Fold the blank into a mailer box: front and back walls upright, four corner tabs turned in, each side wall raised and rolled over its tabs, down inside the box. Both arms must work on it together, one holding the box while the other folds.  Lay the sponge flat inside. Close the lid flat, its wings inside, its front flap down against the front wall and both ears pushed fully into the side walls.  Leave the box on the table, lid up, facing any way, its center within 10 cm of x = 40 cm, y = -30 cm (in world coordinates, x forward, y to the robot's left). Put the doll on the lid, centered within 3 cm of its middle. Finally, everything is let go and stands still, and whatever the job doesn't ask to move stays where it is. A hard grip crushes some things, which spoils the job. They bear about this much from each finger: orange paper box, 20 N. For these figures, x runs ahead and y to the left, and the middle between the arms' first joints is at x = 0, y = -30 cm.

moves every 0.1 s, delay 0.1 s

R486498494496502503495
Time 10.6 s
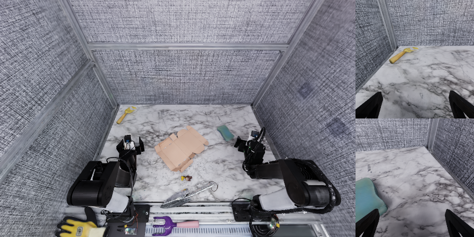C550 R604685357530532590595495470093 L428678352477516596597510522093

R473496488491504506495
R466492485489506508494
R470491483488510509494
R474501478483513509494
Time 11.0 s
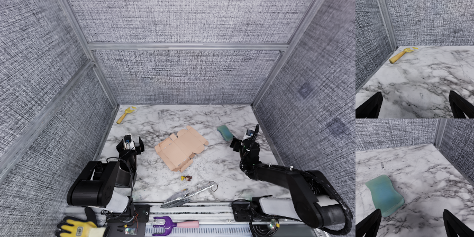C550 R593681355526537589596499473086 L428678352477516596597510522093

R477509474481513508494
R477508472480514507494
R477504471481515507494
R478501473483514507494
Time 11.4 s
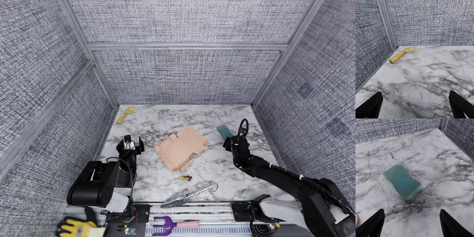C550 R580680351526553581594504467077 L428678352477516596597510522093

R479501472483515507494
R479505471481515506494
R479505471482513505494
R478502471482513505494
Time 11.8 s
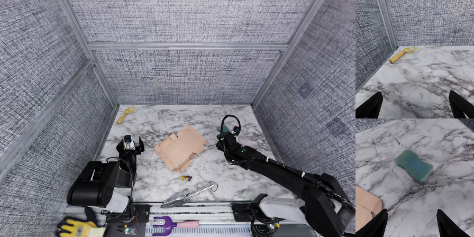C550 R567678346525566570591508460069 L428678352477516596597510522093

R477500470482513505494
R477500472483512505494
R475504471483512506494
R475509469482511506494
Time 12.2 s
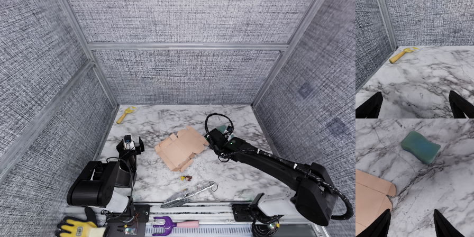C550 R556676341525577558587509451060 L428678352477516596597510522093

R475511471482510505494
R473510472482510506494
R471509472482511506494
R473508473483510506494
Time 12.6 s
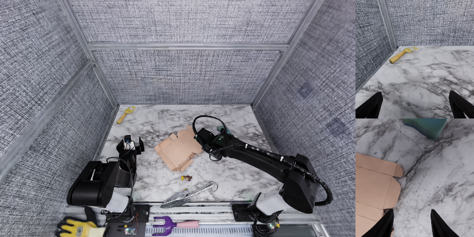C550 R544678336521587545582509444051 L428678352477516596597510522093

R471509472483510506494
R471509471482510506494
R472508473483509505494
R471508473482509505494
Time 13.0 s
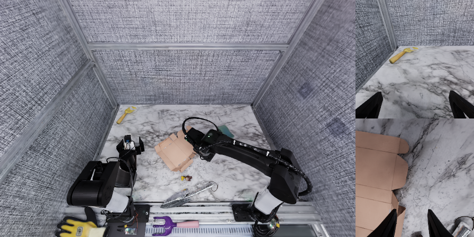C550 R532681330514594531577509437043 L428678352477516596597510522093

R472508472482508504494
R474508473483508504494
R485506477487506502494
R490505479488506501495
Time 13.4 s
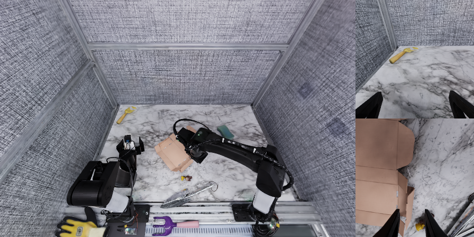C550 R520683325507598517573507432034 L428678352477516596597510522093

R491504482489505500500
R489504484490504500500
R492505485490504499500
R496505485491503498500
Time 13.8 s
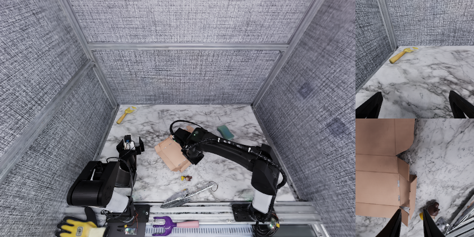C550 R514684322502599510570506429031 L428678352477516596597510522093

R498504487492503497500
R498503487493503497500
R498503487493503497500
R499503488493502497500
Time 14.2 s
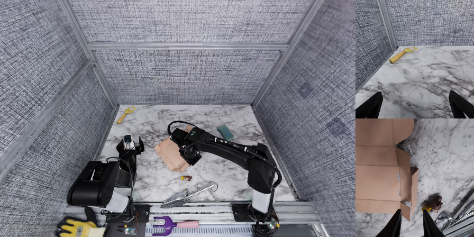C550 R511684321500600505568504427031 L428678352477516596597510522093

R501503489494502497500
R504503490495502496500
R506503491496501495500
R506502492496501495500
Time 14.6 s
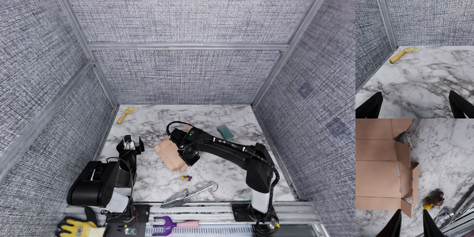C550 R509684320498600503567503426031 L428678352477516596597510522093

R507502492496501495500
R507502493496501495500
R507502493497500496500
R505502495498500497500
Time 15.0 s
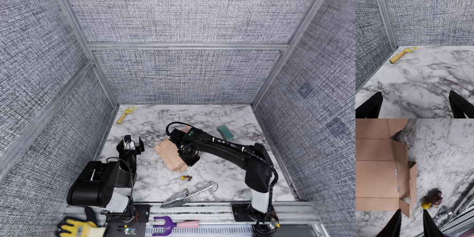C550 R510685319500600501567501425031 L428678352477516596597510522093

R503501497
R502501499
hold
hold
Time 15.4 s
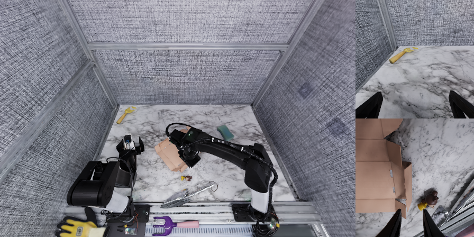C550 R511685318502600499567498425031 L428678352477516596597510522093

hold
R496512506
R492522510500501500500
R491524511
R492523509
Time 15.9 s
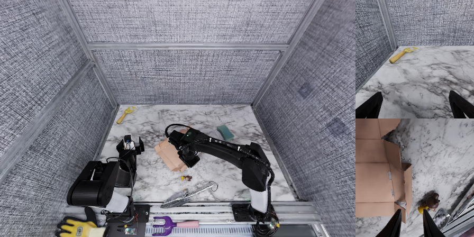C550 R510689318504600498567496425031 L428678352477516596597510522093

R494518506502501503500
R497517504502501503500
R498514503
R498512503
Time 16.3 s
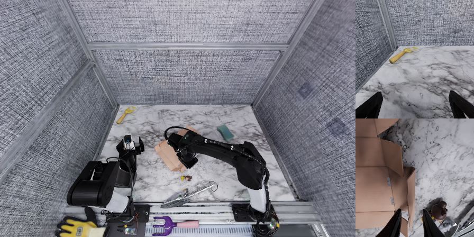C550 R509695319504600498566496425031 L428678352477516596597510522093

R497512503
R498513503
R499513502
R499513502
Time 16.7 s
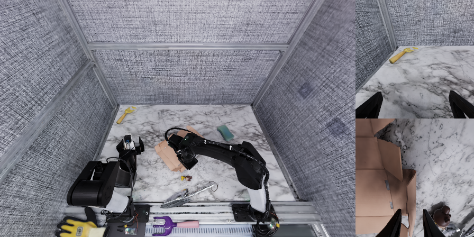C550 R509697319503600499566497425031 L428678352477516596597510522093

R499513502
R499511502
R499508502
R499505502
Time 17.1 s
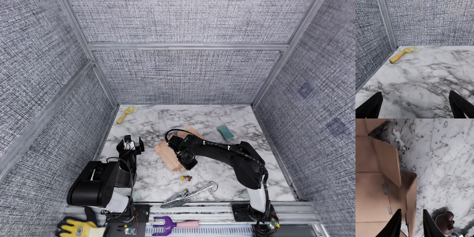C550 R509700319503600499566497425031 L428678352477516596597510522093

R499504502501500501495
R500504501501500501495
R500504501501500501494
R500502501500500500494
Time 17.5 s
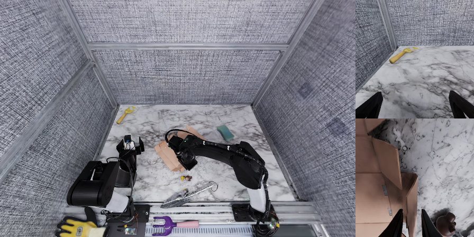C550 R509701319503600499566498425025 L428678352477516596597510522093

R499500502500500500494
R499499502500500500494
R499499502501500500494
R499498502501500501494
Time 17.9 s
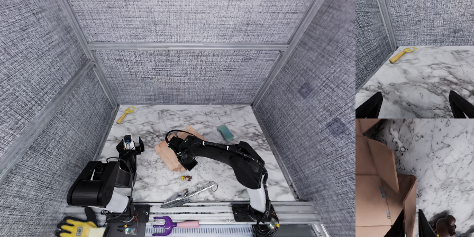C550 R509702319503600499566497425017 L428678352477516596597510522093

R499498502501500501494
R499498502501500501495
R500498501500500500495
R500498501
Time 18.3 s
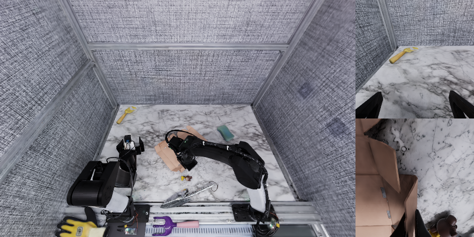C550 R509702319503600499566498425007 L428678352477516596597510522093

R500498501
hold
hold
hold
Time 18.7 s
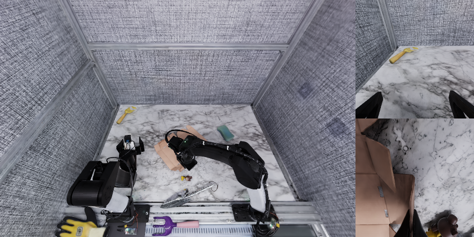C550 R509701319502600500566498425002 L428678352477516596597510522093

hold
hold
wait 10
R510500510500493500500
R520500520500486500500
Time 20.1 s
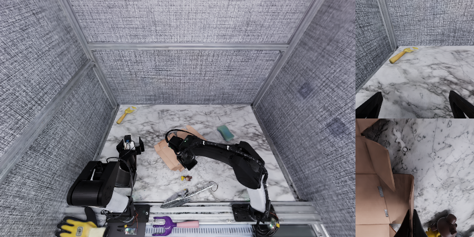C550 R509701319503600499566498425002 L428678352477516596597510522093

R528500529500480500500
R532501530500476500500
R531501526500473500500
R530500522501471500500
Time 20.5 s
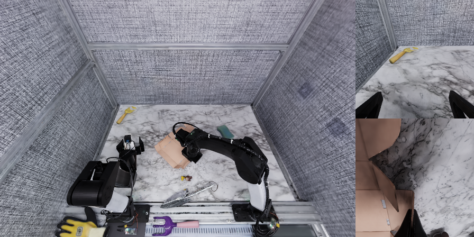C550 R518701329503600499576497435002 L428678352477516596597510522093

R529499519501470501500
R530497518501470501500
R528495520502470502500
R526492521503470503500
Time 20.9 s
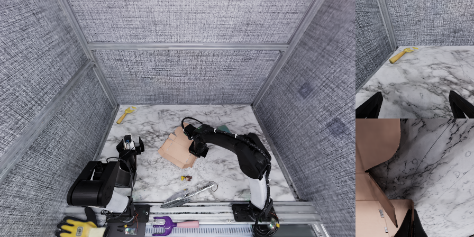C550 R528703336504600496589495455002 L428678352477516596597510522093

R525492521503470503500
R524491522504470503500
R522491523504470503500
R521491523504470503500
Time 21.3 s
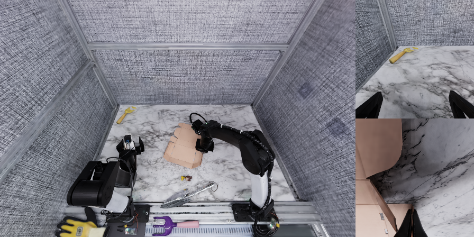C550 R538703342504600496597496478002 L428678352477516596597510522093

R512491517504477503500
R503491512505484503500
R497492507504490502500
R495492506504494502500
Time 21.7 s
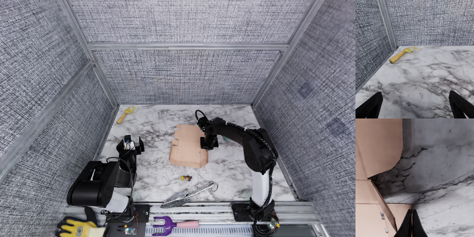C550 R543703346503600496600497496002 L428678352477516596597510522093

R494492505504496502520
R494493505504497502520
R496493505504498502511
R496493505504499502500
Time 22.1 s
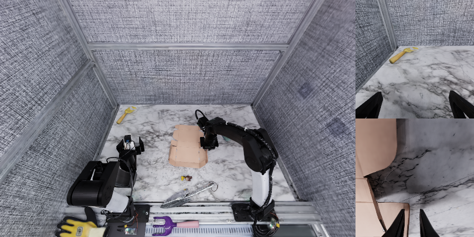C550 R543703346502600496600498500021 L428678352477516596597510522093

R496494504504499502500
R497495503
R499498501
hold
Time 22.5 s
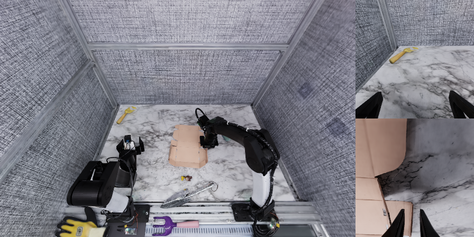C550 R542701348500600500600500501022 L428678352477516596597510522093

R501489498
R501475497
R501462497
R501453498
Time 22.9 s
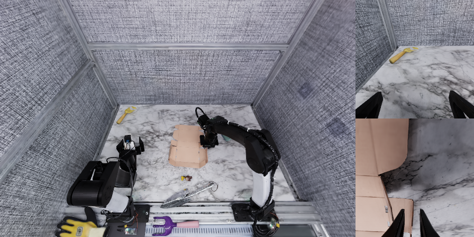C550 R542698348500600501600500501022 L428678352477516596597510522093

R503467495
R505484491496501497500
R506499489494501497500
R505503492495501497500
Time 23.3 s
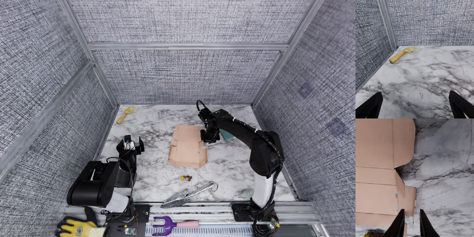C550 R541687349499600503600501501022 L428678352477516596597510522093

R503502495496501498500
R502502497497501498500
R501503498
R501504498
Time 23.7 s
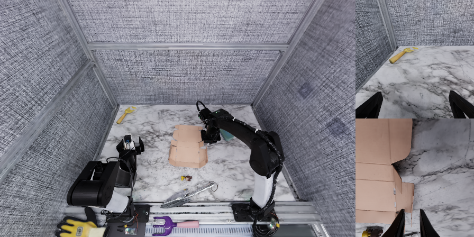C550 R542686348500600501600500501022 L428678352477516596597510522093

R501506498
R501506499
R500505500
R500504500
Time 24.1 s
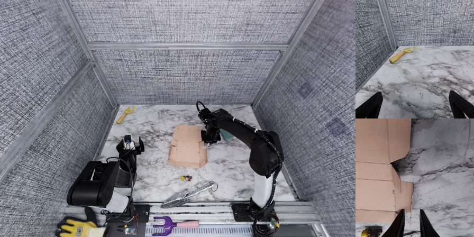C550 R542687348501600500600499501022 L428678352477516596597510522093

hold
hold
hold
R496504487500503501500
R492508473500506501500
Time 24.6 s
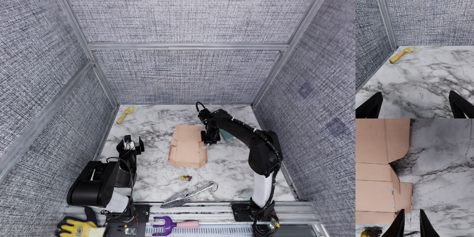C550 R542688347502600499600498500022 L428678352477516596597510522093

R490510464500507501500
R490501472503507502500
R492500490506506504500
R495505501506505505500
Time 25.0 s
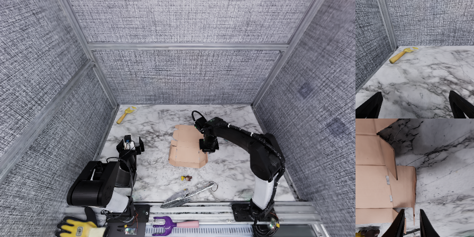C550 R540693336505600495600495497022 L428678352477516596597510522093

R498511504505503504500
R498507504504502503500
R498505504504501503500
R498506504503501503500
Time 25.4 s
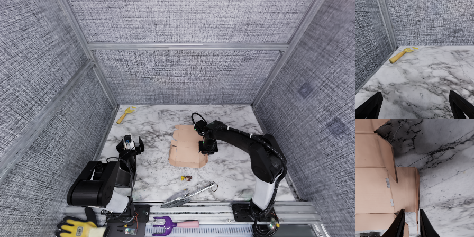C550 R539696336503600497600496494022 L428678352477516596597510522093

R500508502502501502500
R500508502
R500509501
R501511501
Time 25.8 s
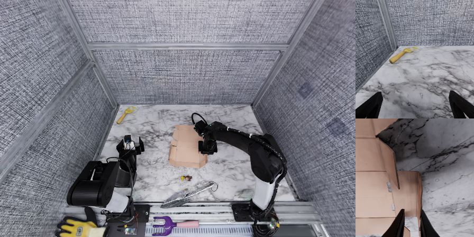C550 R539698337502600499600498493022 L428678352477516596597510522093

R502511500
R501509500
R501507500
R501506499500500501495
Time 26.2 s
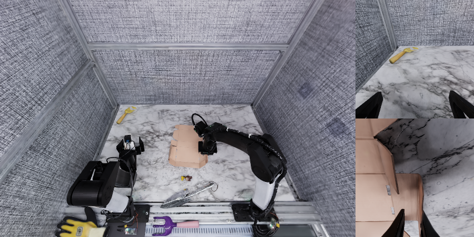C550 R539700337502600500600498493022 L428678352477516596597510522093

R502505499500501501495
R502505499499501501494
R501503499500500501494
R500501500500500501494
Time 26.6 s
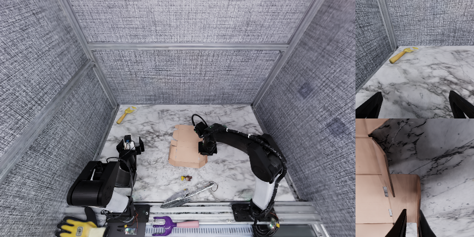C550 R539701337502600500600498493015 L428678352477516596597510522093

R500501500500500501495
R500499500500500501495
hold
hold
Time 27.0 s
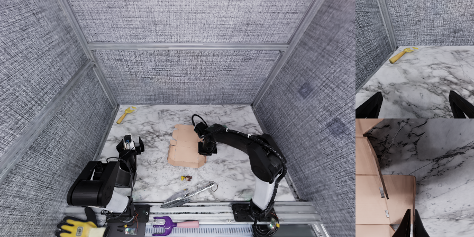C550 R539701336501600500600499493004 L428678352477516596597510522093

hold
hold
hold
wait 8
R500499501500500500496
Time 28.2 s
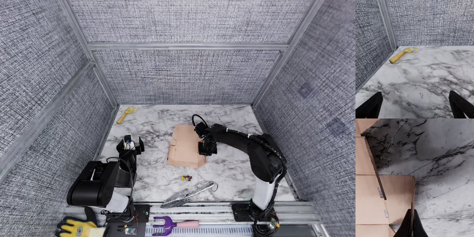C550 R539702336501600500600499493003 L428678352477516596597510522093

hold
hold
hold
hold
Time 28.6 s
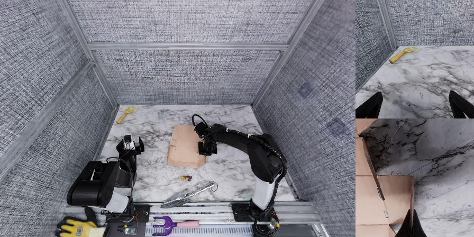C550 R539702336501600500600499493001 L428678352477516596597510522093

R500499500500500500508
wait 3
R503499511500498500500
R506499522500495500500
R507500532500493500500
R508506534499491499500
R506511519497492498500
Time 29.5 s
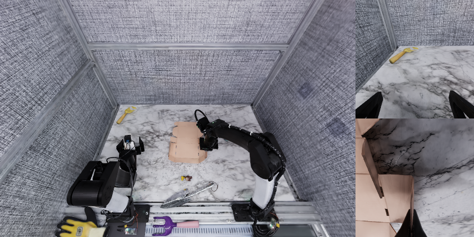C550 R541698344499600502600501495001 L428678352477516596597510522093

R504512506497494497500
R501510498497496498500
R499509498497497498500
R499509498498498498521
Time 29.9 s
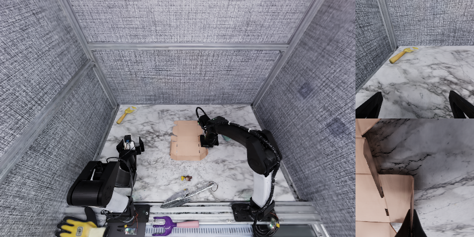C550 R542699348500600502600500499001 L428678352477516596597510522093

R499509499498498498521
R499508499498499499513
R499506500
R499503501
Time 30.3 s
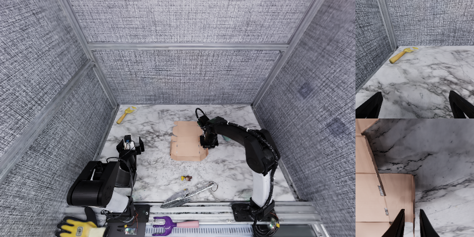C550 R542701347501600499600499500022 L428678352477516596597510522093

hold
hold
hold
R500486500
R500473500
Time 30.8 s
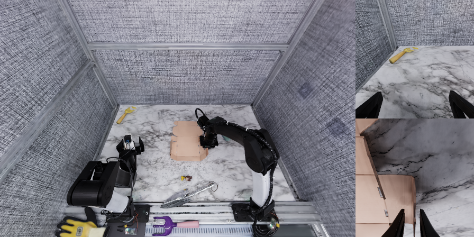C550 R542701348501600499600499500022 L428678352477516596597510522093

R500461500
R501455497
R503465494
R505477492
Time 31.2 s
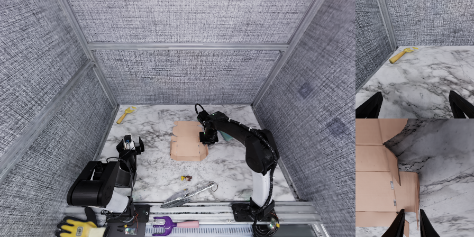C550 R541692350500600500600500500022 L428678352477516596597510522093

R506486491
R504488493
R502488496
R502488497
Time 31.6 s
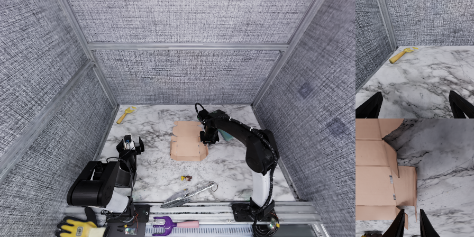C550 R541691348501600497600499500022 L428678352477516596597510522093

R502489497
R501493498
R501498498
R501503498
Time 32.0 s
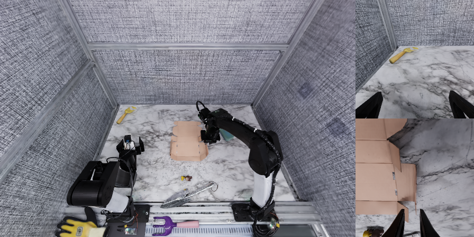C550 R541687348500600500600500500022 L428678352477516596597510522093

R501504499
R501504499
R501503500
R500503500
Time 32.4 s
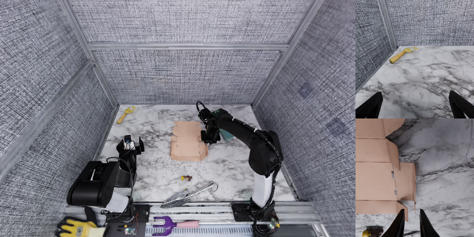C550 R542687348500600499600500500022 L428678352477516596597510522093

hold
hold
hold
R500501502
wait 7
R493501500503492501495 L507500498498507501495
R488501499505485502495 L515499496495515502495
R484501497507479503494 L522499494493521504494
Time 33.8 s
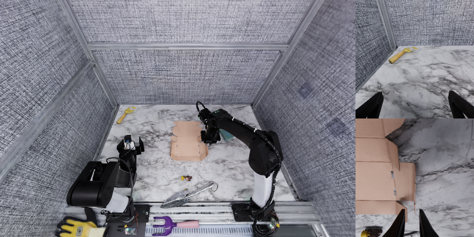C550 R541688348500600500600500503019 L429678352479517596598510519090

R482499495508476504494 L525502493491525505494
R481494497509475506494 L529512492487527505494
R480488500511475508495 L531517492485528505494
R479486500512474508495 L533513493486529505494
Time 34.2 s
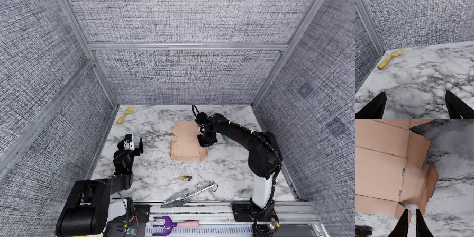C550 R537691346499600503597500525010 L434675350498520598599514499082

R478488498511474508495 L532507494488529505494
R477489498511473508495 L532505493489529505494
R477489498510473509500 L532505492489529505494
R477489498510473509500 L532506491489529505494
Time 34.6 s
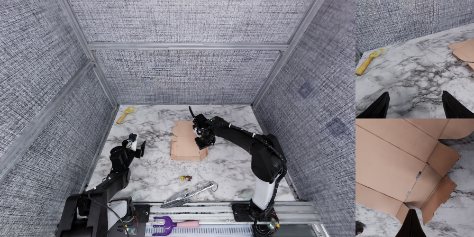C550 R532691345493599510588501548000 L441676349521530593595517473073

R476488498510473510500 L531505490489529504494
R475488497510473510507 L530505489490529504494
R474488496510473510500 L529506488490529504494
R474487496510473510500 L528510488489529504494
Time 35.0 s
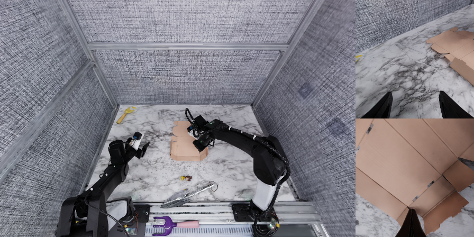C550 R527691344486598514573501569000 L449676348542539582584518448064

R474487496510473510500 L528513487489529503494
R479502497508480509500 L527513486489528503494
R485517498506487508500 L528512485490528503494
R489516498504493507500 L522508486492522501494
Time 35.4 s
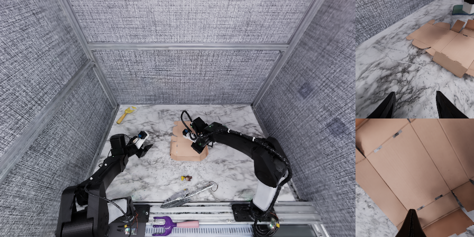C550 R523693343478596515556499583000 L455678347558549565567516428056

R490521501503495507500 L523507486492522501494
R488524503503497507500 L524507485492522501494
R490525502502497506500 L522505488493520500494
R492521499500498504500 L523506486492522500494
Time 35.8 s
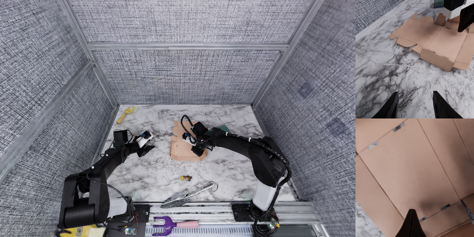C550 R522700343476595517553498585000 L459681346567555550552513416047

R493513499501498505500 L525507485491524500494
R493508499501498505500 L527507485491525500494
R495510497500498504500 L526506483491524500494
R496511496500499504500 L522504481491520499494
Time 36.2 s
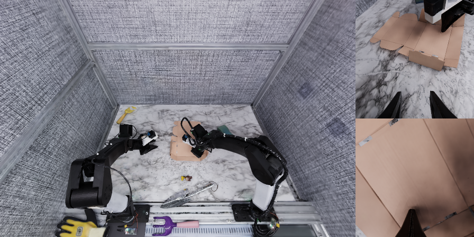C550 R522704343475595518553498585000 L465683346573561532534509406039

R497512495499499503500 L516501483492515498494
R497512495499499503500 L514500484493512497494
R497511495498499502500 L514500485493512497494
R497511495498499502500 L515500487492512497494
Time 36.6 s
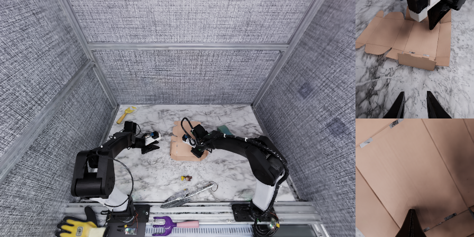C550 R522704343474595519553498585000 L468685344574564521521507402030

R497511495498499502500 L516500488492513497494
R497511495498499502500 L515500487492512497494
R497511495498499502500 L513499487493510497494
R497511495498499502500 L510498487494506496494
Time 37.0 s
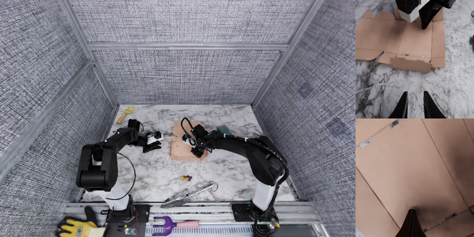C550 R522704343474595519553498585000 L471686344575565511511505401021

R497511495498499502500 L507497488494504496494
R497511495498499502500 L506496490494503496494
R497511495498499502500 L506496490494503496494
R497511495498499502500 L506496491495502496495
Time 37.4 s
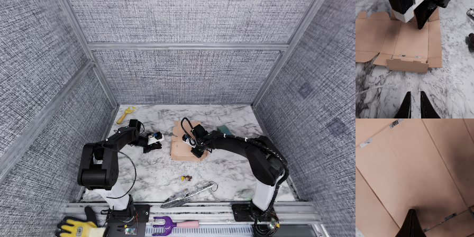C550 R522704343474595519553498585000 L471686343575566508508503400013

R497511495498499502500 L506497492496502496495
R497511495498499502500 L505498494497501497495
R497511495498499502500 L503499496498501498495
R497511495498499502500
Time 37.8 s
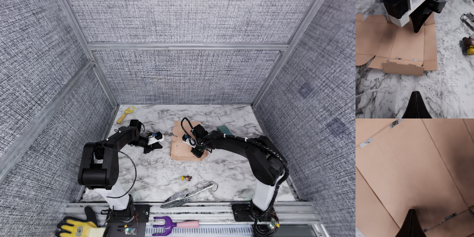C550 R522704343474595519553498585000 L473685341577563505506500400000

R497511495498499502500
R497511495498499502500
R497511495498499502500 L499500501500500500507
R497511495498499502500
R497511495498499502500
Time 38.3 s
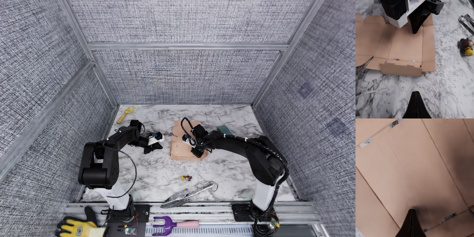C550 R522704343474595519553498585000 L473685341578563504506499400000

R497511495498499502500
R497512495498499502500
R497511495498499502500 L505512495
R497511495498499502500 L511525489
R497511495498499502500 L511526488
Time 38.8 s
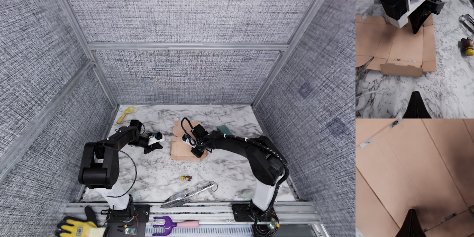C550 R522704343474595519553498585000 L474686340578563504505499400000

R497511495498499502500 L513530487
R497511495498499502500 L513531491
R497511495498499502500 L510527492
R497511495498499502500 L510520495
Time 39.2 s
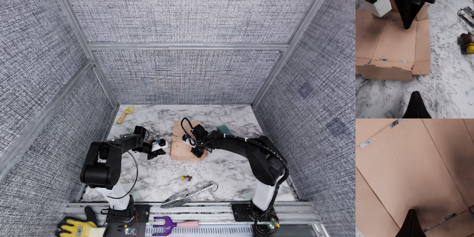C550 R522704343474595519553498585000 L478695335578562501503498400000

R497511495498499502500 L509512502502497501500
R497511495498499502500 L507509501502497501500
R497511495498499502500 L503508499500497502500
R497511495498499502500 L512507500500497502500
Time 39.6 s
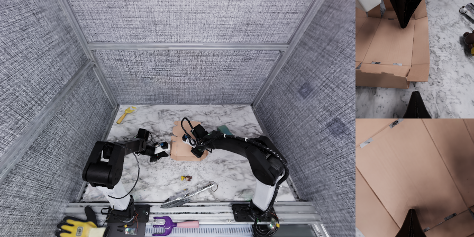C550 R522704343474595519553498585000 L481698334579562503504499400000

R497511495498499502500 L525506500500498502500
R497511495498499502500 L529502499499498502500
R497512495498499502500 L524499503500496503500
R497512494498499502500 L516495508500494503500
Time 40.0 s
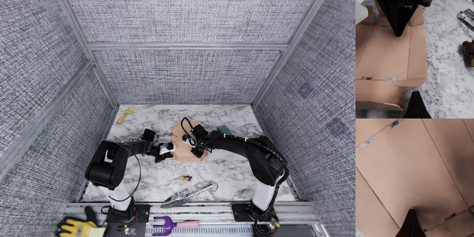C550 R521704343474595519553497585000 L489698332579561500501498400000

R498512494498499502500 L514491511501494503500
R498512494498499502500 L509491511502495503500
R498511494498499502500 L504492512503495503500
R498512494498499502500 L499494511504496502500
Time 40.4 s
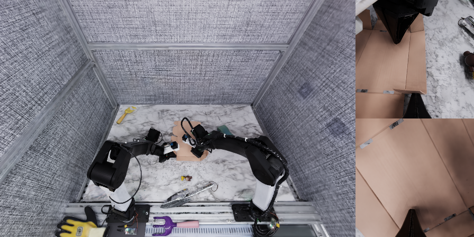C550 R521704344473594519553497585000 L494697332579562499503495400000

R498511494498499502500 L498495509504496502500
R498511494498499502500 L485490511504497502500
R498511494498499502500 L471485514504497502500
R498512494498499502500 L471485512504497502500
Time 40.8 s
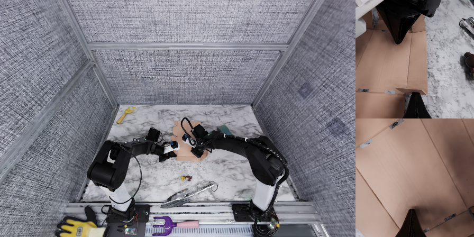C550 R521704344473594519553497585000 L493696333578562500504494400000

R498511494498499502500 L466484512504499501500
R498511494498499502500 L466484509503502501500
R499512493497499501500 L472485509502502500500
R499512493497499501500 L481493518
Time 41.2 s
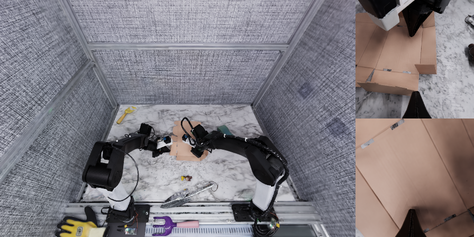C550 R521704344473594520553497585000 L482691340577564506508499400000

R499512493497499501500 L493503522498503499500
R499512493497499501500 L498509529497503499500
R499512493497499501500 L498509534498502499500
R499512493497499501500 L497507536
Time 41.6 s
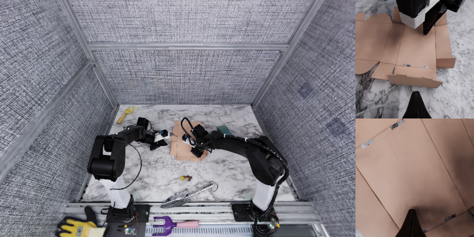C550 R521704344473594520553497585000 L480691350577564505506500400000

R499511493497499501500 L496506537
R499511493497499501500 L497517531
R499512493497499501500 L499528525497500499500
R499512493497499501500 L500532518496500499500
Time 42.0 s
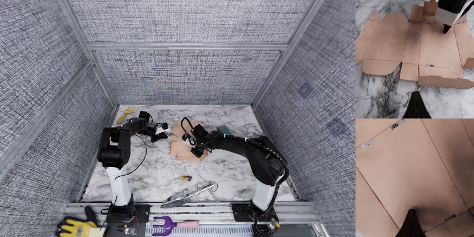C550 R521704344473594520553497585000 L480693364577564506506502400000

R499512493497499501500 L504526511
R499511493497499501500 L507516507
R499512493497499501500 L507506504
R499512493497499501500 L504504503
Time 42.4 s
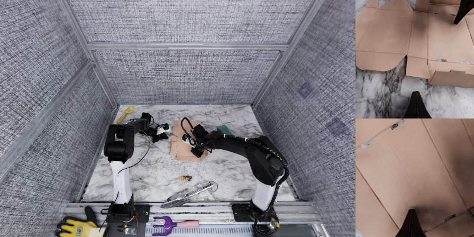C550 R521704344473594520553497585000 L480701367577564504506499400000

R499512493497499501500 L518504500
R499512493497499501500 L532505499
R499512493497499501500 L536499497
R499512493497499501500 L532494495
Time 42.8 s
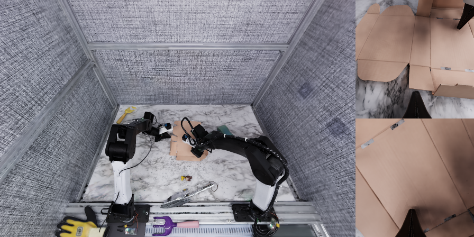C550 R521704344473594520553497585000 L485700368577563505506501400000

R499512493497499501500 L525491492497499500500
R499512493497499501500 L527487489
R499512492497499501500 L523490488
R499512492497499501500 L517496488497502501500
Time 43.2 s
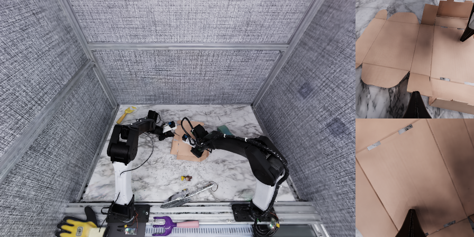C550 R521704344473594520553497585000 L491696369578562507507502400000

R499511493497499501500 L510503490497501502500
R499511492497499501500 L502504494497499502500
R499511492497499501500 L484498497498498502500
R499511493497499501500 L469493497
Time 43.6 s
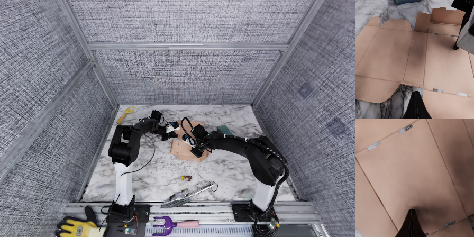C550 R521704344473594520553497585000 L495695367578562503505500400000

R499511492497499501500 L470492496
R499511493497499501500 L470484487
R499511492497499501500 L476475475
R499511492497499501500 L484476474503502499500
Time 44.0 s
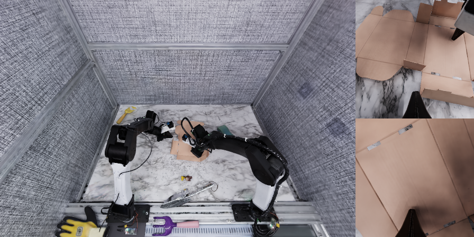C550 R521704344473594520553497585000 L486695365577564504508496400000

R499511493497499501500 L485477473503502499500
R499511493497499501500 L483482476
R499511492497499501500 L483485473
R499511492497499501500 L488487480
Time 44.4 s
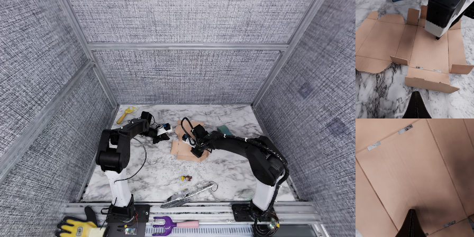C550 R521704344473594520553497585000 L482689358576564504507498400000

R499511492497499501500 L491487483
R499511492497499501500 L492489483
R499511492497499501500 L491490483
R499511493497499501500 L492489485
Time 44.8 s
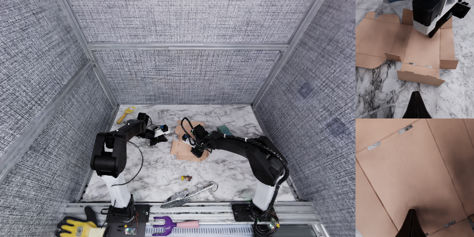C550 R521704344473594520553497585000 L479687353576565504507498400000

R499511493497499501500 L494489487
R499511492497499501500 L495490487
R499511492497499501500 L495490486
R499511493497499501500 L494491487
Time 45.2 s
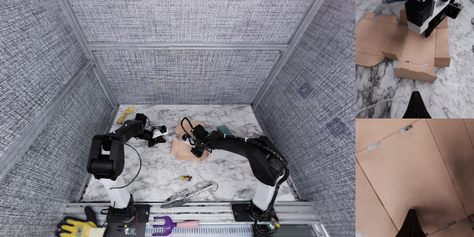C550 R521704344473594520553497585000 L477685351576565504506499400000

R499511493497499501500 L495491488
R499511492497499501500 L496493491
R499511492497499501500 L498494493
R499511492497499501500 L499495494
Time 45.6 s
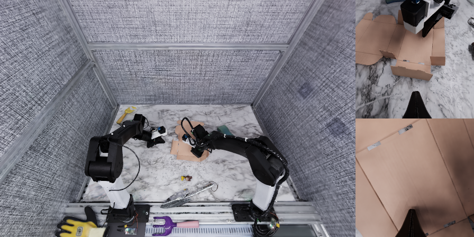C550 R521704344473594520553497585000 L476684349576565504506499400000

R499511492497499501500 L499495494
R499511493497499501500 L499495494
R499511493497499501500 L499495496
R499512492496499501500 L499497498
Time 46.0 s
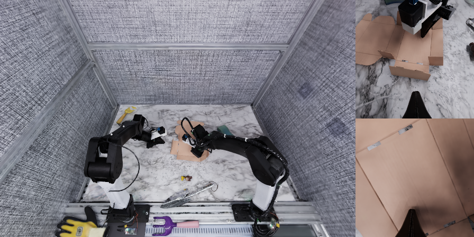C550 R521704344473594520553497585000 L476683348577564504506499400000

R499511492496499501500
R499511492497499501500
R499511493497499501500
R499511492497499501500
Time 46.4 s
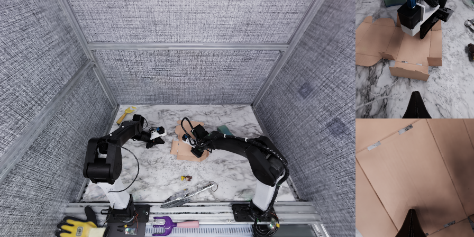C550 R521704344473594520553497585000 L476682348578563504506499400000

R499511492496499501500
R500502496496499501500
R500492500497499501500
R500477499497499501500
R498462498497499501500
R498463499
R499455499
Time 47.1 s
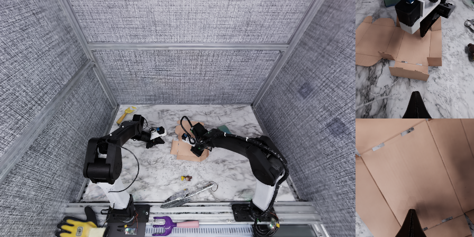C550 R521700344474595518552498585000 L476682348578563504506499400000

R501449497
R500452498500499503500
R499461498501499504500
R501475496500499504500
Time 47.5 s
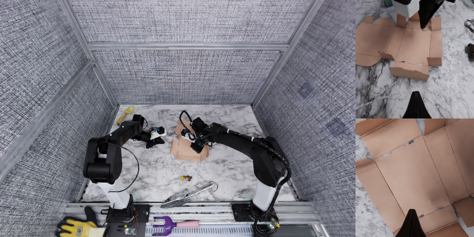C550 R520691345475595517552499586000 L476682348578563504506499400000

R502483496 L512502499498496507500
R500483498501500503500 L525503498497492513500
R500483500501500504500 L535503499496488519500
R499482500502500504500 L539503502497486522500
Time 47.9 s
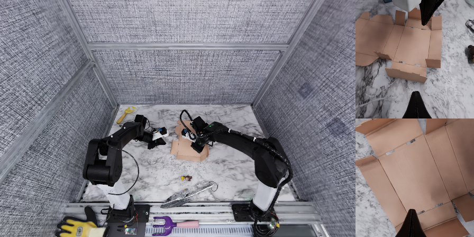C550 R521690344475596515551500586000 L480683345574567503508496400000

R510478498504496510500 L534505507496482523500
R522477497507492515500 L530508511496479524500
R533481494508488519500 L530504515498478524500
R532485494508486520500 L532503517499478524500
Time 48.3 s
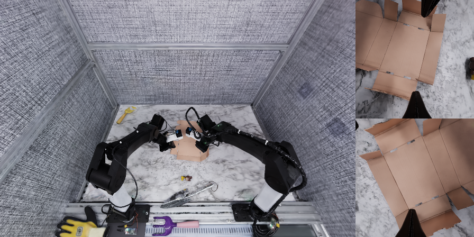C550 R527684342466592518550501587000 L494684342558581504517493402000

R526491495509483521500 L531508514498478525500
R522495494510481522500 L529514510496478526500
R522501493510480522500 L515528509497482521500
R520503493510481522500 L502537509499486514500
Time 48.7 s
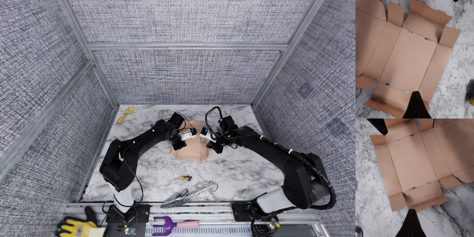C550 R540681340448583519541505591000 L507684343540591509531496405000

R511502494509483518500 L493537508500490509500
R507501493509485516500 L494535510502493506500
R505500494508486514500 L498531512503495504500
R506503493507488513500 L500529513504496503500
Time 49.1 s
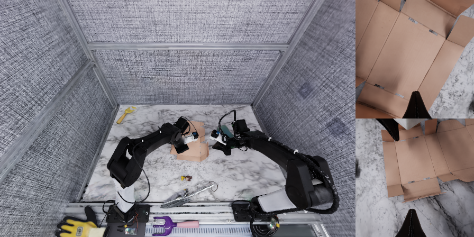C550 R548683339433572518529504596000 L507692341531595508537495407000

R507504494505490511500 L501527513504496503500
R504507492503491510500 L501524512504497502500
R500508492500492508500 L501518512504497502500
R498510491498494506500 L500516510504497502500
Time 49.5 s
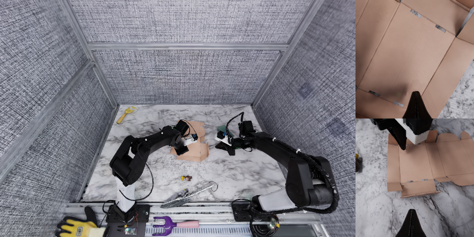C550 R551681340426564518522497598000 L507698342531595508538495408000

R496510491496496504500 L499516509504497502500
R497509492496498503500 L498516508503497503500
R497510492495499503500 L497516508503497503500
R497510492494499503500 L498516509503497503500
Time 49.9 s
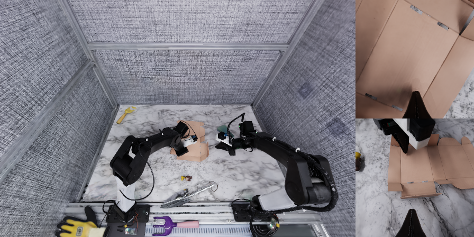C550 R551681339424562517519496598000 L506700342532594509538496408000

R498508494495499502500 L497517508503497503500
R499505497497499501500 L497515508503497503500
R499502498 L498513508503497503500
L498511509503497503500
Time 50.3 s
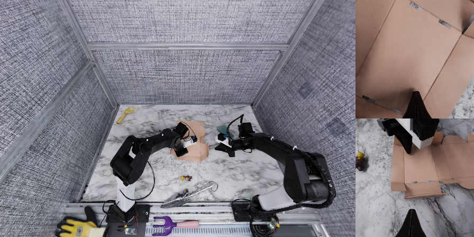C550 R550683338422561514518500598000 L506702341532594509538496408000

L498510509503497503500
L498510509502497504500
L498510508502497504500
L498509507502497503500
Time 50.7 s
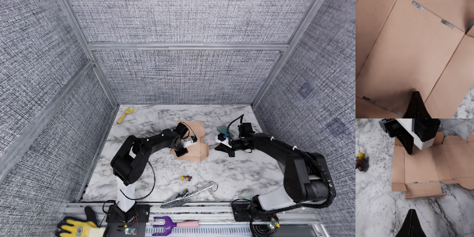C550 R550683338422561514518500598000 L506703342531595510539497408000

L500505506502498502500
L500505505
L499505504
L499505503
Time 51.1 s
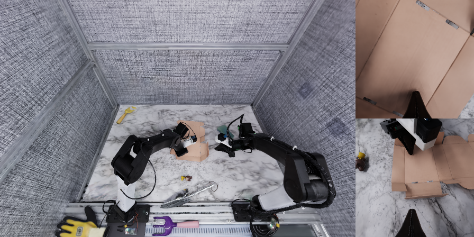C550 R550684338422561514518500598000 L506703343531594511540497409000

L499505503
R495513494 L499505503
R490525488 L499505503
R490524489 L499505503
R487524494503501500500 L499505503
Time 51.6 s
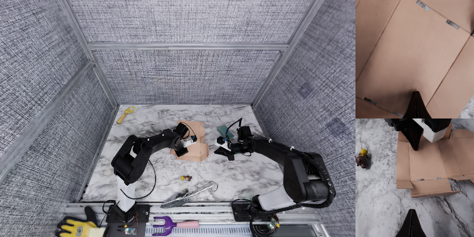C550 R549689333422562511517504598000 L506703343531594511540498409000

R487524499505502500500 L499505503
R489522500505502500500 L499505503
R489514505505503499500 L499505503
R489506513507503499500 L499505503
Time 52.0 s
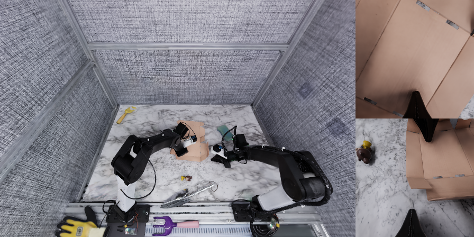C550 R545698327422561509516506599000 L506703343531594511540498409000

R492501514506503499500 L499505503
R496500512504503499500 L499505503
R489500512503503498500 L499505503
R480500511503502498500 L499505503
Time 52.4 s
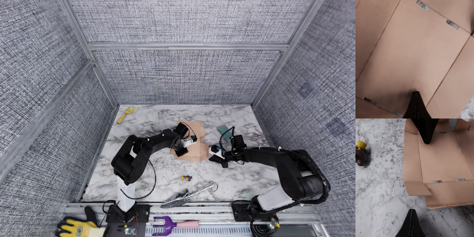C550 R543699328421561511516504599000 L506703343531594511540498409000

R475497512503502498500 L499505503
R477493515503504499500 L499505503
R481487520504505499500 L499505503
R481483523505505499500 L499505503
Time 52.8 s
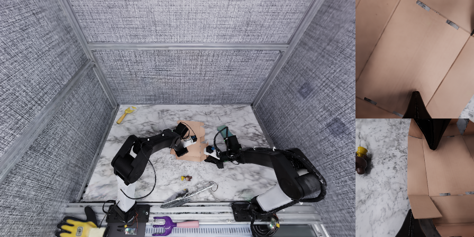C550 R536700327422562508515505599000 L506703343531594511540498409000

R487484522505504499500 L499505503
R492488519505504500500 L499505503
R497492516504504499500 L499505502
R498494514504504499500 L499505502
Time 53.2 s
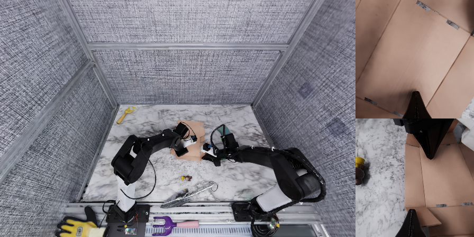C550 R532697329422562509516505599000 L506703343531594512541498409000

R512489515505503499500 L499505502
R526483515505503499500 L499505502
R527483513505502499500 L499505501
R530479512505500500500 L499505500
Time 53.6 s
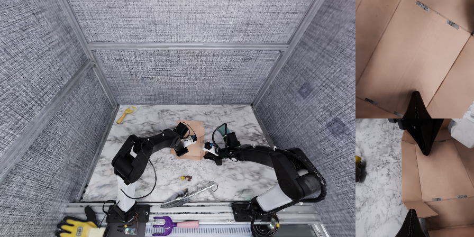C550 R537697332423563512520505598000 L506703344531594512541499409000

R530477510505497501500 L499505500
R526478508504496502500 L499505500
R518485517503496502500 L499505500
R507493524502495502500 L498505500
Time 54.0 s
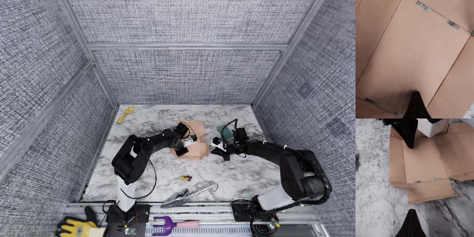C550 R547692337424563516522502597000 L506703344531594512541499409000

R504499533501496502500 L498505499
R505501538501497502500 L498505499
R506500540501498502500 L498505500
R506499539501498502500 L498505499
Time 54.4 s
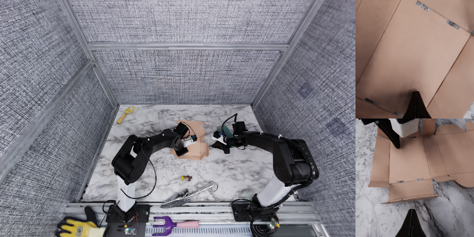C550 R549693349424563515520501598000 L506703344531594512541499409000

R497507534 L498505499
R489515529 L499505499
R484519524 L498505500
R483515518 L498505499
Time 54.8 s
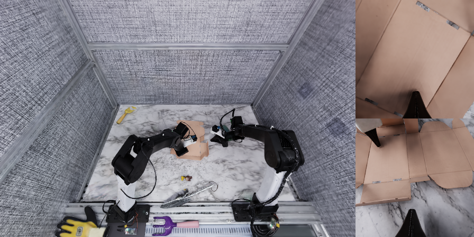C550 R549697360424563514519502598000 L506703344531594512541499409000

R483507513503499502500 L499505499
R488499509503500502500 L498505499
R493497508503500501500 L498505499
R490497507 L498505500
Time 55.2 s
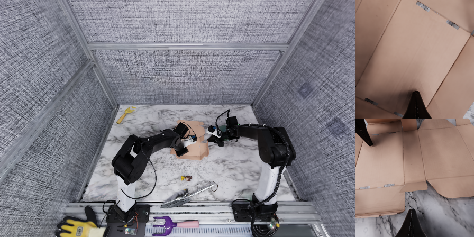C550 R545701362423562513518502598000 L506703344531594512541499409000

R485498506 L498505500
R479495506 L498505499
R477493507 L499505499
R479489509 L498505499
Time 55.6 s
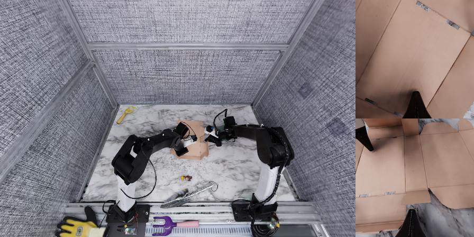C550 R541701362422562512517502599000 L506703344531594512541499409000

R481485510 L498505499
R488487510502503500500 L498505500
R493490508502502500500 L498505500
R497491507502502500500 L498505499
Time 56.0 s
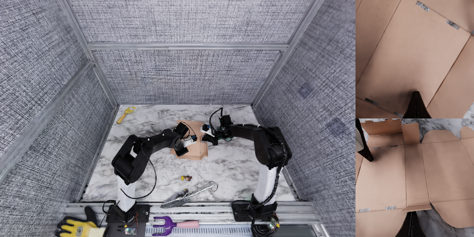C550 R536699363422562511517503599000 L506703344531594512541499409000

R498491507503501500500 L498505499
R512486505503501500500 L498505499
R526480503503501500500 L499505499
R526480501503500500500 L498505499
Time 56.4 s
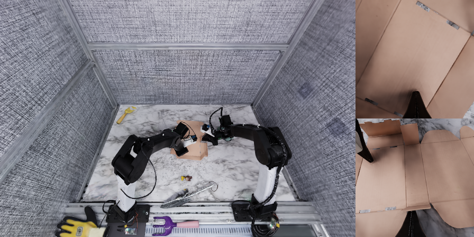C550 R537699363423562511518504598000 L506703344531594512541499409000

R524473489504500501500 L498505499
R516468476505498501500 L498505500
R510471473504497502500 L498505499
R509474469502497502500 L498505499
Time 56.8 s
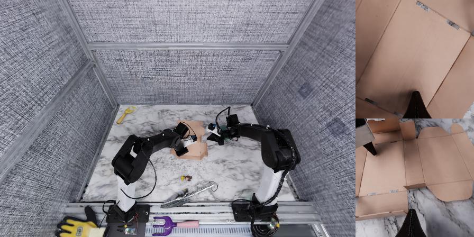C550 R545694360424563514520502598000 L506703344531594512541499409000

R511480470 L498505499
R513482469 L498505500
R508484477 L498505499
R506485481502498502500 L499505499
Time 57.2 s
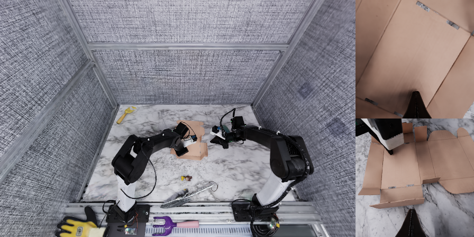C550 R548689352424563514520502598000 L506703344531594512541499409000

R505487481501498502500 L499505499
R506488481 L499505499
R505487484 L498505500
R504488485501499502500 L498505500
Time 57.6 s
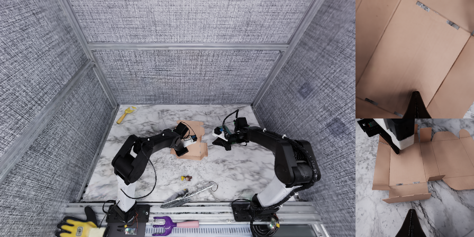C550 R550686348424563514519501598000 L506703344531594512541499409000

R503489485 L498505499
R503490486 L498505499
R504490487501498503500 L498505499
R504491488501498503500 L498505499
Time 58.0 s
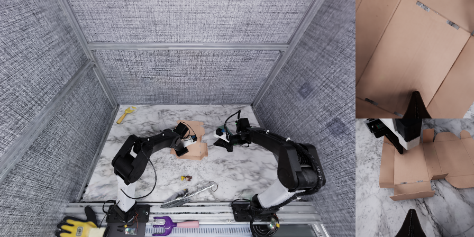C550 R551685346424563514519501598000 L506703344531594512541499409000

R502492489 L498505500
R500492491 L498505499
R499493493 L499505499
R499493494 L499505499
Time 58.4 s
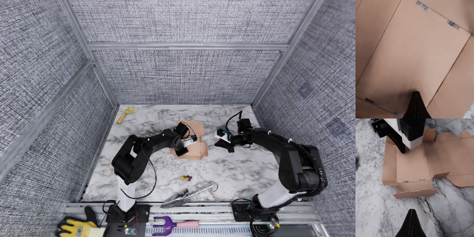C550 R552684344424563514519501598000 L506703344531594512541499409000

R499493494 L498505500
R499493494 L498505500
R500494495 L498505499
R500497497 L499505499
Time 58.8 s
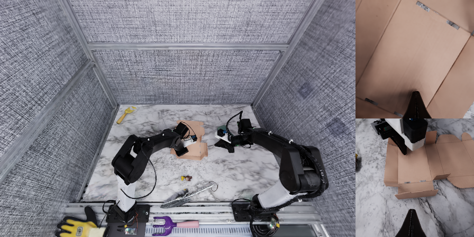C550 R551683344423562514518500598000 L506703344531594512541499409000

R500499498 L499505499
L498505499
L498505500
L498505500
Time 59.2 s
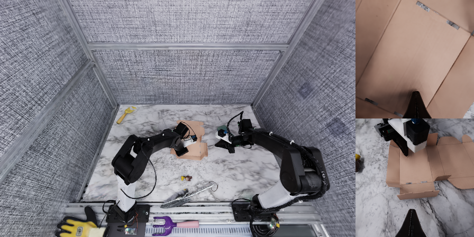C550 R551682343422561514518501598000 L506703344531594512541499409000

L499505499
R494511493 L498505499
R487523486 L498505499
R484528483 L498505499
R481529487 L498505499
R481527493504502499500 L499505499
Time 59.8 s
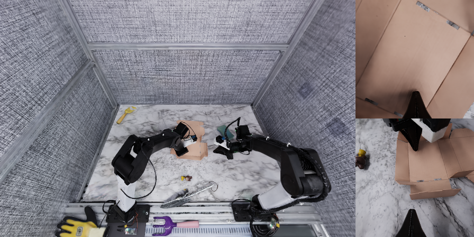C550 R548690335422561510516505599000 L506703344531594512541499409000

R483525496505503499500 L498505499
R485517502505504498500 L498505499
R487510510506504498500 L498505499
R491504515506504498500 L499505499
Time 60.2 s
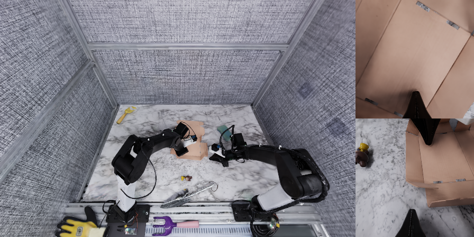C550 R543698329421561509515505599000 L506703344531594512541499409000

R495502513504504498500 L498505499
R493503511502503498500 L498505500
R489504509501503498500 L498505500
R483502509501502498500 L499505499
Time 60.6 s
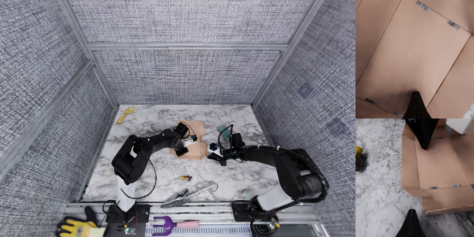C550 R540697331421560512516502599000 L506703344531594512541499409000

R481501512501503497500 L498505499
R480497515501503497500 L498505499
R479493520502504498500 L498505500
R485494521502504498500 L498505499
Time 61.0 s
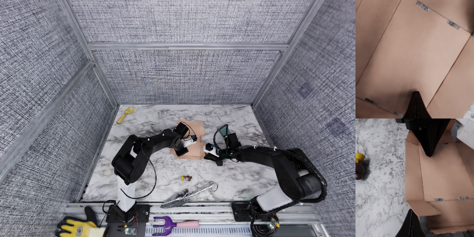C550 R535696330421560510515502599000 L506703344531594512541499409000

R492499517501505498500 L498505499
R497504514501504497500 L498505499
R498506512501504497500 L498505499
R512501513501503497500 L498505499
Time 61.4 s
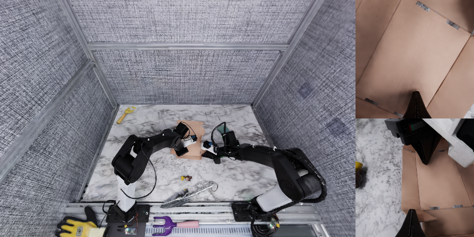C550 R532694332421560511516502599000 L506703344531594512541499409000

R526496514501503497500 L498505499
R529495512501502498500 L498505499
R533486514 L498505499
R530476515 L498505499
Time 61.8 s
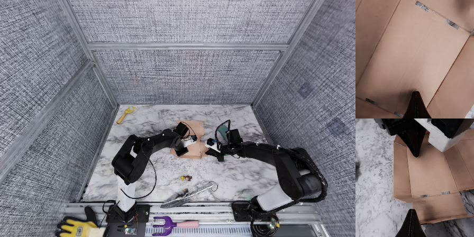C550 R539694336423562514520502598000 L506703344531594513541499409000

R533466522502497500500 L498505498
R534465521501496501500 L498505497
R521481506498496501500 L498505497
R508498493495495501500 L498505498
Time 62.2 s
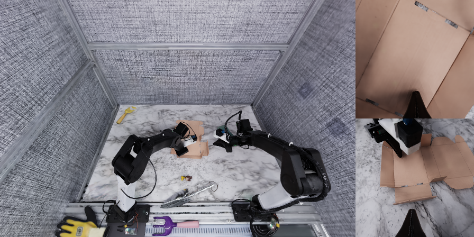C550 R551682347424561520522495597000 L506703344531594513541499409000

R499507486493496501500 L498505498
R497506489495496501500 L498505498
R497504494496497501500 L498505497
R497503496497498501500 L498505497
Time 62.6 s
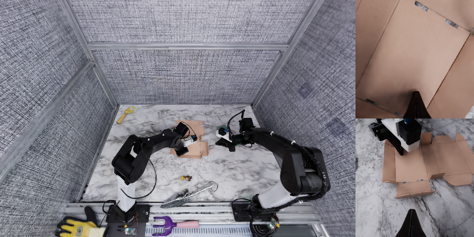C550 R553682345423562517520498598000 L506703344531594513541499409000

R497502498 L498505498
R498499500 L498505498
R498498501 L498505498
R499499502 L498505497
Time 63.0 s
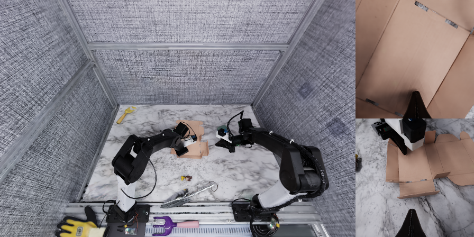C550 R552683344423562514519501598000 L506703344531594513541499409000

L498505498
L498505497
L498505498
L498505498
R491510495 L498505498
R483521488 L498505497
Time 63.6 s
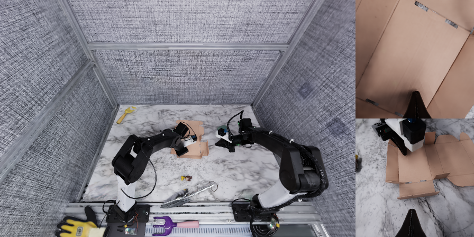C550 R552683344422562514518501598000 L506703344531594513541499409000

R480526485 L498505497
R480528485 L498505498
R480525492504504500500 L498505498
R483523495505504499500 L498505498
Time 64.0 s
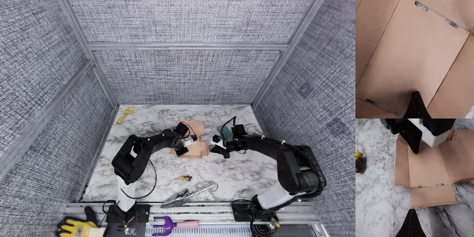C550 R544691337421561509515505599000 L506703344531594513541499409000

R487515500505505499500 L498505497
R491508507505505498500 L498505498
R496505508504505498500 L498505498
R500504506503505498500 L498505498
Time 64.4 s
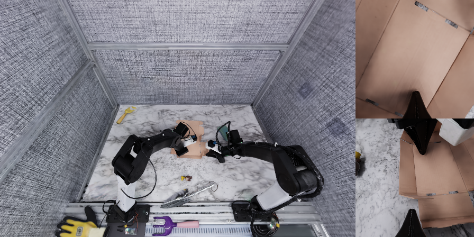C550 R538696334421560510514503599000 L506703344531594513541499409000

R497504505501505498500 L498505498
R490503505500504497500 L498505498
R484501507501503497500 L498505498
R483499510501504497500 L498505497
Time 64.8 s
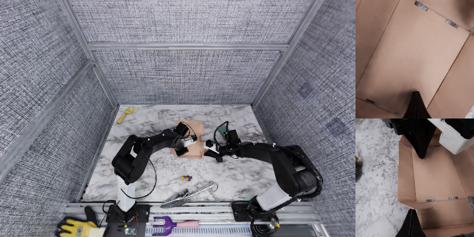C550 R535696334421560510515502599000 L506703344531594513541499409000

R490499512502505498500 L498505497
R497499512502506498500 L498505498
R502501511502506498500 L498505498
R503501509502505498500 L498505497
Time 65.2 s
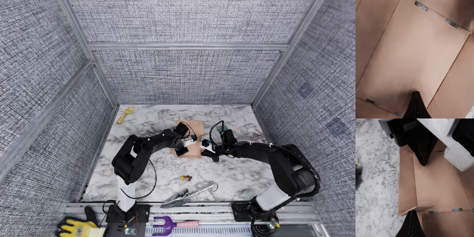C550 R531695335421561510515503599000 L506703344531594513541499409000

R517497511502504498500 L498505497
R532494512502503498500 L498505498
R534492511502503498500 L497505498
R535482512 L498505498
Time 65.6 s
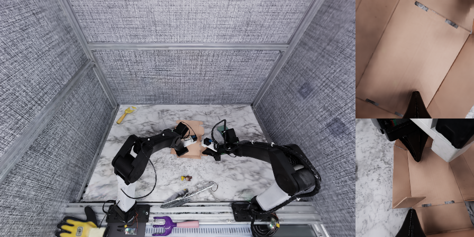C550 R536695338422562514519502598000 L506703344531594513541499409000

R532473510 L498505497
R533464513501497501500 L498505497
R536462513501497501500 L498505498
R524476501498496501500 L498505498
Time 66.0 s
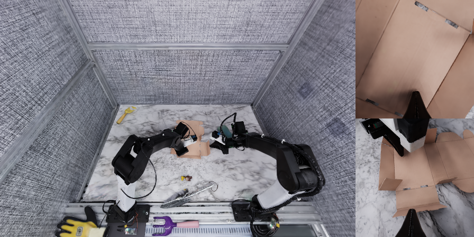C550 R547687346424562518522499598000 L506703344531594513541499409000

R511491490496496501500 L498505498
R502504484494496501500 L498505497
R500506486495497501500 L498505497
R500504490497498501500 L498505498
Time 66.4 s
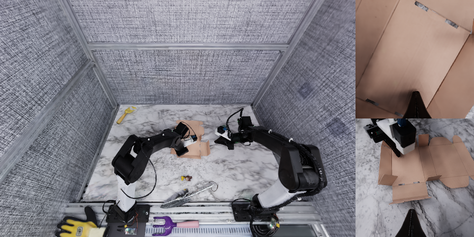C550 R552682348423562517520498598000 L506703344531594513541499409000

R500502492 L497505498
R500502494 L498505498
R500502495 L498505497
R500502497 L498505497
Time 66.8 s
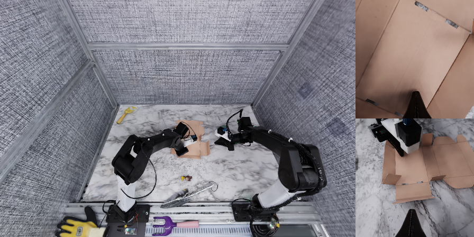C550 R551682346423561515518499598000 L506703344531594513541499409000

L498505498
L498505498
L498505498
L498505498
R497498496500509500526 L499498499
R493497491501517501526 L500491500
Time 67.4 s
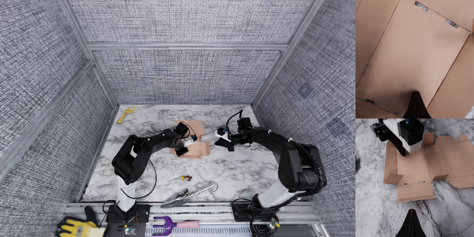C550 R551683345422561514518501598005 L506703344531594513541499409000

R491493489502524501515 L500477499
R491485499506527500500 L500462498
R495483513507524499500 L501461497
R497485515506526499500 L502452497
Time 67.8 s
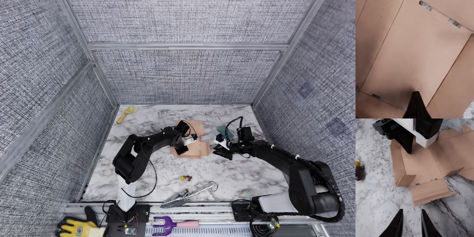C550 R548684336425561524533504594026 L506700345527596512542500409000

R497487513506528500500 L501445495
R499489509505524500500 L502446495501501497500
R499486510506527500500 L503455496502501496500
R498484512507531500500 L501468493501501496500
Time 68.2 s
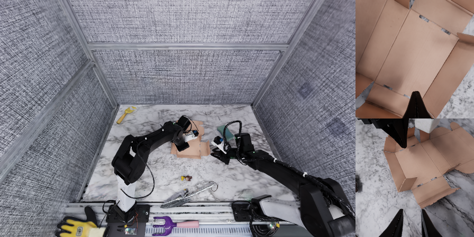C550 R545684333431563537550503587026 L506692346526596512542500409000

R496485506507534500500 L500477493500501497500
R497482506508536502500 L502477495501502496500
R500481510509539503500 L503477496502502496500
R502481511509541503500 L504476497502502496500
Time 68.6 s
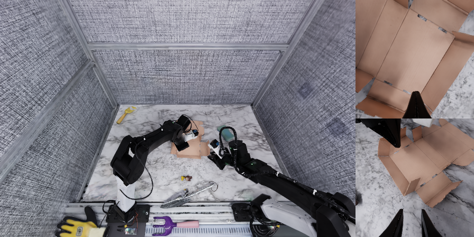C550 R540684328443564551567500575026 L505691345525596510542499409000

R502484518509542504500 L496474504502494492500
R502487525509543504500 L489476511502487489500
R502489530510544505500 L481482516500481487500
R498486532511543506500 L476491518498477487500
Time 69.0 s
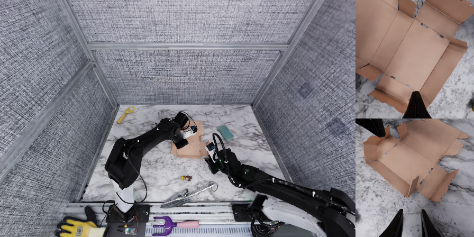C550 R537687326462567564584496554026 L503683347530594516548499412000

R495478533514542508500 L477497517497477488500
R493476533516542509500 L480496516498477487500
R493479529515541509500 L482494517499477486500
R495484525514540507500 L481491518499477485500
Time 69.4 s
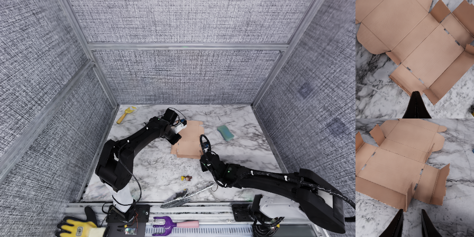C550 R533689331485564575597493525026 L495681353534591522567493426000

R501484519512531506500 L487494524499476485500
R507483515511522505500 L493499528499476486500
R511482511510515504500 L498504531499476486500
R508482510510511503500 L500508532499476486500
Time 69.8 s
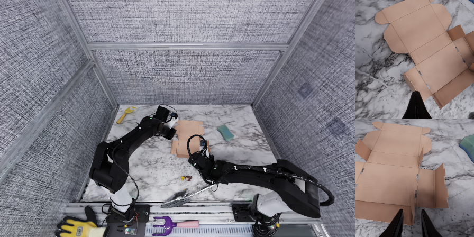C550 R531690335501561579600495502026 L489677360539587532582484444000

R505482510509509502500 L498513535498476486500
R504482510509508502500 L497517536497475486500
R502484509508506502500 L498516527497482490500
R502488506506504501500 L499513526499483491500
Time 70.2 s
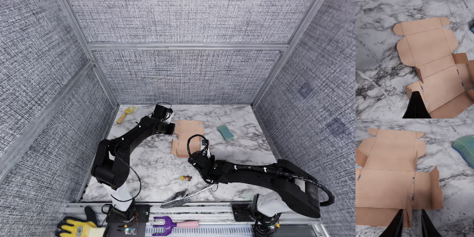C550 R532688336505559581600496497026 L488678368541582540590473464000

R502492504505502500500 L499510526500484492500
R500494503503501500500 L498510528500484492500
R498496502 L497511523500488494500
R498498501 L496509522501489495500
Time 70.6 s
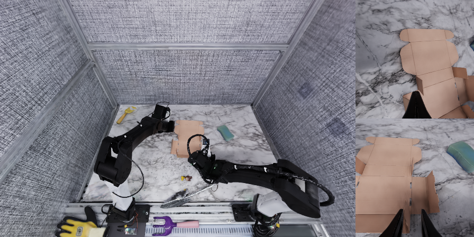C550 R533686337508555583600496493026 L489679373541580544591465477000

R498499500 L497506521501490496500
L497507521501490496500
L497509521501490497500
L496510520501490497500
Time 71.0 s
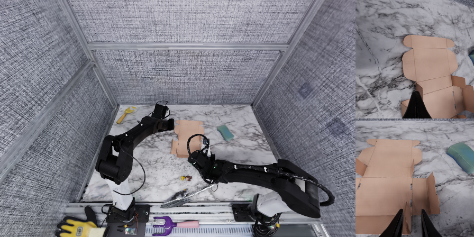C550 R533685337508554584600497493026 L489679377541578547591461485000

L496509520501490497500
L496508519501491498500
L496507517501493498500
L496508514501495499500
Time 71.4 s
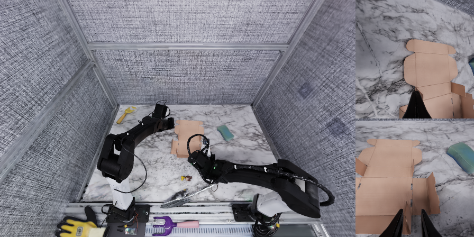C550 R533685337508554584600497493026 L488679379540577550591459491000

L496509511501497500500
L497509510
L497509510
L497509510
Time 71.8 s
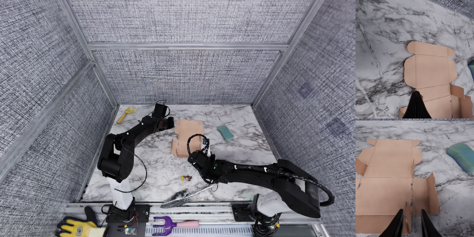C550 R533685337508554584600496493026 L488679380540577551590458493000

L497508508
L498504505
L500500503
L501499502
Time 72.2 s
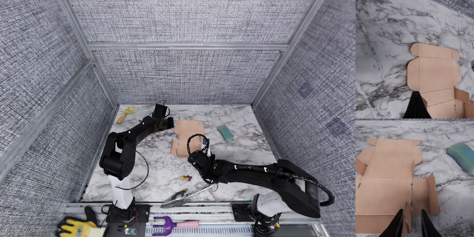C550 R533685337508554584600496493026 L487682382538577551591458494000

hold
hold
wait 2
R498500500500500500510
R495500500500500500510
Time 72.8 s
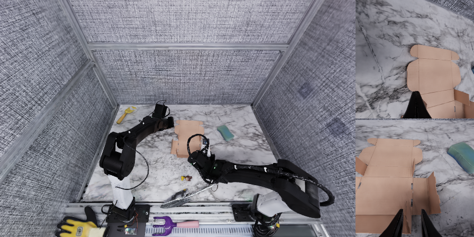C550 R533685337507555583600496494028 L487681383538576552591458494000

R495500500500500500506
R497500501
R498512501493501500500
R498521501488501500500
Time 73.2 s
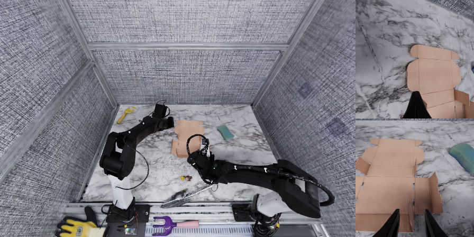C550 R531685337506555583600497495036 L487681383538576552591458494000

R498526501485501500500
R501529500484501500500
R503528499485502499500
R503525499487502499500
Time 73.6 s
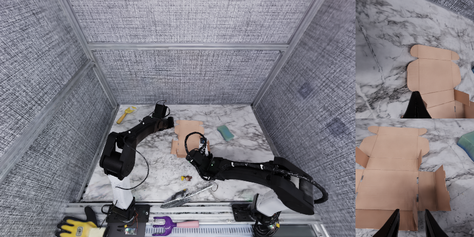C550 R530689337504564577600498496036 L487681383538576552591458494000

R502522499488502499500
R503520499490502500500
R504519500490502500500
R504517500492502499500
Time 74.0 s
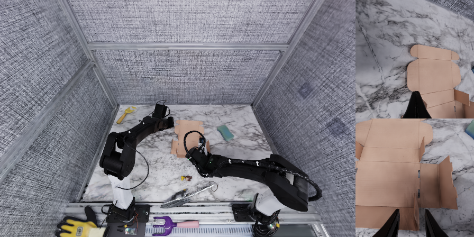C550 R529694336503571571600498497036 L487681383538576552591458494000

R506514500494502499500
R508511500496502498500
R509509500497503498500
R509509500497503498500
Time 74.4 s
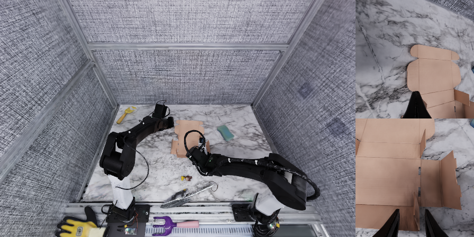C550 R529695336503573568600499497036 L487681383538576552591458494000

R508508500497502498495
R508508500497502498495
R508508500498503498494
R508508500498502498494
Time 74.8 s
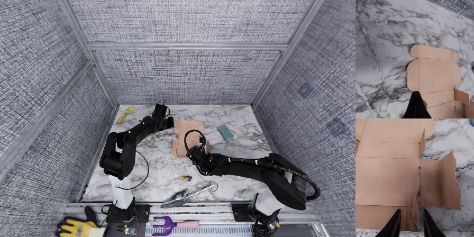C550 R530696337502574567600499497031 L487682382538576552591458494000

R507508499498502498494
R506507499498502498494
R504507498498501498494
R503505498499501498494
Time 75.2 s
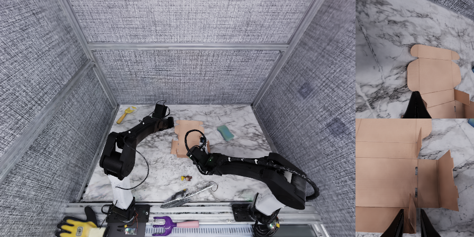C550 R531696337504575567600498496022 L487682382538576552591458494000

R502502499500501499494
R501501500500500500494
R500500500500500500494
R500500500500500500495
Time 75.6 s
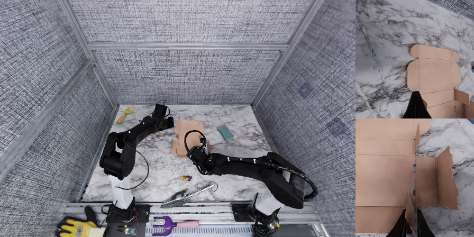C550 R531698336505575566600497495014 L487682382538576552591458494000

R499499501501500500495
hold
hold
hold
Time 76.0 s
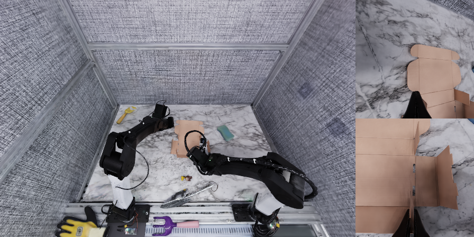C550 R532698336506575566600497495005 L487682382538576552591458494000

hold
hold
hold
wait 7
R500500500500500500495
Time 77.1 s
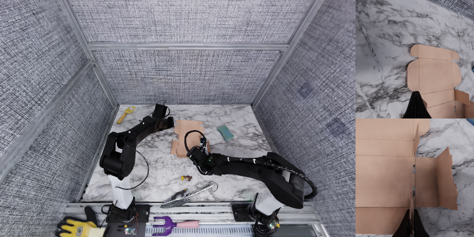C550 R532697336506575566600497495005 L487682382538576552591458494000

R500500500499500500495
hold
hold
hold
R500500499499500500508
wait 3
R500500501491500501500
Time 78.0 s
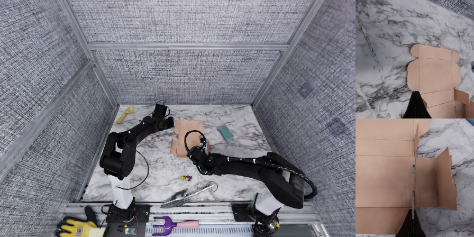C550 R532697337506575566600497495000 L487682382538576552591458494000

R499500503483500501500
R500501505477500502500
R501503502473499502500
R503508496470497501500
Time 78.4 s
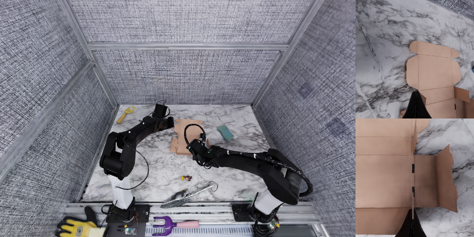C550 R531696340505583556600499492000 L487682382538576552591458494000

R503510493468496500500
R502510491468495500500
R503509490468495501500
R503508488468495501500
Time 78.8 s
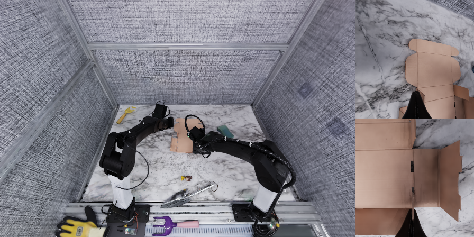C550 R531697343504595531600499491000 L487682382538576552591458494000

R503508488467495501500
R503507487467495502500
R504507486467496502500
R505506484466496502500
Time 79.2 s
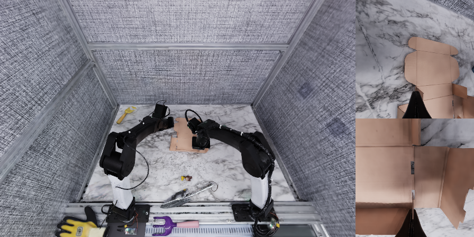C550 R530699346501600505600499492000 L487682382538576552591458494000

R505506483466496502500
R505504481474496501500
R505503480482497501500
R504502479488497500500
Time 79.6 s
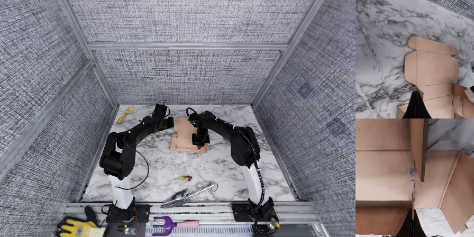C550 R530700347499598481600500493000 L487682382538576552591458494000

R503502483491497500500
R502502487493498500518
R502502488494498500518
R502502490495498500510
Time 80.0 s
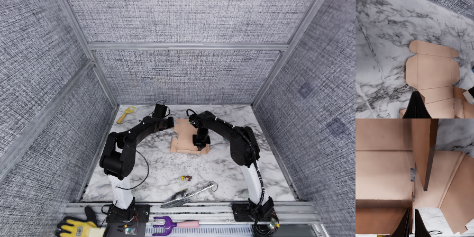C550 R531700345499597477600499494013 L487682382538576552591458494000

R502502491495499500500
R501502492495500500500
R500502493496500500500
R500503494497500500500
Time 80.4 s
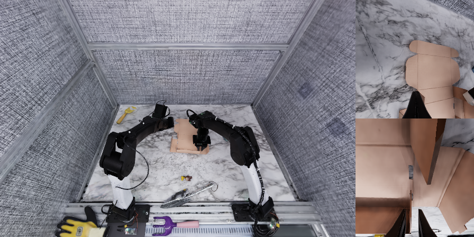C550 R532700344500597475600499495017 L487682382538576552591458494000

R499503496
R499483499
R499462502
R499453504
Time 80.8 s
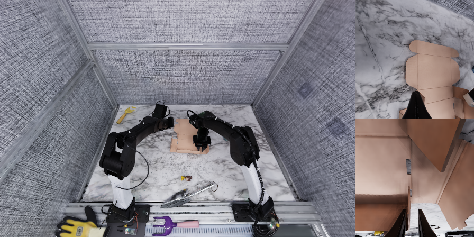C550 R532698342500596471600499495017 L487682382538576552591458494000

R501450506504500500500
R504466503504500499500
R507479500502500497500
R508485499502500497500
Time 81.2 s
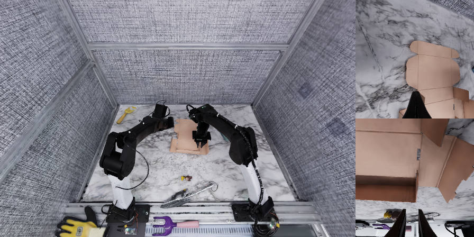C550 R529689343497596471600502495017 L487682382538576552591458494000

R508486501503500497500
R507487501503500497500
R507488502503500497500
R507488502503500497500
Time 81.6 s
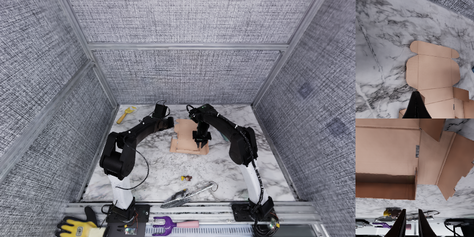C550 R529688343497595470600501495017 L487682382538576552591458494000

R507489500502500497500
R507491498501500497500
R506492496
R505492496
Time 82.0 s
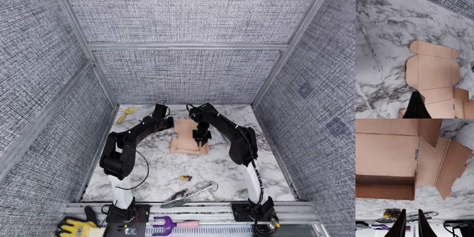C550 R530687344499596473600500496018 L487682382538576552591458494000

R504492495
R504492495
R503494494
R503496494
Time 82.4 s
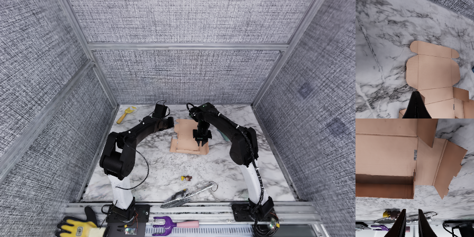C550 R530686345499597474600500496018 L487682382538576552591458494000

R503499494497501499500
R503500494497501498500
R503500494497501498500
R503500494497501499500
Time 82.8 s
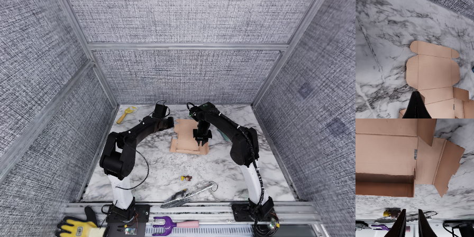C550 R530685345498597475600501496018 L487682382538576552591458494000

R503500494497500499500
R503500494497500499500
R503500494497500498500
R504500494497500498500
R504500494497500498500
R504500494497500499500
R504502506503500498508 L514503504
R505503517509500498508 L527507508
R504503526513500498505 L535509511
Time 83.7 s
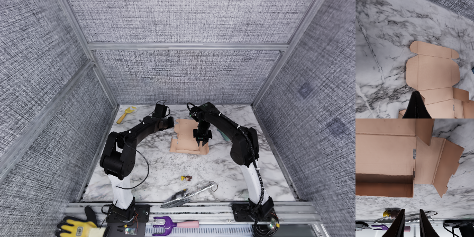C550 R531685345499597475600500495023 L488682383538576552591458494000

R502504536518500499500 L540511510
R497505543522500501500 L536509511
R493505548524499503500 L530506512501497500500
R488505551526499505500 L523505510501496500500
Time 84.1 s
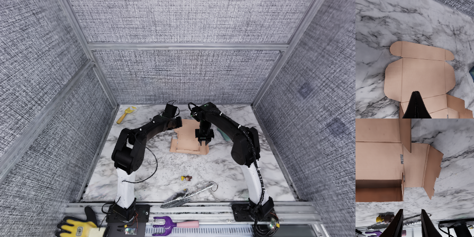C550 R535686346506597478600493496025 L501686386539577551591458493000

R484506556528499507500 L512504506501497501500
R483505556527499507500 L505502503
R482504556527499508500 L500501502
R482503554526499508500 L500500502
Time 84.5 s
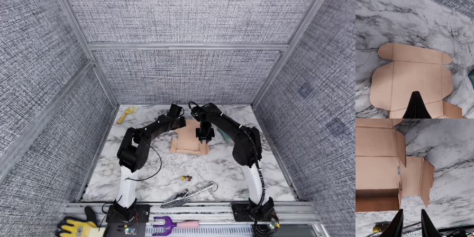C550 R537687350508599486600491496025 L505687388538576552591458494000

R482502552525499508500
R481501551524499508500
R481499551524499508500
R482499550524499508500
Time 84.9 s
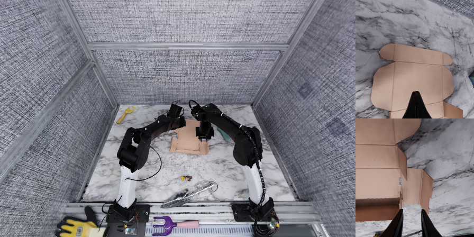C550 R537688354509599493599491495025 L505687388537576552591459495000

R482499546522499508500
R482498543521499508500
R481497542520499508500
R481496540519498508500
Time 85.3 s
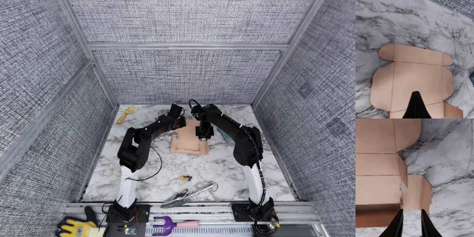C550 R537689356509600497599491495025 L505687388537577553591459495000

R481496539518498508500
R481496539518499508500
R481496537517499508500
R482496534516499508500
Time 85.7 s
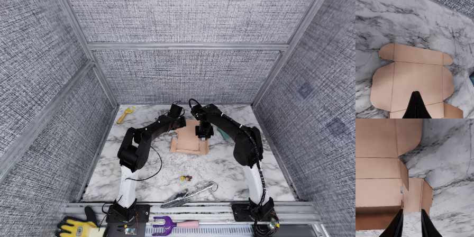C550 R537689358509600500599491495025 L505687388537577553591459495000

R483496531514499507500
R485496527512499507500
R487496522510499506500
R489497518508500505500
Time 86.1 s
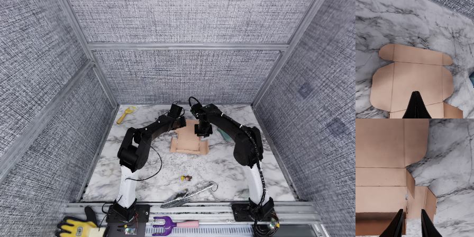C550 R535689362506600507600495495026 L506687388537576553591459495000

R492497514507500504500
R494497509505500503500
R497499505
hold
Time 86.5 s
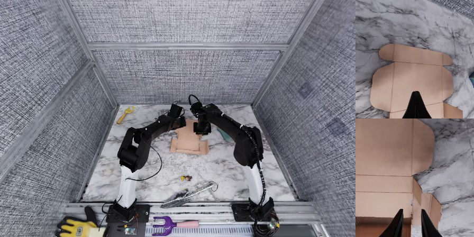C550 R533688366502599513600498495026 L506687388537576553591459495000

R501502498
R501503497
R502503496
R502503496
R502503497
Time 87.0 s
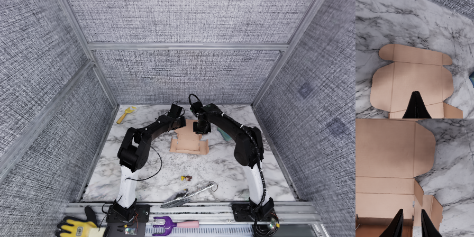C550 R532688367502599514600499495026 L506687388537576553591459495000

R501501498
hold
hold
R504500499499500500515 L497510507
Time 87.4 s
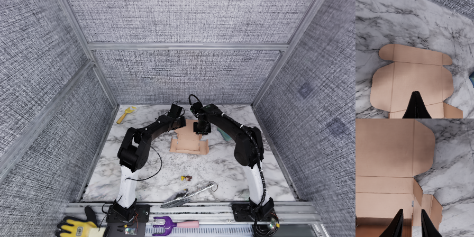C550 R533688366502599514600499495026 L506687388537576553591459495000

R507500499499500500515 L495521513
R507500499499500500508 L495520512
R504499500 L495515506
R501510502498501500500 L495503504
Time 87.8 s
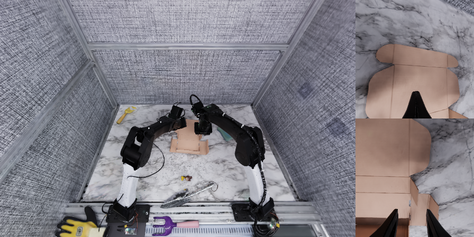C550 R534688366502599513600498495040 L506692390537577552591459495000

R499519503497501500500 L495496504
R499522503496502501500 L495496504
R500527504495502500500 L495497503
R500532503494503500500 L496497502
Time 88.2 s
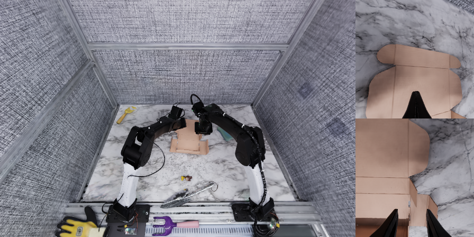C550 R535688367502599513600499494040 L506693391537577553591459496000

R499535502493502500500 L498497501
R498534502494502500500 L500497500
R497531501494502500500 L501498499
R498528501495502500500 L501498499
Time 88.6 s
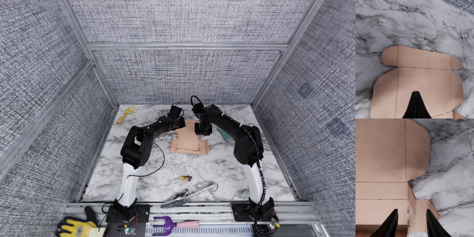C550 R535693367502599511600499494040 L505693391537577553591460495000

R495525501495502500500 L500498500
R492522501495502500500 L500498500
R492520501495502500500 L500498500
R492518501496502500500 L500498500
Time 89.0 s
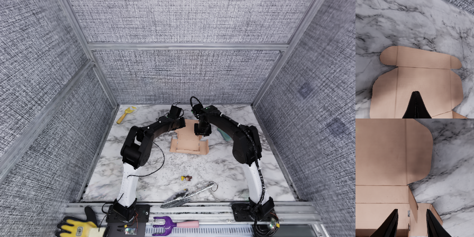C550 R535695368502599510600499493040 L505693391537577552591459495000

R494517498496502500500 L500498500
R495517497496502500495 L500498500
R496517497496502500495 L500498500
R496517497496502500494 L500498500
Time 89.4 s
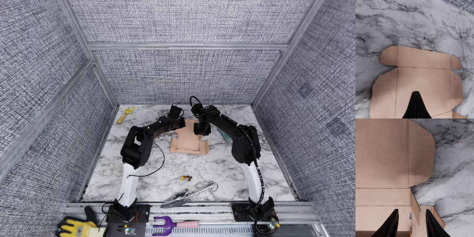C550 R534695369502599510600499493037 L505693391537577552591459495000

R497515498496501500494 L500498500
R497510499497501500494
R497503500499500500494
R498497500500500500494
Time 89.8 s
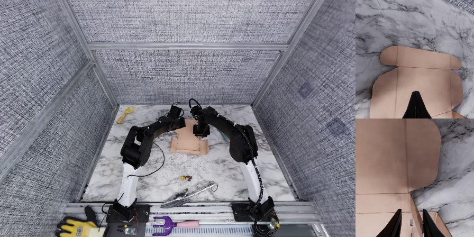C550 R534700369502600507600498491029 L505693391537577552591459495000

R500497498500500500494
R500498498500500500494
R501499498500500500494
R501499498500499500494
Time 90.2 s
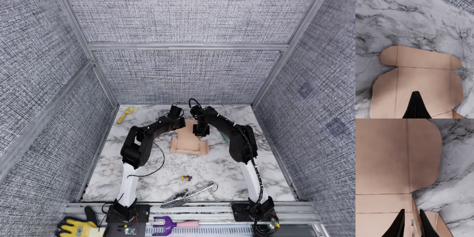C550 R533700369502600507600499491020 L505693391537577552591459495000

R501499498500499500494
R501499498500499500494
R500498499500499500495
R500497500501499500495
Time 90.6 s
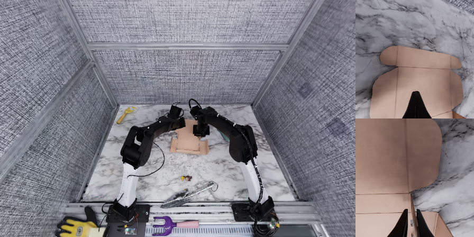C550 R533700368502600506600498491012 L505693391537577552591459495000

R500496501
R500496501
R499496502
R499496502
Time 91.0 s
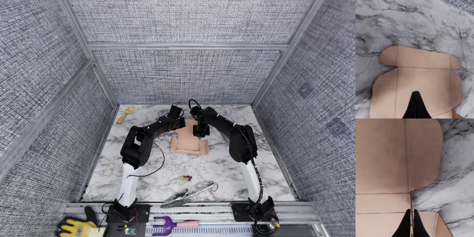C550 R534701368503600506600498491005 L505693391537577553591459495000

R500496502
R500496502
R500496502
R500497502
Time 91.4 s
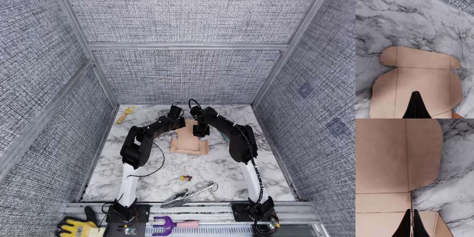C550 R533700368502600506600498491005 L505692391537576553591459495000

hold
hold
hold
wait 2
R500500501500501500495
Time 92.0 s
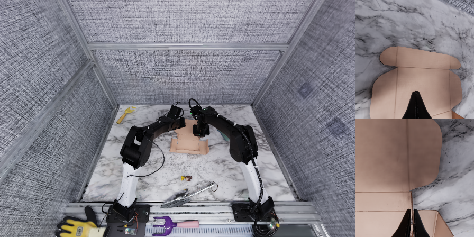C550 R533699368502600507600499491005 L505692391537576553591459495000

R500500500500501500495
hold
hold
hold
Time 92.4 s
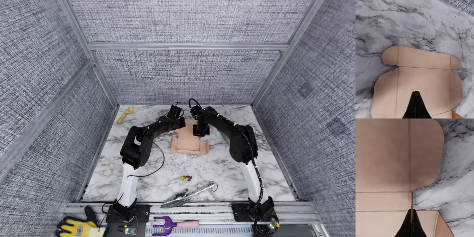C550 R533699368502600507600499491001 L505692391537576553591459495000

R500500500500500500508
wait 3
R500500495 L500500494
R500500489 L500500489
R500500484 L500501483
R499500482 L501502481
R498499488508501500500 L502504487
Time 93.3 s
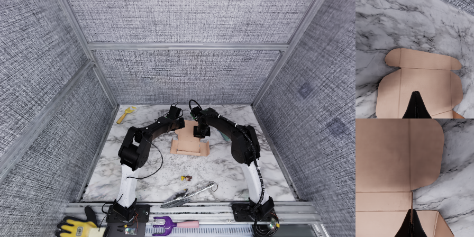C550 R534699365502600506600498492001 L504691389537576553591459495000

R499499492516501499500 L504504492
R498497496523501498500 L505505496
R496497502527501499500 L503506496
R494497509530502499500 L503506496
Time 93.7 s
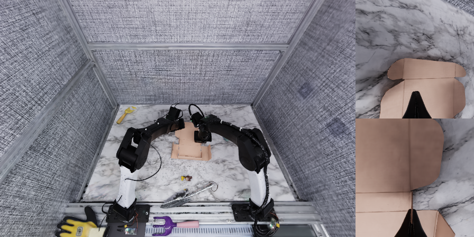C550 R535699358505598517600496493001 L504691387538576553591459495000

R495497512531503500500 L503507496
R496498512531503500500 L502506496
R496498512531503500500 L501503498
R496499511532503500500
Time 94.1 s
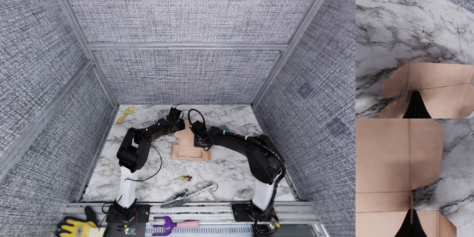C550 R534698356507590543600496494001 L504692386538576552591459495000

R496500511532503500500
R497501510531503500500
R497501509531503500500
R498502508530503500500
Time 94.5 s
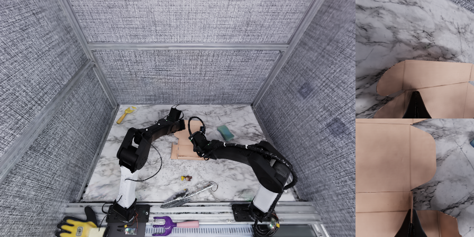C550 R533698355508573567600496493001 L504692386537576553591459495000

R500502506529502499500
R500502506521502499500
R500502508514502499500
R501502508508502499500 L500487494498501500500
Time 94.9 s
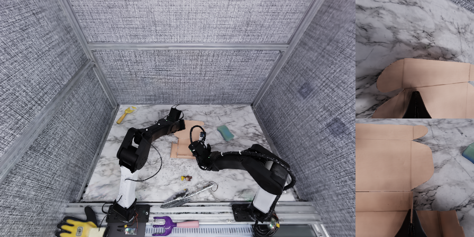C550 R533698355508555583600497492001 L504692386537576553591459495000

R501503506505502499500 L500474488497502501500
R503506503503501499500 L500464484496502501500
R503508502 L502465474496503500500
R503509500 L503473464496504500500
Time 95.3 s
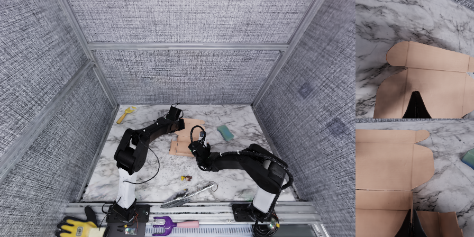C550 R532696357508551586600499491001 L503686383537578551592460495000

R503507500 L502487463495504501500
R502504499 L499502457492504502500
R502502499 L498510455492504503500
R501502499 L497512454492504502500
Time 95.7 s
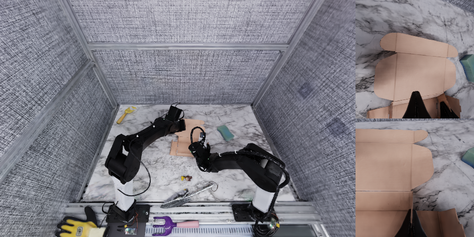C550 R533698357509550586600498491001 L504679373538579549591460493000

R501502499 L499507454493504502500
L499502455494504501500
L499502458494503501500
L499512473495502501500
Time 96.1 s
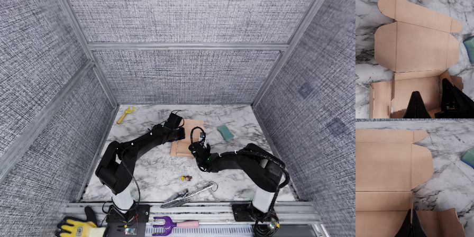C550 R533698357509550586600498491001 L503681358538582543592462491000

L500521488496501501500
L500536497497500501500
L501544500
L502542501
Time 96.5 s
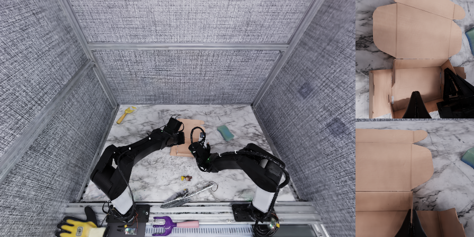C550 R533698357509550586600498491001 L502684353539583541592462491000

L502539502
L503532503
L503529503
L502529501
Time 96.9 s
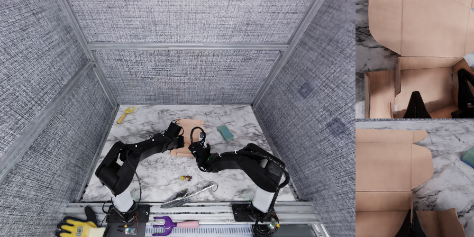C550 R533698357509550586600498491001 L502693353538583541592462491000

L502527500
L502522500
L501521499
L500521498
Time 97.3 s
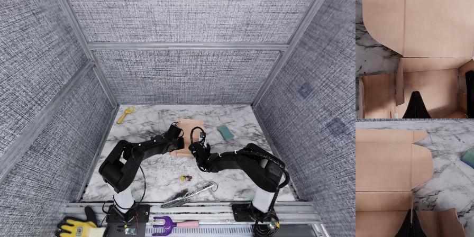C550 R533698357509550586600498491001 L503697354539582542592461491000

L499522496497501501500
L498523496496501502500
L498523495496501502500
L499522496496500501500
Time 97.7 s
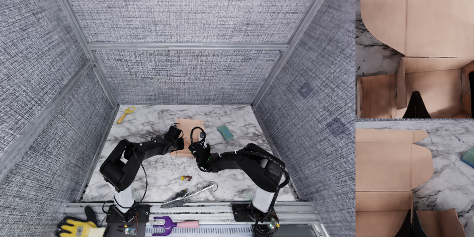C550 R533698357509550586600498491001 L502699354539582542592461491000

R500501499499500499519 L498520496496500501500
R500501500499500499519 L499518496496501501500
R499500501500500500511 L499516497497501501500
R498497502 L499516497496501502500
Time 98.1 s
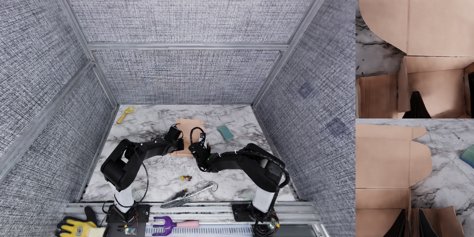C550 R534699356510551585599495491019 L502700353539582542592461491000

R497497502 L499516496496501502500
R497497502 L499514496496500502500
R497497502 L499507498
R498497502 L499507497
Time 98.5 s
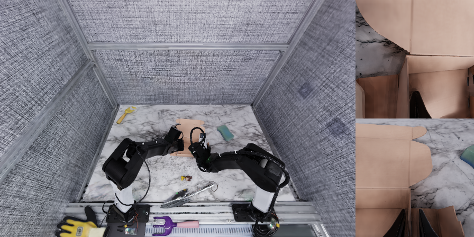C550 R534699356510551585599495491019 L502703353539582541592461491000

R498497503 L499507497
R498497503 L498507497
R497497502 L498507497
R497497502 L498507497
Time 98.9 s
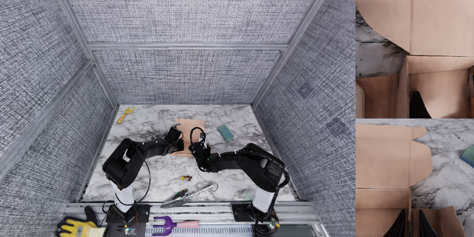C550 R534699356510551585599496491019 L502703353539582541592461491000

R498497502 L498507497
R498497502 L498507497
R498497501 L498507497
R499497501 L498507497
L498507497
L498507497
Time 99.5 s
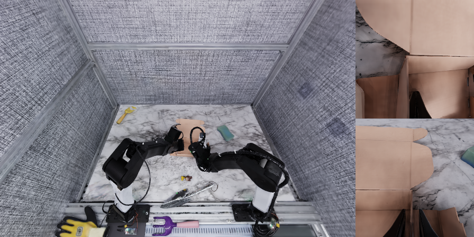C550 R533699357510551586599496491019 L502703353539582541592461491000

R500499500493500501500 L498507497
R499498499485500502500 L498507497
R500498498479500502500 L498507497
R505499496475501502500 L498507497
R509501491473501502500 L498507497
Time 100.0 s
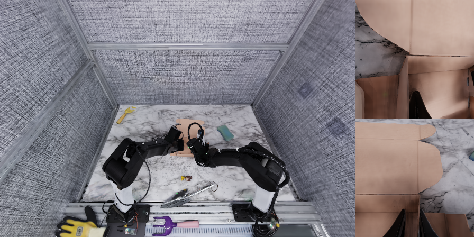C550 R530698359508560580600498492019 L502703353539582541592461491000

R509502487471501501500 L498507497
R509502485471500501500 L498507497
R509503484470500501500 L498507497
R510506483469500500500 L498507497
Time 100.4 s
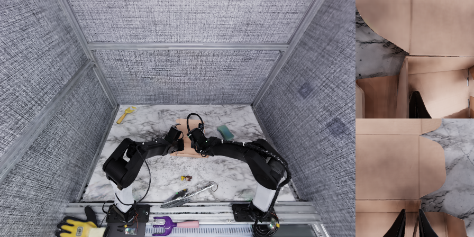C550 R530695360505577564600500492019 L502703354539582541592461491000

R511511481468500499500 L498507497
R511515479466500498500 L498507496
R512515476466500498500 L498507496
R511512476466500498500 L498507496
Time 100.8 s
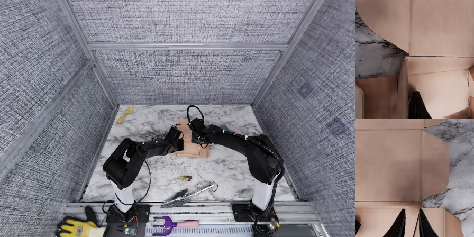C550 R530694361502590544600502492019 L502703354539582541592461491000

R511510476466499498500 L498507496
R511509476474499498500 L498507496
R512509475481499497500 L498507496
R512508475486499496500 L498507496
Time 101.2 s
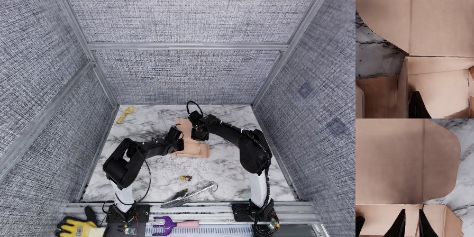C550 R529695361500597524599502490019 L502703354539582541592461491000

R510506479489499497500 L498507496
R508505485492499497500 L498507496
R507504488494499497500 L498507496
R506504491495499498500 L498507496
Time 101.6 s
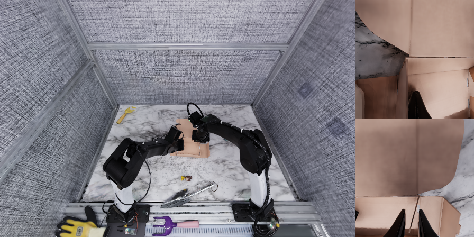C550 R531696357501599517600501491019 L502703354539582541592461491000

R505503494497499498500 L498507496
R503503497 L498507496
R502502499 L498507496
R502502500 L498507496
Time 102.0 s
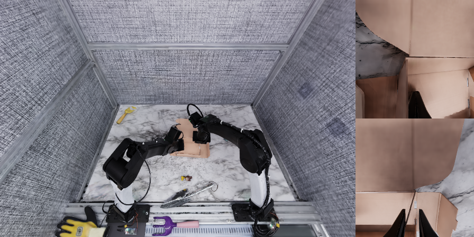C550 R532696355502599514600499492019 L502703354539582541592461491000

L498507496
L498507496
L498507496
L498507496
R502503502502501500500 L498507496
R504505504504501500500 L498507496
R505505505506501499500 L498507496
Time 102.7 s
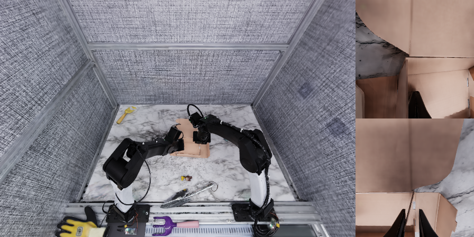C550 R532697355503599513600498492019 L502703354539582541592461491000

R502500507507501500500 L498507496
R499493509507501501500 L498507496
R498489509507500502495 L498507496
R498488508506500502495 L498507496
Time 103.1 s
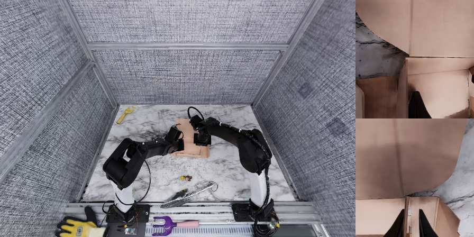C550 R534701354505599513600497491018 L502703354539582541592461491000

R498488506505500501494 L498507496
R499487506504500501495 L498507496
R499489504504500501495 L498507496
R498491503503500501495 L498507496
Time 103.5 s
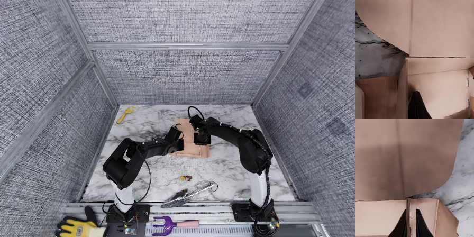C550 R534700356504599516600497491010 L502703354539582541592461491000

R498495502 L498507496
L498507496
L497507496497500502500
L497507496497500502500
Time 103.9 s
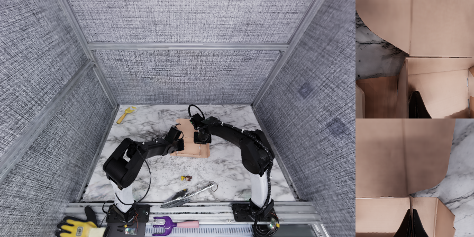C550 R534698356503598519600498491003 L503703354539582542592461491000

L497507496497500502500
L497507496
L497507496497500502500
L497507496497500502500
L497507496497500502500
L497507496497500502500
L497507496497500502500
L497507496497500502500
L497507496497500502500
L497507496497500502500
L497507496497500502500
L497507496497500502500
L497507496497500502500
R500501500500500500496 L497507496497500502500
L497507496497500502500
L497507495497500502500
L497507495497500502500
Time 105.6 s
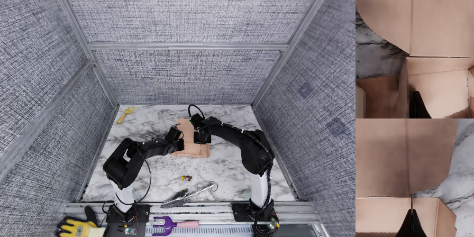C550 R533698357503598519600498491001 L503703354539582541591461491000

L496507495497500502500
R501501500499500500508 L496507496497500502500
L496507496497500502500
L497507495497500502500
L497507495497500502500
R500501499507500499500 L497507495497500502500
R499502497514500499500 L497507495497500502500
R501503495520501498500 L496507495497500502500
R501503497523501497500 L496507495497500502500
R501503498523502497500 L496507496497500502500
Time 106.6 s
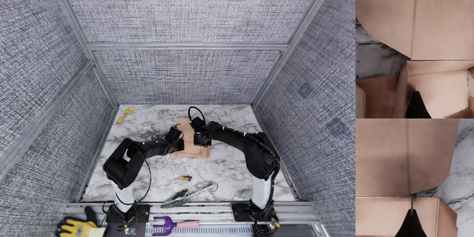C550 R533698356504595531600499492001 L503703354540582541591461491000

R501504498523501498500 L497507495497500502500
R501504498524501498500 L497507495497500502500
R502504498524501498500 L497507495497500502500
R502504498524502498500 L496507495497500502500
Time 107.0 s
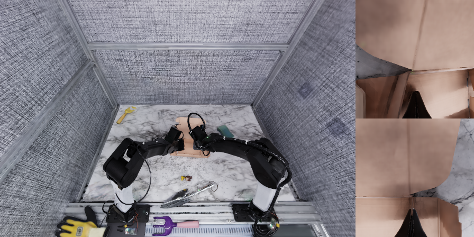C550 R533699354507585553600497492001 L503703354540582541591461491000

R503505498523502498500 L496507495497500502500
R503504499517501499500 L497507495497500502500
R503502501510501500500 L497507495497500502500
R501502500504500501500 L497507495497500502500
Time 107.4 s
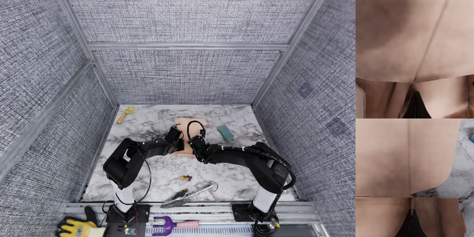C550 R533700353509572569599496491001 L503703354540582541591461491000

R501502500 L496507495497500502500
R501501500502500501517 L496507495497500502500
R501501500502500501517 L496507495497500502500
R501501500501500500510 L497507495497500502500
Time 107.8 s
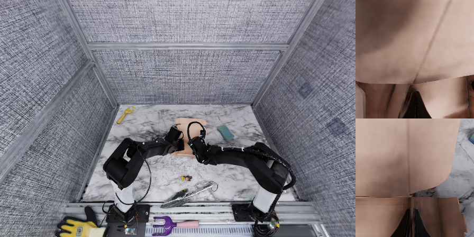C550 R533700353509570570600497491012 L503703354540582542591461491000

L497507495497500502500
L496507495497500502500
L496507495497500502500
L496507495497500502500
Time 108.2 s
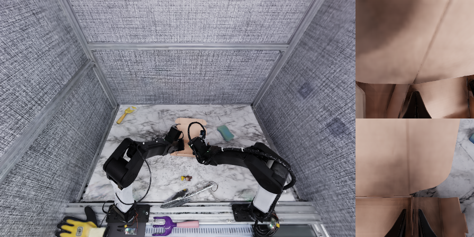C550 R533701353508570571600498491017 L503703354540582542591461491000

L497507495497500502500
R500481495 L497507495497500502500
R500462491 L497507495497500502500
R500452492 L496507495497500502500
R497446497 L496507495497500502500
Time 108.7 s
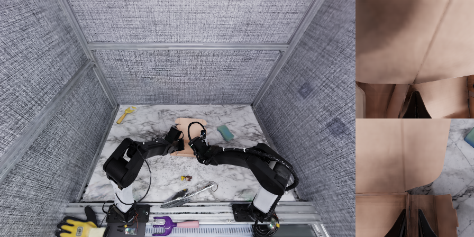C550 R534697352510571570599495491017 L503703354540582542591461491000

R497463498 L496507495497500502500
R501483496 L497507495497500502500
R502494495 L497507495497500502500
R500494496 L496507495497500502500
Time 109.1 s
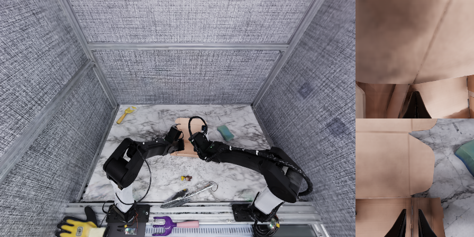C550 R534688352509569571599496490017 L503703354540582542591461491000

R498492498 L496507495497500502500
R498492498 L496507495497500502500
R497491499 L497507495497500502500
R497491501501500503500 L497507495497500502500
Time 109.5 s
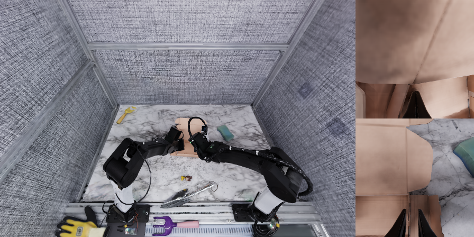C550 R534688351511571570599494491017 L503703354540582542591461491000

R497492501502500503500 L497507495497500502500
R498496501 L496507495497500502500
L496507495497500502500
L496507495497500502500
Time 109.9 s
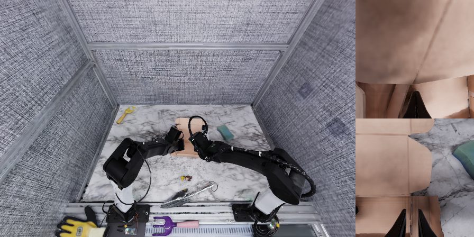C550 R534686352509570571599496490017 L503703354540582542591461491000

R499502500 L497507495497500502500
R499502500 L497507495497500502500
R499502500 L497507495497500502500
R500502500 L496507495497500502500
R500503499 L496507495497500502500
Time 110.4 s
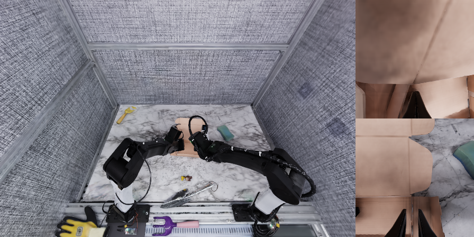C550 R533685352509569572599497490017 L503703354540582542591461491000

R501503499 L496507495497500502500
R501503498 L497507495497500502500
R501503498 L497507495497500502500
R500502499 L497507495497500502500
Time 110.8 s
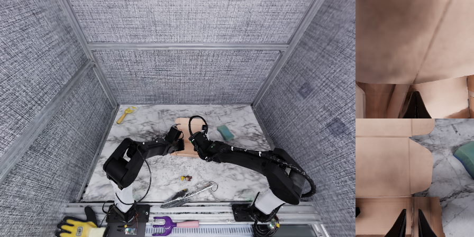C550 R533685352509569572600497490017 L503703354540582542591461491000

R500501499 L496507495497500502500
L496507495497500502500
R505500496491500500515 L496507495497500502500
R510499493484500501515 L497507495497500502500
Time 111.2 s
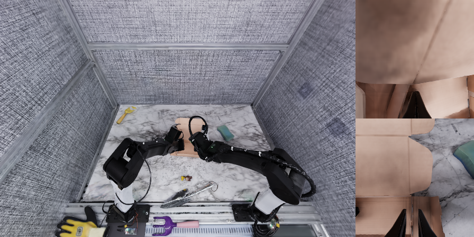C550 R534686351509570571600497491021 L503703354540582542591461491000

R513497491477500502508 L497507495497500502500
R516494491475501503500 L496507495497500502500
R513497490480501502500 L496507495497500502500
R513501486480500500500 L496507495497500502500
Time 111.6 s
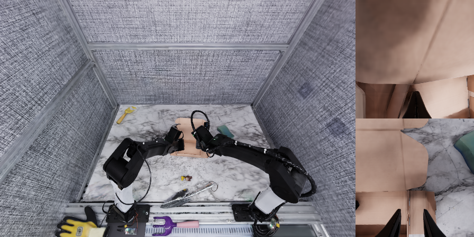C550 R536684351506581558600499490032 L503703354540582542591461491000

R512504485480499500500 L497507495497500502500
R513501488480499500500 L497507495497500502500
R510502492485499500500 L497507495497500502500
R509506491485499499500 L496507495497500502500
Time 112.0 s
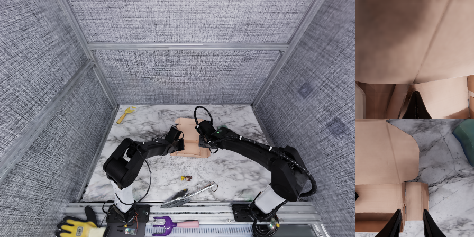C550 R539682349504589545599501489032 L503703354540582542591461491000

R509509489483498498500 L496507495497500502500
R511507491482498498500 L496507495497500502500
R511505492483498498500 L497507495497500502500
R509505492487498498500 L497507495497500502500
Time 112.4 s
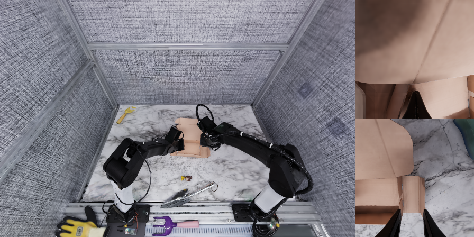C550 R541683347503594534599501489032 L503703354540582542591461491000

R506506492490498498500 L497507495497500502500
R504507494493498498500 L496507495497500502500
R504506497495498498500 L496507495497500502500
R504505499496499498500 L496507495497500502500
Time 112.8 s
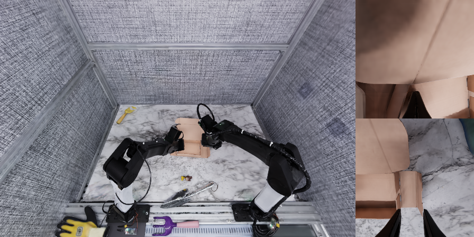C550 R542683345503596529599500490032 L503703354540582542591461491000

R504505499496499498500 L496507495497500502500
R503504500496499498500 L497507495497500502500
R502502500 L497507495497500502500
L497507495497500502500
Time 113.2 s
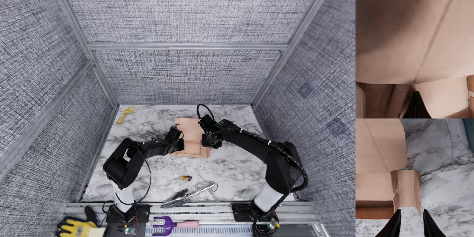C550 R542684345504597525600499491032 L503703354540582542591461491000

L496507495497500502500
L496507495497500502500
L496507495497500502500
L497507495497500502500
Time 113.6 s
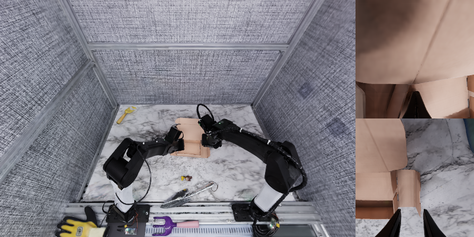C550 R542684345504597525600498492032 L503703354540582542591461491000

L497507495497500502500
R504510501501500500505 L497507495497500502500
R507519500501500500505 L496507495497500502500
R510524498 L496507495497500502500
R505524499 L496507495497500502500
R499519502 L496507495497500502500
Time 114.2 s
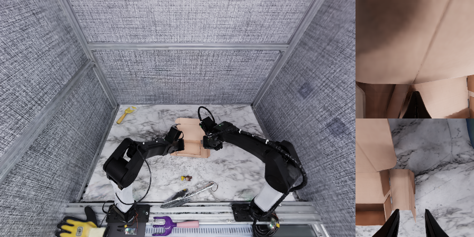C550 R545689344505597523600497491036 L503703354540582542591461491000

R495516503502499502500 L497507495497500502500
R496514502 L497507495497500502500
R497515500 L497507495497500502500
R498515499 L496507495497500502500
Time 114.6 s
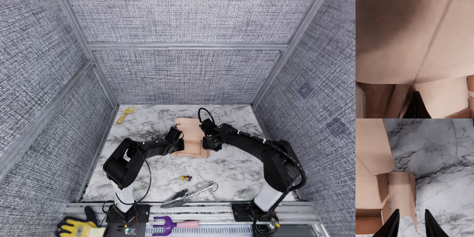C550 R545692345504597525600498491036 L503703354540582542591461491000

R498516498 L496507495497500502500
R498516498 L496507495497500502500
R498516498 L497507495497500502500
R498514497 L497507495497500502500
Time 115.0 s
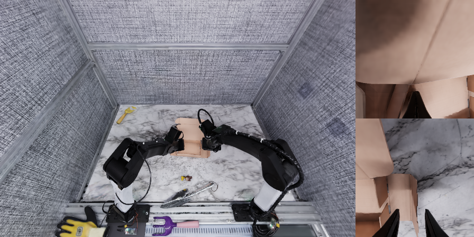C550 R544695346504597525600498491036 L503703354540582542591461491000

R498511497 L496507495497500502500
R498509497 L496507495497500502500
R499508497500499500495 L496507495497500502500
R499508496500499499495 L497507495497500502500
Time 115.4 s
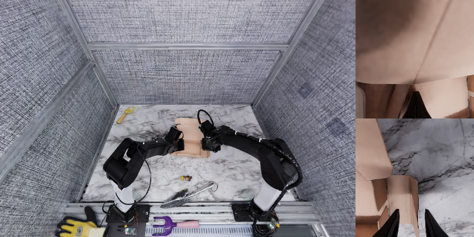C550 R544696346503597525600499491035 L503703354540582542591461491000

R499508495500499499494 L497507495497500502500
R500505497500500499494 L497507495497500502500
R499503499500500500494 L496507495497500502500
R499501500500500500494 L496507495497500502500
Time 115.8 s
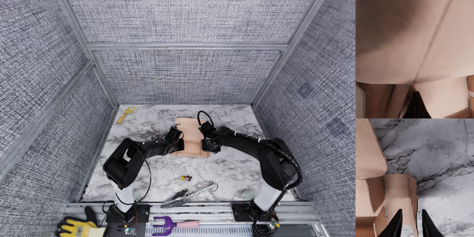C550 R544698345504597525600498491027 L503703354540582542591461491000

R500501499500500500494 L496507495497500502500
R500500499500500500494 L497507495497500502500
R500500499500500500494 L497507495497500502500
R500499500500500500494 L497507495497500502500
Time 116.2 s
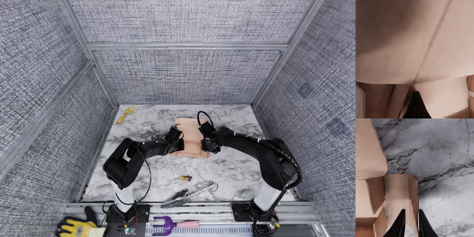C550 R544698345504597525600498492018 L503703354540582542591461491000

R500499500500500500494 L496507495497500502500
R500499500500500500495 L496507495497500502500
R500499500500500500495 L496507495497500502500
R500499500500500500495 L497507495497500502500
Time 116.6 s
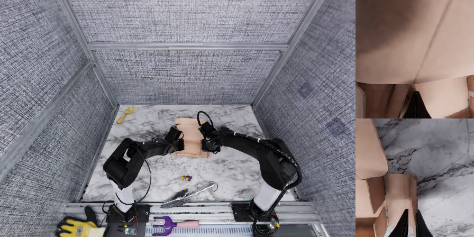C550 R544698345504597525600498492010 L503703354540582542591461491000

L497507495497500502500
L496507495497500502500
L496507495497500502500
L496507495497500502500
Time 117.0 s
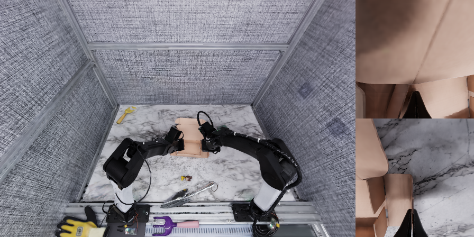C550 R544698345504597525600498492003 L503703354540582542591461491000

L497507495497500502500
L497507495497500502500
L497507495497500502500
L496507495497500502500
L496507495497500502500
L496507495497500502500
L497507495497500502500
L497507495497500502500
L497507495497500502500
L496507495497500502500
L496507495497500502500
L496507495497500502500
L497507495497500502500
R500499501501500500496 L497507495497500502500
L496507495497500502500
L496507495497500502500
L496507495497500502500
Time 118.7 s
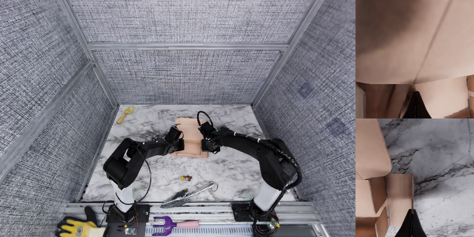C550 R544698345503597525600499492001 L503703354540582541591460490000

L496507495497500502500
R501499500500500499508 L496507495497500502500
L496507495497500502500
L497507495497500502500
L497507494497500502500
R500494501 L497507495497500502500
R499488501 L496507495497500502500
R496482501 L496507495497500502500
R493479501 L496507495497500502500
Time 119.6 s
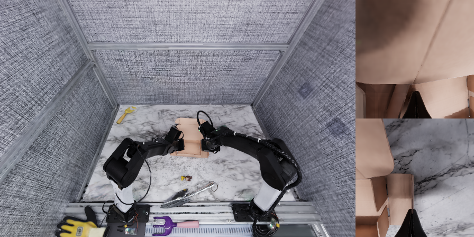C550 R544697345504597525600498492001 L503703354540582541591460490000

R489479501 L496507495497500502500
R487480500 L496507495497500502500
R485484500 L496507494497500502500
R484488501 L496507494497500502500
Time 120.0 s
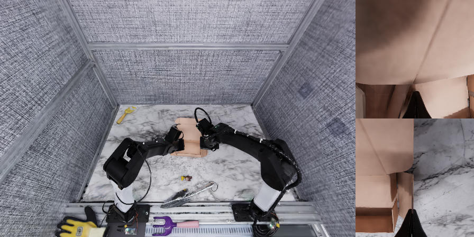C550 R540690346504597525600498493001 L503703354540582542591460490000

R484494501 L496507494497500502500
R484498501 L496507494497500503500
R489501501 L495508494497500503500
R493502501 L495508494497500503500
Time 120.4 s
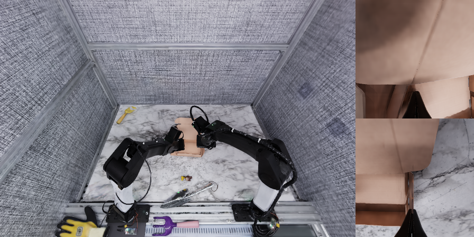C550 R535687346504597526600498493001 L503702354540582542591460490000

R497503500 L495507494497500502500
R497502501 L495507494497500502500
R497502501500501501514 L495508494497500502500
R497502501500501501513 L496508494497500503500
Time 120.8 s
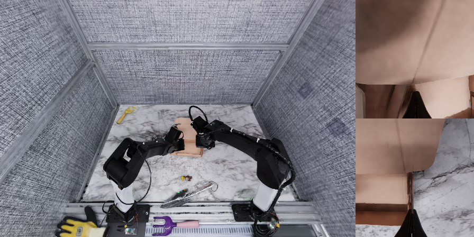C550 R535687346504597526600497493004 L503702354540582542591460490000

R497503501500501501508 L496507494497500503500
R498503501 L495507495497500502500
R498503500 L496506495497500502500
R499502500 L496506495
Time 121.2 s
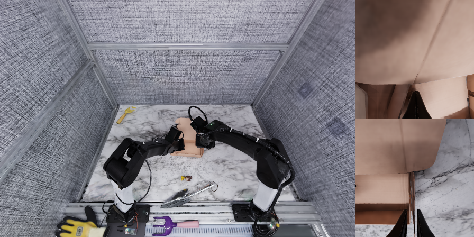C550 R534687346505597525600497492014 L503703354540582541591460490000

L497506495498500502500
L496506496
R499484501 L496506496
R499467500 L496506495497500502500
R499469500 L496506494497500502500
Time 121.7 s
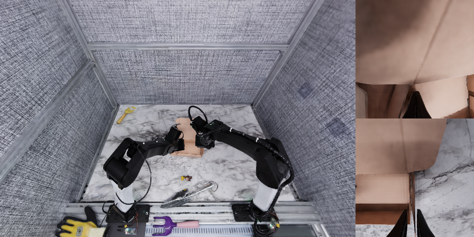C550 R534686347504597526600498492014 L503703354540582541591460490000

R503482496 L496506495497500502500
R507496491496500498500 L496506495498500502500
R507500491496500498500 L496506495
R505499493 L496506495
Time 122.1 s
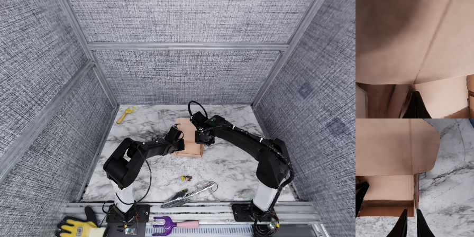C550 R533680348503596527600499492014 L503703354540582541591460490000

R504498495 L496506495497500502500
R503498496 L495506495497500502500
R502498497 L496506495497500502500
R501498498 L496506495498500502500
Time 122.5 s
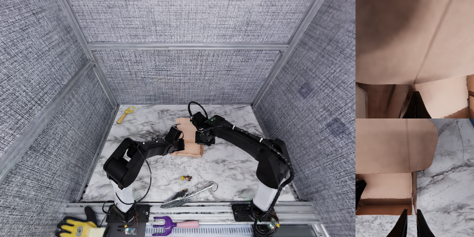C550 R533680347504597525600498492014 L503703354540582541591460490000

R500497499 L497506495
R500497499 L496506495498500502500
R500497500 L496506495497500502500
R500497500 L495507495497500502500
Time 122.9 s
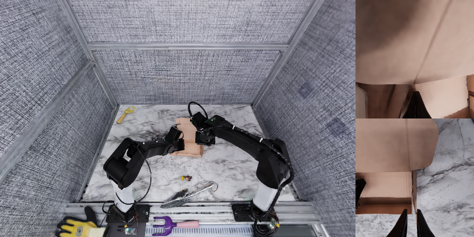C550 R533680346504597525600498492014 L503703354540582541591460490000

R500497500 L496506495497500502500
L496506495498500502500
L497506495498500502500
L496506495498500502500
L496506495497500502500
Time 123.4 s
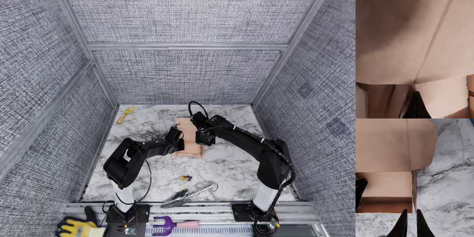C550 R533679346503597525600499492014 L503703354540582541591460490000

L495507495497500502500
R515501499500500500526 L496507495497500502500
R530501497500500499526 L496506495498500502500
R543501497500500500513 L496506495498500502500
R530498502 L496506495497500502500
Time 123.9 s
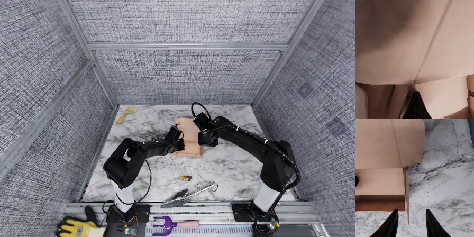C550 R539680344505597523600497491039 L503703354540582541591460490000

R513498505502498501500 L496507494497500502500
R499501505502497501500 L496506494497500502500
R496519504501497500500 L496506495498500502500
R497534503 L496506495498500502500
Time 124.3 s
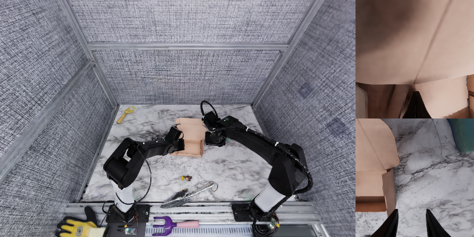C550 R546679345505597524599498489039 L503703354540582541591460490000

R497536503 L496506495498500502500
R495526505 L496507495497500502500
R492516508502498501500 L495507495497500502500
R493513507 L495507495497500502500
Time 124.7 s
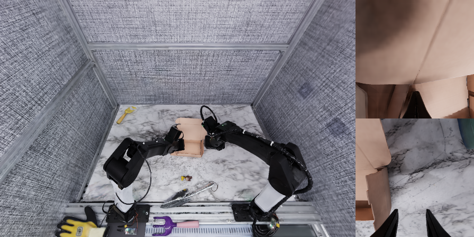C550 R547686344505597524599498490039 L503703354540582541591460490000

R495513504 L496506494497500502500
R486512503 L496506494497500502500
R477512503 L496506495498500502500
R472510505 L496506495498500502500
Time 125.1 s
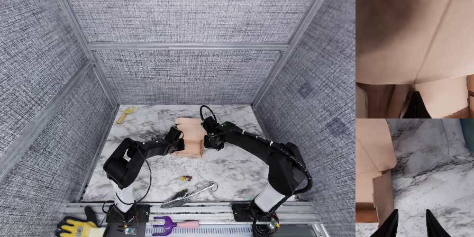C550 R545687344504597526600499491039 L503703354540582541591460490000

R474507506 L496506495498500502500
R480508506 L496507494497500502500
R483512504 L496507494497500502500
R485519504 L496507494497500502500
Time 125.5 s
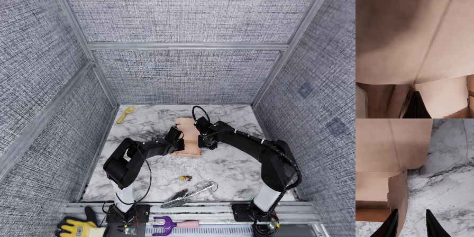C550 R537687345502597526600500493039 L503703354540582541591460490000

R486524504 L496506495497500502500
R491527505 L495506495497500502500
R494528507 L496506495497500502500
R498530506 L496506495498500502500
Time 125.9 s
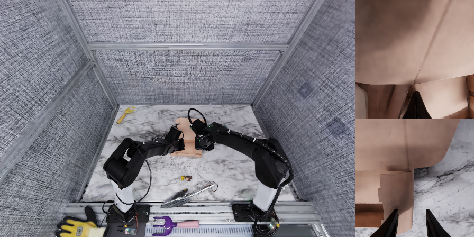C550 R533692345503597524600499493039 L503703354540582541591460490000

R502533504 L497506495
R502530503500501498495 L496506495498500502500
R500525504500501498495 L496506495497500502500
R499518505501501498494 L495507495497500502500
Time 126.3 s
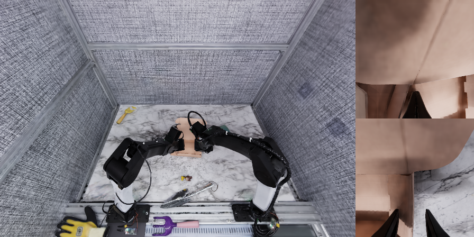C550 R533697345502597525600499493036 L503703354540582541591460490000

R500516504500501498495 L496506495497500502500
R501515503500501498494 L496506495498500502500
R502515502499501497494 L497506495498500502500
R503515501499501497494 L496506495498500502500
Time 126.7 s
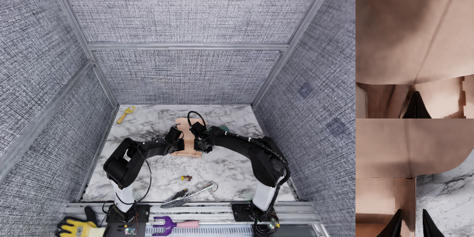C550 R532697346501597526600501493028 L503703354540582541591460490000

R503515501499501497494 L496507495497500502500
R503512501499501497494 L495507495497500502500
R503508500499501498494 L496507494497500502500
R501503501500501499494 L496506494497500502500
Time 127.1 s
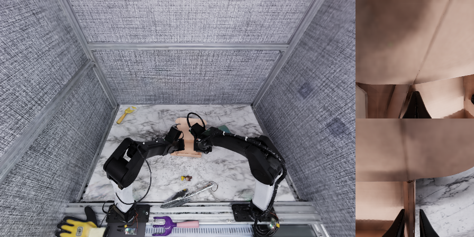C550 R533701346503597525600498493020 L503703354540582541591460490000

R501500501501501500494 L496506495497500502500
R500499501501501500494 L496506495497500502500
R500499500500500500495 L496506495498500502500
R500499500500500500495 L497506495
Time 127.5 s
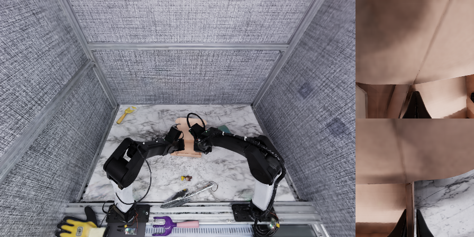C550 R533701346504597525600498492011 L503703354540582541591460490000

L496506495
L496506495497500502500
L496507495497500502500
L496506495497500502500
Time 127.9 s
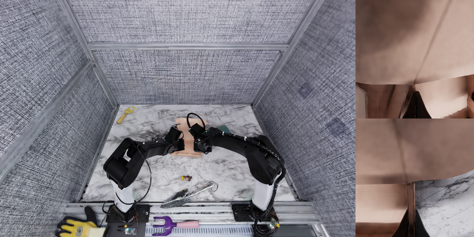C550 R533701346504597525600498492006 L503703354540582541591460490000

L496506495498500502500
L496506495498500502500
L496506495498500502500
L496506495497500502500
L496507494497500502500
L496506495497500502500
L496506495497500502500
R499499501500500500517 L496506495498500502500
R499499501500500500517 L496506495
R499499501500500500509 L496506495498500502500
L496506495497500502500
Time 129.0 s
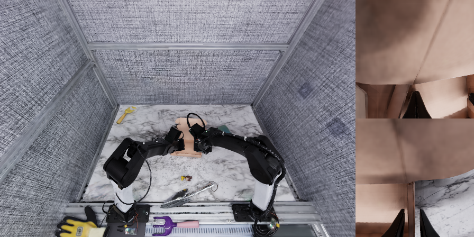C550 R533701346504597525600498492022 L503703354540582541591460490000

L495507494497500502500
L496507495497500502500
L496506495498500502500
L496506495497500502500
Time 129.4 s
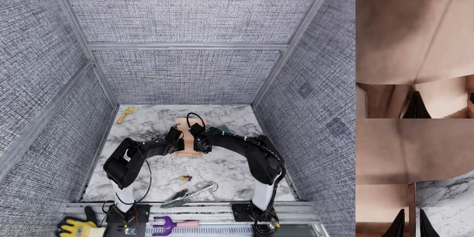C550 R533701347504597525600498492022 L503703354540582541591460490000

R500485499 L496506495497500502500
R500468500 L496506495497500502500
R500454500 L497506495498500502500
R502446498 L497506495
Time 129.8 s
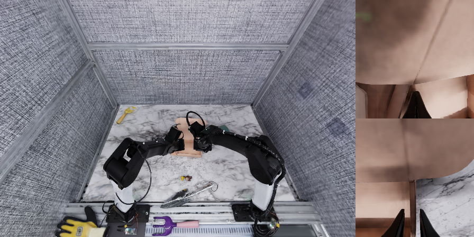C550 R532697347504597524600498492022 L503703354540582541591460490000

R504459495 L496506496
R506472493 L496506495497500502500
R506486492 L495507495497500502500
R505491494 L496506495497500502500
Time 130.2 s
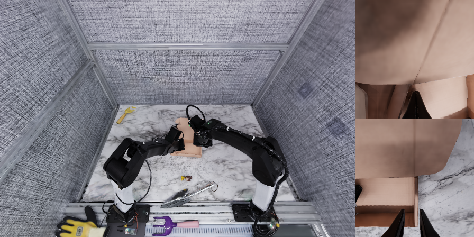C550 R532687348504597525600498492022 L503703354540582541591460490000

R503490497 L496506495498500502500
R502490498 L497506495498500502500
R501491499 L496506495498500502500
R501493499 L496506495497500502500
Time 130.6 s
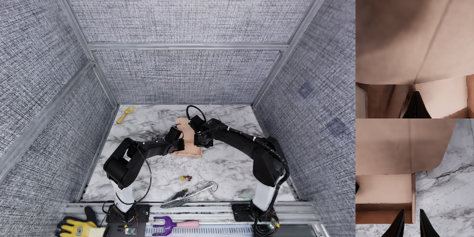C550 R532686347505597524600497492022 L503703354540582541591460490000

R501497499 L495506495497500502500
L496506495497500502500
R501503499 L496506495498500502500
R501503499 L497506495
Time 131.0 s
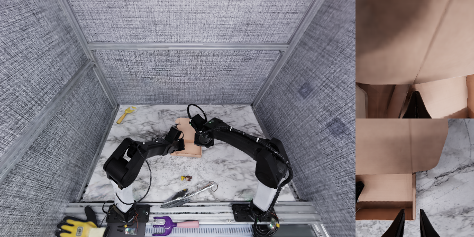C550 R532684347504597526600499492022 L503703354540582541591460490000

R500503499 L496506495498500502500
R500503500 L496506495497500502500
R500502500 L495507495497500502500
L496506495497500502500
L496506495498500502500
L497506495498500502500
L496506495498500502500
L496507495497500502500
R506499501504496506495 L495507495497500502500
R513496502509493512495 L496507494497500502500
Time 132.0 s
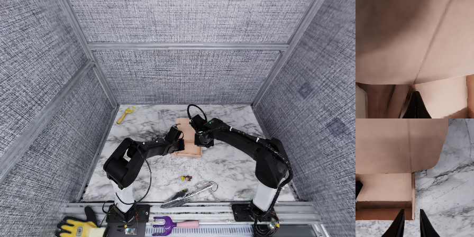C550 R533685346504597525600498492021 L503703354540582541591460490000

R516490503513489518494 L496506494497500502500
R510478512517488524494 L496507495497500502500
R503475518520485526494 L496506495497500502500
R499478518520484526495 L496506495498500502500
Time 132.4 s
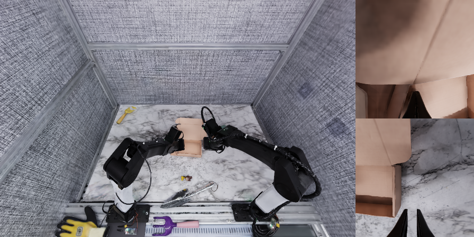C550 R543686343492595531600510498012 L503703354540582541591460490000

R500480516520483526495 L496506495498500502500
R499479516520482526495 L496506495498500502500
R498477518522481526495 L496506495497500502500
R496476521523480526500 L496507494497500502500
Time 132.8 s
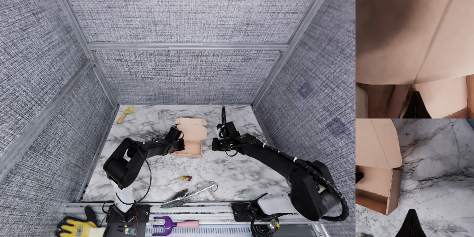C550 R550685345470586542595529509000 L503703354540582541591460490000

R493477522522481525500 L496506495497500502500
R491477522521482523500 L496506495498500502500
R489477520520483520507 L496506495498500502500
R488480515516486515500 L496506495498500502500
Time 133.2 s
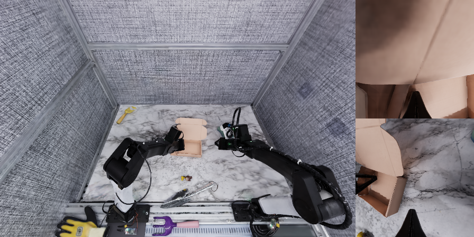C550 R553684349449571549586545523000 L503703354540582541591460490000

R489485512514487513500 L496506495497500502500
R491487510512488512500 L495507495497500502500
R495490511512489512500 L495507495497500502500
R497490511512490512500 L496506495498500502500
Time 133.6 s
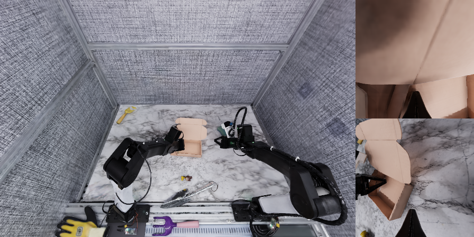C550 R552682352439561550579551534000 L503703354540582541591460490000

R496490510512490512500 L497506494498500502500
R494489508510491509500 L496506494497500502500
R493488506509492507500 L495507495497500502500
R493488504507493505500 L495507495497500502500
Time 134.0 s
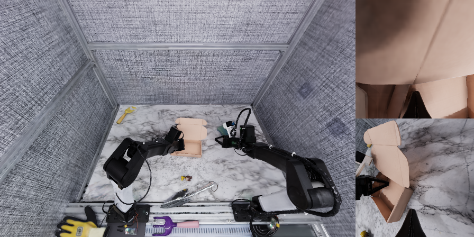C550 R553682354433554551574555539000 L503703354540582541591460490000

R494490503506494504500 L496506494497500502500
R495492503505495504500 L496506494497500502500
R495492503505496504500 L496506495498500502500
R496493503504497503500 L496506495498500502500
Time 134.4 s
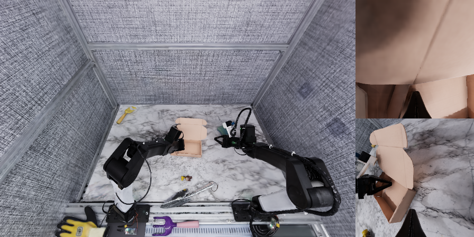C550 R552681354430551550571556543000 L503703354540582541591460490000

R497494502503498502500 L496506495498500502500
R499497501 L496506495497500502500
L496507494497500502500
L496507494497500502500
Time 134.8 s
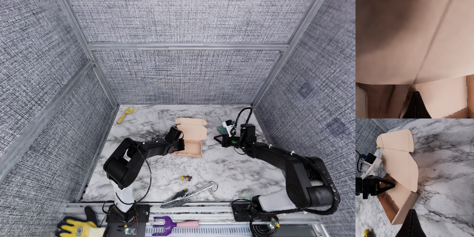C550 R551679355428547550569556546000 L503703354540582541591460490000

L496506495498500502500
L496506495498500502500
R498508512 L496506495497500502500
R497515524 L496507494497500502500
R495520535 L496507495497500502500
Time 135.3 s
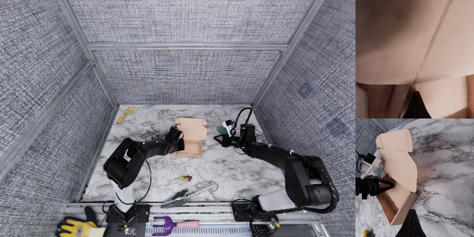C550 R551681356428548550569556546000 L503703354540582541591460490000

R494517539 L496506495498500502500
R494511534504500500500 L496506495497500502500
R496509529504501500500 L496506495497500502500
R497504518503501500500 L496506495497500502500
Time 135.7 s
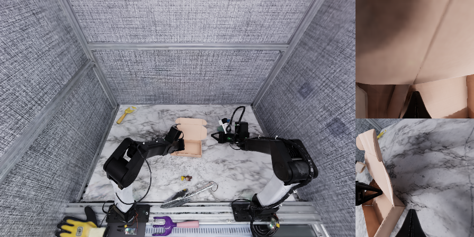C550 R551689366428549549569557545000 L503703354540582541591460490000

R498499511 L496506495498500502500
R484495507 L496506496
R470494506 L496506495498500502500
R466487498 L496506495497500502500
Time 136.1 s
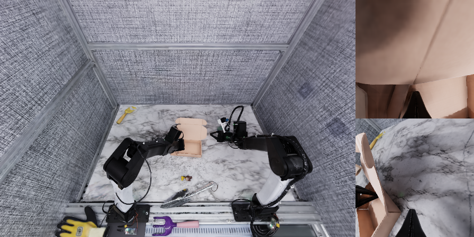C550 R549690369427548549568556547000 L503703354540582541591460490000

R471481492 L496506495497500502500
R482477490500504500500 L496506495497500502500
R485473488501505500500 L496506495498500502500
R485479491500505500500 L496506495
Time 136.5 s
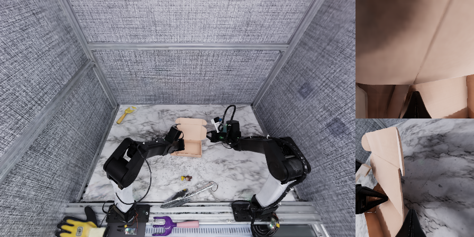C550 R539687366426547548567555549000 L503703354540582541591460490000

R483489492498504499500 L496506495
R490496495497504499500 L496506495497500502500
R497497498497504499500 L496507494497500502500
R501496500498504499500 L496507495497500502500
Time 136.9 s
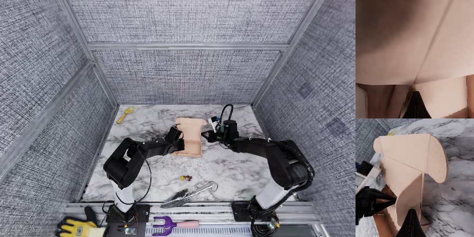C550 R534683364426547549567555549000 L503703354540582541591460490000

R501496500499504500500 L496506495498500502500
R515492496499503500500 L496506495497500502500
R529489492499503500500 L496506495497500502500
R536489489 L496506495497500502500
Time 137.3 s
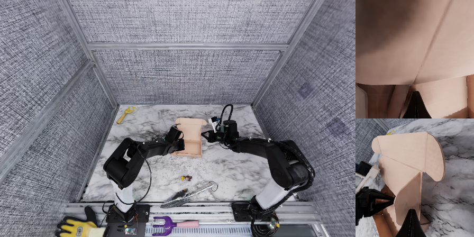C550 R535683364427548549568555547000 L503703354540582541591460490000

R534490501 L496506495498500502500
R525492513 L496506495
R519493523499497499500 L496506495498500502500
R518492530499496500500 L496506495497500502500
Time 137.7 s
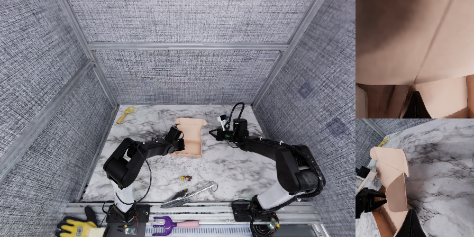C550 R547679367429547553570555545000 L503703354540582541591460490000

R512499532498496500500 L495507495497500502500
R506504534497497500500 L496506495497500502500
R499506530496497500500 L496506495498500502500
R497506516496497500500 L496506495498500502500
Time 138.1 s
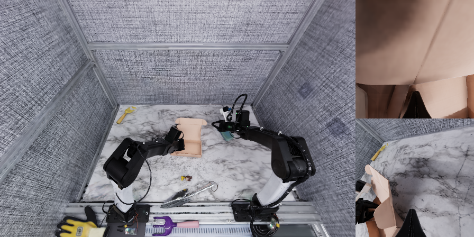C550 R551676380429546553570555546000 L503703354540582541591460490000

R499505504497498500500 L496506495498500502500
R485504498497498500500 L496506495497500502500
R470503499 L496507494497500502500
R467503500 L496507494497500502500
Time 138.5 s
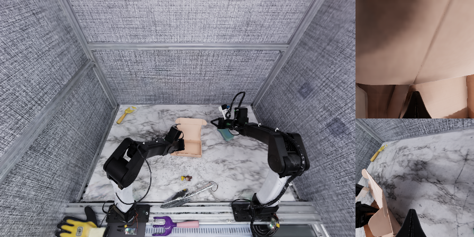C550 R550676383428547551569555546000 L503703354540582541591460490000

R474497497 L496506495498500502500
R490492496 L496506495497500502500
R497487495500503500500 L496506495497500502500
R496482491500503500500 L496506495497500502500
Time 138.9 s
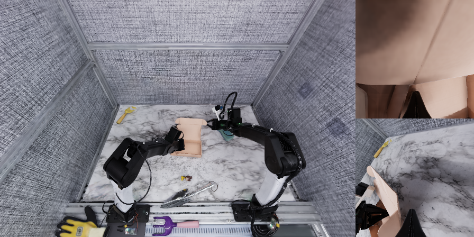C550 R541677381426548548568556548000 L503703354540582541591460490000

R491480489 L496506495498500502500
R486482488 L496506495
R488490490 L496506495
R494496493 L496506495497500502500
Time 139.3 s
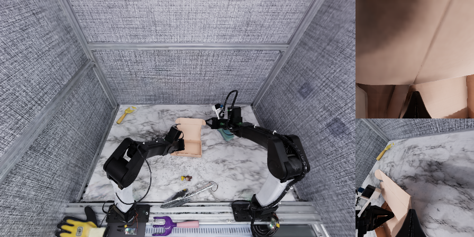C550 R538671379427547550568555548000 L503703354540582541591460490000

R505497493498503499500 L495507495497500502500
R510495491498502499500 L496506495497500502500
R512493490 L496506495498500502500
R512491491 L496506495498500502500
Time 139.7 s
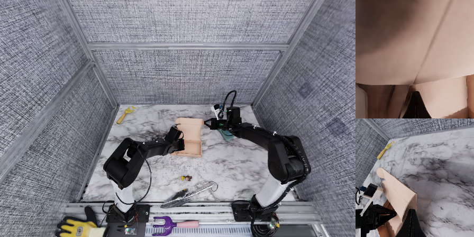C550 R538671378427548549568556547000 L503703354540582541591460490000

R512492491 L496506495498500502500
R510494490 L496506495497500502500
R508494490 L496507494497500502500
R508493490 L496506495497500502500
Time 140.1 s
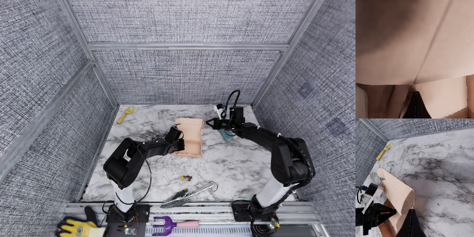C550 R541670377428548550569556546000 L503703354540582541591460490000

R505494491 L496506495498500502500
R503495491 L496506495498500502500
R502496492 L496506495498500502500
R501497493 L496506495497500502500
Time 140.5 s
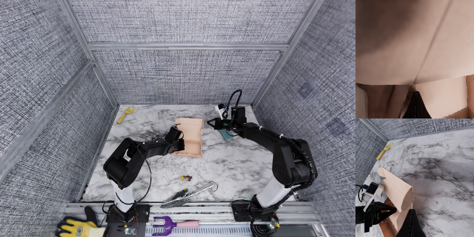C550 R543669376428548550569556546000 L503703354540582541591460490000

R501496494 L495507494497500502500
R501495494 L496507494497500502500
R501496495 L496506495497500502500
R501497497 L496506495497500502500
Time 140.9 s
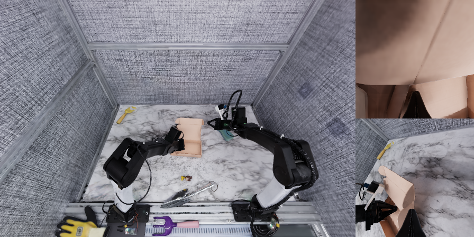C550 R543668375428548550569556546000 L503703354540582541591460490000

L496506495498500502500
R500502499 L497506495
L496506495498500502500
L495507495497500502500
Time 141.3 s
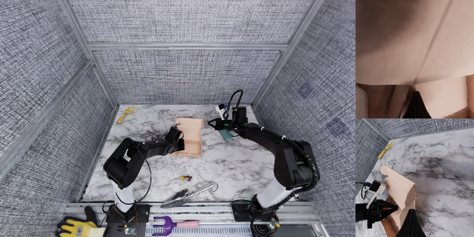C550 R543668374428548549569556546000 L503703354540582541591460490000

L495507494497500502500
R499499497499506494536 L496507494497500502500
R498497492499512488536 L496507494497500502500
R498495490498517482520 L496507494497500502500
R497495489497520480500 L496506495497500502500
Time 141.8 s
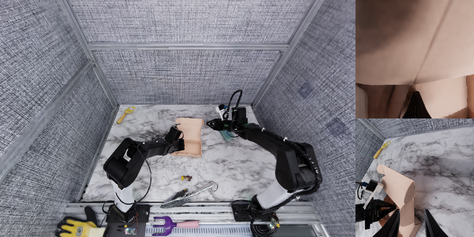C550 R543667372433552552574551543035 L503703354540582541591460490000

R502499492496523479500 L496506495497500502500
R507502494495525478500 L496506495498500502500
R507499498496526477500 L496506495498500502500
R505494501498526477500 L496506495498500502500
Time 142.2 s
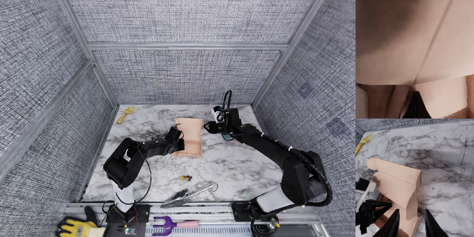C550 R539667367453566558588536530036 L503703354540582541591460490000

R504493504499525479500 L496506495497500502500
R505497506499524481500 L496507494497500502500
R506506506497523482500 L496506495497500502500
R506512505496521483500 L496506495498500502500
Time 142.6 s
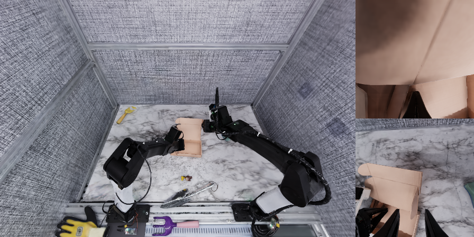C550 R536662366476572565597519515036 L503703354540582541591460490000

R505510504496520483500 L496506495498500502500
R503506504498519484500 L496506495498500502500
R503504505499516486500 L495507495497500502500
R506505503500513490500 L495507494497500502500
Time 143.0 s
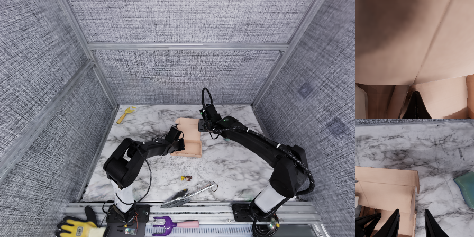C550 R534664367495577564600505502036 L503703354540582541591460490000

R509506503500510493500 L496507494497500502500
R508505503500508495500 L496507494497500502500
R504504504501506496500 L496506495497500502500
R502503505501505496500 L496506495497500502500
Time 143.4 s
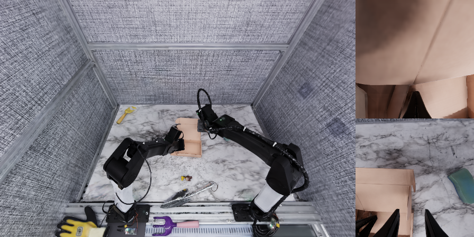C550 R536664366502577563600500496036 L503703354540582541591460490000

R501503504501504497500 L496506495498500502500
R500502503 L496506495498500502500
L496506495498500502500
L496506495497500502500
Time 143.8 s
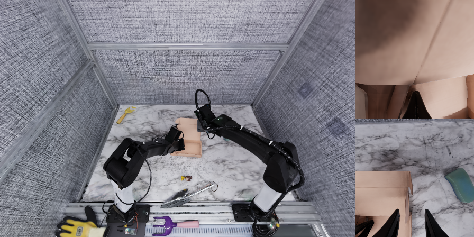C550 R536665367507577563600497492036 L503703354540582541591460490000

L496507494497500502500
L496507494497500502500
L496506495498500502500
L496506495498500502500
L496506495497500502500
L495507494497500502500
L495507495497500502500
R499501507501496503509 L496506495498500502500
R500503516502494505509 L496506495498500502500
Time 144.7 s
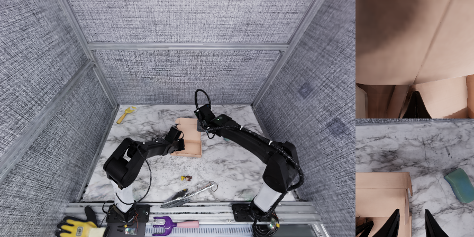C550 R536665368508577564600497492038 L503703354540582541591460490000

R499503515502494505505 L496506494497500502500
R500505510501495503500 L496507494497500502500
R499514510500496501500 L496507494497500502500
R499523514499497500500 L496506495497500502500
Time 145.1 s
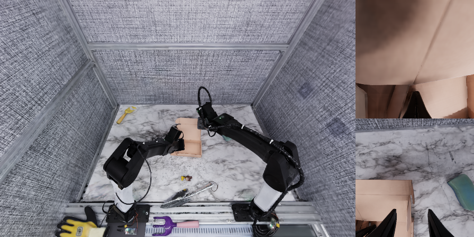C550 R536664371502575566600501495044 L503703354540582541591460490000

R501529519 L496506495497500502500
R503531521 L496506495498500502500
R501522517 L496506495498500502500
R498513512501498502500 L496506495498500502500
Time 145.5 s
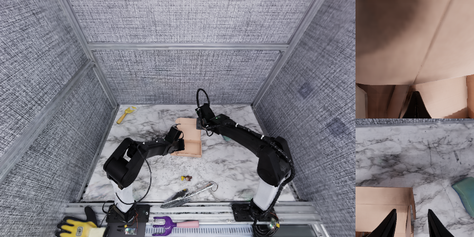C550 R536672376503576565600500495044 L503703354540582541591460490000

R497506507501497502495 L496506495497500502500
R498502504501498502495 L496506495497500502500
R500503503501498501494 L496506495497500502500
R501503503500498501494 L496506495498500502500
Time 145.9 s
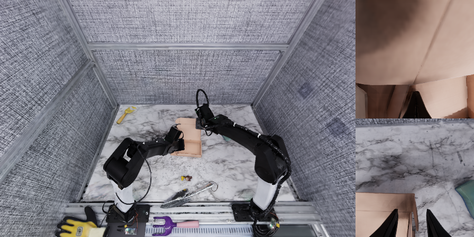C550 R535673378502576565600501496039 L503703354540582541591460490000

R501503502500498501494 L496506495
R501504502500498501494 L496506495498500502500
R501504501500499500494 L496506495497500502500
R502504500500499500494 L495507494497500502500
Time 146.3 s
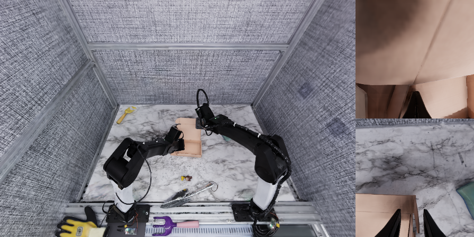C550 R535673378501576565600502497031 L503703354540582541591460490000

R501502500500499500494 L496507495497500502500
R501501500500500500494 L496506495498500502500
R500499500500500500494 L496506495498500502500
R500498500500500500494 L496506495497500502500
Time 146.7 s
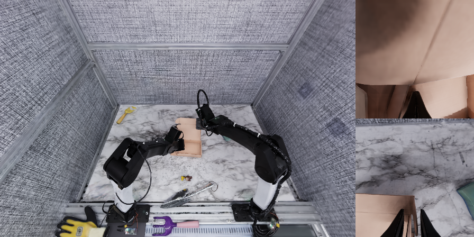C550 R535675378500576565600502497022 L503703354540582541591460490000

R500498500500500500494 L495507494497500502500
R500498500500500500494 L496507494497500502500
R500499500500500500494 L496506495498500502500
R500498500500500500495 L496506495498500502500
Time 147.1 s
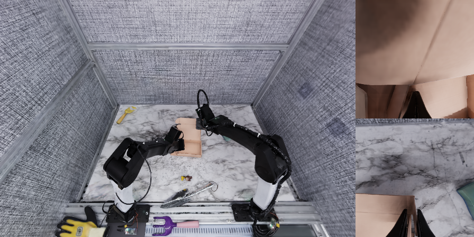C550 R535675378500576565600502498013 L503703354540582541591460490000

R500498500500500500495 L496506495497500502500
R500498500500500500495 L495507494497500502500
L496507494497500502500
L496506495497500502500
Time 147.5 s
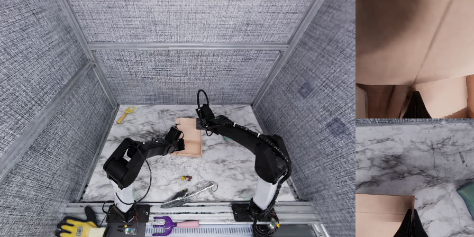C550 R535675379500576565600502497002 L503703354540582541591460490000

L496506495497500502500
L496506495498500502500
L496506495498500502500
L496506495498500502500
L496506495497500502500
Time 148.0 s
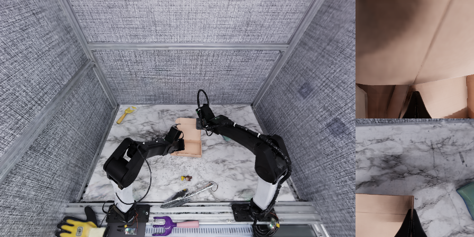C550 R536674378500576565600502497001 L503703354540582541591460490000

L496507494497500502500
L496506494497500502500
L496506495498500502500
L496506495498500502500
L496506495497500502500
L495507495497500502500
L496506495497500502500
L496506495498500502500
R499499500501500500523 L497506495498500502500
R499499500501500500523 L496506495498500502500
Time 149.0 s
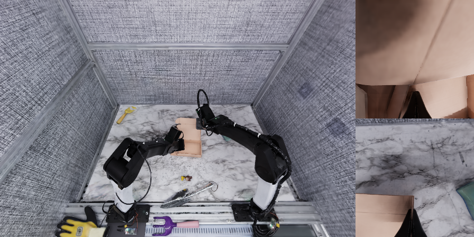C550 R536674378500576565600502498006 L503703354540582541591460490000

R500500500500501500512 L496506495497500502500
L495506495497500502500
L496506495497500502500
L496506495498500502500
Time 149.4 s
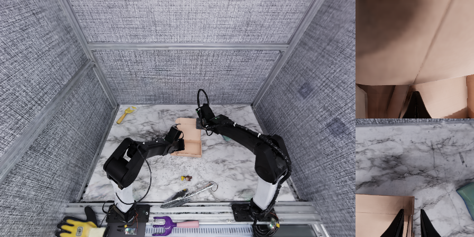C550 R535674379500576565600502498023 L503703354540582541591460490000

L497506495
L496506495498500502500
R501493491 L496506495497500502500
R500484482 L495507495497500502500
R500476473 L496506495497500502500
R499467468 L496506495498500502500
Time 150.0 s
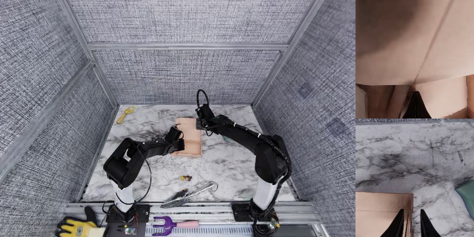C550 R535673377501577564600500497023 L503703354540582541591460490000

R502473475 L497506495498500502500
R505486484 L496506495498500502500
R506499491 L496506495497500502500
R506504493 L495507494497500502500
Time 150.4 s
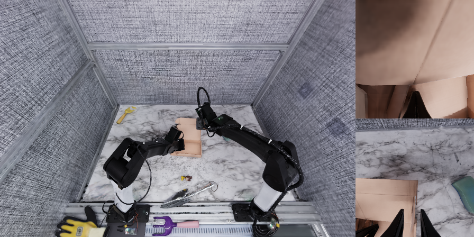C550 R534665371500575566600502498023 L503703354540582541591460490000

R505503494 L496506495497500502500
R504503495 L496506495497500502500
R504502495 L496506495498500502500
R503501496 L496506495
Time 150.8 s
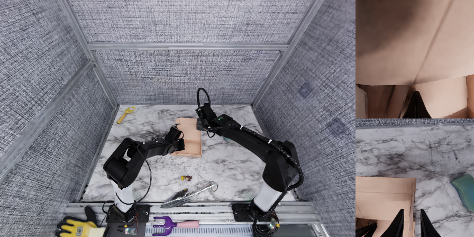C550 R535666371501576565600501497023 L503703354540582541591460490000

R501498497 L496506495498500502500
R500496499 L496506495497500502500
R500497500 L495507494497500502500
L496507494497500502500
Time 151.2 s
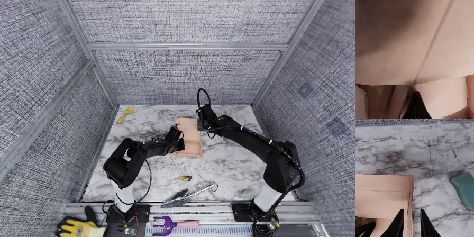C550 R536666370502576565600501496023 L503703354540582541591460490000

L496506495497500502500
L496506494497500502500
L496506495498500502500
L496506495498500502500
R493504487497500505495 L497500497498500502500
R487507474494500509495 L498495499497500502500
R482508466493500512494 L500491500498500502500
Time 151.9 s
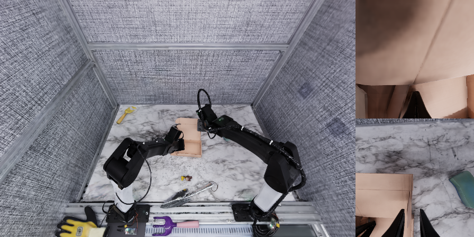C550 R535667368501577564600502496021 L503703354540582541591460490000

R478508461491500515494 L500478500
R478510459489500516494 L500466500
R479512461489501516495 L500457502
R484522472490500515495 L502442505504500498500
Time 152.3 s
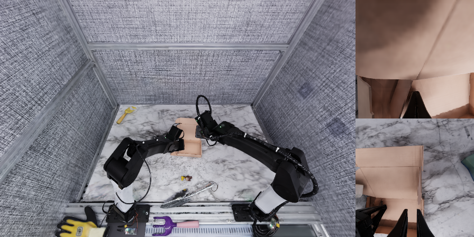C550 R530669356492580559599514495012 L502702352536586535593464493000

R487532482493500514495 L505429508506500496500
R489531492495499512495 L506430510508500495500
R487532497497499513495 L505445508508500495500
R484530501500499515500 L503463504506500496500
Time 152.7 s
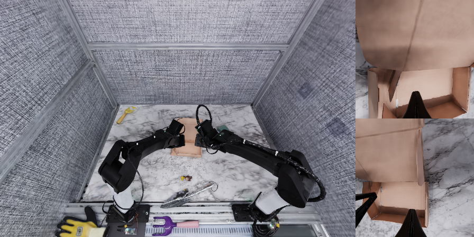C550 R529679348485584552597522493000 L503691353536587535593464493000

R486524503500499513500 L502473504505500497500
R489527505501499510500 L504472507507500496500
R488529509502499508507 L506471509508500495500
R491528508501499505500 L507470510508500495500
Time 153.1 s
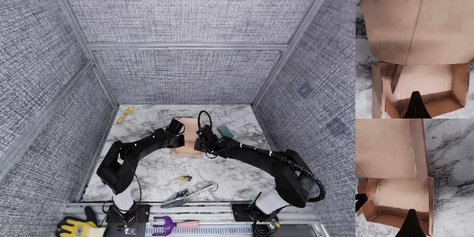C550 R527688347477583552595530493000 L502690351534588533594466494000

R493537506499499503500 L506471510508500495500
R493540506500499503500 L505475509507500496500
R494534505500499503500 L503486506505500497500
R496527504 L493497501499500505532
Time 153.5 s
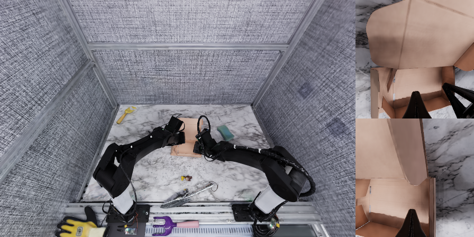C550 R527698347477582552595531494000 L503683353538584538592462492000

R495515504500500503500 L483503497495500512532
R495513503500500503500 L476504494493501518518
R498518501 L470510491490501522500
R499518500 L473517489490501519500
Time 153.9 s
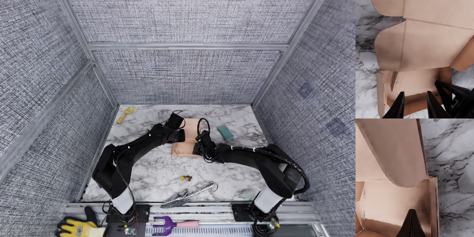C550 R526701348475581553594533494000 L502678354533586539594467491032

R499515500 L471523488489501520500
R499514499497499500500 L470525488489500519500
R500514499497499500500 L471522490489500519500
R500514499497499500500 L477519493491500515500
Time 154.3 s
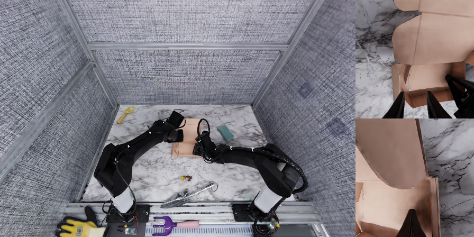C550 R526702348475580554594534494000 L496678352522592534598480492032

R500514498497499500500 L479517493492500514500
R500512498497499500500 L480518493492500513500
R501509497497499499500 L479517493492500514500
R502508496497499499500 L480517494492500514500
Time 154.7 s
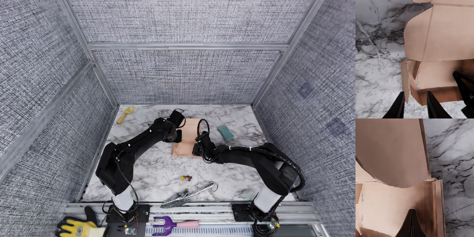C550 R525703349473580554594535495000 L493679351514594531599488492032

R503508496497499498500 L479517493492500514500
R503508496497500498500 L481517493492500512500
R503508496497500498500 L483517494493500510500
R503508496497500498500 L487516495494500508500
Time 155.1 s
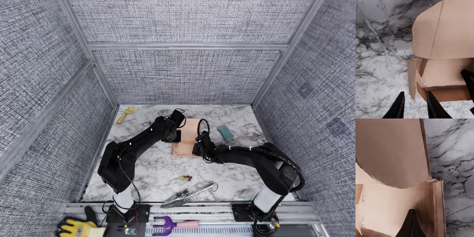C550 R525703349473580554593535495000 L490679351507596528600495492032

R503508496497500498500 L489515496494500507500
R503508496497500498500 L490515497495500506500
R503508496497500498500 L490515497495500506500
R503508496497500498500 L491513497496500505500
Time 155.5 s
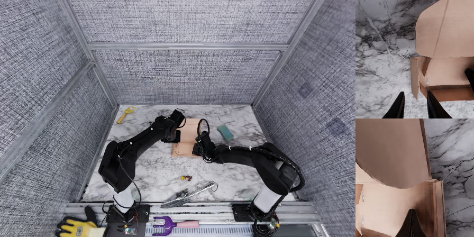C550 R525703349473580554593535495000 L489680350505596526600497492032

R503508496497500498500 L494509497497500504500
R503508496497500498500 L497504498
R503508496497500498500 L498502498
R503508496497500498500
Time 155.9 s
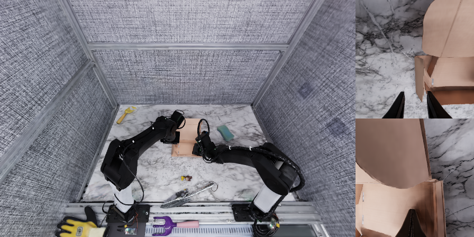C550 R525703349473580554593535495000 L487682350501597524600501492032

R503508496497500498500
R503508496497500498500
R501500500497500498500
R498492504497500498500
R498492504494505500500
R497493503491511503500
R497493502489515506500
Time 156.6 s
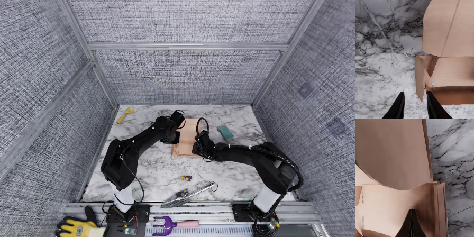C550 R525703349474582551593535491000 L487682350501597524600501492032

R497494502488518507500
R497494501488519508500
R497493502488520509500
R497493501488521509500
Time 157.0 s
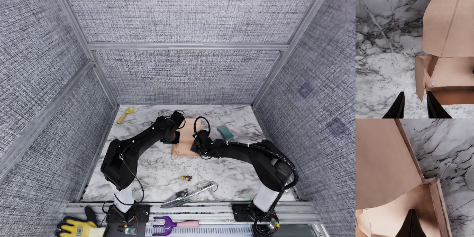C550 R524703349477586545588538472000 L487682350501597524600501492032

R497493502488521509500
R497495501491515506500
R499498500495509504500
R500498499498505502500
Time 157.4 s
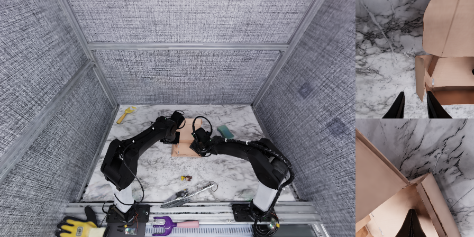C550 R523703349478589539579540454000 L487683350501597524600501492032

R501501499499503501500
R501504498
R501504498
R502504498
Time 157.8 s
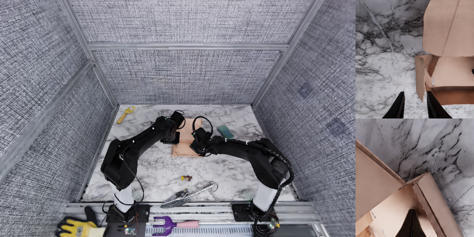C550 R523704349477589539577541451000 L487683350501597524600501492032

R502504497
R502504497
R502504497
R503504497
R503504497
R502504497
R502504497
R503504497
R503504497
R501498498
R500493500
R501493502501493500500
R502493504504486501500
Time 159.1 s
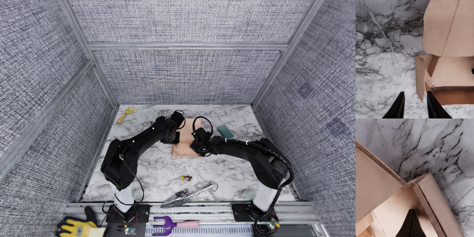C550 R523704350477589539577542451000 L487683350501597524600501492032

R503493506506482501500 L506499486504499499495
R503493506508481501500 L510499473509499499495
R504493505508481500500 L515496463513498499494
R503493504507486499500 L516488478514498497494
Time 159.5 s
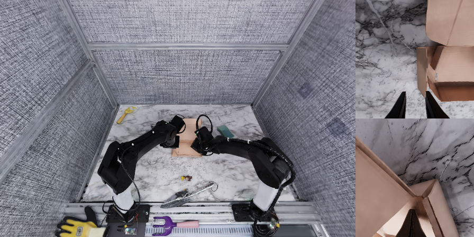C550 R523703351468587538581546463000 L487686342499597524600503491027

R504496502506490498500 L521488487517496496494
R504498500504494498500 L522494489518494496494
R505500500503497498500 L522500482517494497494
R505500499502498498500 L519496489514496497494
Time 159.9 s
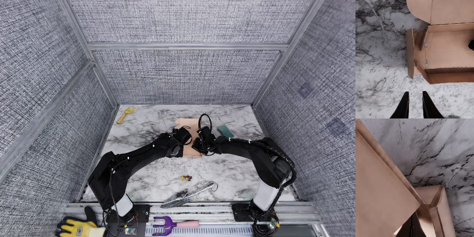C550 R523703351464585538583548472000 L492685333500594535599504490018

R505501499502499498500 L519494499514494496494
R506502498502499497500 L518495505513494496495
R506503497501499497500 L518498503512495497495
R506504497501499496500 L518501499510496497495
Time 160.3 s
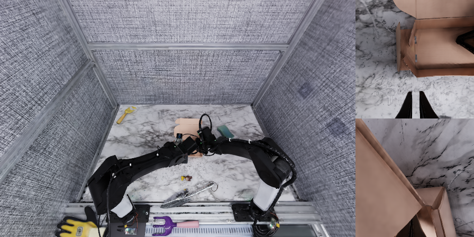C550 R523703352462584539583549473000 L498686329501590544600503492010

R507504497500499496500 L514503501509496498495
R507504497500499496500 L511505502507496499500
R507505496500499496500 L510506502506497500500
R507505496500499496500 L510506502506497500500
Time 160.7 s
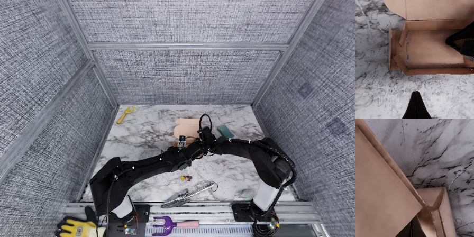C550 R523703352462584539583550474000 L502686327502586550600501493000

R507506496500499496500 L509505501506497500500
R508506496499500496500 L509505501505497500500
R508506495499500496500 L506505502504498500500
R508506495499500496500 L504504503503498500500
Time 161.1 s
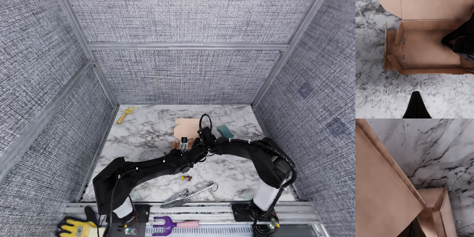C550 R523703352462583540583550474000 L505687327502585553600501494000

R508506495499500496500 L503503503503498500500
R508506495499500496500 L502502503503498501500
R508506495499500495500 L502503503503499501500
R508506495499500495500 L502503502
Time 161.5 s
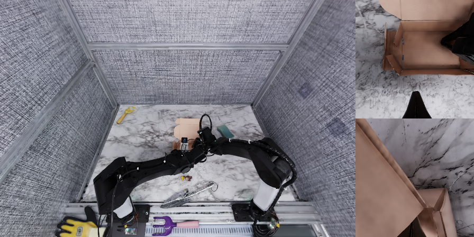C550 R523703352461583540583550475000 L505687327502584554600501495000

R508506495499500495500 L502503502
R508506495498500495500 L501501501
R508506495499500495500
R508506495499500495500
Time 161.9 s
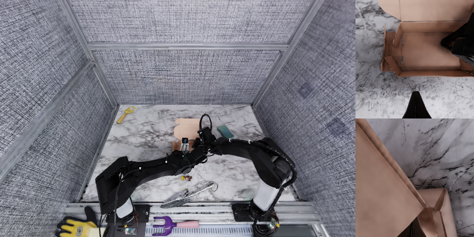C550 R523703352461583540583550475000 L506688327501583556600502496000

R508506495499500495500
R508506495499500495500
R508506495498500495500
R508506495499500495500 L505511500
R508506495499500495500 L510520501
R508506495499500495500 L512525501499499500500
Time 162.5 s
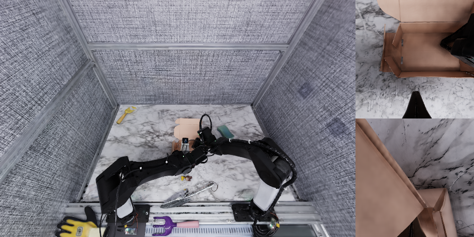C550 R523703352461583540583550475000 L506689327501583556600502496000

R508506495499500495500 L512522501
R508506495498500495500 L509510502
R508506495498500495500 L506502503
R508506495499500495500 L504498507
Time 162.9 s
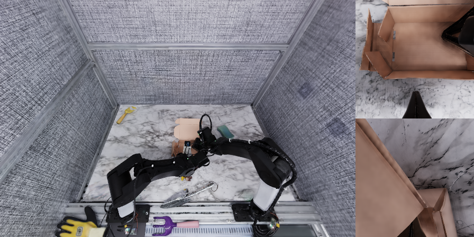C550 R523703352461583540583550475000 L509696327499584555600503496000

R508506495499500495500 L503498510
R508506495498500495500 L502498510
R508506495499500495500 L502498511
R508506495499500495500 L502497514
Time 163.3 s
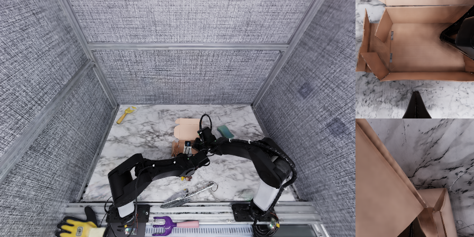C550 R523703352461583540583550475000 L509697328500583555600502496000

R508506495499500495500 L503496515
R508506495499500495500 L504495515
R508506495498500495500 L505494515
R508506495498500495500 L505494515
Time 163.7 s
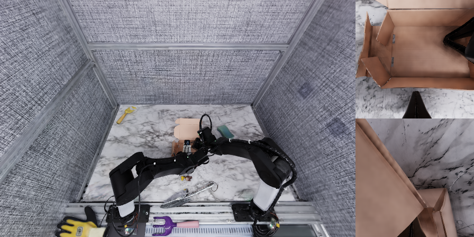C550 R523703352461583540583550475000 L509698330499583555600503497000

R508506495499500495500 L505495512
R508506495499500495500 L506495509
R508506495498500495500 L506495507
R508506495498500495500 L506494507
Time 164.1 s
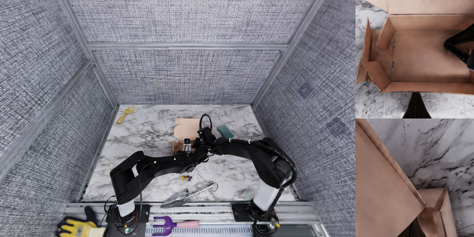C550 R523703352461583540583550475000 L509698332499583556600503497000

R508506495498500495500 L506494507
R508506495499500495500 L506494507
R508506495499500495500 L505496505
R508506495498500495500 L502498502
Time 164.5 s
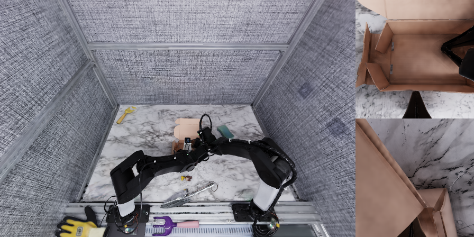C550 R523703352461583540583550475000 L510696333500583556600502497000

R508506495499500495500
R508506495498500495500
R508506495498500495500
R508506495499500495500
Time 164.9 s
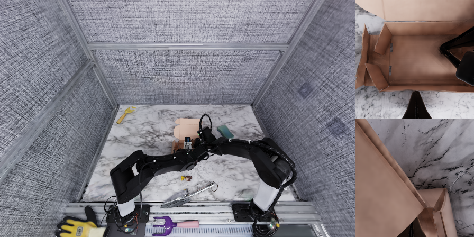C550 R523703352461583540583551475000 L510696333501583555600502496000

R508506495498500495500
R508506495498500495500
R508506495498500495500
R508506495499500495500
R508506495499500495500
R508506495498500495500
R508506495498500495500
R508506495498500495500
R508506495498500495500 L494500500
R508506495498500495500 L487500501
R508506495499500495500 L487500503
R508506495498500495500 L487499506
R508506495498500495500 L492497505
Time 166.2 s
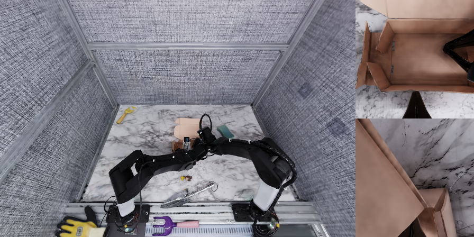C550 R523703352461583540582551475000 L508697334501584554600502496000

R508506494498499495500 L495496502
R507506495498499496500 L496496501
R506505495498500496500 L496496501
R506505495498500497500 L493491491
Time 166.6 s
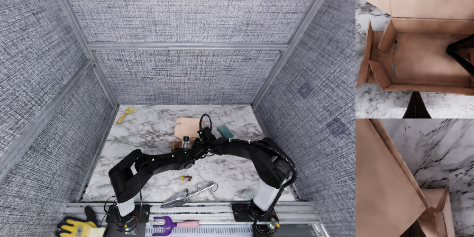C550 R523703352462583541583550476000 L508697335500584554600502496000

R506505495498501497500 L490485480
R506505495498501497500 L480468488
R506505495498501497500 L472454499
R506505495498501497500 L474466513492500502534
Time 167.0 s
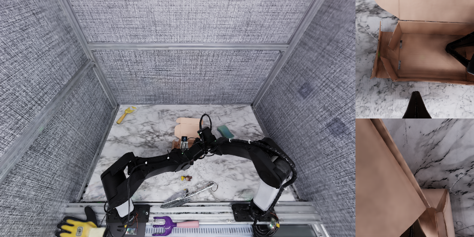C550 R523703352462583541583550476000 L505691333503583555600500496000

R506505495498501497500 L480483522483500503534
R506505495498501497500 L489499522477502504520
R506505495498501497500 L493512512474505505500
R506505495498501497500 L494518501474506506500
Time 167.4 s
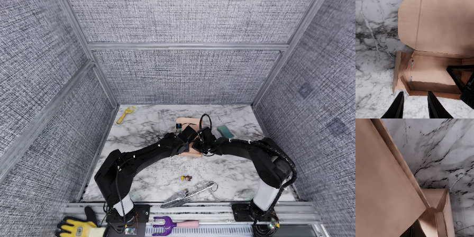C550 R523703352462583541583550476000 L500681344502588548600497501034

R506505495498501497500 L496515493480506504500
R506505495498501497500 L497511492483505503500
R506505495498501497500 L497509493485504503500
R506505495498501497500 L498507498486503502500
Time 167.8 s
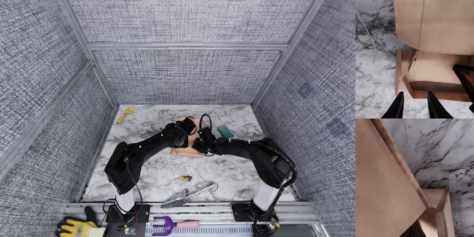C550 R523703352462583541583550476000 L499683347501595532600499498034

R506505495498501497500 L497508499487502502500
R506505495498501497500 L496508498487502502500
R506505495498501497500 L497508497487502503500
R506505495498501497500 L497508497488502503500
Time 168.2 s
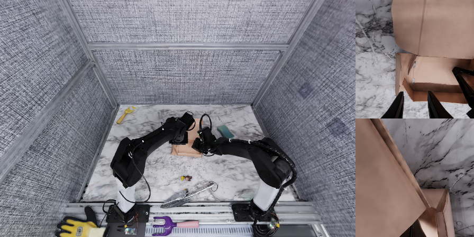C550 R523703352462583541583550476000 L499683350502597525600499497034

R506505495498501497500 L498508494490502502500
R506505495498501497500 L497508491492502502500
R506505495498501497500 L498508490493501502500
R506505495498501497500 L499507492495501502500
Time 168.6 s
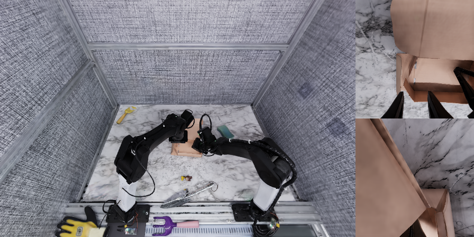C550 R523703352462583541583550476000 L498684351501598520600499497034

R506505495498501497500 L500506493496501502500
R506505495498501497500 L500506494496501502500
R506505495498501497500 L500506495496501501500
R506505495498501497500 L500504496
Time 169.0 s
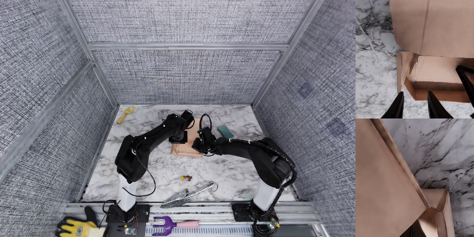C550 R523703352462583541583550476000 L498684350500599517600500496034

R506505495498501497500 L500501497
R506505495498501497500
R506505495498501497500
R506505495498501497500
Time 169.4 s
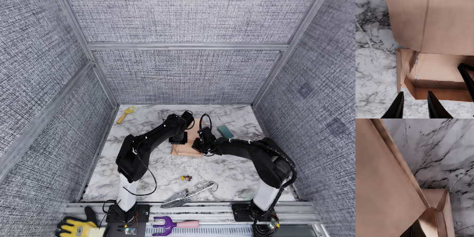C550 R523703352462583541583550476000 L498685349500599515600500496034

R506505495498501497500
R506505495498501497500 L500508504501503500500
R506505495498501497500 L499517508501506500500
R506505495498501497500 L499517508501506500500
R506505495498501497500 L497516505500504501500
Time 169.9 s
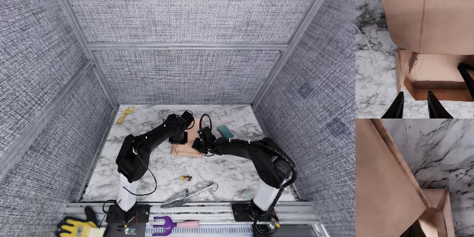C550 R523703352462583541583550476000 L498686350501599516600500492034

R506505495498501497500 L497523502
R506505495498501497500 L498531501
R506505495498501497500 L497528500
R506505495498501497500 L498519502
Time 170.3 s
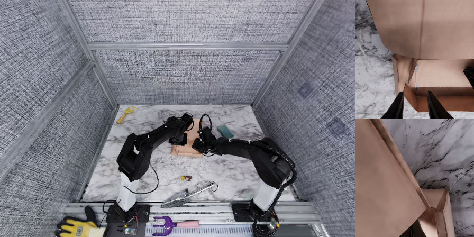C550 R523703352462583541583550476000 L498692350501599515599501490034

R506505495498501497500 L495512502
R506505495498501497500 L491512500
R506505495498501497500 L490517498
R506505495498501497500 L493518498
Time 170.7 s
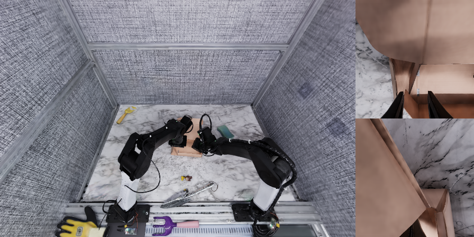C550 R523703352462583541583550476000 L497697350500599515599501489034

R506505495498501497500 L497510501
R506505495498501497500 L499505501
R506505495498501497500 L506502501502499499495
R506505495498501497500 L512503500501499499495
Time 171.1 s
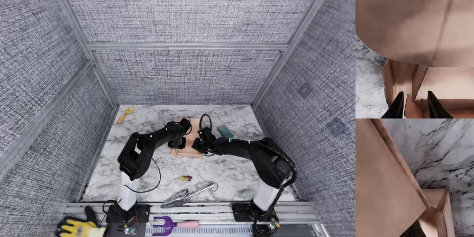C550 R523703352462583541583550476000 L496700350500599515599501489033

R506505495498501497500 L510503500501499499494
R506505495498501497500 L508502501501499499494
R506505495498501497500 L505502499500498500494
R506505495498501497500 L504502499500498500494
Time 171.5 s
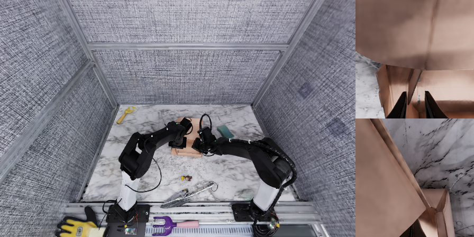C550 R523703352462583541583550476000 L497700350501599516599501489025

R506505495498501497500 L504502499500498500494
R506505495498501497500 L503502499500498500495
R506505495498501497500 L503502499
R506505495498501497500
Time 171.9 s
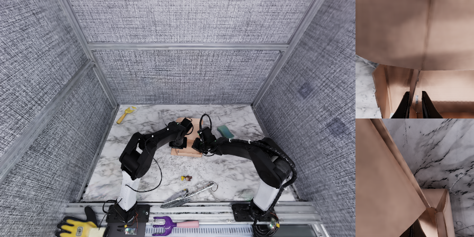C550 R523703352462583541583550476000 L498700350501599515600501490018

R506505495498501497500
R506505495498501497500
R506505495498501497500
R506505495498501497500
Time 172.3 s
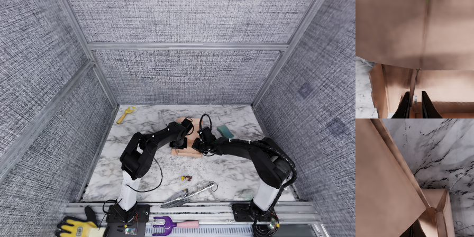C550 R523703352462583541583550476000 L499700350501599515600501491017

R506505495498501497500 L499484501
R506505495498501497500 L499468501
R506505495498501497500 L498454500
R506505495498501497500 L496448498
R506505495498501497500 L493460494
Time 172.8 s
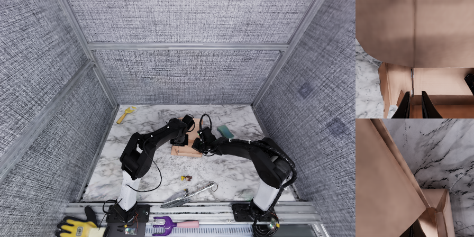C550 R523703352462583541583550476000 L500693352501599516600500491017

R506505495498501497500 L492473492
R506505495498501497500 L482482492501501501515
R506505495498501497500 L477485495503501500515
R506505495498501497500 L475484497505501500509
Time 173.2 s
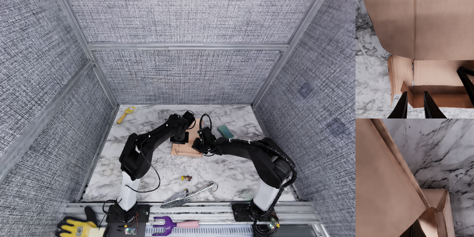C550 R523703352462583541583550476000 L499688351500599515600501491027

R506505495498501497500 L476484501507501499500
R506505495498501497500 L479486504507501499500
R506505495498501497500 L481488504506501499500
R506505495498501497500 L483489504506501500500
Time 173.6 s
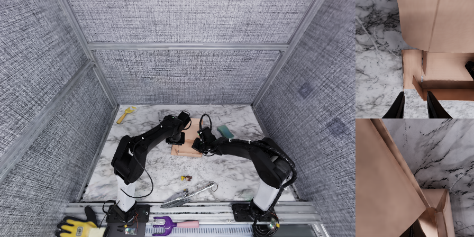C550 R523703352462583541583550476000 L494686349501599517600501491032

R506505495498501497500 L483489504506501500500
R506505495498501497500 L483489503506501500500
R506505495498501497500 L484489503506501500500
R506505495498501497500 L487489503505501500500
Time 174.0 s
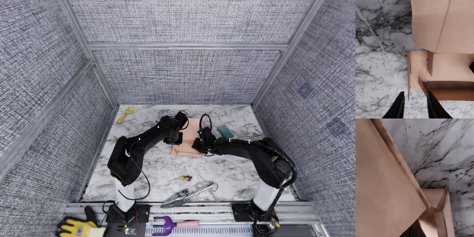C550 R523703352462583541583550476000 L491685350501598519600501491032

R506505495498501497500 L490490502505501500500
R506505495498501497500 L491491502504501500500
R506505495498501497500 L491491501503501500500
R506505495498501497500 L492491501503501500500
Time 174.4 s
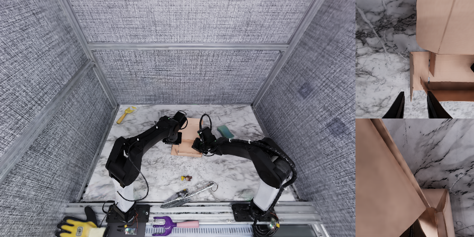C550 R523703352462583541583550476000 L490685350501598520600501491032

R506505495498501497500 L491491501503501500500
R506505495498501497500 L493492501503501500500
R506505495498501497500 L496495501
R506505495498501497500 L499499501
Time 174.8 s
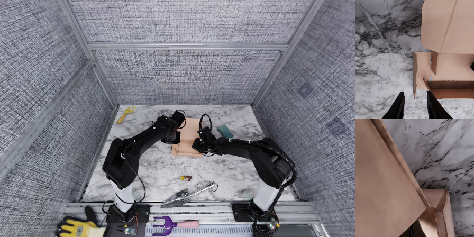C550 R523703352462583541583550476000 L488683350502597523600501491032

R506505495498501497500
R506505495498501497500 L500502499
R506505495498501497500
R506505495498501497500
R506505495498501497500
R506505495498501497500
R506505495498501497500 L510510493496499500500
R506505495498501497500 L520519486492499501500
R506505495498501497500 L525525482490499501500
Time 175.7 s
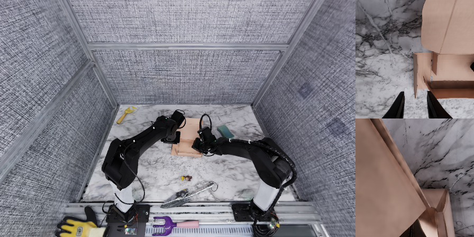C550 R523703352462583541583550476000 L488683350501597523600501490032

R506505495498501497500 L523522485491499501500
R506505495498501497500 L515512490494499499500
R506505495498501497500 L509514497496498498500
R506505495498501497500 L508522499497498498500
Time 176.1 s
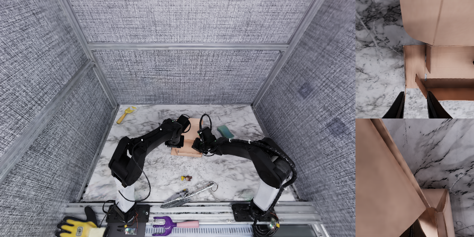C550 R523703352462583541583550476000 L493689347499598518599503489032

R506505495498501497500 L507532498497498498500
R506505495498501497500 L506542496497499499500
R506505495498501497500 L505533497497499499500
R506505495498501497500 L507521499497499498500
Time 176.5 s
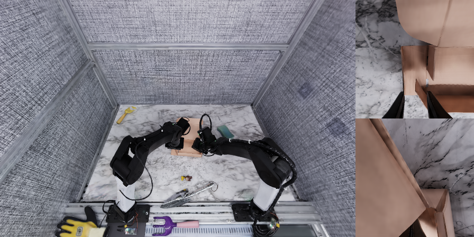C550 R523703352462583541583550476000 L493694347500598518599502490032

R506505495498501497500 L512519496496499499495
R505505495498501498500 L520520495496499499495
R505505495498501498500 L518519496496499499494
R505505495498501498500 L514518496496499500494
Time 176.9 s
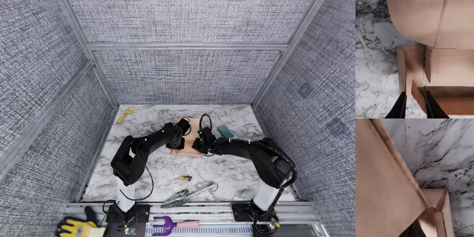C550 R523703352462583541583550476000 L495695347501598519599501490027

R506505495498501497500 L507514497496498500494
R505505495498501498500 L507508497497498499494
R505505495498501498500 L506506498498498499495
R505505495498501498500 L506506498497499499500
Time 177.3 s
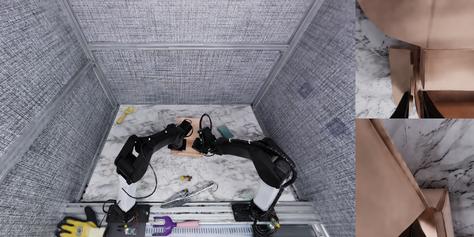C550 R523703352462583541583550476000 L496698346500598518599502490019

R505505495498501498500 L506505498
R505505495498501498500 L506503499
R505505495498501497500 L504501498
R505505495498501498500 L502499498
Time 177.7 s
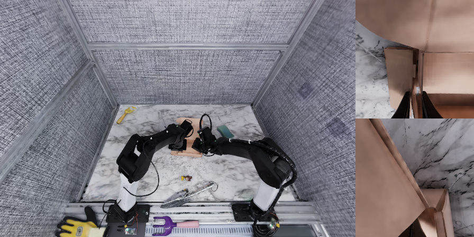C550 R523703352462583541583550476000 L497700347500599516600501491017

R506505495498501498500 L501499498
R505505495498501498500 L500484500
R505505495498501498500 L499469500
R506505495498501497500 L499457501
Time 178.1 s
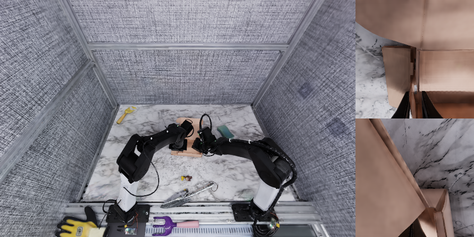C550 R523703352462583541583550476000 L498698346501599515600500491017

R505505495498501498500 L497451499
R505505495498501498500 L494463496
R505505495498501498500 L493475494
R505505495498501498500 L483485497502500501515
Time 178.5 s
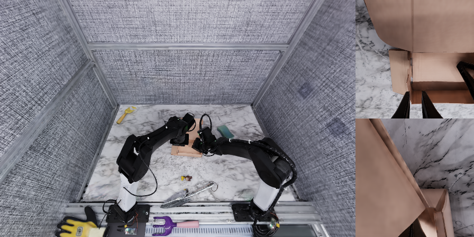C550 R523703352462583541583550476000 L500688348501599515600500491017

R505505495498501498500 L478486503504500500515
R505505495498501498500 L476485507506500499508
R505505495498501498500 L476485510507500499500
R505505495498501498500 L478488511507501500500
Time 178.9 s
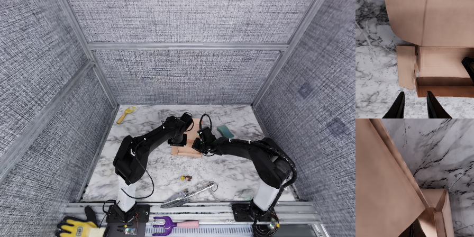C550 R523703352462583541583550476000 L496686347501599515600501492032

R505505495498501498500 L482490509507501500500
R505505495498501498500 L483491509507502501500
R505505495498501498500 L483490509507501501500
R505505495498501498500 L483489509507501501500
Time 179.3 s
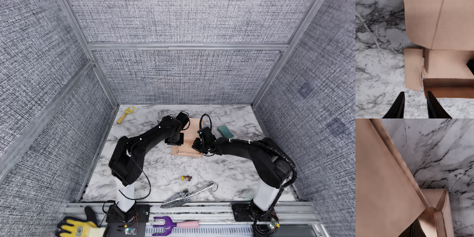C550 R523703352462583541583550476000 L493686349502599517600500491032

R505505495498501498500 L482489509507501501500
R505505495498501498500 L484490508506501501500
R505505495498501498500 L487490506506501501500
R505505495498501498500 L489491505505501501500
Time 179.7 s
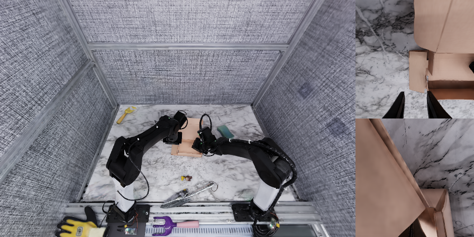C550 R523703352462583541583550476000 L491685350502598519600500491032

R505505495498501498500 L490491504505501501500
R505505495498501498500 L490491504505500501500
R505505495498501498500 L490491504505500501500
R505505495498501498500 L491492504504500501500
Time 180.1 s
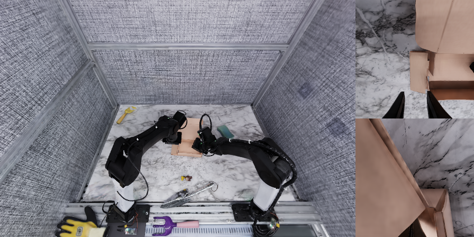C550 R523703352462583541583550476000 L490684350502598520600500491032

R505505495498501498500 L494495504503500501500
R505505495498501498500 L497499502
R505505495498501498500 L499502500
R505505495498501498500 L500502499
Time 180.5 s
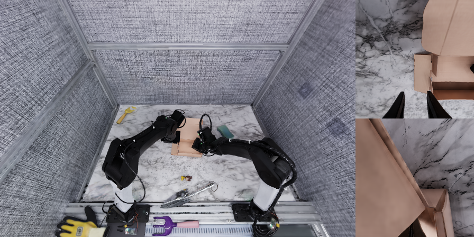C550 R523703352462583541583550476000 L488682351501597524600501491032

R505505495498501498500
R506505495498501498500
R505505495498501498500
R505505495498501498500
R505505496498501498500 L501513500494500500519
R505505495498501498500 L501523501491500501519
R505505495498501498500 L502531502488500501510
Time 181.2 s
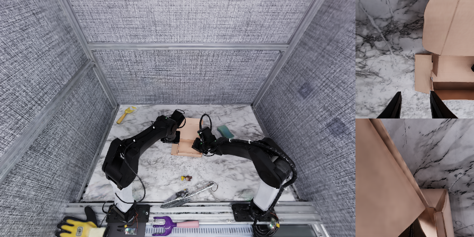C550 R523703352462583541583550476000 L488683351501597523600501491045

R505505495498501498500 L503530502487500500500
R505505495498501498500 L504524501491501499500
R505505495498501498500 L505517500494501498500
R505505495498501498500 L506515499496501498500
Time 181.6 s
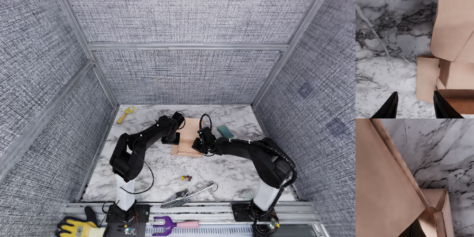C550 R523703352462583541583550476000 L487691352499599515600502491050

R505505495498501498500 L505517499497501498500
R505505495498501498500 L504519498496500499500
R505505495498501498500 L503517497496500499500
R505505495498501498500 L504514497496500499500
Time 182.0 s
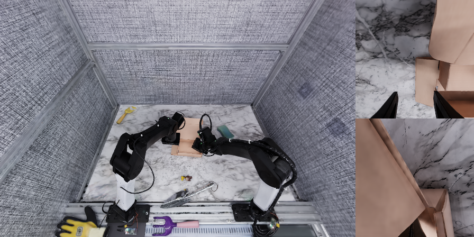C550 R523703352462583541583550476000 L488692353500599515600502491050

R505505495498501498500 L506513496496500499500
R505505495498501498500 L509512496496500500500
R505505495498501498500 L511512495495500500500
R505505495498501498500 L509512496495500500500
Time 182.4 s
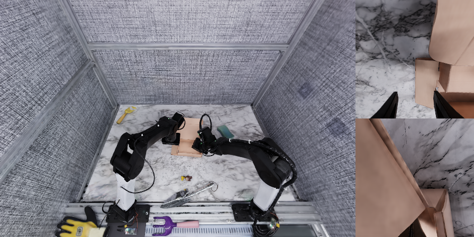C550 R523703352462583541583550476000 L488693353500599515600502491050

R505505495498501498500 L510509497497500499500
R505505495498501498500 L510505498
R505505496498501498500 L509505499
R505505495498501498500 L509505499498499498500
R505505495498501498500 L509505499498499498500
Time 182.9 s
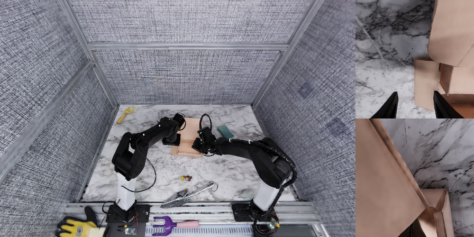C550 R523703352462583541583550476000 L488695352499599514600502490050

R505505495498501498500 L508504499
R505505495498501498500 L506503499
R505505495498501498500 L503501500
R505505495498501498500
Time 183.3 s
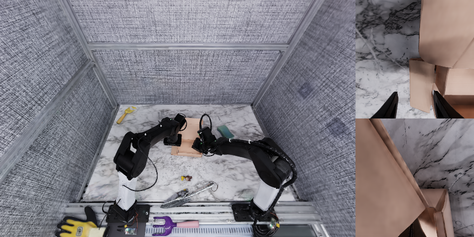C550 R523703352462583541583550476000 L490696352500599513600501491050

R505505495498501498500
R505505495498501498500
R505505495498501498500
R505505495498501498500
R505505495498501498500 L501501500506501500500
R505505495498501498500 L504500500513501500500
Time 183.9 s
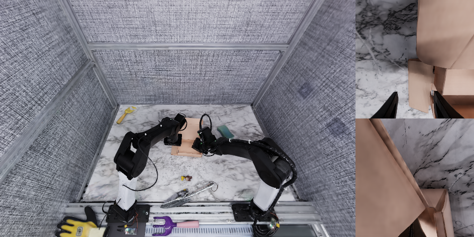C550 R523703352462583541583550476000 L491696352501599513600500491050

R505505495498501498500 L503500499512501500500
R505505495498501498500 L501492502511500499500
R505505495498501498500 L500489510510499498500
R505505495498501498500 L497495509508499499500
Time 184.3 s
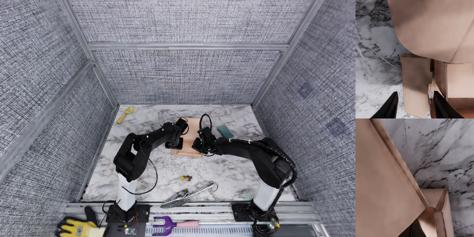C550 R523703352462583541583550476000 L492699350501599517599501489050

R505505495498501498500 L496501507507499500500
R505505495498501498500 L496505507506499500500
R505505495498501498500 L496502507506499500500
R505505495498501498500 L496500507506499501500
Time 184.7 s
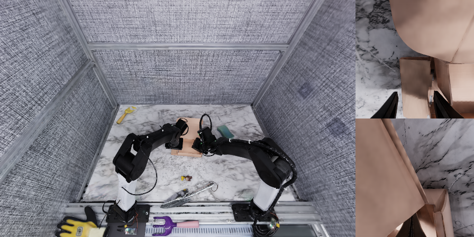C550 R523703352462583541584550476000 L493701350502598519599500489050

R505505495498501498500 L491498506505499501500
R505505495498501498500 L485497506505499501500
R505505495498501498500 L485496506505499501500
R505505495498501498500 L488494505504499501500
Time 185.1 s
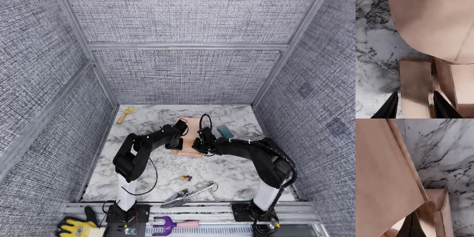C550 R523703352462583541584549476000 L492702350503598519599500489050

R505505495498501498500 L488487506505499501500
R505505495498501498500 L488482506504500501500
R505505495498501498500 L485479507504500501500
R505505495498501498500 L483476509505500501500
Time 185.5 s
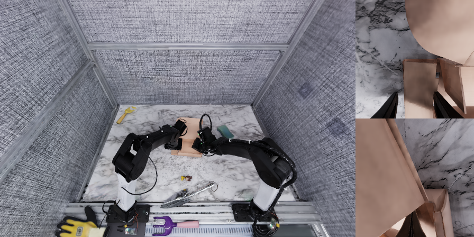C550 R523703352462583541584549476000 L491703351503598520599499490050

R505505495498501498500 L480474511505500501500
R505505495498501498500 L477473512505500501500
R505505495498501498500 L478476510505500501500
R505505495498501498500 L481480507504501501500
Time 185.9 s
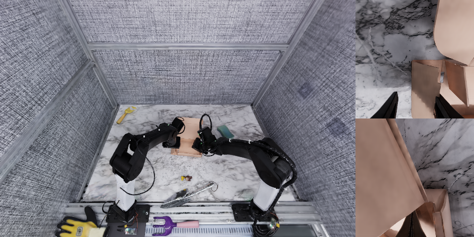C550 R523703352462583541584549476000 L488700353503598520600499491050

R505505495498501498500 L484483505504501501500
R505505495498500498500 L484485504504501501500
R505505495498501498500 L483486503504501501500
R505505495498501498500 L484487502503501501500
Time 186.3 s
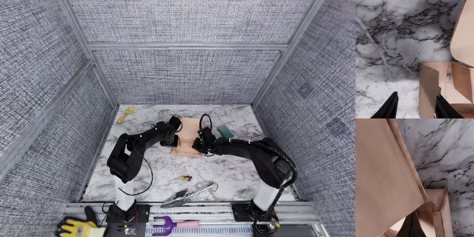C550 R523703352462583541584549476000 L485698354503598521600499491050

R505505495498501498500 L486489500503501501500
R505505495498501498500 L489491499
R505505495498501498500 L491492498
R505505495498501498500 L491492499
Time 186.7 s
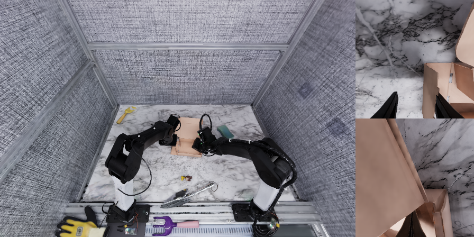C550 R523703352462583541584549476000 L484697355503598522600499491050

R505505495498501498500 L491492498
R505505495498501498500 L492492500
R505505495498501498500 L494495500
R505505495498501498500 L496499501
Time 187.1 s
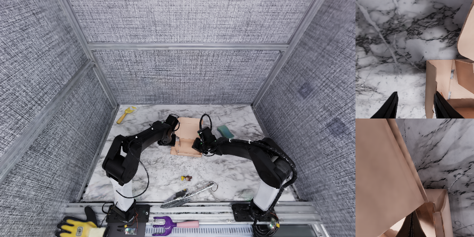C550 R523703352462583541584549476000 L482695354503597523599499490050

R505505495498501498500 L498501500
R505505495498501498500 L499501500
R505505495498501498500
R505505495498501498500
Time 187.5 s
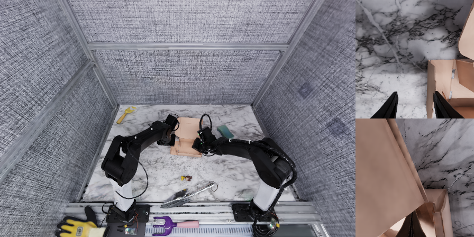C550 R523703352462583541584549476000 L481695354502597524599500490050

R505505495498501498500
R505505495498501498500
R505505495498501498500 L502486499497500501500
R505505495498501498500 L504470499495500501500
R505505495498501498500 L505471501497500500500
R505505495498501498500 L504482500
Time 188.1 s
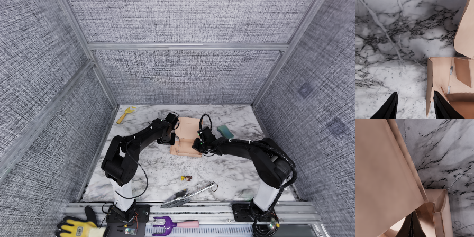C550 R523703352462583541584549476000 L482690355501597523599501490050

R505505495498501498500 L513499492496500500500
R505505495498501498500 L525502490497500500500
R505505495498501498500 L536501493
R505505495498501498500 L544503494
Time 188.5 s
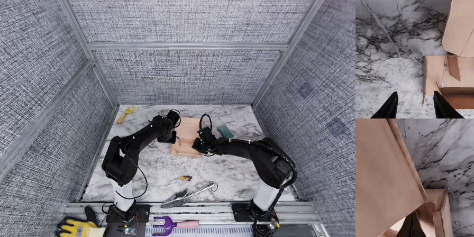C550 R523703352462583541584549476000 L484687353501598521599501489050

R505505495498501498500 L539507496
R505505495498501498500 L532510498498497500500
R505505495498501498500 L519509499498496500500
R505505495498501498500 L512507501499497500500
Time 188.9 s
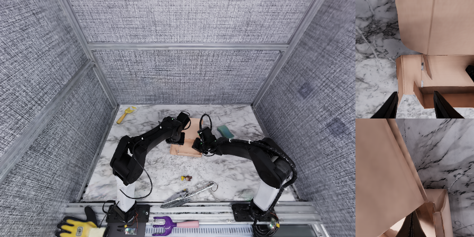C550 R523703352462583541584549476000 L495687352502598521599501488050

R505505495498501498500 L507505500
R505505495498501498500 L506504501
R505505495498501498500 L507516501
R505505495498501498500 L507527501
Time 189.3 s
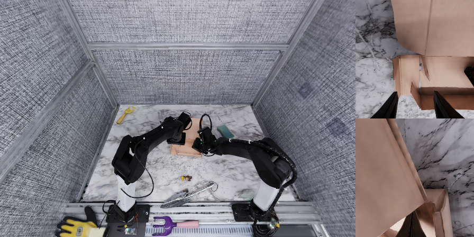C550 R523703352462583541584549476000 L496688352502598521599501489050

R505505495498501498500 L506537500
R505505495498501498500 L504543499
R505505495498501498500 L505532500
R505505495498501498500 L507519502
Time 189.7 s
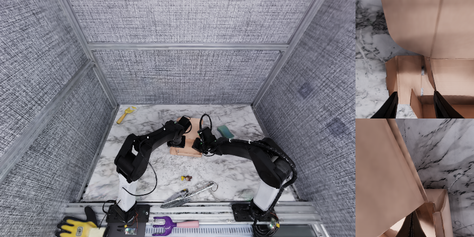C550 R523703352462583541584549476000 L495696351500598519599502490050

R505505495498501498500 L509509503501500499495
R505505495498501498500 L510507501501500499495
R505505495498501498500 L509508500500500500494
R505505495498501498500 L508508500500500500494
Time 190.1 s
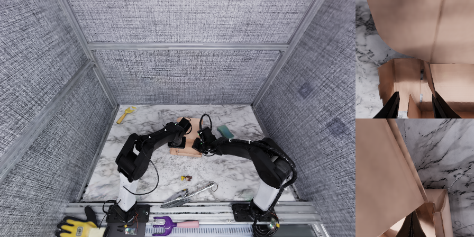C550 R523703352462583541584549476000 L496698351501598520599501490045

R505505495498501498500 L506507500499499500494
R505505495498501498500 L505506501500499500494
R505505495498501498500 L505505501500499500494
R505505495498501498500 L505505501500500500494
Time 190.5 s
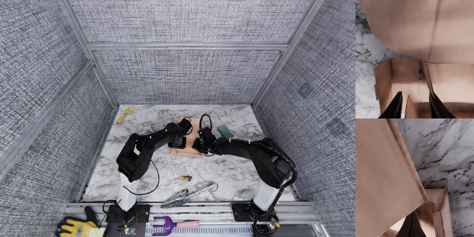C550 R523703352462583541584549476000 L497699351501598520600501490037

R505505495498501498500 L505504501500500499494
R505505495498501498500 L504502502500500499494
R505505495498501498500 L503499502501500499494
R505505495498501498500 L502499502501500499494
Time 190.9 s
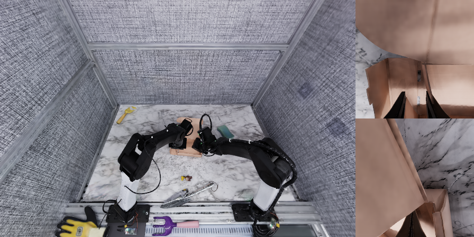C550 R523703352462583541584549476000 L497701351500598520599502490028

R505505495498501498500 L501499502500500499494
R505505495498501498500 L501499503500500499494
R505505495498501498500 L501499503500500499494
R504505495498500498500 L501499502
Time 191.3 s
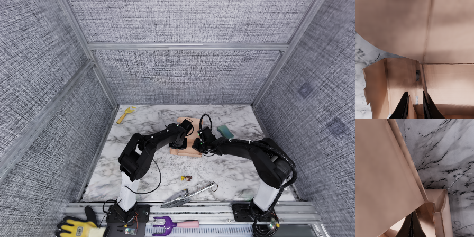C550 R523703352463583541584549476000 L498700351500598520599502490020

R504505495497500498500
R504505495497500498500
R504505495497500498500
R504505495497500498500
R504505495497500498500
R504505495497500498500
R504505495497500498500 L500484500
R504505495497501498500 L500468500
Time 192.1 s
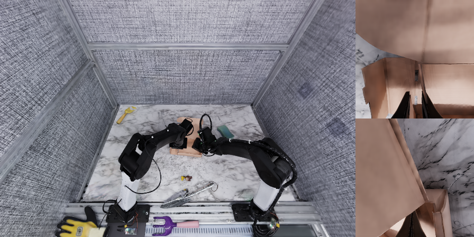C550 R523703353463583541584549476000 L498700351501598519599501490017

R504505495497501498500 L500455499
R504505495497500498500 L496450495
R504505495497500498500 L491464489498500502500
R504505495497501498500 L489477486497500503500
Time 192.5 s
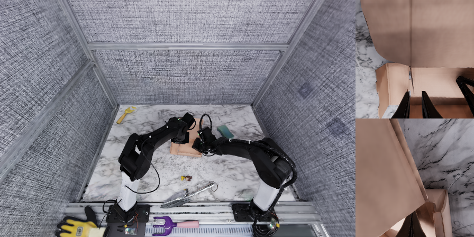C550 R523703353463583541584549476000 L502689355504597523599499490017

R504505495497501498500 L480486486498500503515
R504505495497500498500 L476489489499500502515
R504505495497500498500 L472487491500500501508
R504505495497501498500 L472488492
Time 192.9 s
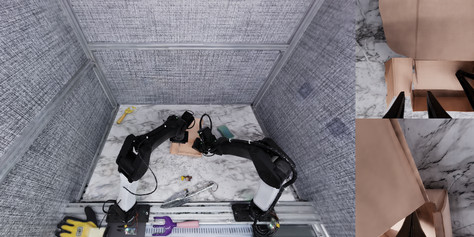C550 R523703353463583541584549476000 L499686353502598522600500490031

R504505495497501498500 L476490493501501501500
R504505495497501498500 L481494491
R504505495497501498500 L483495491
R504505495497501498500 L483494493
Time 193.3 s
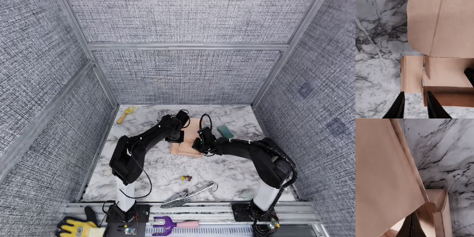C550 R523703353463583541584549476000 L493685353502597522600500491032

R504505495497501498500 L483493494
R504505495497501498500 L484493493501501501500
R504505495497501498500 L487494492
R504505495497501498500 L490495492
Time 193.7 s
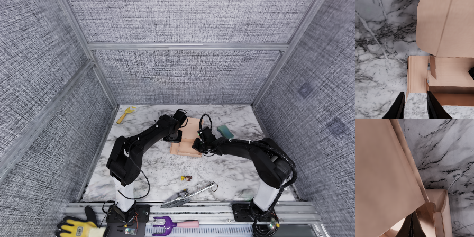C550 R523703353463583541584549476000 L491684353502597523600500490032

R504505495497501498500 L491495493
R504505495497501498500 L491495493
R504505495497501498500 L491496493
R504505495497501498500 L491496493
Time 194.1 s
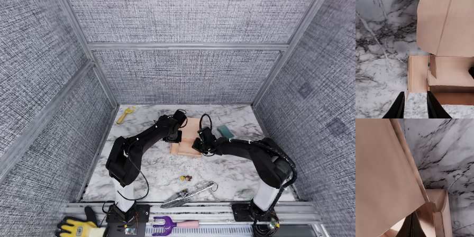C550 R523703353463583541584549476000 L490684353502597524599500490032

R504505495497501498500 L492495494
R504505495497501499500 L495497496
R504505495497501498500 L496500497
R504505495497500498500 L497502498
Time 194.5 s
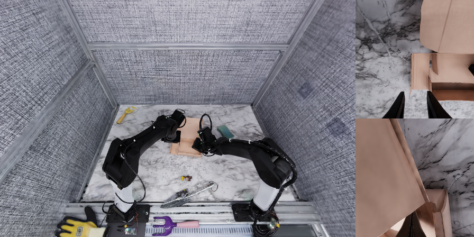C550 R523703353463583541584549476000 L489682352503597525599500489032

R504505495497501498500 L498503498
R504505495497501498500 L499502499
R504505495497501498500
R504505495497501498500
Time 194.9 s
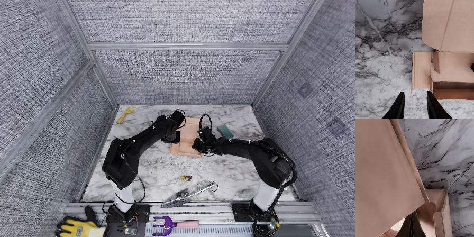C550 R523703353463583541584549476000 L488682351502597524599501489032

R504505495497501498500
R504505495497501498500 L498512502
R504505495497501498500 L496521504500501500500
R504505495497501498500 L496524505500502500500
R504505495497501498500 L499521507
R504505495497501498500 L504519508502502498500
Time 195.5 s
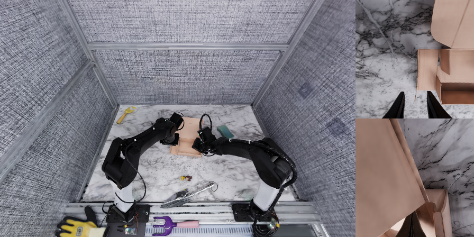C550 R523703353463583541584549476000 L486687350500598522599502489032

R504505495497501498500 L506519507
R504505495497501498500 L505516506
R504505495497501498500 L505515505
R504505495497501498500 L505517504
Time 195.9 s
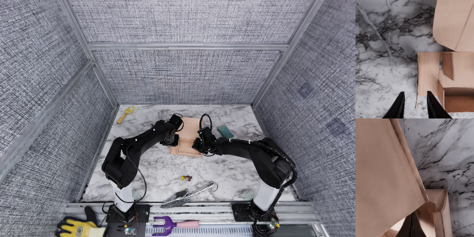C550 R523703353463583541584549476000 L486690351502597524599501488032

R504505495497501498500 L504519503
R504505495497501498500 L504520503
R504505495497501498500 L504520502
R504505495497501498500 L504517502
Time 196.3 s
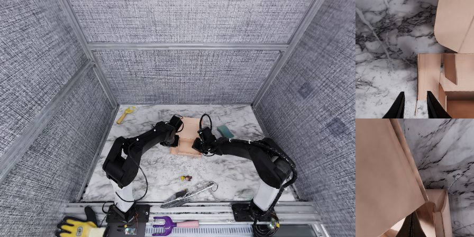C550 R523703353463583541584549476000 L486693352502597525599501488032

R504505495497501498500 L504513502
R504505495497501498500 L504511503
R504505495497501498500 L504510502498500500495
R504505495497501498500 L504510502498500500495
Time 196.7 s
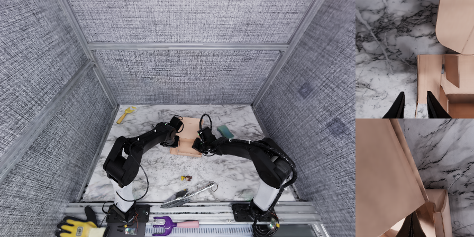C550 R523703353463583541584549476000 L486694352502597525599501488031

R504505495497501498500 L504510501498500500494
R504505495497501498500 L504506502499500499494
R504505495497501498500 L504501503500500498494
R504505495497501498500 L504498502501500498494
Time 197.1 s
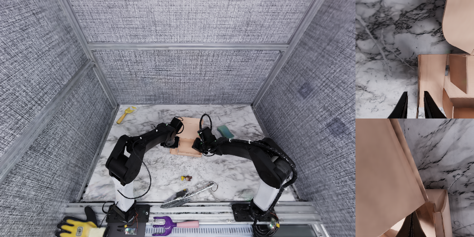C550 R523703353463583541584549476000 L486697352501597523599502488022

R504505495497501498500 L504498502500500498494
R504505495497501498500 L503498501500500499494
R504505495497501498500 L502498501500500499494
R504505495497501498500 L501499500500500500495
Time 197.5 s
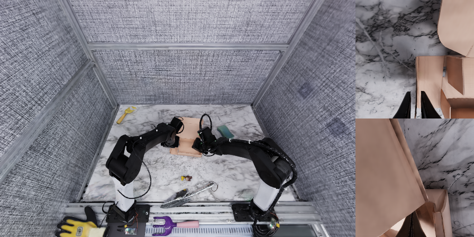C550 R523703353463583541584549476000 L487697352502597523599501488014

R504505495497501498500 L500500499500500500495
R504505495497501498500
R504505495497501498500
R504505495497501498500
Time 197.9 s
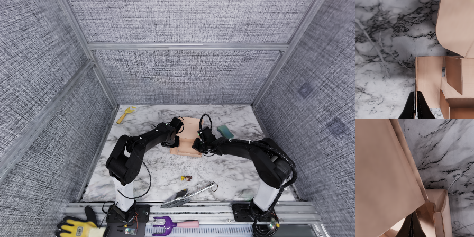C550 R523703353463583541584549476000 L487697352502597523599501488006

R504505495497500498500
R504505495497501498500
R504505495497501498500
R504505495497501498500
R504505495497501498500
R504505495497501498500
R504505495497501498500
R504505495497501498500
R504505495497501498500
R504505495497501498500
R504505495497501498500
R504505495497501498500
R504505495497501498500
R504505495497501498500
R504505495497501498500 L500500500500500500495
R504505495497501498500 L500500500500500500495
R504505495497501498500
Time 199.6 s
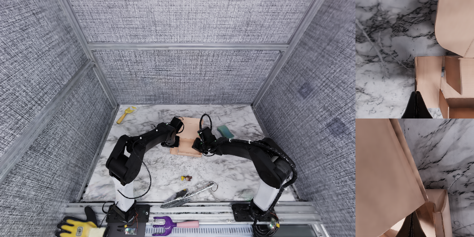C550 R523703353463583541584549476000 L487697352503597523599500488001

R504505495497501498500
R504505495497501498500
R504505495497501498500 L499500500500500501508
R504505495497501499500
R504505495497501498500
R504505495497500498500
R504505495497501498500 L500494500
R504505495497501499500 L501489500
R504505495497501498500 L504482500
R504505495497501498500 L506476501
R504505495497501499500 L511475501
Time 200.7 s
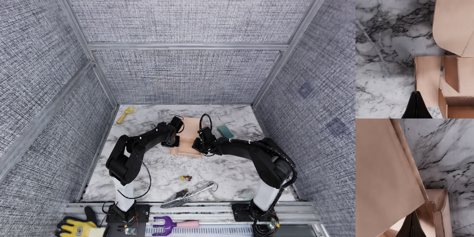C550 R523703353463583541584549476000 L487695352502597523599501487001

R504505495497501499500 L514475500
R504505495497501498500 L518478499
R504505495497501498500 L520481498
R504505495497500499500 L521486499
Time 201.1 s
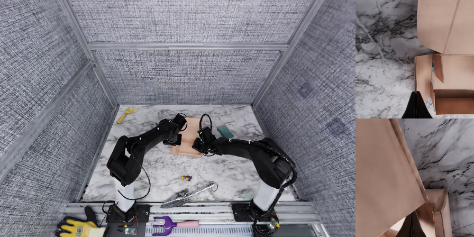C550 R523703353463583541584549476000 L491690352501597523599502488001

R504505495497500499500 L521491499
R504505495497500499500 L514496500
R504505495497501499500 L509498500
R504505495497500499500 L505499501
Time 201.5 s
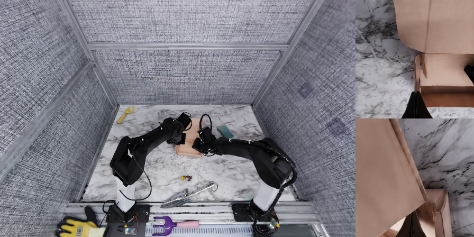C550 R523703352463583541584549476000 L496687351502597524599501488001

R504505495497501499500 L505499502
R504505495497501499500 L505499503500500499514
R504505495497500499500 L505499503500500499513
R504505495497500499500 L504499502500500500508
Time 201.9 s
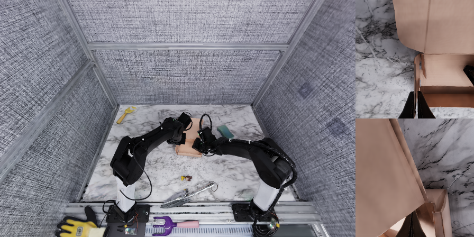C550 R523703352463583541584549476000 L496686351502597524599501488010

R504505495497500499500 L503500500
R504505495497500499500 L502501499
R504505495497500499500
R504505495497500499500
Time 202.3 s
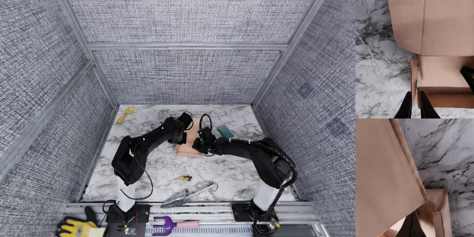C550 R523703352463583541584549476000 L497686352502597524599501488014

R504505495497501499500
R504505495497500499500 L499484500
R504505495497500499500 L499467500
R504505495497501499500 L500469501
R504505495497501499500 L498482499
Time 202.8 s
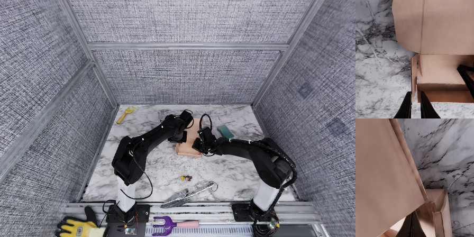C550 R523703352463583541584549476000 L498681352502597524599501488014

R504505495497501499500 L495497494
R504505495497500499500 L494501494
R504505495497501499500 L496500496
R504505495497501499500 L497499497
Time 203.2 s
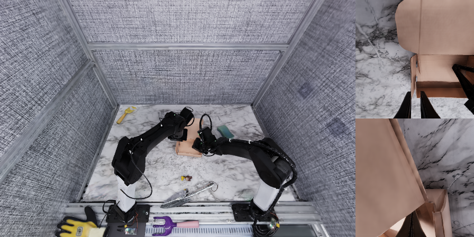C550 R523703352463583541584549476000 L498678352502597524599501488014

R504505495497500499500 L498499498
R504505495497501499500 L498499499
R504505495497501499500 L498499499
R504505495497501499500 L498499499
R504505495497500499500 L498499499
R504505495497500499500 L499498500
R504505495497500499500 L500497500
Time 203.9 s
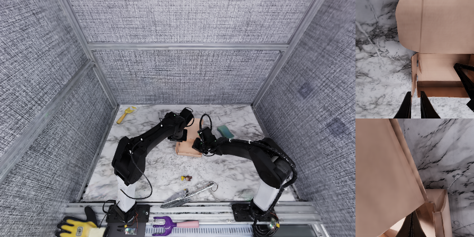C550 R523703352463583541584549476000 L497679352501597523599501488014

R504505495497501499500 L500496501
R504505495497501499500 L500496500
R504505495497501499500 L500497501
R504505495497500499500 L500497500
R504505495497501499500
R504505495497501499500
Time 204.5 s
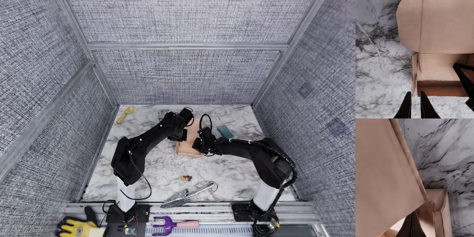C550 R523703352463583541584549476000 L497678352502597524599501488014

R504505495497501499500
R504505495497501499500
R503505495497500499500 L488501502500500500526
R504505495497501499500 L476500503500500500526
R504505495497501499500 L466499505500500499514
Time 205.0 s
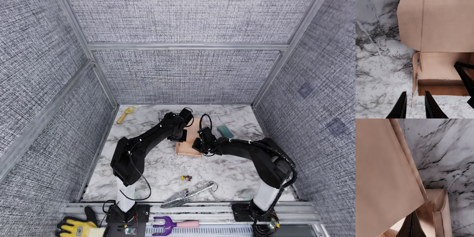C550 R523703352463583541584549476000 L496679351501597523599502488032

R504505495497501499500 L463497509
R504505495497500499500 L478497508502502498500
R504505495497501499500 L494499504501503497500
R504505495497501499500 L505516503501504497500
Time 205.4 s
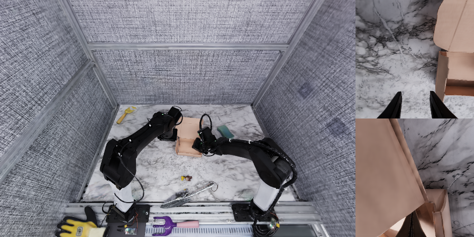C550 R523703352463583541584549476000 L483678352499597523600503491040

R504505495497501499500 L507531502500503497500
R504505495497500499500 L507534502500502497500
R504505495497501499500 L509523505501502497500
R504505495497501499500 L511514508501502496500
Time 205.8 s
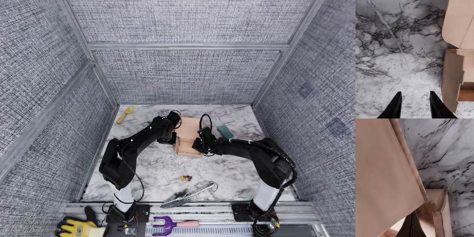C550 R523703352463583541584549476000 L482685351498597522599504489040

R504505495497501499500 L510510507501502497500
R504505495497500499500 L508510504499501497500
R504505495497500499500 L519510500498501498500
R504505495497501499500 L530509498498501498500
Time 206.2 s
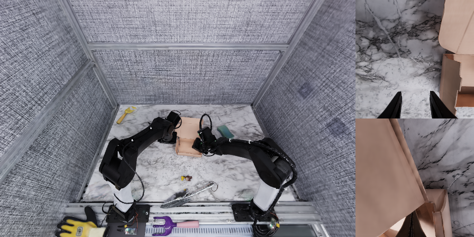C550 R523703352463583541584549476000 L483686353500597525599503489040

R504505495497501499500 L535509497498501498500
R504505495497501499500 L533507499
R504505495497501499500 L525508501
R504505495497501499500 L521511502498498500500
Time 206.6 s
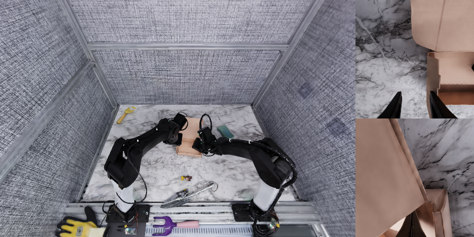C550 R523703352463583541584549476000 L492686351502597525599501486040

R504505495497501499500 L520518502498498500500
R504505495497501499500 L519524501
R504505495497500499500 L514528502
R504505495497501499500 L510529504
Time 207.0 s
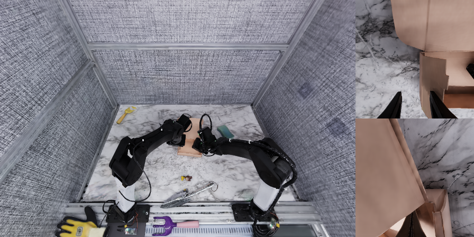C550 R523703352463583541584549476000 L496689350502597524599501486040

R504505495497501499500 L505532504
R504505495497501499500 L502534503
R504505495497500499500 L502531502498499501495
R504505495497501499500 L503526502498499501495
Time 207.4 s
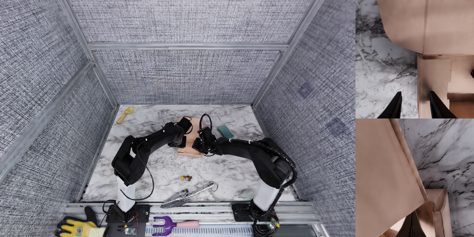C550 R523703352463583541584549476000 L497694351503597525599501487039

R504505495497501499500 L503520502498499500494
R504505495497500499500 L502517501498499500495
R504505495497500499500 L502516500498499501494
R504505495497501499500 L502516500498499501494
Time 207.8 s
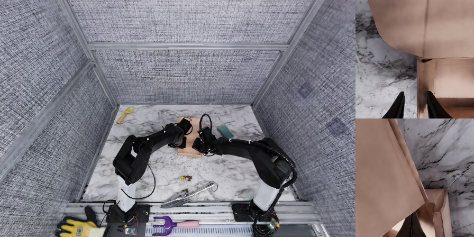C550 R523703352463583541584549476000 L497696351503597525599500487031

R504505495497501499500 L501515500497499501494
R504505495497501499500 L501514499497499501494
R504505495497501499500 L500509499498499501494
R504505495497501499500 L501502500500499500494
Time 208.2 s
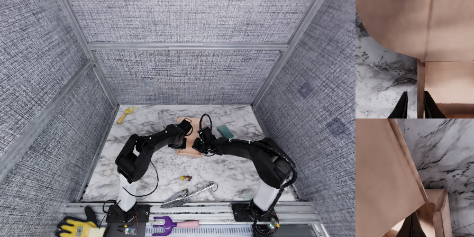C550 R523703352463583541584549476000 L497700351502597523599502487022

R503505495497501499500 L501498501500499499494
R504505495497501499500 L501498500500500499494
R504505495497501499500 L501498500500500499494
R504505495497500499500 L501498500500500500495
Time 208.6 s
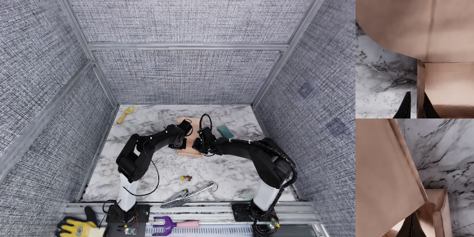C550 R523703352463583541584549476000 L497700351502597523599501488014

R504505495497500499500 L500498500500500500495
R503505495 L499498501
R504505495497501499500 L499498502
R504505495497501499500 L499498501
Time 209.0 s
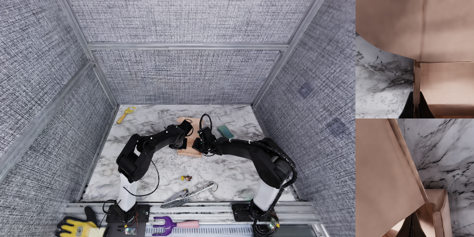C550 R523703352463583541584549476000 L498700351503597523599500487006

R504505495497501499500 L500498501
R504505495497501499500 L500498501
R504505495497501499500 L499498501
R504505495497501499500 L500498501
R504505495497500499500 L500498501
R504505495497500499500 L500498501
R504505495497501499500
R503505495497501499500
R503505495497500499500 L500499501501500500517
R504505495 L500499501501500500517
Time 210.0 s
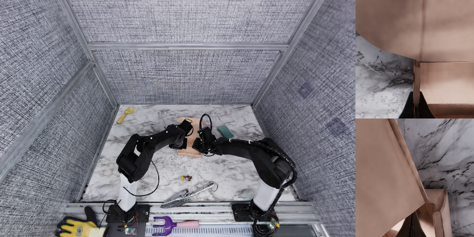C550 R523703352463583541584549476000 L498700351502597523599500487010

R503505495 L500500501501500500509
R503505495
R504505495497501499500
R504505495497501499500
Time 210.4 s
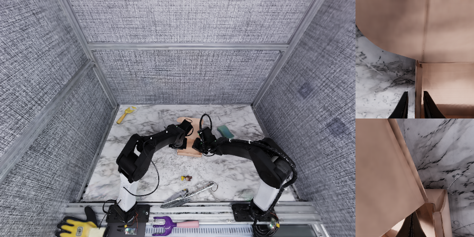C550 R523703352463583541584549476000 L498700351502597524599501488022

R503505495
R504505495497501499500
R504505495 L500484498
R503505495 L500468498
R504505495 L501452500
R504505495 L501442500
R504505495 L499455497
R503505495 L497475494
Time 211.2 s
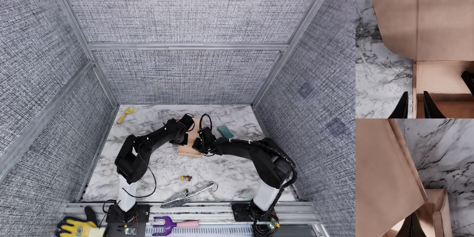C550 R523703352463583541584549476000 L500688353503597525599500488022

R503505495 L494493491497500502500
R504505495 L496498493497500501500
R504505495 L498497496
R503505495 L500497498
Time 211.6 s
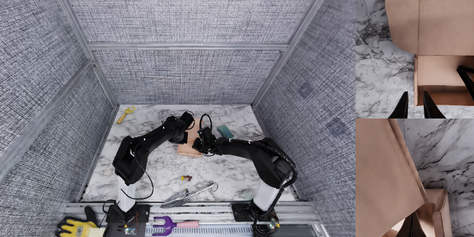C550 R523703352463583541584549476000 L498685351502597524599501488022

R504505495497501499500 L500497499
R503505495 L501496500
R504505495 L501496500
R504505495497500499500 L501496500
R504505495497500499500 L502496501
R503505495 L501497501
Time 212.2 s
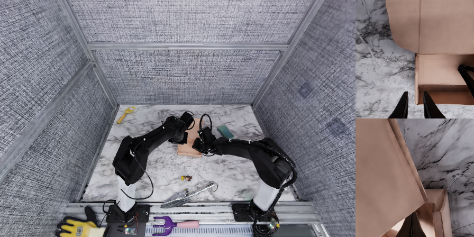C550 R523703352463583541584549476000 L498685351501597523599502488022

R504505495497501499500 L501498501
R504505495
R504505495497501499500
R503505495
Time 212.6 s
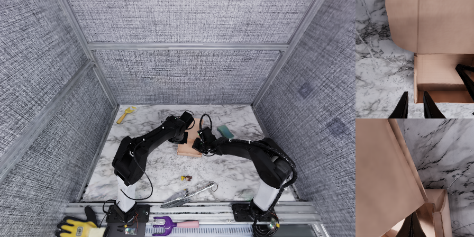C550 R523703352463583541584549476000 L498684351502597523599501488022

R503505495
R504505495 L493497502501503494495
R504505495497501499500 L485494504502505487495
R503505495 L479492504503507482494
R504505495497501499500 L481492506504510479494
R504505495 L488494507504512477494
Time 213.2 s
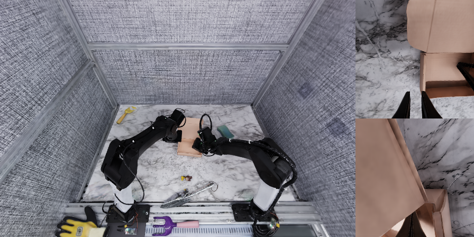C550 R523703352463583541584549476000 L491681352514596525599489487015

R504505495497501499500 L492496506504514476495
R503505495 L494498507504515476495
R504505495497501499500 L496497508505515476495
R504505495 L501499513506516475495
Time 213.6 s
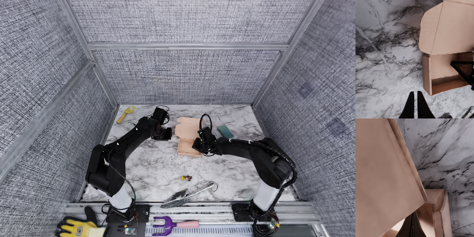C550 R523703352463583541584549476000 L483678355536590526593468481004

R504505495 L505501516506516475500
R503505495 L508503518506515476500
R504505495 L509508516504514478500
R504505495 L509513512502513481507
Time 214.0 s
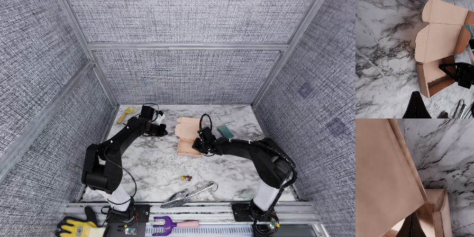C550 R523703352463583541584549476000 L480675361558577527581450470000

R503505495 L510511507501511487500
R503505495 L509508506502509488500
R503505495 L509506507502508489500
R503505495 L506506510502507489500
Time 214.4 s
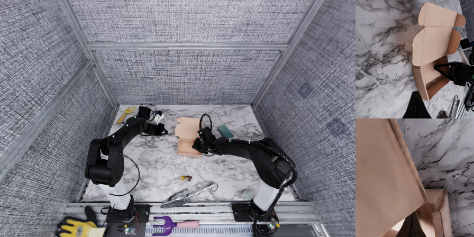C550 R523703352463583541584549476000 L481677363568569523572441465000

R504505495497501499500 L504507512502507489500
R504505495 L504507512502507489500
R503505495 L505507509502507490500
R504505495497501499500 L506507505501506492500
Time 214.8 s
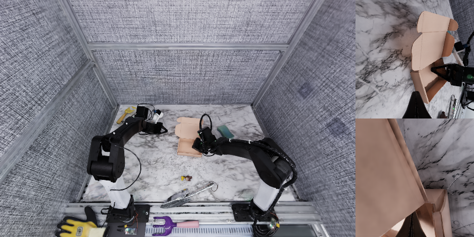C550 R523703352463583541584549476000 L480677366574563522566435462000

R503505495 L506507502501505495500
R503505495497500499500 L506506502501504496500
R504505495 L505507502501503497500
R503505495 L505507503500503497500
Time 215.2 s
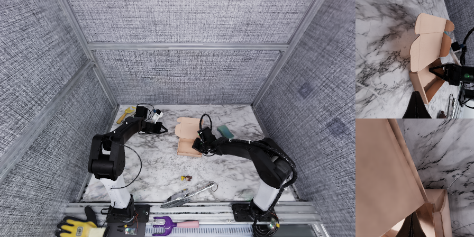C550 R523703352463583541584549476000 L480677366577560521563434460000

R503505495 L504507502500502498500
R503505495 L503506501
R503505495497501499500 L502502500
R503505495
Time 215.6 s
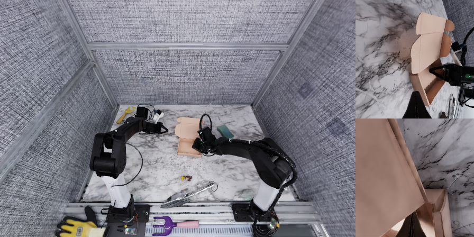C550 R523703352463583541584549476000 L481678367579559520561432458000

R503505495 L501502498
R504505495 L501502498
R503505495 L500502498
R503505495 L500502498
R504505495 L500502498
R503505495 L500502498
R503505495 L499502498
R503505495 L499502498
R503505495 L499502498
R504505495 L500502498
R504505495497501499500
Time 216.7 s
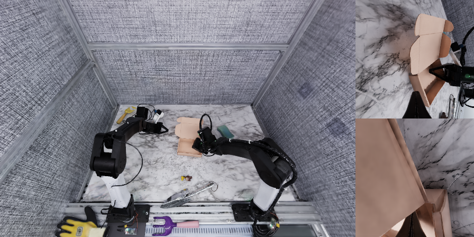C550 R523703352463583541584549476000 L481678367579558520561432458000

R503505495
R503505495
R503505495
R504505495 L504510509
R504505495497501499500 L509520519
R503505495 L513529528
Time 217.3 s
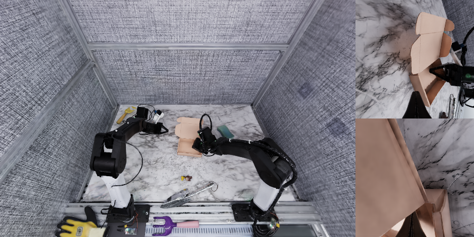C550 R523703352463583541584549476000 L481680367579558520561432459000

R503505495497501499500 L516530534
R503505495 L514521531503500500500
R503505495 L510514528505499500500
R503505495 L505505520505499500500
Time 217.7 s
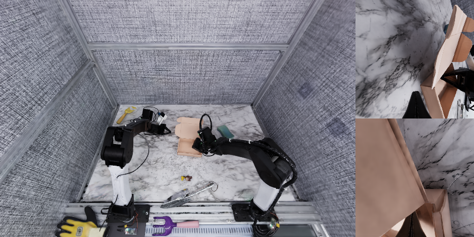C550 R523703352463583541584549476000 L485692373579559517560430461000

R504505495497501499500 L504500515504499500500
R504505495497501499500 L517495510504499500500
R504505495 L531494507503499500500
R503505495 L534486500503499501500
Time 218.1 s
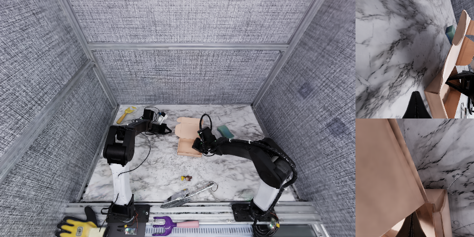C550 R523703352463583541584549476000 L487693376579558518560431460000

R503505495 L530479495
R504505495 L519474494502497501500
R503505495 L514466495503496500500
R503505495 L515468498505497500500
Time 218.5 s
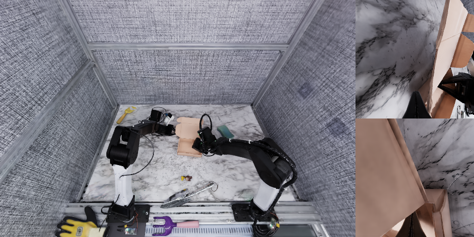C550 R523703352463583541584549476000 L497691372579559515560430460000

R503505495 L518475499504498500500
R503505495 L513484501504498500500
R503505495 L507488503503497500500
R503505495 L502488505504497500500
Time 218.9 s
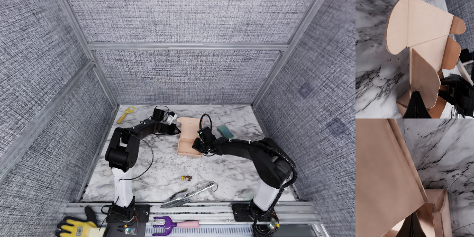C550 R523703352463583541584549476000 L501687370579559516560431460000

R504505495 L501487506504497500500
R503505495 L487482505505498500500
R503505495 L472479505505498500500
R503505495 L464478503504499500500
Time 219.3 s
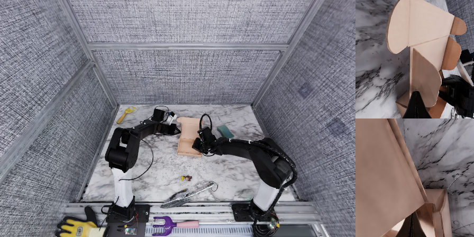C550 R523703352463583541584549476000 L500686370579559517560431460000

R503505495 L465483515503500500500
R503505495 L475489524
R503505495 L486491533502503499500
R503505495 L488499537500504499500
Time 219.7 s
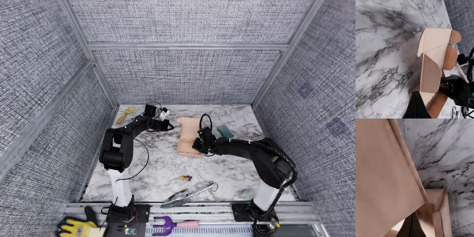C550 R523703352463583541584549476000 L490681377578559522562433459000

R503505495 L492510536497503500500
R503505495 L497514537497502500500
R503505495 L503514531497502499500
R503505495 L503510517497502499500
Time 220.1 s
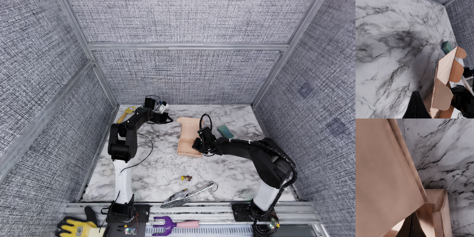C550 R523703352463583541584549476000 L488682391578559522562434458000

R503505495 L502506506498502499500
R503505495 L516502497498502499500
R503505495 L531500496
R503505495 L533500497
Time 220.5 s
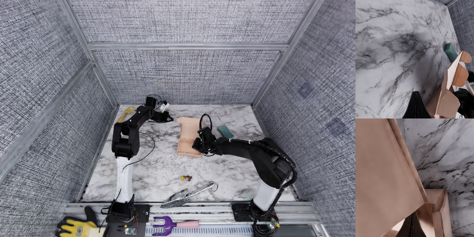C550 R523703352463583541584549476000 L489684393578559521562433459000

R503505495 L526494495
R503505495 L511490494
R503505495 L503485494
R503505495 L501477494
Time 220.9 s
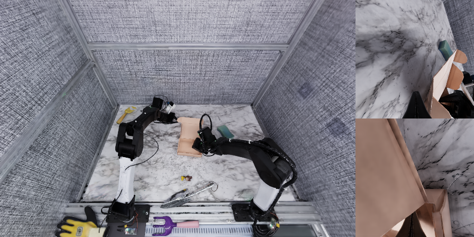C550 R523703352463583541584549476000 L499684390579559517560431459000

R503505495 L507471495503498500500
R503505495 L511471495503498500500
R503505495 L511479496
R503505495 L508487497
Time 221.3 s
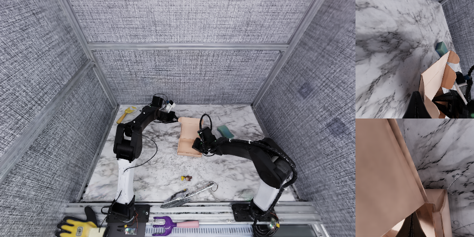C550 R523703352463583541584549476000 L500679388579559518560432459000

R503505495 L497489498
R503505495 L490487499
R503505495 L487485499
R503505495 L487482499
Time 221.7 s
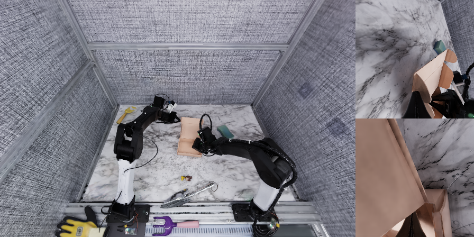C550 R523703352463583541584549476000 L501679387579559517560431460000

R504505495 L486482500503500500500
R503505495 L486483499
R503505495 L488484498
R503505495 L489483498503501499500
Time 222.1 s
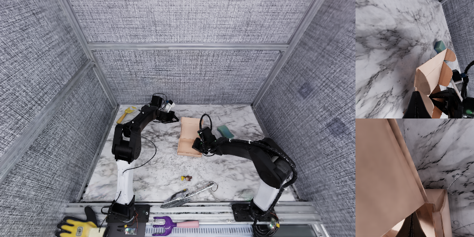C550 R523703352463583541584549476000 L498677387578560518561431461000

R503505495 L492482498504501499500
R503505495 L494482499504501499500
R503505495 L496484498503501499500
R503505495 L497486498502501499500
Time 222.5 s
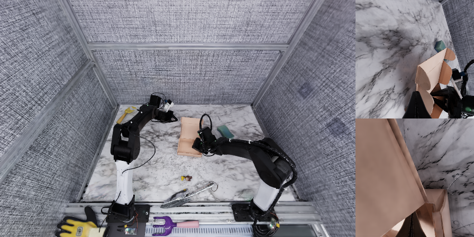C550 R523703352463583541584549476000 L496676387578560519562432460000

R503505495 L497487499502501498500
R503505495 L497487500503501498500
R503505495 L498487500503501498500
R504505495497501499500 L499489500
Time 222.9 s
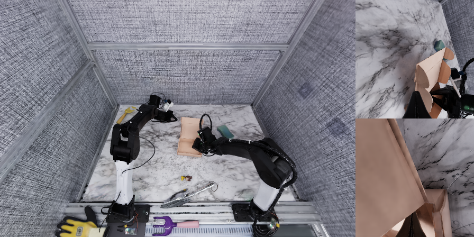C550 R523703352463583541584549476000 L495675386578560519561432460000

R503505495 L500494500
R503505495
R503505495
R503505495
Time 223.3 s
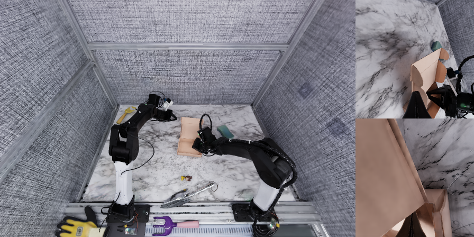C550 R523703352463583541584549476000 L495672386579558519560432458000

R503505495
R503505495
R503505495
R503505495
R503505495
R503505495 L501499497500496508536
R503505495 L501497494501492515536
R503505495 L501493491502488522520
R503505495 L503488487502486525500
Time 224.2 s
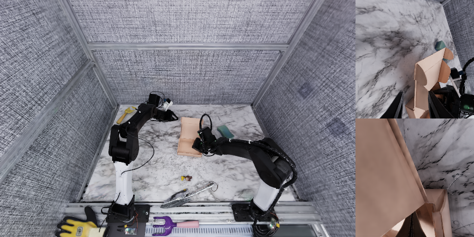C550 R523703352463583541584549476000 L494673386574563522566436460035

R503505495 L502490485501485527500
R503505495 L497497486500483528500
R503505495 L495502491500482529500
R503505495 L495501494500481530500
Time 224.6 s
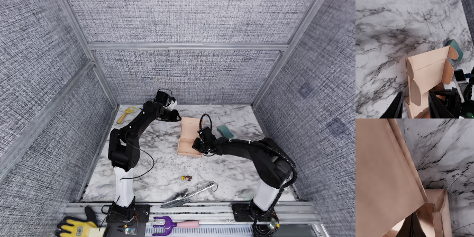C550 R523703352463583541584549476000 L498669381556578530582455465036

R503505495 L497498496501482528500
R503505495 L498502498501483526500
R503505495 L496514498499484524500
R503505495 L494525499496484523500
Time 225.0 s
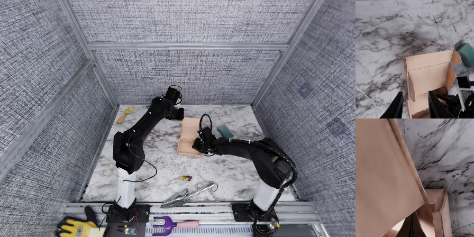C550 R523703352463583541584549476000 L502661380535585539593475473036

R503505495 L494527498496485522500
R503505495 L495522498497486522500
R503505495 L495518497498488519500
R503505495 L494515498499490515500
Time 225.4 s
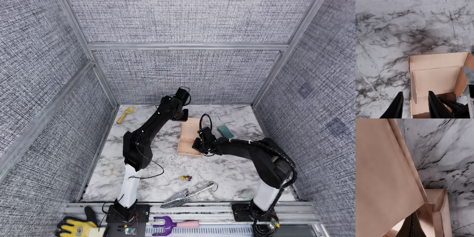C550 R523703352463583541584549476000 L504664380517590541598490482036

R503505495 L490517497498492511500
R503505495 L490516499498493509500
R503505495 L493515500499495507500
R503505495 L495515501499495506500
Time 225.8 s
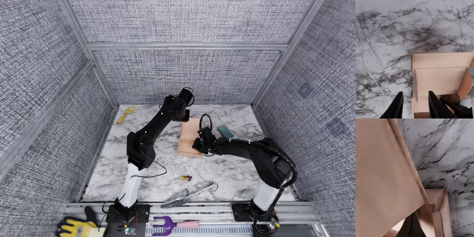C550 R523703352463583541584549476000 L503664379509591541599496486036

R503505495 L497513501499497505500
R503505495 L498511500499498504500
R503505495 L499506499
R503505495
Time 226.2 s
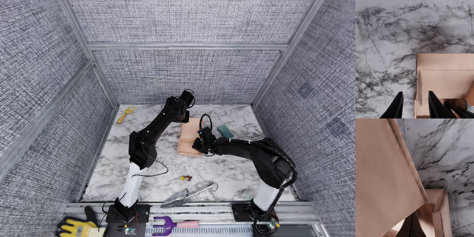C550 R523703352463583541584549476000 L502668380504591540599501489036

R503505495
R503505495
R503505495
R502501496 L494498486502500499495
R501496498 L488497472505500499495
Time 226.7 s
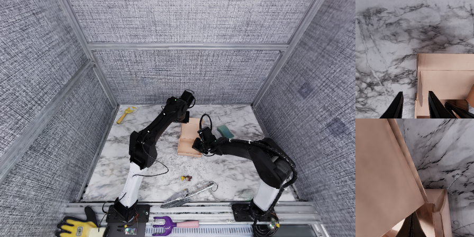C550 R523703352463583541584549476000 L501669379502592540599502490035

R500492500 L484489462508500498494
R499492500 L494470481514501494494
R498480501 L498463488518500492495
R497469502 L494471485517500493500
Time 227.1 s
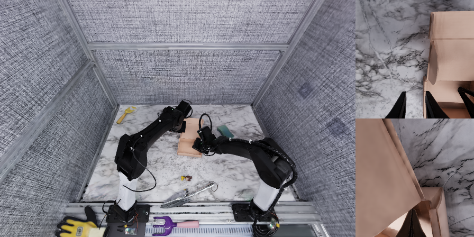C550 R524703352466586538585545474000 L495672366500592540599505489027

R496457504 L487483472513499496500
R492457508504500505500 L492482481511500496500
R487446514508499507500 L492481484513499495500
R484438518510499509500 L489484482514499494500
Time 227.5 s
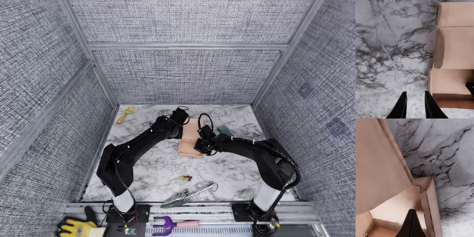C550 R528702347473591531588537470000 L491670357502588547599504488026

R482430520511499510500 L483490471513499496500
R481426521512499511500 L481492473514499495500
R483428519511499511500 L481494478515499494500
R485431516510499510500 L479501481515499495500
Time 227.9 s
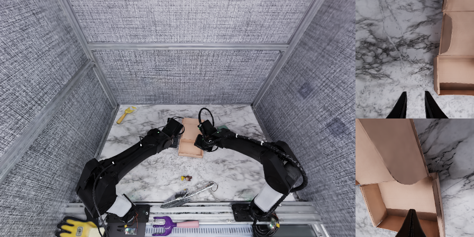C550 R527691348472591531588537470000 L484672345503584554599504489026

R486442515510499510500 L487498491512499496500
R486453514510499510500 L489497491513500496500
R486462514510500510500 L487498489513500495500
R485464516510500510500 L480505480513501496500
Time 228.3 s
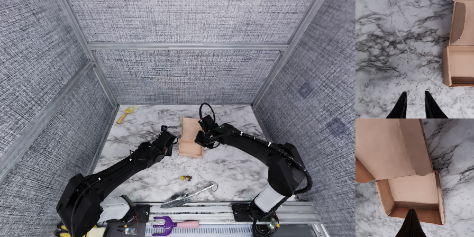C550 R528684348473591531588536470000 L477676338503580560599504490026

R483463518511500511500 L486498488511501496500
R484466517511500510500 L497491499510501497500
R487474513509500509500 L504487507508501497500
R490485509505500506500 L505490507506501498500
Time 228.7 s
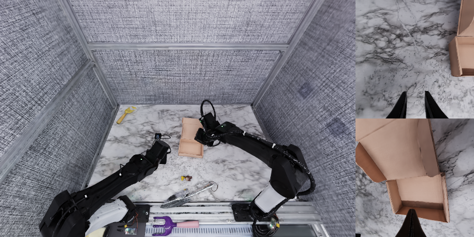C550 R526678350469588536587542473000 L472679332505575566600502491026

R493495506502500504500 L502492505504501499500
R510498502499494499540 L502493504504501499500
R528500499497488494540 L502494503503501499500
R530501497497487492540 L502495503503501499500
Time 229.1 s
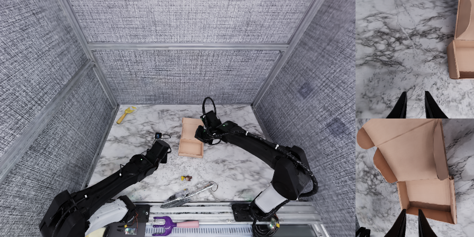C550 R525674353465585538585546476028 L473678333505574567600501491026

R536501491496483489540 L501496502
R537500485495479488540 L500497501
R531500484495480489522
R536499485495480489507
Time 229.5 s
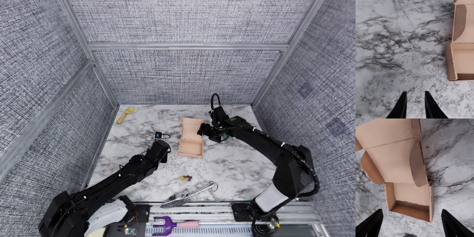C550 R537673354468589533591539485086 L473677334507572569599501490026

R538500483494477488500
R532501483494480489500
R535504489493479488500
R536508492491476487500
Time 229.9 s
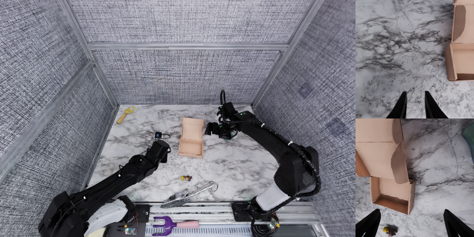C550 R548671354471592527595530498089 L473676334507572569599501490026

R538514503490474485500
R538523510488474484500
R527526504488478486500
R526525504488478486500
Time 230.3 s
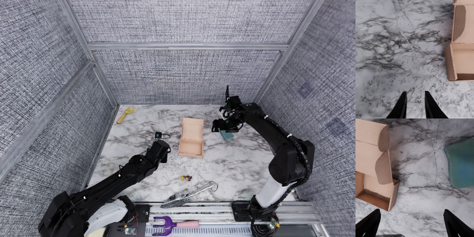C550 R558670361477595521597520516089 L473676334507572569599501490026

R529522506488477486500
R526519506490481488500
R529523506488481488500
R527524502487481488500
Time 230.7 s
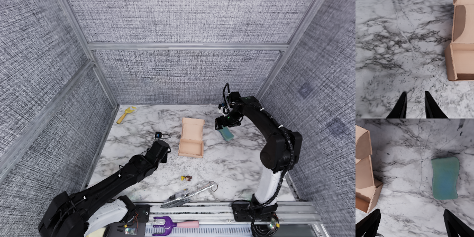C550 R565673368484597516594511532089 L473676334507572569599501490026

R525522504488481488500
R519521496488486490500
R517520492488488491500
R515518492488489492500
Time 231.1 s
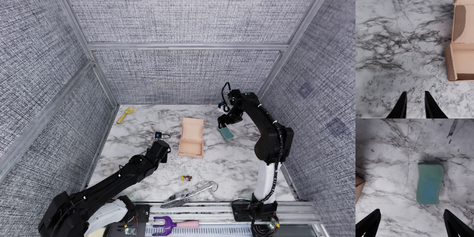C550 R572675374491599512590503544089 L473676334507572569599501490026

R515518495489490493500
R515520494488491494500
R513520491488492494500
R511519490488492494500
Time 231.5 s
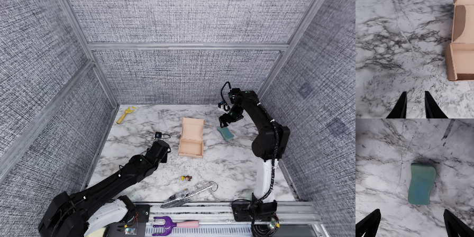C550 R575676377494599510586500550089 L473676334507572569599501490026

R510519490488493495500
R510519491489493495500
R510519490489494495500
R508519488489495496500
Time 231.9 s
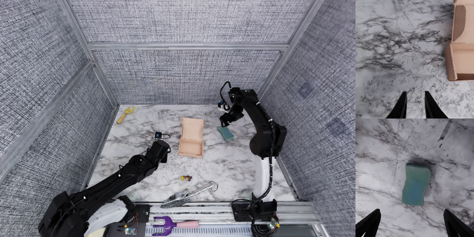C550 R577676379497600509584497555089 L473676334507572569599501490026

R505517487489496497500
R503517486489497498500
R503517486489498498500
R503518486489498498500
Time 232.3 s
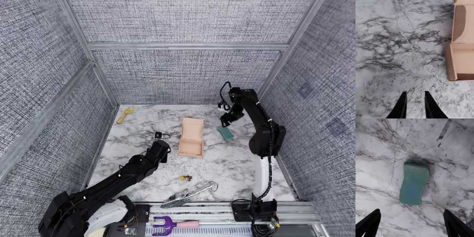C550 R578676379498600508583497556089 L473676334507572569599501490026

R503518486490498498500
R503515488491499498500
R502509491494499499500
R501505493496500499500
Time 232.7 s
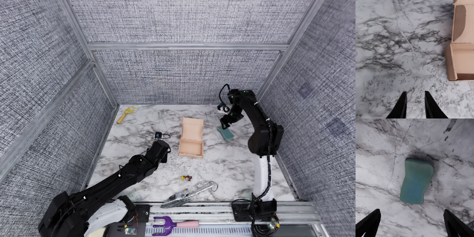C550 R578680377500600502582499557089 L473677334507572569599501490026

R501502497
hold
hold
hold
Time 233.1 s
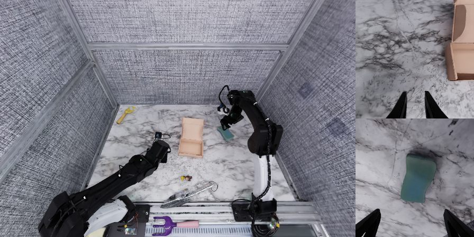C550 R579680376500600499582500558089 L473677334507572569599501490026

hold
L515501503498500500513
L530502507496500501513
L539501510495500501507
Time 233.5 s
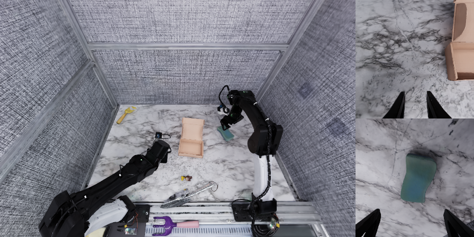C550 R579680376500600499582500558089 L474678334506574567599502489034

L543495514497499499500
L542492514498497498500
L540494513498497499500
L540496512497497500500
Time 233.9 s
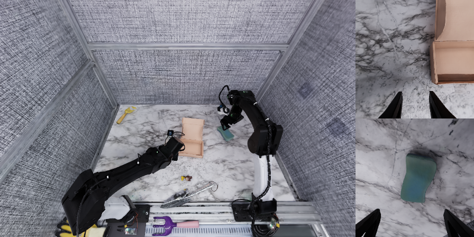C550 R579680376500600499582500558089 L489679337507578562599502486038

L539498512496496500500
L538498512496496500500
L539500510495497500500
L539502508495497501500
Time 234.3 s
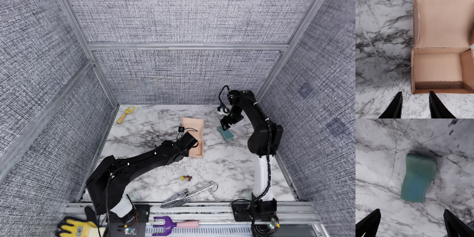C550 R579680376500600499582500558089 L502679340507581558599501487038

L539504507495498501500
L540506506494498501500
L539507505494498501500
L537507504494498501500
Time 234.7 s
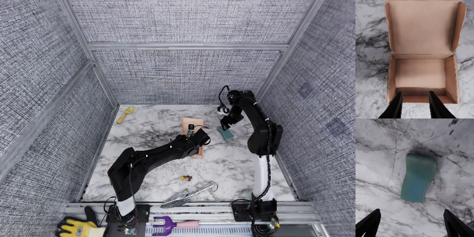C550 R579681376500600499582500558089 L515681344506583555599501488038

L526507500494499501500
L520507499494499501500
L518507499495499501500
L520506500495499501500
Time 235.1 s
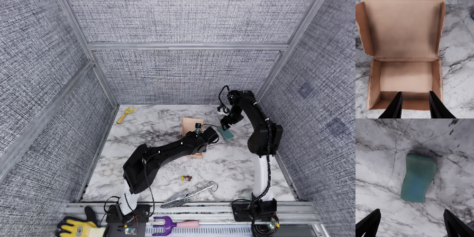C550 R579681376500600499582500558089 L524682346505586552599501489038

L519506499496500501500
L516506497496500501500
L512506497496500501500
L512505498497499501500
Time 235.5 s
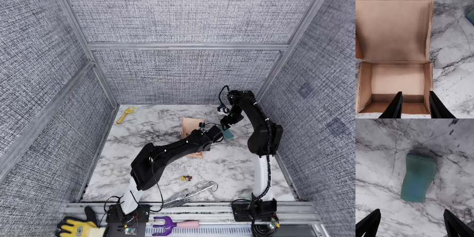C550 R579681376500600499582500558089 L529683346505587550599501489038

L512506499497499501500
L513506498497500501500
L511506498497500501500
L508505497
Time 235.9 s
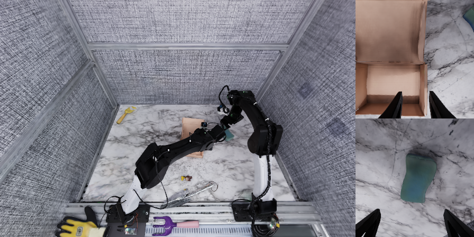C550 R579681376500600499582500558089 L532683347504587548599502489038

L505505497
L504505497
L504504497
L504504498
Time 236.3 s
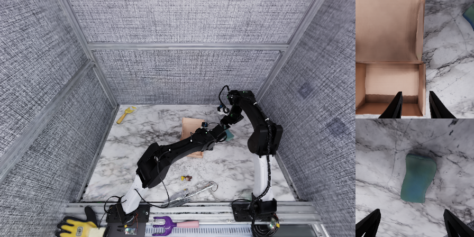C550 R579681376500600499582500558089 L533684347504588547599502489038

L503502498
hold
hold
hold
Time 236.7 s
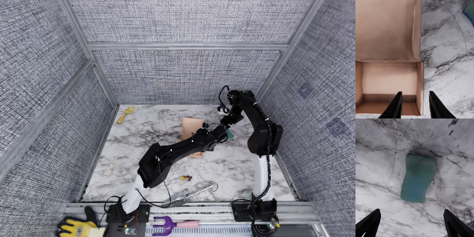C550 R579681376500600499582500558089 L533684346503589546599502489038

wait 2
L505510504
L511520508
L510519507
L507513505
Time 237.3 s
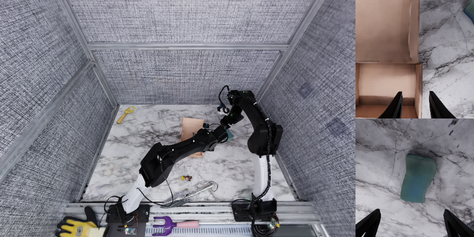C550 R579681376500600499582500558089 L535688347503589546599503489038

L503511503
L503514503502500497500
L502519502
L499523500
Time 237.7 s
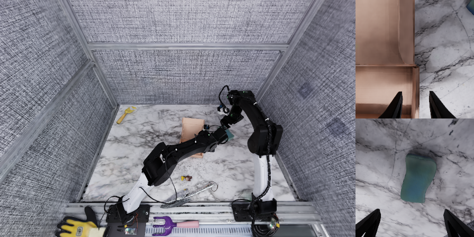C550 R579681376500600499582500558089 L536692348503589546599502489038

L501520501
L500519501
L499519500
L498518499
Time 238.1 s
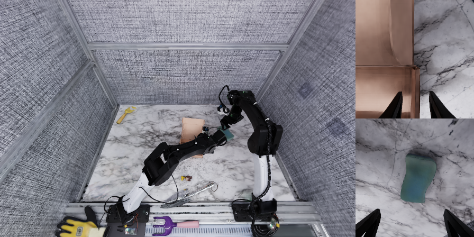C550 R579681376500600499582500558089 L536696348504588547599501489038

L499516499
L499515499
L498512499
L497510499
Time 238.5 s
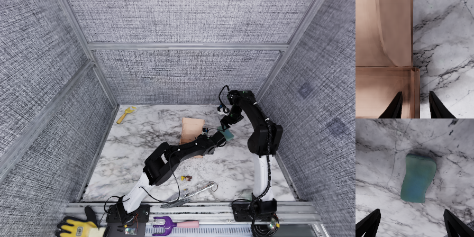C550 R579681376500600499582500558089 L537699348504588547599501489038

L499509498499500501495
L500510498499500501495
L500509498499500501494
L500506498500500501494
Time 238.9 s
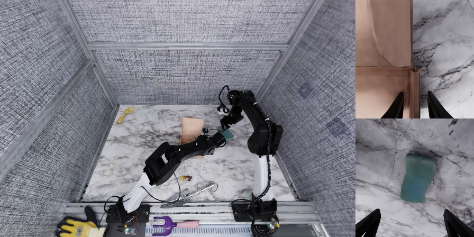C550 R579681376500600499582500558089 L537701348504588547599501489033

L501502499500500500494
L500501499500500500494
L500501500500500500494
L500501500500500500494
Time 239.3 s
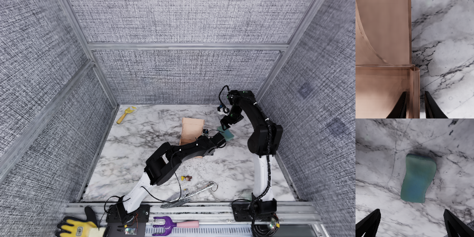C550 R579681376500600499582500558089 L537702348504589546599502489024

L500501500500500500494
L500501500500500500494
L500501500500500500494
L500501500500500500494
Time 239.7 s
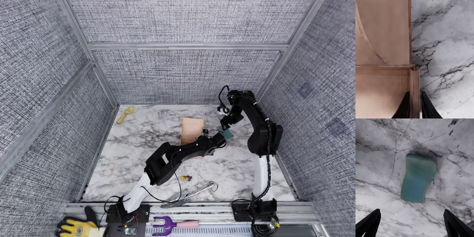C550 R579681376500600499582500558089 L537702348504589546599502489016

L500501500500500500495
L500501500500500500495
hold
hold
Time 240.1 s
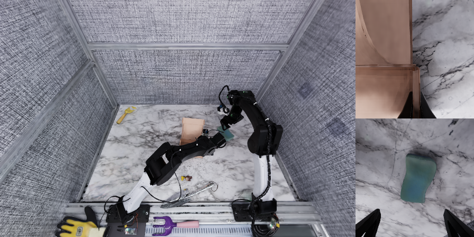C550 R579681376500600499582500558089 L537702348504589546599502489007

hold
hold
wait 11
L499501500500500500519
L499501500500500500519
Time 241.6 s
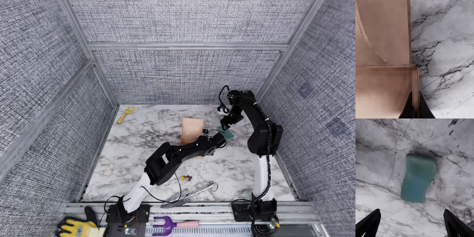C550 R579681376500600499582500558089 L537702348504589546599501489010

L499501500500500501511
hold
hold
L500497500
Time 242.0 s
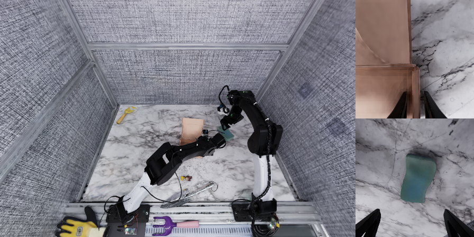C550 R579681376500600499582500558089 L537703348503589546599502489024

L500496500
L500497500
L500481500
L501466501
L502452501
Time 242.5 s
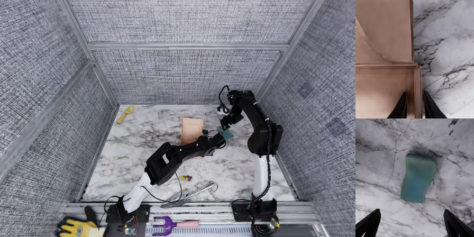C550 R579681376500600499582500558089 L536702347502589545599503489024

L502444501
L498456499
L496469498
L483473492504500499500
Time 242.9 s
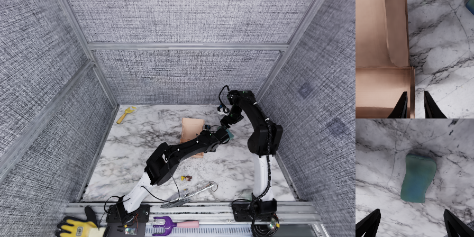C550 R579681376500600499582500558089 L538692348503589546599503489024

L472469488507500498500
L465463486509500496500
L467457491513501494500
L470460496515501493500
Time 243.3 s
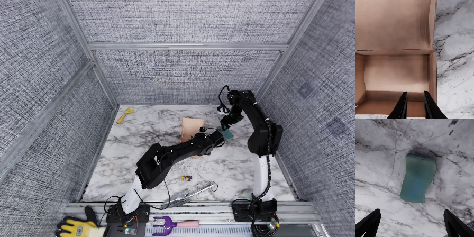C550 R579681376500600499582500558089 L527690342500589545599506489024

L470468498514501495500
L480475503512501496500
L483478505511500496500
L484480505510500496500
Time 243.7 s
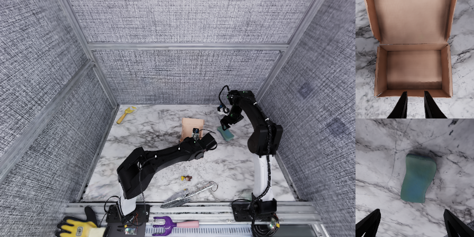C550 R579681376500600499582500558089 L519684339503585552599504489024

L481481503509500497500
L483479505509500497500
L485479507509500497500
L486482507508500497500
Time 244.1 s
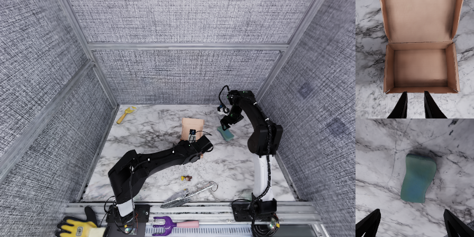C550 R579681376500600499582500558089 L514683337504583556599503488024

L486484507507499498500
L487484506507499498500
L487483506507499498500
L487483506507499498500
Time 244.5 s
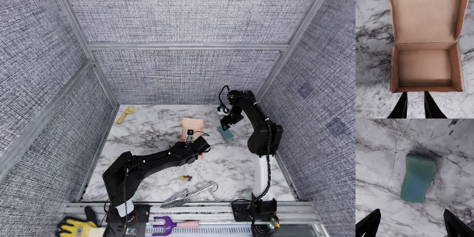C550 R579681376500600499582500558089 L511682337505582558599503488024

L490483507507499497500
L493485508506499497500
L495486507505499498500
L495487507505499498500
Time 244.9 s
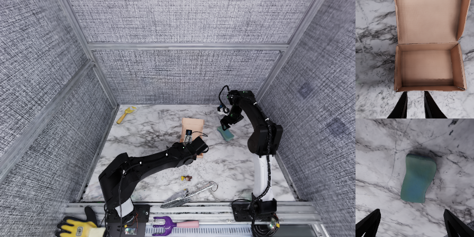C550 R579681376500600499582500558089 L510681337505581559599503488024

L495487507505499498500
L495488506504499498500
L497491504503500499500
L499496502
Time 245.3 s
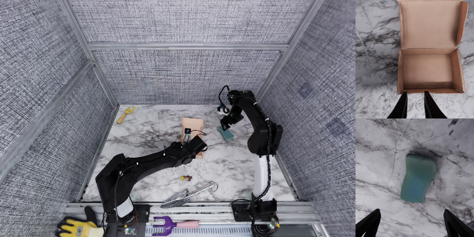C550 R579681376500600499582500558089 L509678338506578562599501489024

hold
L500502499
L500502499
hold
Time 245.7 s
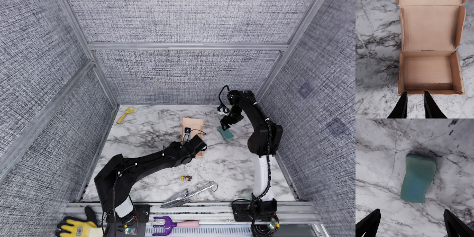C550 R579681376500600499582500558089 L508678339506578563599501488024

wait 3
R500507502500504500500 L486500497501500500500
R500514504500508500500 L471500494502499500500
R500520505500512500500 L459498492503499500500
R500516506501510500500 L472492497503499498500
R500517508501511500500 L475491499504500498500
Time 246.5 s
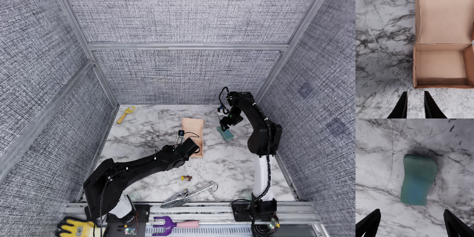C550 R579684376501600498585500552089 L498679336504578563599503490024

R501518510502512500500 L472494498504501498500
R501522509501513500500 L461498494503500499500
R501518507501511500500 L473496496503501499500
R501517506501507501500 L480495497503502498500
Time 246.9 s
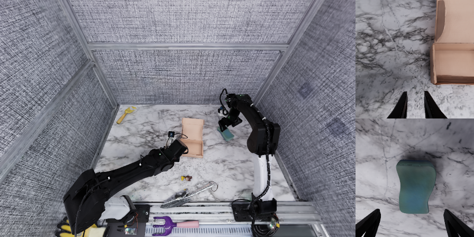C550 R579689377501600498590500543089 L486678334503575566600503492024

R501515505502504501500 L482498496502503498500
R501515504 L477500495
R500512504 L481498495501502498500
R500507506 L488498497501503498500
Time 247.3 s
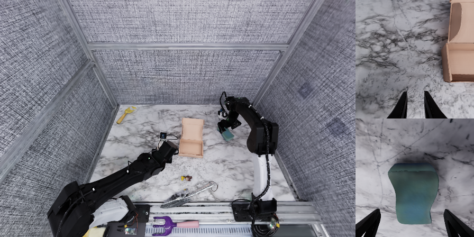C550 R579695377501600497592500540089 L477677333502573569600503493024

R500504506503501501500 L495501497500503498500
R500505505 L500502498499503498500
R500507504 L504501499499503498500
R500509503 L506500500499503497500
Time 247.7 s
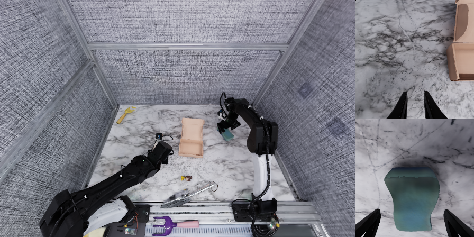C550 R579697378501600498592500539089 L473676332502572570600504493024

R500509503 L505500500499503497500
R500508503 L505500500499502497500
R499508503 L505500500499502497500
R499506504 L505500500
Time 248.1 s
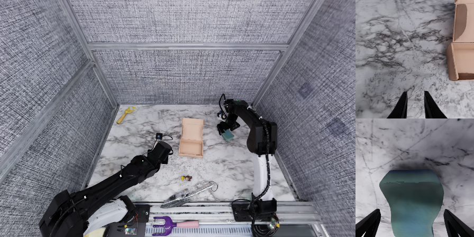C550 R579700377501600498592500539089 L474676332504572569600503492024

R499504504 L504500500
R500502503 L502500500
R500502502501501501495
R500502501500501501495
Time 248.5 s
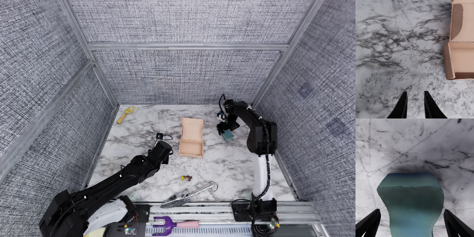C550 R579701378501600499592499539089 L475677332506572569600501490024

R499501502500501501494
R500501501500501501494
R500501501500500500494
R500500501501500500494
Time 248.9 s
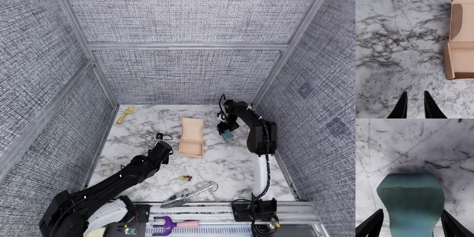C550 R579701378500600499592500539080 L475677332506572569600501490024

R500500501500500500494
R500500501500500500494
R500500500500500500494
R500500500500500500494
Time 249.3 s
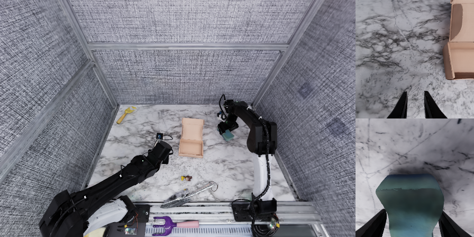C550 R579701378500600499592500539072 L475677332506572569600501490024

R500499500500500500494
R500499500500500500494
R500499500500500500494
R500499500500500500494
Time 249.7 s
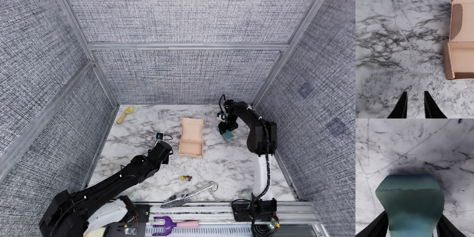C550 R579701378500600499592500539063 L475677332506572569600501490024

R500499500500500500494
R500499500500500500494
R500499500500500500494
R500499500500500500494
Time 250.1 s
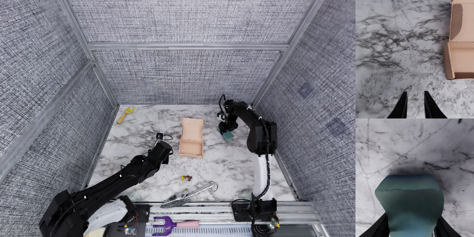C550 R579701378500600499592500539056 L475677332506572569600501490024

R500499500500500500494
R500499500500500500495
R500499500500500500507
hold
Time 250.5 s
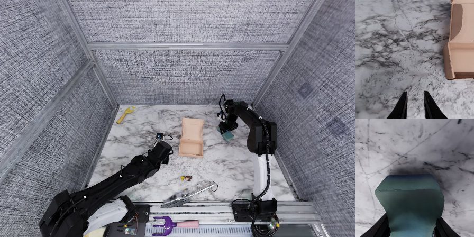C550 R579701378500600499592500539054 L475677332506572569600501490024

hold
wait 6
R500485500
R500470500
R500458500
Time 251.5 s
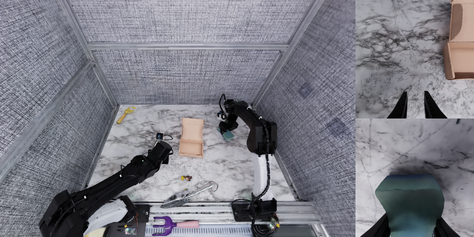C550 R579699379500600500592500539054 L475677332506572569600501490024

R500455497
R499464487497492499500
R497475479495484499500
R493489467493477498500
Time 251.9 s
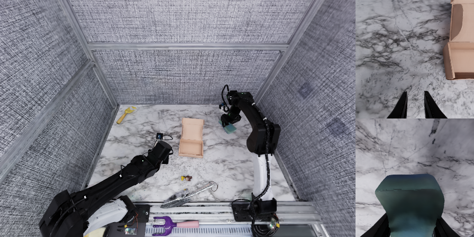C550 R579685381499600504592499540054 L475677332506572569600501490024

R487489462496473499500
R484485460499471499500
R480479466505469501500
R479478472508468502500
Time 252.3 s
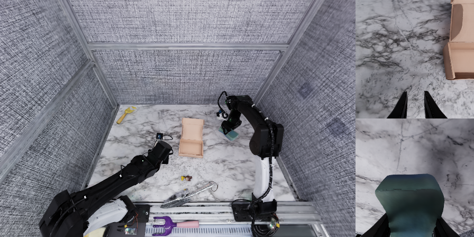C550 R577686368501600492581504559054 L475677332506572569600501490024

R480483473508469502500
R481486473507469502500
R480489472506469502500
R480489471506469502500
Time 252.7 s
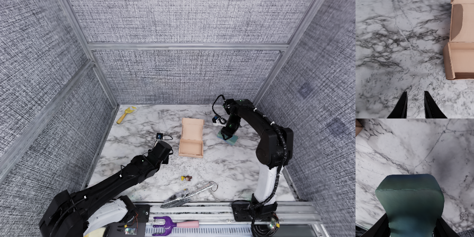C550 R572682357501600494562504579054 L475677332506572569600501490024

R481488470506469502500
R481488470505469502500
R481489469505469502500
R481490468504469502500
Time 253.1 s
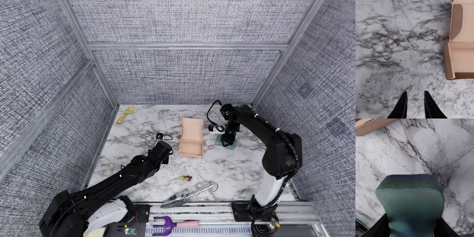C550 R566681346501600495538504593054 L475677332506572569600501490024

R482491466504470502500
R472495480504478502500
R463499492504486502500
R465501501503492501500
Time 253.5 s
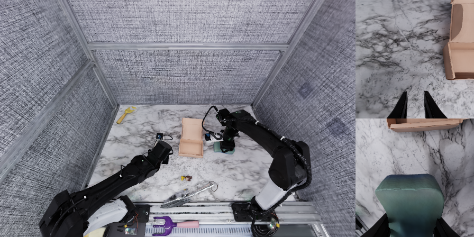C550 R559679337501600497513503599054 L475677332506572569600501490024

R462504506502496501500
R460506508
R465505506
R462505505
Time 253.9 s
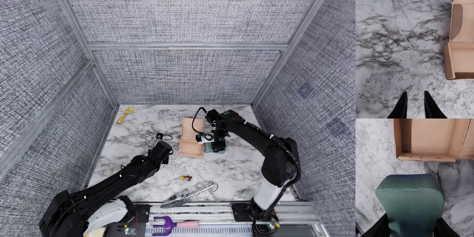C550 R548681339501600498507502600054 L475677332506572569600501490024

R461505505
R465505505
R464505504
R464504506
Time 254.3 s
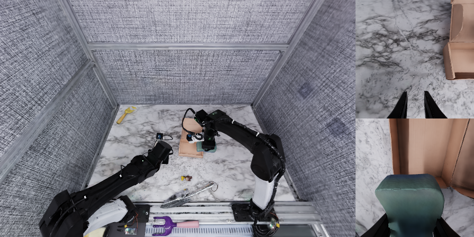C550 R536683341501600499507501600054 L475677332506572569600501490024

R464502509
R474502503
R481502499
R484502498
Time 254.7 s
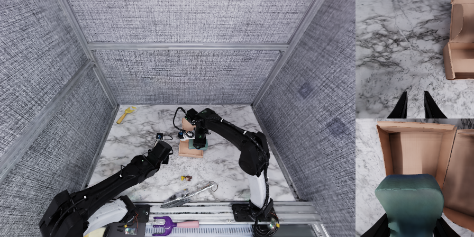C550 R525684345499600501508500600054 L475677332506572569600501490024

R482501500
R483503499
R487503497
R490502496
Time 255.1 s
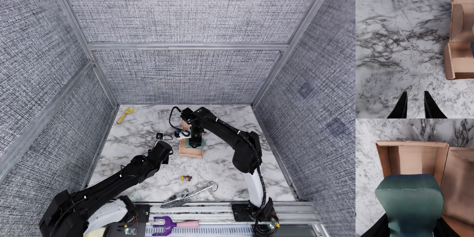C550 R520684347499600500508500600055 L475677332506572569600501490024

R491502497
R490502497
R490502497
R491502496
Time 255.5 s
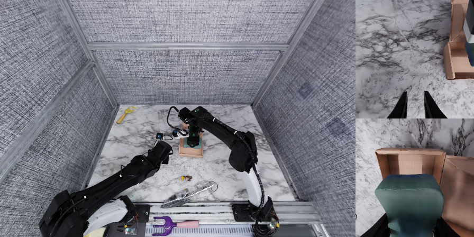C550 R517684348500600500509500600055 L475677332506572569600501490024

R494502495
R496502495
R498502495
R498502495
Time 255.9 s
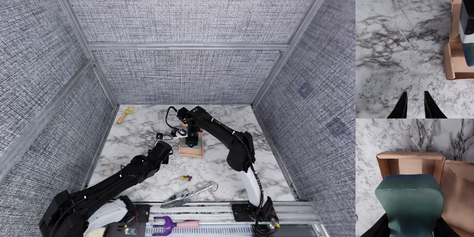C550 R516684348500600500509500600055 L475677332506572569600501490024

R497502496
R497502496
R498502496
R499501497
R500501499
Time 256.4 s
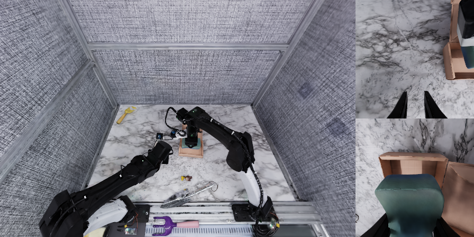C550 R515684347500600499508501600055 L475677332506572569600501490024

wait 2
R502512501
R504524502
R504529502
R500523505502501502500
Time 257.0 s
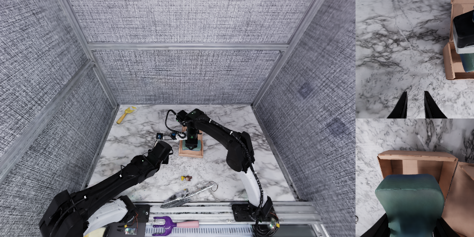C550 R517689346503600496508503600055 L475677332506572569600501490024

R495516508504500504500
R494515509505500504500
R495516508504500504500
R496516507504500504500
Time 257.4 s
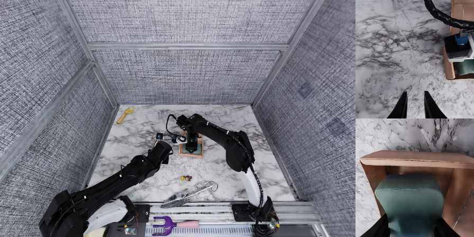C550 R517697345503600496508504600055 L475677332506572569600501490024

R496509507504500503500
R496503506503500503500
R496498507503500503514
R497498506502501503509
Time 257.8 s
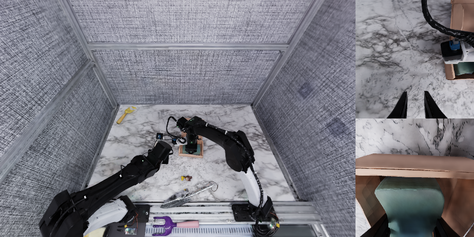C550 R517701346503600497508503600057 L475677332506572569600501490024

R497498505502500502500
R498498504
R498498504
R499498503
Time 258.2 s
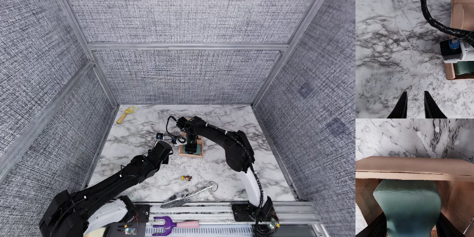C550 R516701346502600498508502600064 L475677332506572569600501490024

R500498502
R500498501
R500498501
hold
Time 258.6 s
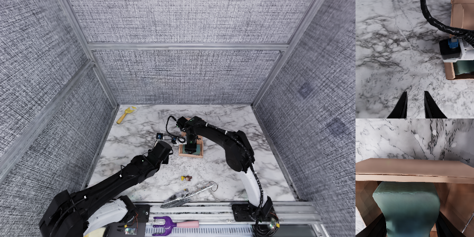C550 R516701347501600499508501600064 L475677332506572569600501490024

R501498500
R501477500
R501456500
R500436500
R502428498
R508452492497500498500
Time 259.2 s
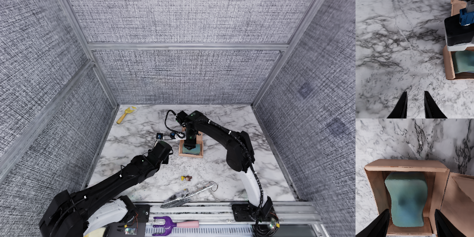C550 R513687350497600503508497600064 L475677332506572569600501490024

R512481487494500495500
R515507484492500492500
R510509488494500494500
R507509492495500495500
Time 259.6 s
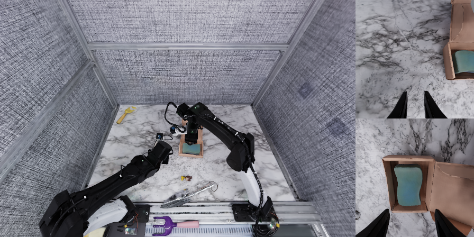C550 R514677349497600503509498600064 L475677332506572569600501490024

R505507494496500496500
R503506496497500497500
R501505499
R500503500
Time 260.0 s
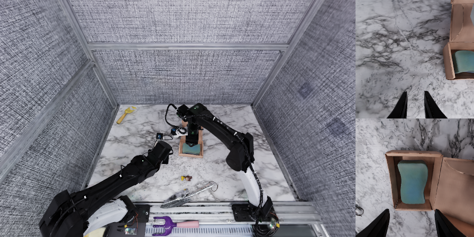C550 R516679347500600499509501600064 L475677332506572569600501490024

hold
R499499501
R499499501
R499499501
R499499501
R499499501
R499499501
R499499501
R499499502
R499499502
R499499502
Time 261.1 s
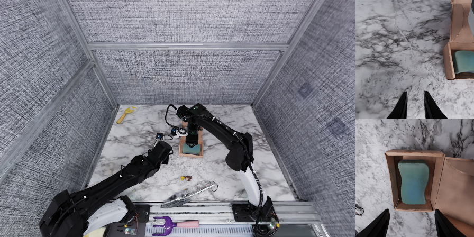C550 R516679347500600498509502600064 L475677332506572569600501490024

hold
hold
hold
R504498501502507502495
R508497502504514503495
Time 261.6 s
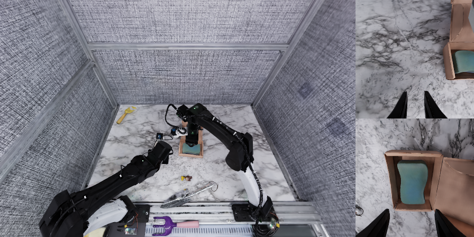C550 R516679347500600499509501600063 L475677332506572569600501490024

R512494501506521505494
R513482505510525507494
R512474509513527510494
R510473510514527510494
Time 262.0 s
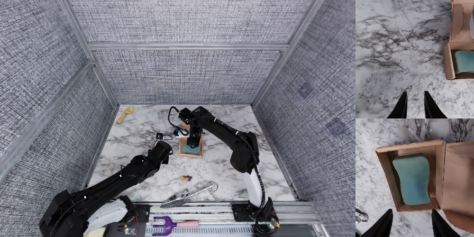C550 R520682346500600501525499597054 L475677332506572569600501490024

R511479509512528509494
R511482509511528509494
R511485509511528509494
R512484510511528509494
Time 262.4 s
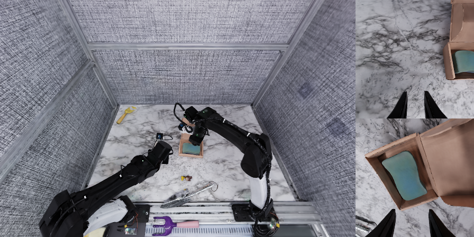C550 R523678347496599510549493587046 L475677332506572569600501490024

R509484512511526509494 L505499514497500501500
R506485514511523508494 L509497528493500501500
R506487514510521507494 L514494540491501501500
R505489511508516506494 L515493530493503499500
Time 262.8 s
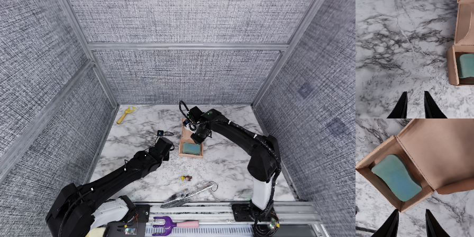C550 R526677349494598518567490573037 L475677338502575566600503494024

R506488510508515506494 L516494527492504499500
R507487511508516506495 L516497527490504499500
R508486511509517506500 L518497536488504499500
R506486510508515505500 L514499526490504499500
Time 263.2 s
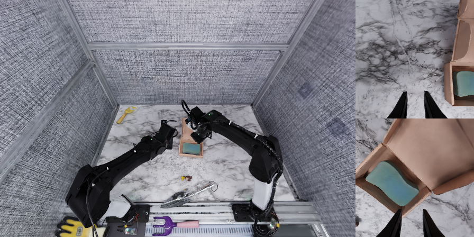C550 R527678351495597522577490563030 L479674350502580560600502494024

R507487510508515505500 L514499524490504500500
R507487510509515506500 L514500523489504500500
R508487510509516506500 L515499529489504500500
R508486510508515505500 L512501524489503500500
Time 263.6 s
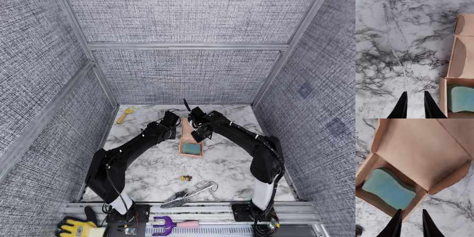C550 R528678353496596526584489553029 L483673361502584554600502494024

R507485513510518506500 L507504510491503500500
R509486515511522507500 L505504499493503500500
R511487516512526508500 L503505493494503500500
R512486517512527508500 L504503496496503499500
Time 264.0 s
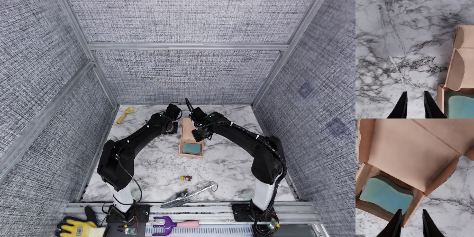C550 R529679355498595531592490539029 L485673366502587549600502493024

R511485518513527508500 L505501498498503499500
R510485517513525508500 L505501500498503499500
R510485515512522507500 L504501500
R510485514511521507500 L503501500
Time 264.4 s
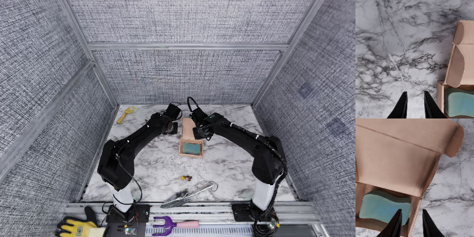C550 R531679359502593538598492516029 L485673366503588547600501491024

R510484514511521507500
R511485514511520506500
R509486511509515505500
R508488508508511503500
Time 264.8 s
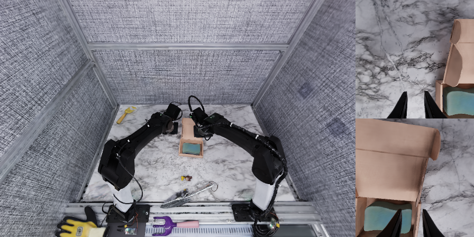C550 R532678361505590542600495500029 L486673366504589546600501490024

R507489506506507502500
R506489505506505502500
R506489504505504501500
R506489504505503501500
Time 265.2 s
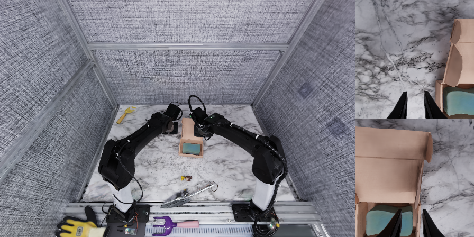C550 R533678362506590544600496494029 L486673366504589546600501490024

R505489504504503501500
R504490503504502501500
R502493502
R500498500
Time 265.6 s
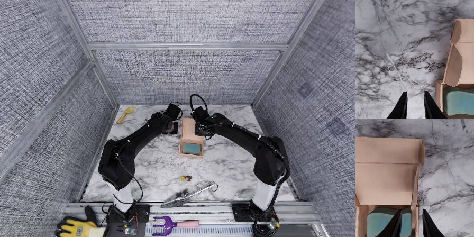C550 R534675363507588547600497491029 L486673366504589546600501490024

hold
R499502499
R499502499
hold
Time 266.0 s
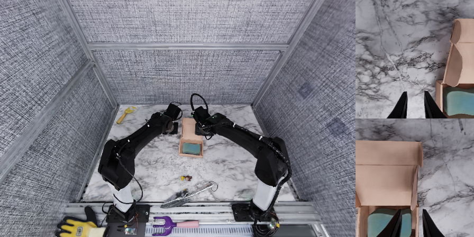C550 R534675363506588548600498491029 L486673366504589546600501490024

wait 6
R501505500497501500500
R502508500496502500500
R502516504496501500500
R503523509496501500500
R503531513496501500500
R501536514497500500500
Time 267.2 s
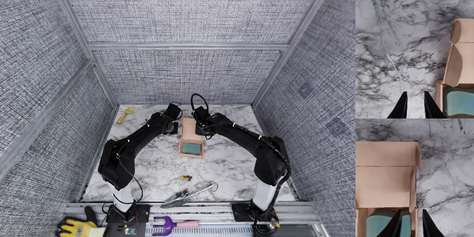C550 R535677365507588547599498489029 L486673366504589546600501490024

R502531510497499501500
R502523507497498501500
R501514505498498501495
R499510504498498501495
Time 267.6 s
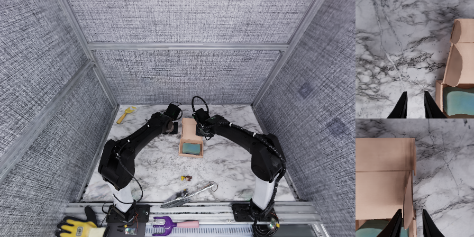C550 R537683367508588546599498488028 L486673366504589546600501490024

R498511502498498500494
R498511501497498500494
R499511501497498500494
R499511500497498499494
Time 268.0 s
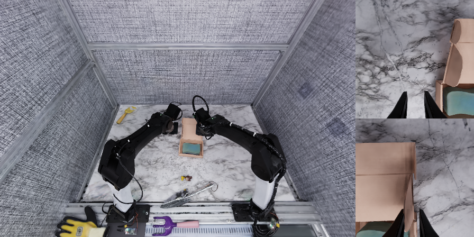C550 R537683368507588547599499488020 L486673366504589546600501490024

R499510500497498499494
R500507500498499500494
R500503500499499500495
R500499501500500500495
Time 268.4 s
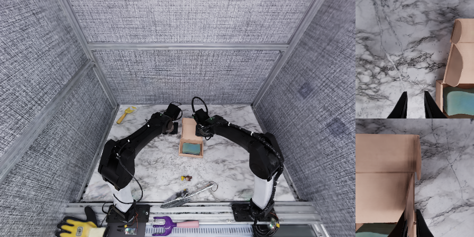C550 R537686368507589544599498490011 L486673366504589546600501490024

hold
hold
hold
hold
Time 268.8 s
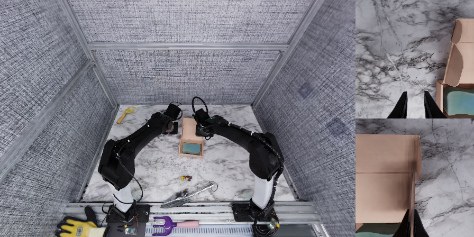C550 R537686368507589544599498490005 L486673366504589546600501490024

hold
hold
hold
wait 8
R500500500501500500518
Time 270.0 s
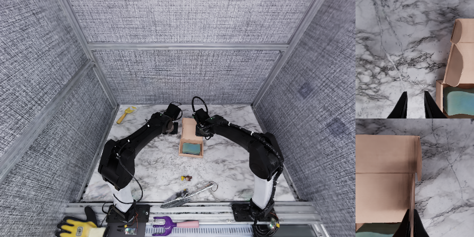C550 R537686368507589544599498490005 L486673366504589546600501490024

R500500500501500500518
R500500500501500500509
hold
hold
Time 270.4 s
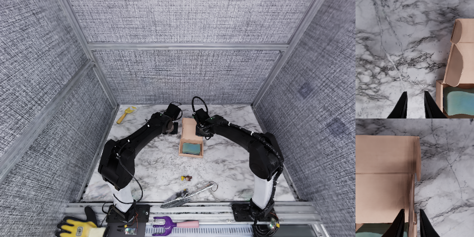C550 R537686368507589544599497490022 L486673366504589546600501490024

hold
hold
hold
R499480488
R497458478
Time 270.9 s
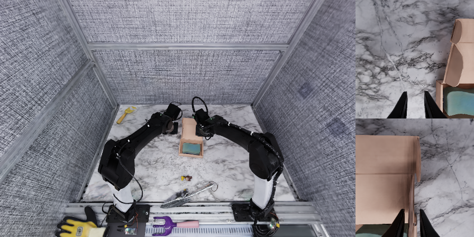C550 R537686368507589545599497489022 L486673366504589546600501490024

R498458480
R497462487
R500475494
R502488496
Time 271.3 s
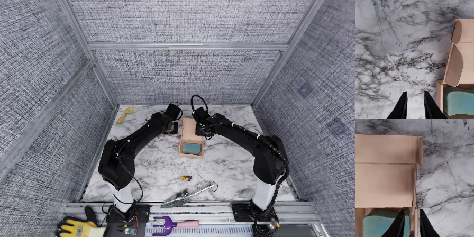C550 R535678364507589545600497491022 L486673366504589546600501490024

R502490497
R501490498
R500490499
R500491500
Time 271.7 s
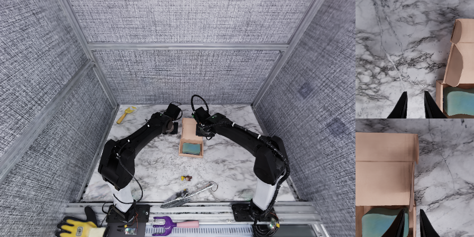C550 R536678363508590544599496490022 L486673366504589546600501490024

R500492501
R500494501
R499497501
hold
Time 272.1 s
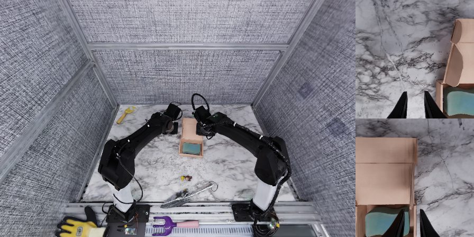C550 R536675363507589545599497489022 L486673366504589546600501490024

hold
hold
R508500501497498507495
R517499501495497514495
R523498501493495520494
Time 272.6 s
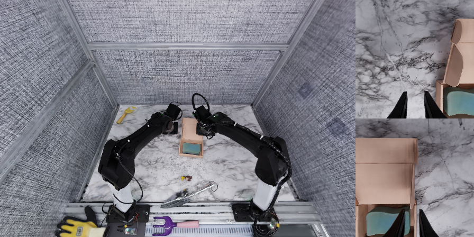C550 R537675363505590544599500489019 L486673366504589546600501490024

R523499501492492524494
R515501501492489526494
R509504499492487526495
R503510501492486526495 L515501501
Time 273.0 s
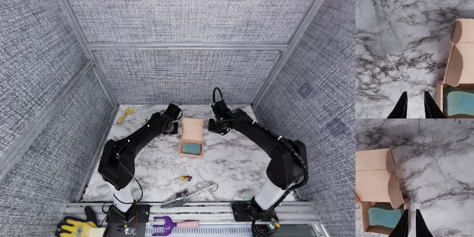C550 R549673365487591538597520487010 L486673366504589546600501490024

R499513503493487525495 L530502502499500500500
R494514503495488521500 L533503502
R493519504494488521500 L540505497496500500500
R495525506492488521500 L539506494495499501500
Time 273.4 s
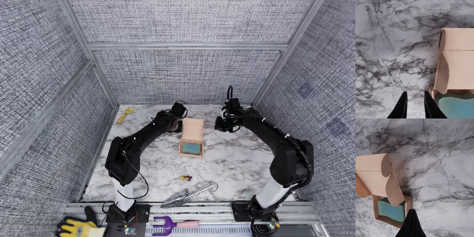C550 R553672366466588534592539490000 L493673368504588547599501490024

R497527506492489519500 L533504495496498501500
R497527508492489521500 L519505492496498502500
R494522510494489525500 L505505490496498502500
R490521511495489526500 L498503492497498502500
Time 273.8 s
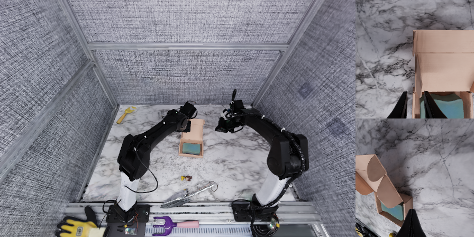C550 R556679369451583525584553491000 L504674369505589545599500489024

R489521509495490525500 L499503494
R486518507496490523500 L500502495
R486511504498492518500 L500502495
R488509503499493516500 L500501496
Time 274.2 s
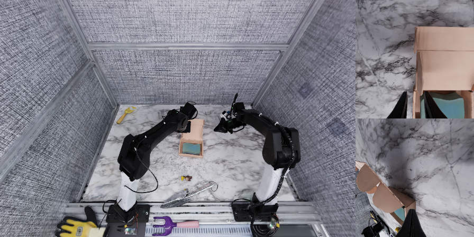C550 R555685372435574517574567491000 L503674368504590544600501491024

R490509503498494515500 L500501497
R492512504498494515500 L501501498
R494515504497495515500 L502501499
R494515501496495514500 L502501499
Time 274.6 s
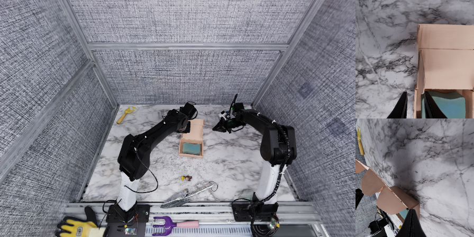C550 R554686374428568515568573492000 L502675367503590543600501492024

R493513501496495514500
R493510499497495512500
R494508497497496510500
R495507495498497508500
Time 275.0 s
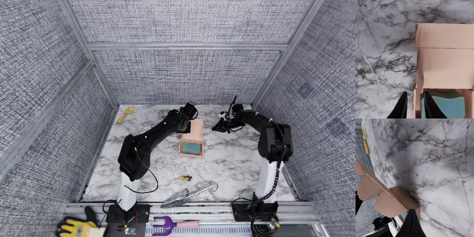C550 R553687375424563513563577493000 L503675367503590543600501491024

R496507496498497507500
R496508496498497507500
R497508495497497506500
R497508496497498506500
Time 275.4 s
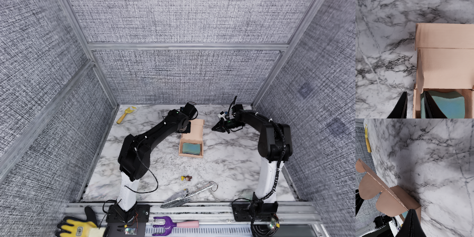C550 R553688375422561512561579494000 L503675367503590543600501491024

R498505497498499504500
R498501499
hold
hold
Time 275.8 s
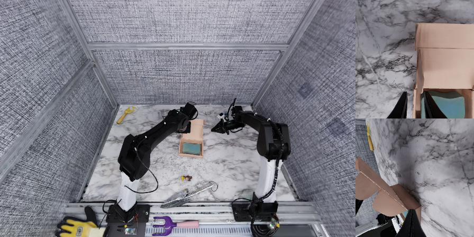C550 R552689374419558510558581493000 L503675367503590543600501491024

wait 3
R500502499
R500502499
R500502499
R500502499
hold
hold
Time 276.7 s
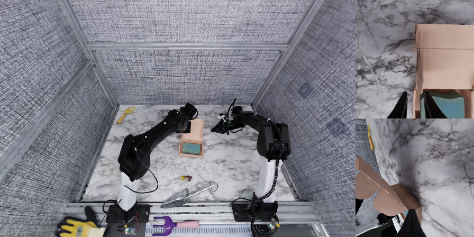C550 R552689374419558509557582493000 L503675367503590543600501491024

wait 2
L504504498500501499500
L509507496501502497500
L509513500501502497500
L509516506501501497500
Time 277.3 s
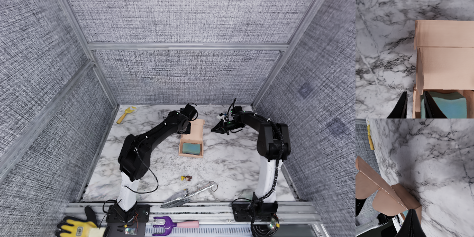C550 R552689374419558509557582493000 L503678366503590543600502491024

L508515512502501497500
L506520515501501497500
L502518511
L499511509
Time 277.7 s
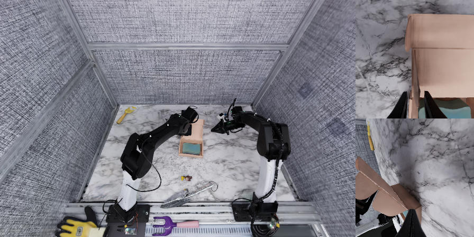C550 R552689374419558509557582492000 L505683368504590544600501490024

L498503507500501498495
L498499506500501498495
L499499504500501498494
L500499502500501498494
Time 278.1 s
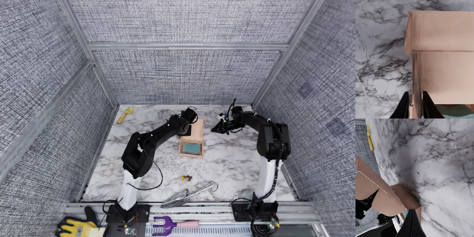C550 R552689374419558509558581492000 L505686370504590544600500490020

L500499502500501498494
L499499502499501498494
L499499502499501499495
L499498501500500499495
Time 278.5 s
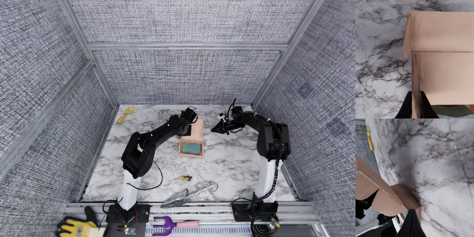C550 R552689374419558509558581492000 L505686370505590544599500490011

L501498500
L502498500
L501498500
L501498500
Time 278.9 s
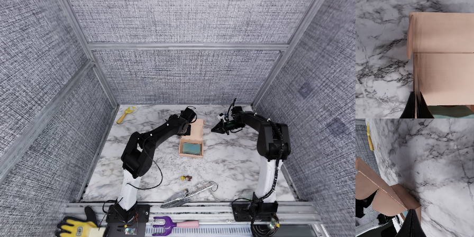C550 R552689374419558509558581492000 L505686370505590544599499490004

L501498500
L501498500
L501498500
L501498500
L501498500
L501498500
L501498500
L500498501
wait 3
L500498500500500500518
L500498500500500500519
L500498500500500500511
hold
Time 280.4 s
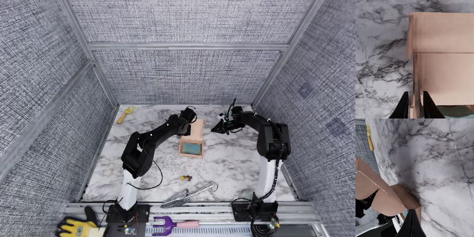C550 R552689374419558509558581492000 L505686370505590544599499490022

hold
hold
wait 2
L500479489
L500460478
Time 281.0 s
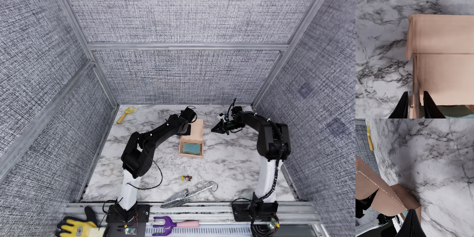C550 R552689374419558509558581492000 L505685370505590543599499490022

L499461480
L500467486
L498483493
L496498496
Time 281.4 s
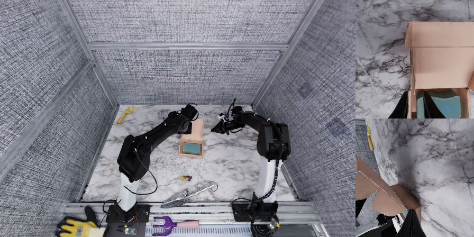C550 R552689374419558509558581492000 L505675366507589544599498489022

L496502496
L497501497
L498500498
L498500499
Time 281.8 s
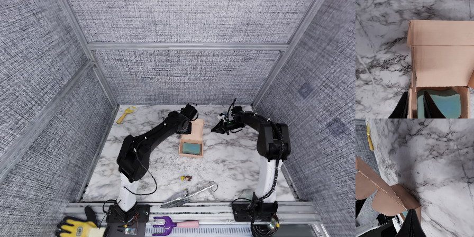C550 R552689374419558509558581492000 L505675366506590543599498489022

hold
hold
hold
hold
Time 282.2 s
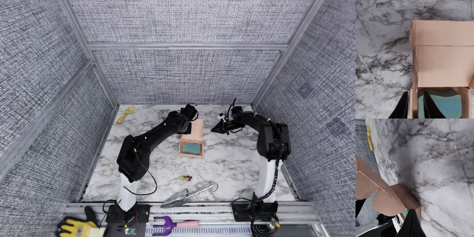C550 R552689374419558509558581492000 L504675366505590544600499490022

hold
hold
hold
hold
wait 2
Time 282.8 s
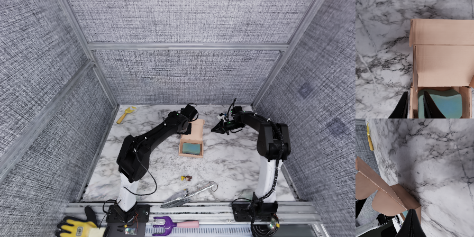C550 R552689374419558509558581492000 L504675366505590543600499490022

hold
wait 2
L497503486504500500500
L493506472509500500500
L492505465511500499500
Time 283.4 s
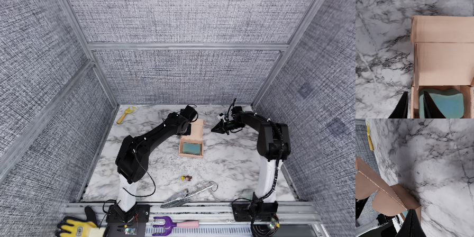C550 R552689374419558509558581492000 L503677362504590544599501490022

L497499471516499497500
L500499480519498495500
L499503483518497496500
L502501494513497496500
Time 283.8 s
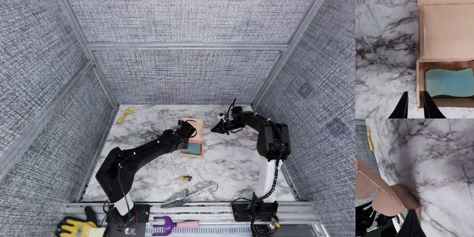C550 R552689374419558509558581492000 L499680347504585553599503487022

L504502501512496496500
L504504503511496496500
L502510498510497497500
L503508498508498497500
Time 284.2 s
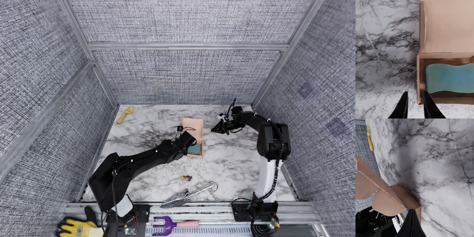C550 R552689374419558509558581492000 L498683343504580560599503489022

L504504501508498497500
L504501503508498497500
L504501502507498497500
L503502501506498498500
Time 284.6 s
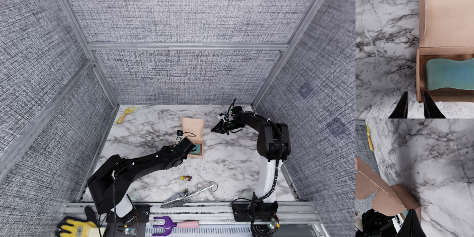C550 R552689374419558509558581492000 L498686341505576564599503489022

L502503500505498498500
L502503501505498498500
L502501502504498498500
L502498504503498498500
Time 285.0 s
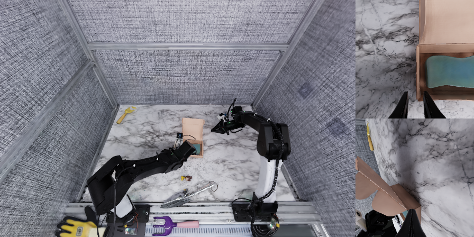C550 R552689374419558509558581492000 L498688339505574567599503489022

L503497505503499498500
L502498504
L502499504
L501500503
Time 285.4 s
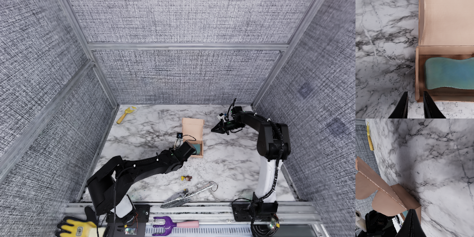C550 R552689374419558509558581492000 L499687340506573568599502490022

hold
hold
L499502500
L499503500
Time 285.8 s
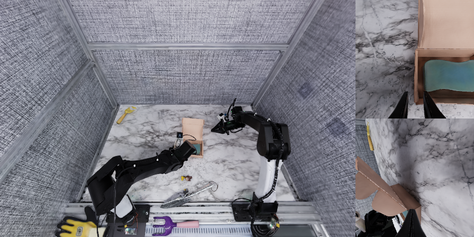C550 R552689374419558509558581492000 L499687340506572569600501491022

L499503499
L499503500
L499502500
L499502500
L499502500
L499502500
L500502500
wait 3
R492508508 L501504509
R483517517 L503507519
R482520520 L505506522
R486518516 L507504520
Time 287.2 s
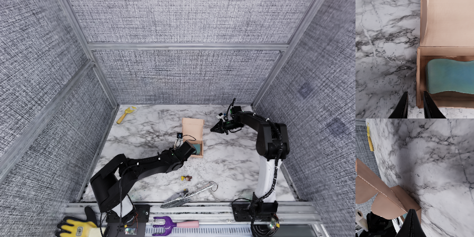C550 R550691376419558510558581493000 L498691342503573568600504492022

R494510510 L510502514502503497500
R484503510 L512504511501504496500
R470502511 L510508510501503496500
R472502510 L507507508500503497500
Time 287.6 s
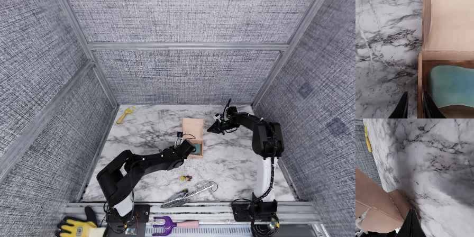C550 R546694378419558509557582492000 L499694346503573569600504492022

R465502509 L506503505500502497500
R465503511 L505500503500502498500
R474504511 L504500502
R485504511500503499500 L503500501499502499495
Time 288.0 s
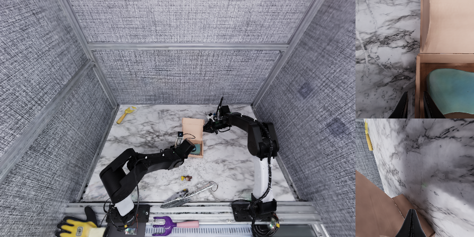C550 R535694378419558508558582493000 L500695347504572569600503491022

R495505510 L503500501499502499495
R499505510 L503500501499502499494
R500505509 L502500501500501499494
R500505509 L502500501500501499494
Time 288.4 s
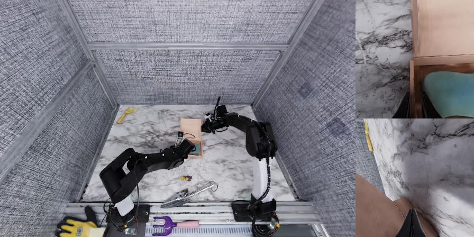C550 R531694378419558508558581493000 L500695347505572569599502490015

R500505509 L501499500500501499495
R500505507 L501500500500500499495
R501503504
R501501502
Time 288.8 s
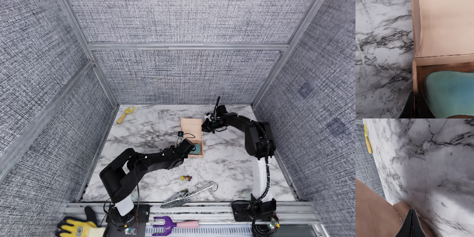C550 R531695380420559509558581492000 L500695347506572569599501489006

hold
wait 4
R500486496
R499472493
R499463487
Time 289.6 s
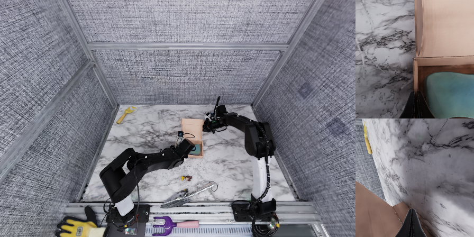C550 R531695380420559509558581492000 L500695347506572569599501489005

R498453483
R497448476
R497451470
R498467473
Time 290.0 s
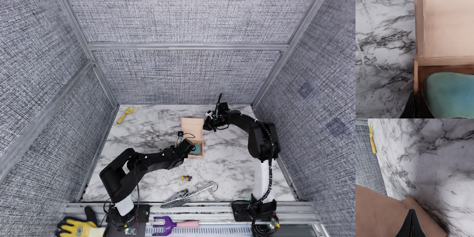C550 R532686378420559511558581492000 L501695347507572569599501490005

R497482480
R497492486
R498495487
R498490493
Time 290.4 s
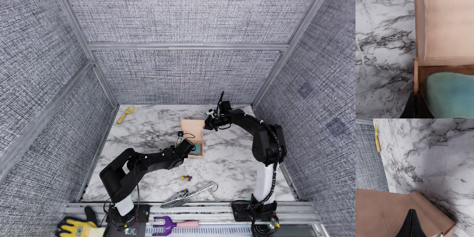C550 R532680375419558511558581493000 L501695347507572569599501490005

R499484499
R490474501501501492500
R481468502504503485500
R474470497504504479500 L499500499500501501517
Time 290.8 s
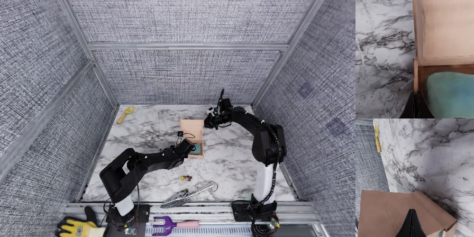C550 R531676376422561512561579492000 L501695348507572569600500490005

R472469493503505475500 L499500500500501501517
R486476495502506481500 L500500500500501501510
R501489497500506487500
R512506496497506492500 L500486492
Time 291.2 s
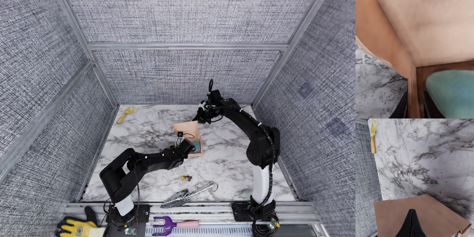C550 R519666376433573517574568498000 L500695347506572569599501490022

R514507497497505494500 L499473484
R510503498498503496500 L498468483
R507499498499502498500 L499466474
R505497499 L496473467
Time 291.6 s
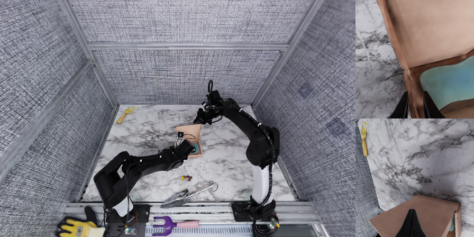C550 R521668375438577517577563493000 L500691343507573568599502487022

R503496500 L493478459501497500500
R502496499 L490485468500496500500
R500495499 L494490470501495501539
R500495499 L497495471501494501539
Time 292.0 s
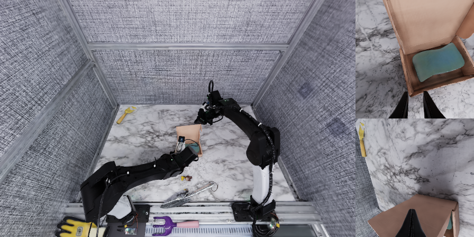C550 R523669375439578517578562492000 L501684332510573568599501485031

R499496500 L500497469501495501520
R499497500 L498495479502495500500
L495492485503494499500
L496491488503494498500
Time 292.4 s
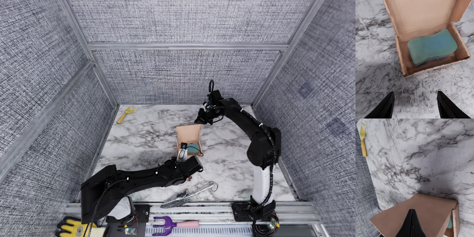C550 R523668375439577517578563492000 L503685323508574567599503485060

L498491486503495498500
L498491488503496498500
L498490491503496499500
L498490493503496499500
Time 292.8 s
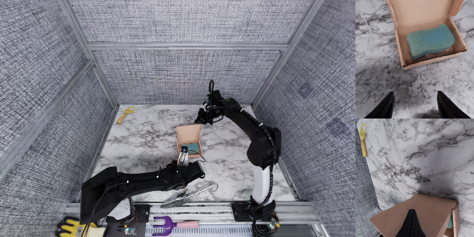C550 R523668375439577517578563492000 L504686318507574567599503486060

L499489494503496498500
L500488494503496498500
L501488495504496498500
L501487498504497498500
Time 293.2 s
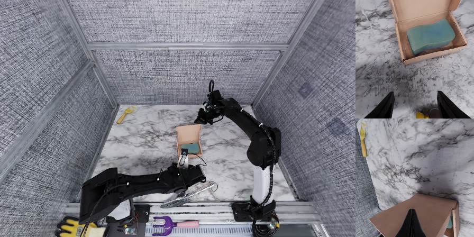C550 R523668375439577517578563492000 L503686315506574567599504487060

L501487501504497497500
L501487503504497497500
L501487503504497497500
L501487503504497497500
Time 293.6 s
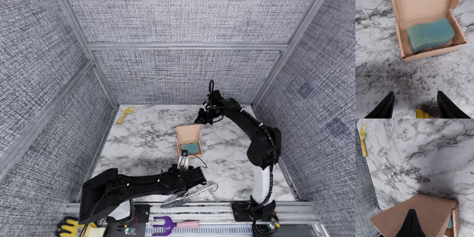C550 R523668375439577517578563492000 L503686314506574567599504487060

L501487503503497497500
L502488503503498497500
L502490502502499498500
L501495501
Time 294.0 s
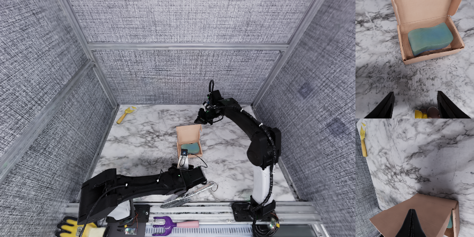C550 R523668375439577517578563492000 L504684315506572569599502489060

hold
hold
hold
L513501508499498500495
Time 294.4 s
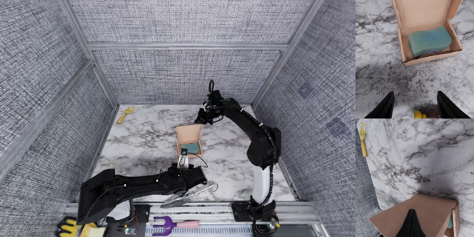C550 R523668375439577517577563492000 L504683315506572569599502490060

L525501516498496500495
L534504521497494500494
L533510523496493502494
L528512524495492503494
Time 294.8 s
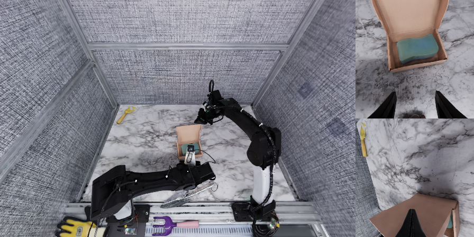C550 R523668375439577517577563492000 L514680319506571570600499492053

L526512523495492503494
L525514525494492503494
L523517526494492503494
L519520525493492503494
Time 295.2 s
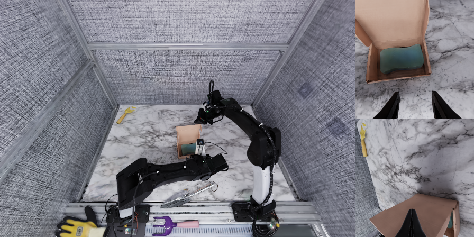C550 R523667375439577517577563492000 L526680327502572569600498500045

L508520516493494504494
L503522513493495504494
L501522512493496504494
L503523515493496503494
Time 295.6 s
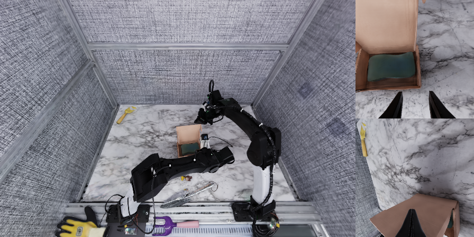C550 R523667375439577517577563492000 L532681334497573568600498506036

L502524514493497503494
L500523511494497503494
L500522509494498503494
L501521508494498502494
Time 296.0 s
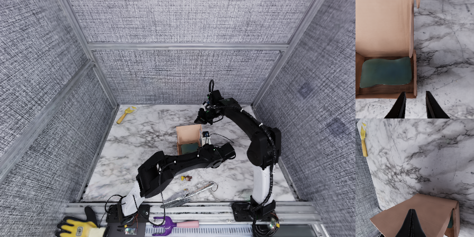C550 R522667375439577517577563492000 L534682338495574567600499509027

L500521508494498502500
L500521508494498502500
L499521507494498502500
L498521505494499502500
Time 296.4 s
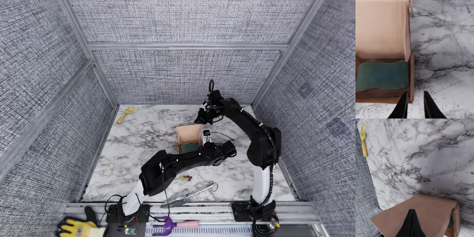C550 R522667375439577517577563492000 L535683340494574567599499511023

L497521503494499503500
L496520501495499503500
L497519501495500502500
L496519501495500502500
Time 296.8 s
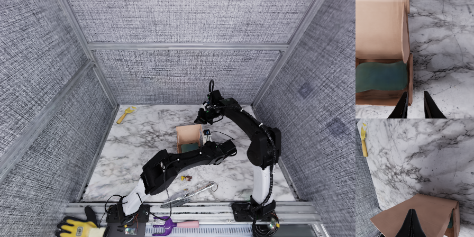C550 R522667375439577518577563492000 L536683341493575566599499511023

L496519501495500502500
L496518501495500503500
L496515500496500503500
L498508499
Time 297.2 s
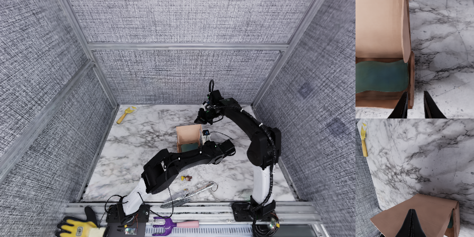C550 R522667375439577518577563492000 L535687342492577564599500512023

hold
hold
hold
hold
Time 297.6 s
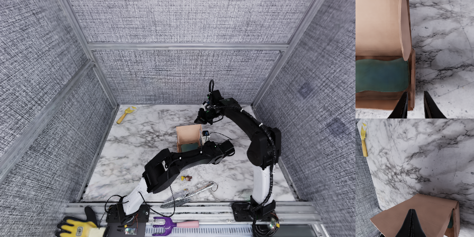C550 R522667375439577518577563492000 L535689341491578562599501512023

hold
hold
L500498500
L500498500
L501498500
L501498500
L501498500
L501498500
L501498500
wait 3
L499503504501501499500
L498508508501503499500
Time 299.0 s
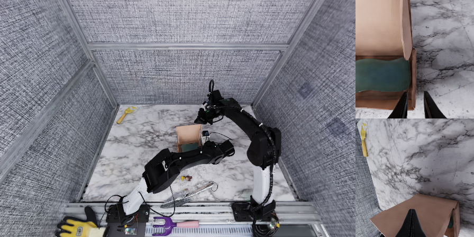C550 R522667375439577518577563492000 L534689341491578562599502512023

L497513508
L497513508
L501506507
L503502505
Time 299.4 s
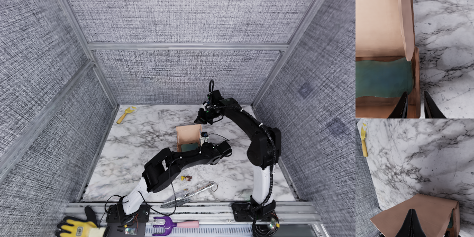C550 R522667375439577518577563492000 L533693342491578562599504510023

L502501503500500498495
L500501502500499498495
L500502502500499499494
L499502502500499499494
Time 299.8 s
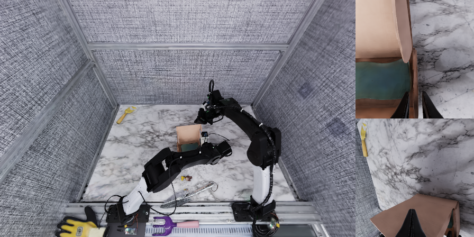C550 R522667375439577518577563492000 L534693343492577563600503509018

L499502502500499499494
L499502501
L499502500
L499502499
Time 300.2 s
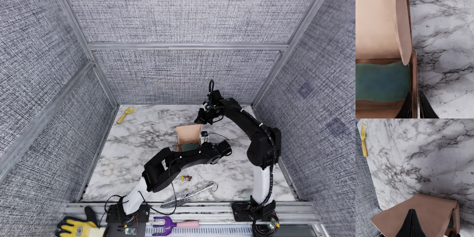C550 R522667375439577518577563492000 L534693343492577563600502510012

L499502499
hold
hold
hold
L500506500
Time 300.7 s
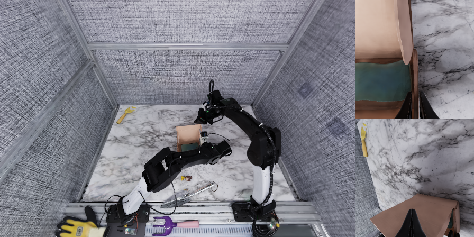C550 R522667375439577518577563492000 L533693343492577563599503510012

L500510500
L500511500
L501508504503500500500
L501506507506500500500
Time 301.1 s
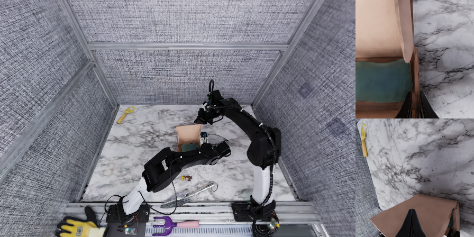C550 R522667375439577518577563492000 L533695343492577563600502510012

L500505509508500501500
L499502512511500502500
L499498514514500503500
L499497513513500503500
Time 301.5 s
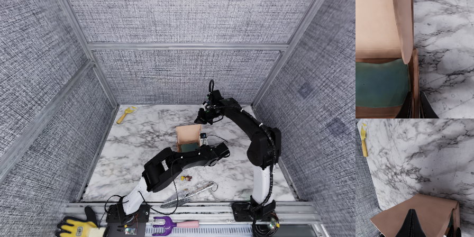C550 R522667375439577518577563492000 L533697345493574566599500510012

L500496510510500503500
L501495507508500503500
L501496505506501503509
L500498503504501503509
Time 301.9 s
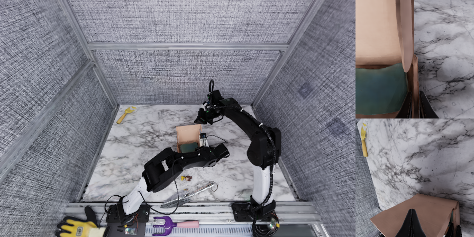C550 R522667375439577518577563492000 L533696347493570571599499510013

L499499502503501503506
L499500501503500503500
L499501500502500503500
L499502500
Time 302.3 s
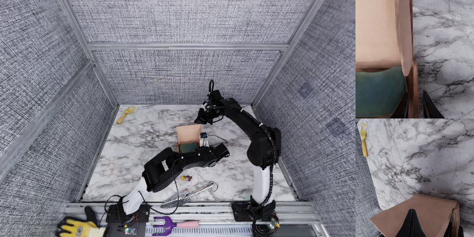C550 R522667375439577518577563492000 L533696348492567574599501510020

L499503500
L500503499
L501502499
hold
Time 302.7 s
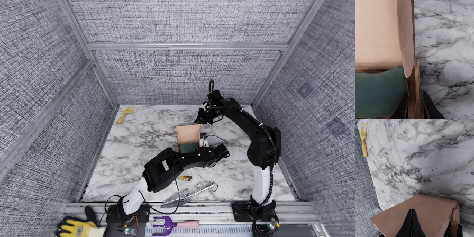C550 R522667375439577518577563492000 L532696348491566574599502510020

hold
hold
hold
hold
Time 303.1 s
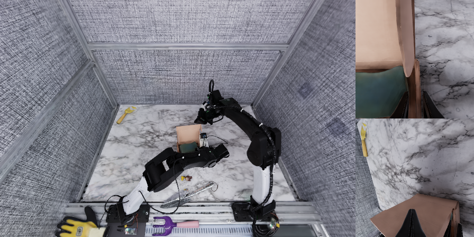C550 R522667375439577518577563492000 L532697348490567574599503510020

L502499500
L502498500
L502498500
L502498500
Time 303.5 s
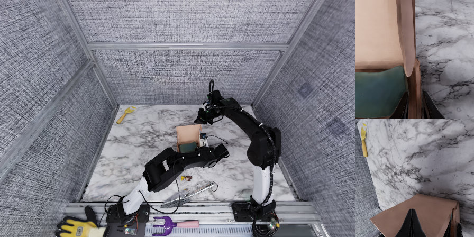C550 R522667375439577518577563492000 L532697348490567574599503510020

L502499500
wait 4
L501493493
L502486486
L503478479
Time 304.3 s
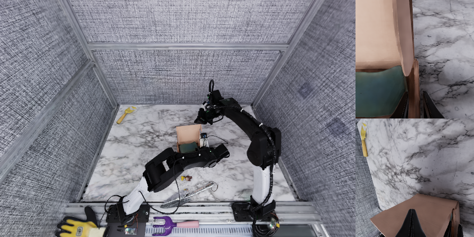C550 R522667375439577518577563492000 L533696347491567574599503510020

L502470476
L499471484501499497500
L497472494502498496500
L496468488503497496500
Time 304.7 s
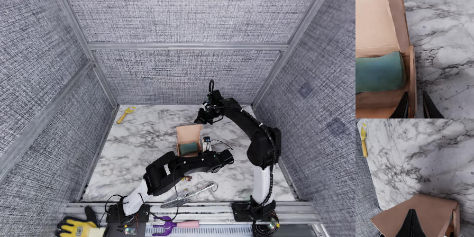C550 R522667375439577518577563492000 L535694340491568573600505507020

L496465476503497496500
L496463471503498496500
L488465467502498496540
L475472468501497496540
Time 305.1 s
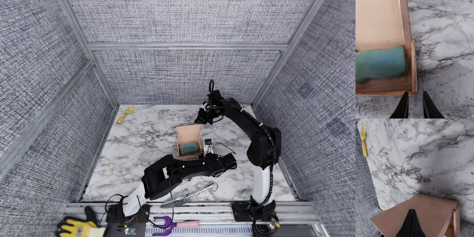C550 R522667375439577518577563492000 L535690333492568573600504507030

L468481475500496498521
L464487474499496499500
L468489474499497498500
L468490473498497499500
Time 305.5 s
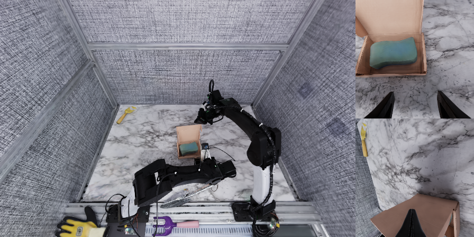C550 R522667375439577518577563492000 L529686324492569572600503508060

L477489482499497498500
L481490485499497498500
L480493486499498498500
L479494485
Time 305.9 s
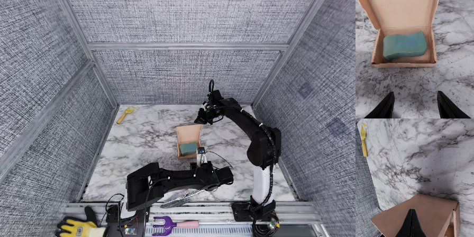C550 R522667375439577518577563492000 L524684318492570571600502509060

L481493486498499499500
L484492489498498498500
L485494490498498499500
L484495489
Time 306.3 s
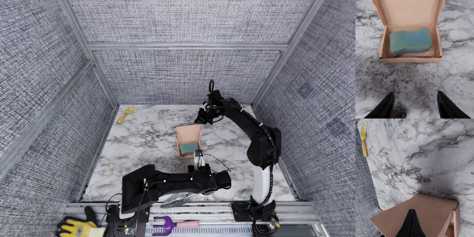C550 R522667375439577518577563492000 L521684315492570571600502510060

L484496489
L484495489
L486495491
L488495494
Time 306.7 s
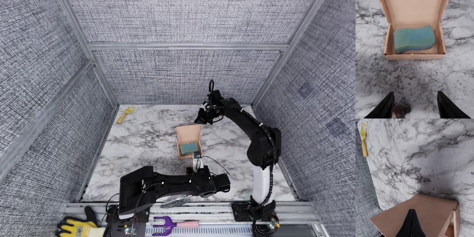C550 R522667375439577518577563492000 L519684312491570571599502510060

L489496496
L489496497
L489496497
L490496497
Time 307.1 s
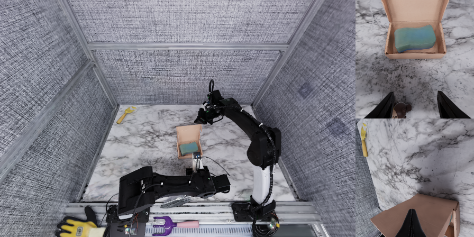C550 R522667375439577518577563492000 L518683312491570571599502510060

L492496497
L495498498
L497501499
L498502499
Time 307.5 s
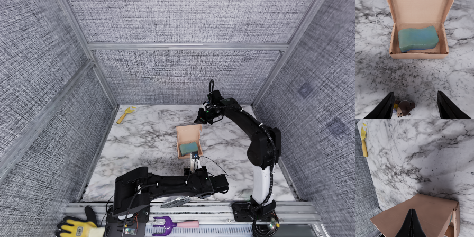C550 R522667375439577518577563492000 L516682311492571570599501511060

hold
hold
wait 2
R491501494500494500500
R482501489500488500500
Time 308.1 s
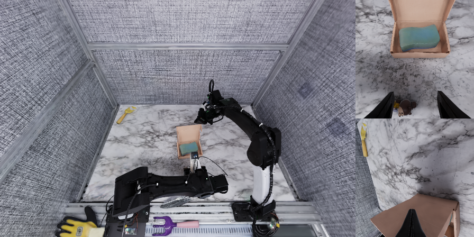C550 R522667375439577518577563493000 L516682311491571570599502511060

R476501485499483500500
R470508479497480499500
R481515465495485498500
R495517454494491497500
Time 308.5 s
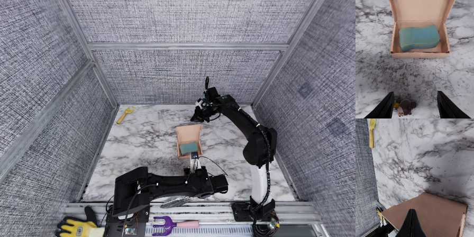C550 R515663373435575513576564506000 L516682311491571570599502511060

R504514453494495497500
R506500460
R503494469504498502500
R502496478504499502500
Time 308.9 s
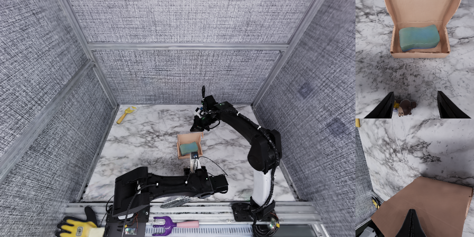C550 R516669359438578503578562506000 L516682311491571570599502511060

R501504482
R500509485
R502512483
R501507487
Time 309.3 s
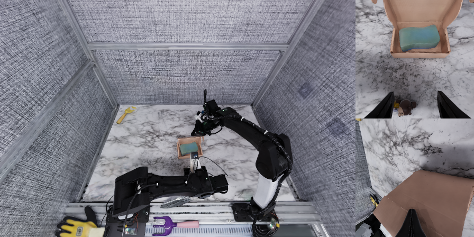C550 R516670353437577504577563508000 L516682311491571570599502511060

R501504491
R501503492
R502505490
R502506489
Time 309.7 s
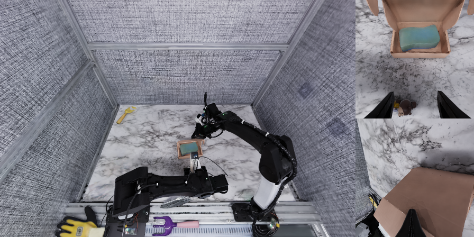C550 R517672350436577505577563509000 L516682311491571570599502511060

R502506489
R502506490
R502505491
R502503493
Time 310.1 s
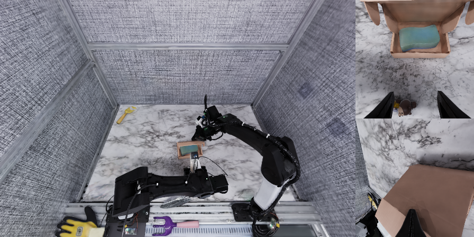C550 R517674348436577505577563509000 L516682311491571570599502511060

R502501495
R501500496
R501500495
R502501496
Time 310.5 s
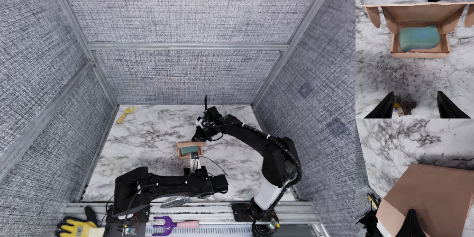C550 R517675347436577505577564509000 L516682311491571570599502511060

R502501498
R502502500
R501502500
hold
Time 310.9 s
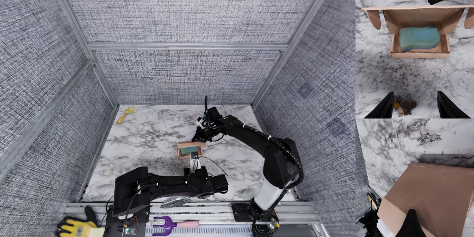C550 R517675347436577505577563508000 L516682311491571570599502511060

hold
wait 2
R502507495
R503514490
R505521487
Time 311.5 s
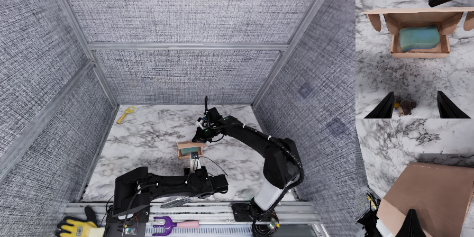C550 R518676346437577505577563508000 L516682311491571570599502511060

R505522490
R504521496
R504520500
R503519504503500502500
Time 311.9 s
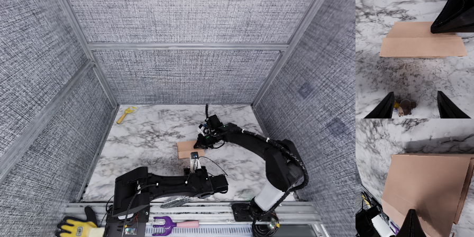C550 R520685340438578503578562506000 L516682311491571570599502511060

R502517506503500502500
R500511507503500502500
R502510511
R504511512
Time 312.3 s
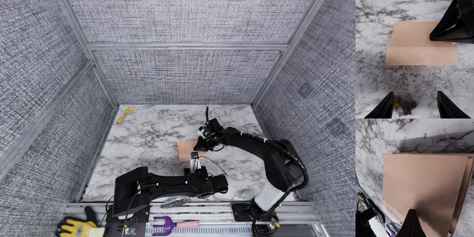C550 R521689340437577505578563508000 L516682311491571570599502511060

R504511511
R504515507
R502516504
R502515503
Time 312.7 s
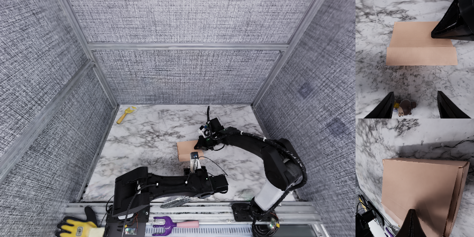C550 R522690343437577507577563508000 L516682311491571570599502511060

R503517501
R503519500498498500500
R503518500497498500500
R502515500497498500500
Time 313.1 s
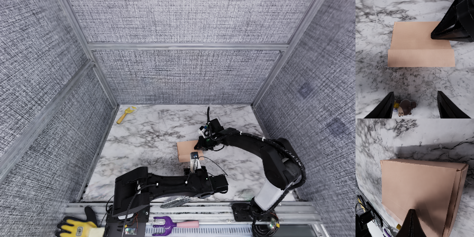C550 R522691343436577507577563509000 L516682311491571570599502511060

R502512500
R501510500
R501510500
R502510500
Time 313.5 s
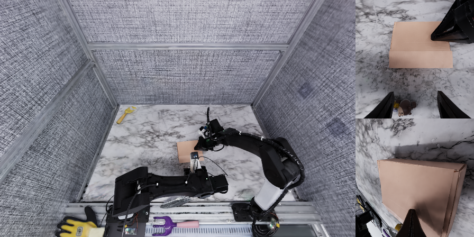C550 R522692343437577507577563508000 L516682311491571570599502511060

R501509500
R500505500
R500503500
R501503500
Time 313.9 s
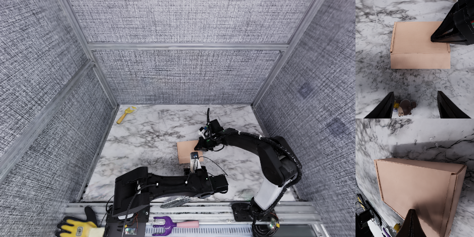C550 R522694343435576505576564509000 L516682311491571570599502511060

R501503500
R501503500
R501503500
R501503500
R501503500
R502503500
R502503500 L498507513497500499500
R502503499 L496513525495501499500
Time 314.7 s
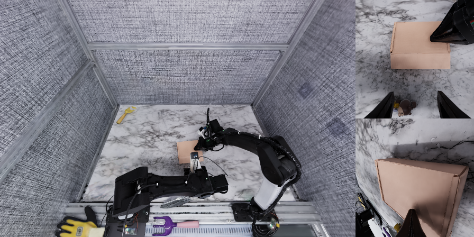C550 R522694343435576504576565509000 L516682311491571570599502511060

R501503499 L495517533492502499500
R502503499 L498516533491503498500
R502503499 L504512523492505497500
R502502499 L508513512494505497500
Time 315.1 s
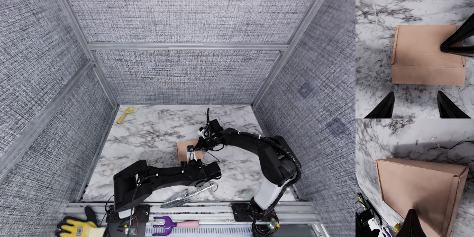C550 R522694343435576504576565509000 L512687321489574566599503513060

R501502499 L508516506496505498500
R501502499 L507518504497504499500
R502502499 L504520504497502499500
R502502500 L504517505497501499500
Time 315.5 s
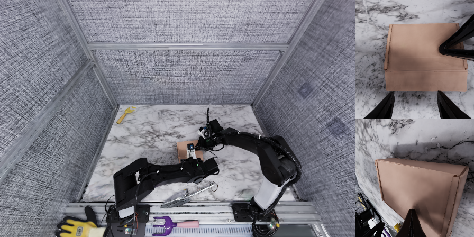C550 R522694343435576504576565509000 L513690323492576565600502510060

R502502500 L504514504
R502502499 L504511503
R502502500 L503511502
R502502500 L502512503
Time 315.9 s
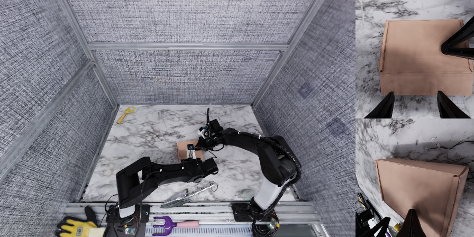C550 R522694343435576504576565509000 L513693324493576564600501510060

R502502499 L502512503
R501502499 L502512504
R501502499 L502509502
R502502500 L502507502
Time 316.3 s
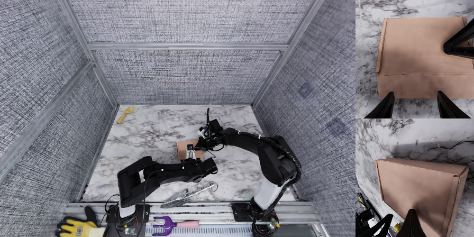C550 R522694343435576504576565509000 L513695325492576564600502510060

R502502500 L502506501
R502502500 L502506501
R502502499 L501506500
R502502500 L501506500
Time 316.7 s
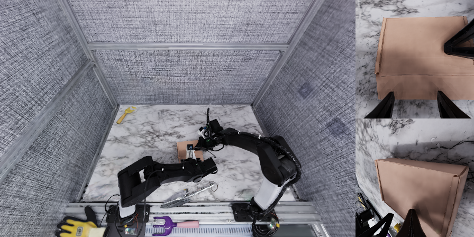C550 R522694343435576504576565509000 L513696325493576564600502510060

R502502499 L501505500
R502502499 L501504500
R501502499 L501502499
R501502499
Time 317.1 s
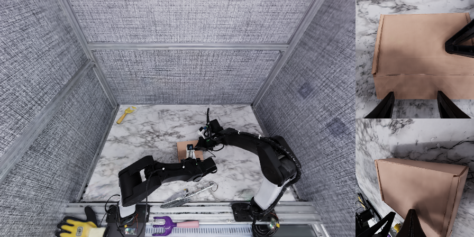C550 R522694343435576504576565509000 L513697326493577563600502509060

R502502499
R502502500
R502502500
R501502499 L500501502
R501502500 L501504503
R501502500 L500506505
R502502500 L499507506
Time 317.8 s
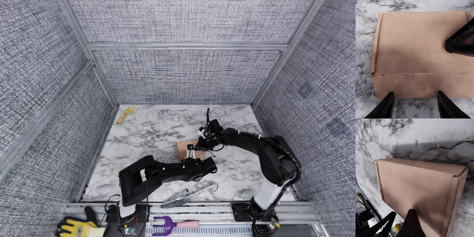C550 R522694343435576504576565509000 L514697326493578562600502509060

R501502500 L499506505
R501502500 L499506505
R501502500 L498504503
R501502500 L498502502
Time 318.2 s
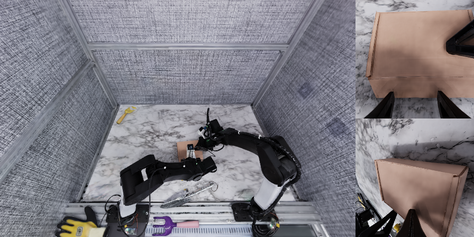C550 R522694343435576504576564509000 L514699327493578562600502509060

R501502500 L498502501
R501502500 L498502501
R501502500 L498502501
R502502500 L498501501
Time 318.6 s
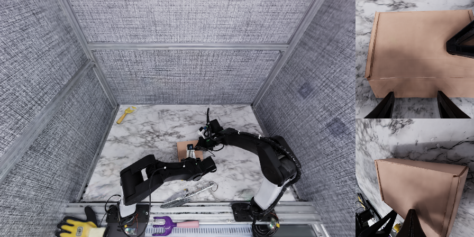C550 R522694343435576504576564509000 L514699327494578563600501509060

R502502500 L498501501
R501502500
R501502500
R501502500
R501502500 L499502503
R501502500 L499503505
R501502500 L499504507
R501502500 L499505508
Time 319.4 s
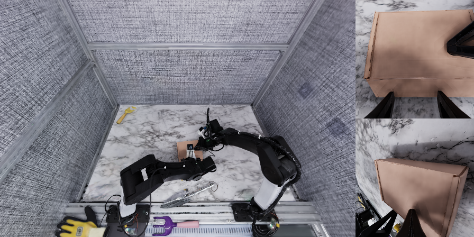C550 R522694343435576504576564509000 L514699327494578562600501508060

R501502500 L499505507
R501502499 L499504506
R501502499 L499504504
R501502498 L499504504
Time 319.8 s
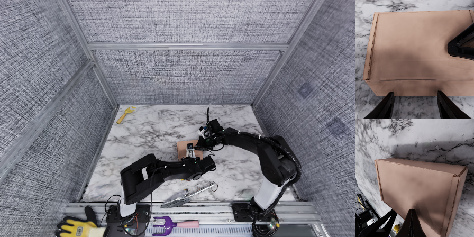C550 R522694344435576505576564509000 L514699328494578563600502508060

R501502498 L499503503
R500502498 L499503503
R501502498 L499503503
R501502498 L499503503
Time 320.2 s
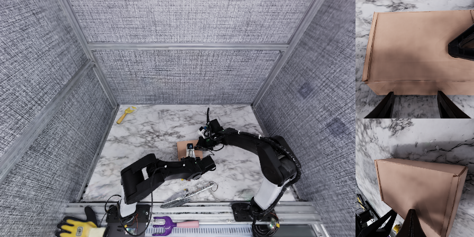C550 R522694344435576505576564509000 L514700328494578563600502508060

R501502498 L499502502
R501502498 L499502502
R501502498 L499502501
R501502498 L499502501
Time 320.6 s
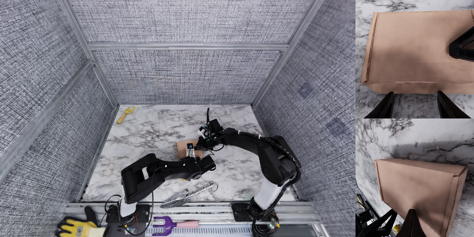C550 R522694344435576505576564509000 L514700329494578563600501509060

R500502498
R500502498
R500502498
R501502498
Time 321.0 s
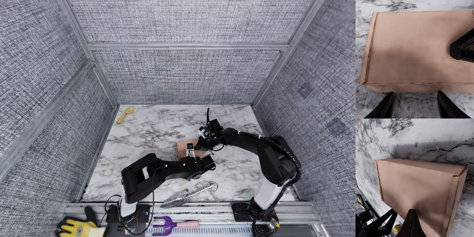C550 R522694344435576505576564509000 L514700329493578563600501509060

R501502498
R501502498
R501502498
R501502498 L501497500
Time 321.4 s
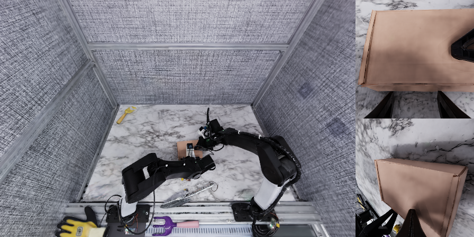C550 R522694344435576505576564509000 L514701329493578562600501509060

R501502498 L501497500
R501502498 L501497500
R501502498 L500497502508500500500
R501502498 L499497505515500501500
R501502498 L498498508514500502500
R500502498 L499496511512500501500
R500502498 L500494511508499501500
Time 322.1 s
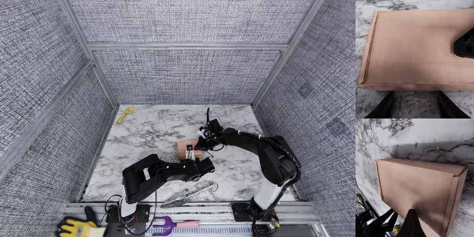C550 R522694344435576505576564509000 L513702329493574567600502508060

R501502498 L500495512507499501500
R501502498 L499496514506499500500
R501502498 L499496513506499500500
R500502497 L500495512505498499500
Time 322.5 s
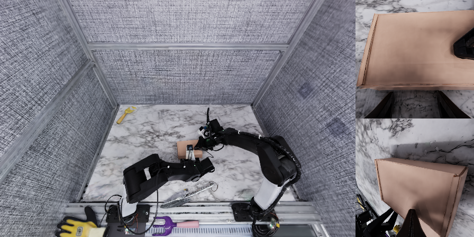C550 R522694344436576506576564510000 L513702331493573568600503507060

R500502496 L500495509505498499500
R500502496 L500495508505498499500
R501502496 L500495508505498499500
R501502496 L500495508505498499500
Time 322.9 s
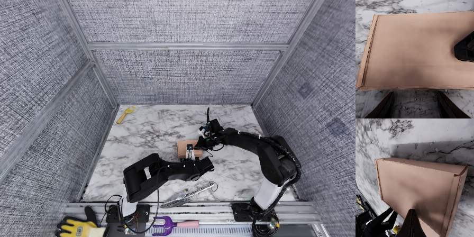C550 R522694344436576506576564510000 L513702331493572569600503507060

R501502496 L500495507505498499500
R500502496 L500495506504498499500
R500502496 L500495505503499499500
R500502495 L500495504503499499500
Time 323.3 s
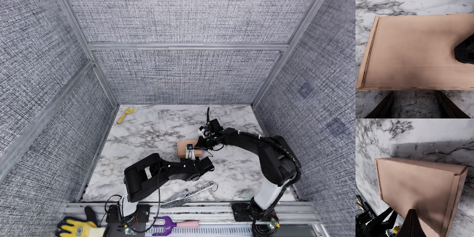C550 R522694345436576507577564510000 L513702332492571570600503508060

R501502495 L500495503
R501502494 L501496502
R501502494 L501496501
R500502493497500500500 L501497501
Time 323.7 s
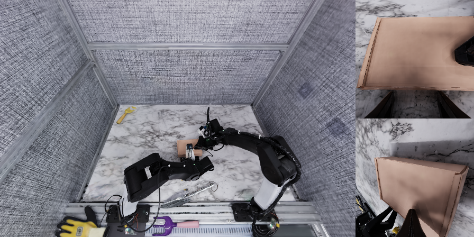C550 R522694345436576507577563510000 L512702333492570571600502509060

R500502493497500500500 L501497500
R500502493497500500500 L501498500
R501502494497500500500 L501498500
R501502494497500500500 L501498499
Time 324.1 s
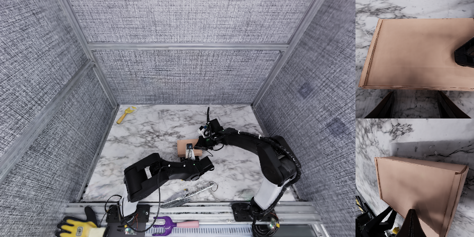C550 R522694345436576508577563510000 L512702333492569572600503509060

R501502494497500500500 L501498499
R501502494497500500500
R501502494497500500500
R501502494497500500500
R501502494497500500500
R501502493497500500500
R501502494497500500500
R501502494497500500500
R501502494497500500500
R501502494497500500500
R501502494497500500500
R501502493497500500500
R501502494497500500500 L499492486504501500500
R501502494497500500500 L498487476507502500500
R501502493497500500500 L496487473509502501500
R501502494497500500500 L488485463510502501500
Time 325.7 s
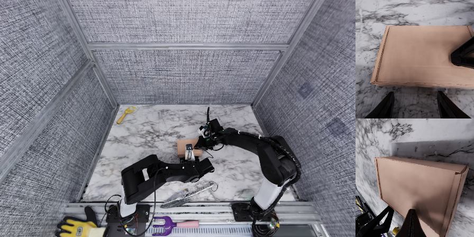C550 R522694345436576508577563510000 L512697331492564576600501509060

R501502493497500500500 L476484458512501503500
R501502493497500500500 L477490467509500503500
R501502493497500500500 L486496481505499502500
R501502493497500500500 L492506492500499503500
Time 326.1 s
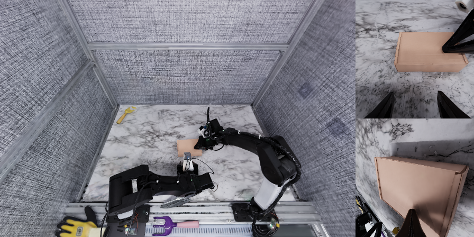C550 R522694345436576508577563510000 L509690321495554584600499506060

R501502494497500500500 L492511495498499504500
R501502494497500500500 L494513494497500504500
R501502493497500500500 L494514494496501504500
R501502493497500500500 L495513494496501504500
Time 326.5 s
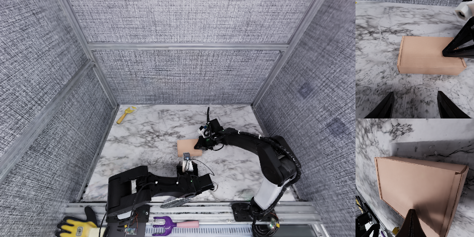C550 R522694345436576508577563510000 L508689321494551586600498508060

R501502494497500500500 L496512495496501504500
R501502493497500500500 L499510496497501503500
R501502494497500500500 L500509497497501502500
R501502494497500500500 L501506497
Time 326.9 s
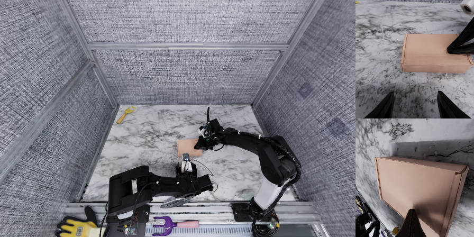C550 R522694345436576508577563510000 L506691320492552585600501509060

R501502494497500500500 L502503498
R501502494497500500500 L502502498
R501502493497500500500
R501502493497500500500
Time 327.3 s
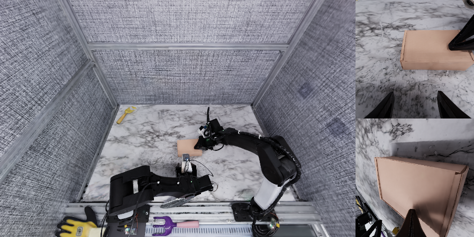C550 R522694345436576508577563510000 L506692320492554584600502508060

R501502493497500500500
R501502493497500500500
R501502494497500500500
R501497497497500500500 L500496499497506503500
R500492500497500500500 L500494498493513506500
R500477499497500500500 L500491497490517508500
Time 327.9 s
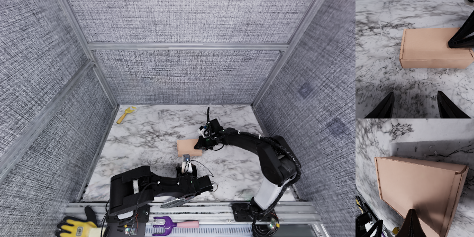C550 R522694345436577507577563510000 L506693319493556583600504506060

R499462499 L504484497490519507500
R497457498499499503500 L505484500492516505500
R507455500502498506500 L503488500492516506500
R520456500504498508500 L501491499491516507500
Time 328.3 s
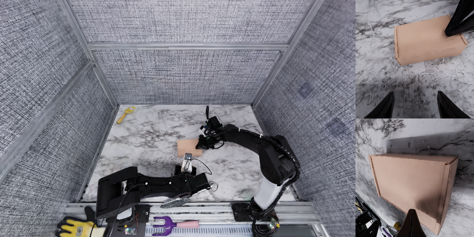C550 R525692344442582503582558504000 L506690317501564577599512489060

R526458500505498509500 L501490500492515506500
R529456500506497510500 L501489499492516506500
R528458496506495510500 L501488499492517507500
R524461494505494510500 L501488499492516506500
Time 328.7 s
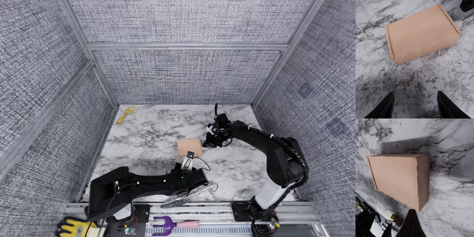C550 R536688345444583504583556501000 L506689316506571570595518474060

R525462494506494511500 L502487499492516506500
R526461494507494511500 L503485499492517505500
R523460496508494512500 L506482500493516504500
R525460496508495511500 L507481500493516503500
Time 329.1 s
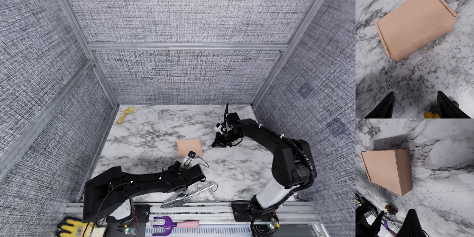C550 R549685343444583502583556500000 L504690315508578562588523459060

R525460496508494511500 L508481498492517503500
R523460498509495511500 L507483498493516503500
R524460498510495511500 L507484498493516503500
R521463497510495511500 L507484497493515502500
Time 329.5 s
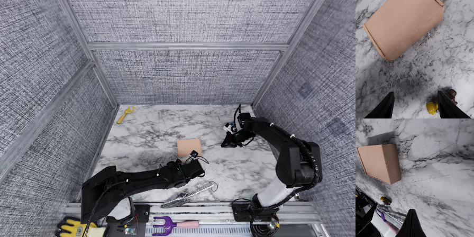C550 R562683342443582500582557500000 L505689313510585552579525444060

R519464498510496510500 L507485498494514501500
R511466500510496510500 L506485499495512500500
R501469502510496510500 L506486498494515502500
R493472503509497510500 L507485497492518503500
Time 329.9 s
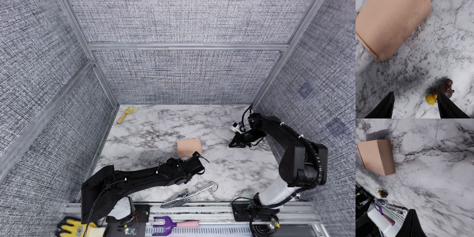C550 R571680340442582500582558502000 L505688311511589544570524433060

R490474505509498509500 L508485496490520505500
R489474507509499509500 L507489495489522506500
R489474508509500509500 L505493493487523508500
R490474508509500509500 L503495491487524509500
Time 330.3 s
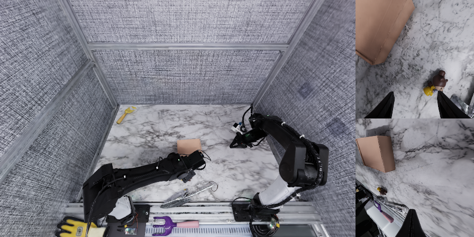C550 R572679339442581499581558504000 L506685310512594533556521420060

R490476507508501509500 L503494491487524509500
R492480505507501507500 L503493490487524508500
R494487503504501506500 L502493490486524508500
R496494502502500504500 L502493491486524508500
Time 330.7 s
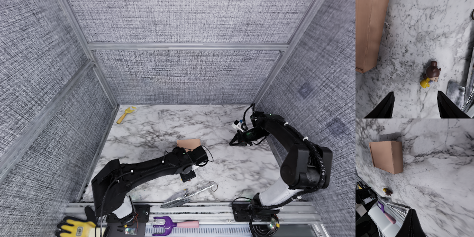C550 R570674340438578504578562508000 L507685307506598518536515408060

R498499502 L501494490486524508500
L500494490486524509500
L499494492489517506500
R501502500 L499494495493511502500
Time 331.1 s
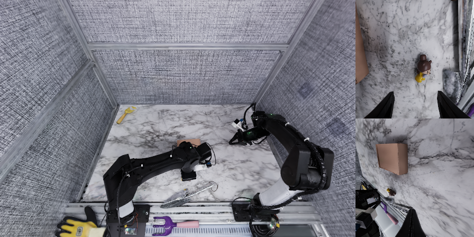C550 R569672341435576505576564509000 L508685305498600505514505401060

R501503500 L498494497495505500500
R501502500 L500494500497503498500
R501502500 L502493502498502497500
R501502500 L503494503499501497500
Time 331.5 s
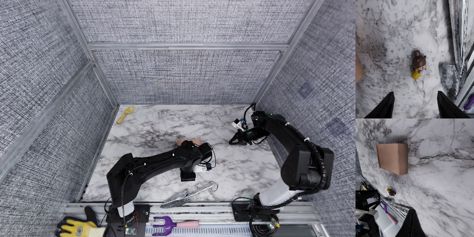C550 R569672341435576505576564509000 L507685303495600501508501400060

R501503500 L503494502499501497500
R501503500 L503496501
R501503500 L502497500
R501502500 L501498500
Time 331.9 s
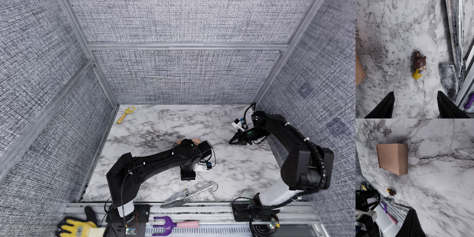C550 R569672341435576505576564509000 L507684304497600500507500400060

hold
hold
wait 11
L505513499501502500495
L509525497501504500495
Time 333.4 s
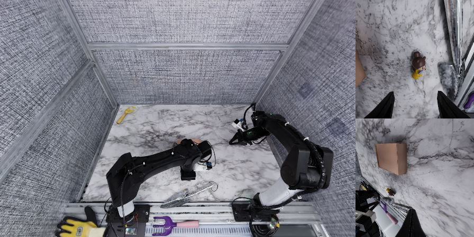C550 R569673341435576505576564509000 L508684304497600500506500400060

L511534496500506500494
L508535495499505502494
L507536495499505502500
L504534496499504502500
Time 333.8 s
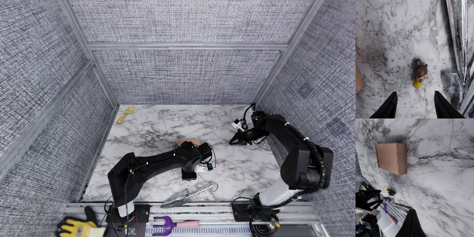C550 R569673341435576505576564509000 L510689304500600501505501400051

L501533496499503503500
L501527496499503503500
L501525495499503503500
L500524495499503503500
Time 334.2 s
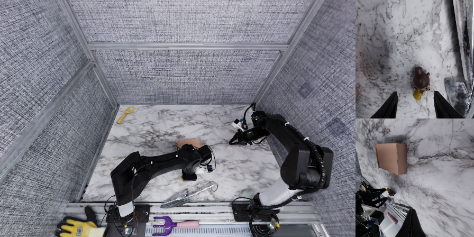C550 R569673341435576505576564509000 L511694305500600501504501400051

L498525494498503504500
L497526494498502504500
L497527494498502504500
L497526494498502504500
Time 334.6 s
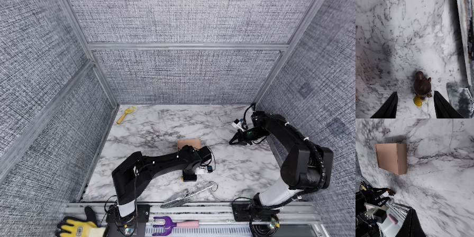C550 R569673341435576505576564509000 L511696305501600502504502400051

L497522494498502504500
L497519494498502504500
L497517494498502504500
L496517494498502504500
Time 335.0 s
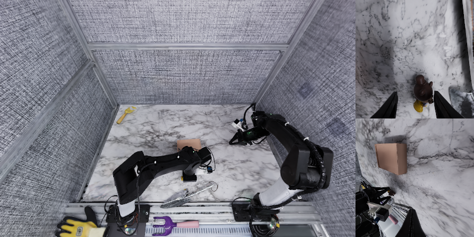C550 R569673341435576505576564509000 L511698305501600502504502400051

L496517493498502504500
L496517493498502504500
L496514494498502504500
L498508496499502503500
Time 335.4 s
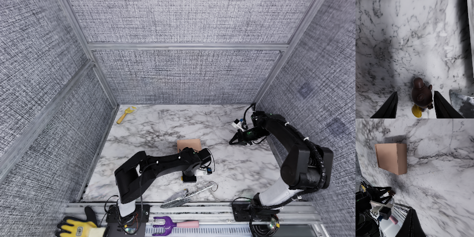C550 R569673341435576505576564509000 L511701304499600501503501400051

L500502499
hold
hold
hold
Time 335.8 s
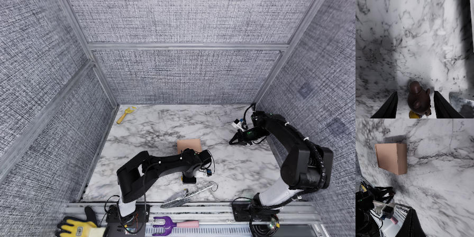C550 R569673341435576505576564509000 L510702303498600500501500400051

L500500501500500500495
L500500501500500500495
L500500501500500500494
L500500501500500500494
L500500501500499500494
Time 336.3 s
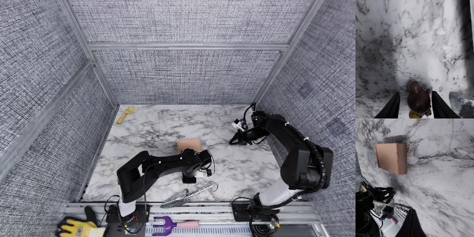C550 R569673341435576505576564509000 L510702303497600500501500400044

L500500501500499500494
L500499501500499500494
L500499501501499500494
L500499501501499500494
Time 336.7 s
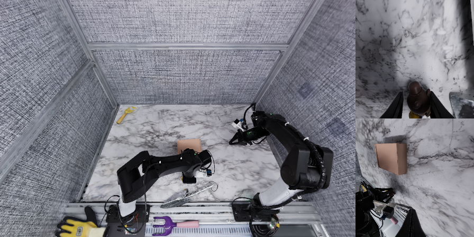C550 R569673341435576505576564509000 L510702303497600500501500400035

L500499501500499500494
L500499500500500500494
L500499500500500499494
L500499500500500500494
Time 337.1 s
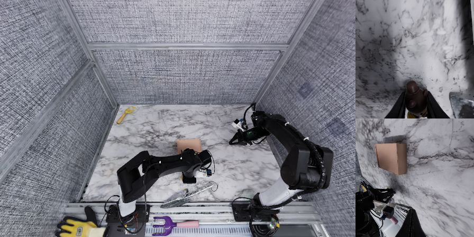C550 R569673341435576505576564509000 L510702303497600500501500400028

L500499500500500500495
L500499500500500500495
L500499500500500500507
hold
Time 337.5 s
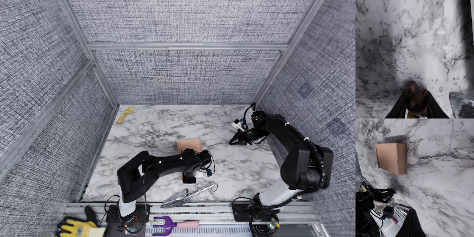C550 R569673341435576505576564509000 L510702303497600500501500400028

hold
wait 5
L500485500
L501472500
L501460501
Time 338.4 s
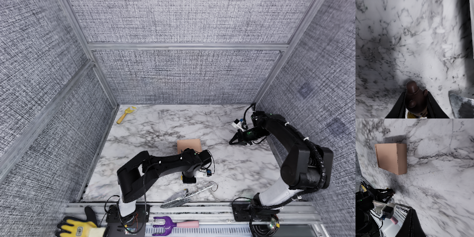C550 R569673341435576505576564509000 L510701303496600499501499400028

L500453500
L497456511
L496463523
L494474526
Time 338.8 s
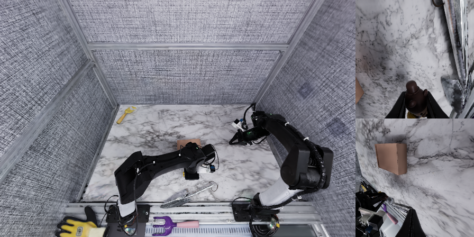C550 R569673341435576505576564509000 L513689305499600500501500400028

L494489533
L496502534498502504500
L498508533498502504500
L500507536498502503500
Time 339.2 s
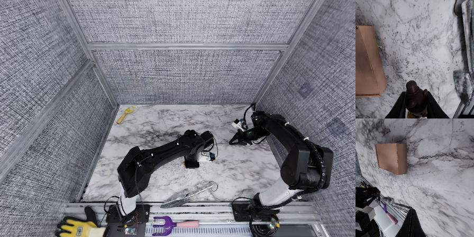C550 R569673341435576505576564509000 L513683317499600501503501400028

L502504538499503501500
L503503536499503501500
L502505537499503501500
L501505535498503502500
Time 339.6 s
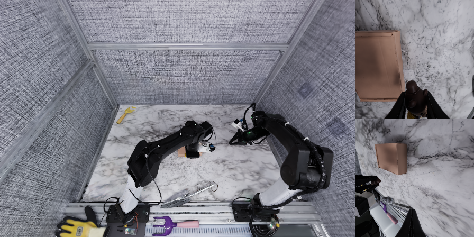C550 R569673341435576505576564509000 L515684329499600501503501400028

L501505533498503502500
L498505522498502502500
L496506516498502503500
L497505513497502503500
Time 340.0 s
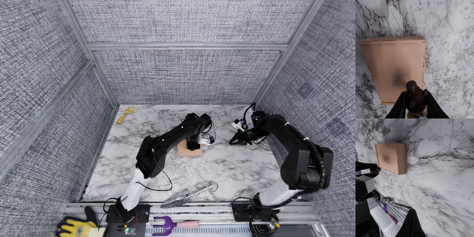C550 R569673341435576505576564509000 L517684340500600502503502400028

L499505516498502502500
L497507515498501502500
L495507511498501502500
L496506509498501502500
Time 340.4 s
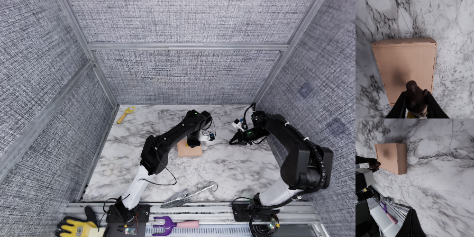C550 R569673341435576505576564509000 L518684345499600502502502400028

L497505509
L498506510
L496507510498501502500
L496508507498501502500
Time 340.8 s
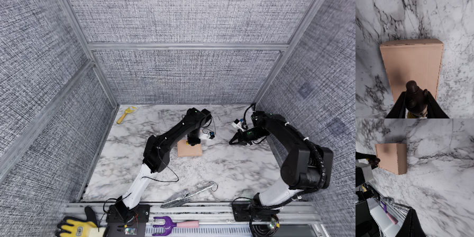C550 R569673341435576505576564509000 L519684348499600502502502400028

L495508503497501502500
L495507501498501502500
L496506501
L497506502
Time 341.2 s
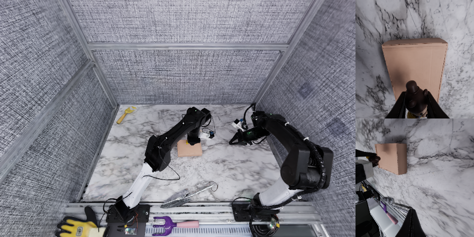C550 R569673341435576505576564509000 L518684349499600501502501400028

L497506502
L497506502
L498505501
L499503500
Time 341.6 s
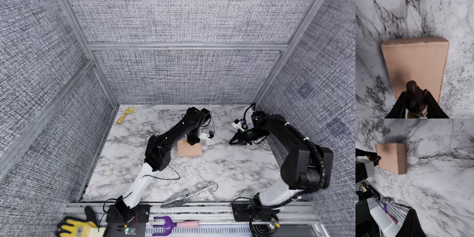C550 R569673341435576505576564509000 L518685349498600500501500400028

hold
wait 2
L500506499
L500511499
L500513499
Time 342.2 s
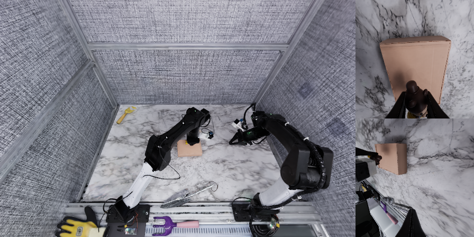C550 R569673341435576505576564509000 L517687349497600499501499400028

L502507502
L505500504503500497500
L505496505504500496500
L506498505504500496500
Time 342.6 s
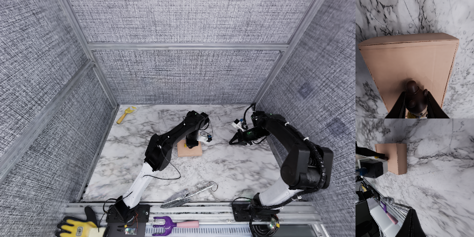C550 R569673341435576505576564509000 L516692348494600496501496400028

L505501505504500496500
L506501505503500497500
L505501505503500497500
L505500505503500497529
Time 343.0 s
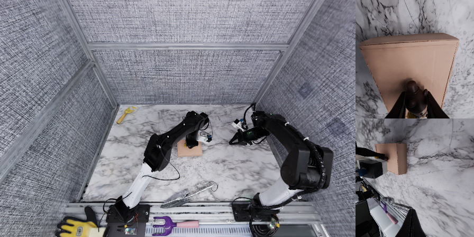C550 R569673341435576505576564509000 L516692348495600497501497400028

L505500505503500497529
L504498503502500498517
L504496503
L503496502
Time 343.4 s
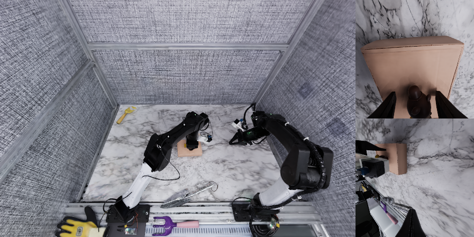C550 R569673341435576505576564509000 L517693348496600498501498400056

L502496501
L502496501
L502496501
L501496500
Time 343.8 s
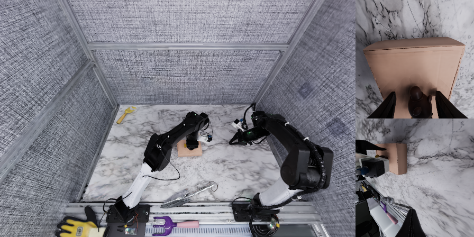C550 R569673341435576505576564509000 L517693349497600499501499400056

L501496500
L501496500
L501496500
L501496500
L501497500
L500498499
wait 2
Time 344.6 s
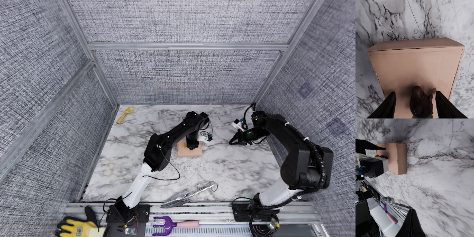C550 R569673341435576505576564509000 L517693349497600500501500400056

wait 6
L499476499
L499452499
L485441498501498494500
L466455490498497492500
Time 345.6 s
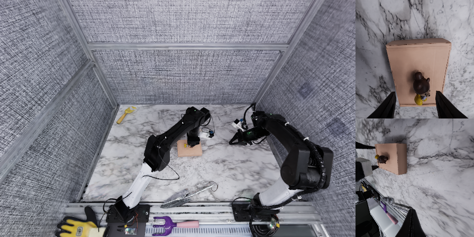C550 R569673341435576505576564509000 L519680351503600505501505400056

L447486480492496493500
L454491491497496488500
L467494497502497483500
L475498500504499482500
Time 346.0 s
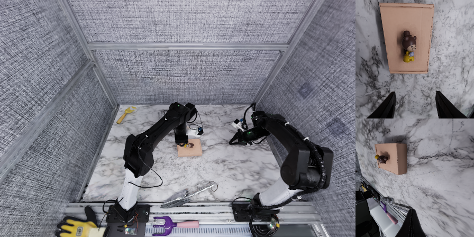C550 R569673341435576505576564509000 L500672344506600499508498400056

L476501499504499482500
L475500500504499482500
L474498500505499482500
L474496499505500482500
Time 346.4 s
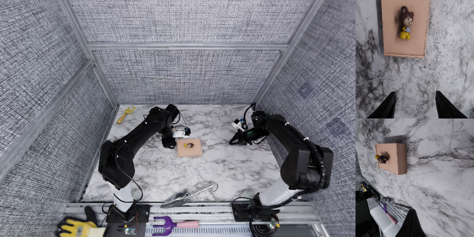C550 R569673341435576505576564509000 L487671340519598501513498401056

L476497499504501484500
L486498501503502487500
L490499501502502488500
L492501500502503489500
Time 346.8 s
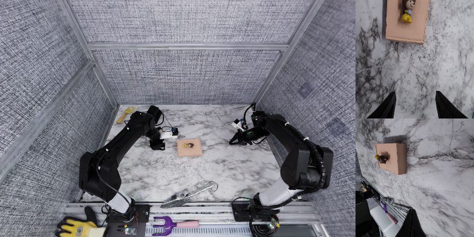C550 R569673341435576505576564509000 L476670337530595505517499401056

L490501499501502490500
L491499500502502491500
L495499501502502492500
L497500501501502492500
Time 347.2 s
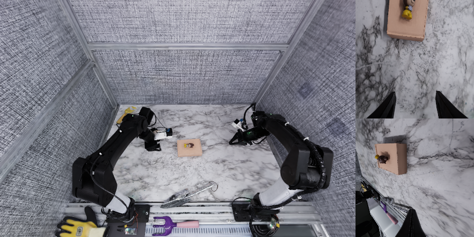C550 R569673341435576505576564509000 L471670336536593506517500402056

L498501501501502493500
L497501501500501493500
L497501501500501493500
L497500501500501494500
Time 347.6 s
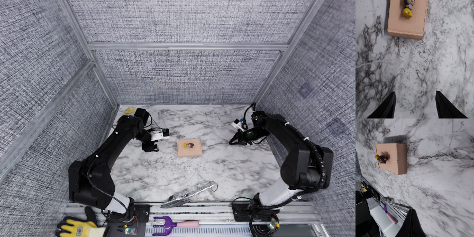C550 R569673341435576505576564509000 L468670336540592507518500402056

L500501501500502495500
L503501501500502495500
L504501501500502496500
L504502501499501496500
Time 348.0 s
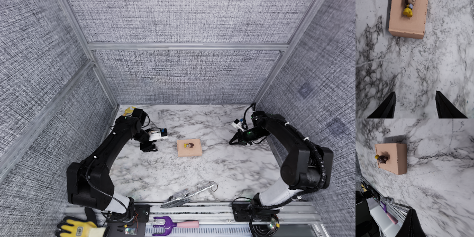C550 R569673341435576505576564509000 L467669336541591508518501402056

L504501502500501496500
L504502502499501496500
L503502502499501497500
L503502503
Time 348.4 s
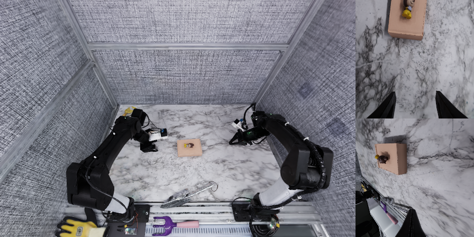C550 R569673341435576505576564509000 L468669335543590507517500401056

L502502502
L501503502
L500503502
L500502502
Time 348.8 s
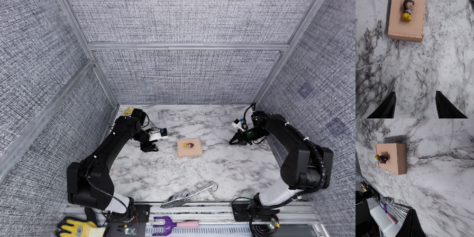C550 R569673341435576505576564509000 L468669336545589507516500401056

hold
hold
L500498501
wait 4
R500500500500500500540
R500500500500500500540
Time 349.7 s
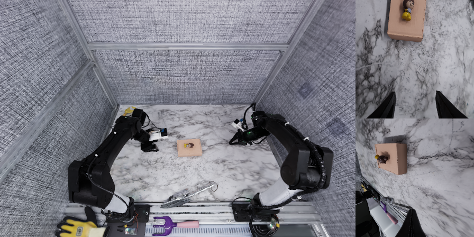C550 R569673341435576505576564509009 L468670336545589506516499401056

R500500500500500500538
R500500500500500500517
R500500500500500500509
R500500500
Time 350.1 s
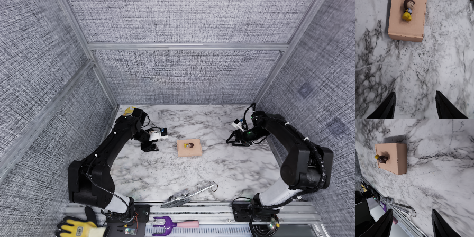C550 R569673341435576505576564509055 L468669336545589507516499401056

hold
hold
hold
hold
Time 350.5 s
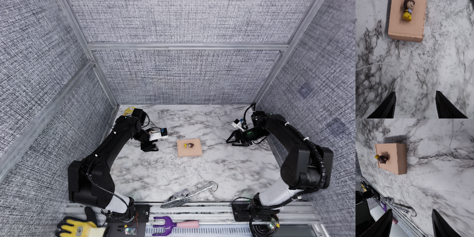C550 R569673341435576505576564509056 L468669336545589507516499401056

hold
hold
hold
hold
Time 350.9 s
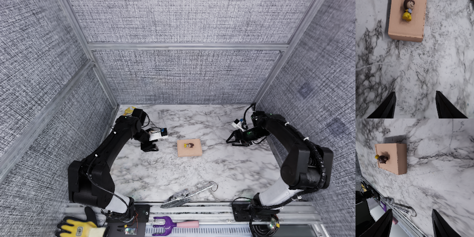C550 R569673341435576505576564509056 L468669336545589507516499401056

hold
hold
hold
hold
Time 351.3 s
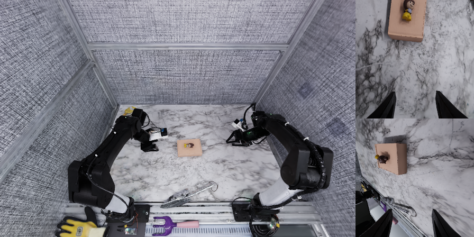C550 R569673341435576505576564509056 L468669336545589507516499401056

done
